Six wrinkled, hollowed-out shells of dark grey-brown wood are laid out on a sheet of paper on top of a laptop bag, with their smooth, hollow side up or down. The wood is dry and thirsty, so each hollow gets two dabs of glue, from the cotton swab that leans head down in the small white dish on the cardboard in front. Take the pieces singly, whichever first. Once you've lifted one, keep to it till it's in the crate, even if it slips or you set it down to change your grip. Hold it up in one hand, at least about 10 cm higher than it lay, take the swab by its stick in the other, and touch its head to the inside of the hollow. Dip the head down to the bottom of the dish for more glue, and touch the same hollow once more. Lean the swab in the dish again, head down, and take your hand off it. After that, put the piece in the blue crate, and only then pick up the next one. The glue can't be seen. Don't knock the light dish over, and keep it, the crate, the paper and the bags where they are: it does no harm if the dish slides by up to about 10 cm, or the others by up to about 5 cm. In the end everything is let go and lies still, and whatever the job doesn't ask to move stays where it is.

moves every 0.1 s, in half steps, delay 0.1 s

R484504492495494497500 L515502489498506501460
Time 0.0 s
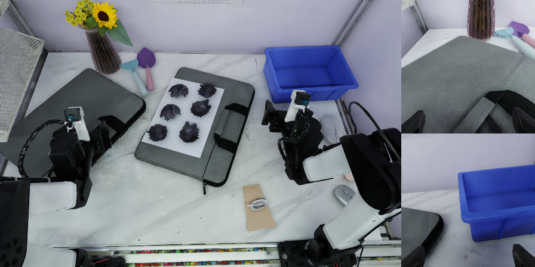C562 R575659366500519598600506499092 L423663346481535592598508518092

R467508485487490495500 L528506478494512500460
R424500466476474488500 L567506449487528503460
R381486449471460482500 L602502425483542504470
R347476436469448478500 L632498406481554503480
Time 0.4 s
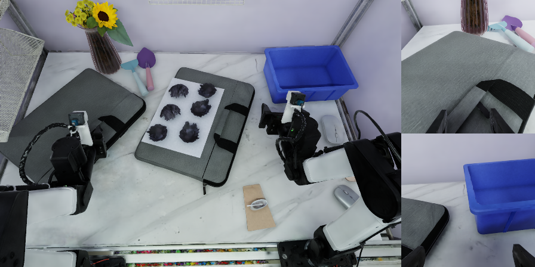C562 R572661365497525597600505502092 L426664343484538591599508514043

R334482433463442474500 L642504396478560505494
R331502428458440471500 L644518390473562508500
R332518422456440470500 L643528386469564509500
R337534417455440468500 L639536383468562510500
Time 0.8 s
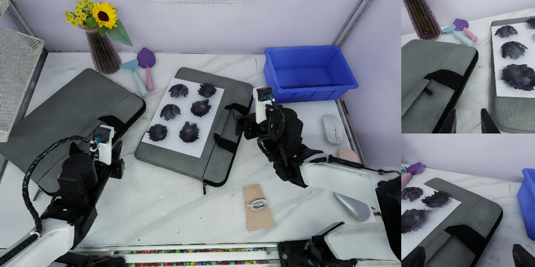C562 R545652357472536589595498530092 L449658329511539591598510483024

R342540416457440468500 L636540380468560512500
R362542427462446472500 L632542381470558513500
R381546434465452475500 L626538388472554511500
R414540447472464479500 L626526396477550509500
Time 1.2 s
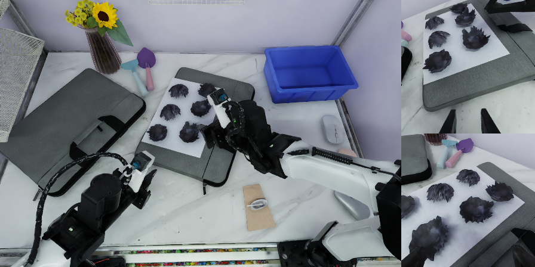C562 R515654346452557567579496561092 L478661307546551573581510442024

R436526459481472485500 L630512405482550506500
R464514472488482491500 L631508410483548504500
R480508480493488494500 L628508413483546502500
R487506486497492497500 L616502426488540499500
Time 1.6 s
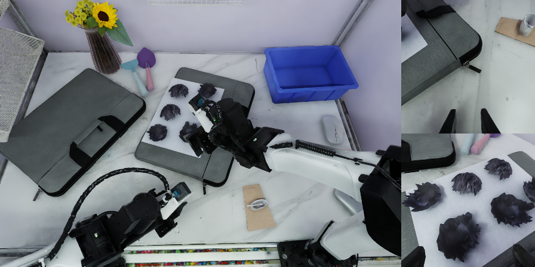C562 R507657341449566555572497570092 L497666291560562550559507420024

R486502490499494498500 L607494437489536493500
R485500492 L584486455492526490500
R485500492 L566482467494518490500
R487498495 L543480484496510491500
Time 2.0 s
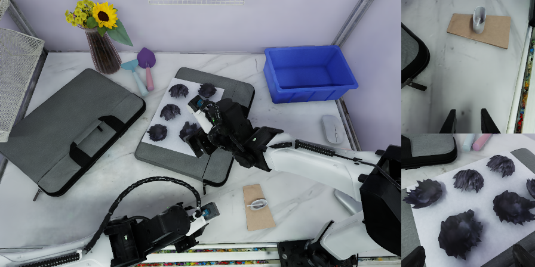C562 R507658340449567554571497571092 L513671278566568531539503408024

R493498496 L529480493498504491500
R496498499 L519482499498502491500
L516482500498500491500
L515484500498500493500
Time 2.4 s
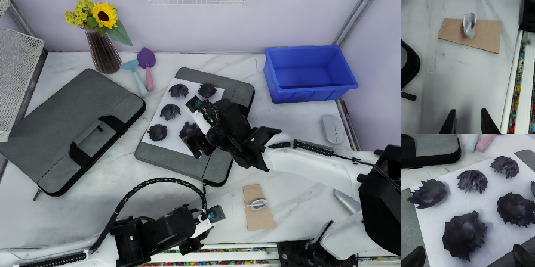C562 R505658340449568553569496572092 L516670277568568528536502407024

L515484500500500494500
L513486499500500494500
L510490501
L504494499
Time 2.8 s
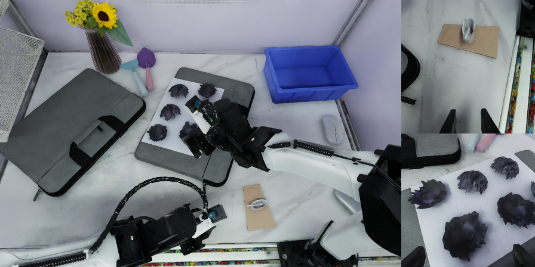C562 R505658340449568553569496572092 L517669277570566528537501407024

hold
hold
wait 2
R490502508504500507500
R479504517511500513500
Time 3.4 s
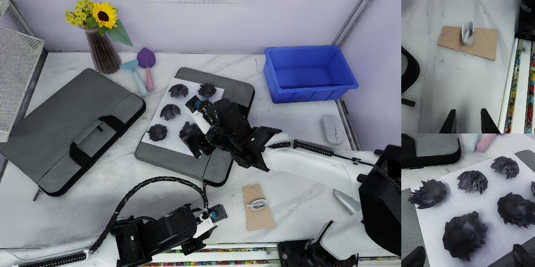C562 R505658340448567553569496572091 L518668277570566528537500407024

R464520528518500519500
R456536534523500524500
R461550531521500524500
R466546528519502521500
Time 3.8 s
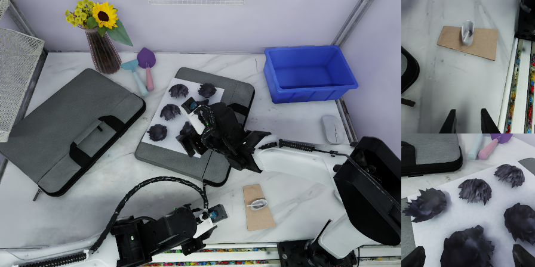C562 R500663343444561556569497572091 L518668277570566528537500407024

R481528518518502519500
R491516510514502516500
R504514499512502511500
R512524493505502505500
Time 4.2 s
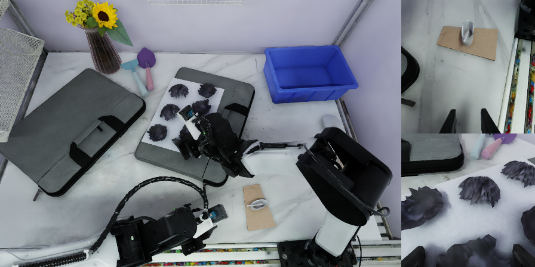C562 R497671346440554559569497572091 L518668277570566528537500407024

R515524491
R515526491
R515528489
R517530490
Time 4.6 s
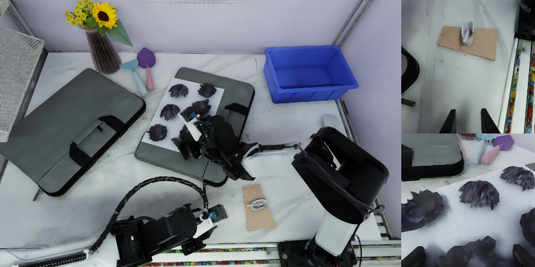C562 R497670346439550561569496572091 L518668277570566528537500407024

R517530490495502497460
R517530490495502497460
R517532490493502496471
R515528491493502494481
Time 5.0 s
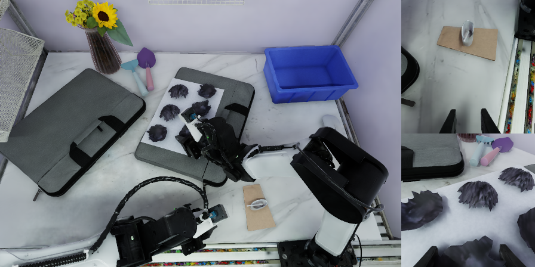C562 R497670346438548562569496572063 L518668277570565528537500407024

R513526491491502494481
R512526493492502492481
R512526493492502492490
R512526493494502492490
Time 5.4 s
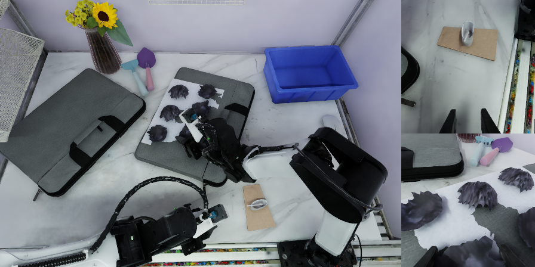C562 R497670345438548562569497572063 L518668277570565528537500407024

R507516496492502492490
R504506499492500490490
R500480500492500490490
R498452501492500492490
R509420506494500492490
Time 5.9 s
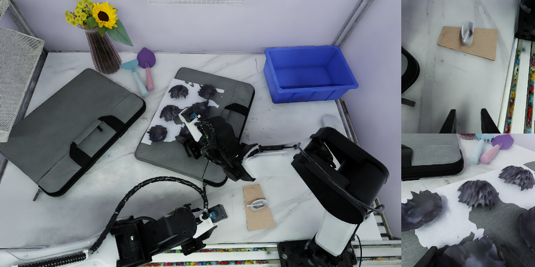C562 R497671345439551561569497572063 L517668277570566528537500407024

R518390509
R541354525505500503490
R555318543513498514490
R553304553520498520490
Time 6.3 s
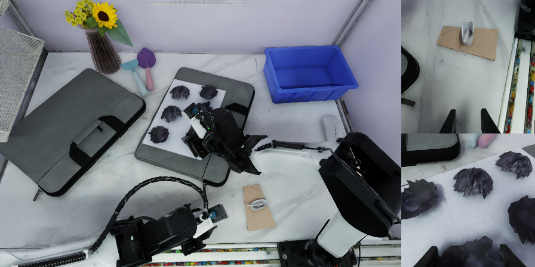C562 R504666344446564555570498571063 L517668277570566528537500407024

R541308550524494521490
R520338536524492519490
R504362526525490517490
R493386519525490515490
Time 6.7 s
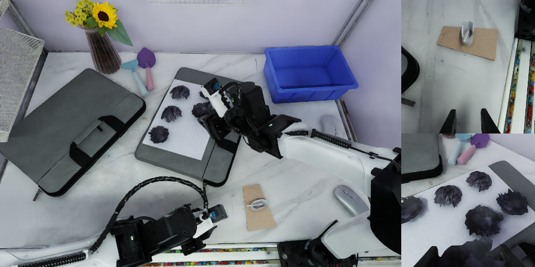C562 R515651350446563556572500569063 L517668277570566528537500407024

R487392519527492517490
R482390522529494518490
R479386526532494521490
R479382528534496521490
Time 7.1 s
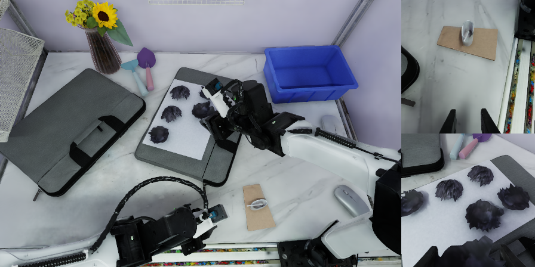C562 R516652348446566553571501571063 L517668277570566528537500407024

R478382529534496521490
R480390528532496521490
R484418523525498517490
R490460514514498510490
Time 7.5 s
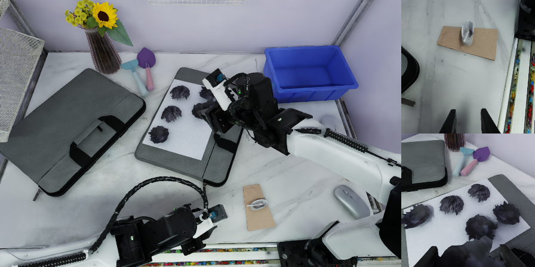C562 R514640351441556558569498572063 L517668277570566528537500407024

R496492507
R497504503
R500508502
R500510502
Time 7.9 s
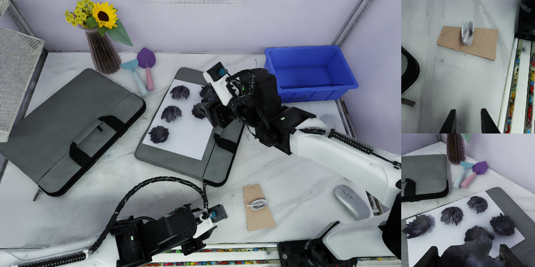C562 R513636352439551560569497572063 L517668277570566528537500407024

R500510500
R500512500
R500512500
R500512500
R500510500
R500508500
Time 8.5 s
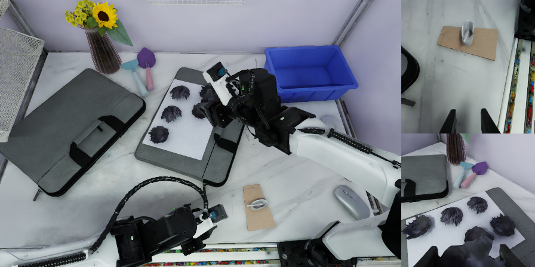C562 R513636352439551560569497572063 L517668277570566528537500407024

R502506499
R502504499
hold
R508502502506500493490
R515500506513498489490
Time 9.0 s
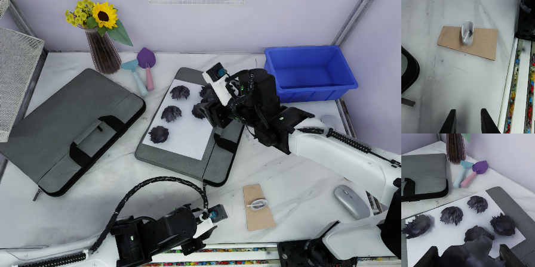C562 R513637352439552560569497572063 L517668277570566528537500407024

R535498515533494475490
R554496524550490465490
R567488528563488454490
R573470531577486449490
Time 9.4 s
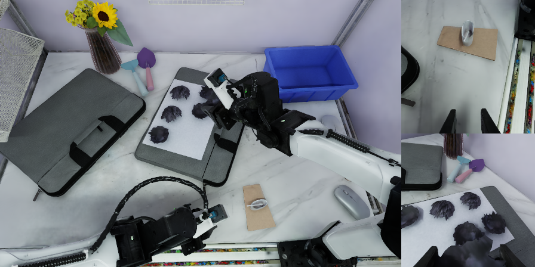C562 R516640353441552562565485574063 L517668277570566528537500407024

R572454533583482449490
R572450533588482446490
R572452533588482446490 L507504504498504510500
R568452532589482444490 L513508505494508517500
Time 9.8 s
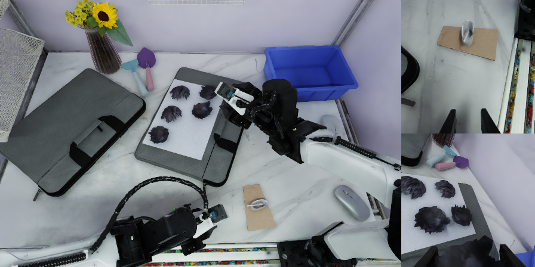C562 R530641359449543575548442566063 L517668277570566528537500407024

R565450529589480444490 L539504516490516531500
R561446526589478444490 L556508523485522544500
R558450523589476442490 L565512529484522546500
R555460520585476441490 L560516526485522544500
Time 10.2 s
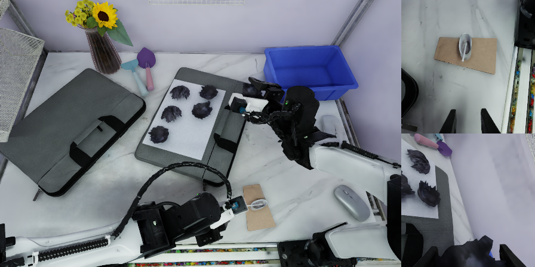C562 R543639364453526584523412541063 L528664281564573522531501405024

R551472517581474440490 L545536518487518536500
R548476514579474442490 L539546516489514528500
R539474510574476447490 L528554511491508520500
R530476506566478453490 L524552510492506515500
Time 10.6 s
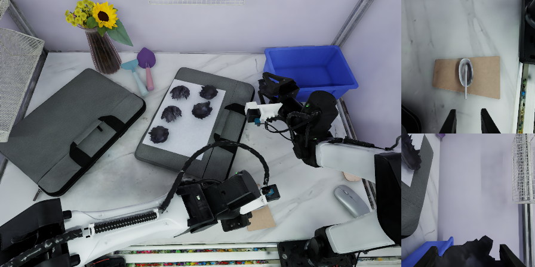C562 R555638369450510586494401509063 L540665286556582515523502403024

R517478498551482463490 L516548508496504509500
R509484496538484473490 L513542505496502507500
R500486494525488484490 L507532504497502505500
R495490495515492489490 L507522504
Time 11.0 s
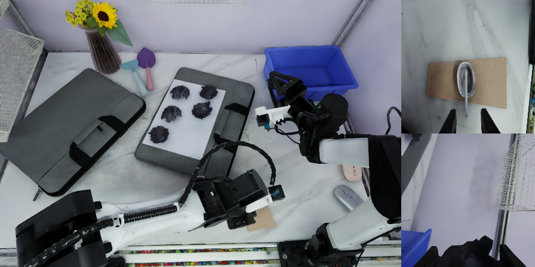C562 R560637371445501583477404486063 L543670287552584512522501402024

R495490495510496494490 L505514503
R497492497505498497490 L503512503
R499494498 L503514503
R500496500 L503514503
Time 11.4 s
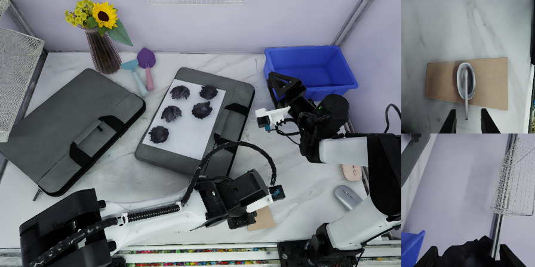C562 R559636370442499582475405481063 L543671287552585512522501402024

R500496500 L503512503
L501508502
hold
hold
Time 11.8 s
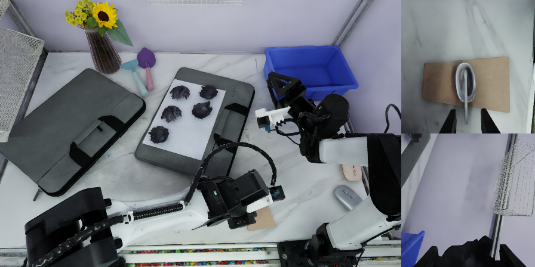C562 R559636370442499582475405481063 L543673287551585511521500402024

hold
hold
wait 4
L498502500500500500477
L498502501500500500477
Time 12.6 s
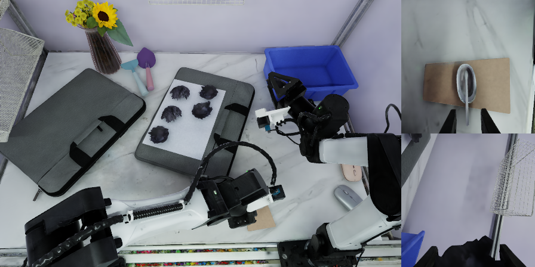C562 R559636370442499582475405481063 L544672287552585511521500402016

L500500502500500500492
hold
L494490499500500502500
L491476496497500503500
L489452495
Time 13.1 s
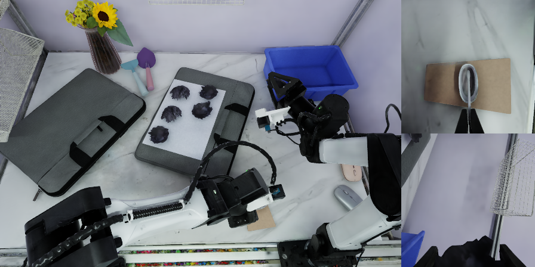C562 R559636370442499582475405481063 L544672288552585511521500402001

L487428495
L487410501502500499500
L487398509507498496500
L482404545518496492500
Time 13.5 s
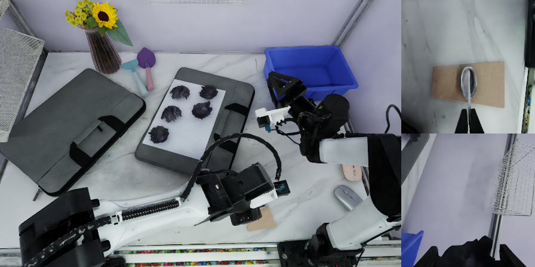C562 R559636370442498582475405480063 L544664288552585511521500402001

L476416578527492492500
L469424612537488491500
L472422627544488491500
L478412633551488486500
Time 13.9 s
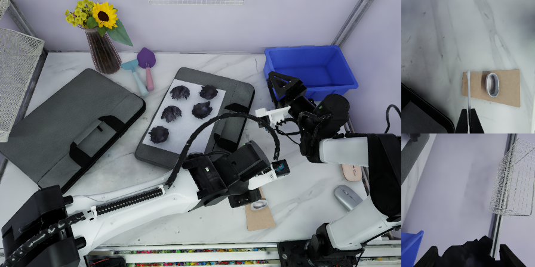C562 R559636370442498582475405480063 L542654301554581522525509404001

L486400637554490483500
L489394640556490481500
L490392644557490479500
L493400639554490481500
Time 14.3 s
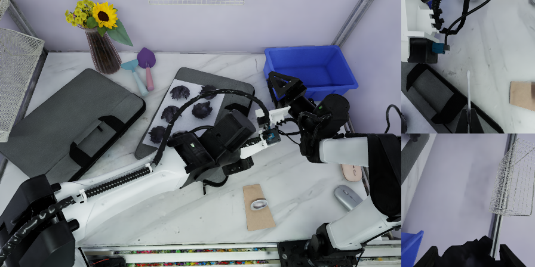C562 R559636370442498582475405480063 L538644322557570542532528410001

L495416631552490484500
R497504495 L512438621542490488500
R488510491 L524440618539488485500
R488510491 L549452591528492487500
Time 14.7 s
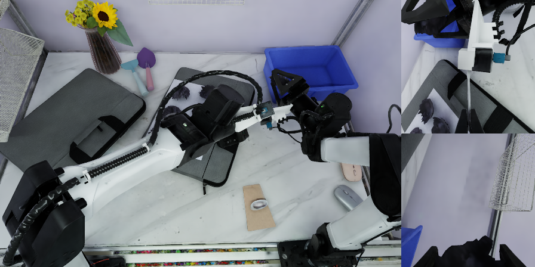C562 R561634371445497583474405480063 L536638341557560556537543417001

R490510491 L565466570522496487500
R497510495 L558484546514498493500
R500506498 L544498530507500496500
L526498511
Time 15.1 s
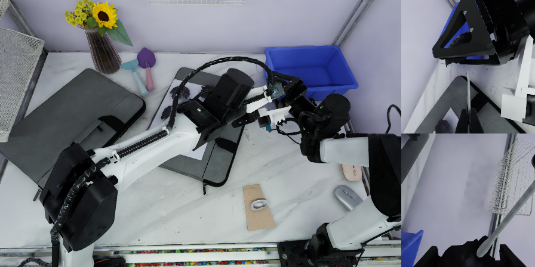C562 R559635370442498582475405480063 L544635353559551562541548422001

L516490504
L508486500
L508486500
L508488500
L508488500
L506490500
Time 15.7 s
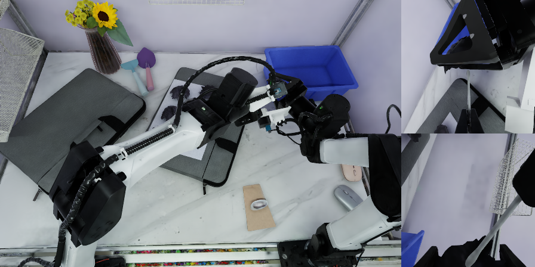C562 R559636370442498582475405480063 L546636354559551562540548422001

L504492499
hold
hold
hold
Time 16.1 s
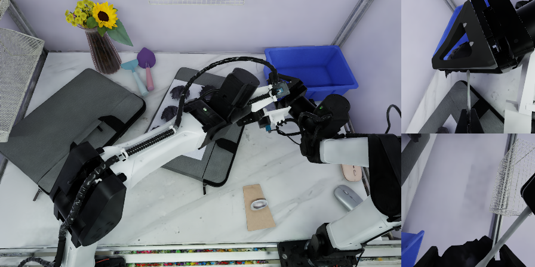C562 R559636370442498581475405480063 L547635354559550563541549423001

hold
hold
L508500508
L514500516498500501500
L524498527
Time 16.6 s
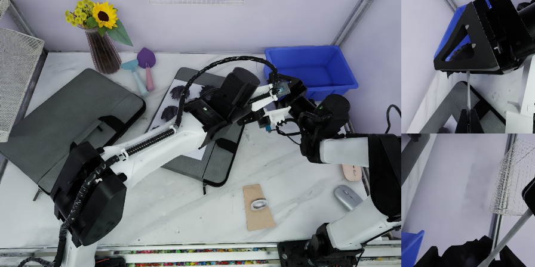C562 R559636370442498582475405481063 L548634355560549564541549424001

L525506531497500505500
L518514525494500507500
L513518520494500507500
R493498496502494500490 L507516514495498505500
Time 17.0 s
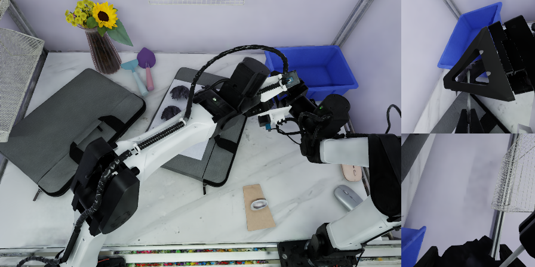C562 R561636371445499584474405482063 L553631360560547564542550424001

R487498493502492500490 L503516511
R484498492502490500490 L493516502500498502500
R482498491502490500490 L485514494
R484498492502490500490 L458516469
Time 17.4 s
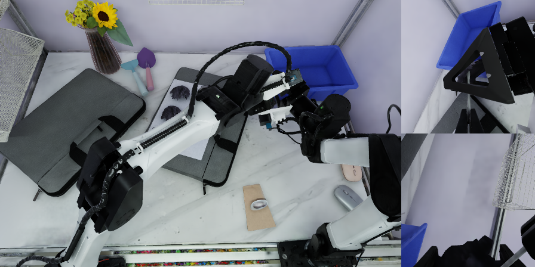C562 R561636371446499584474405482063 L554632360560549563541549423001

R491498496 L432506443
R505498503 L408476423500500500500
R515502508500508500490 L402438421503500495500
R516504510498508500490 L432442402492500500500
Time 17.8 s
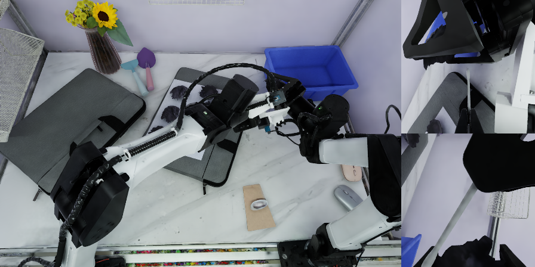C562 R558635369440498580476405479063 L545641352556556561538547421001

R516504510498508500490 L458476382475500510500
R515506508498508500490 L484524362457500522500
R513506507498508500490 L494566339444502533500
R511504507498506500490 L490576338439500538500
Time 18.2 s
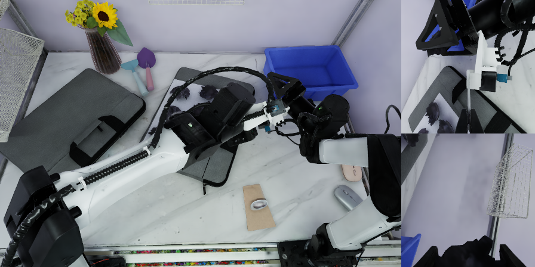C562 R558635369440497580476405478063 L540632337557558558537544418001

R507504506 L482566343437496537500
R505502503 L482570345436496539500
R503502503 L483578349436496541500
L485586356438496540500
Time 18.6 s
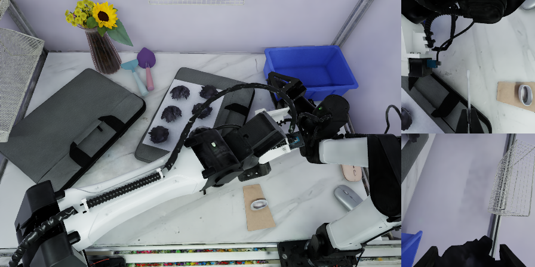C562 R559635370442498582475406479063 L544639311548580536529525407001

L486586362441496538500
L483584397453496529500
L483584428465496522500
L475576459477494517500
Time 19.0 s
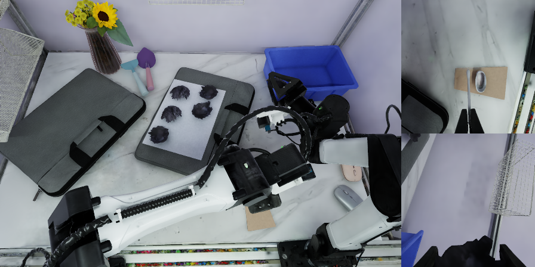C562 R559636370442498582475405480063 L548650292537592516525507403001

L470574474481494516500
L473556483487496511500
L481536487490498508500
L484522490492498506500
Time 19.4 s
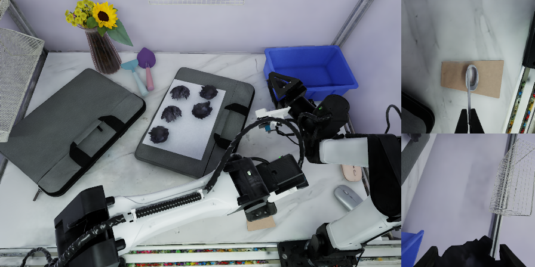C562 R559636370442498582475405480063 L546658289533594512526503404001

L484518490492498506500
L480520489492498508500
L480520489492498508500
L480518489492498508500
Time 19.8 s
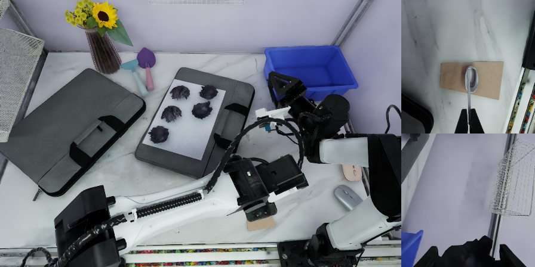C562 R559636370442498582475405480063 L546658289533594511526502404001

L484514492494498507500
L487510495497500505500
L490506498
L494502499
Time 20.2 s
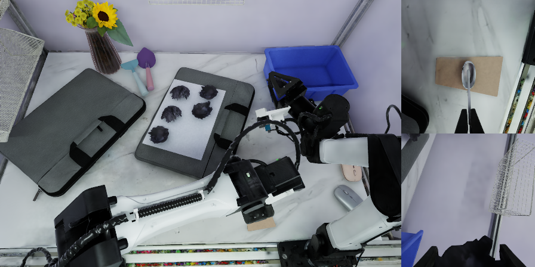C562 R559636370442498582475405480063 L544660288531595509527500404001

hold
hold
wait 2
L503508503500504498500
L507516504500508498500
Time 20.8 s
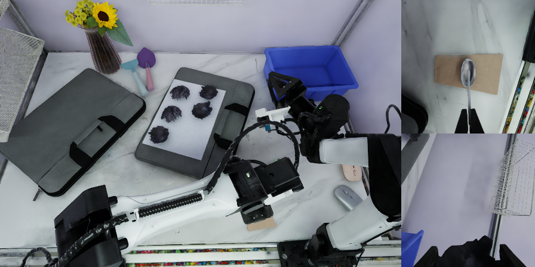C562 R559636370442498582475405480063 L544661287530595508527500404001

L507532504502508499500
L511542505503506497500
L507550504503504497500
L505546503
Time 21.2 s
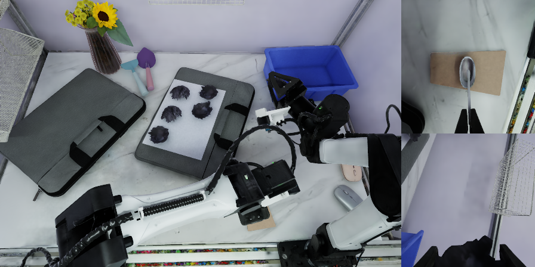C562 R559636370442498582475405480063 L543666287529596507525500403001

L505534503503504495500
L503526505503502495500
L500520502
L496520501
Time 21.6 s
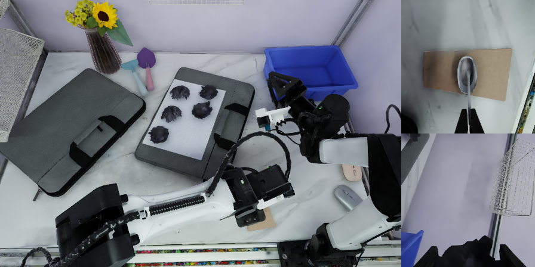C562 R559636370442498582475405480063 L542670287530595508524500403001

L496520501
L494520500
L492506500499502504500
L492492498498502508500
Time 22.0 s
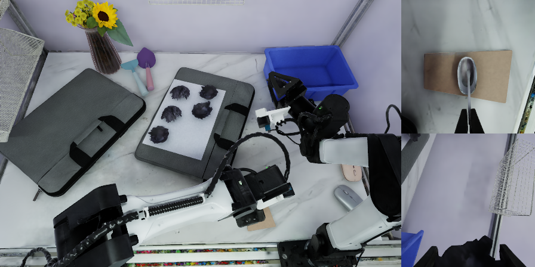C562 R559636370442498582475405480063 L543670287532594508524500403001

L492464498498502508500
L496436501499502506500
L503416505
L504406507502502499500
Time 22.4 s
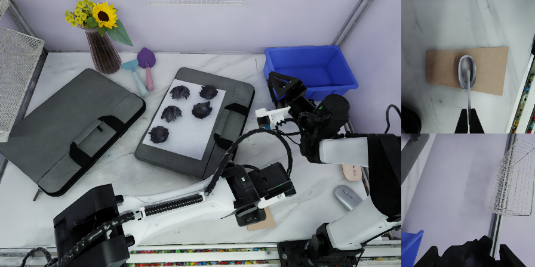C562 R559636370442498582475405480063 L542666287529595507524500403001

L501410535515502491500
L496416565525500484500
L488414604539498475500
L489400633552496466500
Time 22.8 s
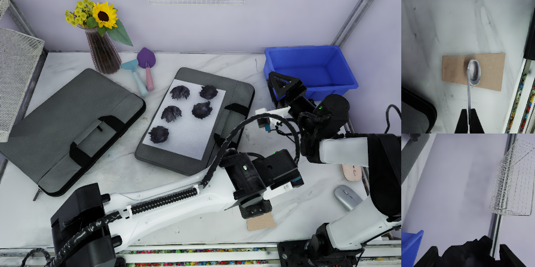C562 R559636370442498582475405480063 L542656292532594510525503403001

L493396649561496462500
L500394655566498459500
L505396658568498460500
L504392660571498458500
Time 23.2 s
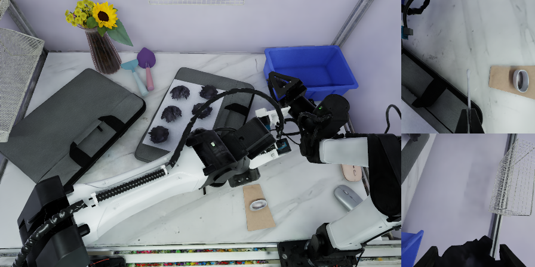C562 R559636370442498582475405480063 L538647313543584532530520407001

L507388657570498460500
L506384652568498460500
L522396634558500465500
L532420616549500471500
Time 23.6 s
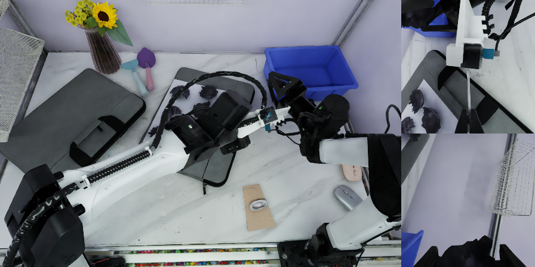C562 R559636370443498582475405480063 L535640336552566553537539416001

L561450594536502480500
R497502497 L577466579527504484500
R497502497 L573468560520504487500
R497502497 L561464544516504487500
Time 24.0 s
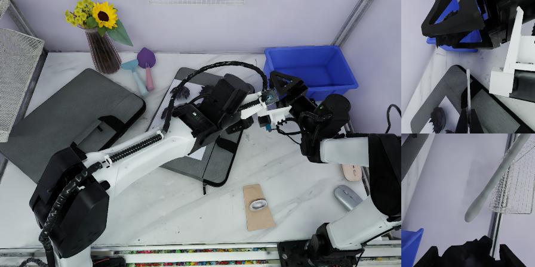C562 R560635370443498582475405480063 L541639350555557561540546421001

R496502499 L543460525513502489500
R497502497 L531458514513502489500
R497502497 L521462505511502490500
L519466505510502492500
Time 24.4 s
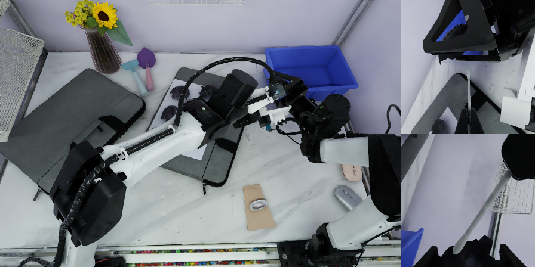C562 R560635370443498582475405480063 L545638354556555562541547422001

L519466507510502492500
L519466507510502492500
L517468506510502492500
L511478505508500494500
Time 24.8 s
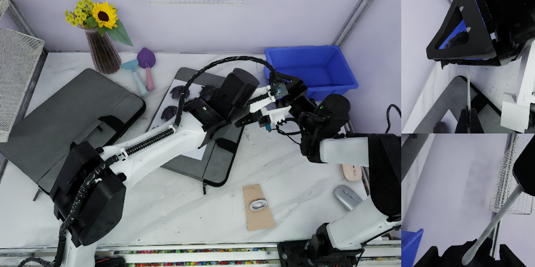C562 R560635370443498582475405480063 L546636354557553563541548422001

L505490503
L501498504
hold
hold
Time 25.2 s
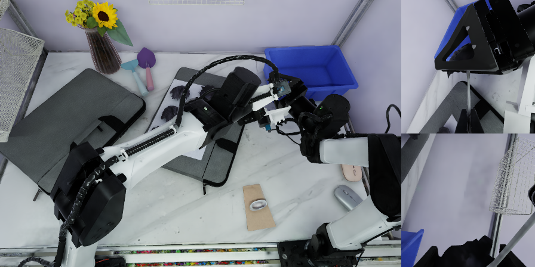C562 R560636370443498582475405480063 L548634354559549564542549423001

hold
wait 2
L506502508
L514502516498500501500
L522500526
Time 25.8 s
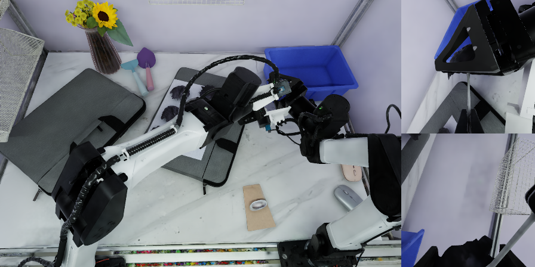C562 R560636370443498582475405480063 L548634355559549564542549424001

L524504529
L518508525497500505500
L513510520497500505500
R493498496 L507512514
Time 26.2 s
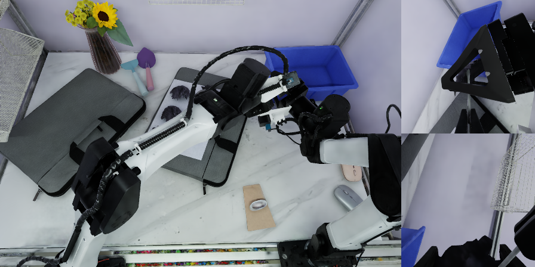C562 R561636371446498584474405481063 L553632360560548564542550424001

R487498493500492500490 L503512511
R484498492500490500490 L494508500
R485498492500490500490 L485504492500498498500
R487498495500492500490 L459504467
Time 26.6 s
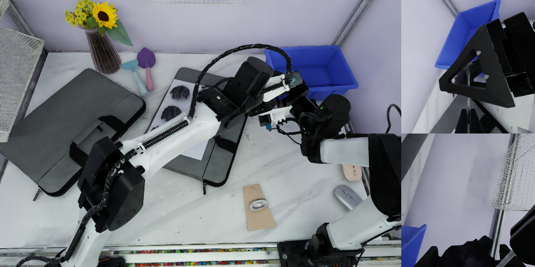C562 R562636371446499584474405482063 L555633360560549563540550423001

R489496495502494500490 L434500442500498500500
R503496503 L410468423500498498500
R516496508502508500490 L404424422504498493500
R518498511500510500490 L432430402493500496500
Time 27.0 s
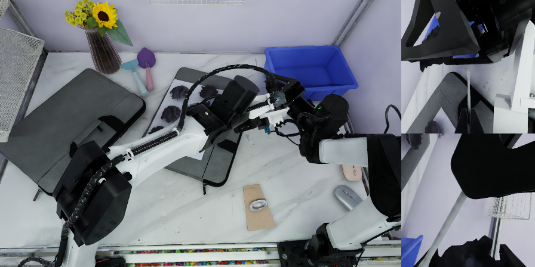C562 R557636369440498580476405480063 L544641350556556560538547420001

R518498511500510500490 L460466382479502503500
R515498508500508500490 L483520364462504513500
R513500507500506500490 L496566340449508522500
R509500506 L494582337442506526500
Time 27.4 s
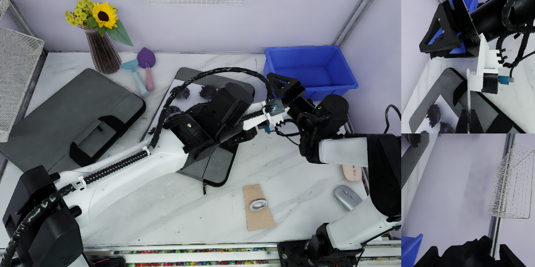C562 R558636369440498580475405480063 L541633334558559556536543417001

R507500504 L485576339441502528500
R503498503 L484564343442502526500
L488556344442502524500
L494548356445502521500
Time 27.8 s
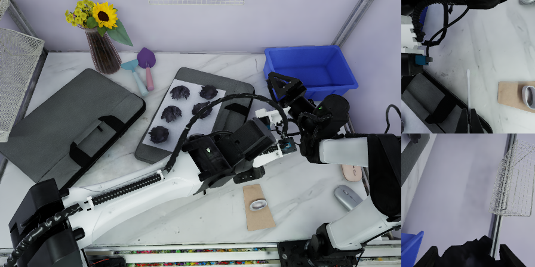C562 R559636370442498581475405480063 L543644313552576538527527408001

L499548366448500520500
L495568400459498516500
L492584428467498514500
L480582458476496512500
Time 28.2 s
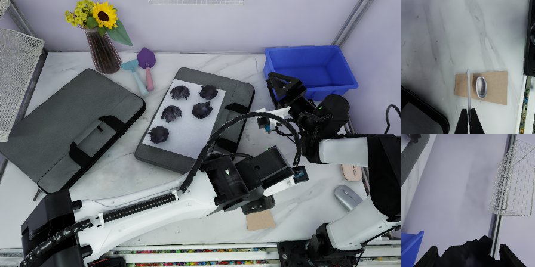C562 R559636370442498581475405480063 L547651292548586518522508403001

L478574474483496510500
L481548485488496507500
L486526488491498504500
L490514491493498502500
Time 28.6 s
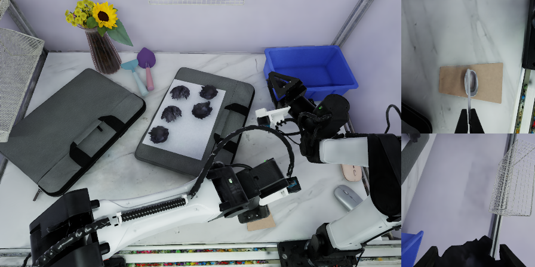C562 R559636370442498581475405480063 L545660289544589513522503403001

L486514490493498504500
L484514490493498504500
L482516489493498504500
L484514490493498504500
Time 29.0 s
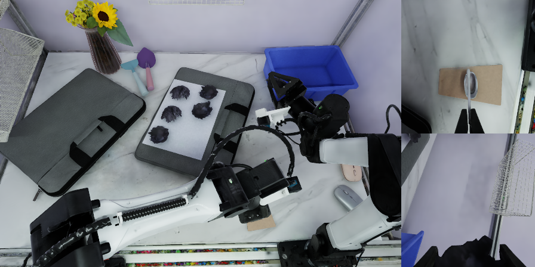C562 R559636370442498581475405480063 L546660289544589512523502403001

L489506493
L494498499
L494496499
L494498500
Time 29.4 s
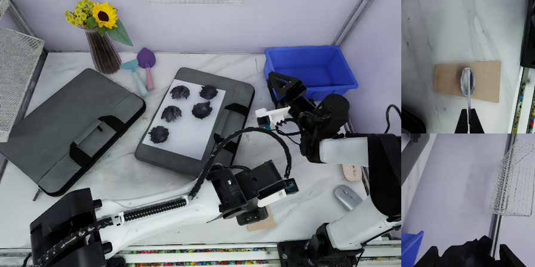C562 R559636370442498581475405480063 L545662288543589510523500403001

L496498501
L496496501
L498496500
L498496500
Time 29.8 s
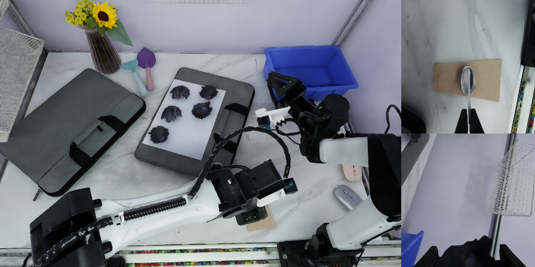C562 R559636370442498581475405480063 L544662288543590510523500403001

L500494500
L500494500
L500494500
L502494500
L502494500
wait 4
L500508500501496502500
L500518500501494504500
L500536500501494504500
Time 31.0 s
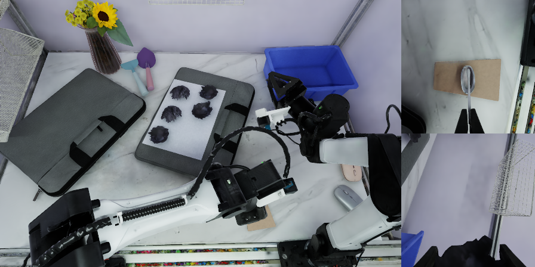C562 R559636370442498581475405480063 L544662287543590510524500403001

L500554502500496506500
L502560500500498506500
L510556502
L512546503501498504523
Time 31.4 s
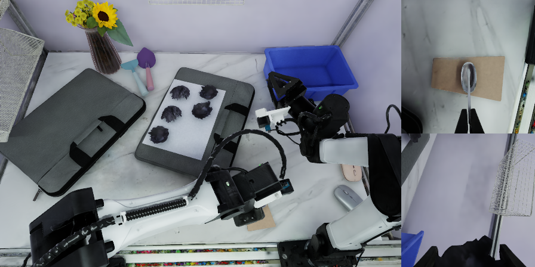C562 R559636370442498581475405480063 L543665287541590510526499403001

L508538502501500504523
L506532501501500504516
L506530500
L504530499
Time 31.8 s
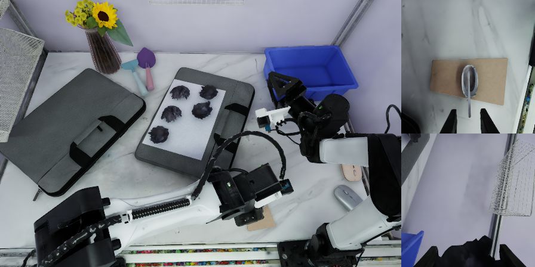C562 R559636370442498581475405480063 L544667288542590511526499404023

L502530499
R507498506496504507490 L502526499
R514498512493508513490 L500516498
R528494526482520529490 L496492499500500498500
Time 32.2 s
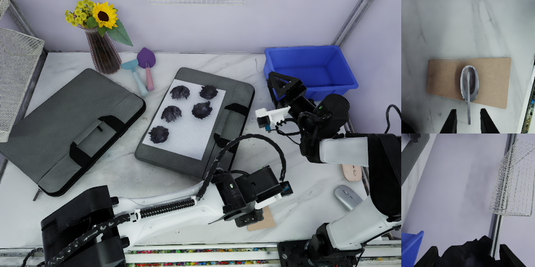C562 R559636370442498582476405481063 L544670288540591511526500403023

R544492538472530544490 L490472498
R558492548465540557490 L467452494505498481500
R565494552458544566490 L445432488511498466500
R571496553455548569490 L416432474517492451500
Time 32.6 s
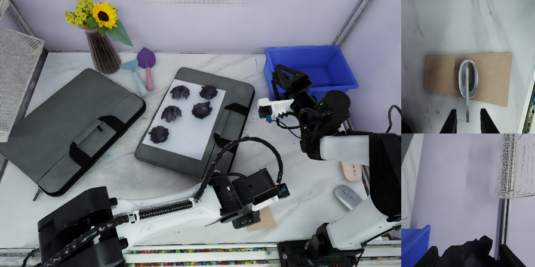C562 R563634374451498587488401490063 L542671287540591511526500403023

R571494553454550573490 L419434477521488435500
R574496550454550573490 L429454480520484437500
R572502547454550575490 L444466484519482441500
R573508546452550574490 L472464495517484451500
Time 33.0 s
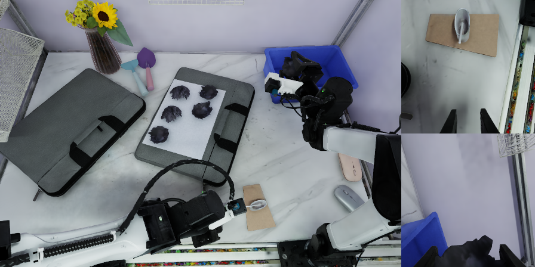C562 R573630384473504596524403510063 L520669278557580519531501405023

R575514546452552574490 L485464500514488460500
R577518545452552574490 L508458508510492469500
R580526543452552574490 L514462510508496477500
R583540546450550576490 L516466508506498483500
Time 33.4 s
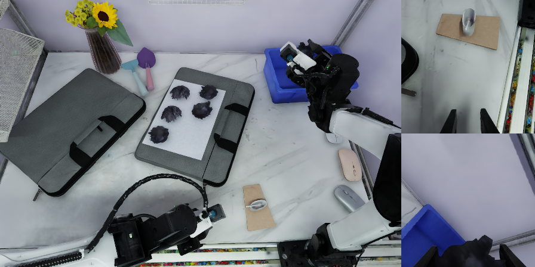C562 R583626392492516598558420517063 L515669277566571526536500407023

R584560550446550575490 L511472507505498487500
R585584555441550576490 L509476504504498491500
R584596552439548575490 L507476504502498490500
R582602550441548576490 L507480504502500492500
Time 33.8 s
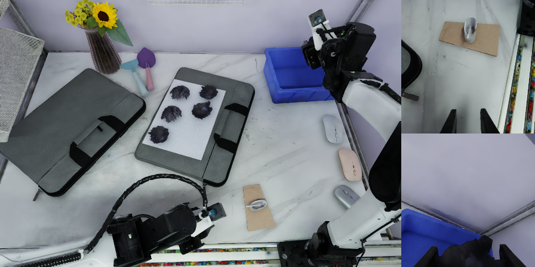C562 R597624403506533594584448513063 L516667277568568527537500407023

R583602546441548576490 L505486503
R575610546447544571490 L504494501
R565620544452540566490
R542642531459530554490
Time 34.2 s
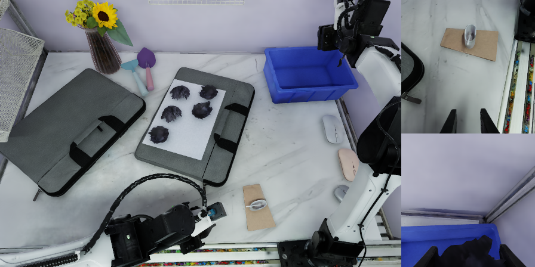C562 R612629415513553584598479498063 L516666277570566528537500407023

R525656525464520542490
R505664512470512529490
R496658509478506521490
R491648504484502514490
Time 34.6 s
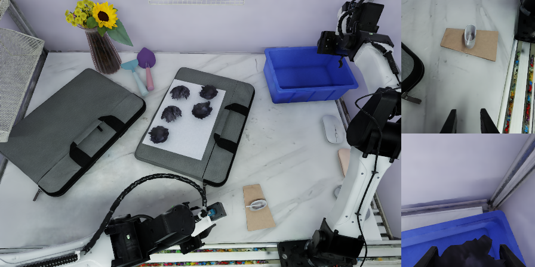C562 R619647419512566574599496487063 L516666277570566528537500407023

R490644506489500512490
R492630506490500508490
R492618506488500507490
R493598504488500505490
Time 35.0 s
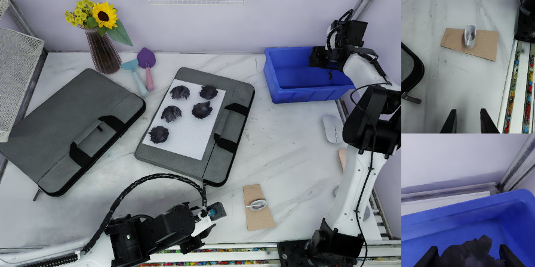C562 R619664419510571569599499487063 L516666277570566528537500407023

R493584504490500506490
R493560504495500505490
R492542506
R492530506
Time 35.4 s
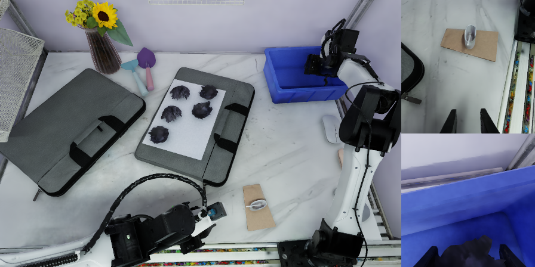C562 R619672418510575566599499487063 L517665277570566528537500407023

R492530506
R493532504
R493532504
R491530502
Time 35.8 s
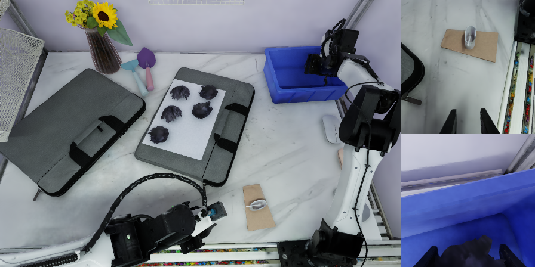C562 R619672419510574567599499487063 L517665278570565528537500407023

R492524500
R494512500
R493502502
R496500501
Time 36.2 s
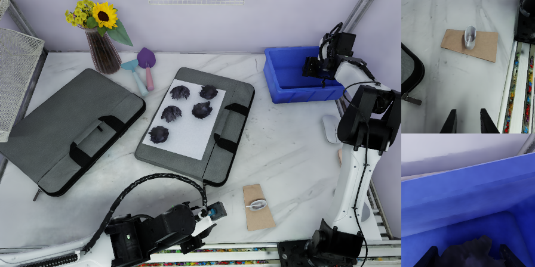C562 R619676419509575566599500486063 L517665278570565528537500407023

R496500501
R496500499
hold
hold
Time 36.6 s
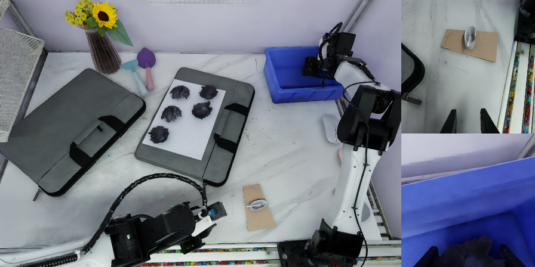C562 R618676419508575566599501487063 L517665278570565528537500407023

hold
hold
R500502498498500500517
R500500498498500500517
R500502498498500500514
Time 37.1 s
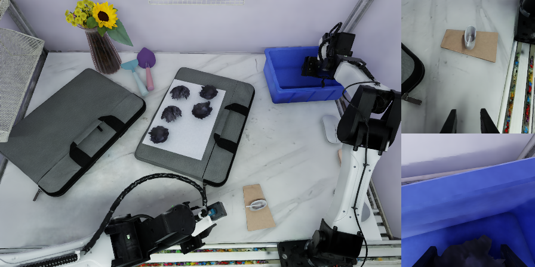C562 R618676419508575566599501487072 L517665278570565528537500407023

hold
hold
hold
hold
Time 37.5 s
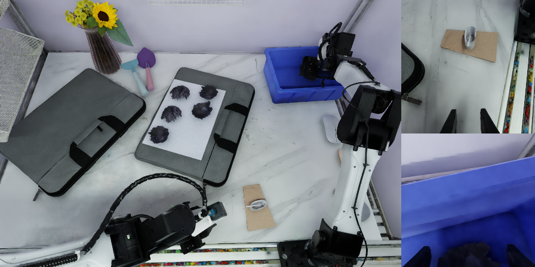C562 R618676419508575566599501487079 L517665278570565528537500407023

hold
R500484498
R499470496
R499422489504500499500
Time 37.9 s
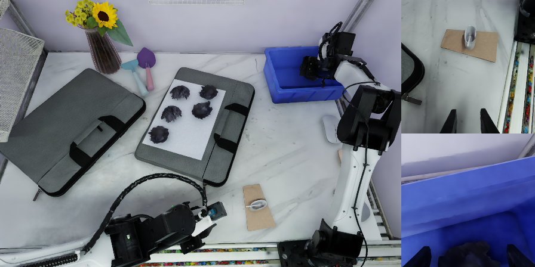C562 R618676419508575565599501487079 L517665278570565528537500407023

R498376483509500498500
R490318481517498498500
R484264481528496497500
R441278464530486495507
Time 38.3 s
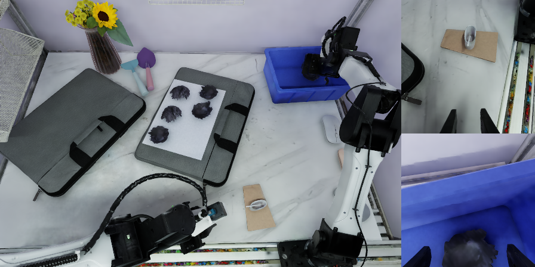C562 R617667416508576564599501487079 L517665277570566528537500407023

R397322443528478497507
R356402418515468498500
R338458413508462500500
R340484416506462500500
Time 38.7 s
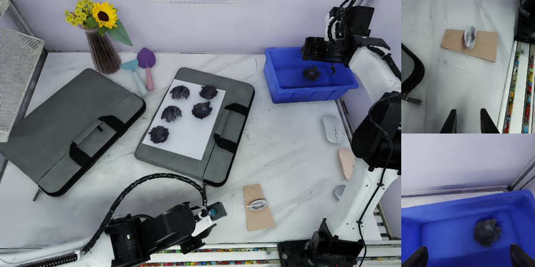C562 R601644407501570572600501498085 L517665277570566528537500407023

R350480416509462498500
R354464417515464500500
R353452419518464501500
R353452421520464501500
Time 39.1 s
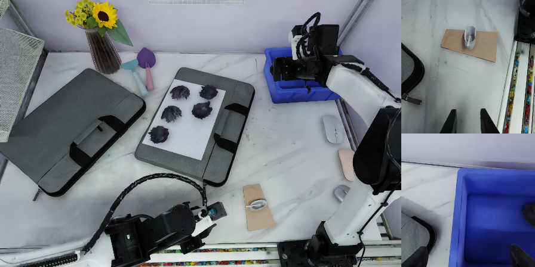C562 R574648391487573567598501518085 L517665277570566528537500407023

R353460421518464503500
R353476419516466502500
R358486418514468502500
R360496419514470502500
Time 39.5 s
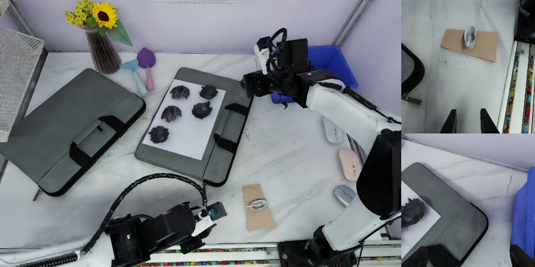C562 R548648377471571564592501540085 L517665277570566528537500407023

R365502422514472503500
R369506423514474503500
R370506426513476505500
R368508427513476505500
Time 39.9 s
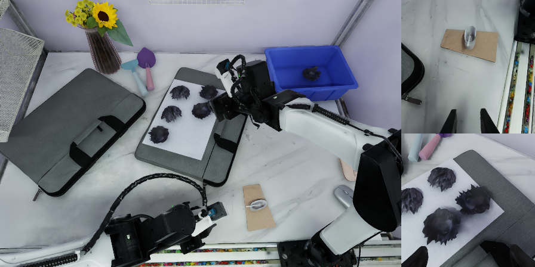C562 R522653362459571557581500559085 L517665277570566528537500407023

R367518429511476505500
R369534429507476504500
R373544430504476501500
R389532443503480503500
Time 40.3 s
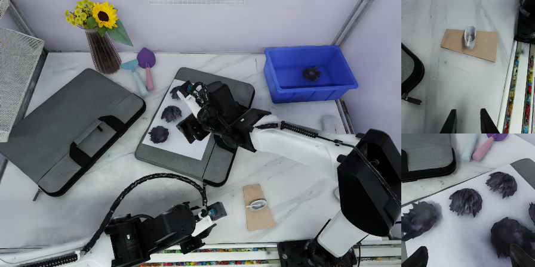C562 R501656349449569551570499572085 L517665277570566528537500407023

R399512458507484506500
R427492479508492508500
R447486490508496508500
R474484504507502506500
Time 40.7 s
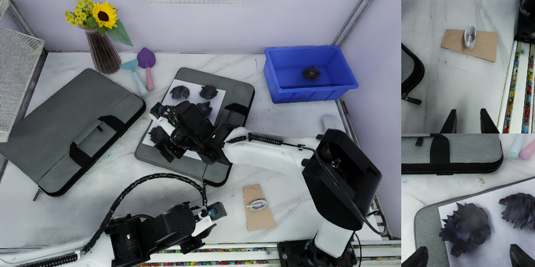C562 R482664337443571542558499581085 L517665277570566528537500407023

R489486510507504506500
R497486512507506506500
R499486512505506505500
R499488510505504505500
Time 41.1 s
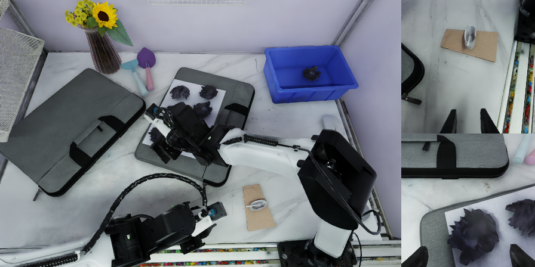C562 R480664337442570542557499582085 L517665277570566528537500407023

R499488510505504503500
R500490508503504503500
R500492506
R501494502
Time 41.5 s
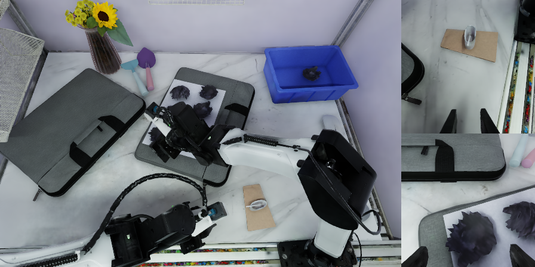C562 R480663338442569544559498581085 L517665277570566528537500407023

R501496502
R500496500
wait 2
R492498508504500507500
R482498514509500513500
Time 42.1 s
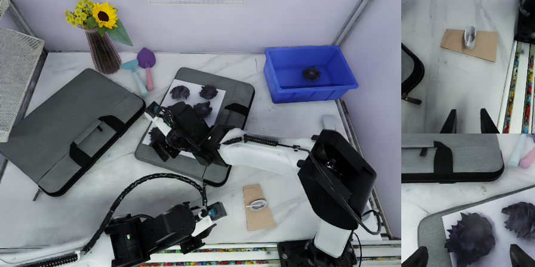C562 R480663338442568545559498581085 L517665277570566528537500407023

R469512525515500520500
R461538531517500523500
R466560528513500520500
R473562524513500516500
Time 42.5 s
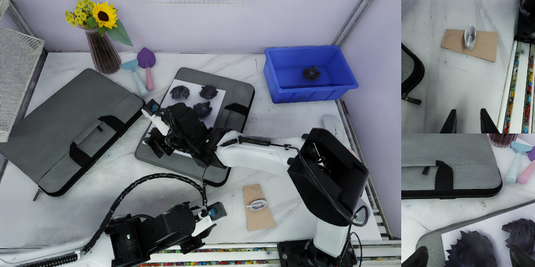C562 R475663342435558549560498580085 L517665277570566528537500407023

R486546513509500513500
R496534507508498510500
R506532501505498505500
R512540495
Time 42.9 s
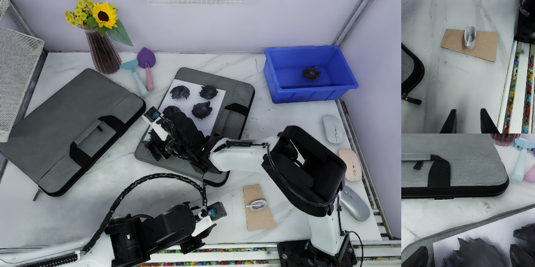C562 R473671343433553552560498580085 L517665277570566528537500407023

R511538497
R509532496
R506524500
R509526498
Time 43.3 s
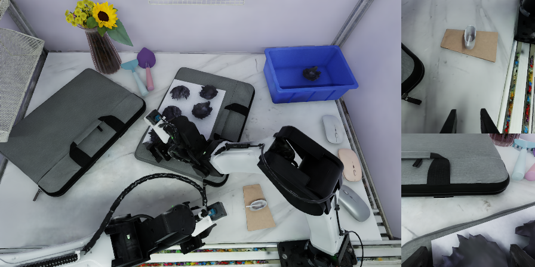C562 R473672343432551552560498580085 L517665277570566528537500407023

R509528496497498495460
R509528496497498495460
R509526498497500495476
R509524496497500495482
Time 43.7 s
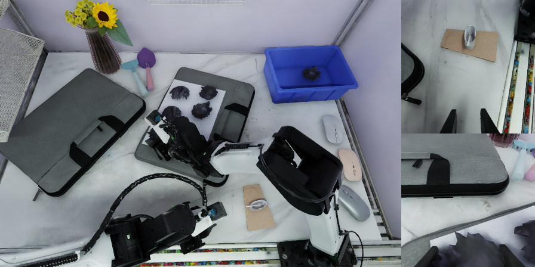C562 R473672343431550553560498580062 L517665277570566528537500407023

R507522496495498495482
R508522494496498493482
R506522493496498493490
R506520493496498493490
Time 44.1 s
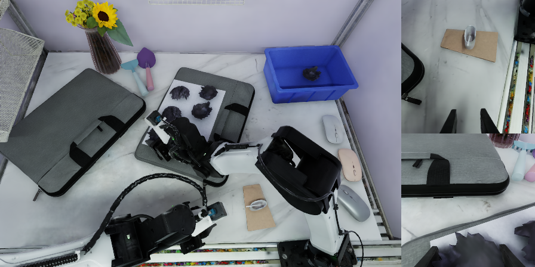C562 R473673343431549553560498580062 L517665277570566528537500407023

R503510497494500492490
R498502500494500492490
R496474501494500490490
R493448502494500492490
R510414502495500495490
R524380504
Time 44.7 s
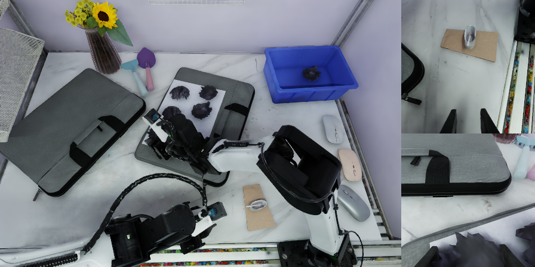C562 R473673343433555551559498580062 L517665277570566528537500407023

R549340509
R565306521509500513490
R564300523513500516490
R558320517513498516490
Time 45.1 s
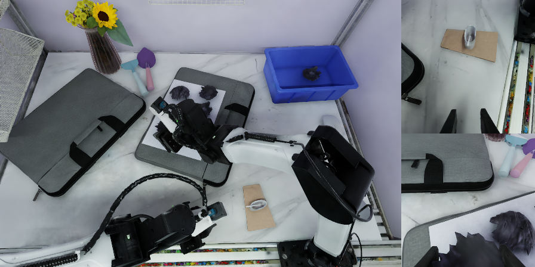C562 R482659345437560549560498580062 L517665277570566528537500407023

R540364506511496513490
R520390501509494513490
R504404501511496513490
R495406503514496516490
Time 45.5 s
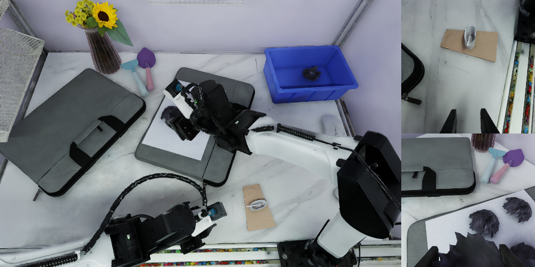C562 R491649346437561549561499579062 L517665277570566528537500407023

R488402505518498519490
R485398509519498521490
R485396511519498521490
R485396511519498521490
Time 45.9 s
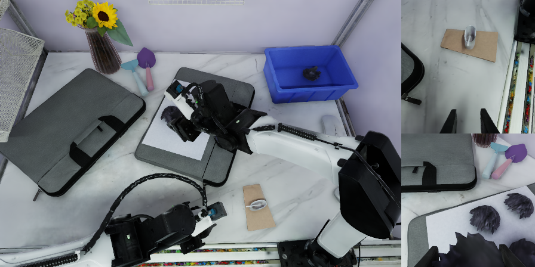C562 R492650345438562547560499580062 L517665277570566528537500407023

R487404511518500519490
R490428508514500516490
R494466507508500508490
R497498503
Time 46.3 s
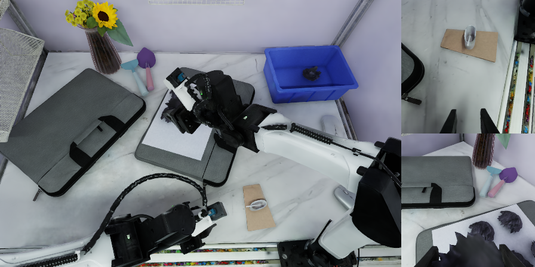C562 R490637347433553551560498580062 L517665277570566528537500407023

R498512501
R500512502
R500512502
R500512502
R500512500
R500512500
R500512500
R500512500
R500510500
R500506500
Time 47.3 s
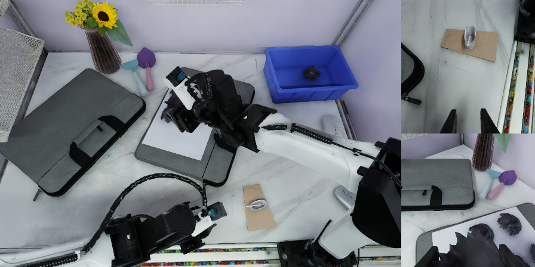C562 R490637347432552552560498580062 L517665277570566528537500407023

hold
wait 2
R510498502509498498490
R517494506517496498490
R543492509537490493490
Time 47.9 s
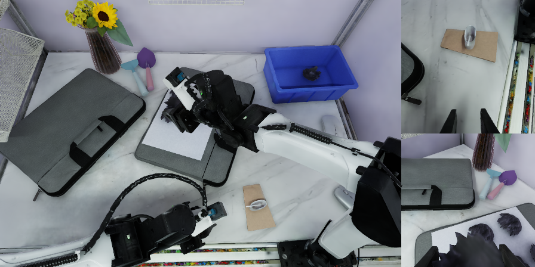C562 R490637347432552552559496581062 L517665277570566528537500407023

R567484513554484489490
R587466514574478486490
R589442517588472487490
R585434514594468487490 L507506504498502508500
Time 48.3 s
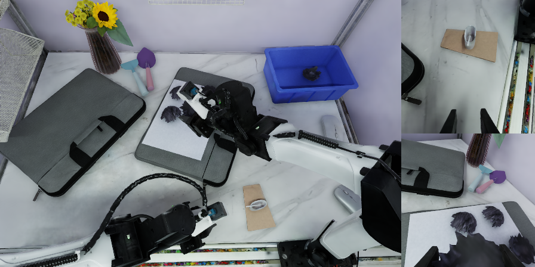C562 R502643349433547557552475581062 L517665277570566528537500407023

R582436511597466486490 L515510506496506517500
R582442509597466484490 L544510515490512531500
R581444504600464482490 L562508524486518540500
R581444500600462482490 L571510529488520540500
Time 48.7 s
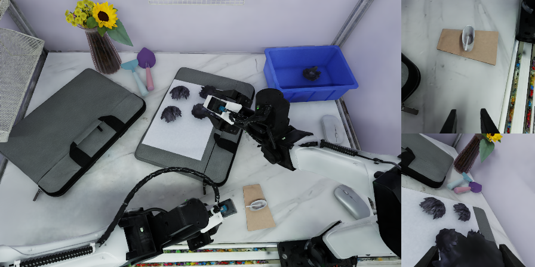C562 R519641353430530564538439570062 L523665279565572524534501406023

R578444495600460480490 L564516525488520538500
R573450490598460480490 L549530517490516531500
R569468487593460476490 L543536517492512523500
R558484482578464477490 L530540514494506515500
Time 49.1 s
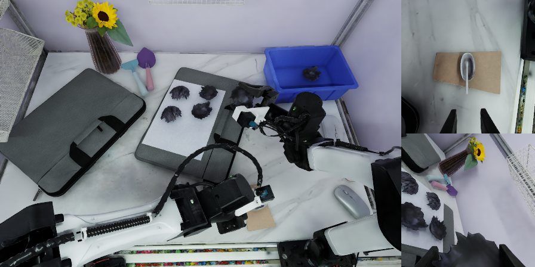C562 R533637356424511564525414544062 L537665285557580517527501404023

R549488479569468480490 L526538513495504511500
R531488477552472484490 L517534506496502507500
R518494478538478489490 L513530505
R507494481522484493490 L506520501
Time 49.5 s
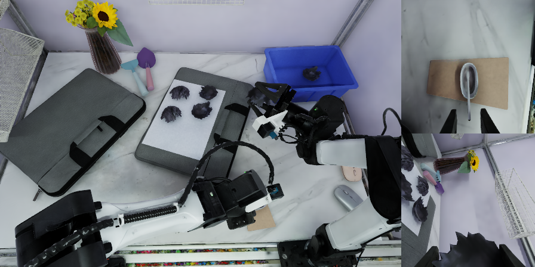C562 R545636357417498555510401513062 L542671287552585513525500403023

R500496485511490497490 L506510501
R496498491505494497490 L505502503
R498500493 L505500503
L505502503
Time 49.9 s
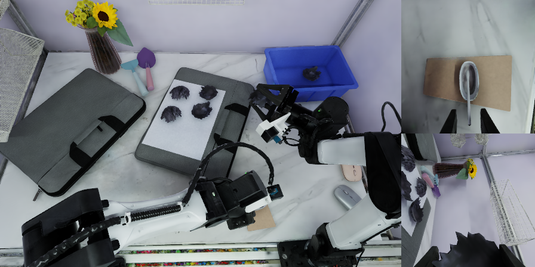C562 R546635356414496551508400505062 L542673287551585513525500403023

L505502503
L503502503
hold
hold
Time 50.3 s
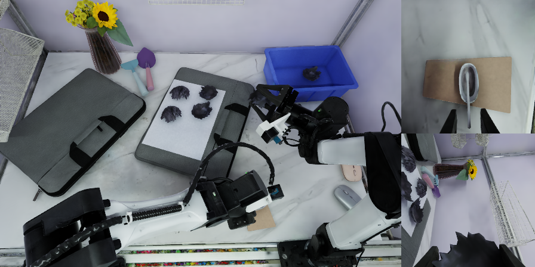C562 R546635355414496550507400504062 L543673287551585513524500403023

hold
hold
hold
hold
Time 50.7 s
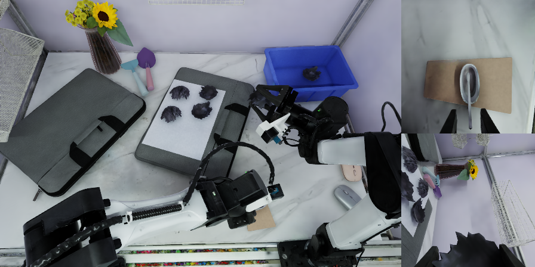C562 R546636356414497550507400506062 L543673288551585513524500403023

hold
hold
hold
L500500500500500500478
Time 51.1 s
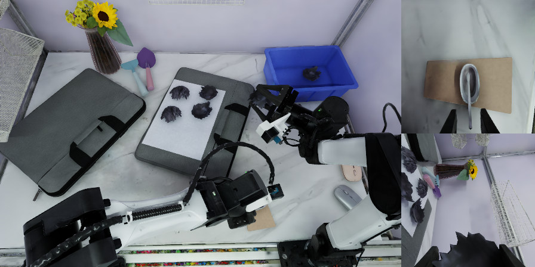C562 R546635355414497550507400506062 L543673288551585513524500403023

L500500500500500500478
L500500498500500500492
hold
hold
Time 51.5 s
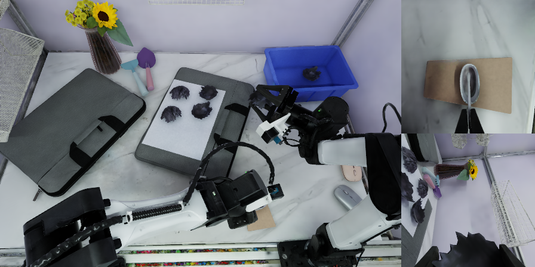C562 R546635355414497550507400506062 L543673288551585513524500403001

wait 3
L497486497
L491472496499500504500
L489446495
L489418495
L490398508504494493500
L488388522506490485500
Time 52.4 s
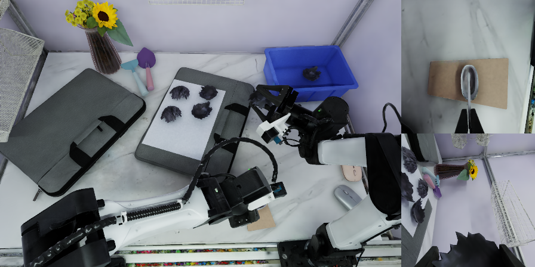C562 R546635355414497550507400506062 L543670288550586512524500403001

L473398557510474476500
L458408592510458468500
L450412615512446462500
L450414623515440456500
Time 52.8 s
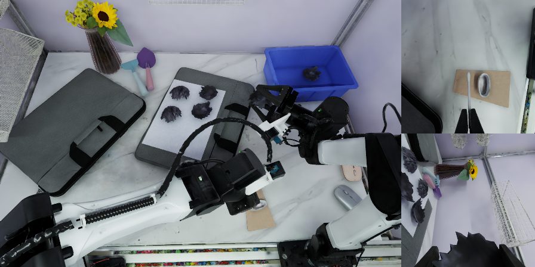C562 R546635355414497550507400506062 L540653297558578522536500407001

L460412626516440453500
L463408627517440451500
L471412621516444454500
L480418610517450459500
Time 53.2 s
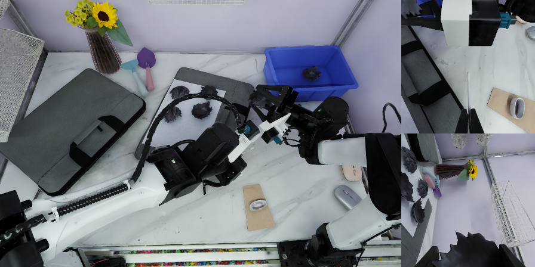C562 R546635355414497550507400506062 L533644317562565544561496421001

L507436593512464470500
L533452583510476478500
L544468569506484485500
L536480553504490491500
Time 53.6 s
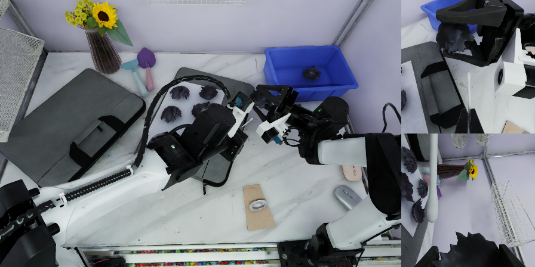C562 R546635355414497550507400506062 L535637331562554557572491431001

L517484531504492493500
L505480520503492495500
L497482512503492495500
L497482512503494495500
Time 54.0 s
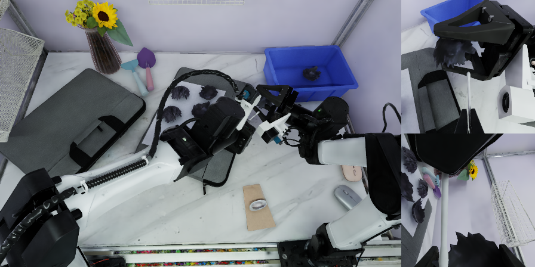C562 R546635355414497550507400506062 L539637335562553558573490432001

L498484510503494497500
L498484510503494497500
L498484510503494497500
L498488508
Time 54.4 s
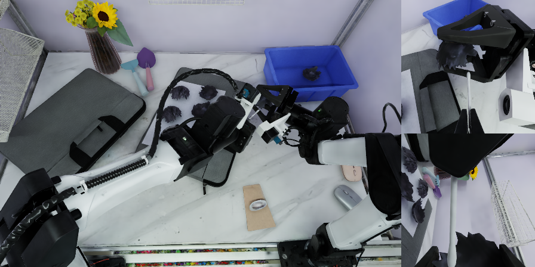C562 R546635355414497550507400506062 L539636335561552560574490433001

L499492504
L500496502
hold
hold
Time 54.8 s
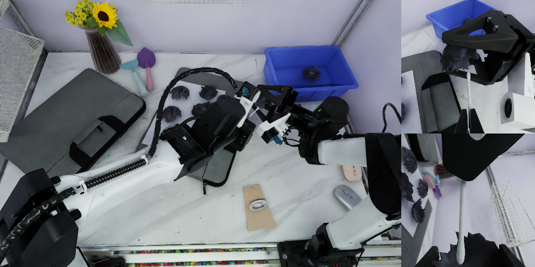C562 R546635355414497550507400506062 L538635336560552561575490435001

hold
hold
L502500515
L507500529
L513500547
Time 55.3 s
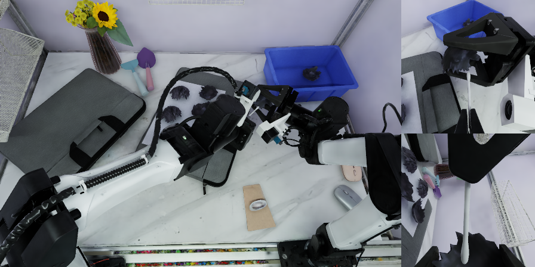C562 R546635355414497550507400506062 L538634337560551562575489435001

L518510552
L518518544497506505500
L517524531496508507500
R495500495 L509522521496506507500
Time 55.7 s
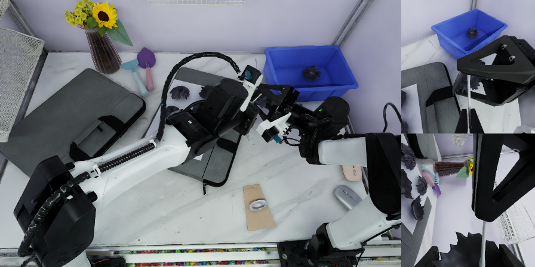C562 R547635356415497553508400506062 L541632346561549562575488436001

R488500491500492500490 L504522516499504506500
R485500488500490500490 L495520497
R485500486502490500490 L488518482
R485500486502490500490 L467518450
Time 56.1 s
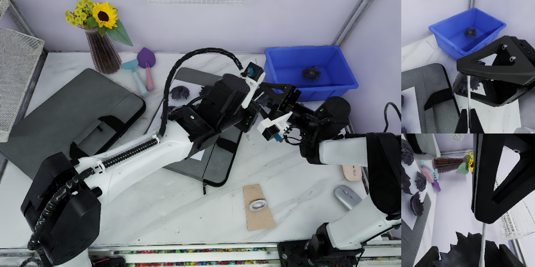C562 R548635357416497555508401506062 L542632347562549561574488434001

R485500486502490499490 L447516418
R493498494 L427524390495504513500
R510502511 L427520380492508516500
R514502518498510500490 L462522373486524530500
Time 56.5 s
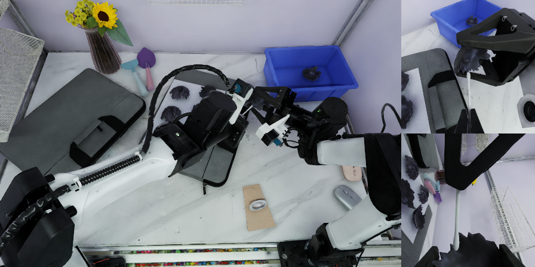C562 R544635353412496546507400506062 L535636338560553560575489435001

R514502518498510500490 L491540368480538546500
R513504516498510500490 L514564363474550561500
R511504515498508500490 L518576358470556569500
R509502513498508500490 L520584358467558572500
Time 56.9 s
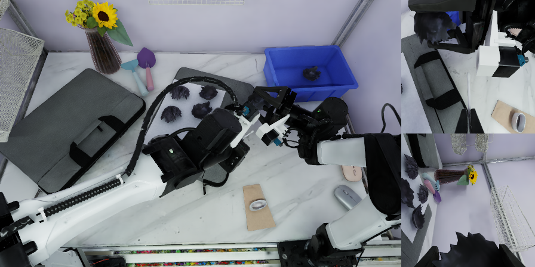C562 R544635354412496547507400505062 L534636318559565547565497424001

R506502510 L514596355464558577500
R502500507 L515596359464556575500
L514590363468554570500
L504592394473542555500
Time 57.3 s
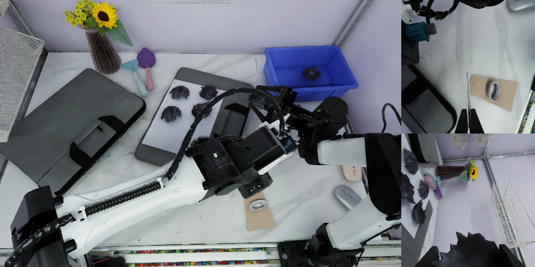C562 R545636355413497550507400506062 L544644301546585524542503409001

L494596420479530540500
L476590448484518531500
L472578466488512522500
L470560472489508518500
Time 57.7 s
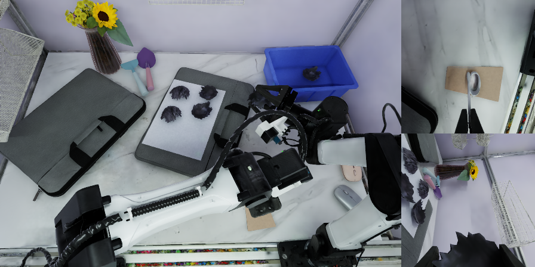C562 R545636355413497550507400506062 L547654291535593513529502404001

L475544477492508515500
L485530480493506511500
L485528480493506511500
L483528479493506511500
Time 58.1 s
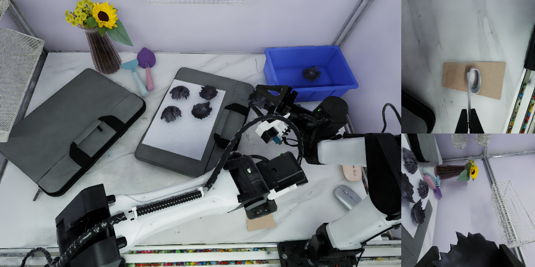C562 R545636355413497550507400506062 L546657290533594512528502404001

L482528481493506511500
L484526481493506511500
L487520484494504509500
L490512489495502505500
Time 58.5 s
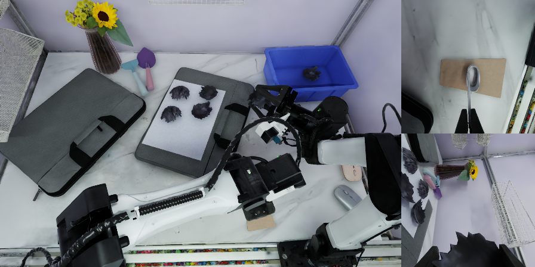C562 R545636355413497550507400506062 L545660289531595510527501404001

L492506492
L495502495
L499496498
L502494500
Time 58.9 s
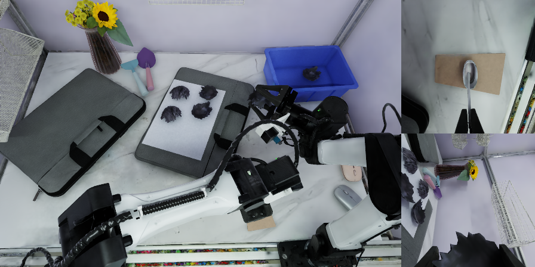C562 R545636355413497550507400506062 L544662288529596508526500404001

L502494500
L501494502
L501494502
L501494502
L502494500
L501494502
L501494502
L502494500
L502494500
L502494500
L501494502
L502496500
L504506499
L509516498503498497500
L509532498
L504548499
L500552502
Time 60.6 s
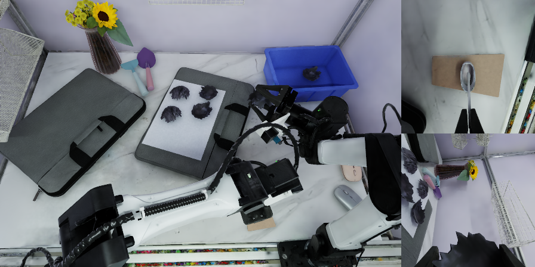C562 R545635355413497550507400506062 L544664287529595507526500403001

L497550503
L495544503502496499500
L491538502502496500500
L495524505
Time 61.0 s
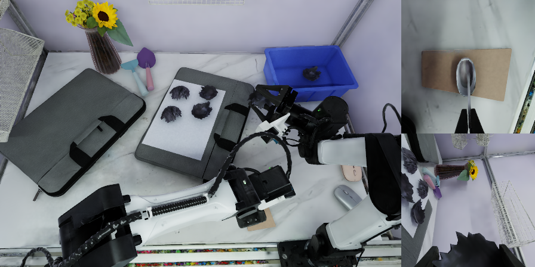C562 R545635355413497550507400506062 L542670286528596507525500403001

L493524502
L491524502
L489524501
L491510502499496506500
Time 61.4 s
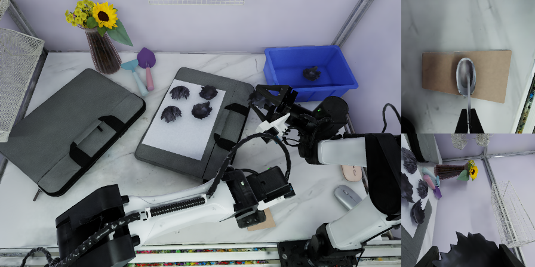C562 R545635355413497550507400506062 L543671286530595508525500403001

L491496502498498508500
L493470502498498508500
L497446503499496506500
L499428506
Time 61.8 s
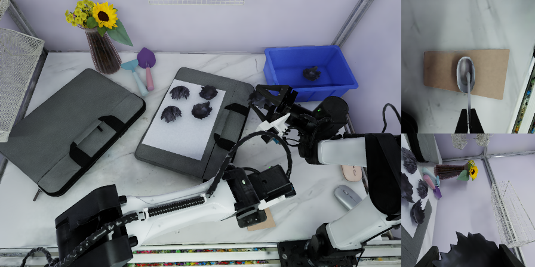C562 R545635355413497550507400506062 L542669286529595508526500403001

L495424505500496502500
L486426530507486489500
L480428555512478476500
L465428590519464459500
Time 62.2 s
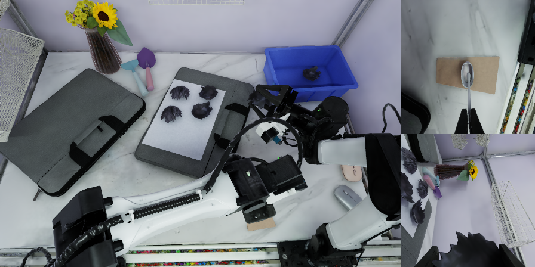C562 R545635355413497550507400506062 L544656288533594509527500404001

L457428619524452448500
L459430634528446439500
L473424640531444434500
L485422641534446432500
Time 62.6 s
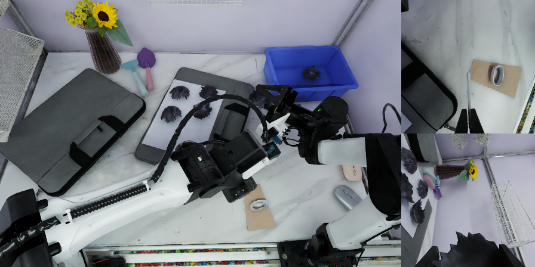C562 R545635355413497550507400506062 L534647303548584526548500412001

L487418641534446430500
L495426633530452438500
L498432619526456447500
L525442603521470460500
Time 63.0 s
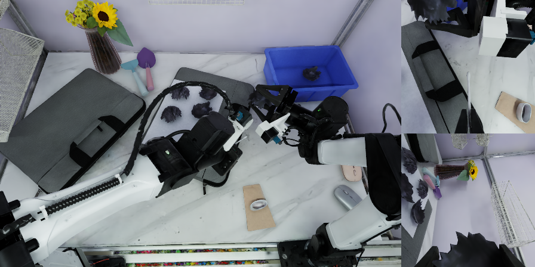C562 R545635355413497550507400506062 L529640322559564549568495427001

L545464592515480473500
L551484575508488484500
L546490563507490489500
L524488543506492491500
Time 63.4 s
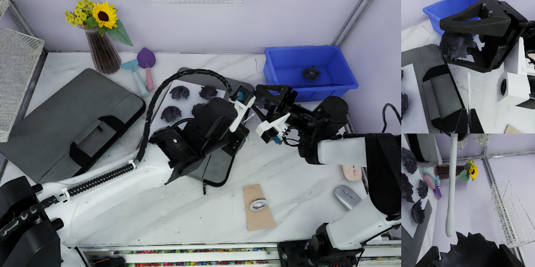C562 R545635355413497550507400506062 L535636333561555557572490432001

L512486532506492493500
L504490524506492493500
L504494524505492495500
L504494524503494495500
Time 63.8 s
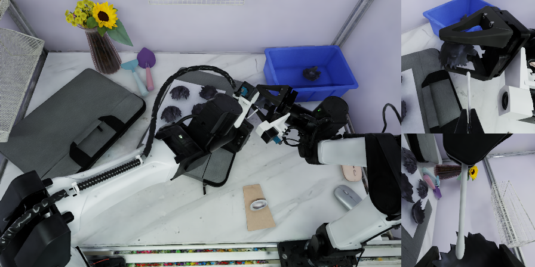C562 R545635355413497550507400506062 L537635335561554558573490432001

L505494522503494495500
L503496519503494495500
L501498513
L500498508
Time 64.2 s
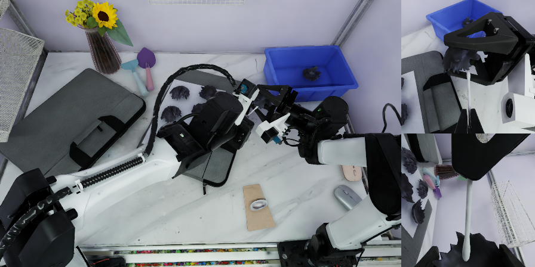C562 R545635355413497550507400506062 L538634337561552560574489434001

hold
hold
hold
hold
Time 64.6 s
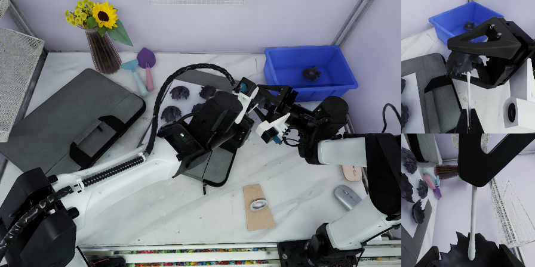C562 R545635355413497550507400506062 L538634338561550561575489435001

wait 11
L505504512
L512506524
L519504540
L521500547
L518496542
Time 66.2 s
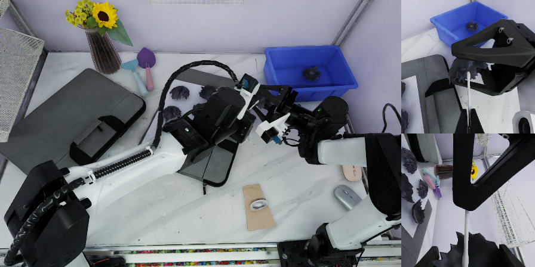C562 R545635355413497550507400506062 L539635343560551562576489436001

L518496534
R497502497 L511498521
R492502492500494500490 L504500516
R487502486500490500490 L494498499
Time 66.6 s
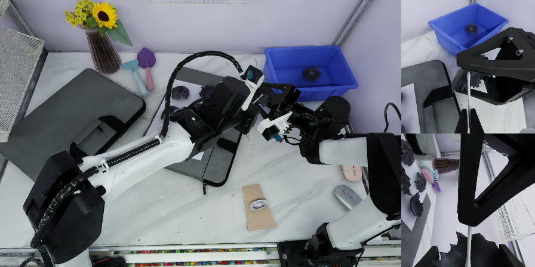C562 R548635357416497554508400506062 L542635347561551561575488435001

R487502486500490500490 L487496484
R487502486500490500490 L469496451
R486502488500492500490 L448494421
R495502497 L429502397500504508500
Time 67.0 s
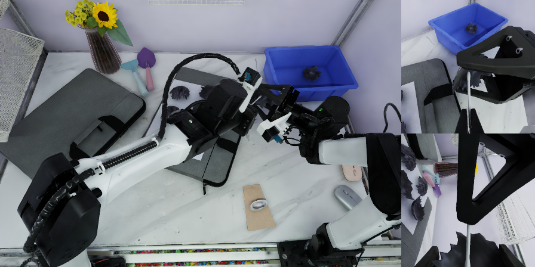C562 R545635355413497550507400506062 L539636344560552560575488435001

R510504511500506500490 L432492388500508508500
R515504514498510501490 L466496382497524518500
R515506514498510501490 L495516373492536531500
R513506514496510501490 L522542367485548544500
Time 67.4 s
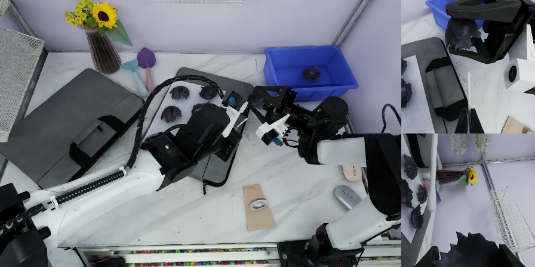C562 R544634353411496546507400505062 L530638329560556557574490433001

R509508513496508501490 L526562358480554553500
R510508511496508499490 L529556361478556554500
R506508508 L531562361477558556500
R503508505 L532568368477554556500
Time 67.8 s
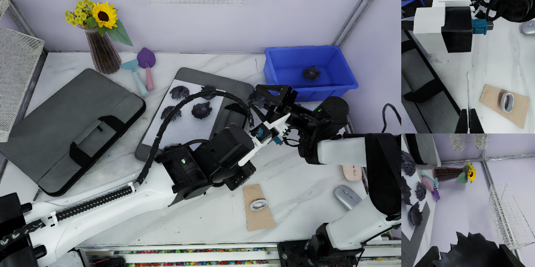C562 R545634354413496548508400504062 L537642310558571539557498418001

R501506502 L528570375478552552500
R500506500 L516574405484540539500
L507576434489528526500
L492570459491516518500
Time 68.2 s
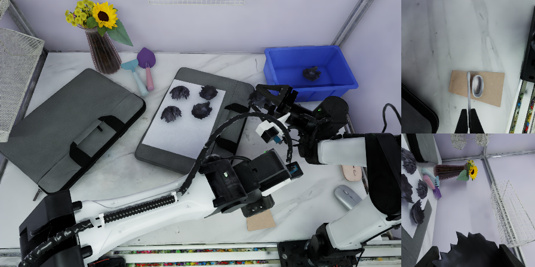C562 R545635355414497550508400506062 L546653291547587517532501405001

L486562474495510513500
L486544482496506509500
L491526485497506505500
L495512488498506501500
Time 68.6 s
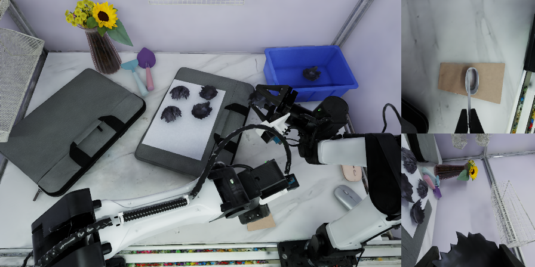C562 R545635355414497550507400506062 L545661289542590514529501404001

L495510488
L493512488498506501500
L493510486497506503500
L495506488
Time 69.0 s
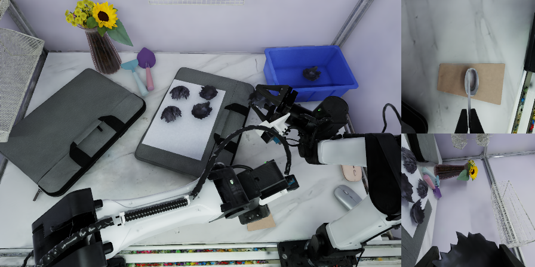C562 R545635355414497550507400506062 L545662289542590513528501404001

L498502493
L498500493
L495502495
L495502495
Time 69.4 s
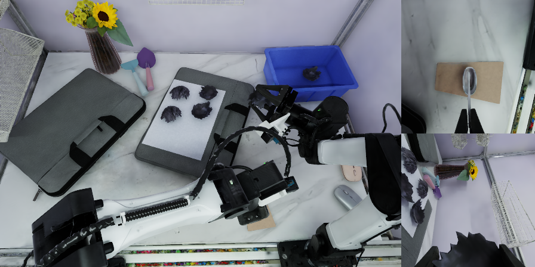C562 R545635355414497550507400506062 L545662288542590512527500404001

L497500497
hold
hold
hold
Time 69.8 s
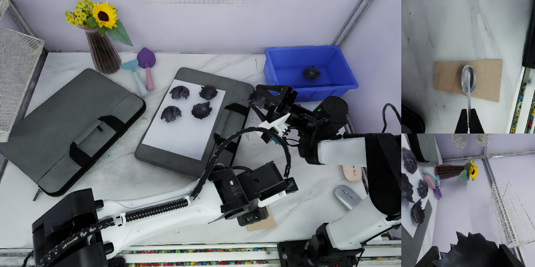C562 R545635355414497550507400506062 L544662288541590511527500404001

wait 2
L505510503
L509520504501502496500
L509538504
L507554504
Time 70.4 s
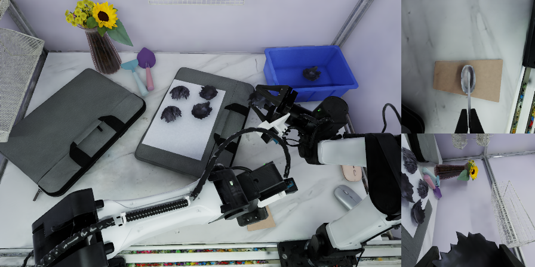C562 R545635355414497550507400506062 L544663287541590511526500403001

L509552504500500500500
L513544507
L516524508503498497523
L513514507503500497523
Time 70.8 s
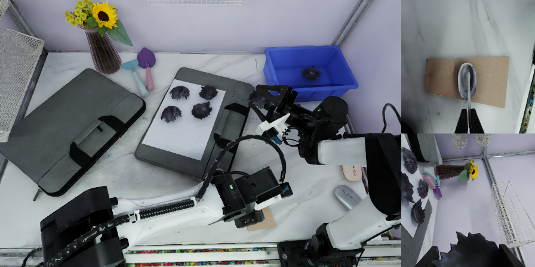C562 R545635355414497550507400506062 L544670287540591510526500403004

L509508504503500497516
L507508506
L505510503
L505510503
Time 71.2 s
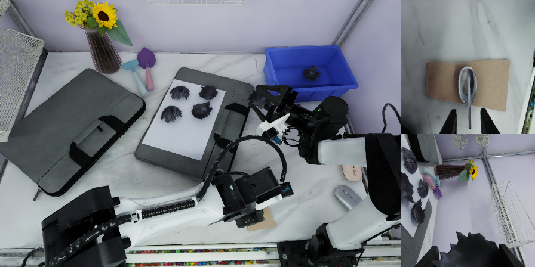C562 R545635355414497550507400506062 L545670287541590511526500403023

R504498507495504505490 L503510503
R511498515490508508490 L501508502
R525500533473522518490 L494490500
R539498551461536525490 L490472499
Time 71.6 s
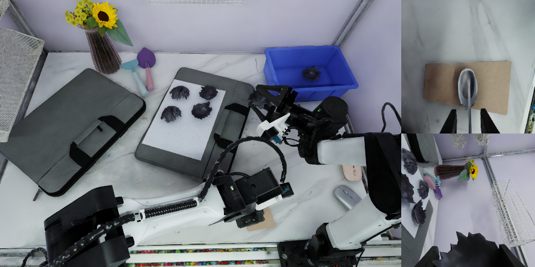C562 R545636355414497550508401508062 L545671288542590511526500403023

R551498567448546532490 L463452493504498484500
R557500575441554537490 L438434486510498469500
R562494580439558538490 L407432476516492453500
R564484580441560538490 L411430475520486439500
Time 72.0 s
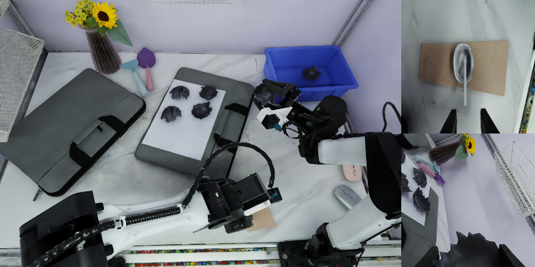C562 R552639363426502567525408530062 L536671284544589512526500403023

R566478581441562538490 L424448481520482437500
R567482577441562538490 L440460485517480442500
R567492575438562540490 L466462495514480452500
R568498571436560539490 L481462501512484460500
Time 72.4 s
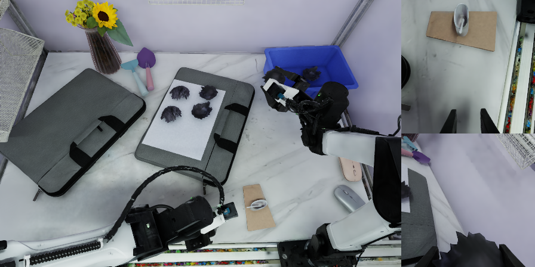C562 R561638376447513584551426544062 L517670277561577520531501405023

R569500569436560539490 L504458509510488469500
R571502570436560539490 L512462511506490477500
R578516574434560539490 L515464512504492483500
R582536575430560540490 L512470509503494486500
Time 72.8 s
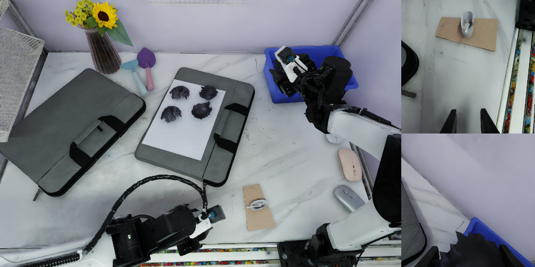C562 R569635388467529590575450544062 L515668276567569526535501406023

R589550572426560539490 L508476508502496490500
R590550568426560539490 L507478506502496490500
R582548566433556536490 L505480505502496492500
R577550563437554536490 L503486505501498494500
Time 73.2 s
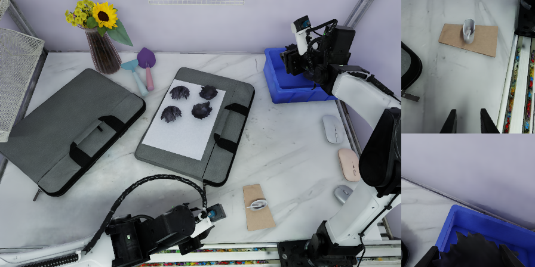C562 R582638404484552584592478531062 L516666277569567527536501407023

R561570551447544530490 L501494502
R550586540456536526490
R530606518467524516490
R518612511479516509490
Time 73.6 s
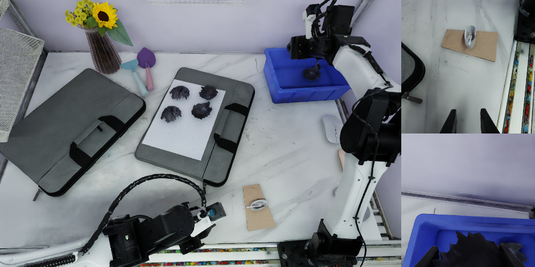C562 R592648416492568573599497514062 L516665277570565528537501407023

R507604504486510505490
R504596507494506500490
R503576511
R503562513502502499490
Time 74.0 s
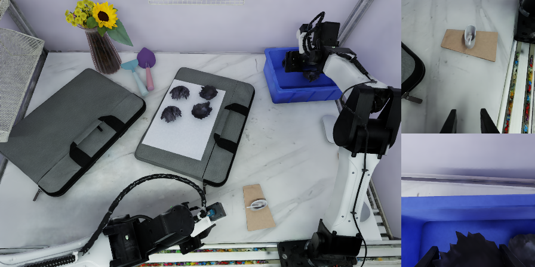C562 R594667415493575565600502509062 L516665277570565528537501407023

R503544513502502499490
R503532513
R503516511
R504508509
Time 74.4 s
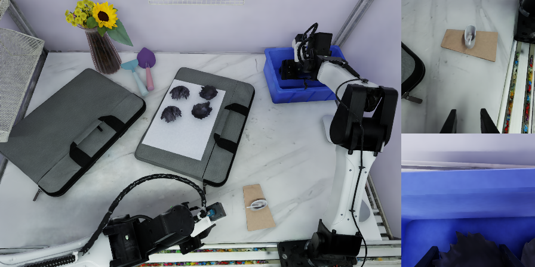C562 R594675415493576564600502509062 L516665277570565528537501407023

R502500509
R502498509
R502502507
R503502505
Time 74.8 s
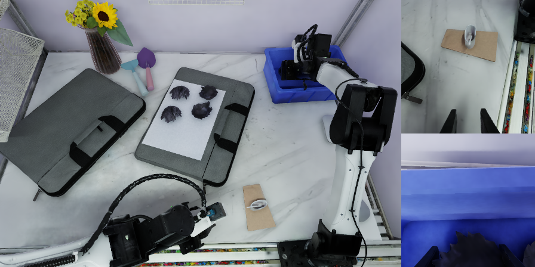C562 R594676416493576565600502509062 L516665277570565528537501407023

R501502504
hold
hold
hold
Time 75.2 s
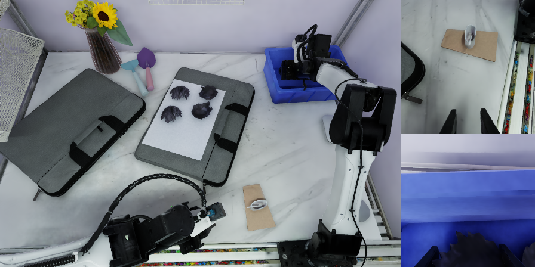C562 R595676416494575566600501508062 L516665277570565528537501407023

hold
hold
hold
R498498500498500500518
R498498500498500500518
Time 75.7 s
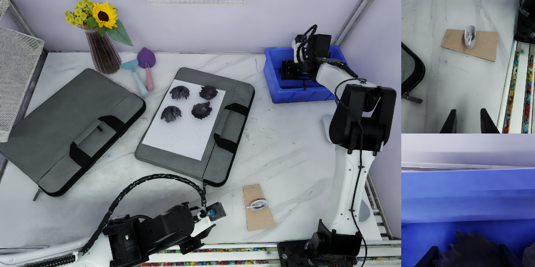C562 R595676416494575566600501508063 L516665277570565528537501407023

R498498500498500500514
R498498500
hold
R498496501
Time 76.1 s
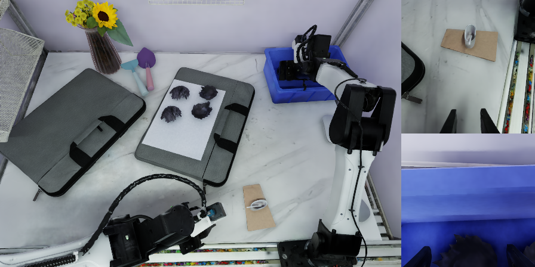C562 R595677416495576565600501508078 L516665277570565528537501407023

R498496501
hold
R497486495
R498472493
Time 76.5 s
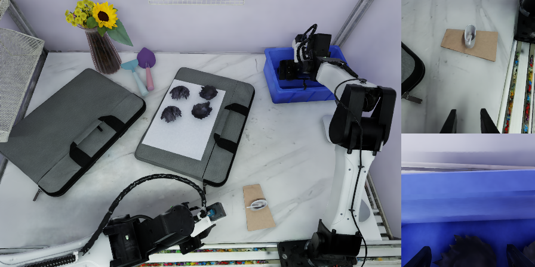C562 R595676416495576565600501508078 L516665277570565528537501407023

R497424487
R498374483504498501500
R494316484512500501500
R488266482520500501500
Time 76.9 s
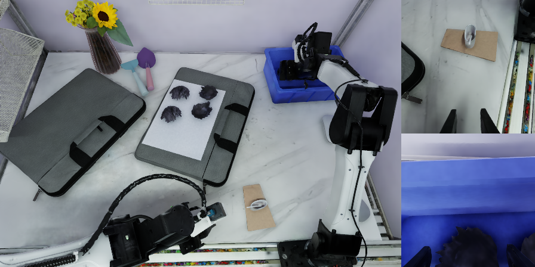C562 R595673414494579561600501508078 L516665277570565528537501407023

R448282462527498499512
R409324437526496494512
R369404407517492492507
R354458403514492493500
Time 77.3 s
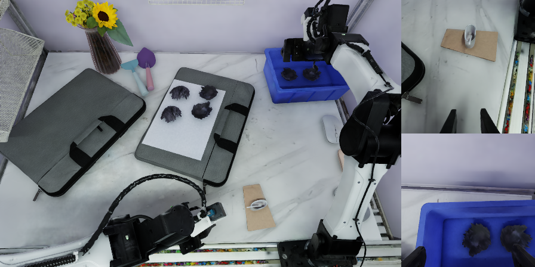C562 R586645408494572569600499509090 L516665277570565528537501407023

R361486407515496491500
R373482414518500492500
R382472422525502492500
R381466424530504495500
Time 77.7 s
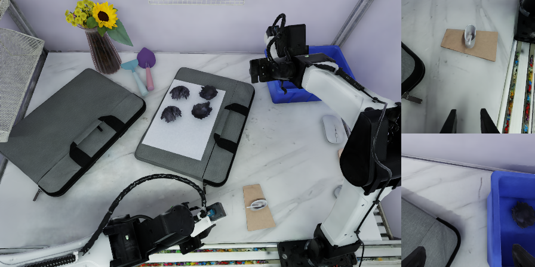C562 R559649390492574567598494518090 L516665277570565528537501407023

R383480425530504497500
R384496427528504497500
R392510431525506498500
R398518432525506498500
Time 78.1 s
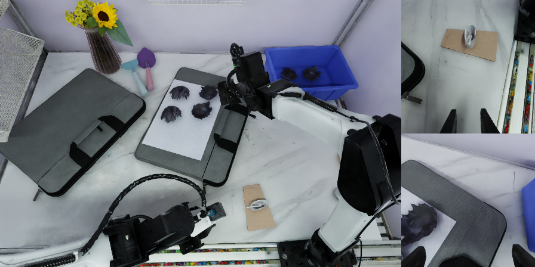C562 R538653377492570571597488523090 L516665277570565528537501407023

R413516443523508500500
R428522453519508499500
R456520472515510500500
R478520482511510499500
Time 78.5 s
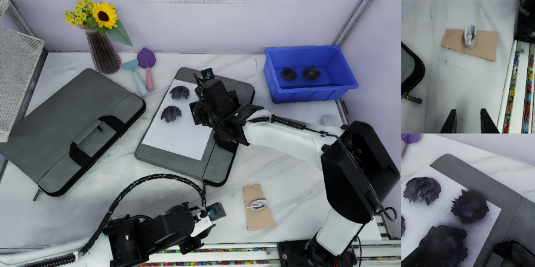C562 R516658364491564576595483526090 L516665277570565528537501407023

R500508494508510500500
R510500501508510500500
R512498503506508500500
R512498501504506499500
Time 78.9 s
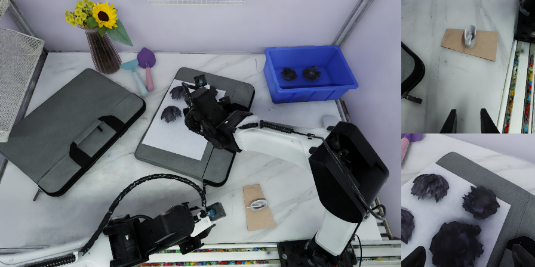C562 R514660362493563578596482523090 L516665277570565528537501407023

R510500501
R508500500
R506500500
R504500499
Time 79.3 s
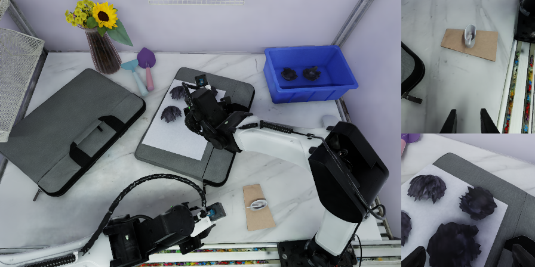C562 R515660362494562578596481522090 L516665277570565528537501407023

hold
hold
hold
hold
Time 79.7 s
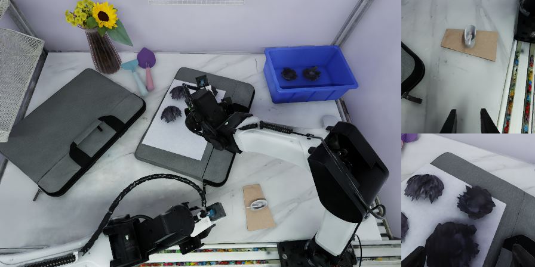C562 R515661362495562579596481521090 L516665277570565528537501407023

hold
R492498506506500508500
R485500517511500513500
R472512528518500519500
R461524540523498524500
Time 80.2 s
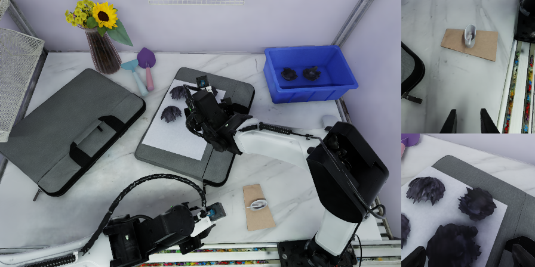C562 R514660363493559581597484520090 L516665277570565528537501407023

R463540538519498521500
R471544532516498517500
R482532520513498514500
R491524512510498511500
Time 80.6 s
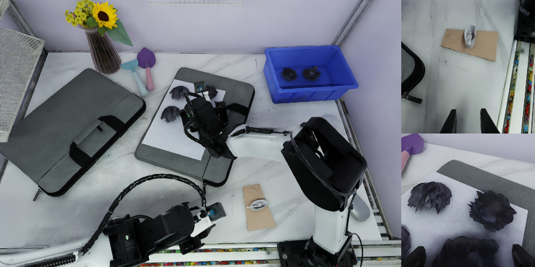C562 R510668367489552585598490519090 L516665277570565528537501407023

R499524504507498506500
R502528500
R504530499
R505532497
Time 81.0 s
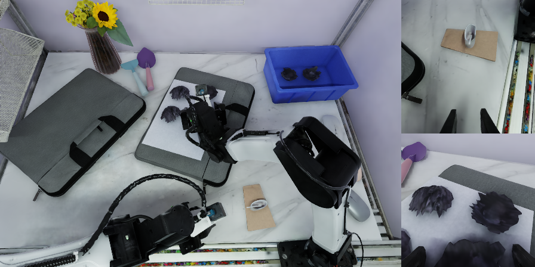C562 R510669368487546588598494518090 L516665277570565528537501407023

R505534495493498494500
R505536495491498494500
R505536495491498494460
R505536495491498494460
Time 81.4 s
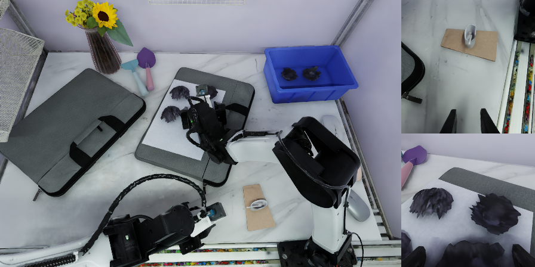C562 R510669368487545588598494518081 L516665277570565528537501407023

R503536495491496494472
R504534493491496494481
R504532493491496494481
R506532493489498493481
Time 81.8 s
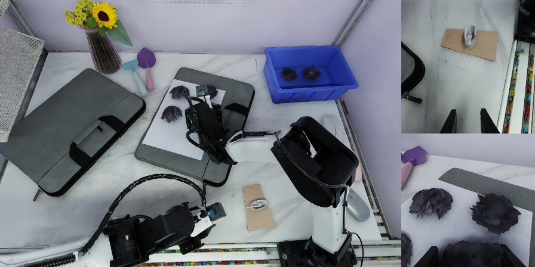C562 R510669369487544589598494517063 L516665277570565528537501407023

R506532493489498493490
R506532493489498493490
R503522497489498493490
R498514500488498491490
R496488501488498491490
R494462500490498491490
R507428498491496496490
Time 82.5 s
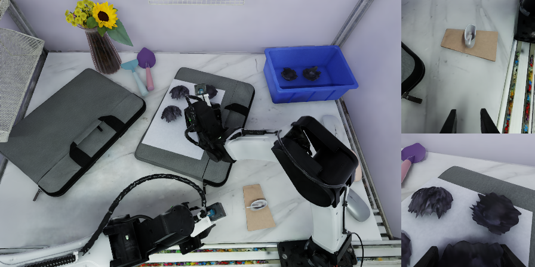C562 R509669369488547587598492518063 L516665277570565528537501407023

R517394492
R547358487
R568330486506498508490
R579334489510500509490
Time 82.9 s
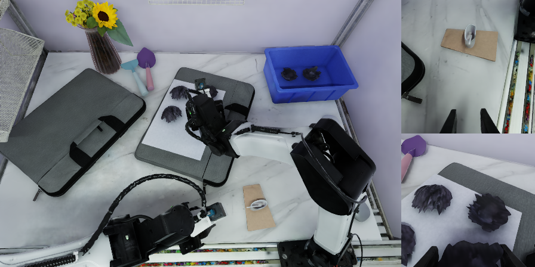C562 R511664366489554584597489520063 L516665277570565528537501407023

R576360486509500506490
R553402487506498501490
R536430489
R521452491
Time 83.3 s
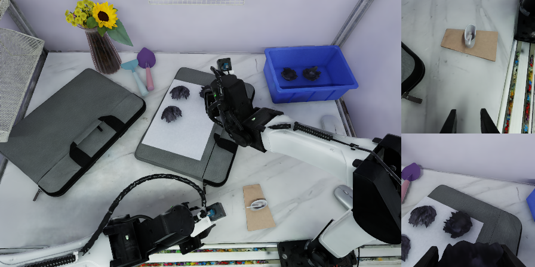C562 R523643366489550586598493517063 L516665277570565528537501407023

R514456495503496503490
R509454498507496504490
R506450500509498506490
R506446500511498507490
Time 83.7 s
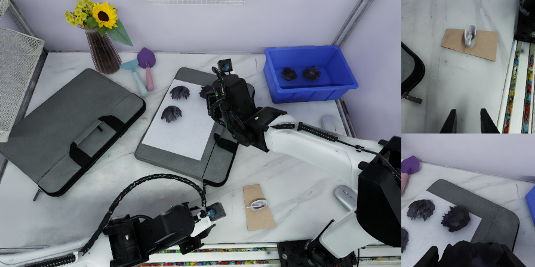C562 R525644364489553584598490519063 L516665277570565528537501407023

R506444501511498507490
R506448501511498507490
R503466503507500504490
R497486503
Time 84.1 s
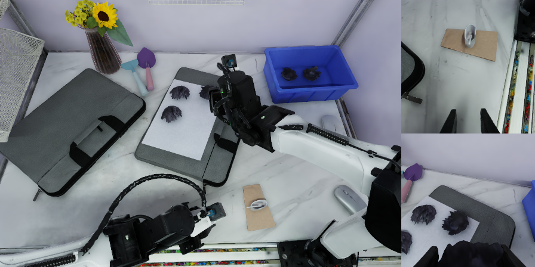C562 R525639364487550585598492519063 L516665277570565528537501407023

R495500503
R497500503
R499500506
R497500505
R497500503
R497500503
R499500506
R499500506
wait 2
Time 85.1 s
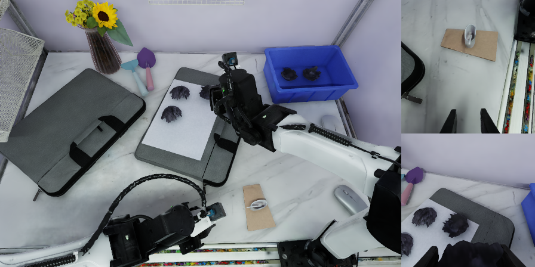C562 R525637364487549586598492519063 L516665277570565528537501407023

hold
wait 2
R502494500509496498490
R503486503516490496490
R511486499531478483490
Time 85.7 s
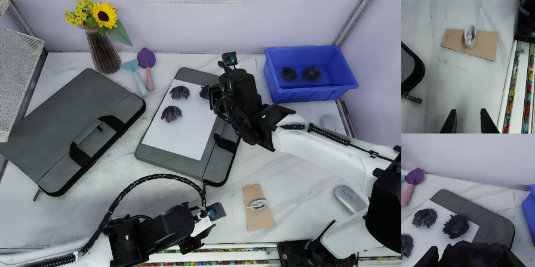C562 R525636365486547587598492520063 L516665277570565528537501407023

R521486491542468472490
R525476484553456464490
R520454485563448463490
R514440485570444460490
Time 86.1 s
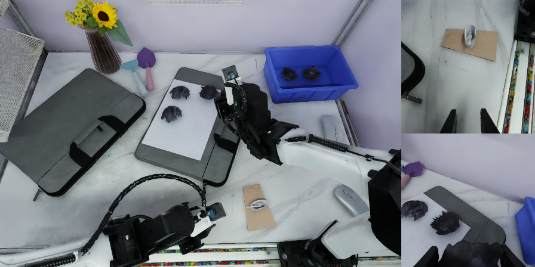C562 R530641364481538591591473530063 L516665277570565528537501407023

R511440482573440459490
R506444475573438457490 L510504502496502507500
R504446470575436455490 L517510504494504517500
R501450465575434455490 L548508514488512530500
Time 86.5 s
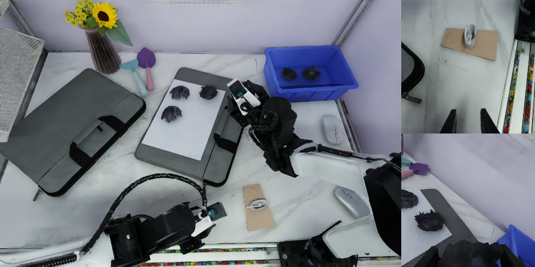C562 R537640364465519592574445539063 L517665278569567528537501407023

R498458460574432453490 L567508521486516540500
R497478456569432449490 L576510526486518540500
R496490451567432449490 L567516521486518538500
R495498447562432450490 L552530515488514530500
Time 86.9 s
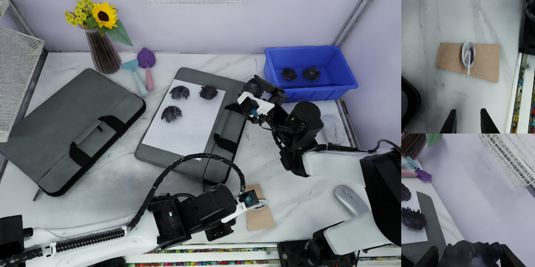C562 R542635363444500583549419533063 L532664283560577521531502405023

R497506446560432449490 L546536514490510522500
R495506445553438454490 L532540510492506515500
R492502450549444461490 L529538509494504509500
R488500458538454471490 L519532505495502505500
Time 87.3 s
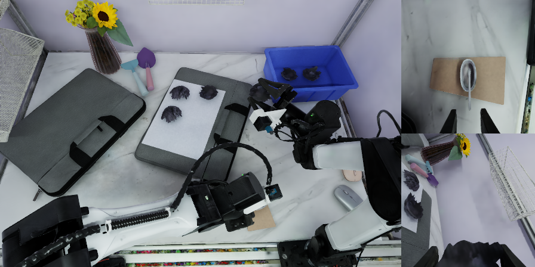C562 R547635360425496566521404518063 L541668287553583516527502404023

R489504464526464478490 L516530504
R489510470514474485490 L508518502
R490510475504482491490 L508508502
R492514482499488496490 L508500502
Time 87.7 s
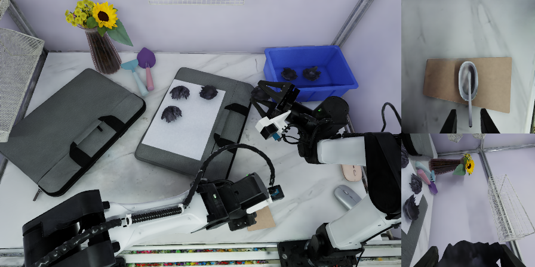C562 R546634357416494554509401504063 L543673287550585515526501404023

R493514486497492497490 L508500502
R495514488494494499490 L506500501
R496514491494494499490 L506500501
R496514491494496499490 L504502501
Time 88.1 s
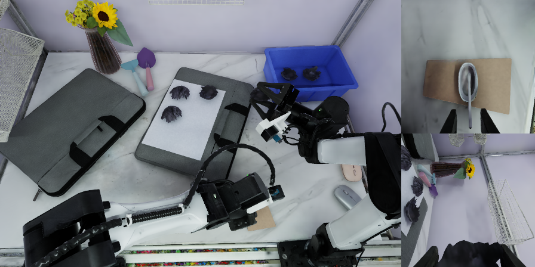C562 R545634356414495551508400503063 L543672287551585514526501403023

R498512493494498500490
R499512496494500500490
R501510496494500500490
R500510498
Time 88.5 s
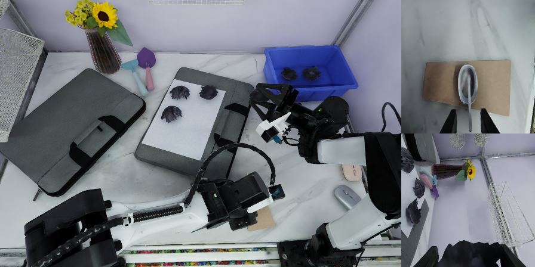C562 R545634355414495550508400504063 L544673287552585514526500403023

R500506498
hold
hold
hold
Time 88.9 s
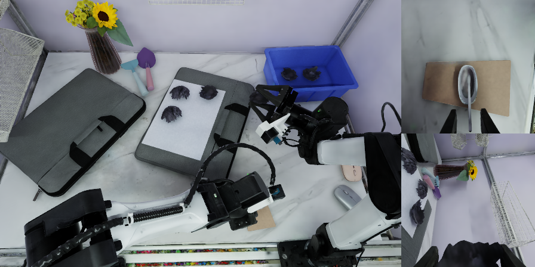C562 R545635355413496550507400505063 L544673287552584514526500403023

hold
hold
L500500498500500502477
L500500498500500502477
L500500498500500502492
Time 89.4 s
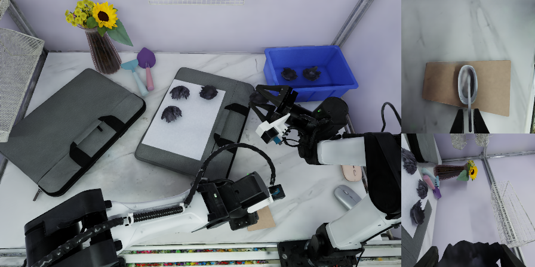C562 R545635355413496550508400506063 L544673287552584514526500403005

hold
L493486494
L487472493499500506500
L487444493
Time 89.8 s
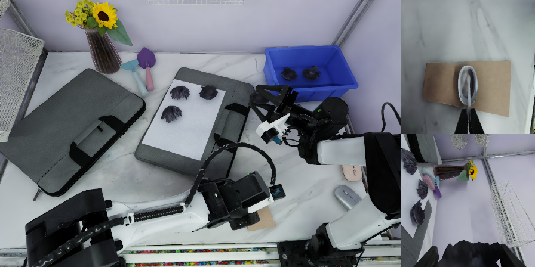C562 R545635355413496550508400506063 L544672287551585513526500403001

L489418493
L489396510504494493500
L489388526508490484500
L472396563511474474500
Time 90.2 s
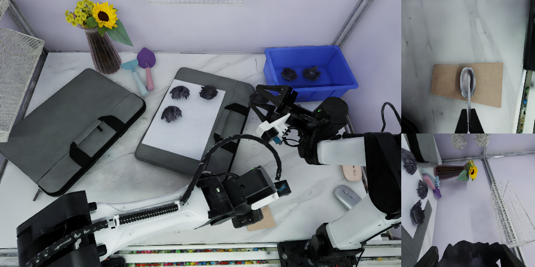C562 R545635355413496550508400506063 L544663288551585514526500403001

L458406599513458466500
L450410621514448460500
L451412628516444454500
L459410630518442453500
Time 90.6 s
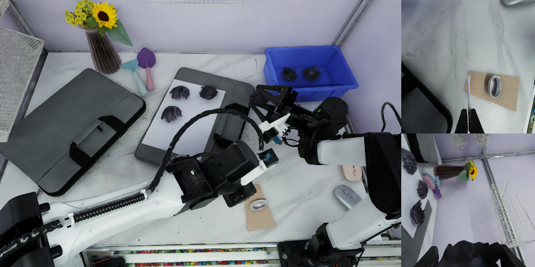C562 R545635355413496550508400506063 L538650303559576528544499410001

L464406631519442449500
L475408624518448453500
L479414612517452457500
L507432595512466468500
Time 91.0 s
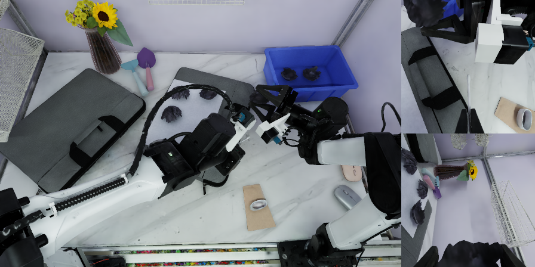C562 R545635355413496550508400506063 L532641323561562550567494426001

L534446585510478476500
L548462570508486484500
L540478552507492489500
L521482530504494493500
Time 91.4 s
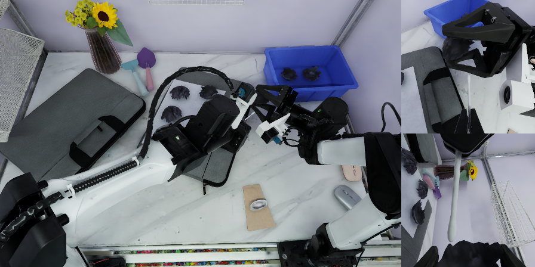C562 R545635355413496550508400506063 L536635335561554558573490432001

L510480517506494493500
L501478511506494493500
L499482510503494495500
L500482508503496495500
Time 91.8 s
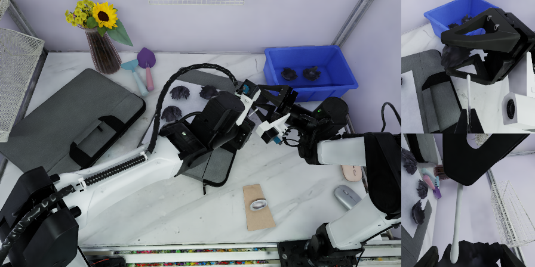C562 R545635355413496550508400506063 L538635337561554559573490433001

L502482509503496495500
L500484506503496495500
L500486506503496495500
L501490504
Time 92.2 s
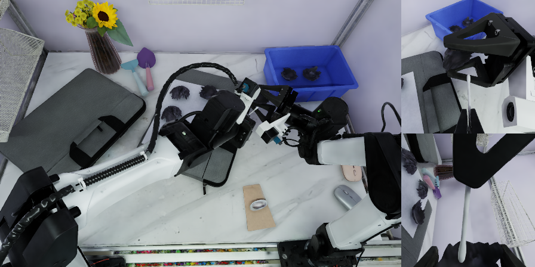C562 R545635355413496550508400506063 L538634337561552560574490434001

L500492502
L500496500
hold
hold
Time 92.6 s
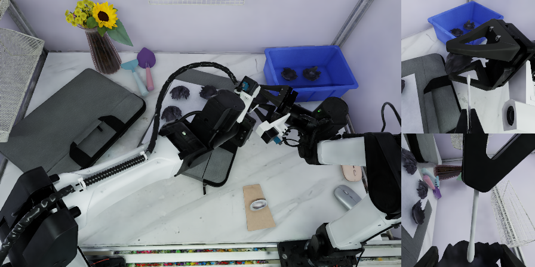C562 R545635355413496550508400506063 L538633338561551561575489435001

hold
L505502514
L510504527
L518506544
L522516553
L521524547497504505500
L520526536497506505500
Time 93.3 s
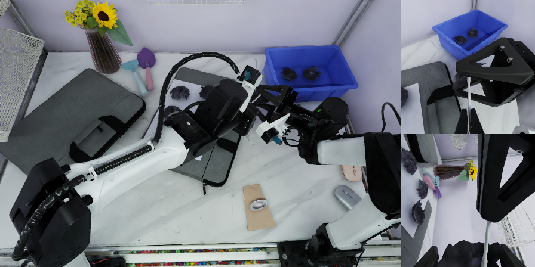C562 R545635355414496550508400506063 L541631346560548563576488436001

L512524518496506507500
R491500494 L505524514496504507500
R486500490500492498490 L495524497498502508500
R486500490500492498490 L488522482499502506500
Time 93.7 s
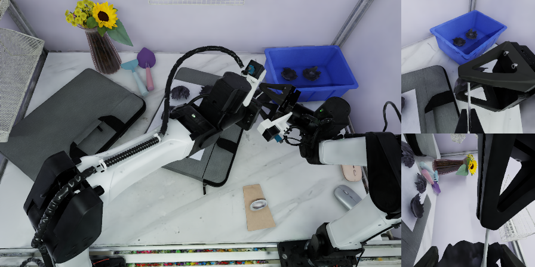C562 R547635357416496554508401506063 L543631348562549562575488435001

R486500490500492498490 L470520449499502506500
R488496491502492499490 L451514417499502506500
R499494498 L432512396496504509500
R512494509502506500490 L432498388498510510500
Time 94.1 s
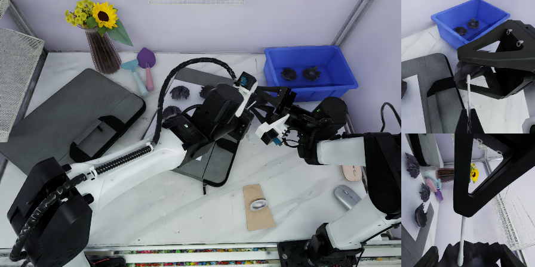C562 R544636354412497548507401507063 L537637341559553560576489435001

R514494512502508500490 L462510381492524523500
R513494514502510500490 L491540374484536539500
R510494511502508500490 L518568364475550556500
R508494510502506500490 L524584358471556567500
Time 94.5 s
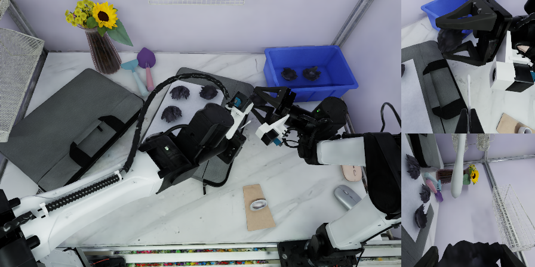C562 R544636354412497547507400507063 L532635324561559553569493428001

R508496508 L528582359470558569500
R507498506 L524592358469560573500
R503498505 L521598361470558571500
L517594368471554567500
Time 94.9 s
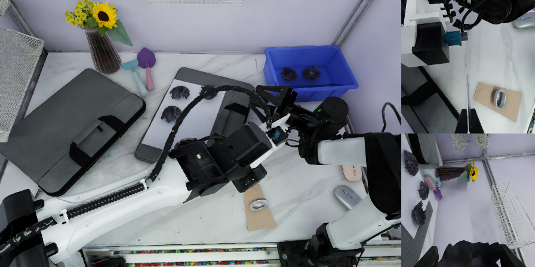C562 R545636355413497549507400506063 L542641305554579531548502412001

L507594399477540550500
L498598425482530537500
L481590454487518528500
L474582471488512522500
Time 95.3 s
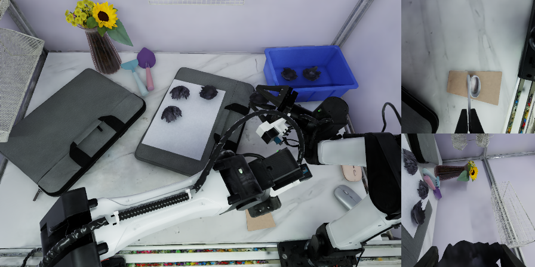C562 R545635355413497549507400506063 L548652291541590515530502405001

L475564477490508516500
L482546481493506513500
L487532484494506509500
L489528485494506509500
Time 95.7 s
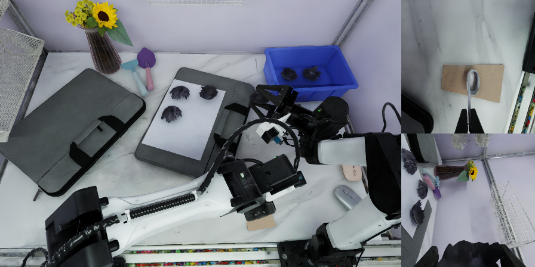C562 R545635355413496549507400506063 L546658290538592513528502404001

L486530484493506511500
L486530484493506511500
L485530486493506511500
L485524488494504509500
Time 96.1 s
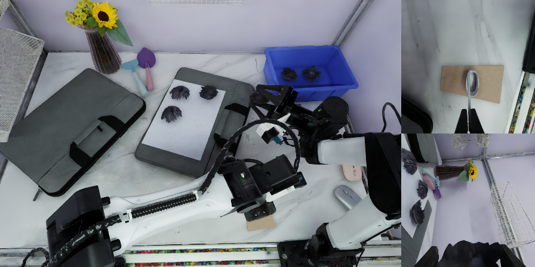C562 R545635355413496549507400506063 L546659290537592512527501404001

L490512491497502505500
L493504494
hold
hold
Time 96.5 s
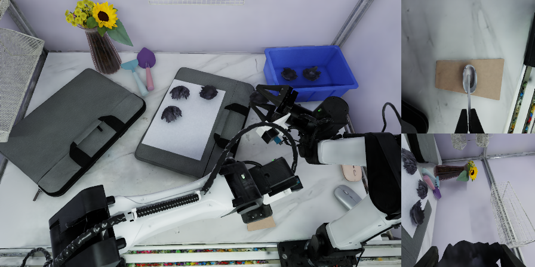C562 R545635355413496549507400506063 L545662288535593510526500403001

hold
L500496500
L500496500
L500496500
L500496502
L501494502
L501494502
L502494500
L502494500
L502494500
L501496502
L501496502
L502494500
L504504499
L506514500
L506532500
L506550500
L500558498
L500556498
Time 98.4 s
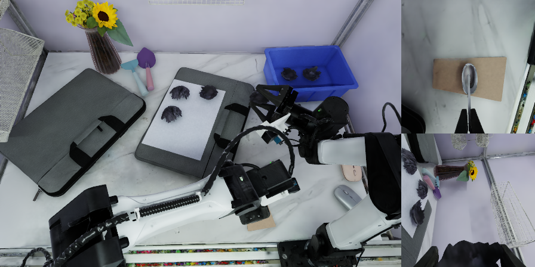C562 R545635355413496549507400506063 L544665288534593509526500403001

L499552498
L496546499
L498534500
L500524500
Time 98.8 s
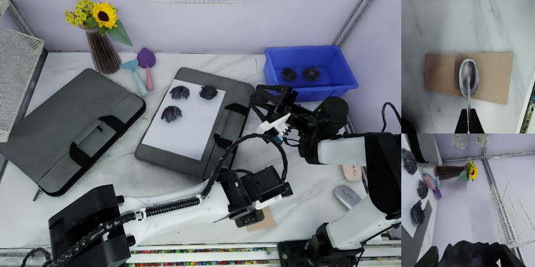C562 R545635355413497549507400506063 L543671287535593510526500403001

L496524499
L494524499
L495510497499498506500
L495496497496498507500
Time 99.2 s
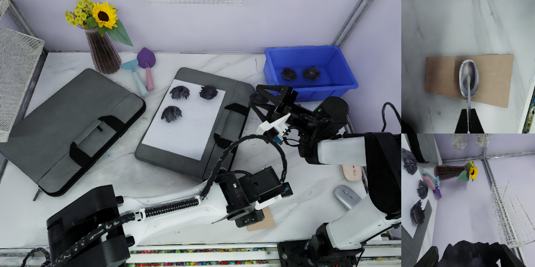C562 R545635355413497549507400506063 L543671288536593510526501403001

L495470497496498507500
L498444500498498508500
L502426500500498502500
L500418502
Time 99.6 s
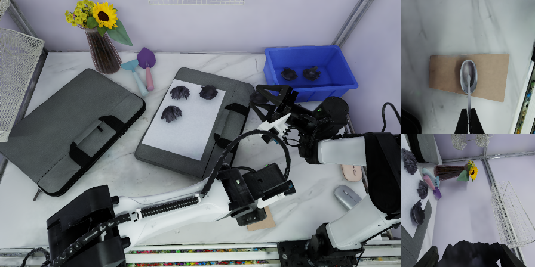C562 R545635355413497549507400506063 L543667287534593509526500403001

L490420524505488489500
L485418550510480476500
L470416585516464461500
L462420616521454450500
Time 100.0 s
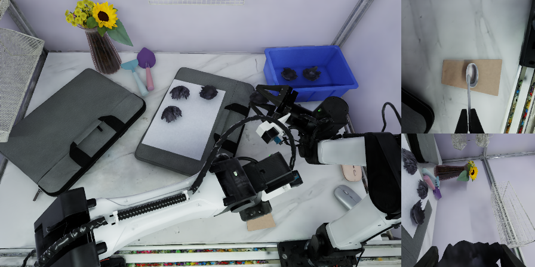C562 R545635355413497549507400506063 L543654291540591513530501405001

L462424633525446442500
L473420638528446437500
L484416636529446435500
L486410637531446434500
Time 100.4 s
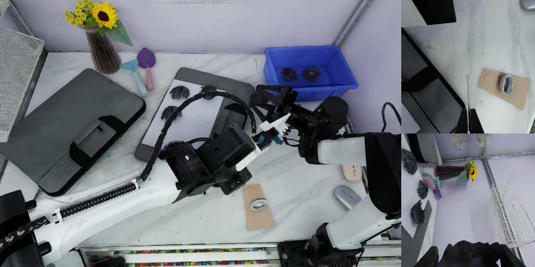C562 R545635355413497549507400506063 L534647307552580531551500414001

L494416627527452441500
L499424615526458449500
L526438600520472462500
L546460588513480474500
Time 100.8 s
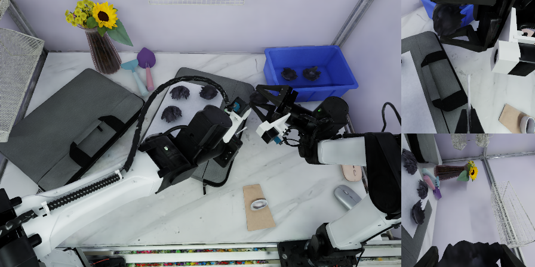C562 R545635355413497549507400506063 L530637326560559554571493430001

L554480572508488484500
L549484560507492489500
L527484540506494491500
L515482529506494491500
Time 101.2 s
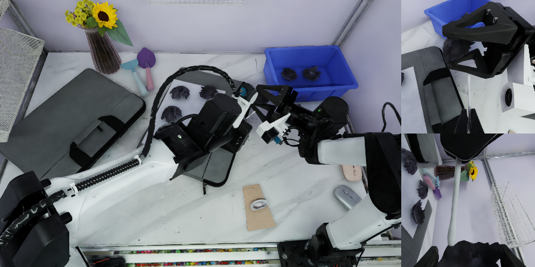C562 R545635355413497549507400506063 L537635335560554558573490433001

L507486520504494493500
L507490520504494493500
L507490520504496493500
L508490518505496495500
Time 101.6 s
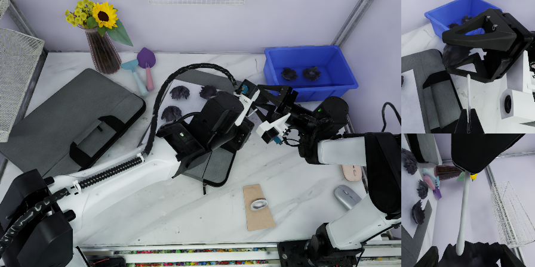C562 R545635355413497549507400506063 L537634336561554558574490433001

L506490518505496495500
L505492512
L502496507
hold
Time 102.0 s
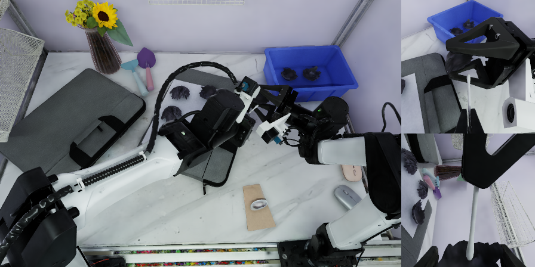C562 R545635355413497549507400506063 L538633338561551561574490434001

hold
hold
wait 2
L505504512
L512506526
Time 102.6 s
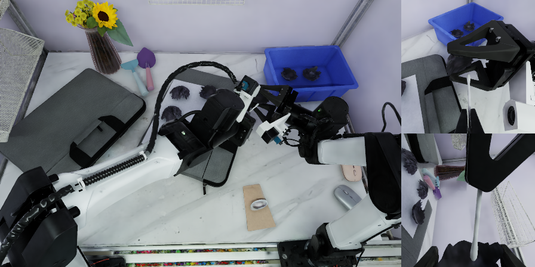C562 R545635355413497549507400506063 L538633338561550561575490434001

L516508541
L519510546
L519510540
L517508529497506503500
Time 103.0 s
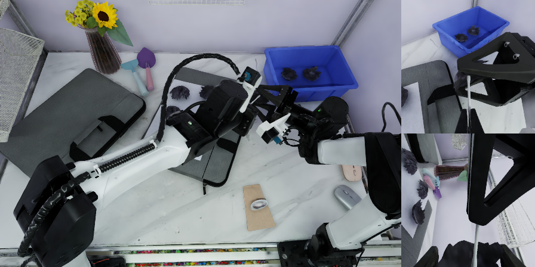C562 R546635355414497550507400506063 L541633346560549563576489436001

R497500497 L511508513497506503500
R490500491 L504510509497504503500
R487500486500492500490 L494508490
R487500486500492500490 L489504477
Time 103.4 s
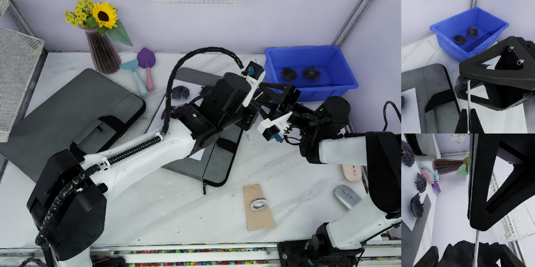C562 R548635357416496553508400506063 L543633349561550562575488435001

R487500486500492500490 L469504445
R489498487502494500490 L450500413
R499498498 L431498391500504506500
R513498507500508500490 L429494383500508506500
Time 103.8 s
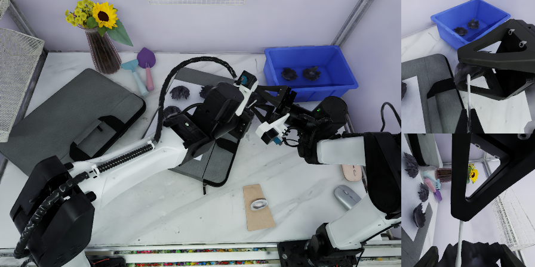C562 R544635354412496547507400506063 L537637342559553560576489435001

R514502510498508500490 L463506377496524517500
R512504509498508500490 L496526371491538529500
R510504509498508500490 L525550362485550542500
R509502506498506500490 L528572350481556551500
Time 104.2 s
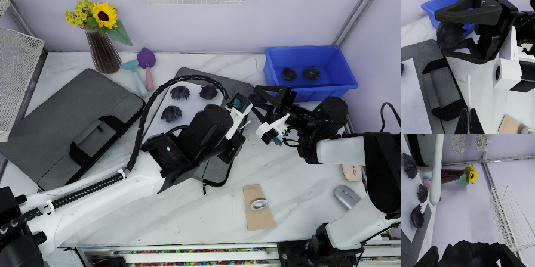C562 R544635354412496547507400505063 L532636327561556556572492431001

R508500508 L530570351480558553500
R507498506 L533570356480560553500
R503498503 L531578363478556552500
R500496502 L527580369479554550500
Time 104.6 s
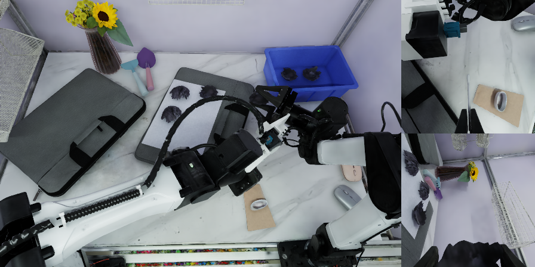C562 R545636355413497549507401507063 L542644304559574533548500412001

R500494500 L516582399484542539500
R500496500 L504584427489530528500
R500496500 L487578453491518520500
R498496500 L481570470492512515500
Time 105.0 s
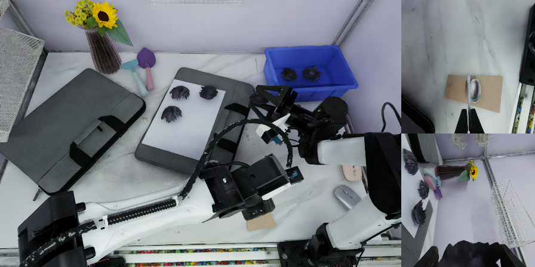C562 R545636355413497550507400507063 L548654291551584518531501405001

L481552477493510511500
L487534480496508507500
L490520481497508505500
L488518481497508505500
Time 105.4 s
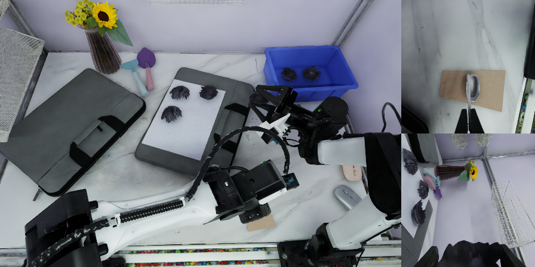C562 R545636355413497550507400506063 L546660290548586516529501404001

L487520480494506507500
L485520480494506507500
L486516484494506507500
L489510487497504505500
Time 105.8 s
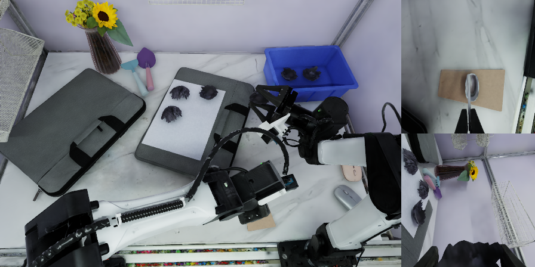C562 R545636355413497550507400506063 L546662289548587515528501404001

L492504492
L493504494
L495502495
hold
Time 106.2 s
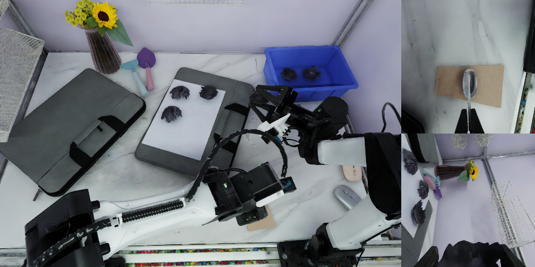C562 R545636355413497550507400506063 L545663288546588513527500404001

L500496498
L500496498
L502496500
L502496500
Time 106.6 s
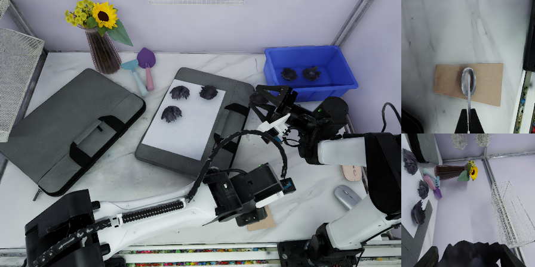C562 R545636355413497550507400506063 L545663288546588513527500404001

L501496502
L501496502
L501496502
L501496502
L501496502
L501496502
L501496502
L501496502
L501496502
L505506503
L511518505500502500500
L513536505
L513552505500502502500
L512560503
L508558502
L506542501499500504523
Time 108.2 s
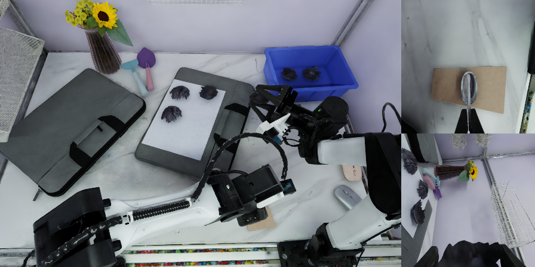C562 R545635355413497550507400506063 L546667288546588513526500404001

L506528501500500502523
L504522501500500502516
L504522501
L502522499
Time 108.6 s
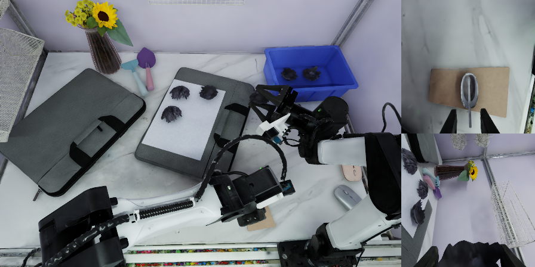C562 R545635355413497550507400506063 L547669289546588513526500404023

L502522500
R507502506493506504490 L500520500
R514502512488510507490 L500512498
R530504528471524515490 L495492497
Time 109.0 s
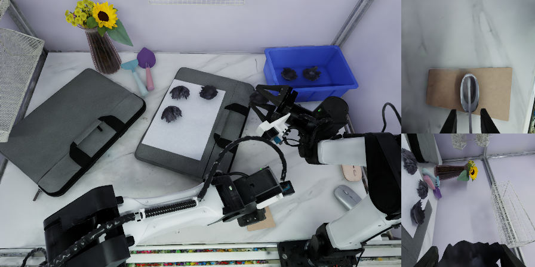C562 R545635355413497550508401507063 L547671289545588512526500404023

R545506542455536522490 L487474495
R559510552441546528490 L457456489503500488500
R566516558432554532490 L430438482508500475500
R569524561427556535490 L401434468514494460500
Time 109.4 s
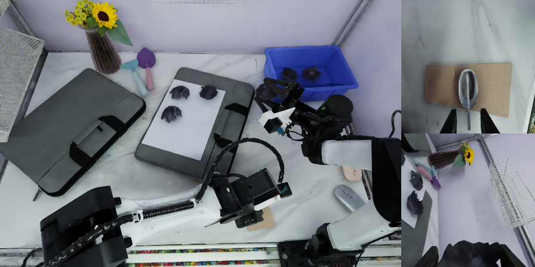C562 R551634360422498563519404520063 L543672287545589512526500403023

R572528564425558536490 L405434469518488445500
R575532563423560536490 L416452472519484443500
R576536559423562536490 L433464479518482447500
R579540555423562536490 L461466490513484456500
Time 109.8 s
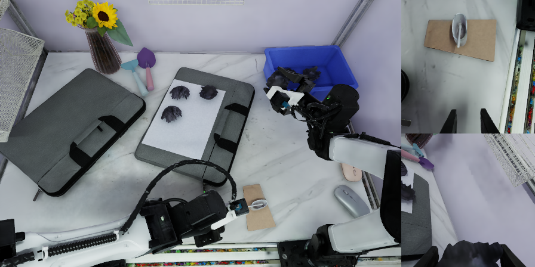C562 R559633368439508579538416538063 L524669278557580517528500404023

R582544552423560536490 L478464498511486464500
R586550553423560536490 L500462506509488471500
R587552549422560538490 L508466508507492479500
R588562551420560537490 L512470509506494485500
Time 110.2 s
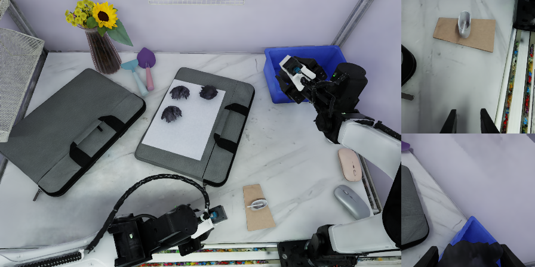C562 R570632378460525588563437547063 L516669276567570524534500406023

R592578552416560538490 L508474510503494488500
R597590550414560538490 L504478507502496492500
R598594546414560538490 L502480507502496492500
R595596541416558538490 L503484505501496494500
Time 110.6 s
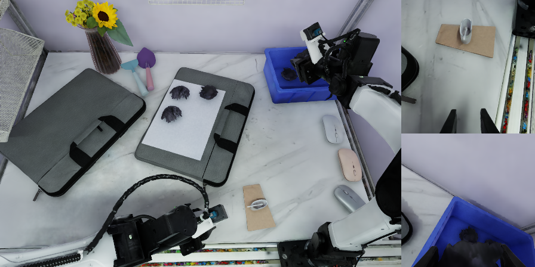C562 R586631392481549585586467538063 L517667276569568526535500406023

R591600540418556537490 L503490505
R576616532426548533490 L501496502
R564632525431540526490
R537654507442528518490
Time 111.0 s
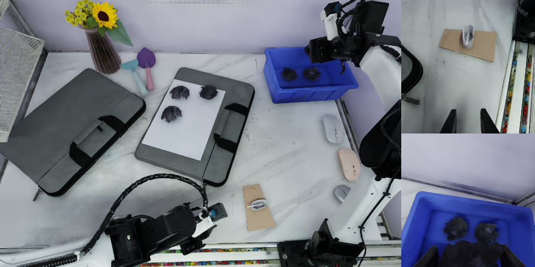C562 R602637404492569572597490520063 L517665277570566528537500407023

R519664497451518512490
R505664487461510509490
R500652492468506504490
R500630492473504501490
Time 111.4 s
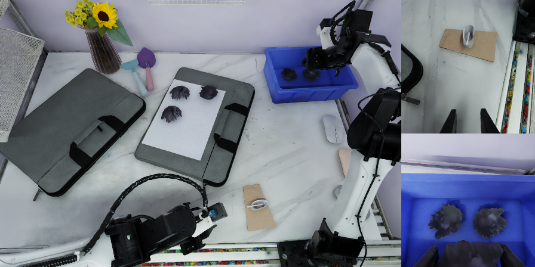C562 R606656406494582557599499512063 L517665277570566528537500407023

R499618489471502501490
R496598493475502500490
R493584494477500500490
R492564492482500499490
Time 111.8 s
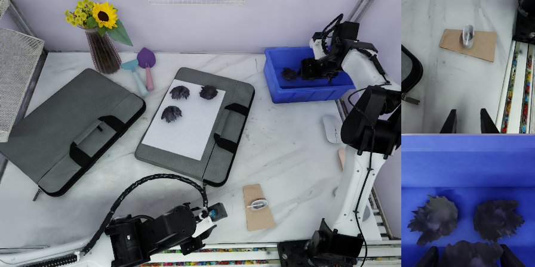C562 R607669406495587549599500510063 L517665277570566528537500407023

R490552491485500500490
R488544489487498501490
R486542490489498501490
R485542492489498501490
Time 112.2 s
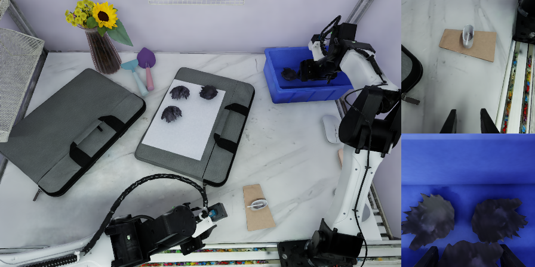C562 R608671406496588547600500510063 L517665277570566528537500407023

R485542492489498501490
R488540491489498501490
R492528492491500502490
R497512495
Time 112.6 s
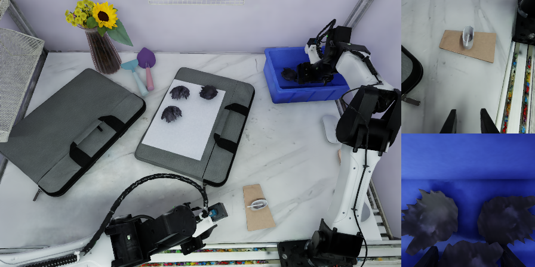C562 R606675405495590543599501511063 L517665277570566528537500407023

hold
R501494502
R501494502
R501496502
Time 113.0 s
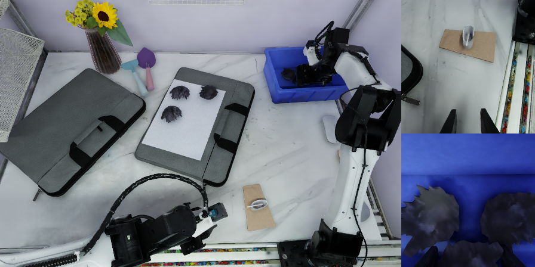C562 R606676404495591542599501511063 L517665277570566528537500407023

hold
hold
hold
hold
R500500500500500500517
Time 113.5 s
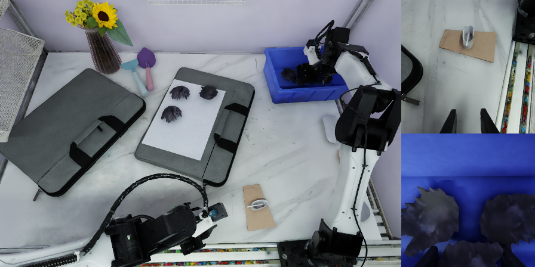C562 R606676405495590542599501510063 L517665277570566528537500407023

R500500500500500500517
R500500500500500500514
hold
hold
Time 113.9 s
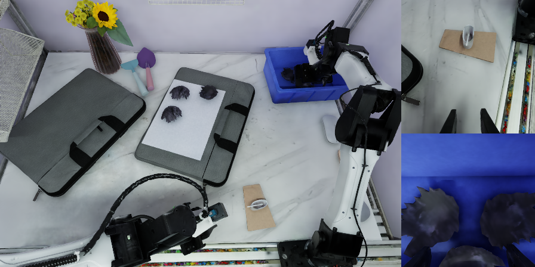C562 R606676405495590542599501510079 L517665277570566528537500407023

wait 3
R500486498502500500500
R500470494
R499424489508500502500
R498378483514500502500
R492322483524498502500
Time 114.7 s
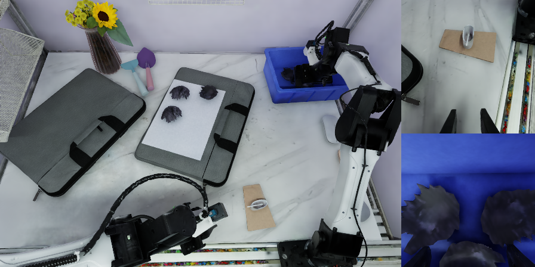C562 R606675403494591541599501510079 L517665277570566528537500407023

R487280486534498503500
R441304479536490505512
R396346469535480507512
R348416455525472508506
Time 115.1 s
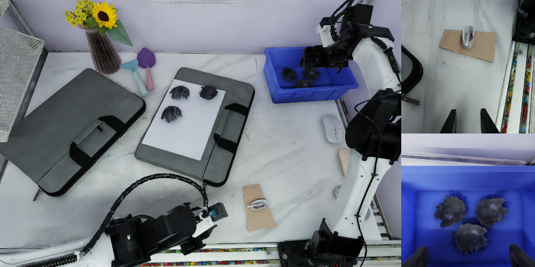C562 R603649401495584554599499511087 L517665277570566528537500407023

R321462456520466509500
R320480462522466510500
R329478465524470510500
R337468469528472511500
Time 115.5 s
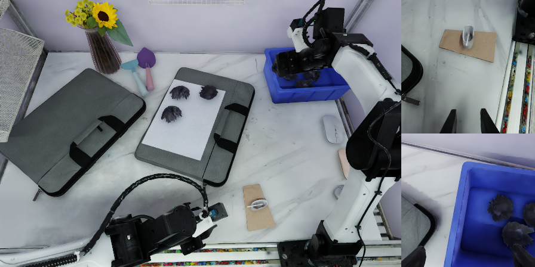C562 R575647392483582555596501529090 L517665277570566528537500407023

R338460473532472512500
R339474475534474513500
R343492474532474512500
R354514473531476510500
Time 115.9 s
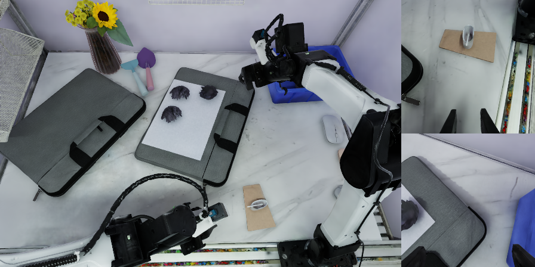C562 R551649386472578556590502543090 L517665277570566528537500407023

R363524477529478509500
R387522483527484509500
R403524492522488510500
R432526499517492506500
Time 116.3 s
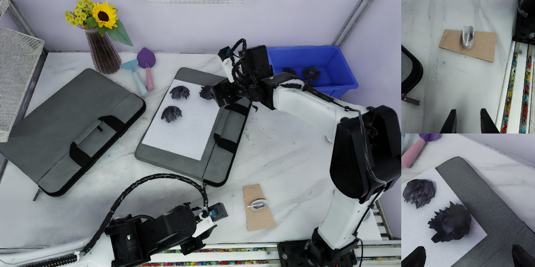C562 R525656378459571557582500558090 L517665277570566528537500407023

R455528499511496505500
R479516503509498504500
R491504504507500504500
R497498505507502504500
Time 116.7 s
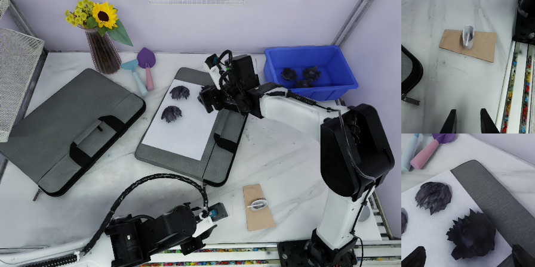C562 R518660377456569558579499561090 L517665277570566528537500407023

hold
hold
R500504500
hold
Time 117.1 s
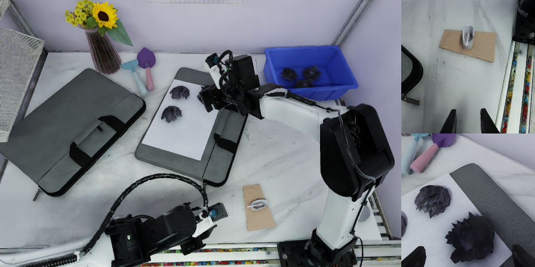C562 R518660378456567559580499560090 L517665277570566528537500407023

hold
R498496501
hold
hold
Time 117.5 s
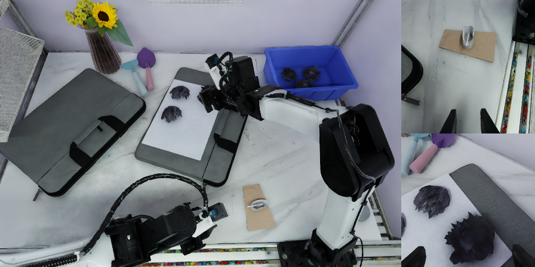C562 R518660378456566560580499560090 L517665277570566528537500407023

hold
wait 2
R496500509506500501500
R489500520513500505500
R481514534520500511500
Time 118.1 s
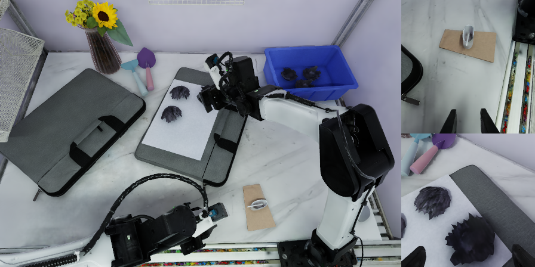C562 R517660378455565561580498560090 L517665277570566528537500407023

R475530547527498515500
R476542544523498514500
R480540538522498512500
R487524526518500509500
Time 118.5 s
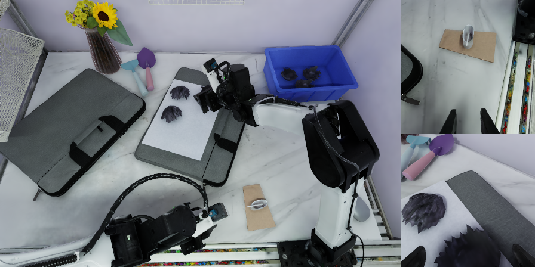C562 R515666383453558566580497560090 L517665277570566528537500407023

R494514517516500508500
R499514506511500505500
R502522499505498503500
R503522497
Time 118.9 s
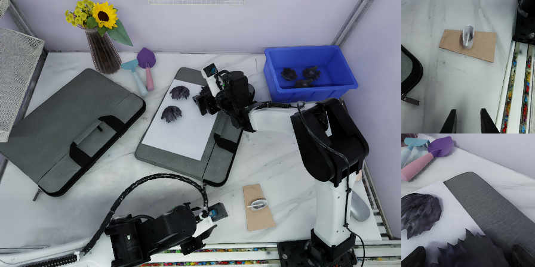C562 R514670385451552570580496559090 L517665277570566528537500407023

R503522497
R503522497
R503522497
R503522497497500497460
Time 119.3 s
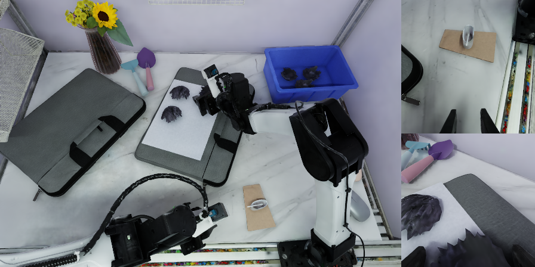C562 R514670385450550571581496559090 L517665277570566528537500407023

R503522497497500497460
R505522495495500497472
R505520495495500497479
R506520493495500497479
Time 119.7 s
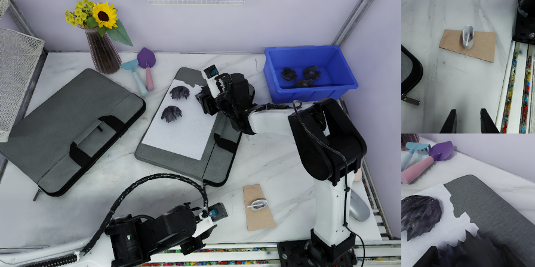C562 R513671385450549572581496559065 L517665277570566528537500407023

R506520493495500497479
R506518493495500497490
R505518495495500497490
R502508499493500496490
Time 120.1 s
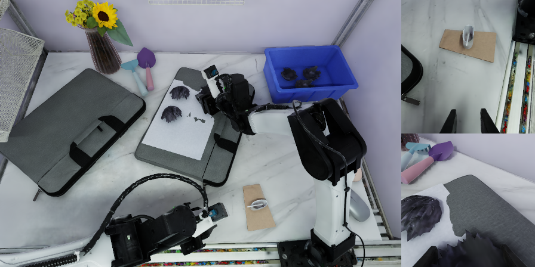C562 R514671385450549572581496559065 L517665277570566528537500407023

R499500504491500496490
R497472505491500496490
R497448505493500496490
R505414497
R514380487
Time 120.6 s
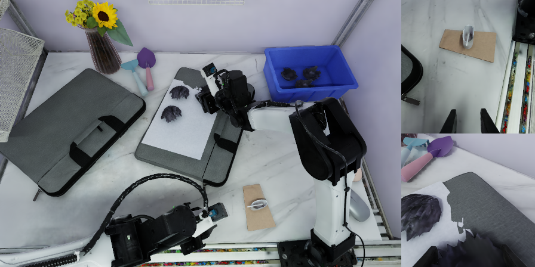C562 R513671385451554569580496559065 L517665277570566528537500407023

R537344470
R553312462513500507490
R556302465520498511490
R553312472522498512490
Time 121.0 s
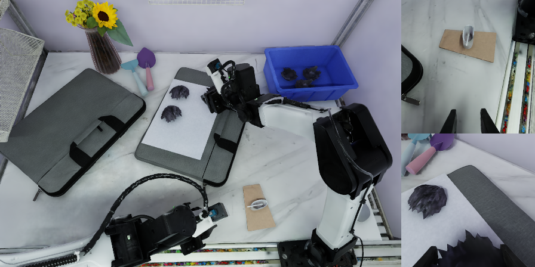C562 R520661378454561565581498559065 L517665277570566528537500407023

R534348482522496512490
R519382482518496509490
R506410491516496508490
R499418498518496509490
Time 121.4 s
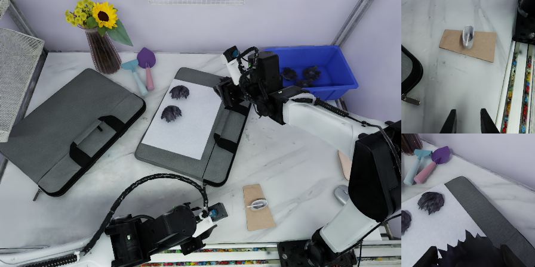C562 R527648375454559566581498558065 L517665277570566528537500407023

R495414505522496512490
R494410507524496512490
R492406508524496512490
R491404510526496513490
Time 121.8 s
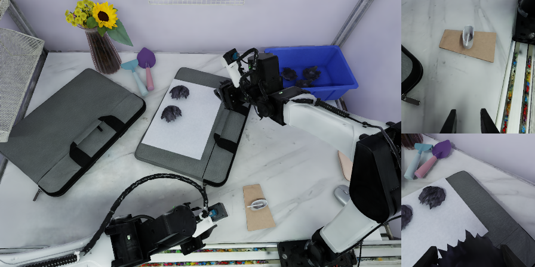C562 R527649373455561565581498559065 L517665277570566528537500407023

R491410510524498512490
R493426513520498509490
R495452511515500508490
R495476511507500504490
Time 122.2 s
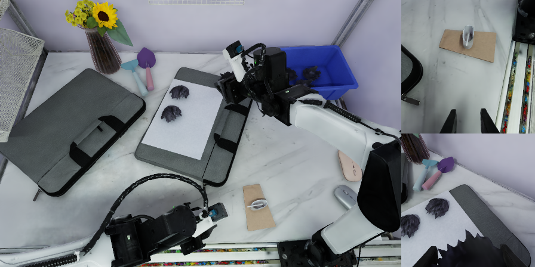C562 R527640373451555568580497560065 L517665277570566528537500407023

R499490506
R499496504
hold
hold
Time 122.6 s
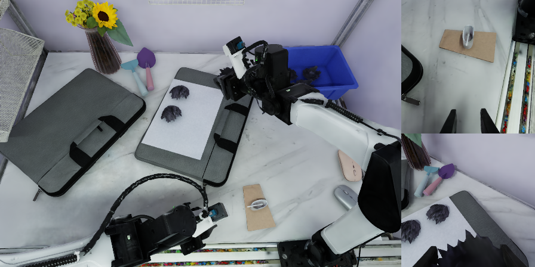C562 R526637374450551570580496560065 L517665277570566528537500407023

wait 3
R500504500
hold
R500504500
R500504500
R500504500
R500504500
R500504500
R500506500
R502502499507498498490
R506498500514494495490
R513494491532486488490
R521494483546480481490
R526488472560472476490
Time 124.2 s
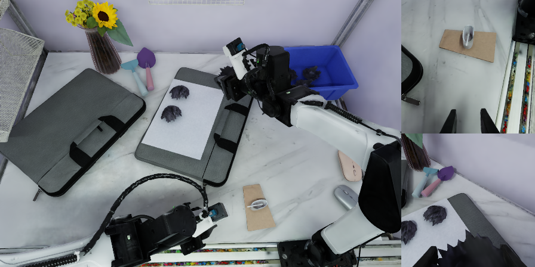C562 R527638374450548572578489562065 L517665277570566528537500407023

R526468472571466473490
R524456471579462473490
R521454468584460472490
R517458465584460470490 L507506504498504508500
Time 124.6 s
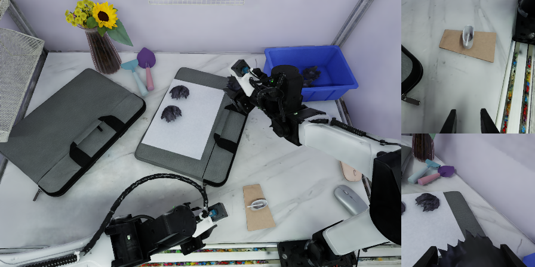C562 R533639370445535575565462566065 L517665277570566528537500407023

R516462461585458468490 L517510506496506516500
R517462457585458468490 L545512520490510531500
R518464453585458468490 L563514527485514542500
R517470451583458467490 L573516531485514542500
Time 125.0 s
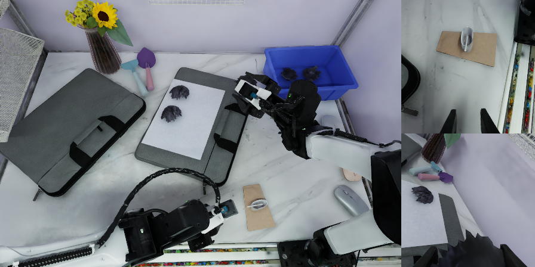C562 R538638366435518574546431556065 L523665279565572525534501406023

R513478448581456467490 L563522528486512540500
R513494450577458466490 L546534520488510532500
R513508448571460466490 L541540519490508524500
R509512449559464470490 L527544515492506516500
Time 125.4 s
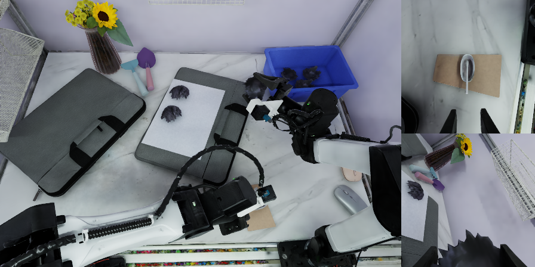C562 R543634362424502565525408531065 L539665285556581518529502404023

R506512452552468474490 L524542512493504511500
R502512459538474481490 L515540508496502509500
R502518468524480486490 L511534507496502507500
R498522475511486490490 L505524503
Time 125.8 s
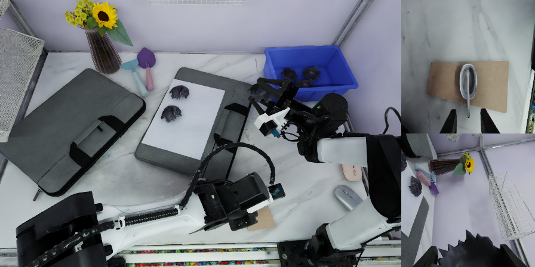C562 R545633358416495554511401509065 L543670287552584516528501404023

R499522481503492495490 L501514502
R497524487497496497490 L500508502
R499526489494498499490 L500506502
R500528492492500498490 L500506502
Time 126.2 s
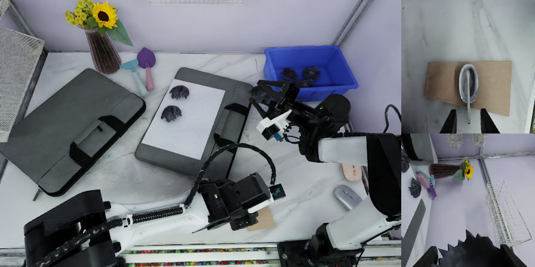C562 R545632356414494550508400502065 L544672287551585515528501404023

R500528492492500498490 L500506502
R500526494492500498490 L500506502
R500518498494500500490 L498504501
R500510500
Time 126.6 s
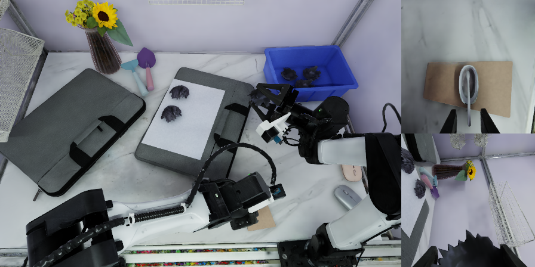C562 R545634355413496550508400504065 L544673288551585515527500404023

R500504500
hold
hold
hold
L498500501500498500477
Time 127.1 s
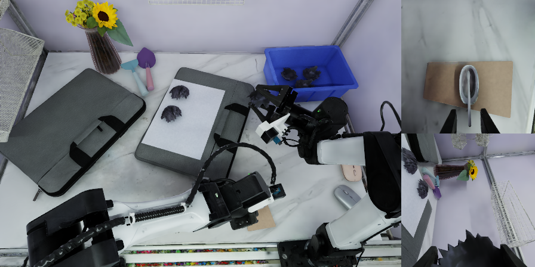C562 R545636355413496550507400506065 L544673288551585515527500404023

L498502501500500500477
L498502501500500500492
hold
L494486499
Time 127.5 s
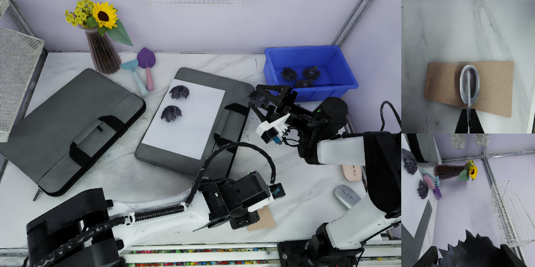C562 R545636355413496550508401506065 L544673288551585515527500404001

L491472496499500504500
L489446495
L487418495
L489396510504494491500
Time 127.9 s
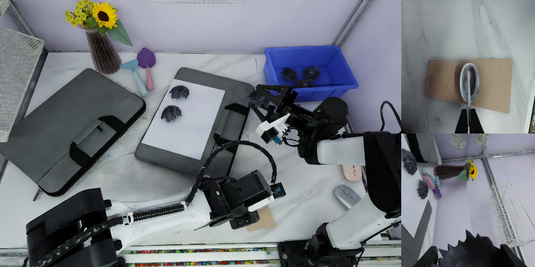C562 R545636355413496550508401506065 L543671288548586513527500404001

L492388525506490483500
L475398564511474474500
L461408595513460466500
L453414618515450458500
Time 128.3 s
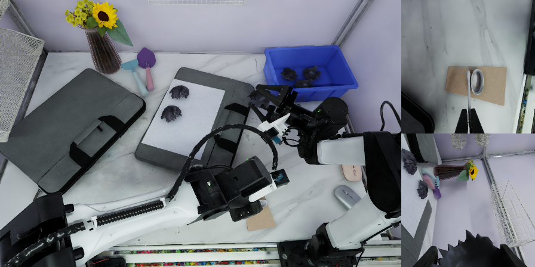C562 R545636355413496550508401506065 L541656293554582519533500406001

L452414624516446454500
L461412628519444451500
L467406630519444449500
L476412620519448451500
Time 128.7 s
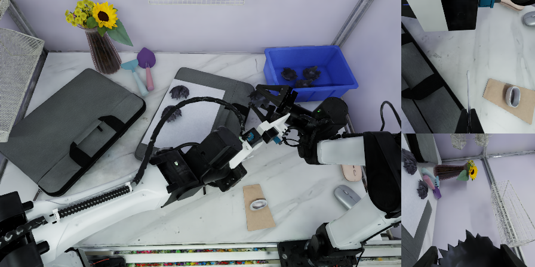C562 R545636355413496550508401506065 L533647313560569539557497418001

L482418611517454457500
L509436593515466467500
L534452585510476476500
L548466570508486484500
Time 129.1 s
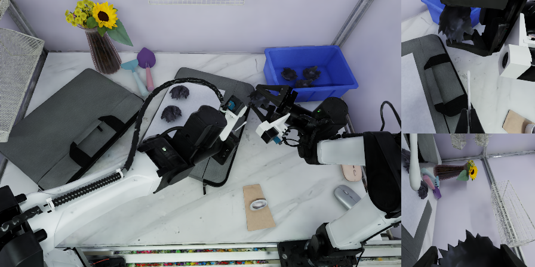C562 R545636355413496550508401506065 L530638329561557556572492431001

L544476555507492489500
L525480533506494491500
L512478519506494493500
L505480514506494493500
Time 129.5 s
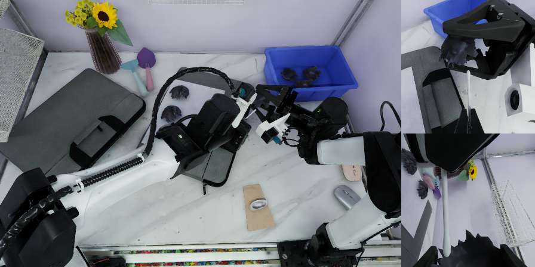C562 R545636355413496550508401506065 L536637336561554558573490432001

L503480511506494493500
L503480511504494493500
L503480511504494493500
L504482509504496493500
L504486507503496495500
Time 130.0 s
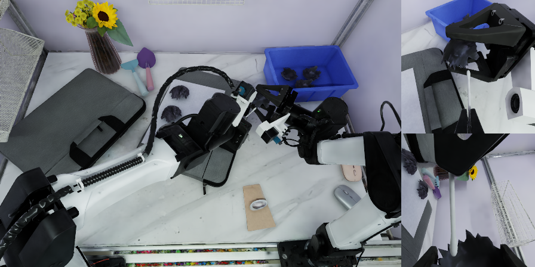C562 R545636355413496550508401506065 L536636337561553559574490433001

L503494505
hold
hold
hold
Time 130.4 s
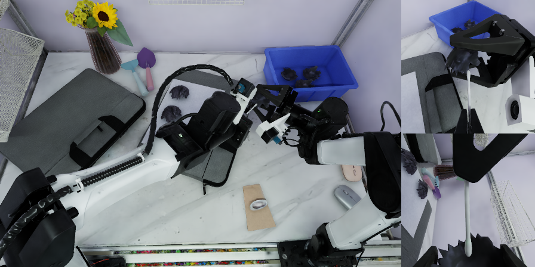C562 R545635355413496550508400506065 L537634338561551561575489435001

L500504498
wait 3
L505502512
L512502524
L517502537
L517504546
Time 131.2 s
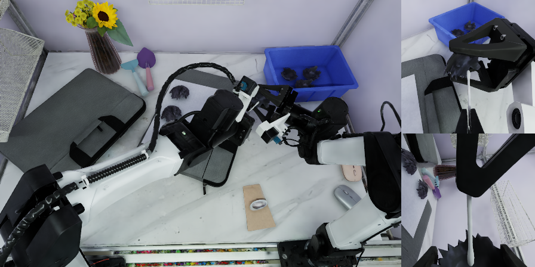C562 R545635355413496550508400506065 L539634340561550562575489435001

L512506542
L510510534497504505500
R495500495 L503510521499504506500
R488500491500494498490 L498512516
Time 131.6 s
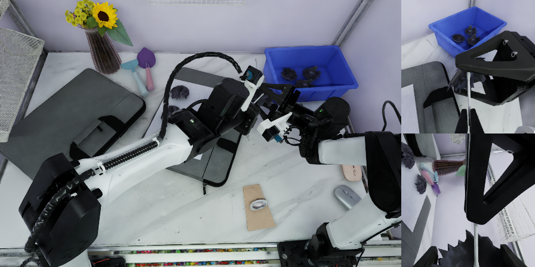C562 R547635357416496554508401506065 L542634346562550561575488435001

R485500486500490498490 L488510499
R485500486500490498490 L482508483
R485498486502490499490 L461506451
R486496488502492499490 L442504419
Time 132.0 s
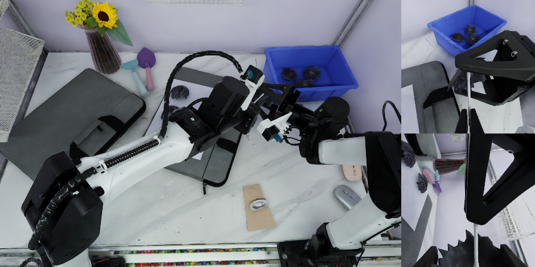C562 R547636356415497553508401507065 L542635346562550560574488434001

R497494497 L424508394498502510500
R515498512502508500490 L424498384497508512500
R518504519498512501490 L459502378489524526500
R516506519498512501490 L487524375481536543500
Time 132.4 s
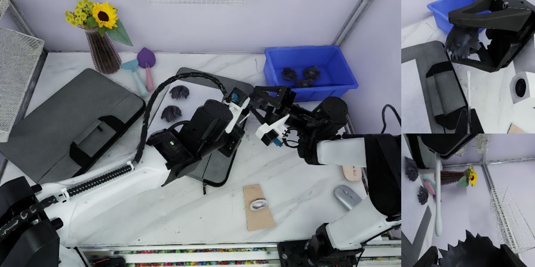C562 R543635353411496546507400505065 L532638333560555558574490434001

R514508516496510501490 L513550369475548558500
R513508514496508501490 L517564362471554567500
R508508510496506501490 L519576362467556572500
R502508507 L513586361464556575500
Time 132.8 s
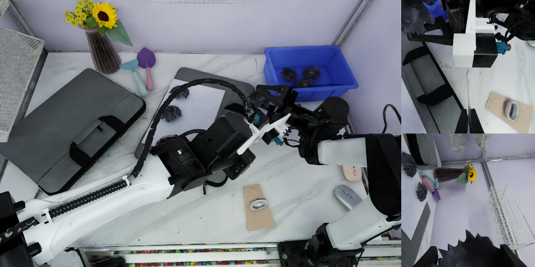C562 R545634354413496548507400504065 L537638313557571541559499419001

R501508504 L512584365467554574500
R501508504 L511578369468552568500
R500508502 L503580400476540554500
R498504500 L492586426482530539500
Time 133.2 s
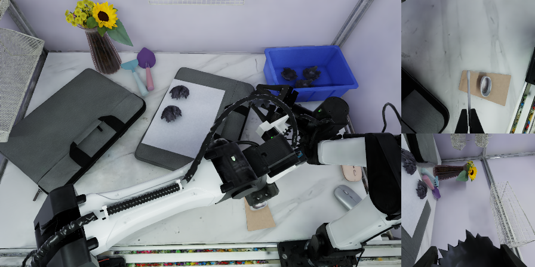C562 R545635355413496550507400505065 L547647296541589518536503407001

L473582454486518530500
L468568471489510520500
L471548478490506514500
L476534481493506511500
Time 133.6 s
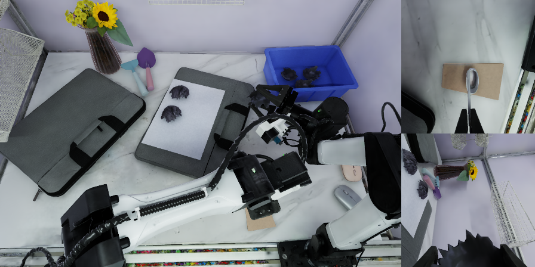C562 R545635355413496550508400506065 L547657290531594511528502404001

L483520485494506507500
L483518485494504507500
L481518485494504509500
L481518485494504509500
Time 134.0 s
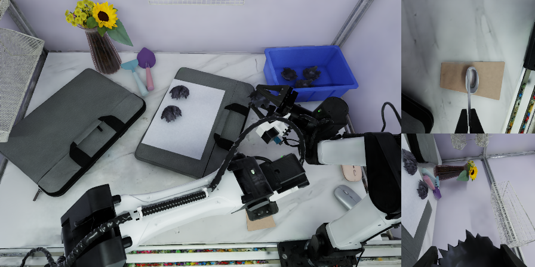C562 R545635355413496550508400506065 L547659290531594511527502404001

L483514487494504509500
L484512490494502507500
L489508493497502505500
L493504496
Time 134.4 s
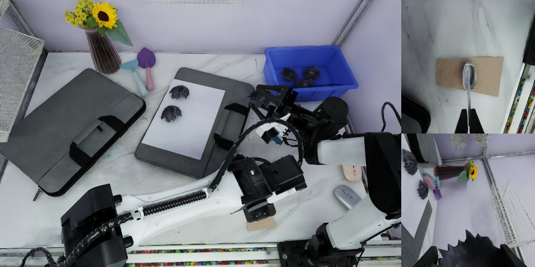C562 R545635355413496550508400506065 L545660288529595508526501403001

L496500499
hold
hold
hold
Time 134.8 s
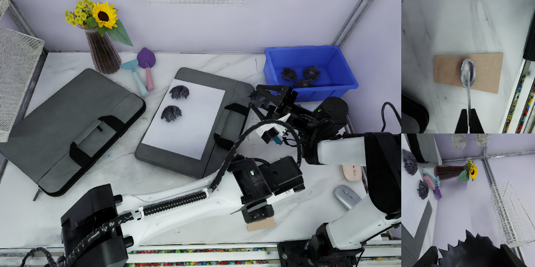C562 R545636355413496550508400506065 L544661288527596507525500403001

hold
L506508501
L508520502501500496500
L510536502
L511550505
L509550504
L509546504
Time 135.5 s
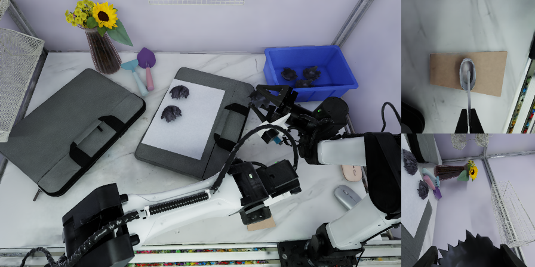C562 R545636355413496550508400506064 L543665287527596507525500403001

L501538502501500496500
L500530502
L498524501
L496524501
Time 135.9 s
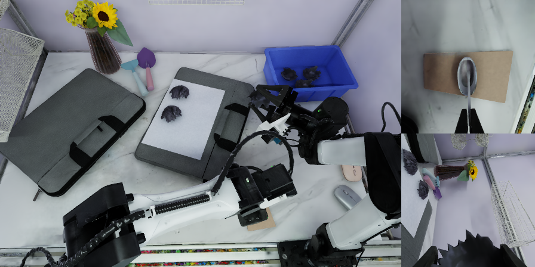C562 R545636355413496550508400506064 L543670287528596507525500403001

L496524501
L494524500
L490508499499500506500
L486494497498500508500
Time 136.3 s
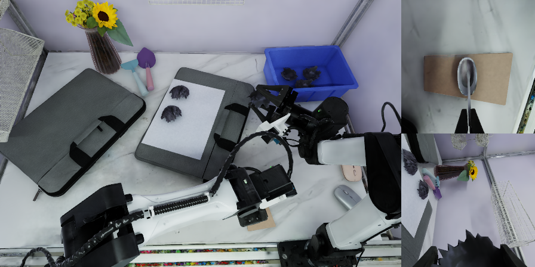C562 R545636355413496550508400506064 L544670287530595508525500403001

L486468497498500508500
L488440499499498506500
L495418503
L500404506503498497500
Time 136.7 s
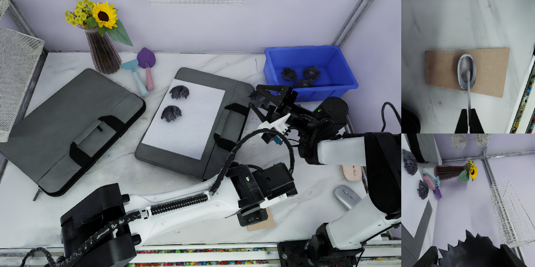C562 R545636355413496550508400506064 L543667287527596507525500403001

L494404533509488482500
L483410558514478469500
L465408590520464454500
L462402614528452439500
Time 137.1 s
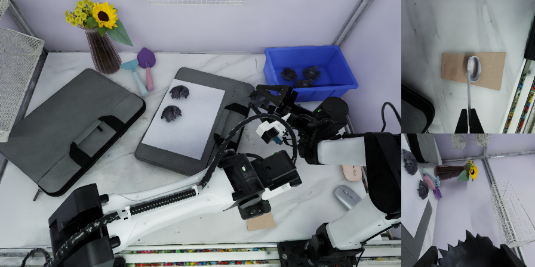C562 R545636355413496550508400506064 L541657291532594510529500404001

L470402626532446430500
L481398631535444426500
L490396636538444425500
L491394638538444423500
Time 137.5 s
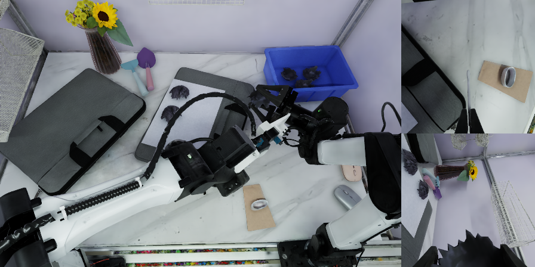C562 R545636355413496550508400506064 L531649308549581530553500415001

L498400630536450431500
L502402620532456438500
L527412604526468453500
L545432590519478466500
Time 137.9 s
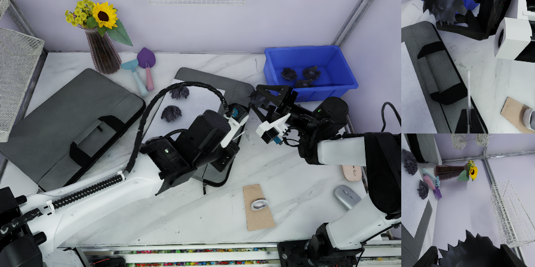C562 R545636355413496550508400506064 L529642325558563552570494429001

L551454573514486477500
L547458559511490482500
L526456542510492484500
L517452531510492486500
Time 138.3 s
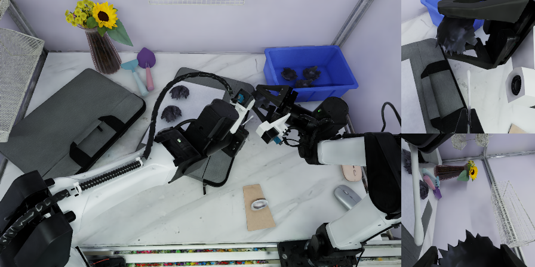C562 R545636355413496550508400506064 L535640333560557556573491432001

L509458523509492488500
L505462522509492488500
L505468520509494490500
L505468520509494490500
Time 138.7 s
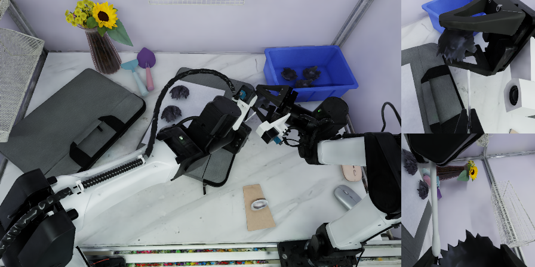C562 R545636355413496550508400506064 L536638335560556557573490433001

L504470517509494490500
L502476515506496493500
L502486509503498495500
L501492504
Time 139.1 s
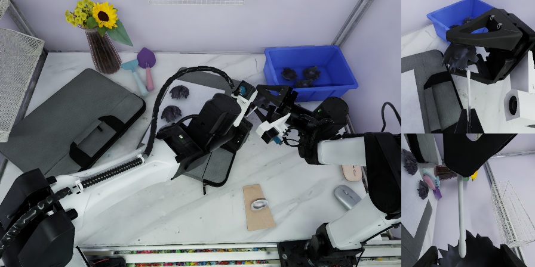C562 R545636355413496550508400506064 L537635337561552560574490434001

hold
L499504498
L499504498
L499504498
L499504498
L499504498
L499504498
L499504498
L499504496
L499504496
L499504498
L499504498
L499504498
L499504498
L499504498
L499504498
hold
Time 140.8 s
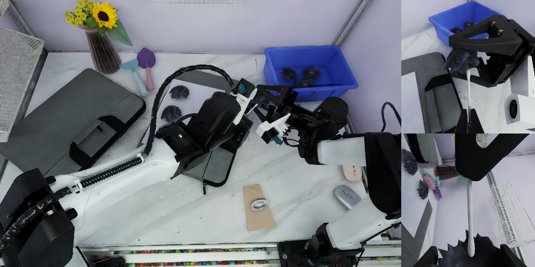C562 R545636355413496550508400506064 L537634337561551561575489434001

hold
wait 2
L507498514
L512500526
L520500544
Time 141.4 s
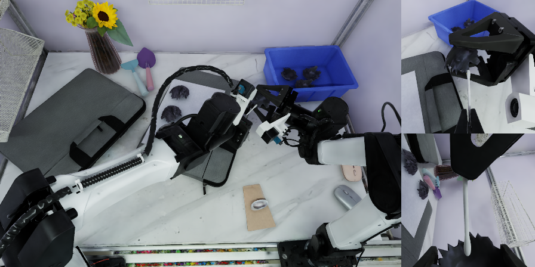C562 R545636355413496550508400506064 L537635338561551561575489434001

L525500556
L524500552
L522498543
L518498525
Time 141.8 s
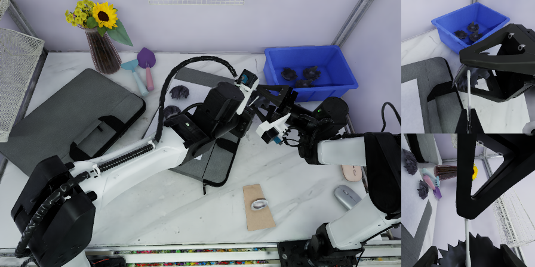C562 R546636355414496551508401506064 L540635345560551561575489435001

R495498497 L512498519
R491498494 L501496502
R490498491 L495494488
R489498493 L474494456
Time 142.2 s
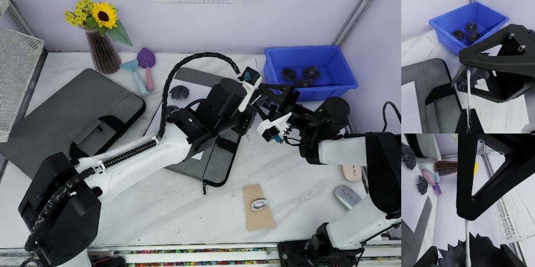C562 R547636356415497553508401507064 L541636346561552560575488434001

R491498494 L455490425
R498496500 L437490401501502504500
R507496506 L438474397503506503500
R508496508 L470488393498520516500
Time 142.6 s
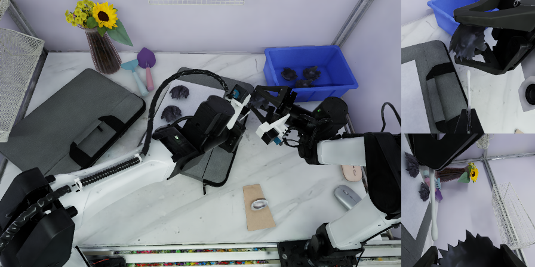C562 R545636354413497548507401507064 L532640334559556558574490434001

R508498508 L498514386490534531500
R506498508 L527542379484546546500
R507498506 L533558370480552555500
R505500505 L539554372480556555500
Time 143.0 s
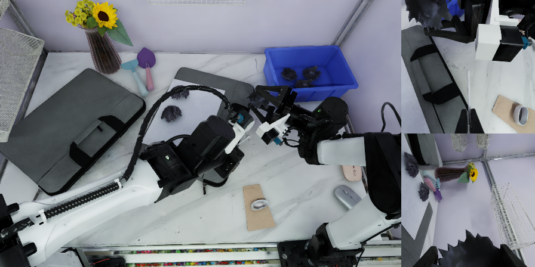C562 R545636354412497548507400506064 L532641316560566546564496423001

R505500505 L539562374477558556500
R503500505 L537568379477554556500
R503500505 L536566385478550552500
L526568414484538539500
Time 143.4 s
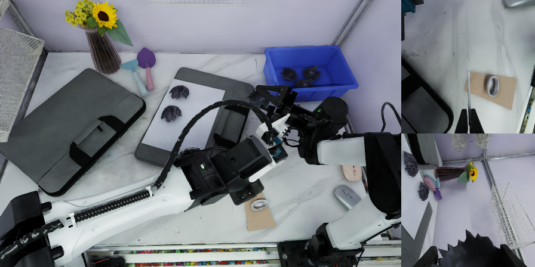C562 R545635355413496549508400506064 L541648298551583524540501408001

L515574440489528526500
L498570467491516518500
L492562483495508511500
L495542488496506507500
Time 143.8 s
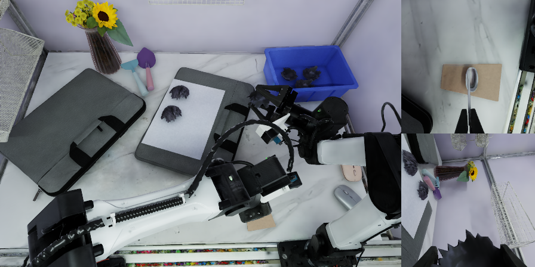C562 R545635355413496549508400506064 L544658289542590513527501404001

L500526492497504503500
L505510495
L503510495
L501510494
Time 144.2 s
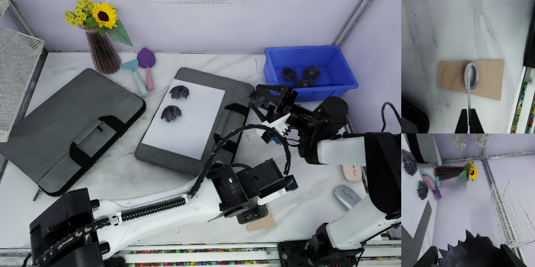C562 R545635355413496549508400506064 L544661289541590512527501404001

L501510494
L501510494
L499510496
L500504498
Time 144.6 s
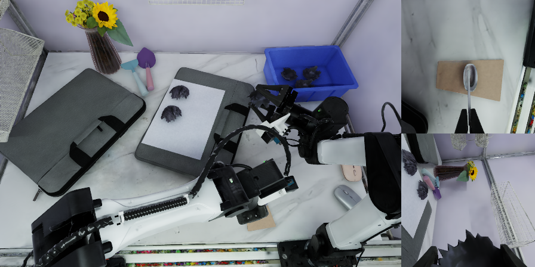C562 R545635355413496549508400506064 L544662288541591511526500403001

hold
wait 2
L506510500
L513520499499502504500
L513536499
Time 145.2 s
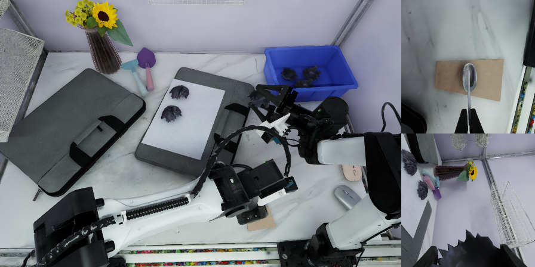C562 R545635355413496549508400506064 L544663288540591510526500403001

L515542500
L516532502
L514528502
L510516501502500499523
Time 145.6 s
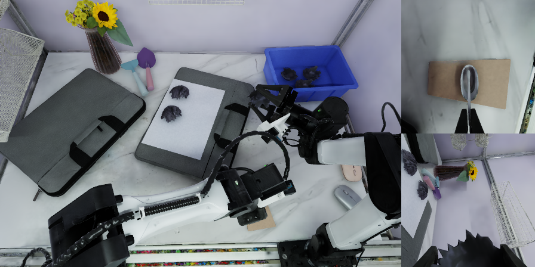C562 R545635355413496549508400506064 L545670288538592509525500403001

L509508498502500499523
L505502497502500499516
L504500499
hold
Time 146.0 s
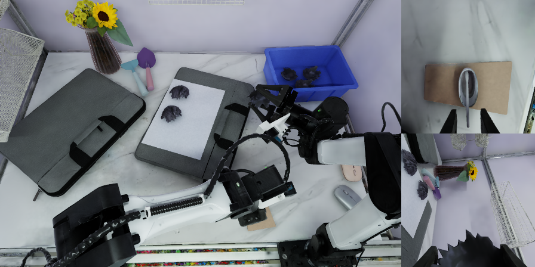C562 R545635355413496549508400506064 L546671288538592509525500403023

hold
R506500508495506503490
R513500514490512508490
R530500535475526518490 L496484501
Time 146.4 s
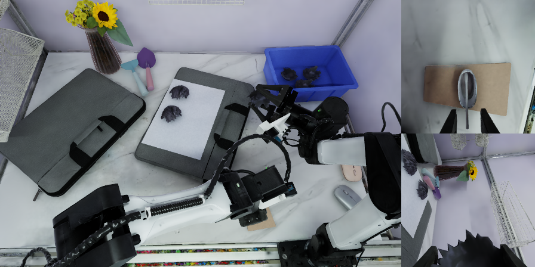C562 R545635355413496550508400506064 L546671288539592510525500403023

R545500551462538529490 L492468500501500496500
R558502562451548537490 L467450494505498481500
R565506568443556543490 L441434487511498464500
R568508571441560547490 L411432477517492449500
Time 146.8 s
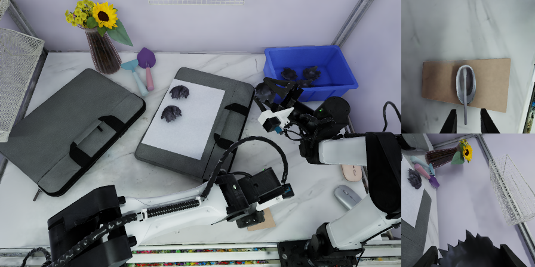C562 R551636362424496565522405520064 L542672286540591510524500403023

R570502572441562547490 L413430478521486433500
R573496570442562547490 L426448481521482435500
R575496569442564547490 L440460485520480439500
R576504565441564547490 L468462496515482448500
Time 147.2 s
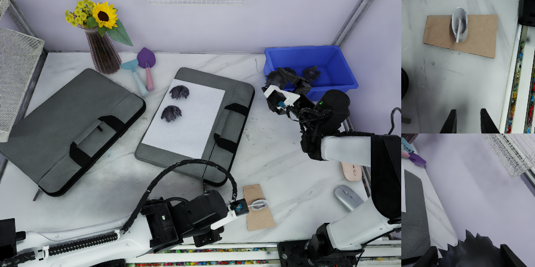C562 R561636373447504584549420535064 L521670278557580518529501404023

R575512563438564548490 L481464501513484458500
R577518563438562548490 L504458507510488469500
R579520562438562548490 L514460510508492477500
R585528565438562548490 L517462513504494483500
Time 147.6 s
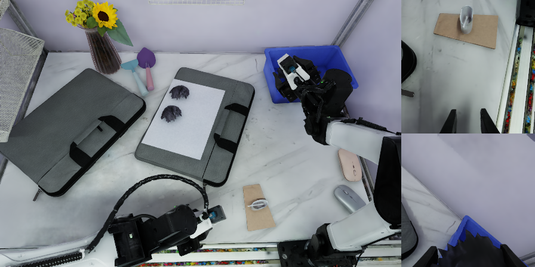C562 R573635385472519594575443534064 L515669276566571525535501406023

R590546566434562547490 L512470509503496486500
R598568568428564548490 L510474509503496488500
R601578565426562547490 L508476508502496490500
R596576562430560546490 L506480508502496492500
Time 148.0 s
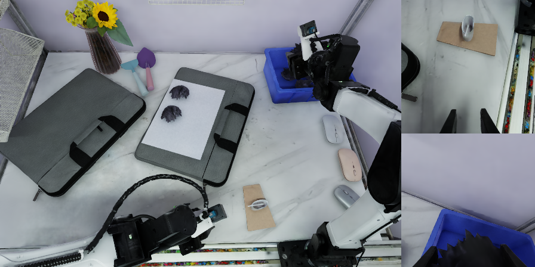C562 R586633400493539592593470520064 L516667277568568527536501407023

R590574558435558545490 L505486505501498494500
R576588550442550541490 L503492503
R561602543450542535490 L502496500
R538628522461530525490
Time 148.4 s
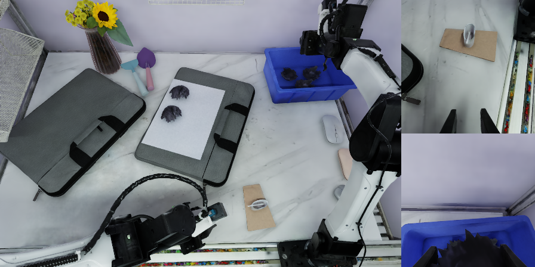C562 R599636414505557582600490501064 L517665277570566528537500407023

R520640511471520517490
R506642500479512511490
R501630502486506507490
R501610504493504504490
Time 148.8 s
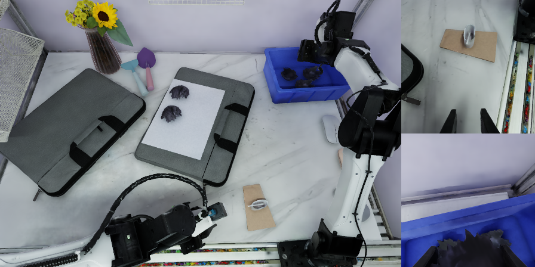C562 R606657417508572569599500488064 L517665277570566528537500407023

R500592506495502503490
R498572508
R496560507500500502490
R497544505
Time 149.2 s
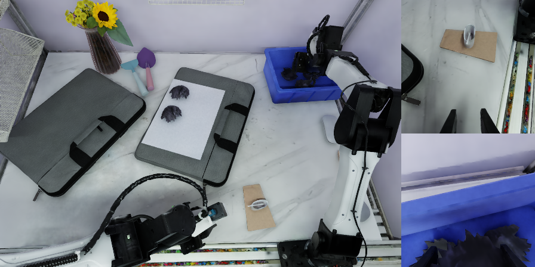C562 R606669417508575566599500487064 L517665277570566528537500407023

R497534503
R496528501
R496526501
R494526499
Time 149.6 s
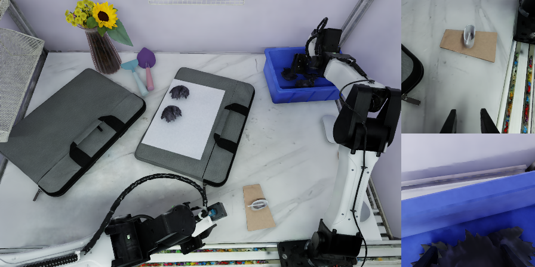C562 R606671417508574566599501487064 L517665277570566528537500407023

R494526499
R496526499
R498518500
R498508500
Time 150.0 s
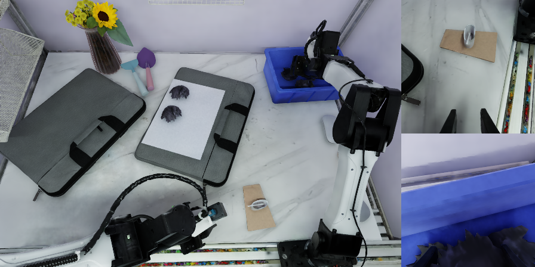C562 R606674417508575566599501487064 L517665277570565528537500407023

hold
R500494502
R500494502
R500496500
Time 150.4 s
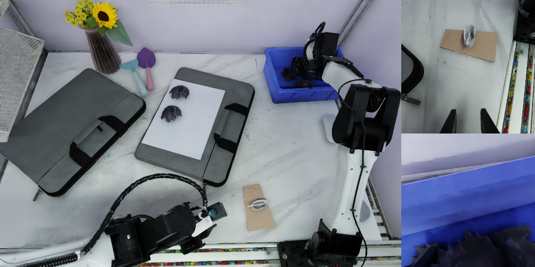C562 R606675417508575566599501487065 L517665277570565528537500407023

R500496500
hold
R500496500
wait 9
R500496500500500500516
R500496500500500500516
R500496500500500500513
hold
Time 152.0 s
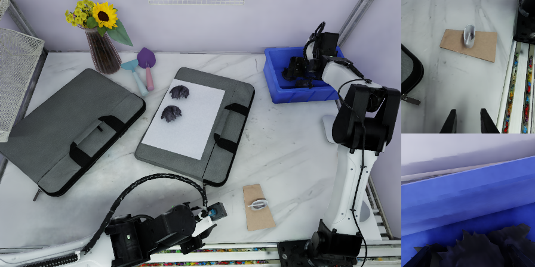C562 R606675417508575566599501487079 L517665277570565528537500407023

hold
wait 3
R499482496
R500466494
R499418487
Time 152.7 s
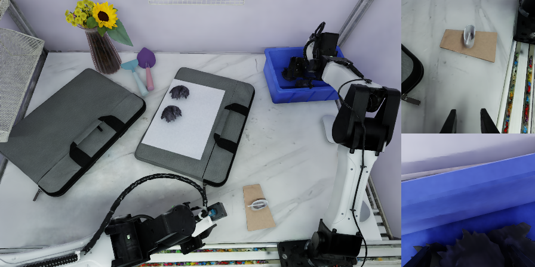C562 R606675417508576565599501487079 L517665277570565528537500407023

R498368483
R487312484513498497500
R477278484519496497500
R429322463519484497507
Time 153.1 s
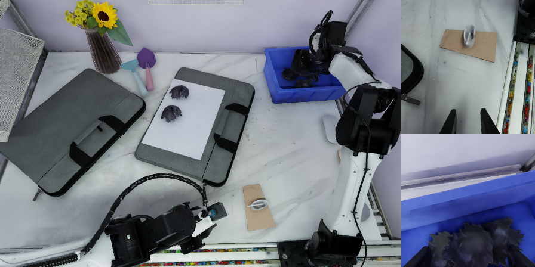C562 R605665415508577564599501487079 L517665277570565528537500407023

R380382445513474497507
R338460423502464499500
R321500425500460498500
R326510429503460497500
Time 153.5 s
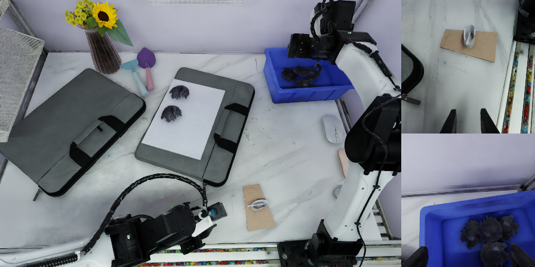C562 R588641405501571570600501498085 L517665277570565528537500407023

R334498433509462498500
R338484438515462500500
R338476440516462500500
R338484440516464500500
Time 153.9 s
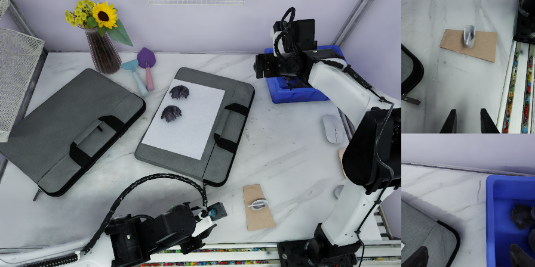C562 R560646392486573567598501519085 L517665277570565528537500407023

R338498440516464500500
R343516437515466500500
R349526439513468499500
R350528439514468502500
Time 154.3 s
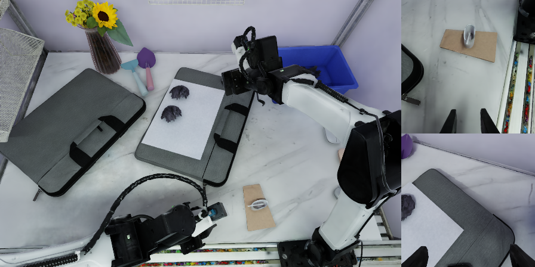C562 R533649380472571564592500540085 L517665277570565528537500407023

R350530441514470502500
R352542441512470501500
R353556444509470498500
R372564451505474497500
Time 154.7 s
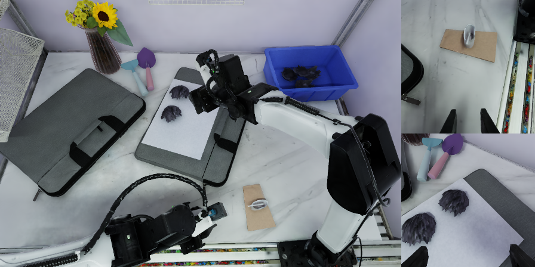C562 R508652368458568561582499557085 L517665277570565528537500407023

R391560458503478497500
R420534475506486500500
R438512490510490502500
R460500502510496502500
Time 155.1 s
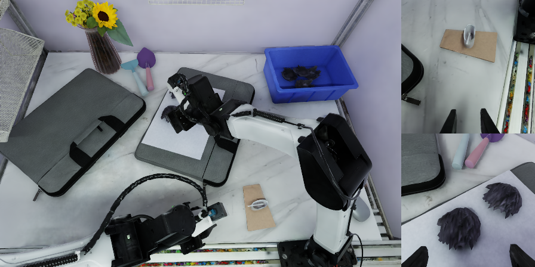C562 R492662359453570554574499567085 L517665277570565528537500407023

R475500508508498502500
R485504509506500500500
R488506507
R488508505
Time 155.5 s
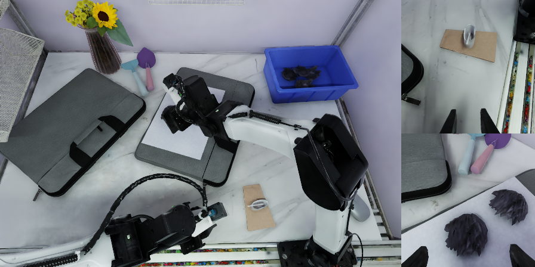C562 R489661359451568555574498568085 L517665277570565528537500407023

R488508505
R489508503
R493504502
R495498503
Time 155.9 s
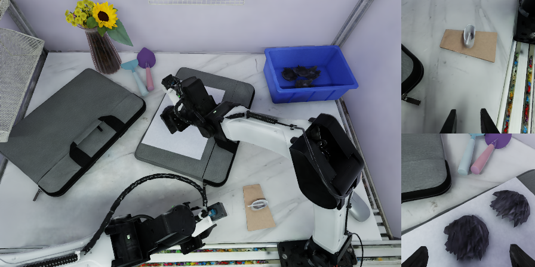C562 R488663360452568555574497568085 L517665277570565528537500407023

R498496501
hold
hold
hold
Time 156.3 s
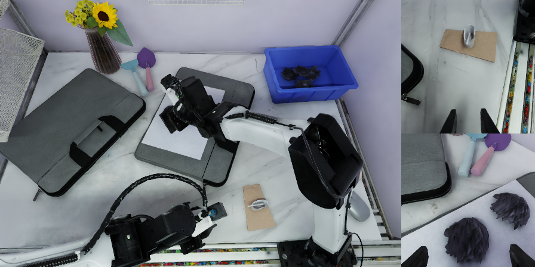C562 R488662360452567556574496568085 L517665277570565528537500407023

hold
R492510508501500502500
R483518516503500503500
R473536524505500505500
R470548529505500505500
R481548518
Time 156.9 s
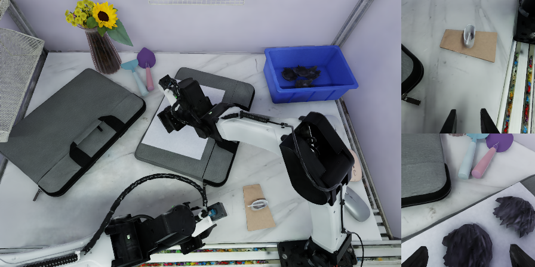C562 R486665362451566557574496568085 L517665277570565528537500407023

R492540508
R500528498
R509530490501500502500
R511532488
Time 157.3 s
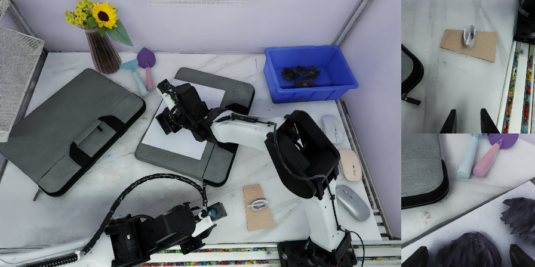C562 R483672365450564558574497568085 L517665277570566528537500407023

R511528488
R509524490
R509524490495500497500
R511524490495500495460
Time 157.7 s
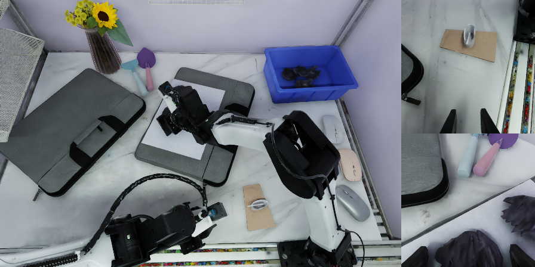C562 R484672364449562559574497567085 L517665277570566528537500407023

R511524490495500495460
R511524490495500495476
R511524490495500495477
R509522490493500494477
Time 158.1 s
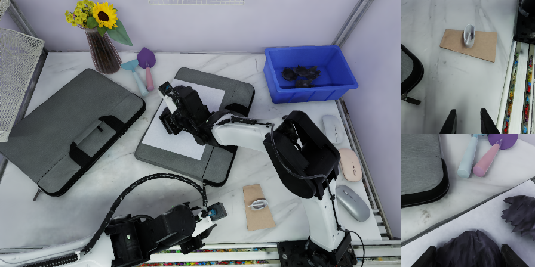C562 R484672364449562559574496567067 L517665277570566528537500407023

R509522490493500494490
R509522490493500494490
R506512493491500494490
R503502497492500492490
R499474498492500492490
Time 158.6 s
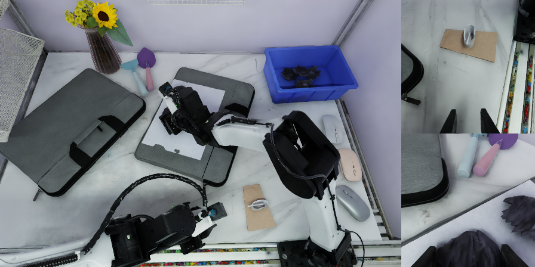C562 R484673364449562559574496568067 L517665277570566528537500407023

R496448501493500494490
R507412496
R516380494
R543342484503500505490
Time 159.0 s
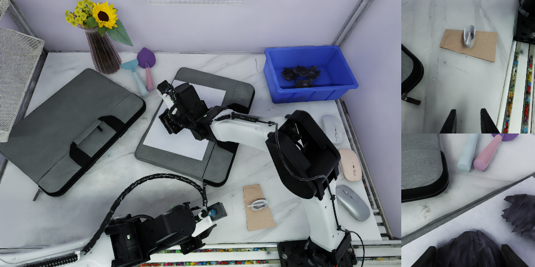C562 R485672363453569555573496568067 L517665277570566528537500407023

R560306484510500511490
R563298489514500516490
R564314494516500517490
R546360497513498514490
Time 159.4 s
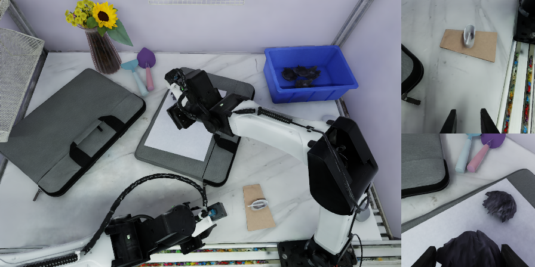C562 R494653358454570555574495567067 L517665277570566528537500407023

R532400496510496511490
R515428500508496510490
R503434503509496513490
R498430508513498516490
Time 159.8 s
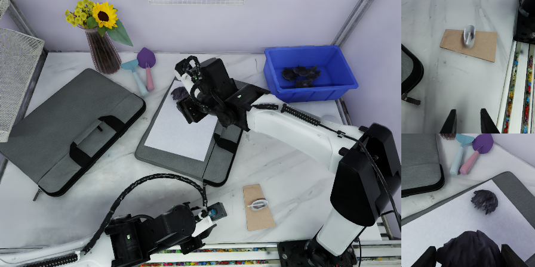C562 R500646357455571554574495567067 L517665277570566528537500407023

R495426511514498516490
R495424511516498517490
R495422513516498519490
R493426513516498517490
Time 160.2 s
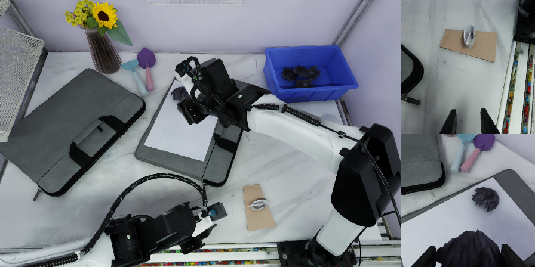C562 R500645356455571554573496568067 L517665277570566528537500407023

R493444513513500514490
R493470511508500508490
R494490509
R495496505
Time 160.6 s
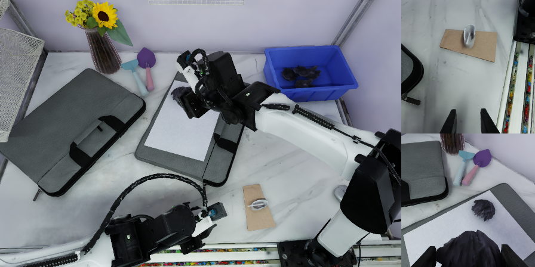C562 R500638357450565557573496568067 L517665277570566528537500407023

R497498505
R497498503
hold
R500504502
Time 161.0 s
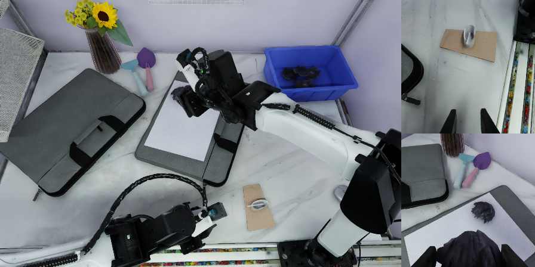C562 R499636358450564558573496568067 L517665277570566528537500407023

R500508500
R500508500
R500508500
R500508500
R500508500
R500508500
R500508502
R500508502
R500506500
hold
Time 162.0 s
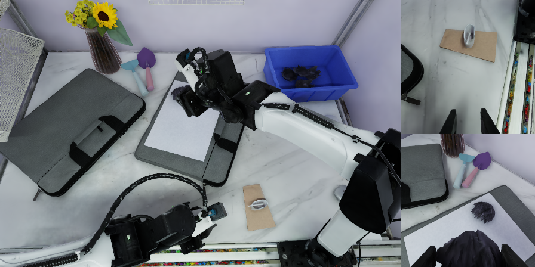C562 R499637358450564558573496568067 L517665277570566528537500407023

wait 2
R507498498494500507490
R510498494491500512490
R524498486476502529490
R535498476464502542490
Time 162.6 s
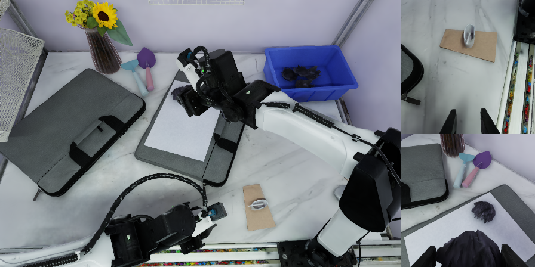C562 R500637358448564556574500568067 L517665277570566528537500407023

R548492465455502556490
R548472459452502566490
R541462455450500574490
R535460451450498576490
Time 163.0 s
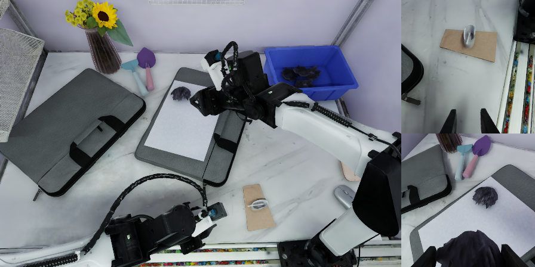C562 R510641357437563546574531559067 L517665277570566528537500407023

R534464449447496577490
R536466447448496575490
R536462447448496575490 L509504504498502508500
R538458450451494578490 L517510506494506517500
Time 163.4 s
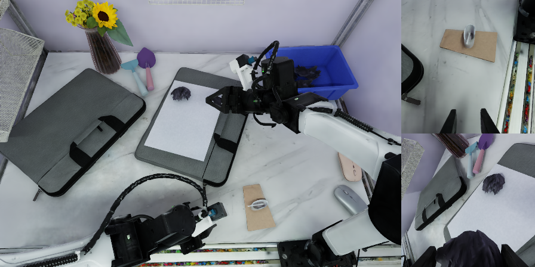C562 R520641353420549535560569541067 L517665277570566528537500407023

R538452450453494577490 L549510519490512531500
R542450451455492577490 L573508529486516540500
R537448452459492572490 L582508533486518540500
R537446452462492569490 L574514527486518538500
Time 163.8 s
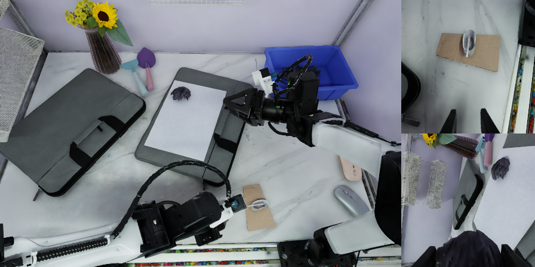C562 R528641350409529530536591519067 L524665281563574524534501406023

R532452457469490558490 L557528519488514530500
R529462460471490550490 L551538517490510522500
R523476467473492541490 L538542514492508515500
R519482468477492533490 L534540513494506509500
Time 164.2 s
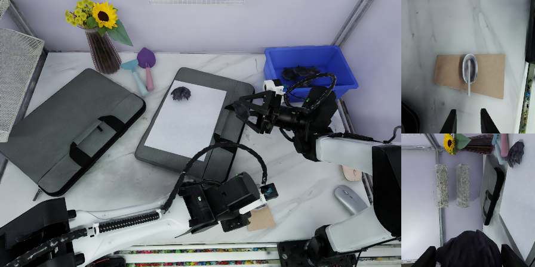C562 R535637345404504528504600497067 L539667287554583517528501404023

R513484472483494525490 L525534508497504505500
R510488478487494517490 L523530506
R505490481491496510490 L516520504
R503496482495496505490 L516510504
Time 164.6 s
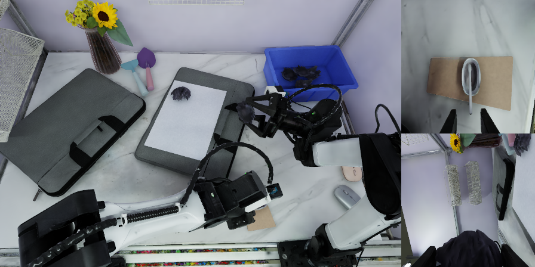C562 R537636344404496527492599488067 L542672288551585515527501404023

R502502484 L516502504
R502506486 L516500504
R501508488 L514502503
R501508488 L514502503
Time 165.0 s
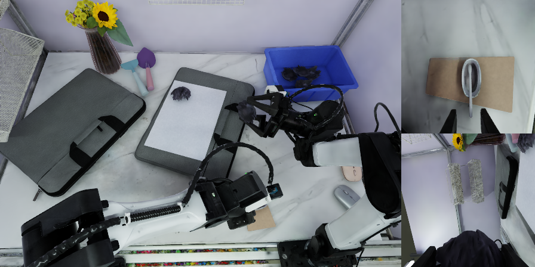C562 R537634343404494526490599487067 L542673288551585515527501404023

R501508490 L510504501
R501502494 L506502500
hold
hold
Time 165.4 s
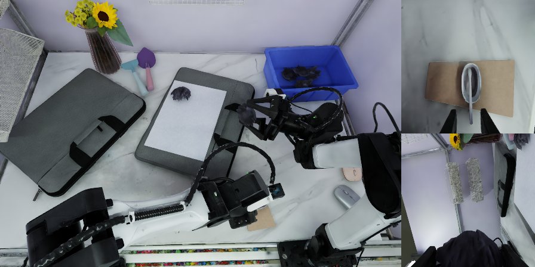C562 R537636342403494525490598485067 L544673288551585514526501403023

hold
hold
hold
L500502500500500502477
L500502500500500502477
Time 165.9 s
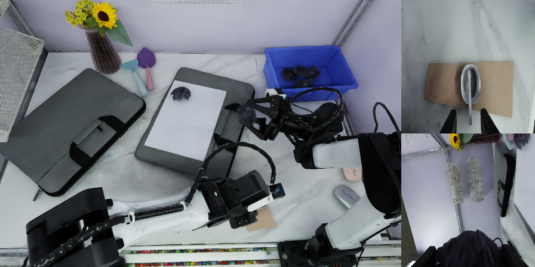C562 R538636342403494525490598485067 L544673288552585514526500403023

L498502500500500502492
L494502499
L494502499
L494502499
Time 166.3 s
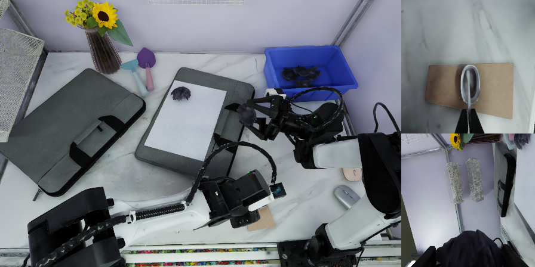C562 R538635342403494525490598485067 L544673288552584514526501403001

L494502499
L496502499
L493490496
L489476495497500503500
L487450495
L485424494
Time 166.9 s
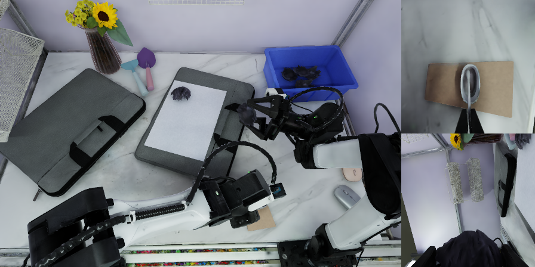C562 R538635342403494525490598486067 L544673288551585514526500403001

L489402503503496495500
L490390514507494489500
L468396543512484485500
L446408573517474482500
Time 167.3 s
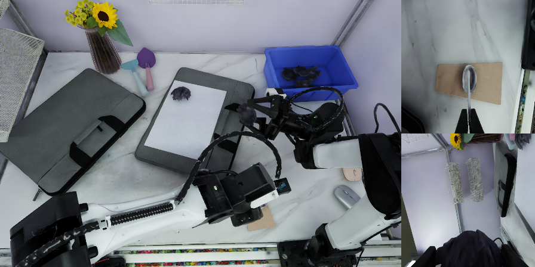C562 R538635342403494525490598486067 L543660288551585514526500403001

L426412597522464477500
L420418603527460476500
L425416607530458473500
L432412611530458471500
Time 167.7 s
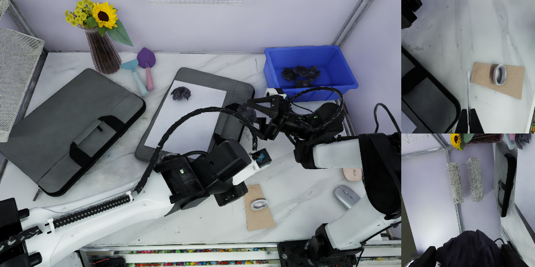C562 R538635342403494525490598486067 L533650300555579527539505408001

L439412608530460471500
L443414603528462470500
L471434590523470475500
L496450581518476480500
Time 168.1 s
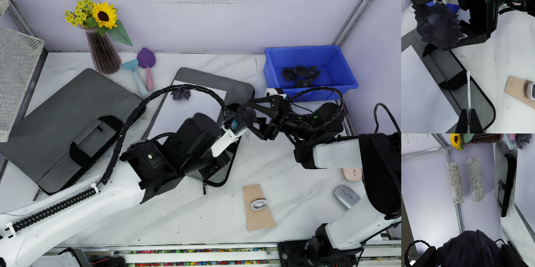C562 R538635342403494525490598486067 L522639317556568548557510419001

L519466563514484485500
L532476552509490488500
L524478535509492490500
L514476524508494492500
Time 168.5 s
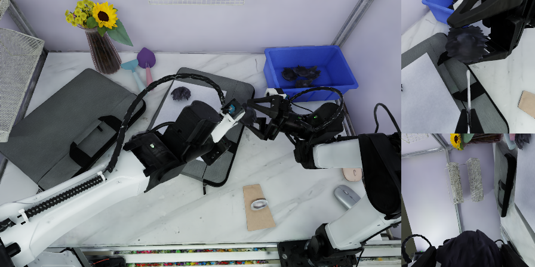C562 R538635342403494525490598486067 L522636326555563555564511424001

L506474518508494492500
L506472516506494491500
L506476516506494491500
L505476514506494491500
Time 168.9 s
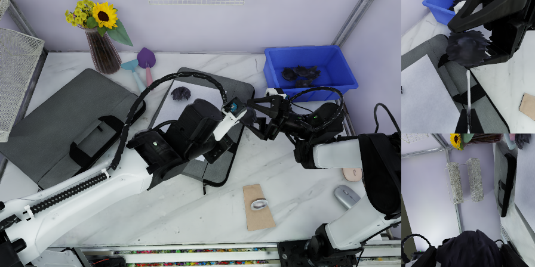C562 R538635342403494525490598486067 L524636328555563556564511424001

L503482513506494493500
L502488509503496495500
L501492504
L501496502
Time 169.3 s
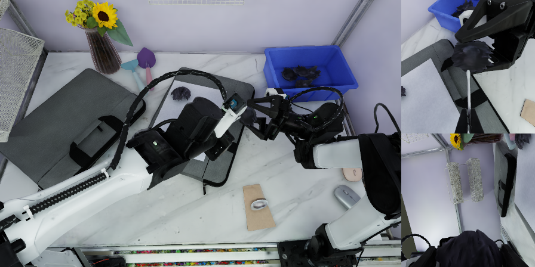C562 R538635342403494525490598486067 L524634329555560558566511426001

hold
hold
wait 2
L511502505
L522502510
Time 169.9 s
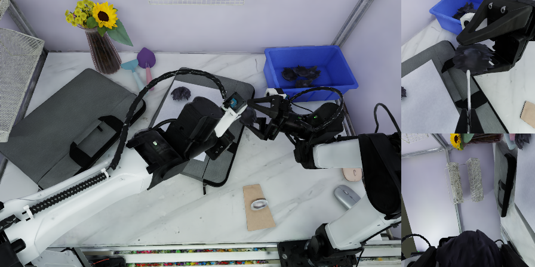C562 R538635342403494525490598486067 L524633329555559559567511426001

L535506517
L541510519
L537510518
L531510514
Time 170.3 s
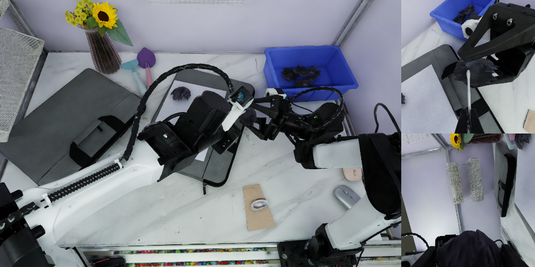C562 R538635342404494526490598485067 L529633334555559559567511427001

R495500497 L521508505
R490500491 L516508502
R487500486502492499490 L502504486
R487500486502492499490 L490502475
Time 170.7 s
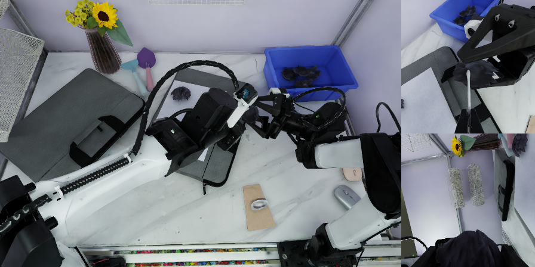C562 R540635344405494530489598485067 L530634335554559560568511427001

R489500487502492499490 L458500448
R491498487502494500490 L429496422498504501500
R500496498 L445512393488514515500
R512496511502508500490 L475522380479522528500
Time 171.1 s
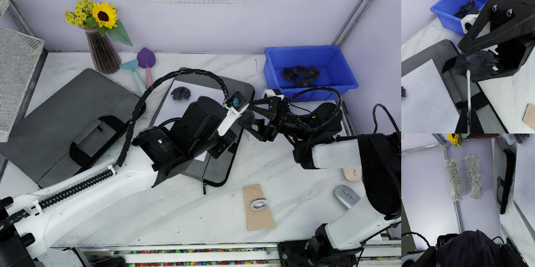C562 R536636340403495522491598485067 L524634329554560559568511427001

R513498516500510502490 L521550369466534543500
R513498516498510501490 L541576364457540555500
R509500515498508501490 L552584369456542561500
R507502514498508501490 L551596366453544564500
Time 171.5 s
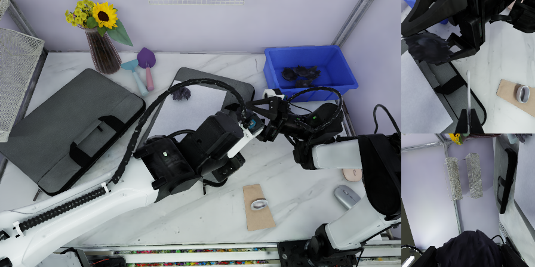C562 R536635340403494522491599486067 L528634314553571547557511418001

R505502512498506501490 L546598369453544564500
R502502507 L543590373456542561500
R501502504 L525590401465532547500
R500504502 L509594424475524535500
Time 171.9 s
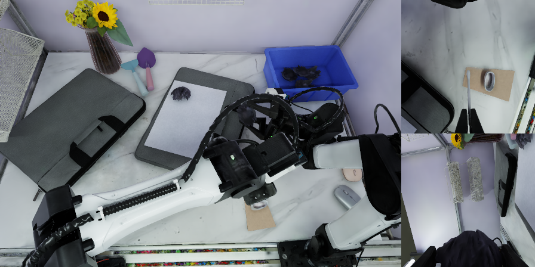C562 R537635341403494525490599486067 L546646297539590520534506406001

L482586448481516526500
L475574467487510519500
R500504500 L474554473490508516500
R500504500 L479540478491506512500
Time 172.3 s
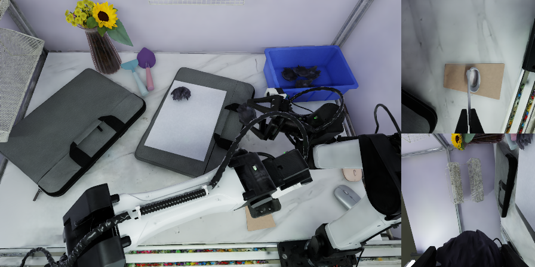C562 R537635342404494526490599486067 L547656291531594511528502404001

R500504500 L485526480491506510500
R500504500 L482524481493506511500
R500504500 L483526479493506511500
L482526481493506511500
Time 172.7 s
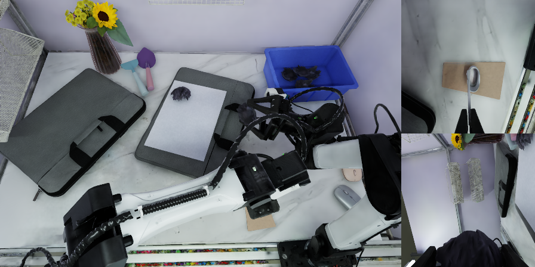C562 R537635342404494526490599486067 L547657290531595511528502404001

L482524483493506511500
L485520486494504509500
L488512491497502505500
L493504494
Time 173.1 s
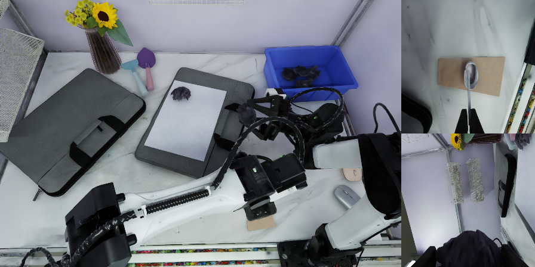C562 R537635342404494526490598486067 L545660289527596508526501403001

L497500497
L500494498
L502494499
L502494500
L502494500
L502494500
L500494500
L500494500
L500496500
L500496500
L500496500
L500496500
L500496502
L501494502
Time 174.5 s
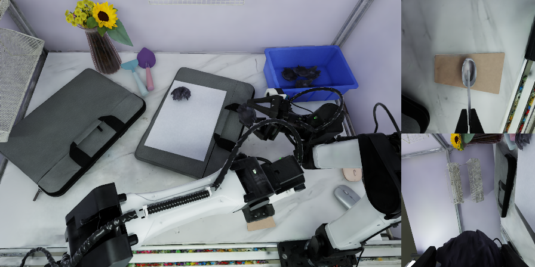C562 R537635342404494526490598486067 L544661288526596507525500403001

L501494502
L501494502
L506504501500502498500
L512514501501504496500
L512534501
L512550501
L508554500
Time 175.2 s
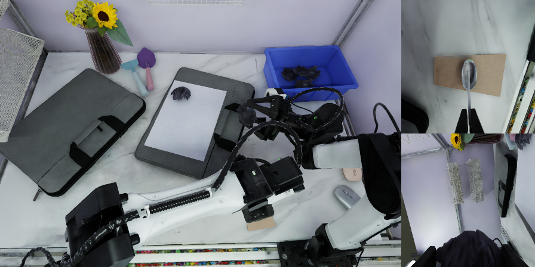C562 R537635342404494526490598486067 L545663288527596507525500403001

L506552501
L500550500
L494546499500502502500
L498532500
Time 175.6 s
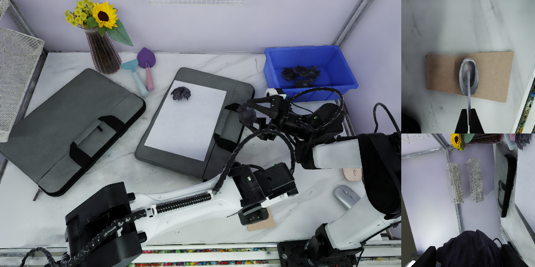C562 R537635342404494526490598486067 L543670288527596507524501403001

L498528500
L496528499
L494528499
L490514498497502505500
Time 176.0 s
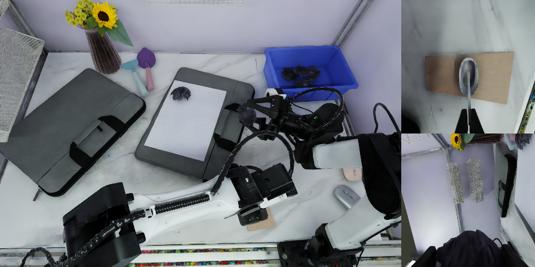C562 R537635342404494526490598486067 L544670288528596508524501403001

L489498495496502507500
L489470495496502509500
L489442495496500507500
L496418501
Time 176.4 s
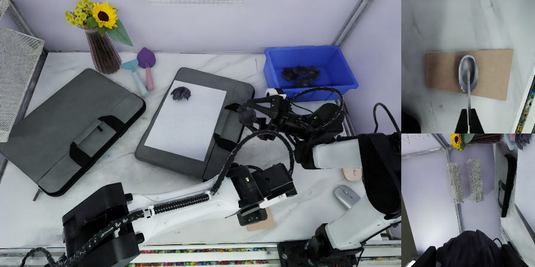C562 R537635342404494526490598486067 L543668287527596507524501403001

L497410503500500500500
L483410527507492487500
L466414551517482475500
L440420582526472463500
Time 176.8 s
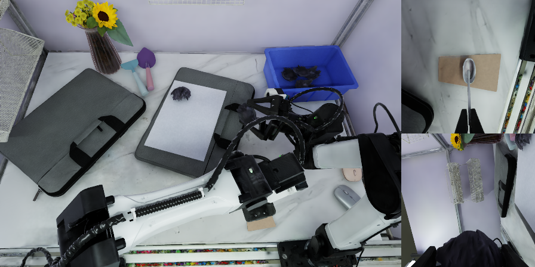C562 R537635342404494526490598486067 L543655288531595509525501403001

L430420612534462455500
L434420628540456448500
L447416635543454443500
L457420629543456445500
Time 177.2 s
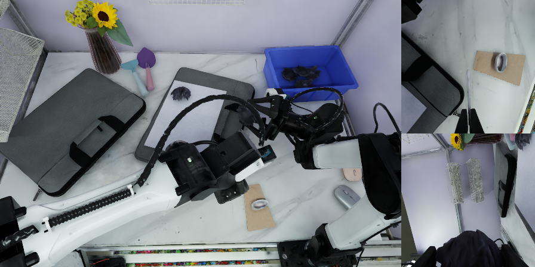C562 R537635342404494526490598486067 L530645300543587525540507408001

L460420626542458447500
L485436614534466457500
L506450605527474466500
L533468583519484476500
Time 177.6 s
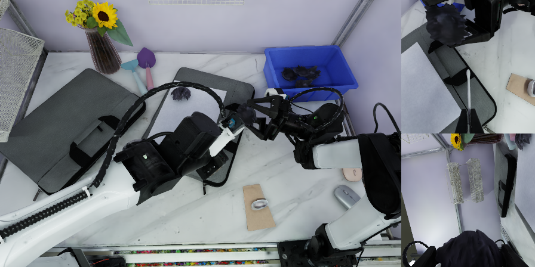C562 R537635342404494526490598486067 L520635318553567551561511422001

L541490566512490486500
L536498546506494491500
L524488535506494491500
L516482527506494491500
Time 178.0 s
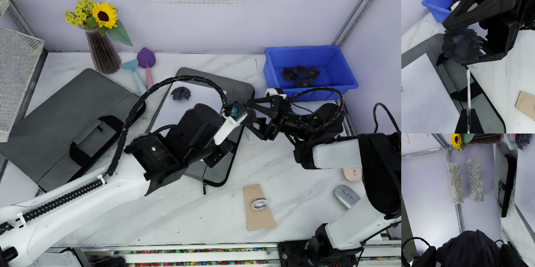C562 R537635342404494526490598486067 L523635325555563556564512424001

L512480526506494491500
L512482524506494493500
L512484524506496493500
L509488521503496495500
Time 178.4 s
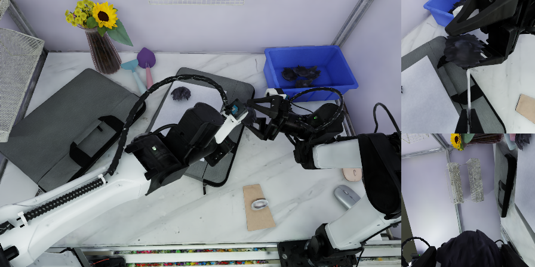C562 R537635342404494526490598486067 L524634326555561557565511425001

L505498514
L500502508
L499502504
hold
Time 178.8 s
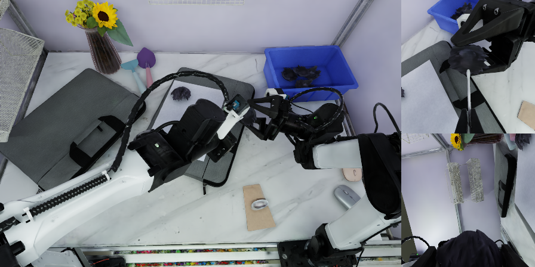C562 R537635342404494526490598486067 L525633328556559558566511426001

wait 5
L509504506
L519506515
L527506523
L532508527
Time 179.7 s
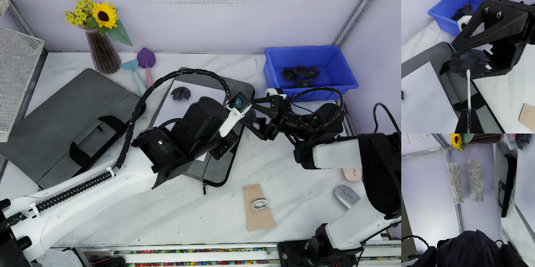C562 R537635342404494526490598486067 L527633330555559559566511426001

L529506524
L526504521
L517502513
R492500492 L510502509
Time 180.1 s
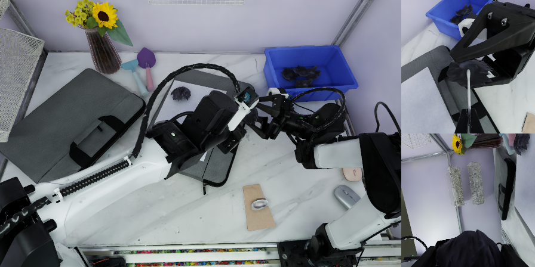C562 R539635343405494529489598486067 L531634334555560558566511426001

R488500489500492498490 L495500495
R489500487500492498490 L482498481
R489498487500492498490 L452494455
R492496490502494499490 L423488429500502500500
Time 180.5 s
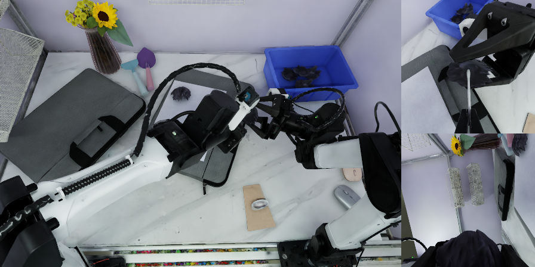C562 R538636343404494528490598484067 L531635333555560558567511426001

R502494499 L441502400491512510500
R510492511504508501490 L473516386485522519500
R511492513504510501490 L521548377473534532500
R511492513502508500490 L547582363466542543500
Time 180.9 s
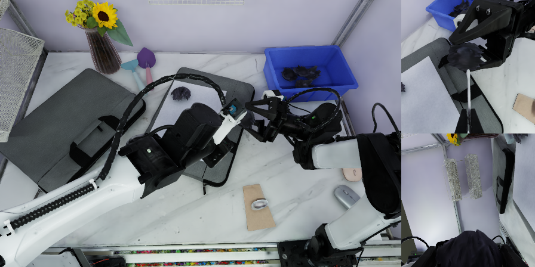C562 R536636340403495522491598484067 L524633321556562555563511423001

R509492513502508500490 L559588365461546548500
R508496510500506502490 L560588369461548548500
R504498509 L559584375463546546500
R500500506 L556580378466544545500
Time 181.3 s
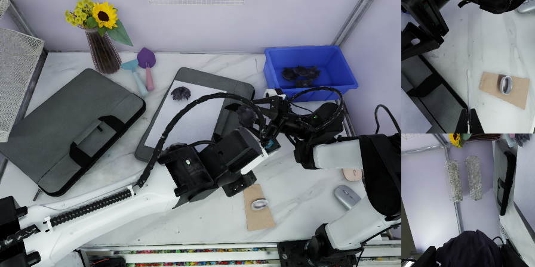C562 R537635341403495524491599486067 L537643303552579532543508410001

R501500504 L539582403473536534500
L523588427479528526500
L494582451485516519500
L483570469490510514500
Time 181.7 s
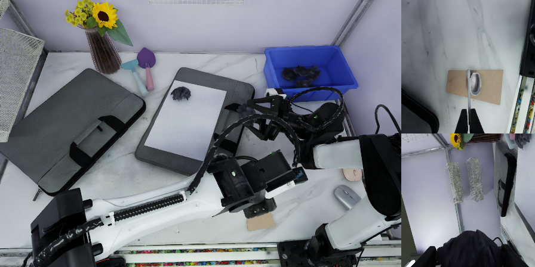C562 R537635341403494525490598486067 L547654291544589515527503404001

R500504500 L482550475493508511500
R500506500 L487534480494508507500
R500506500 L490522481495508505500
R500506500 L488522481494506507500
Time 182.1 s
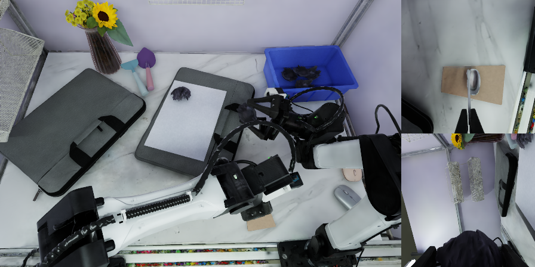C562 R537635341403494525490598486067 L546659290542590513526502404001

R500506500 L487524480494506509500
L485524480494506509500
L486522482494506507500
L487518484496504507500
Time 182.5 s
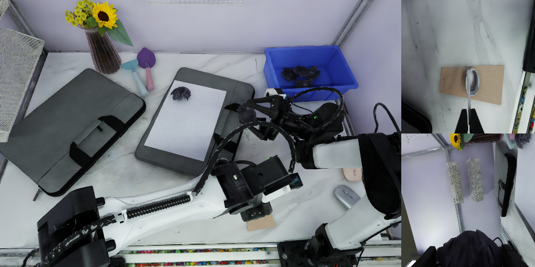C562 R537635342403494525490598485067 L546660290541590512525501403001

L492508490
L497502495
hold
hold
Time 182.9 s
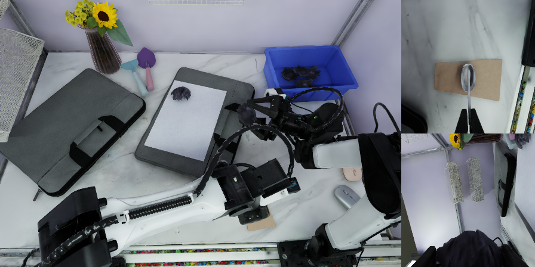C562 R537635342403494525490598485067 L545662288539591510524500403001

hold
L501496502
L502496500
L502496500
L503496503
L503496503
L504496501
L504496501
L502496500
L501496502
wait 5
L505510503500502500500
L509522504
L511540505500502502500
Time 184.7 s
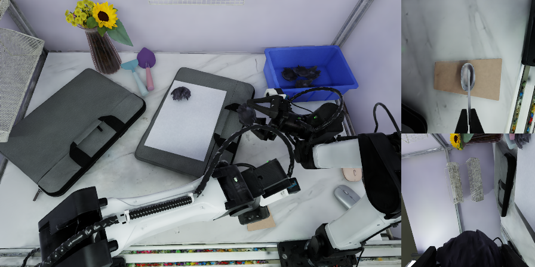C562 R537635342403494525490598485067 L545662288539592510524500403001

L511552505
L510548502
L508542502
L502530500500502502523
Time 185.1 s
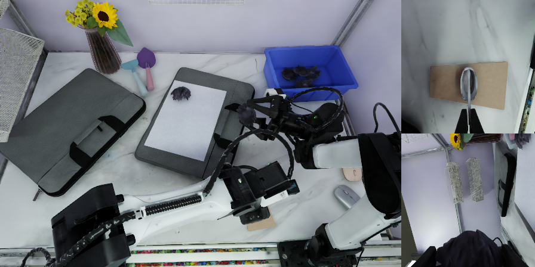C562 R537635342403494525490598485067 L546668288538592509523500403001

L500520498500502502523
L499516498500502502516
L499510498
L499510498
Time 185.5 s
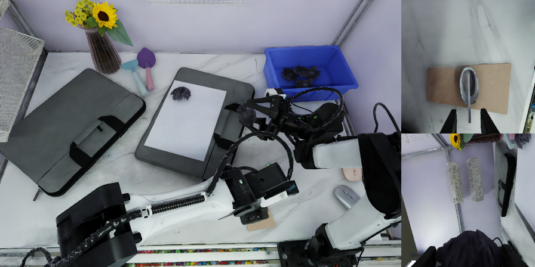C562 R537635342403494525490598485067 L547670289538592509523500403023

L499510498
R503502503501502496490 L499510498
R508506508500502492490 L497510497
R517508515498502485490 L493492496500500498500
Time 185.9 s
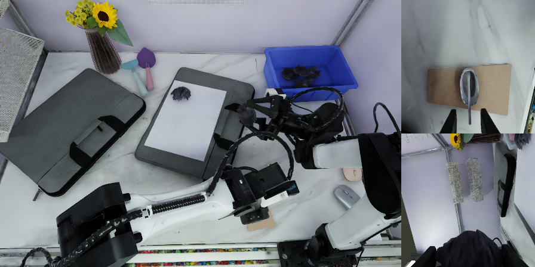C562 R538636342404495526491598485067 L547670289538592509523500403023

R522504518499502481490 L488474497
R528496521504502476490 L467452494505500479500
R530498520505500474490 L445430490510498459500
R532504519504500470490 L413430476516492444500
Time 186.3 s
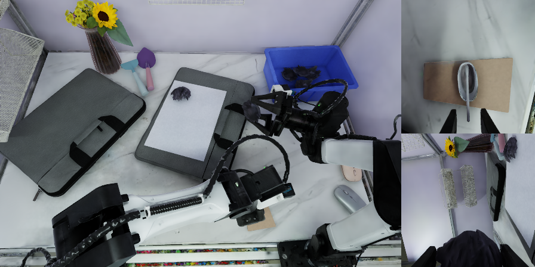C562 R542636346404503529499599487067 L542672287538592509522500403023

R533508515504498470490 L417426479522484431500
R536510513503498466490 L429444480522478431500
R540510512504500462490 L440456483518474437500
R554510524509502451490 L467460494515476448500
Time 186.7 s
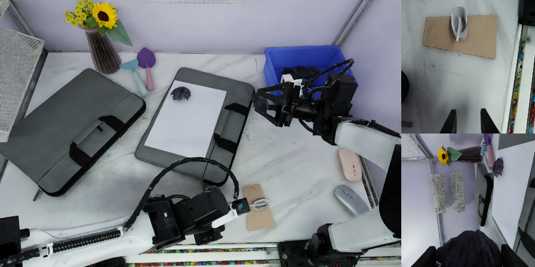C562 R548636352406516531514599493067 L521670278556581517527501404023

R566514533511504439490 L482460499513480456500
R583520548514506427490 L504456509510486468500
R592530552512508421490 L511458513506488475500
R603536557511510416490 L515462514505492481500
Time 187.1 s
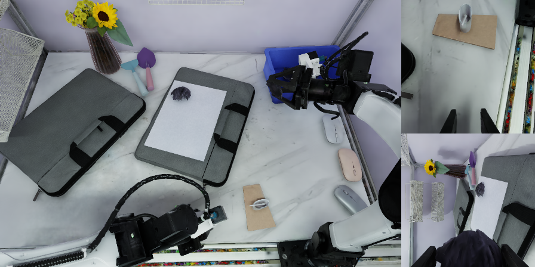C562 R558632361414533538538593504067 L515670276566572524533501406023

R610534561512510414490 L512468511503492486500
R622532572512510412490 L508472510503494488500
R633530584514510413490 L506474508502494490500
R642530590513512417490 L506476508502496490500
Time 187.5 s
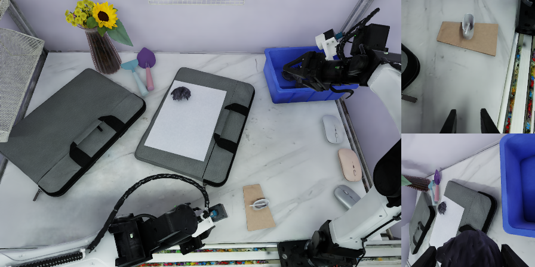C562 R576634377440561551575565511067 L516667277568568526536501407023

R647532593512512421490 L505484505501498494500
R647530595511512424490 L503494503
R644528597513512427490
R623540583508510438490
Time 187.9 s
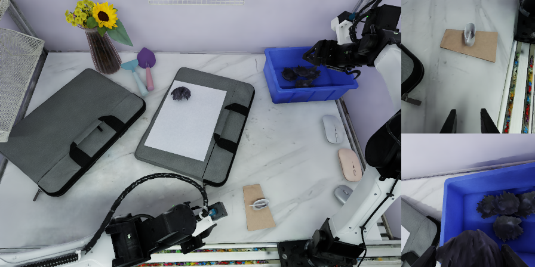C562 R599638395470573561595530511067 L517665277570566528537500407023

R604554570503508447490
R572578549495506462490
R546592537490504473490
R526598521487502484490
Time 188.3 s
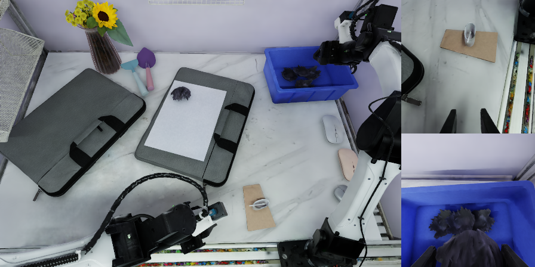C562 R613648406490577563599506508067 L517665277570566528537500407023

R516596519488502491490
R510578511487502493490
R505566503484502496490
R503550505484502496490
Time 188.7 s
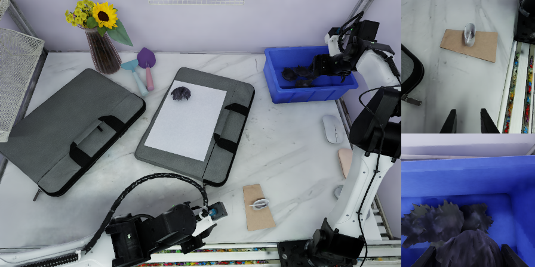C562 R617665407494583556600503507067 L517665277570566528537500407023

R499536506486502497490
R494522499488502497490
R490514491490500499490
R488510491492500500490
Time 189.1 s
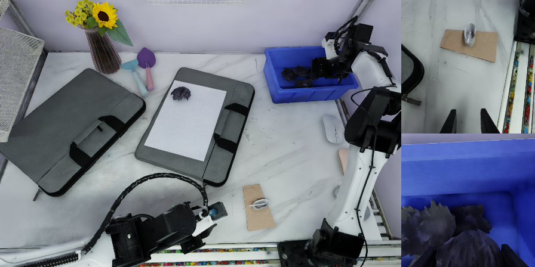C562 R618670409496585553600501506067 L517665277570566528537500407023

R487506495494500500490
R487506495494500500490
R489506495494500500490
R488506497
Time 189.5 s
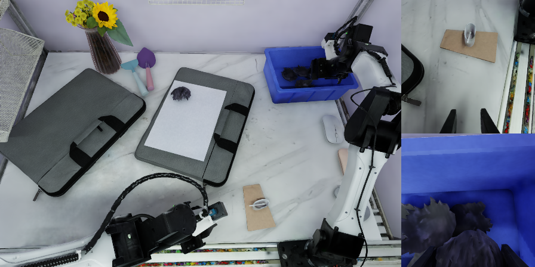C562 R618670408496585552600501506067 L517665278570566528537500407023

R493506496
R497506497
R500504498
hold
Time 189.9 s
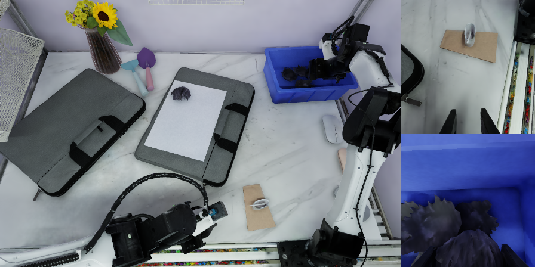C562 R617671408496587550600501507067 L517665278570566528537500407023

hold
hold
hold
R501498502500500500514
R502498500500500500513
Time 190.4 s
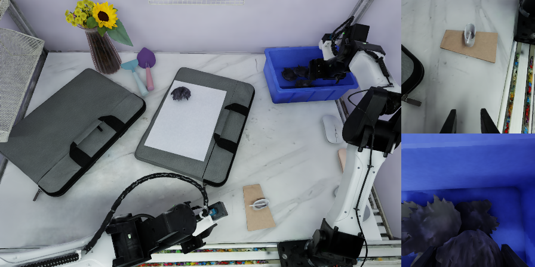C562 R617671408496587550600501507067 L517665278570566528537500407023

R500500500500500500511
hold
R499502496
R499502498
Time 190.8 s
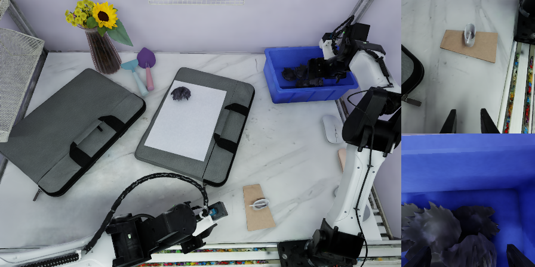C562 R617670408496586550600501507079 L517665278570566528537500407023

R499504496
R500502498
R499488496502500500500
R500468494
R497422489510500501500
R497370487518500501500
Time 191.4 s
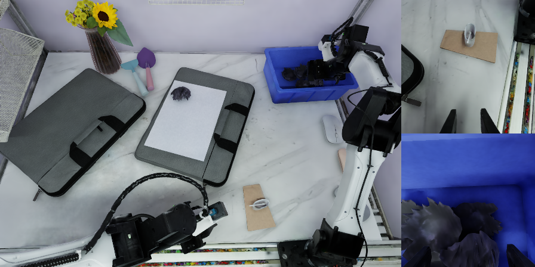C562 R616672407495587549600501507079 L517665278570566528537500407023

R484316483529498501506
R470278486539496502506
R420314475536488503500
R371372465530482504500
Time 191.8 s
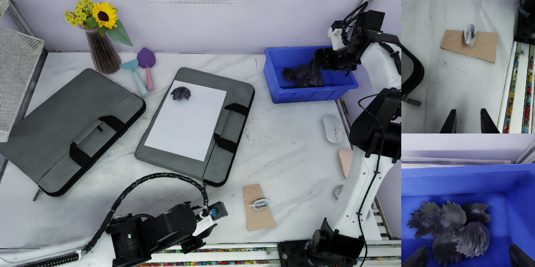C562 R615652405496582557600500507084 L517665278570566528537500407023

R329438460519474505500
R316466467517472504500
R327468472520474503500
R342458472522478504500
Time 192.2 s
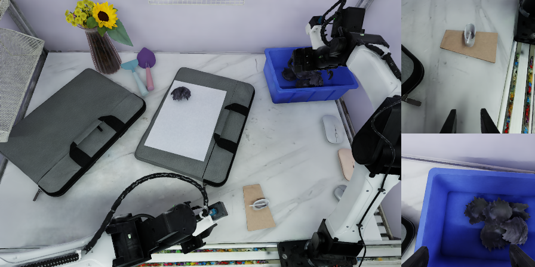C562 R588647396486580558598502521084 L517665278570566528537500407023

R345444475526480503500
R344440479528482503500
R342452480528482503500
R344466481526482505500
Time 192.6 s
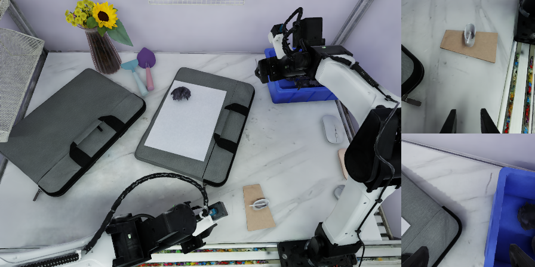C562 R560647389477578559594501535084 L517665278570566528537500407023

R347484484524484504500
R350494488523484506500
R351506495523484506500
R350526499519484505500
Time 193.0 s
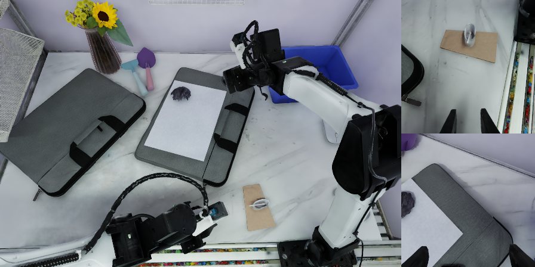C562 R533649383468573560588500547084 L517665278570566528537500407023

R352548497516484504500
R354552498514484503500
R371528504515488506500
R385502512518490509500
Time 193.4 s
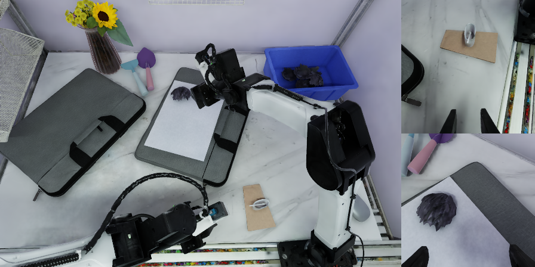C562 R509662378462573556582498558084 L517665278570566528537500407023

R417482518518494509500
R439476520516496508500
R463476522515500508500
R479476519511502505500
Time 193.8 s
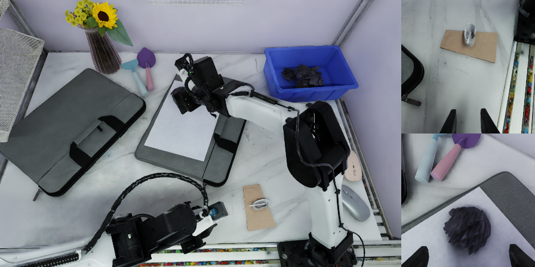C562 R497665378458571556578497562084 L517665278570566528537500407023

R487478517511502505500
R487476517509502504500
R486478515509500506500
R486478513509500506500
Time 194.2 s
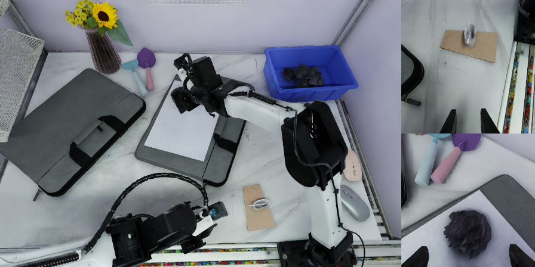C562 R496664379458570558579496562084 L517665278570566528537500407023

R489482512507500504500
R492488508
R495492505
hold
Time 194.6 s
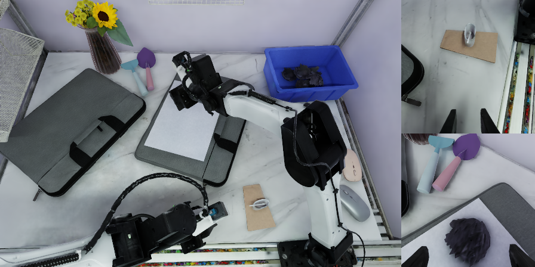C562 R495662380457567560579496561084 L517665278570566528537500407023

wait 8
R494510507501500502500
R487520517503500503500
R481536526505500505500
R477542533507500506500
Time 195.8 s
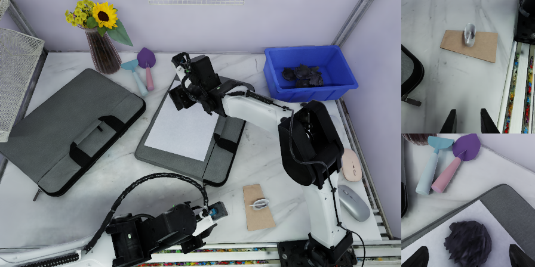C562 R494664381456567561579496561084 L517665278570566528537500407023

R483538525507500506500
R490528514507500506500
R499516504507500506500
R505522495
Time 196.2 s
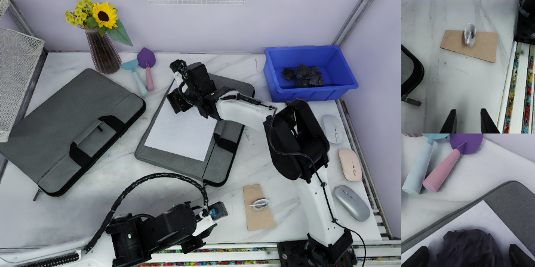C562 R492672384456566561579496561084 L517665278570566528537500407023

R508524492
R508520492
R509520490495500497500
R509520488493500496500
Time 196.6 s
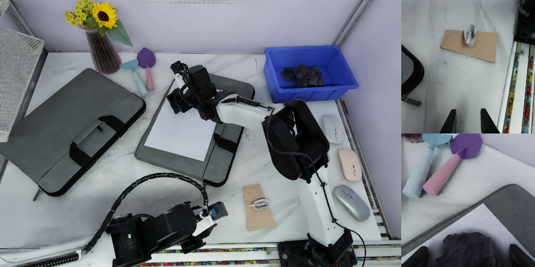C562 R491673385454562564579496561084 L517665278570566528537500407023

R509520488493500496460
R509520488493500496460
R509520488493500496477
R509520488493500494478
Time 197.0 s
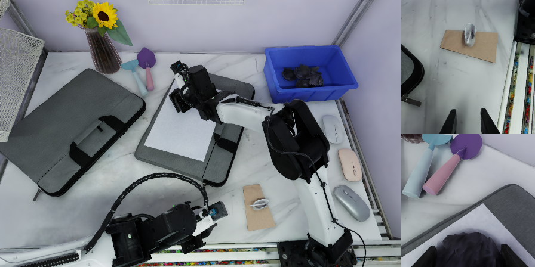C562 R491673385454562564579496561066 L517665278570566528537500407023

R509518490493500494478
R509518490493500494490
R509518490493500494490
R506508493493500494490
R502498499491500494490
R498470500491500494490
R496442501493500494490
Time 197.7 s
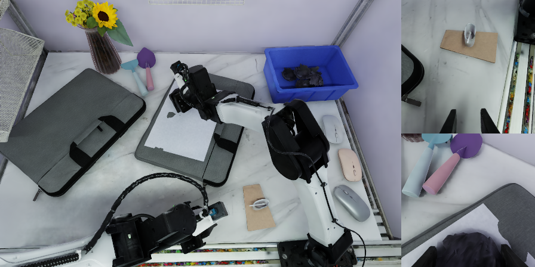C562 R491673385455563563579496561066 L517665278570566528537500407023

R503412495
R511378490503500503490
R530342473509500506490
R544308464514500512490
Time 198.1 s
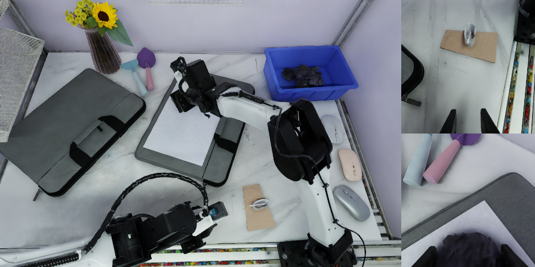C562 R493671382459571557579496561066 L517665278570566528537500407023

R547300469519500515490
R542306482522500518490
R530346495523500516490
R522386502517500513490
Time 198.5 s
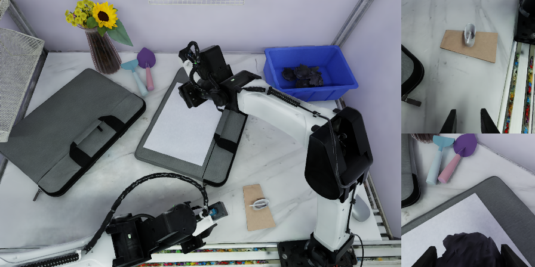C562 R502649372459571557579496561066 L517665278570566528537500407023

R506420508515498512490
R497430514515498512490
R492428516519496513490
R491422520521496516490
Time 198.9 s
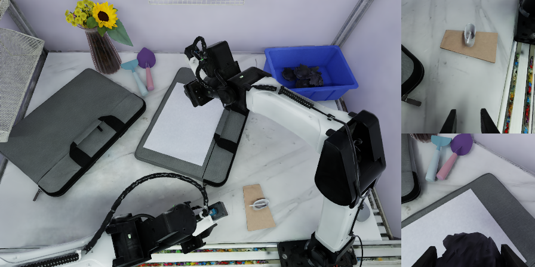C562 R505647370461573556580496560066 L517665278570566528537500407023

R488418522523498516490
R488416524522498518490
R486420521523498516490
R488432522519498515490
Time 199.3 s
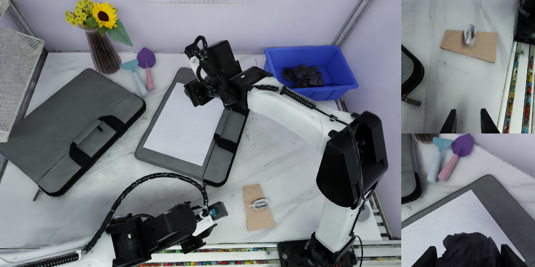C562 R505644370459571557579496561066 L517665278570566528537500407023

R489452518514498510490
R492476515507500506490
R494492507
R497502503
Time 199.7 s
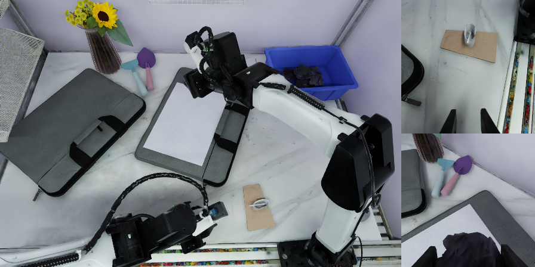C562 R504637373455565562579496561066 L517665278570566528537500407023

R500508500
R500508500
R500510500
R500508500
R500510500
R500510500
R500512498
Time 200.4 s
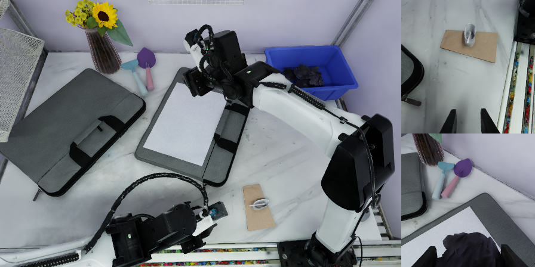C562 R504635373455563563579496561066 L517665278570566528537500407023

R500514498
R502512499
R502512500
R502512500
R500510500
R500508500
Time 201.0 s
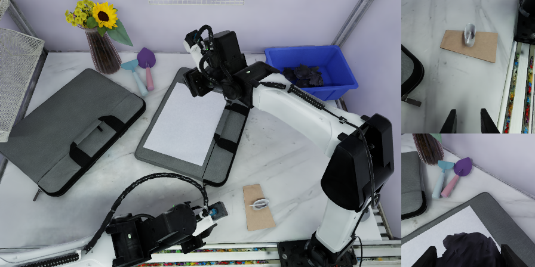C562 R504636373455564562579496561066 L517665278570566528537500407023

hold
hold
hold
R503500495496500507490
R509500490490500514490
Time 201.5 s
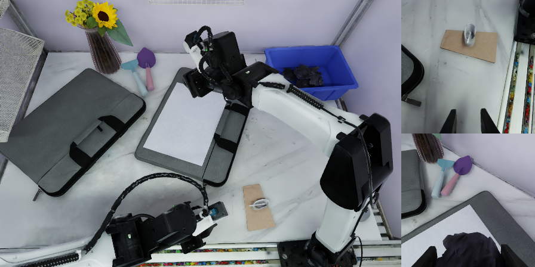C562 R504637373455565562579496561066 L517665278570566528537500407023

R521498476478500529490
R532496463468500543490
R540482448460500560490
R538456442461500571490
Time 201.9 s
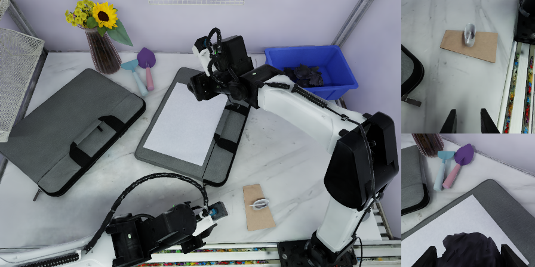C562 R507642372451568555580509559066 L517665278570566528537500407023

R532444440461500579490
R527444437459498580490
R527450437456494582490
R527452435456494582490
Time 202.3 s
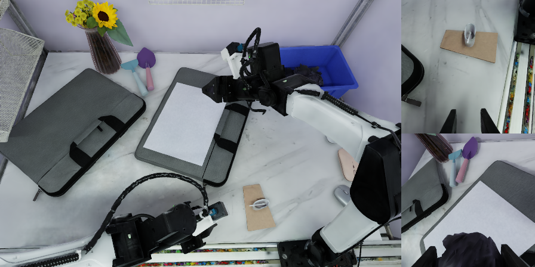C562 R518642364431559542572552545066 L517665278570566528537500407023

R529450433459492580490 L510504502498502508500
R529446433461492581490 L519510507494506515500
R529438435463492581490 L549510517491512529500
R531436434465492580490 L570508524486518540500
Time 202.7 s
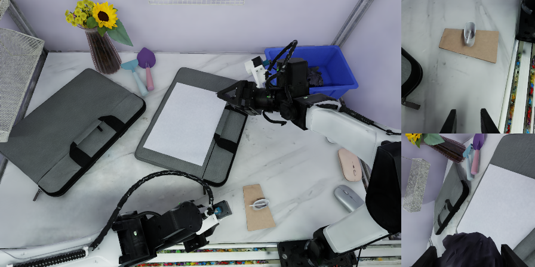C562 R526642356414540533548585523066 L520666279567569526535501407023

R531438436469490575490 L581508529486520540500
R530438440474490568490 L572512527487518536500
R526438447481490559490 L553528518489514528500
R523444450483490551490 L546536514490510522500
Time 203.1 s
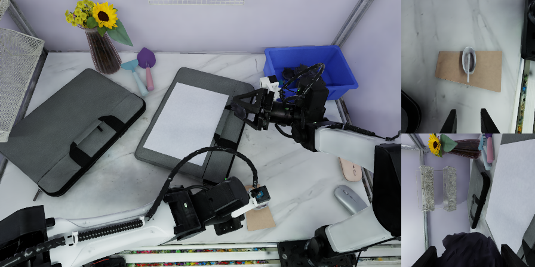C562 R533640349406516529516599499066 L537664285558580519528502404023

R519458457485492542490 L534540511492506515500
R516472463486492531490 L531536510494504509500
R512478468490494522490 L521532505495504505500
R509482473496496517490 L518530503495502503500
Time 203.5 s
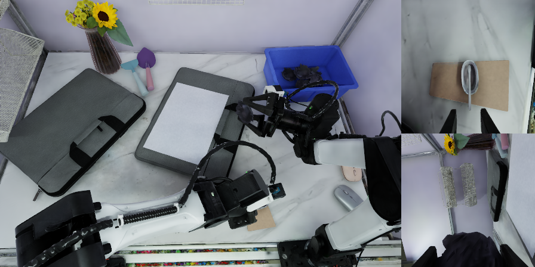C562 R537637345404500527496599487066 L543670288552584515525502403023

R505486479499496510490 L510520501
R502492484503498505490 L506510501
R502494486 L508500502
R501496488 L508498500
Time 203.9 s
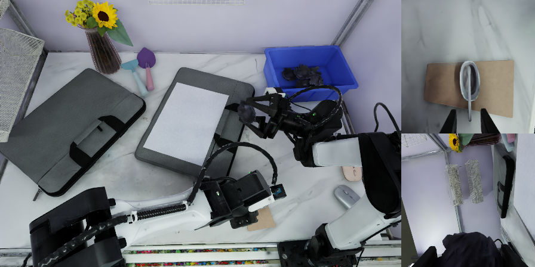C562 R537636343404495526490598484066 L544673288550585514524501403023

R501498488 L508498502
R501500488 L508498502
R501498490 L506498501
R500496494
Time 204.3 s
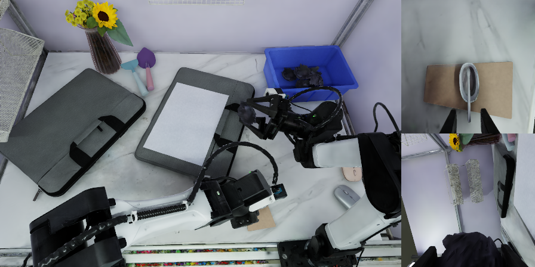C562 R537636343404495526490598484066 L545673288551585513524501403023

R501494496
R500494498
R500494498
R500494498
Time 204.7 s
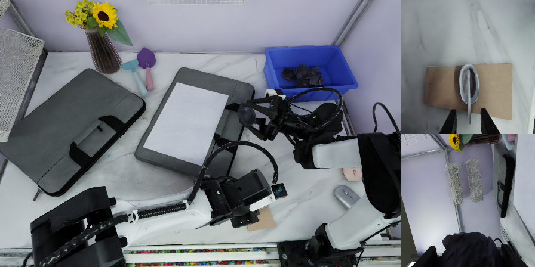C562 R537636342404495526490598485066 L545673288551585513524500403023

R500496500
hold
hold
hold
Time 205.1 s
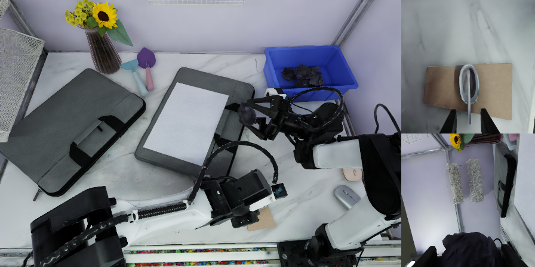C562 R537635342404494526490599486066 L545673288551585513524500403023

L500502500500500500477
L500502500500500500477
L500502500500500500493
hold
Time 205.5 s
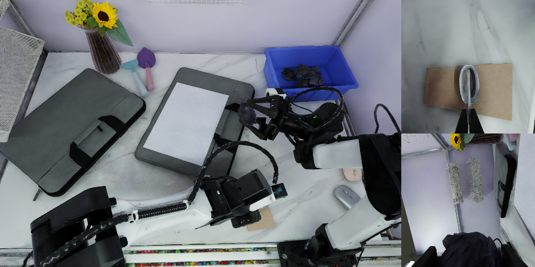C562 R537635342404494526490599486066 L545673288552585513524500403001

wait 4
L494488499500500502500
L489476495499500504500
L487448495
L485424494
L483400502503498497500
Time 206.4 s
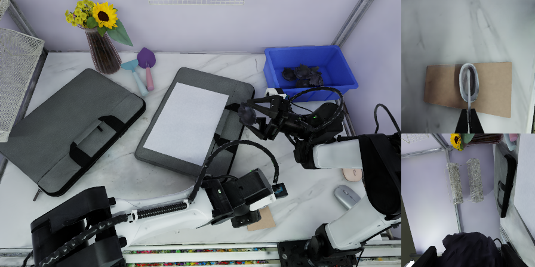C562 R537635342404494526490599486066 L545671288550586512524500403001

L481388510506496493500
L460394537512484486500
L439406563517474484500
L419414584521464481500
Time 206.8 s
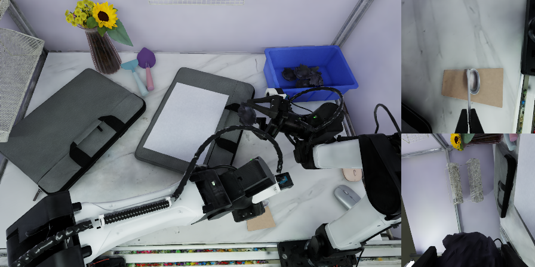C562 R537635342404494526490599486066 L543657291555582516527501404001

L414416596524460479500
L418414601527458476500
L424410602527458474500
L430414598527458474500
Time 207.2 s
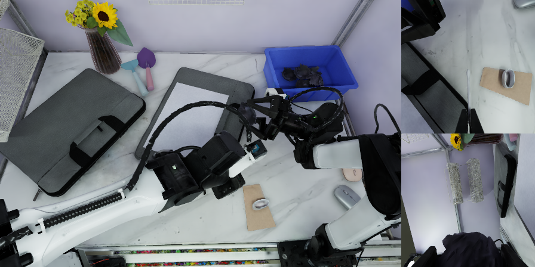C562 R537635342404494526490599486066 L530645307557574536546507412001

L435418591525460475500
L465438580521470481500
L489454574517476484500
L513470555511486488500
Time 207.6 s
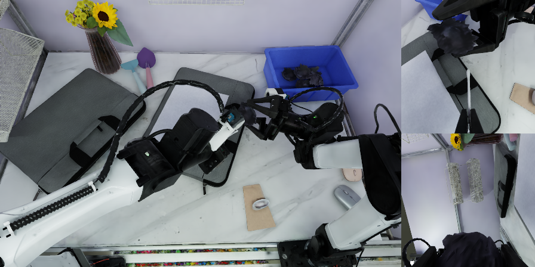C562 R537635342404494526490599486066 L521636322556564553562511422001

L528478544508492492500
L522482528506494493500
L511480515505494495500
L502478509505494495500
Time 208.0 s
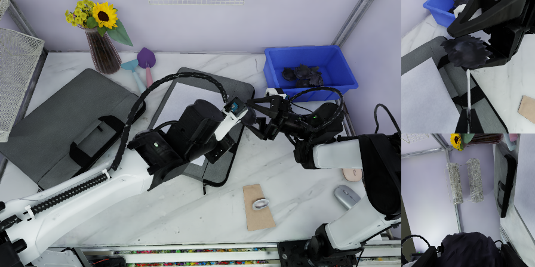C562 R537635342404494526490599486066 L524636327555562556564511424001

L502476507505496495500
L502478507505496495500
L503478505505496495500
L501482504505496497500
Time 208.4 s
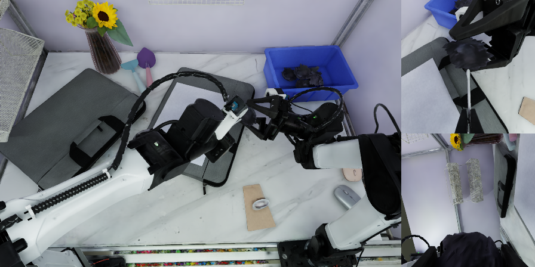C562 R537635342404494526490599486066 L524635328555561557565511425001

L500486502
L500490502
L500492500
L500492498
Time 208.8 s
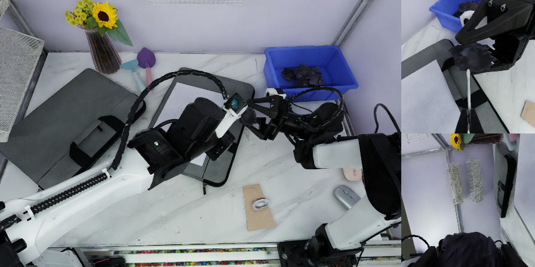C562 R537635342404494526490599486066 L524634329554560559567512427001

L500494498
L500496498
L500496498
L500496498
L500496498
L500496498
L500496498
L500496498
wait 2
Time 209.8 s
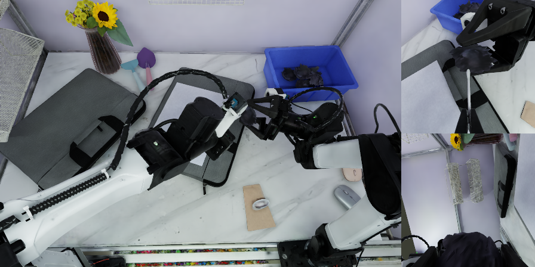C562 R537635342404494526490599486066 L524633329555559559567512427001

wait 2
L511502505
L522506510
L534512519
L539530526
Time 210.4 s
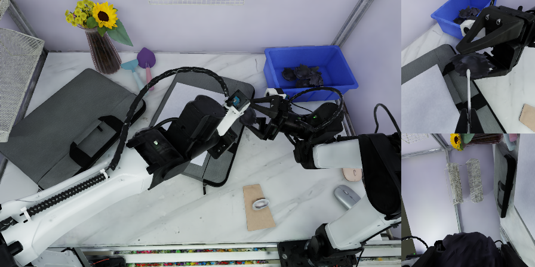C562 R537635342404494526490599486066 L526630330556557560567512426001

L534544529495498505500
L527544525495498505500
L518532519495498505500
R499496498 L513528516
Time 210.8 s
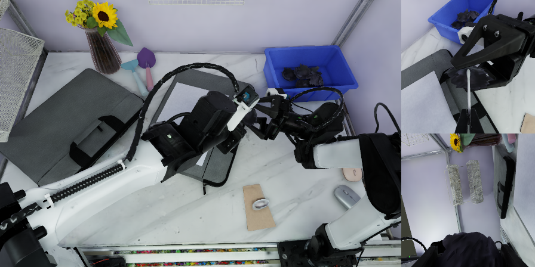C562 R538636343404495527490598485066 L531631333556557560566512426001

R496496493 L496526501495498503500
R494498490 L483526487
R494498490 L452524461495498505500
R494498492 L422520435494500507500
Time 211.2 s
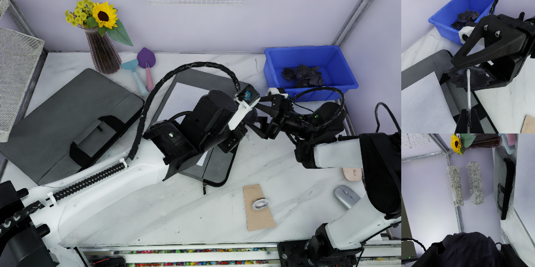C562 R538636343404494527490598486066 L530632332556558560566512426001

R499498498 L439526408485508517500
L470542391476516531500
R502496500 L518574383463528546500
R502498500 L541602380454532560500
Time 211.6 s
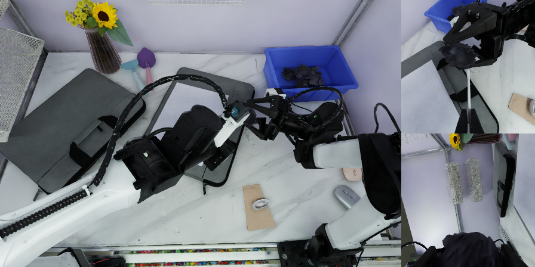C562 R538636342403495525491598485066 L524629321557559557564512424001

R502498500 L552610385450534566500
L551618383449536570500
L544620383450534568500
L541612389453534564500
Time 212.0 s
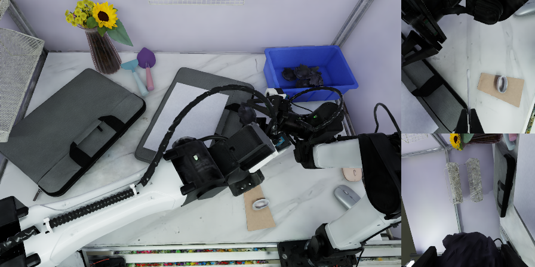C562 R538636342403494525491599486066 L537636304550579535545510411001

L526614416462524550500
L511618441471518540500
L481612462479510532500
L475596477485504525500
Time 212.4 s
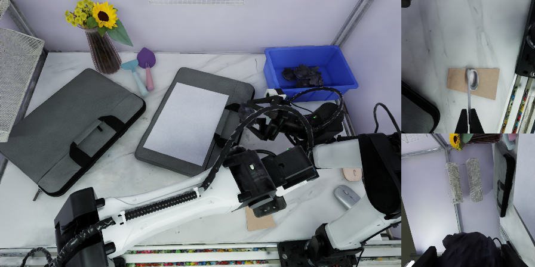C562 R538636342403495525491599486066 L549650290536592513529503404001

L473572485489502520500
L478558490492502516500
L481550493492502515500
L481550493492502515500
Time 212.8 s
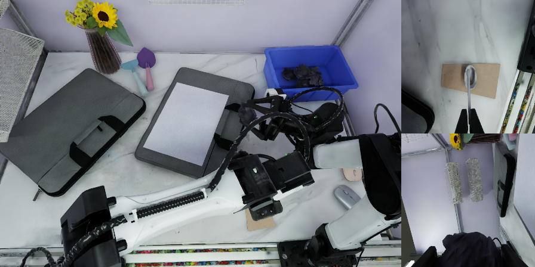C562 R538635342403494525491599486066 L548654289533594511529502404001

L479550493492502515500
L477550492492502516500
L481544493492502515500
L485532494495502511500
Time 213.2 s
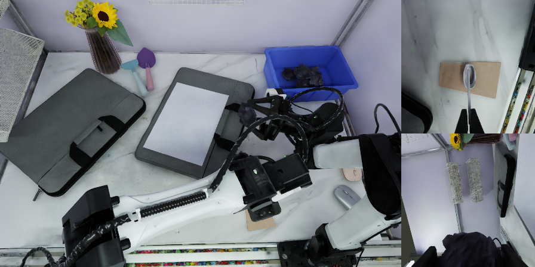C562 R538635342404494526491599486066 L547657289530595510528501404001

L489516495496500507500
L492502498
L496498499
hold
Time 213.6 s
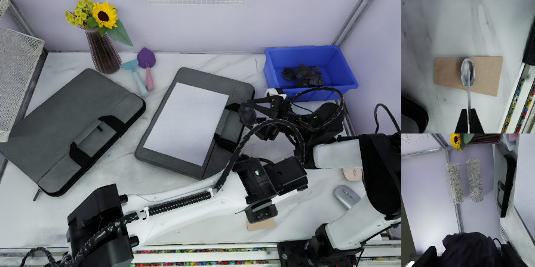C562 R538635342404494526490599486066 L545661288526596508527500404001

L501496502
L501496502
L501496502
L503496503
L503496503
L503496503
L503496503
L503496503
hold
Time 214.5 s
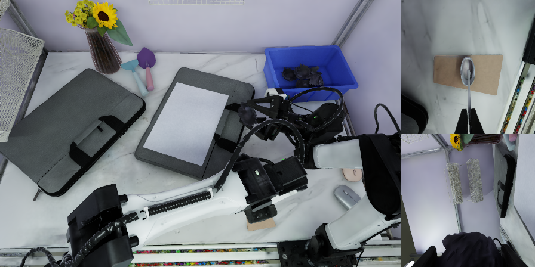C562 R538635342404494526490599486066 L545660288526596507527500404001

hold
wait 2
L504512501
L508524502500498498500
L508540502
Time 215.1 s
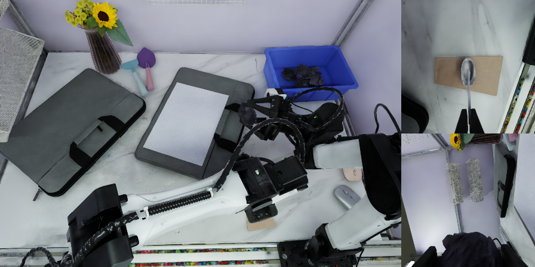C562 R538635342404494526490599486066 L546661288526596508527500404001

L506556501
L498560500
L494558499
L490546498
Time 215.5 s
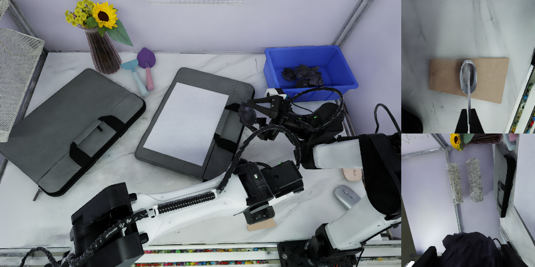C562 R538635342404494526490599486066 L545668288526596507527500404001

L488538497
L490528498
L488528497
L488526497
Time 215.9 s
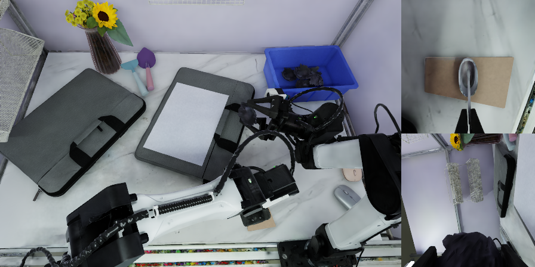C562 R538635342404494526490599486066 L545670288529595508528500404001

L485526494
L481510493498500508500
L477496492498500510500
L477468492497500512500
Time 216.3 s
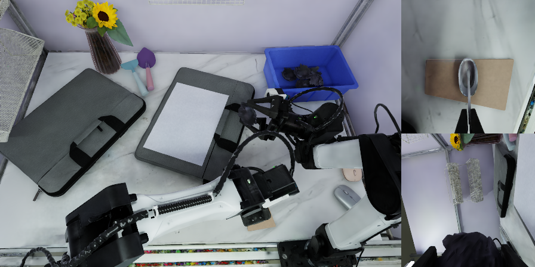C562 R538635342404494526490599486066 L545670288530595509528500404001

L481440493498500510500
L488418497499498504500
L490410499502498500500
L474412522509492488500
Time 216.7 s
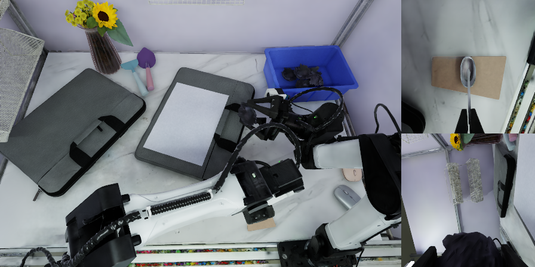C562 R538635342404494526490599486066 L545662288527596508528500404001

L461410546519484476500
L435406578530472462500
L427398601539466452500
L428398614545462445500
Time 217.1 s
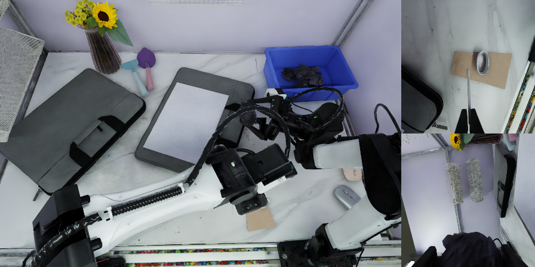C562 R538635342404494526490599486066 L537652295535592516536503407001

L438396620550462441500
L447402617550464443500
L453406612549466444500
L481422600541472455500
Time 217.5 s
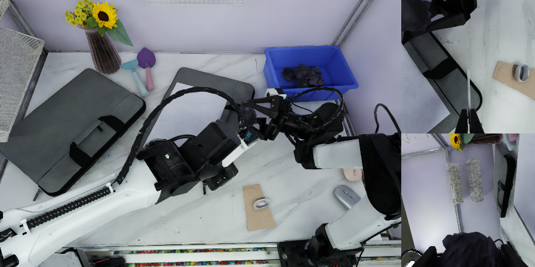C562 R538635342404494526490599486066 L523642312549577541555509417001

L504436590532478463500
L528452567523488475500
L537474551517494484500
L531480533511496488500
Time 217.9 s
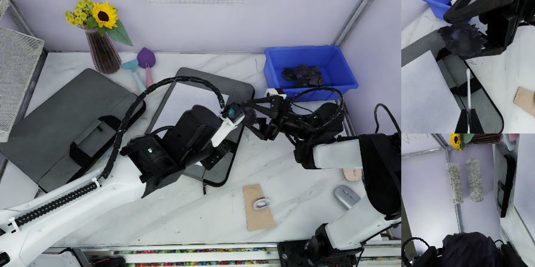C562 R538635342404494526490599486066 L522636323553564555565511424001

L519472521511496488500
L511464515511496488500
L509464513511496490500
L507466512511496490500
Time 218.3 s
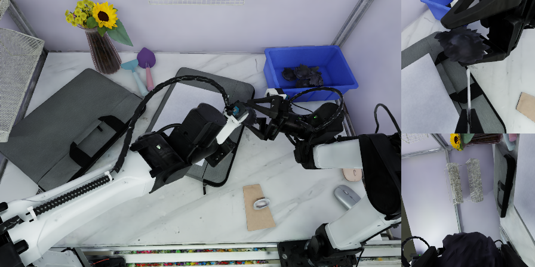C562 R538635342404494526490599486066 L524637326554564555565511425001

L506470510509496490500
L504474507508498492500
L503480503505498495500
L502486500
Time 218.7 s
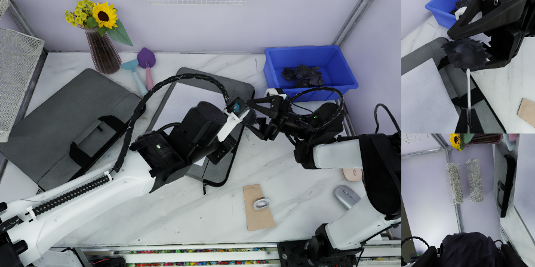C562 R538635342404494526490599486066 L525635327555561558566511426001

L500490500
L498490500
L499492498
L499492498
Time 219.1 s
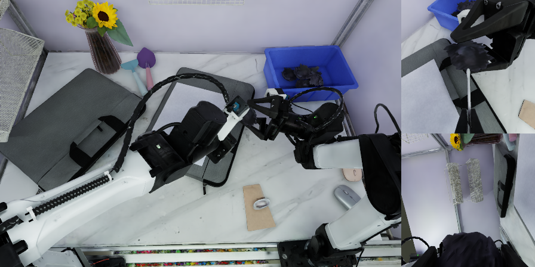C562 R538635342404494526490599486066 L525634328554560559567511427001

L500494498
hold
hold
hold
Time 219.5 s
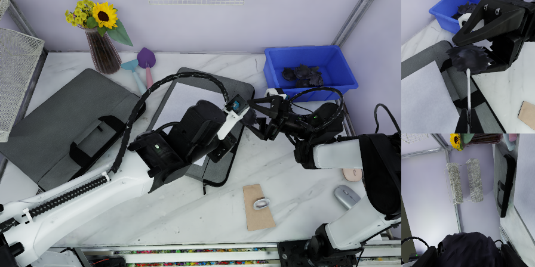C562 R538635342404494526490599486066 L525633328555559559567511427001

L499504498
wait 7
L509506506
L519508515
L528510526
L537520532
L535532532
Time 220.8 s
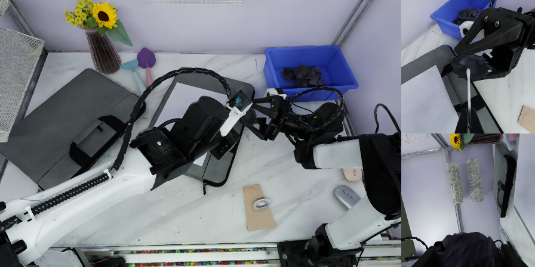C562 R538635342404494526490599486066 L527631330556557560567511427001

L532532529
L524524521
L517518515
R495500495 L502516499
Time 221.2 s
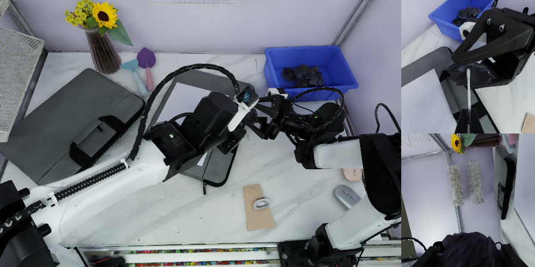C562 R538635343404494528490599486066 L531633333555558560567511427001

R495500495 L489514487
R495500495 L457512460
R495500495 L428508434497502503500
R497500497 L447514410489510510500
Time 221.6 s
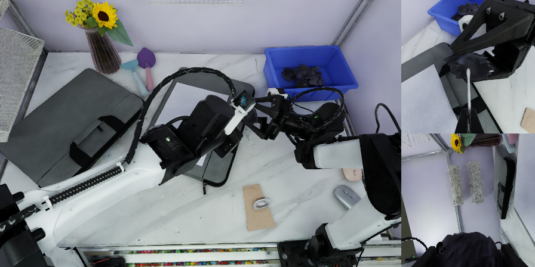C562 R538635342404494527490599486066 L527634329554560559567512427001

L483524399483520518500
L533560389471530532500
L553596381461536546500
L569598385458538549500
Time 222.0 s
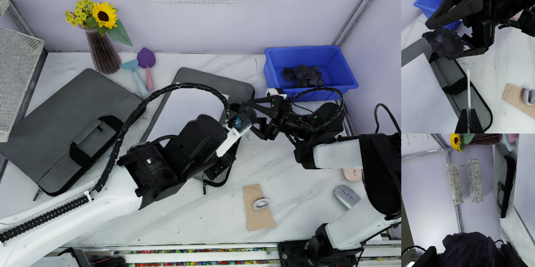C562 R538635342404494526490599486066 L526634314555566550559512420001

L570600388458538551500
L565598393459538547500
L562596396461536546500
L543600420468528535500
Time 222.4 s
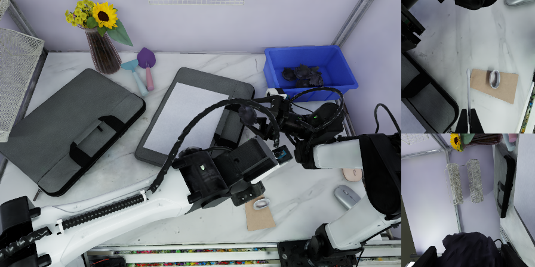C562 R538635342404494526490599486066 L541643298548583527539507408001

L529604441477520527500
L503600464482512520500
L493588480488506515500
L491568487491504512500
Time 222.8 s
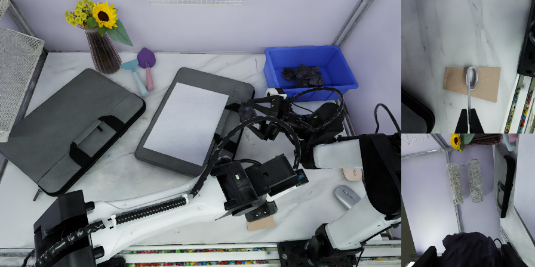C562 R538635342404494526490599486066 L546654289541590515530502405001

L494554492494504509500
L497542495494504507500
L495542495494504507500
L494540492494504509500
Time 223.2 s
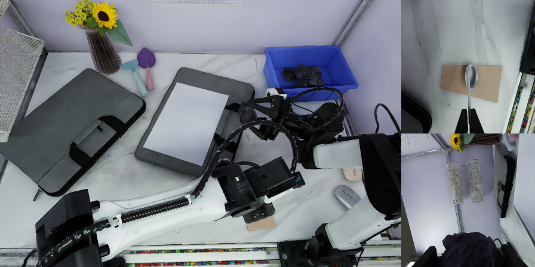C562 R538635342404494526490599486066 L546657289541590515530502405001

L494542492494504509500
L494536492494504509500
L495526495496502507500
L497510497
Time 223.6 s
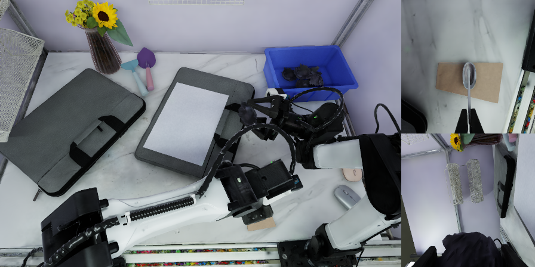C562 R538635342404494526490599486066 L545661288538592512529500404001

hold
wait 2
L504510501500500500500
L512520503500502498500
L512538503
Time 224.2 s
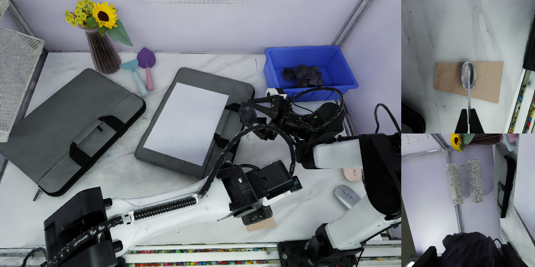C562 R538635342404494526490599486066 L546662288537592511528500404001

L512552503
L510548502
L513534505500500498500
L515514506503500497523
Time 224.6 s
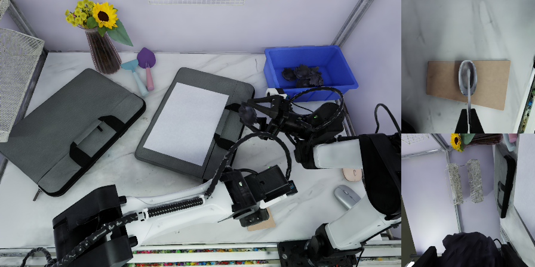C562 R538635342404494526490599486066 L545669288536593510528500404001

L515502506503500495523
L511498505503500497515
L509498506
L507500506
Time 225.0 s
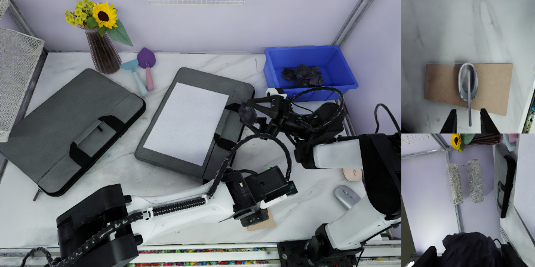C562 R538635342404494526490599486066 L546671288536593510528500404023

L507500506
R503504503499500498490 L507498506
R506506508496500493490 L507496506
R513510514495500486490 L501478502501498494500
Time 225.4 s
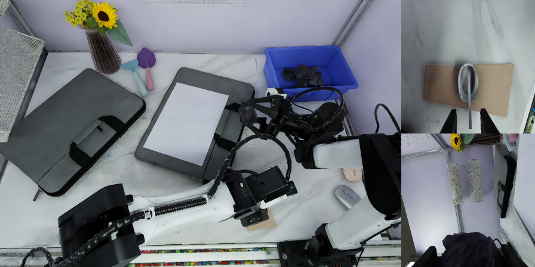C562 R538636342404495526491599486066 L546672288536593510527500404023

R522512518497502479490 L498462501502498492500
R528512521501502473490 L472446495508498477500
R531518522501504471490 L450430487512498460500
R534526521500502467490 L414432474518494447540
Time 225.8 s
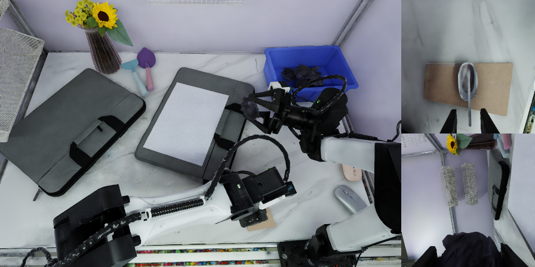C562 R540634346404503527500599488066 L544671287539591511528500404023

R535532517499502465490 L410438473523490436540
R541532519500502459490 L418458473520486437540
R545532520501502455490 L430470476519484441530
R558530531507504440490 L458472487515484450520
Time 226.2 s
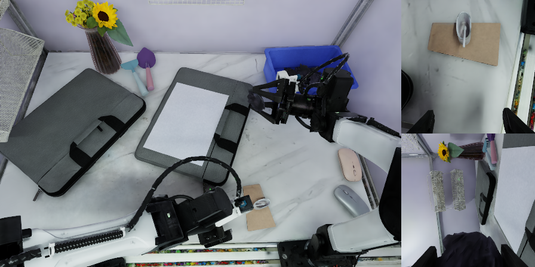C562 R544633352406517529516599494066 L523668279557580519530501405079

R568538542510506430490 L475472494512486460506
R581550554509508418490 L497468503510490469500
R588562558506508411490 L507470506505494479500
R599562565507510409490 L509474506504496484500
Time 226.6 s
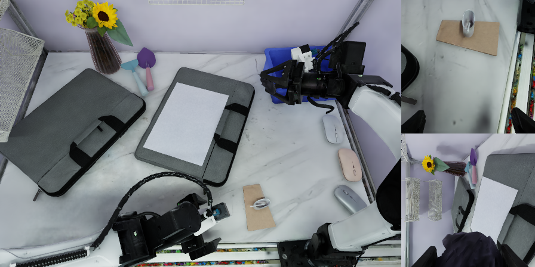C562 R553629364417541538546588506066 L517668277567570526535501406091

R608560571507510407490 L505478503503496488500
R623560583508510405490 L503482503501496490500
R632558596508512405490 L501484502500496492500
R644560607510512405490 L500488500501496494500
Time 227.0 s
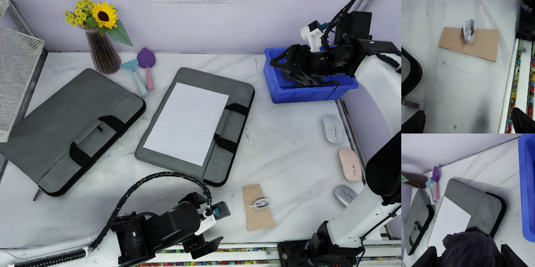C562 R566631379443566549580559512066 L518666278569567527536501407091

R651562611510514405490 L498494500
R639574602507512417490
R624586589504512427490
R592610561497508448490
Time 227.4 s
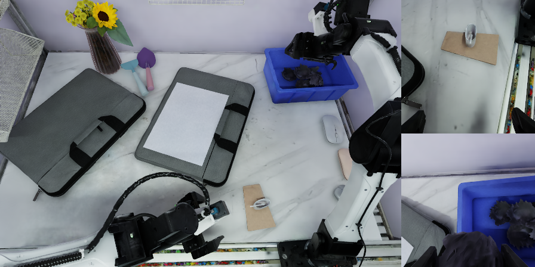C562 R585637399477578559597520511066 L518665278570566529537500407091

R567622546493506463490
R544626530491504477490
R532634519489504487490
R523626506485502492490
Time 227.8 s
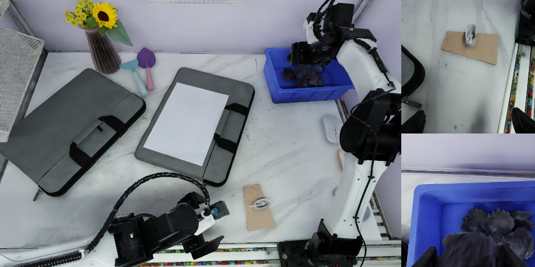C562 R592652406492581558600503509066 L518665278570566529538501407091

R520612501485502494490
R517592498487502495490
R516578496486502497490
R516562494488504497490
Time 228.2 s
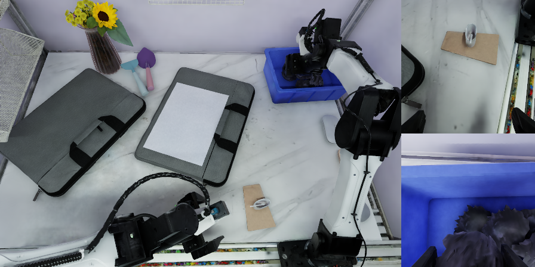C562 R593664407493584554600502509066 L518665278570566529538501407091

R517552492490504498490
R515540491492504498490
R517534492492502498490
R515536489492502498490
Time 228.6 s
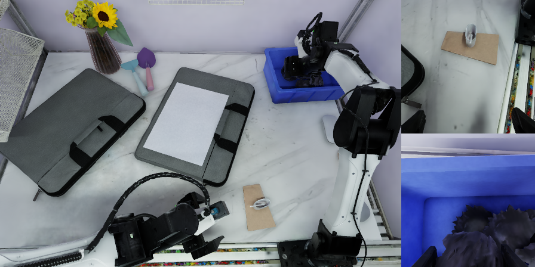C562 R593667407494584553600502509066 L518665278570566529538501407091

R515536489492502498490
R511536488492502498490
R511530490492502498490
R508518494
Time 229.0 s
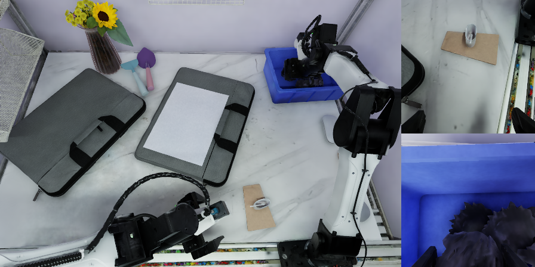C562 R594670406494585552600502508066 L518665278570566529538501407091

R503506497
R503504497
R503504497
R503504497
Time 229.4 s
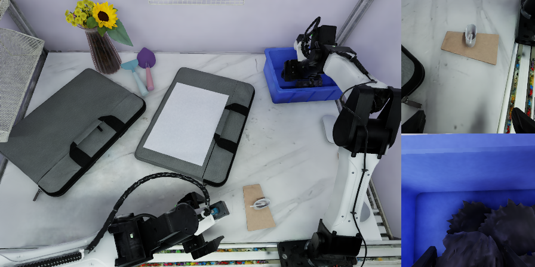C562 R594671406494586551600502508066 L518665278570566529538501407091

R503504497
R503504497
R503504497
R503504497
R502502499
R502502499
R502502499
R502504499
R502504499
R502502499
hold
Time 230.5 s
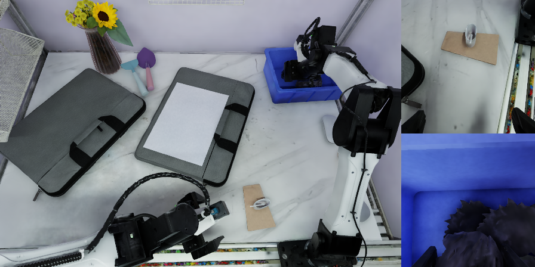C562 R595672406495587550600501508066 L518665278570566529537501407091

R497492503
R495490505
R495490505
R495490505
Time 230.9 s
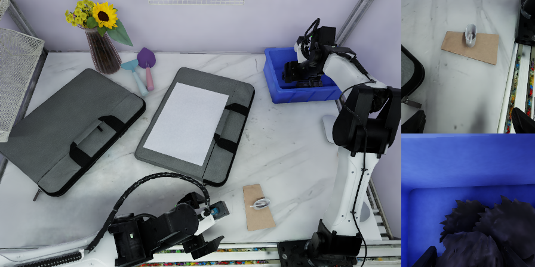C562 R595672405496587549600500507066 L518665278570566529537501407091

R495490505503498503514
R495490505503498503514
R495492505504500501512
R495492505
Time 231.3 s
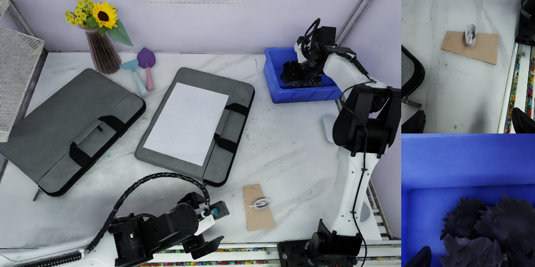C562 R595672405496587549600500507079 L518665278570566529537501407091

R495492505
R497492503
R497492503
R497492503
R497478497
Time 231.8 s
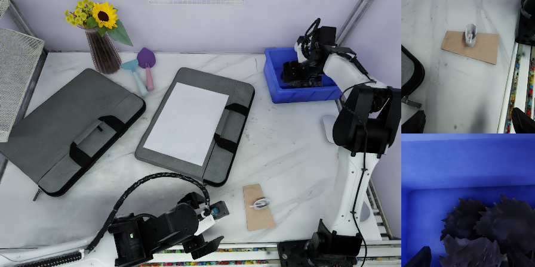C562 R595672406496587550600500507079 L518665278570566529537501407091

R499464489
R499412481
R499362473501500502500
R496310466520502501512
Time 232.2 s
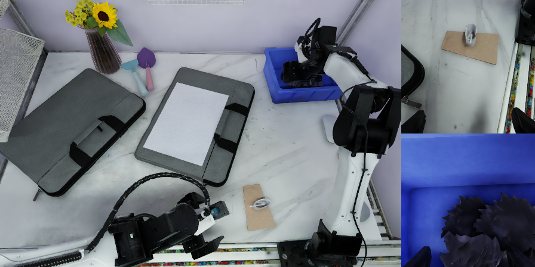C562 R595670405496588548600501507079 L518665278570566529537501407091

R496282458539504502512
R493328422545506501506
R494384410547508502500
R496444396547512502500
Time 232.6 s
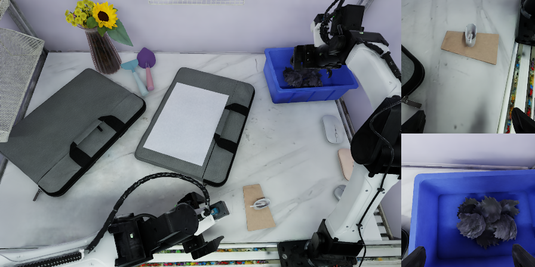C562 R594643395497579562600499506090 L518665278570566529537501407091

R499464399553514503500
R502462405555516502500
R504442420558516500500
R505436450552514499500
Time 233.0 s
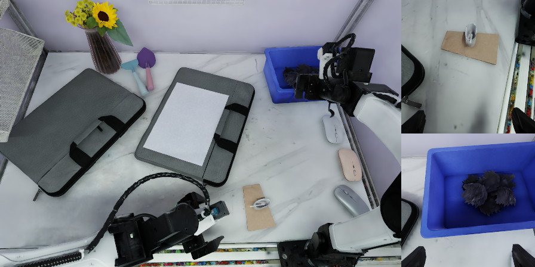C562 R593645372498569573600501502090 L518665278570566529537501407091

R505444464541512500500
R505460489529508501500
R502474499518506501500
R502478507513504499500
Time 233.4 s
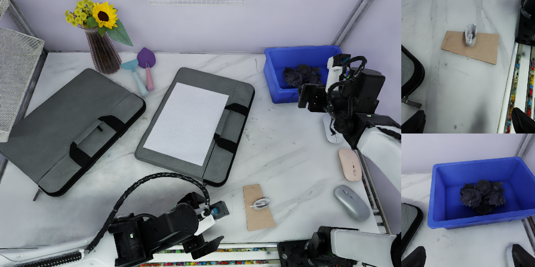C562 R593640365502555583600501498090 L518665278570566529537501407091

R501482504508504500500
R501486502506504500500
R502488500506504500500
R500488500506502500500
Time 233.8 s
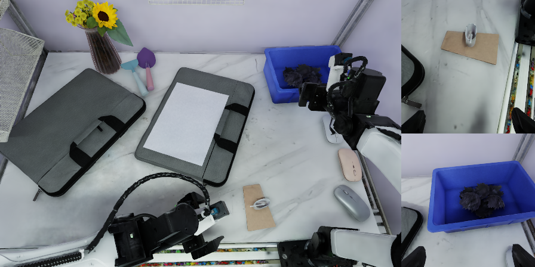C562 R594638366503553585600501496090 L518665278570566529537501407091

R498490500
R498494500
hold
hold
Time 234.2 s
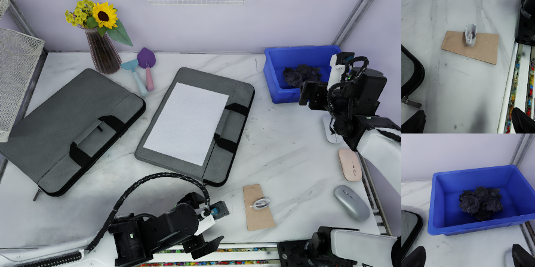C562 R594637366503551586600501496090 L518665278570566529537501407091

hold
hold
hold
hold
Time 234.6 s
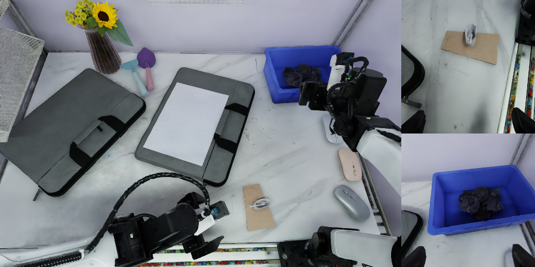C562 R594637366503551586600501496090 L518665278570566529537501407091

hold
hold
hold
hold
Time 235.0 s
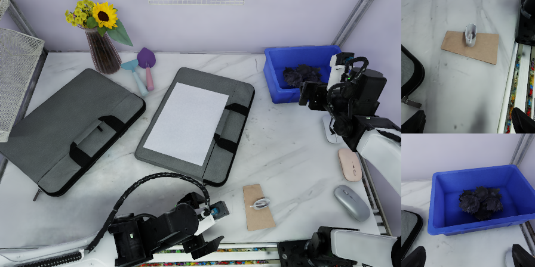C562 R594637366503551586600501496090 L518665278570566529537501407091

hold
hold
hold
hold
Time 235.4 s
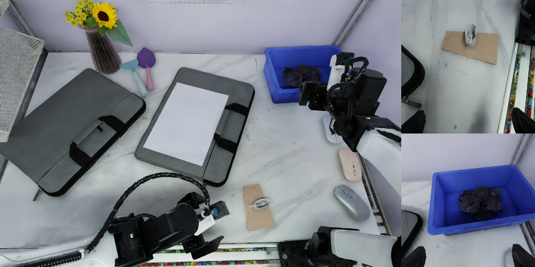C562 R594637366503551586600501496090 L518665278570566529537501407091

done
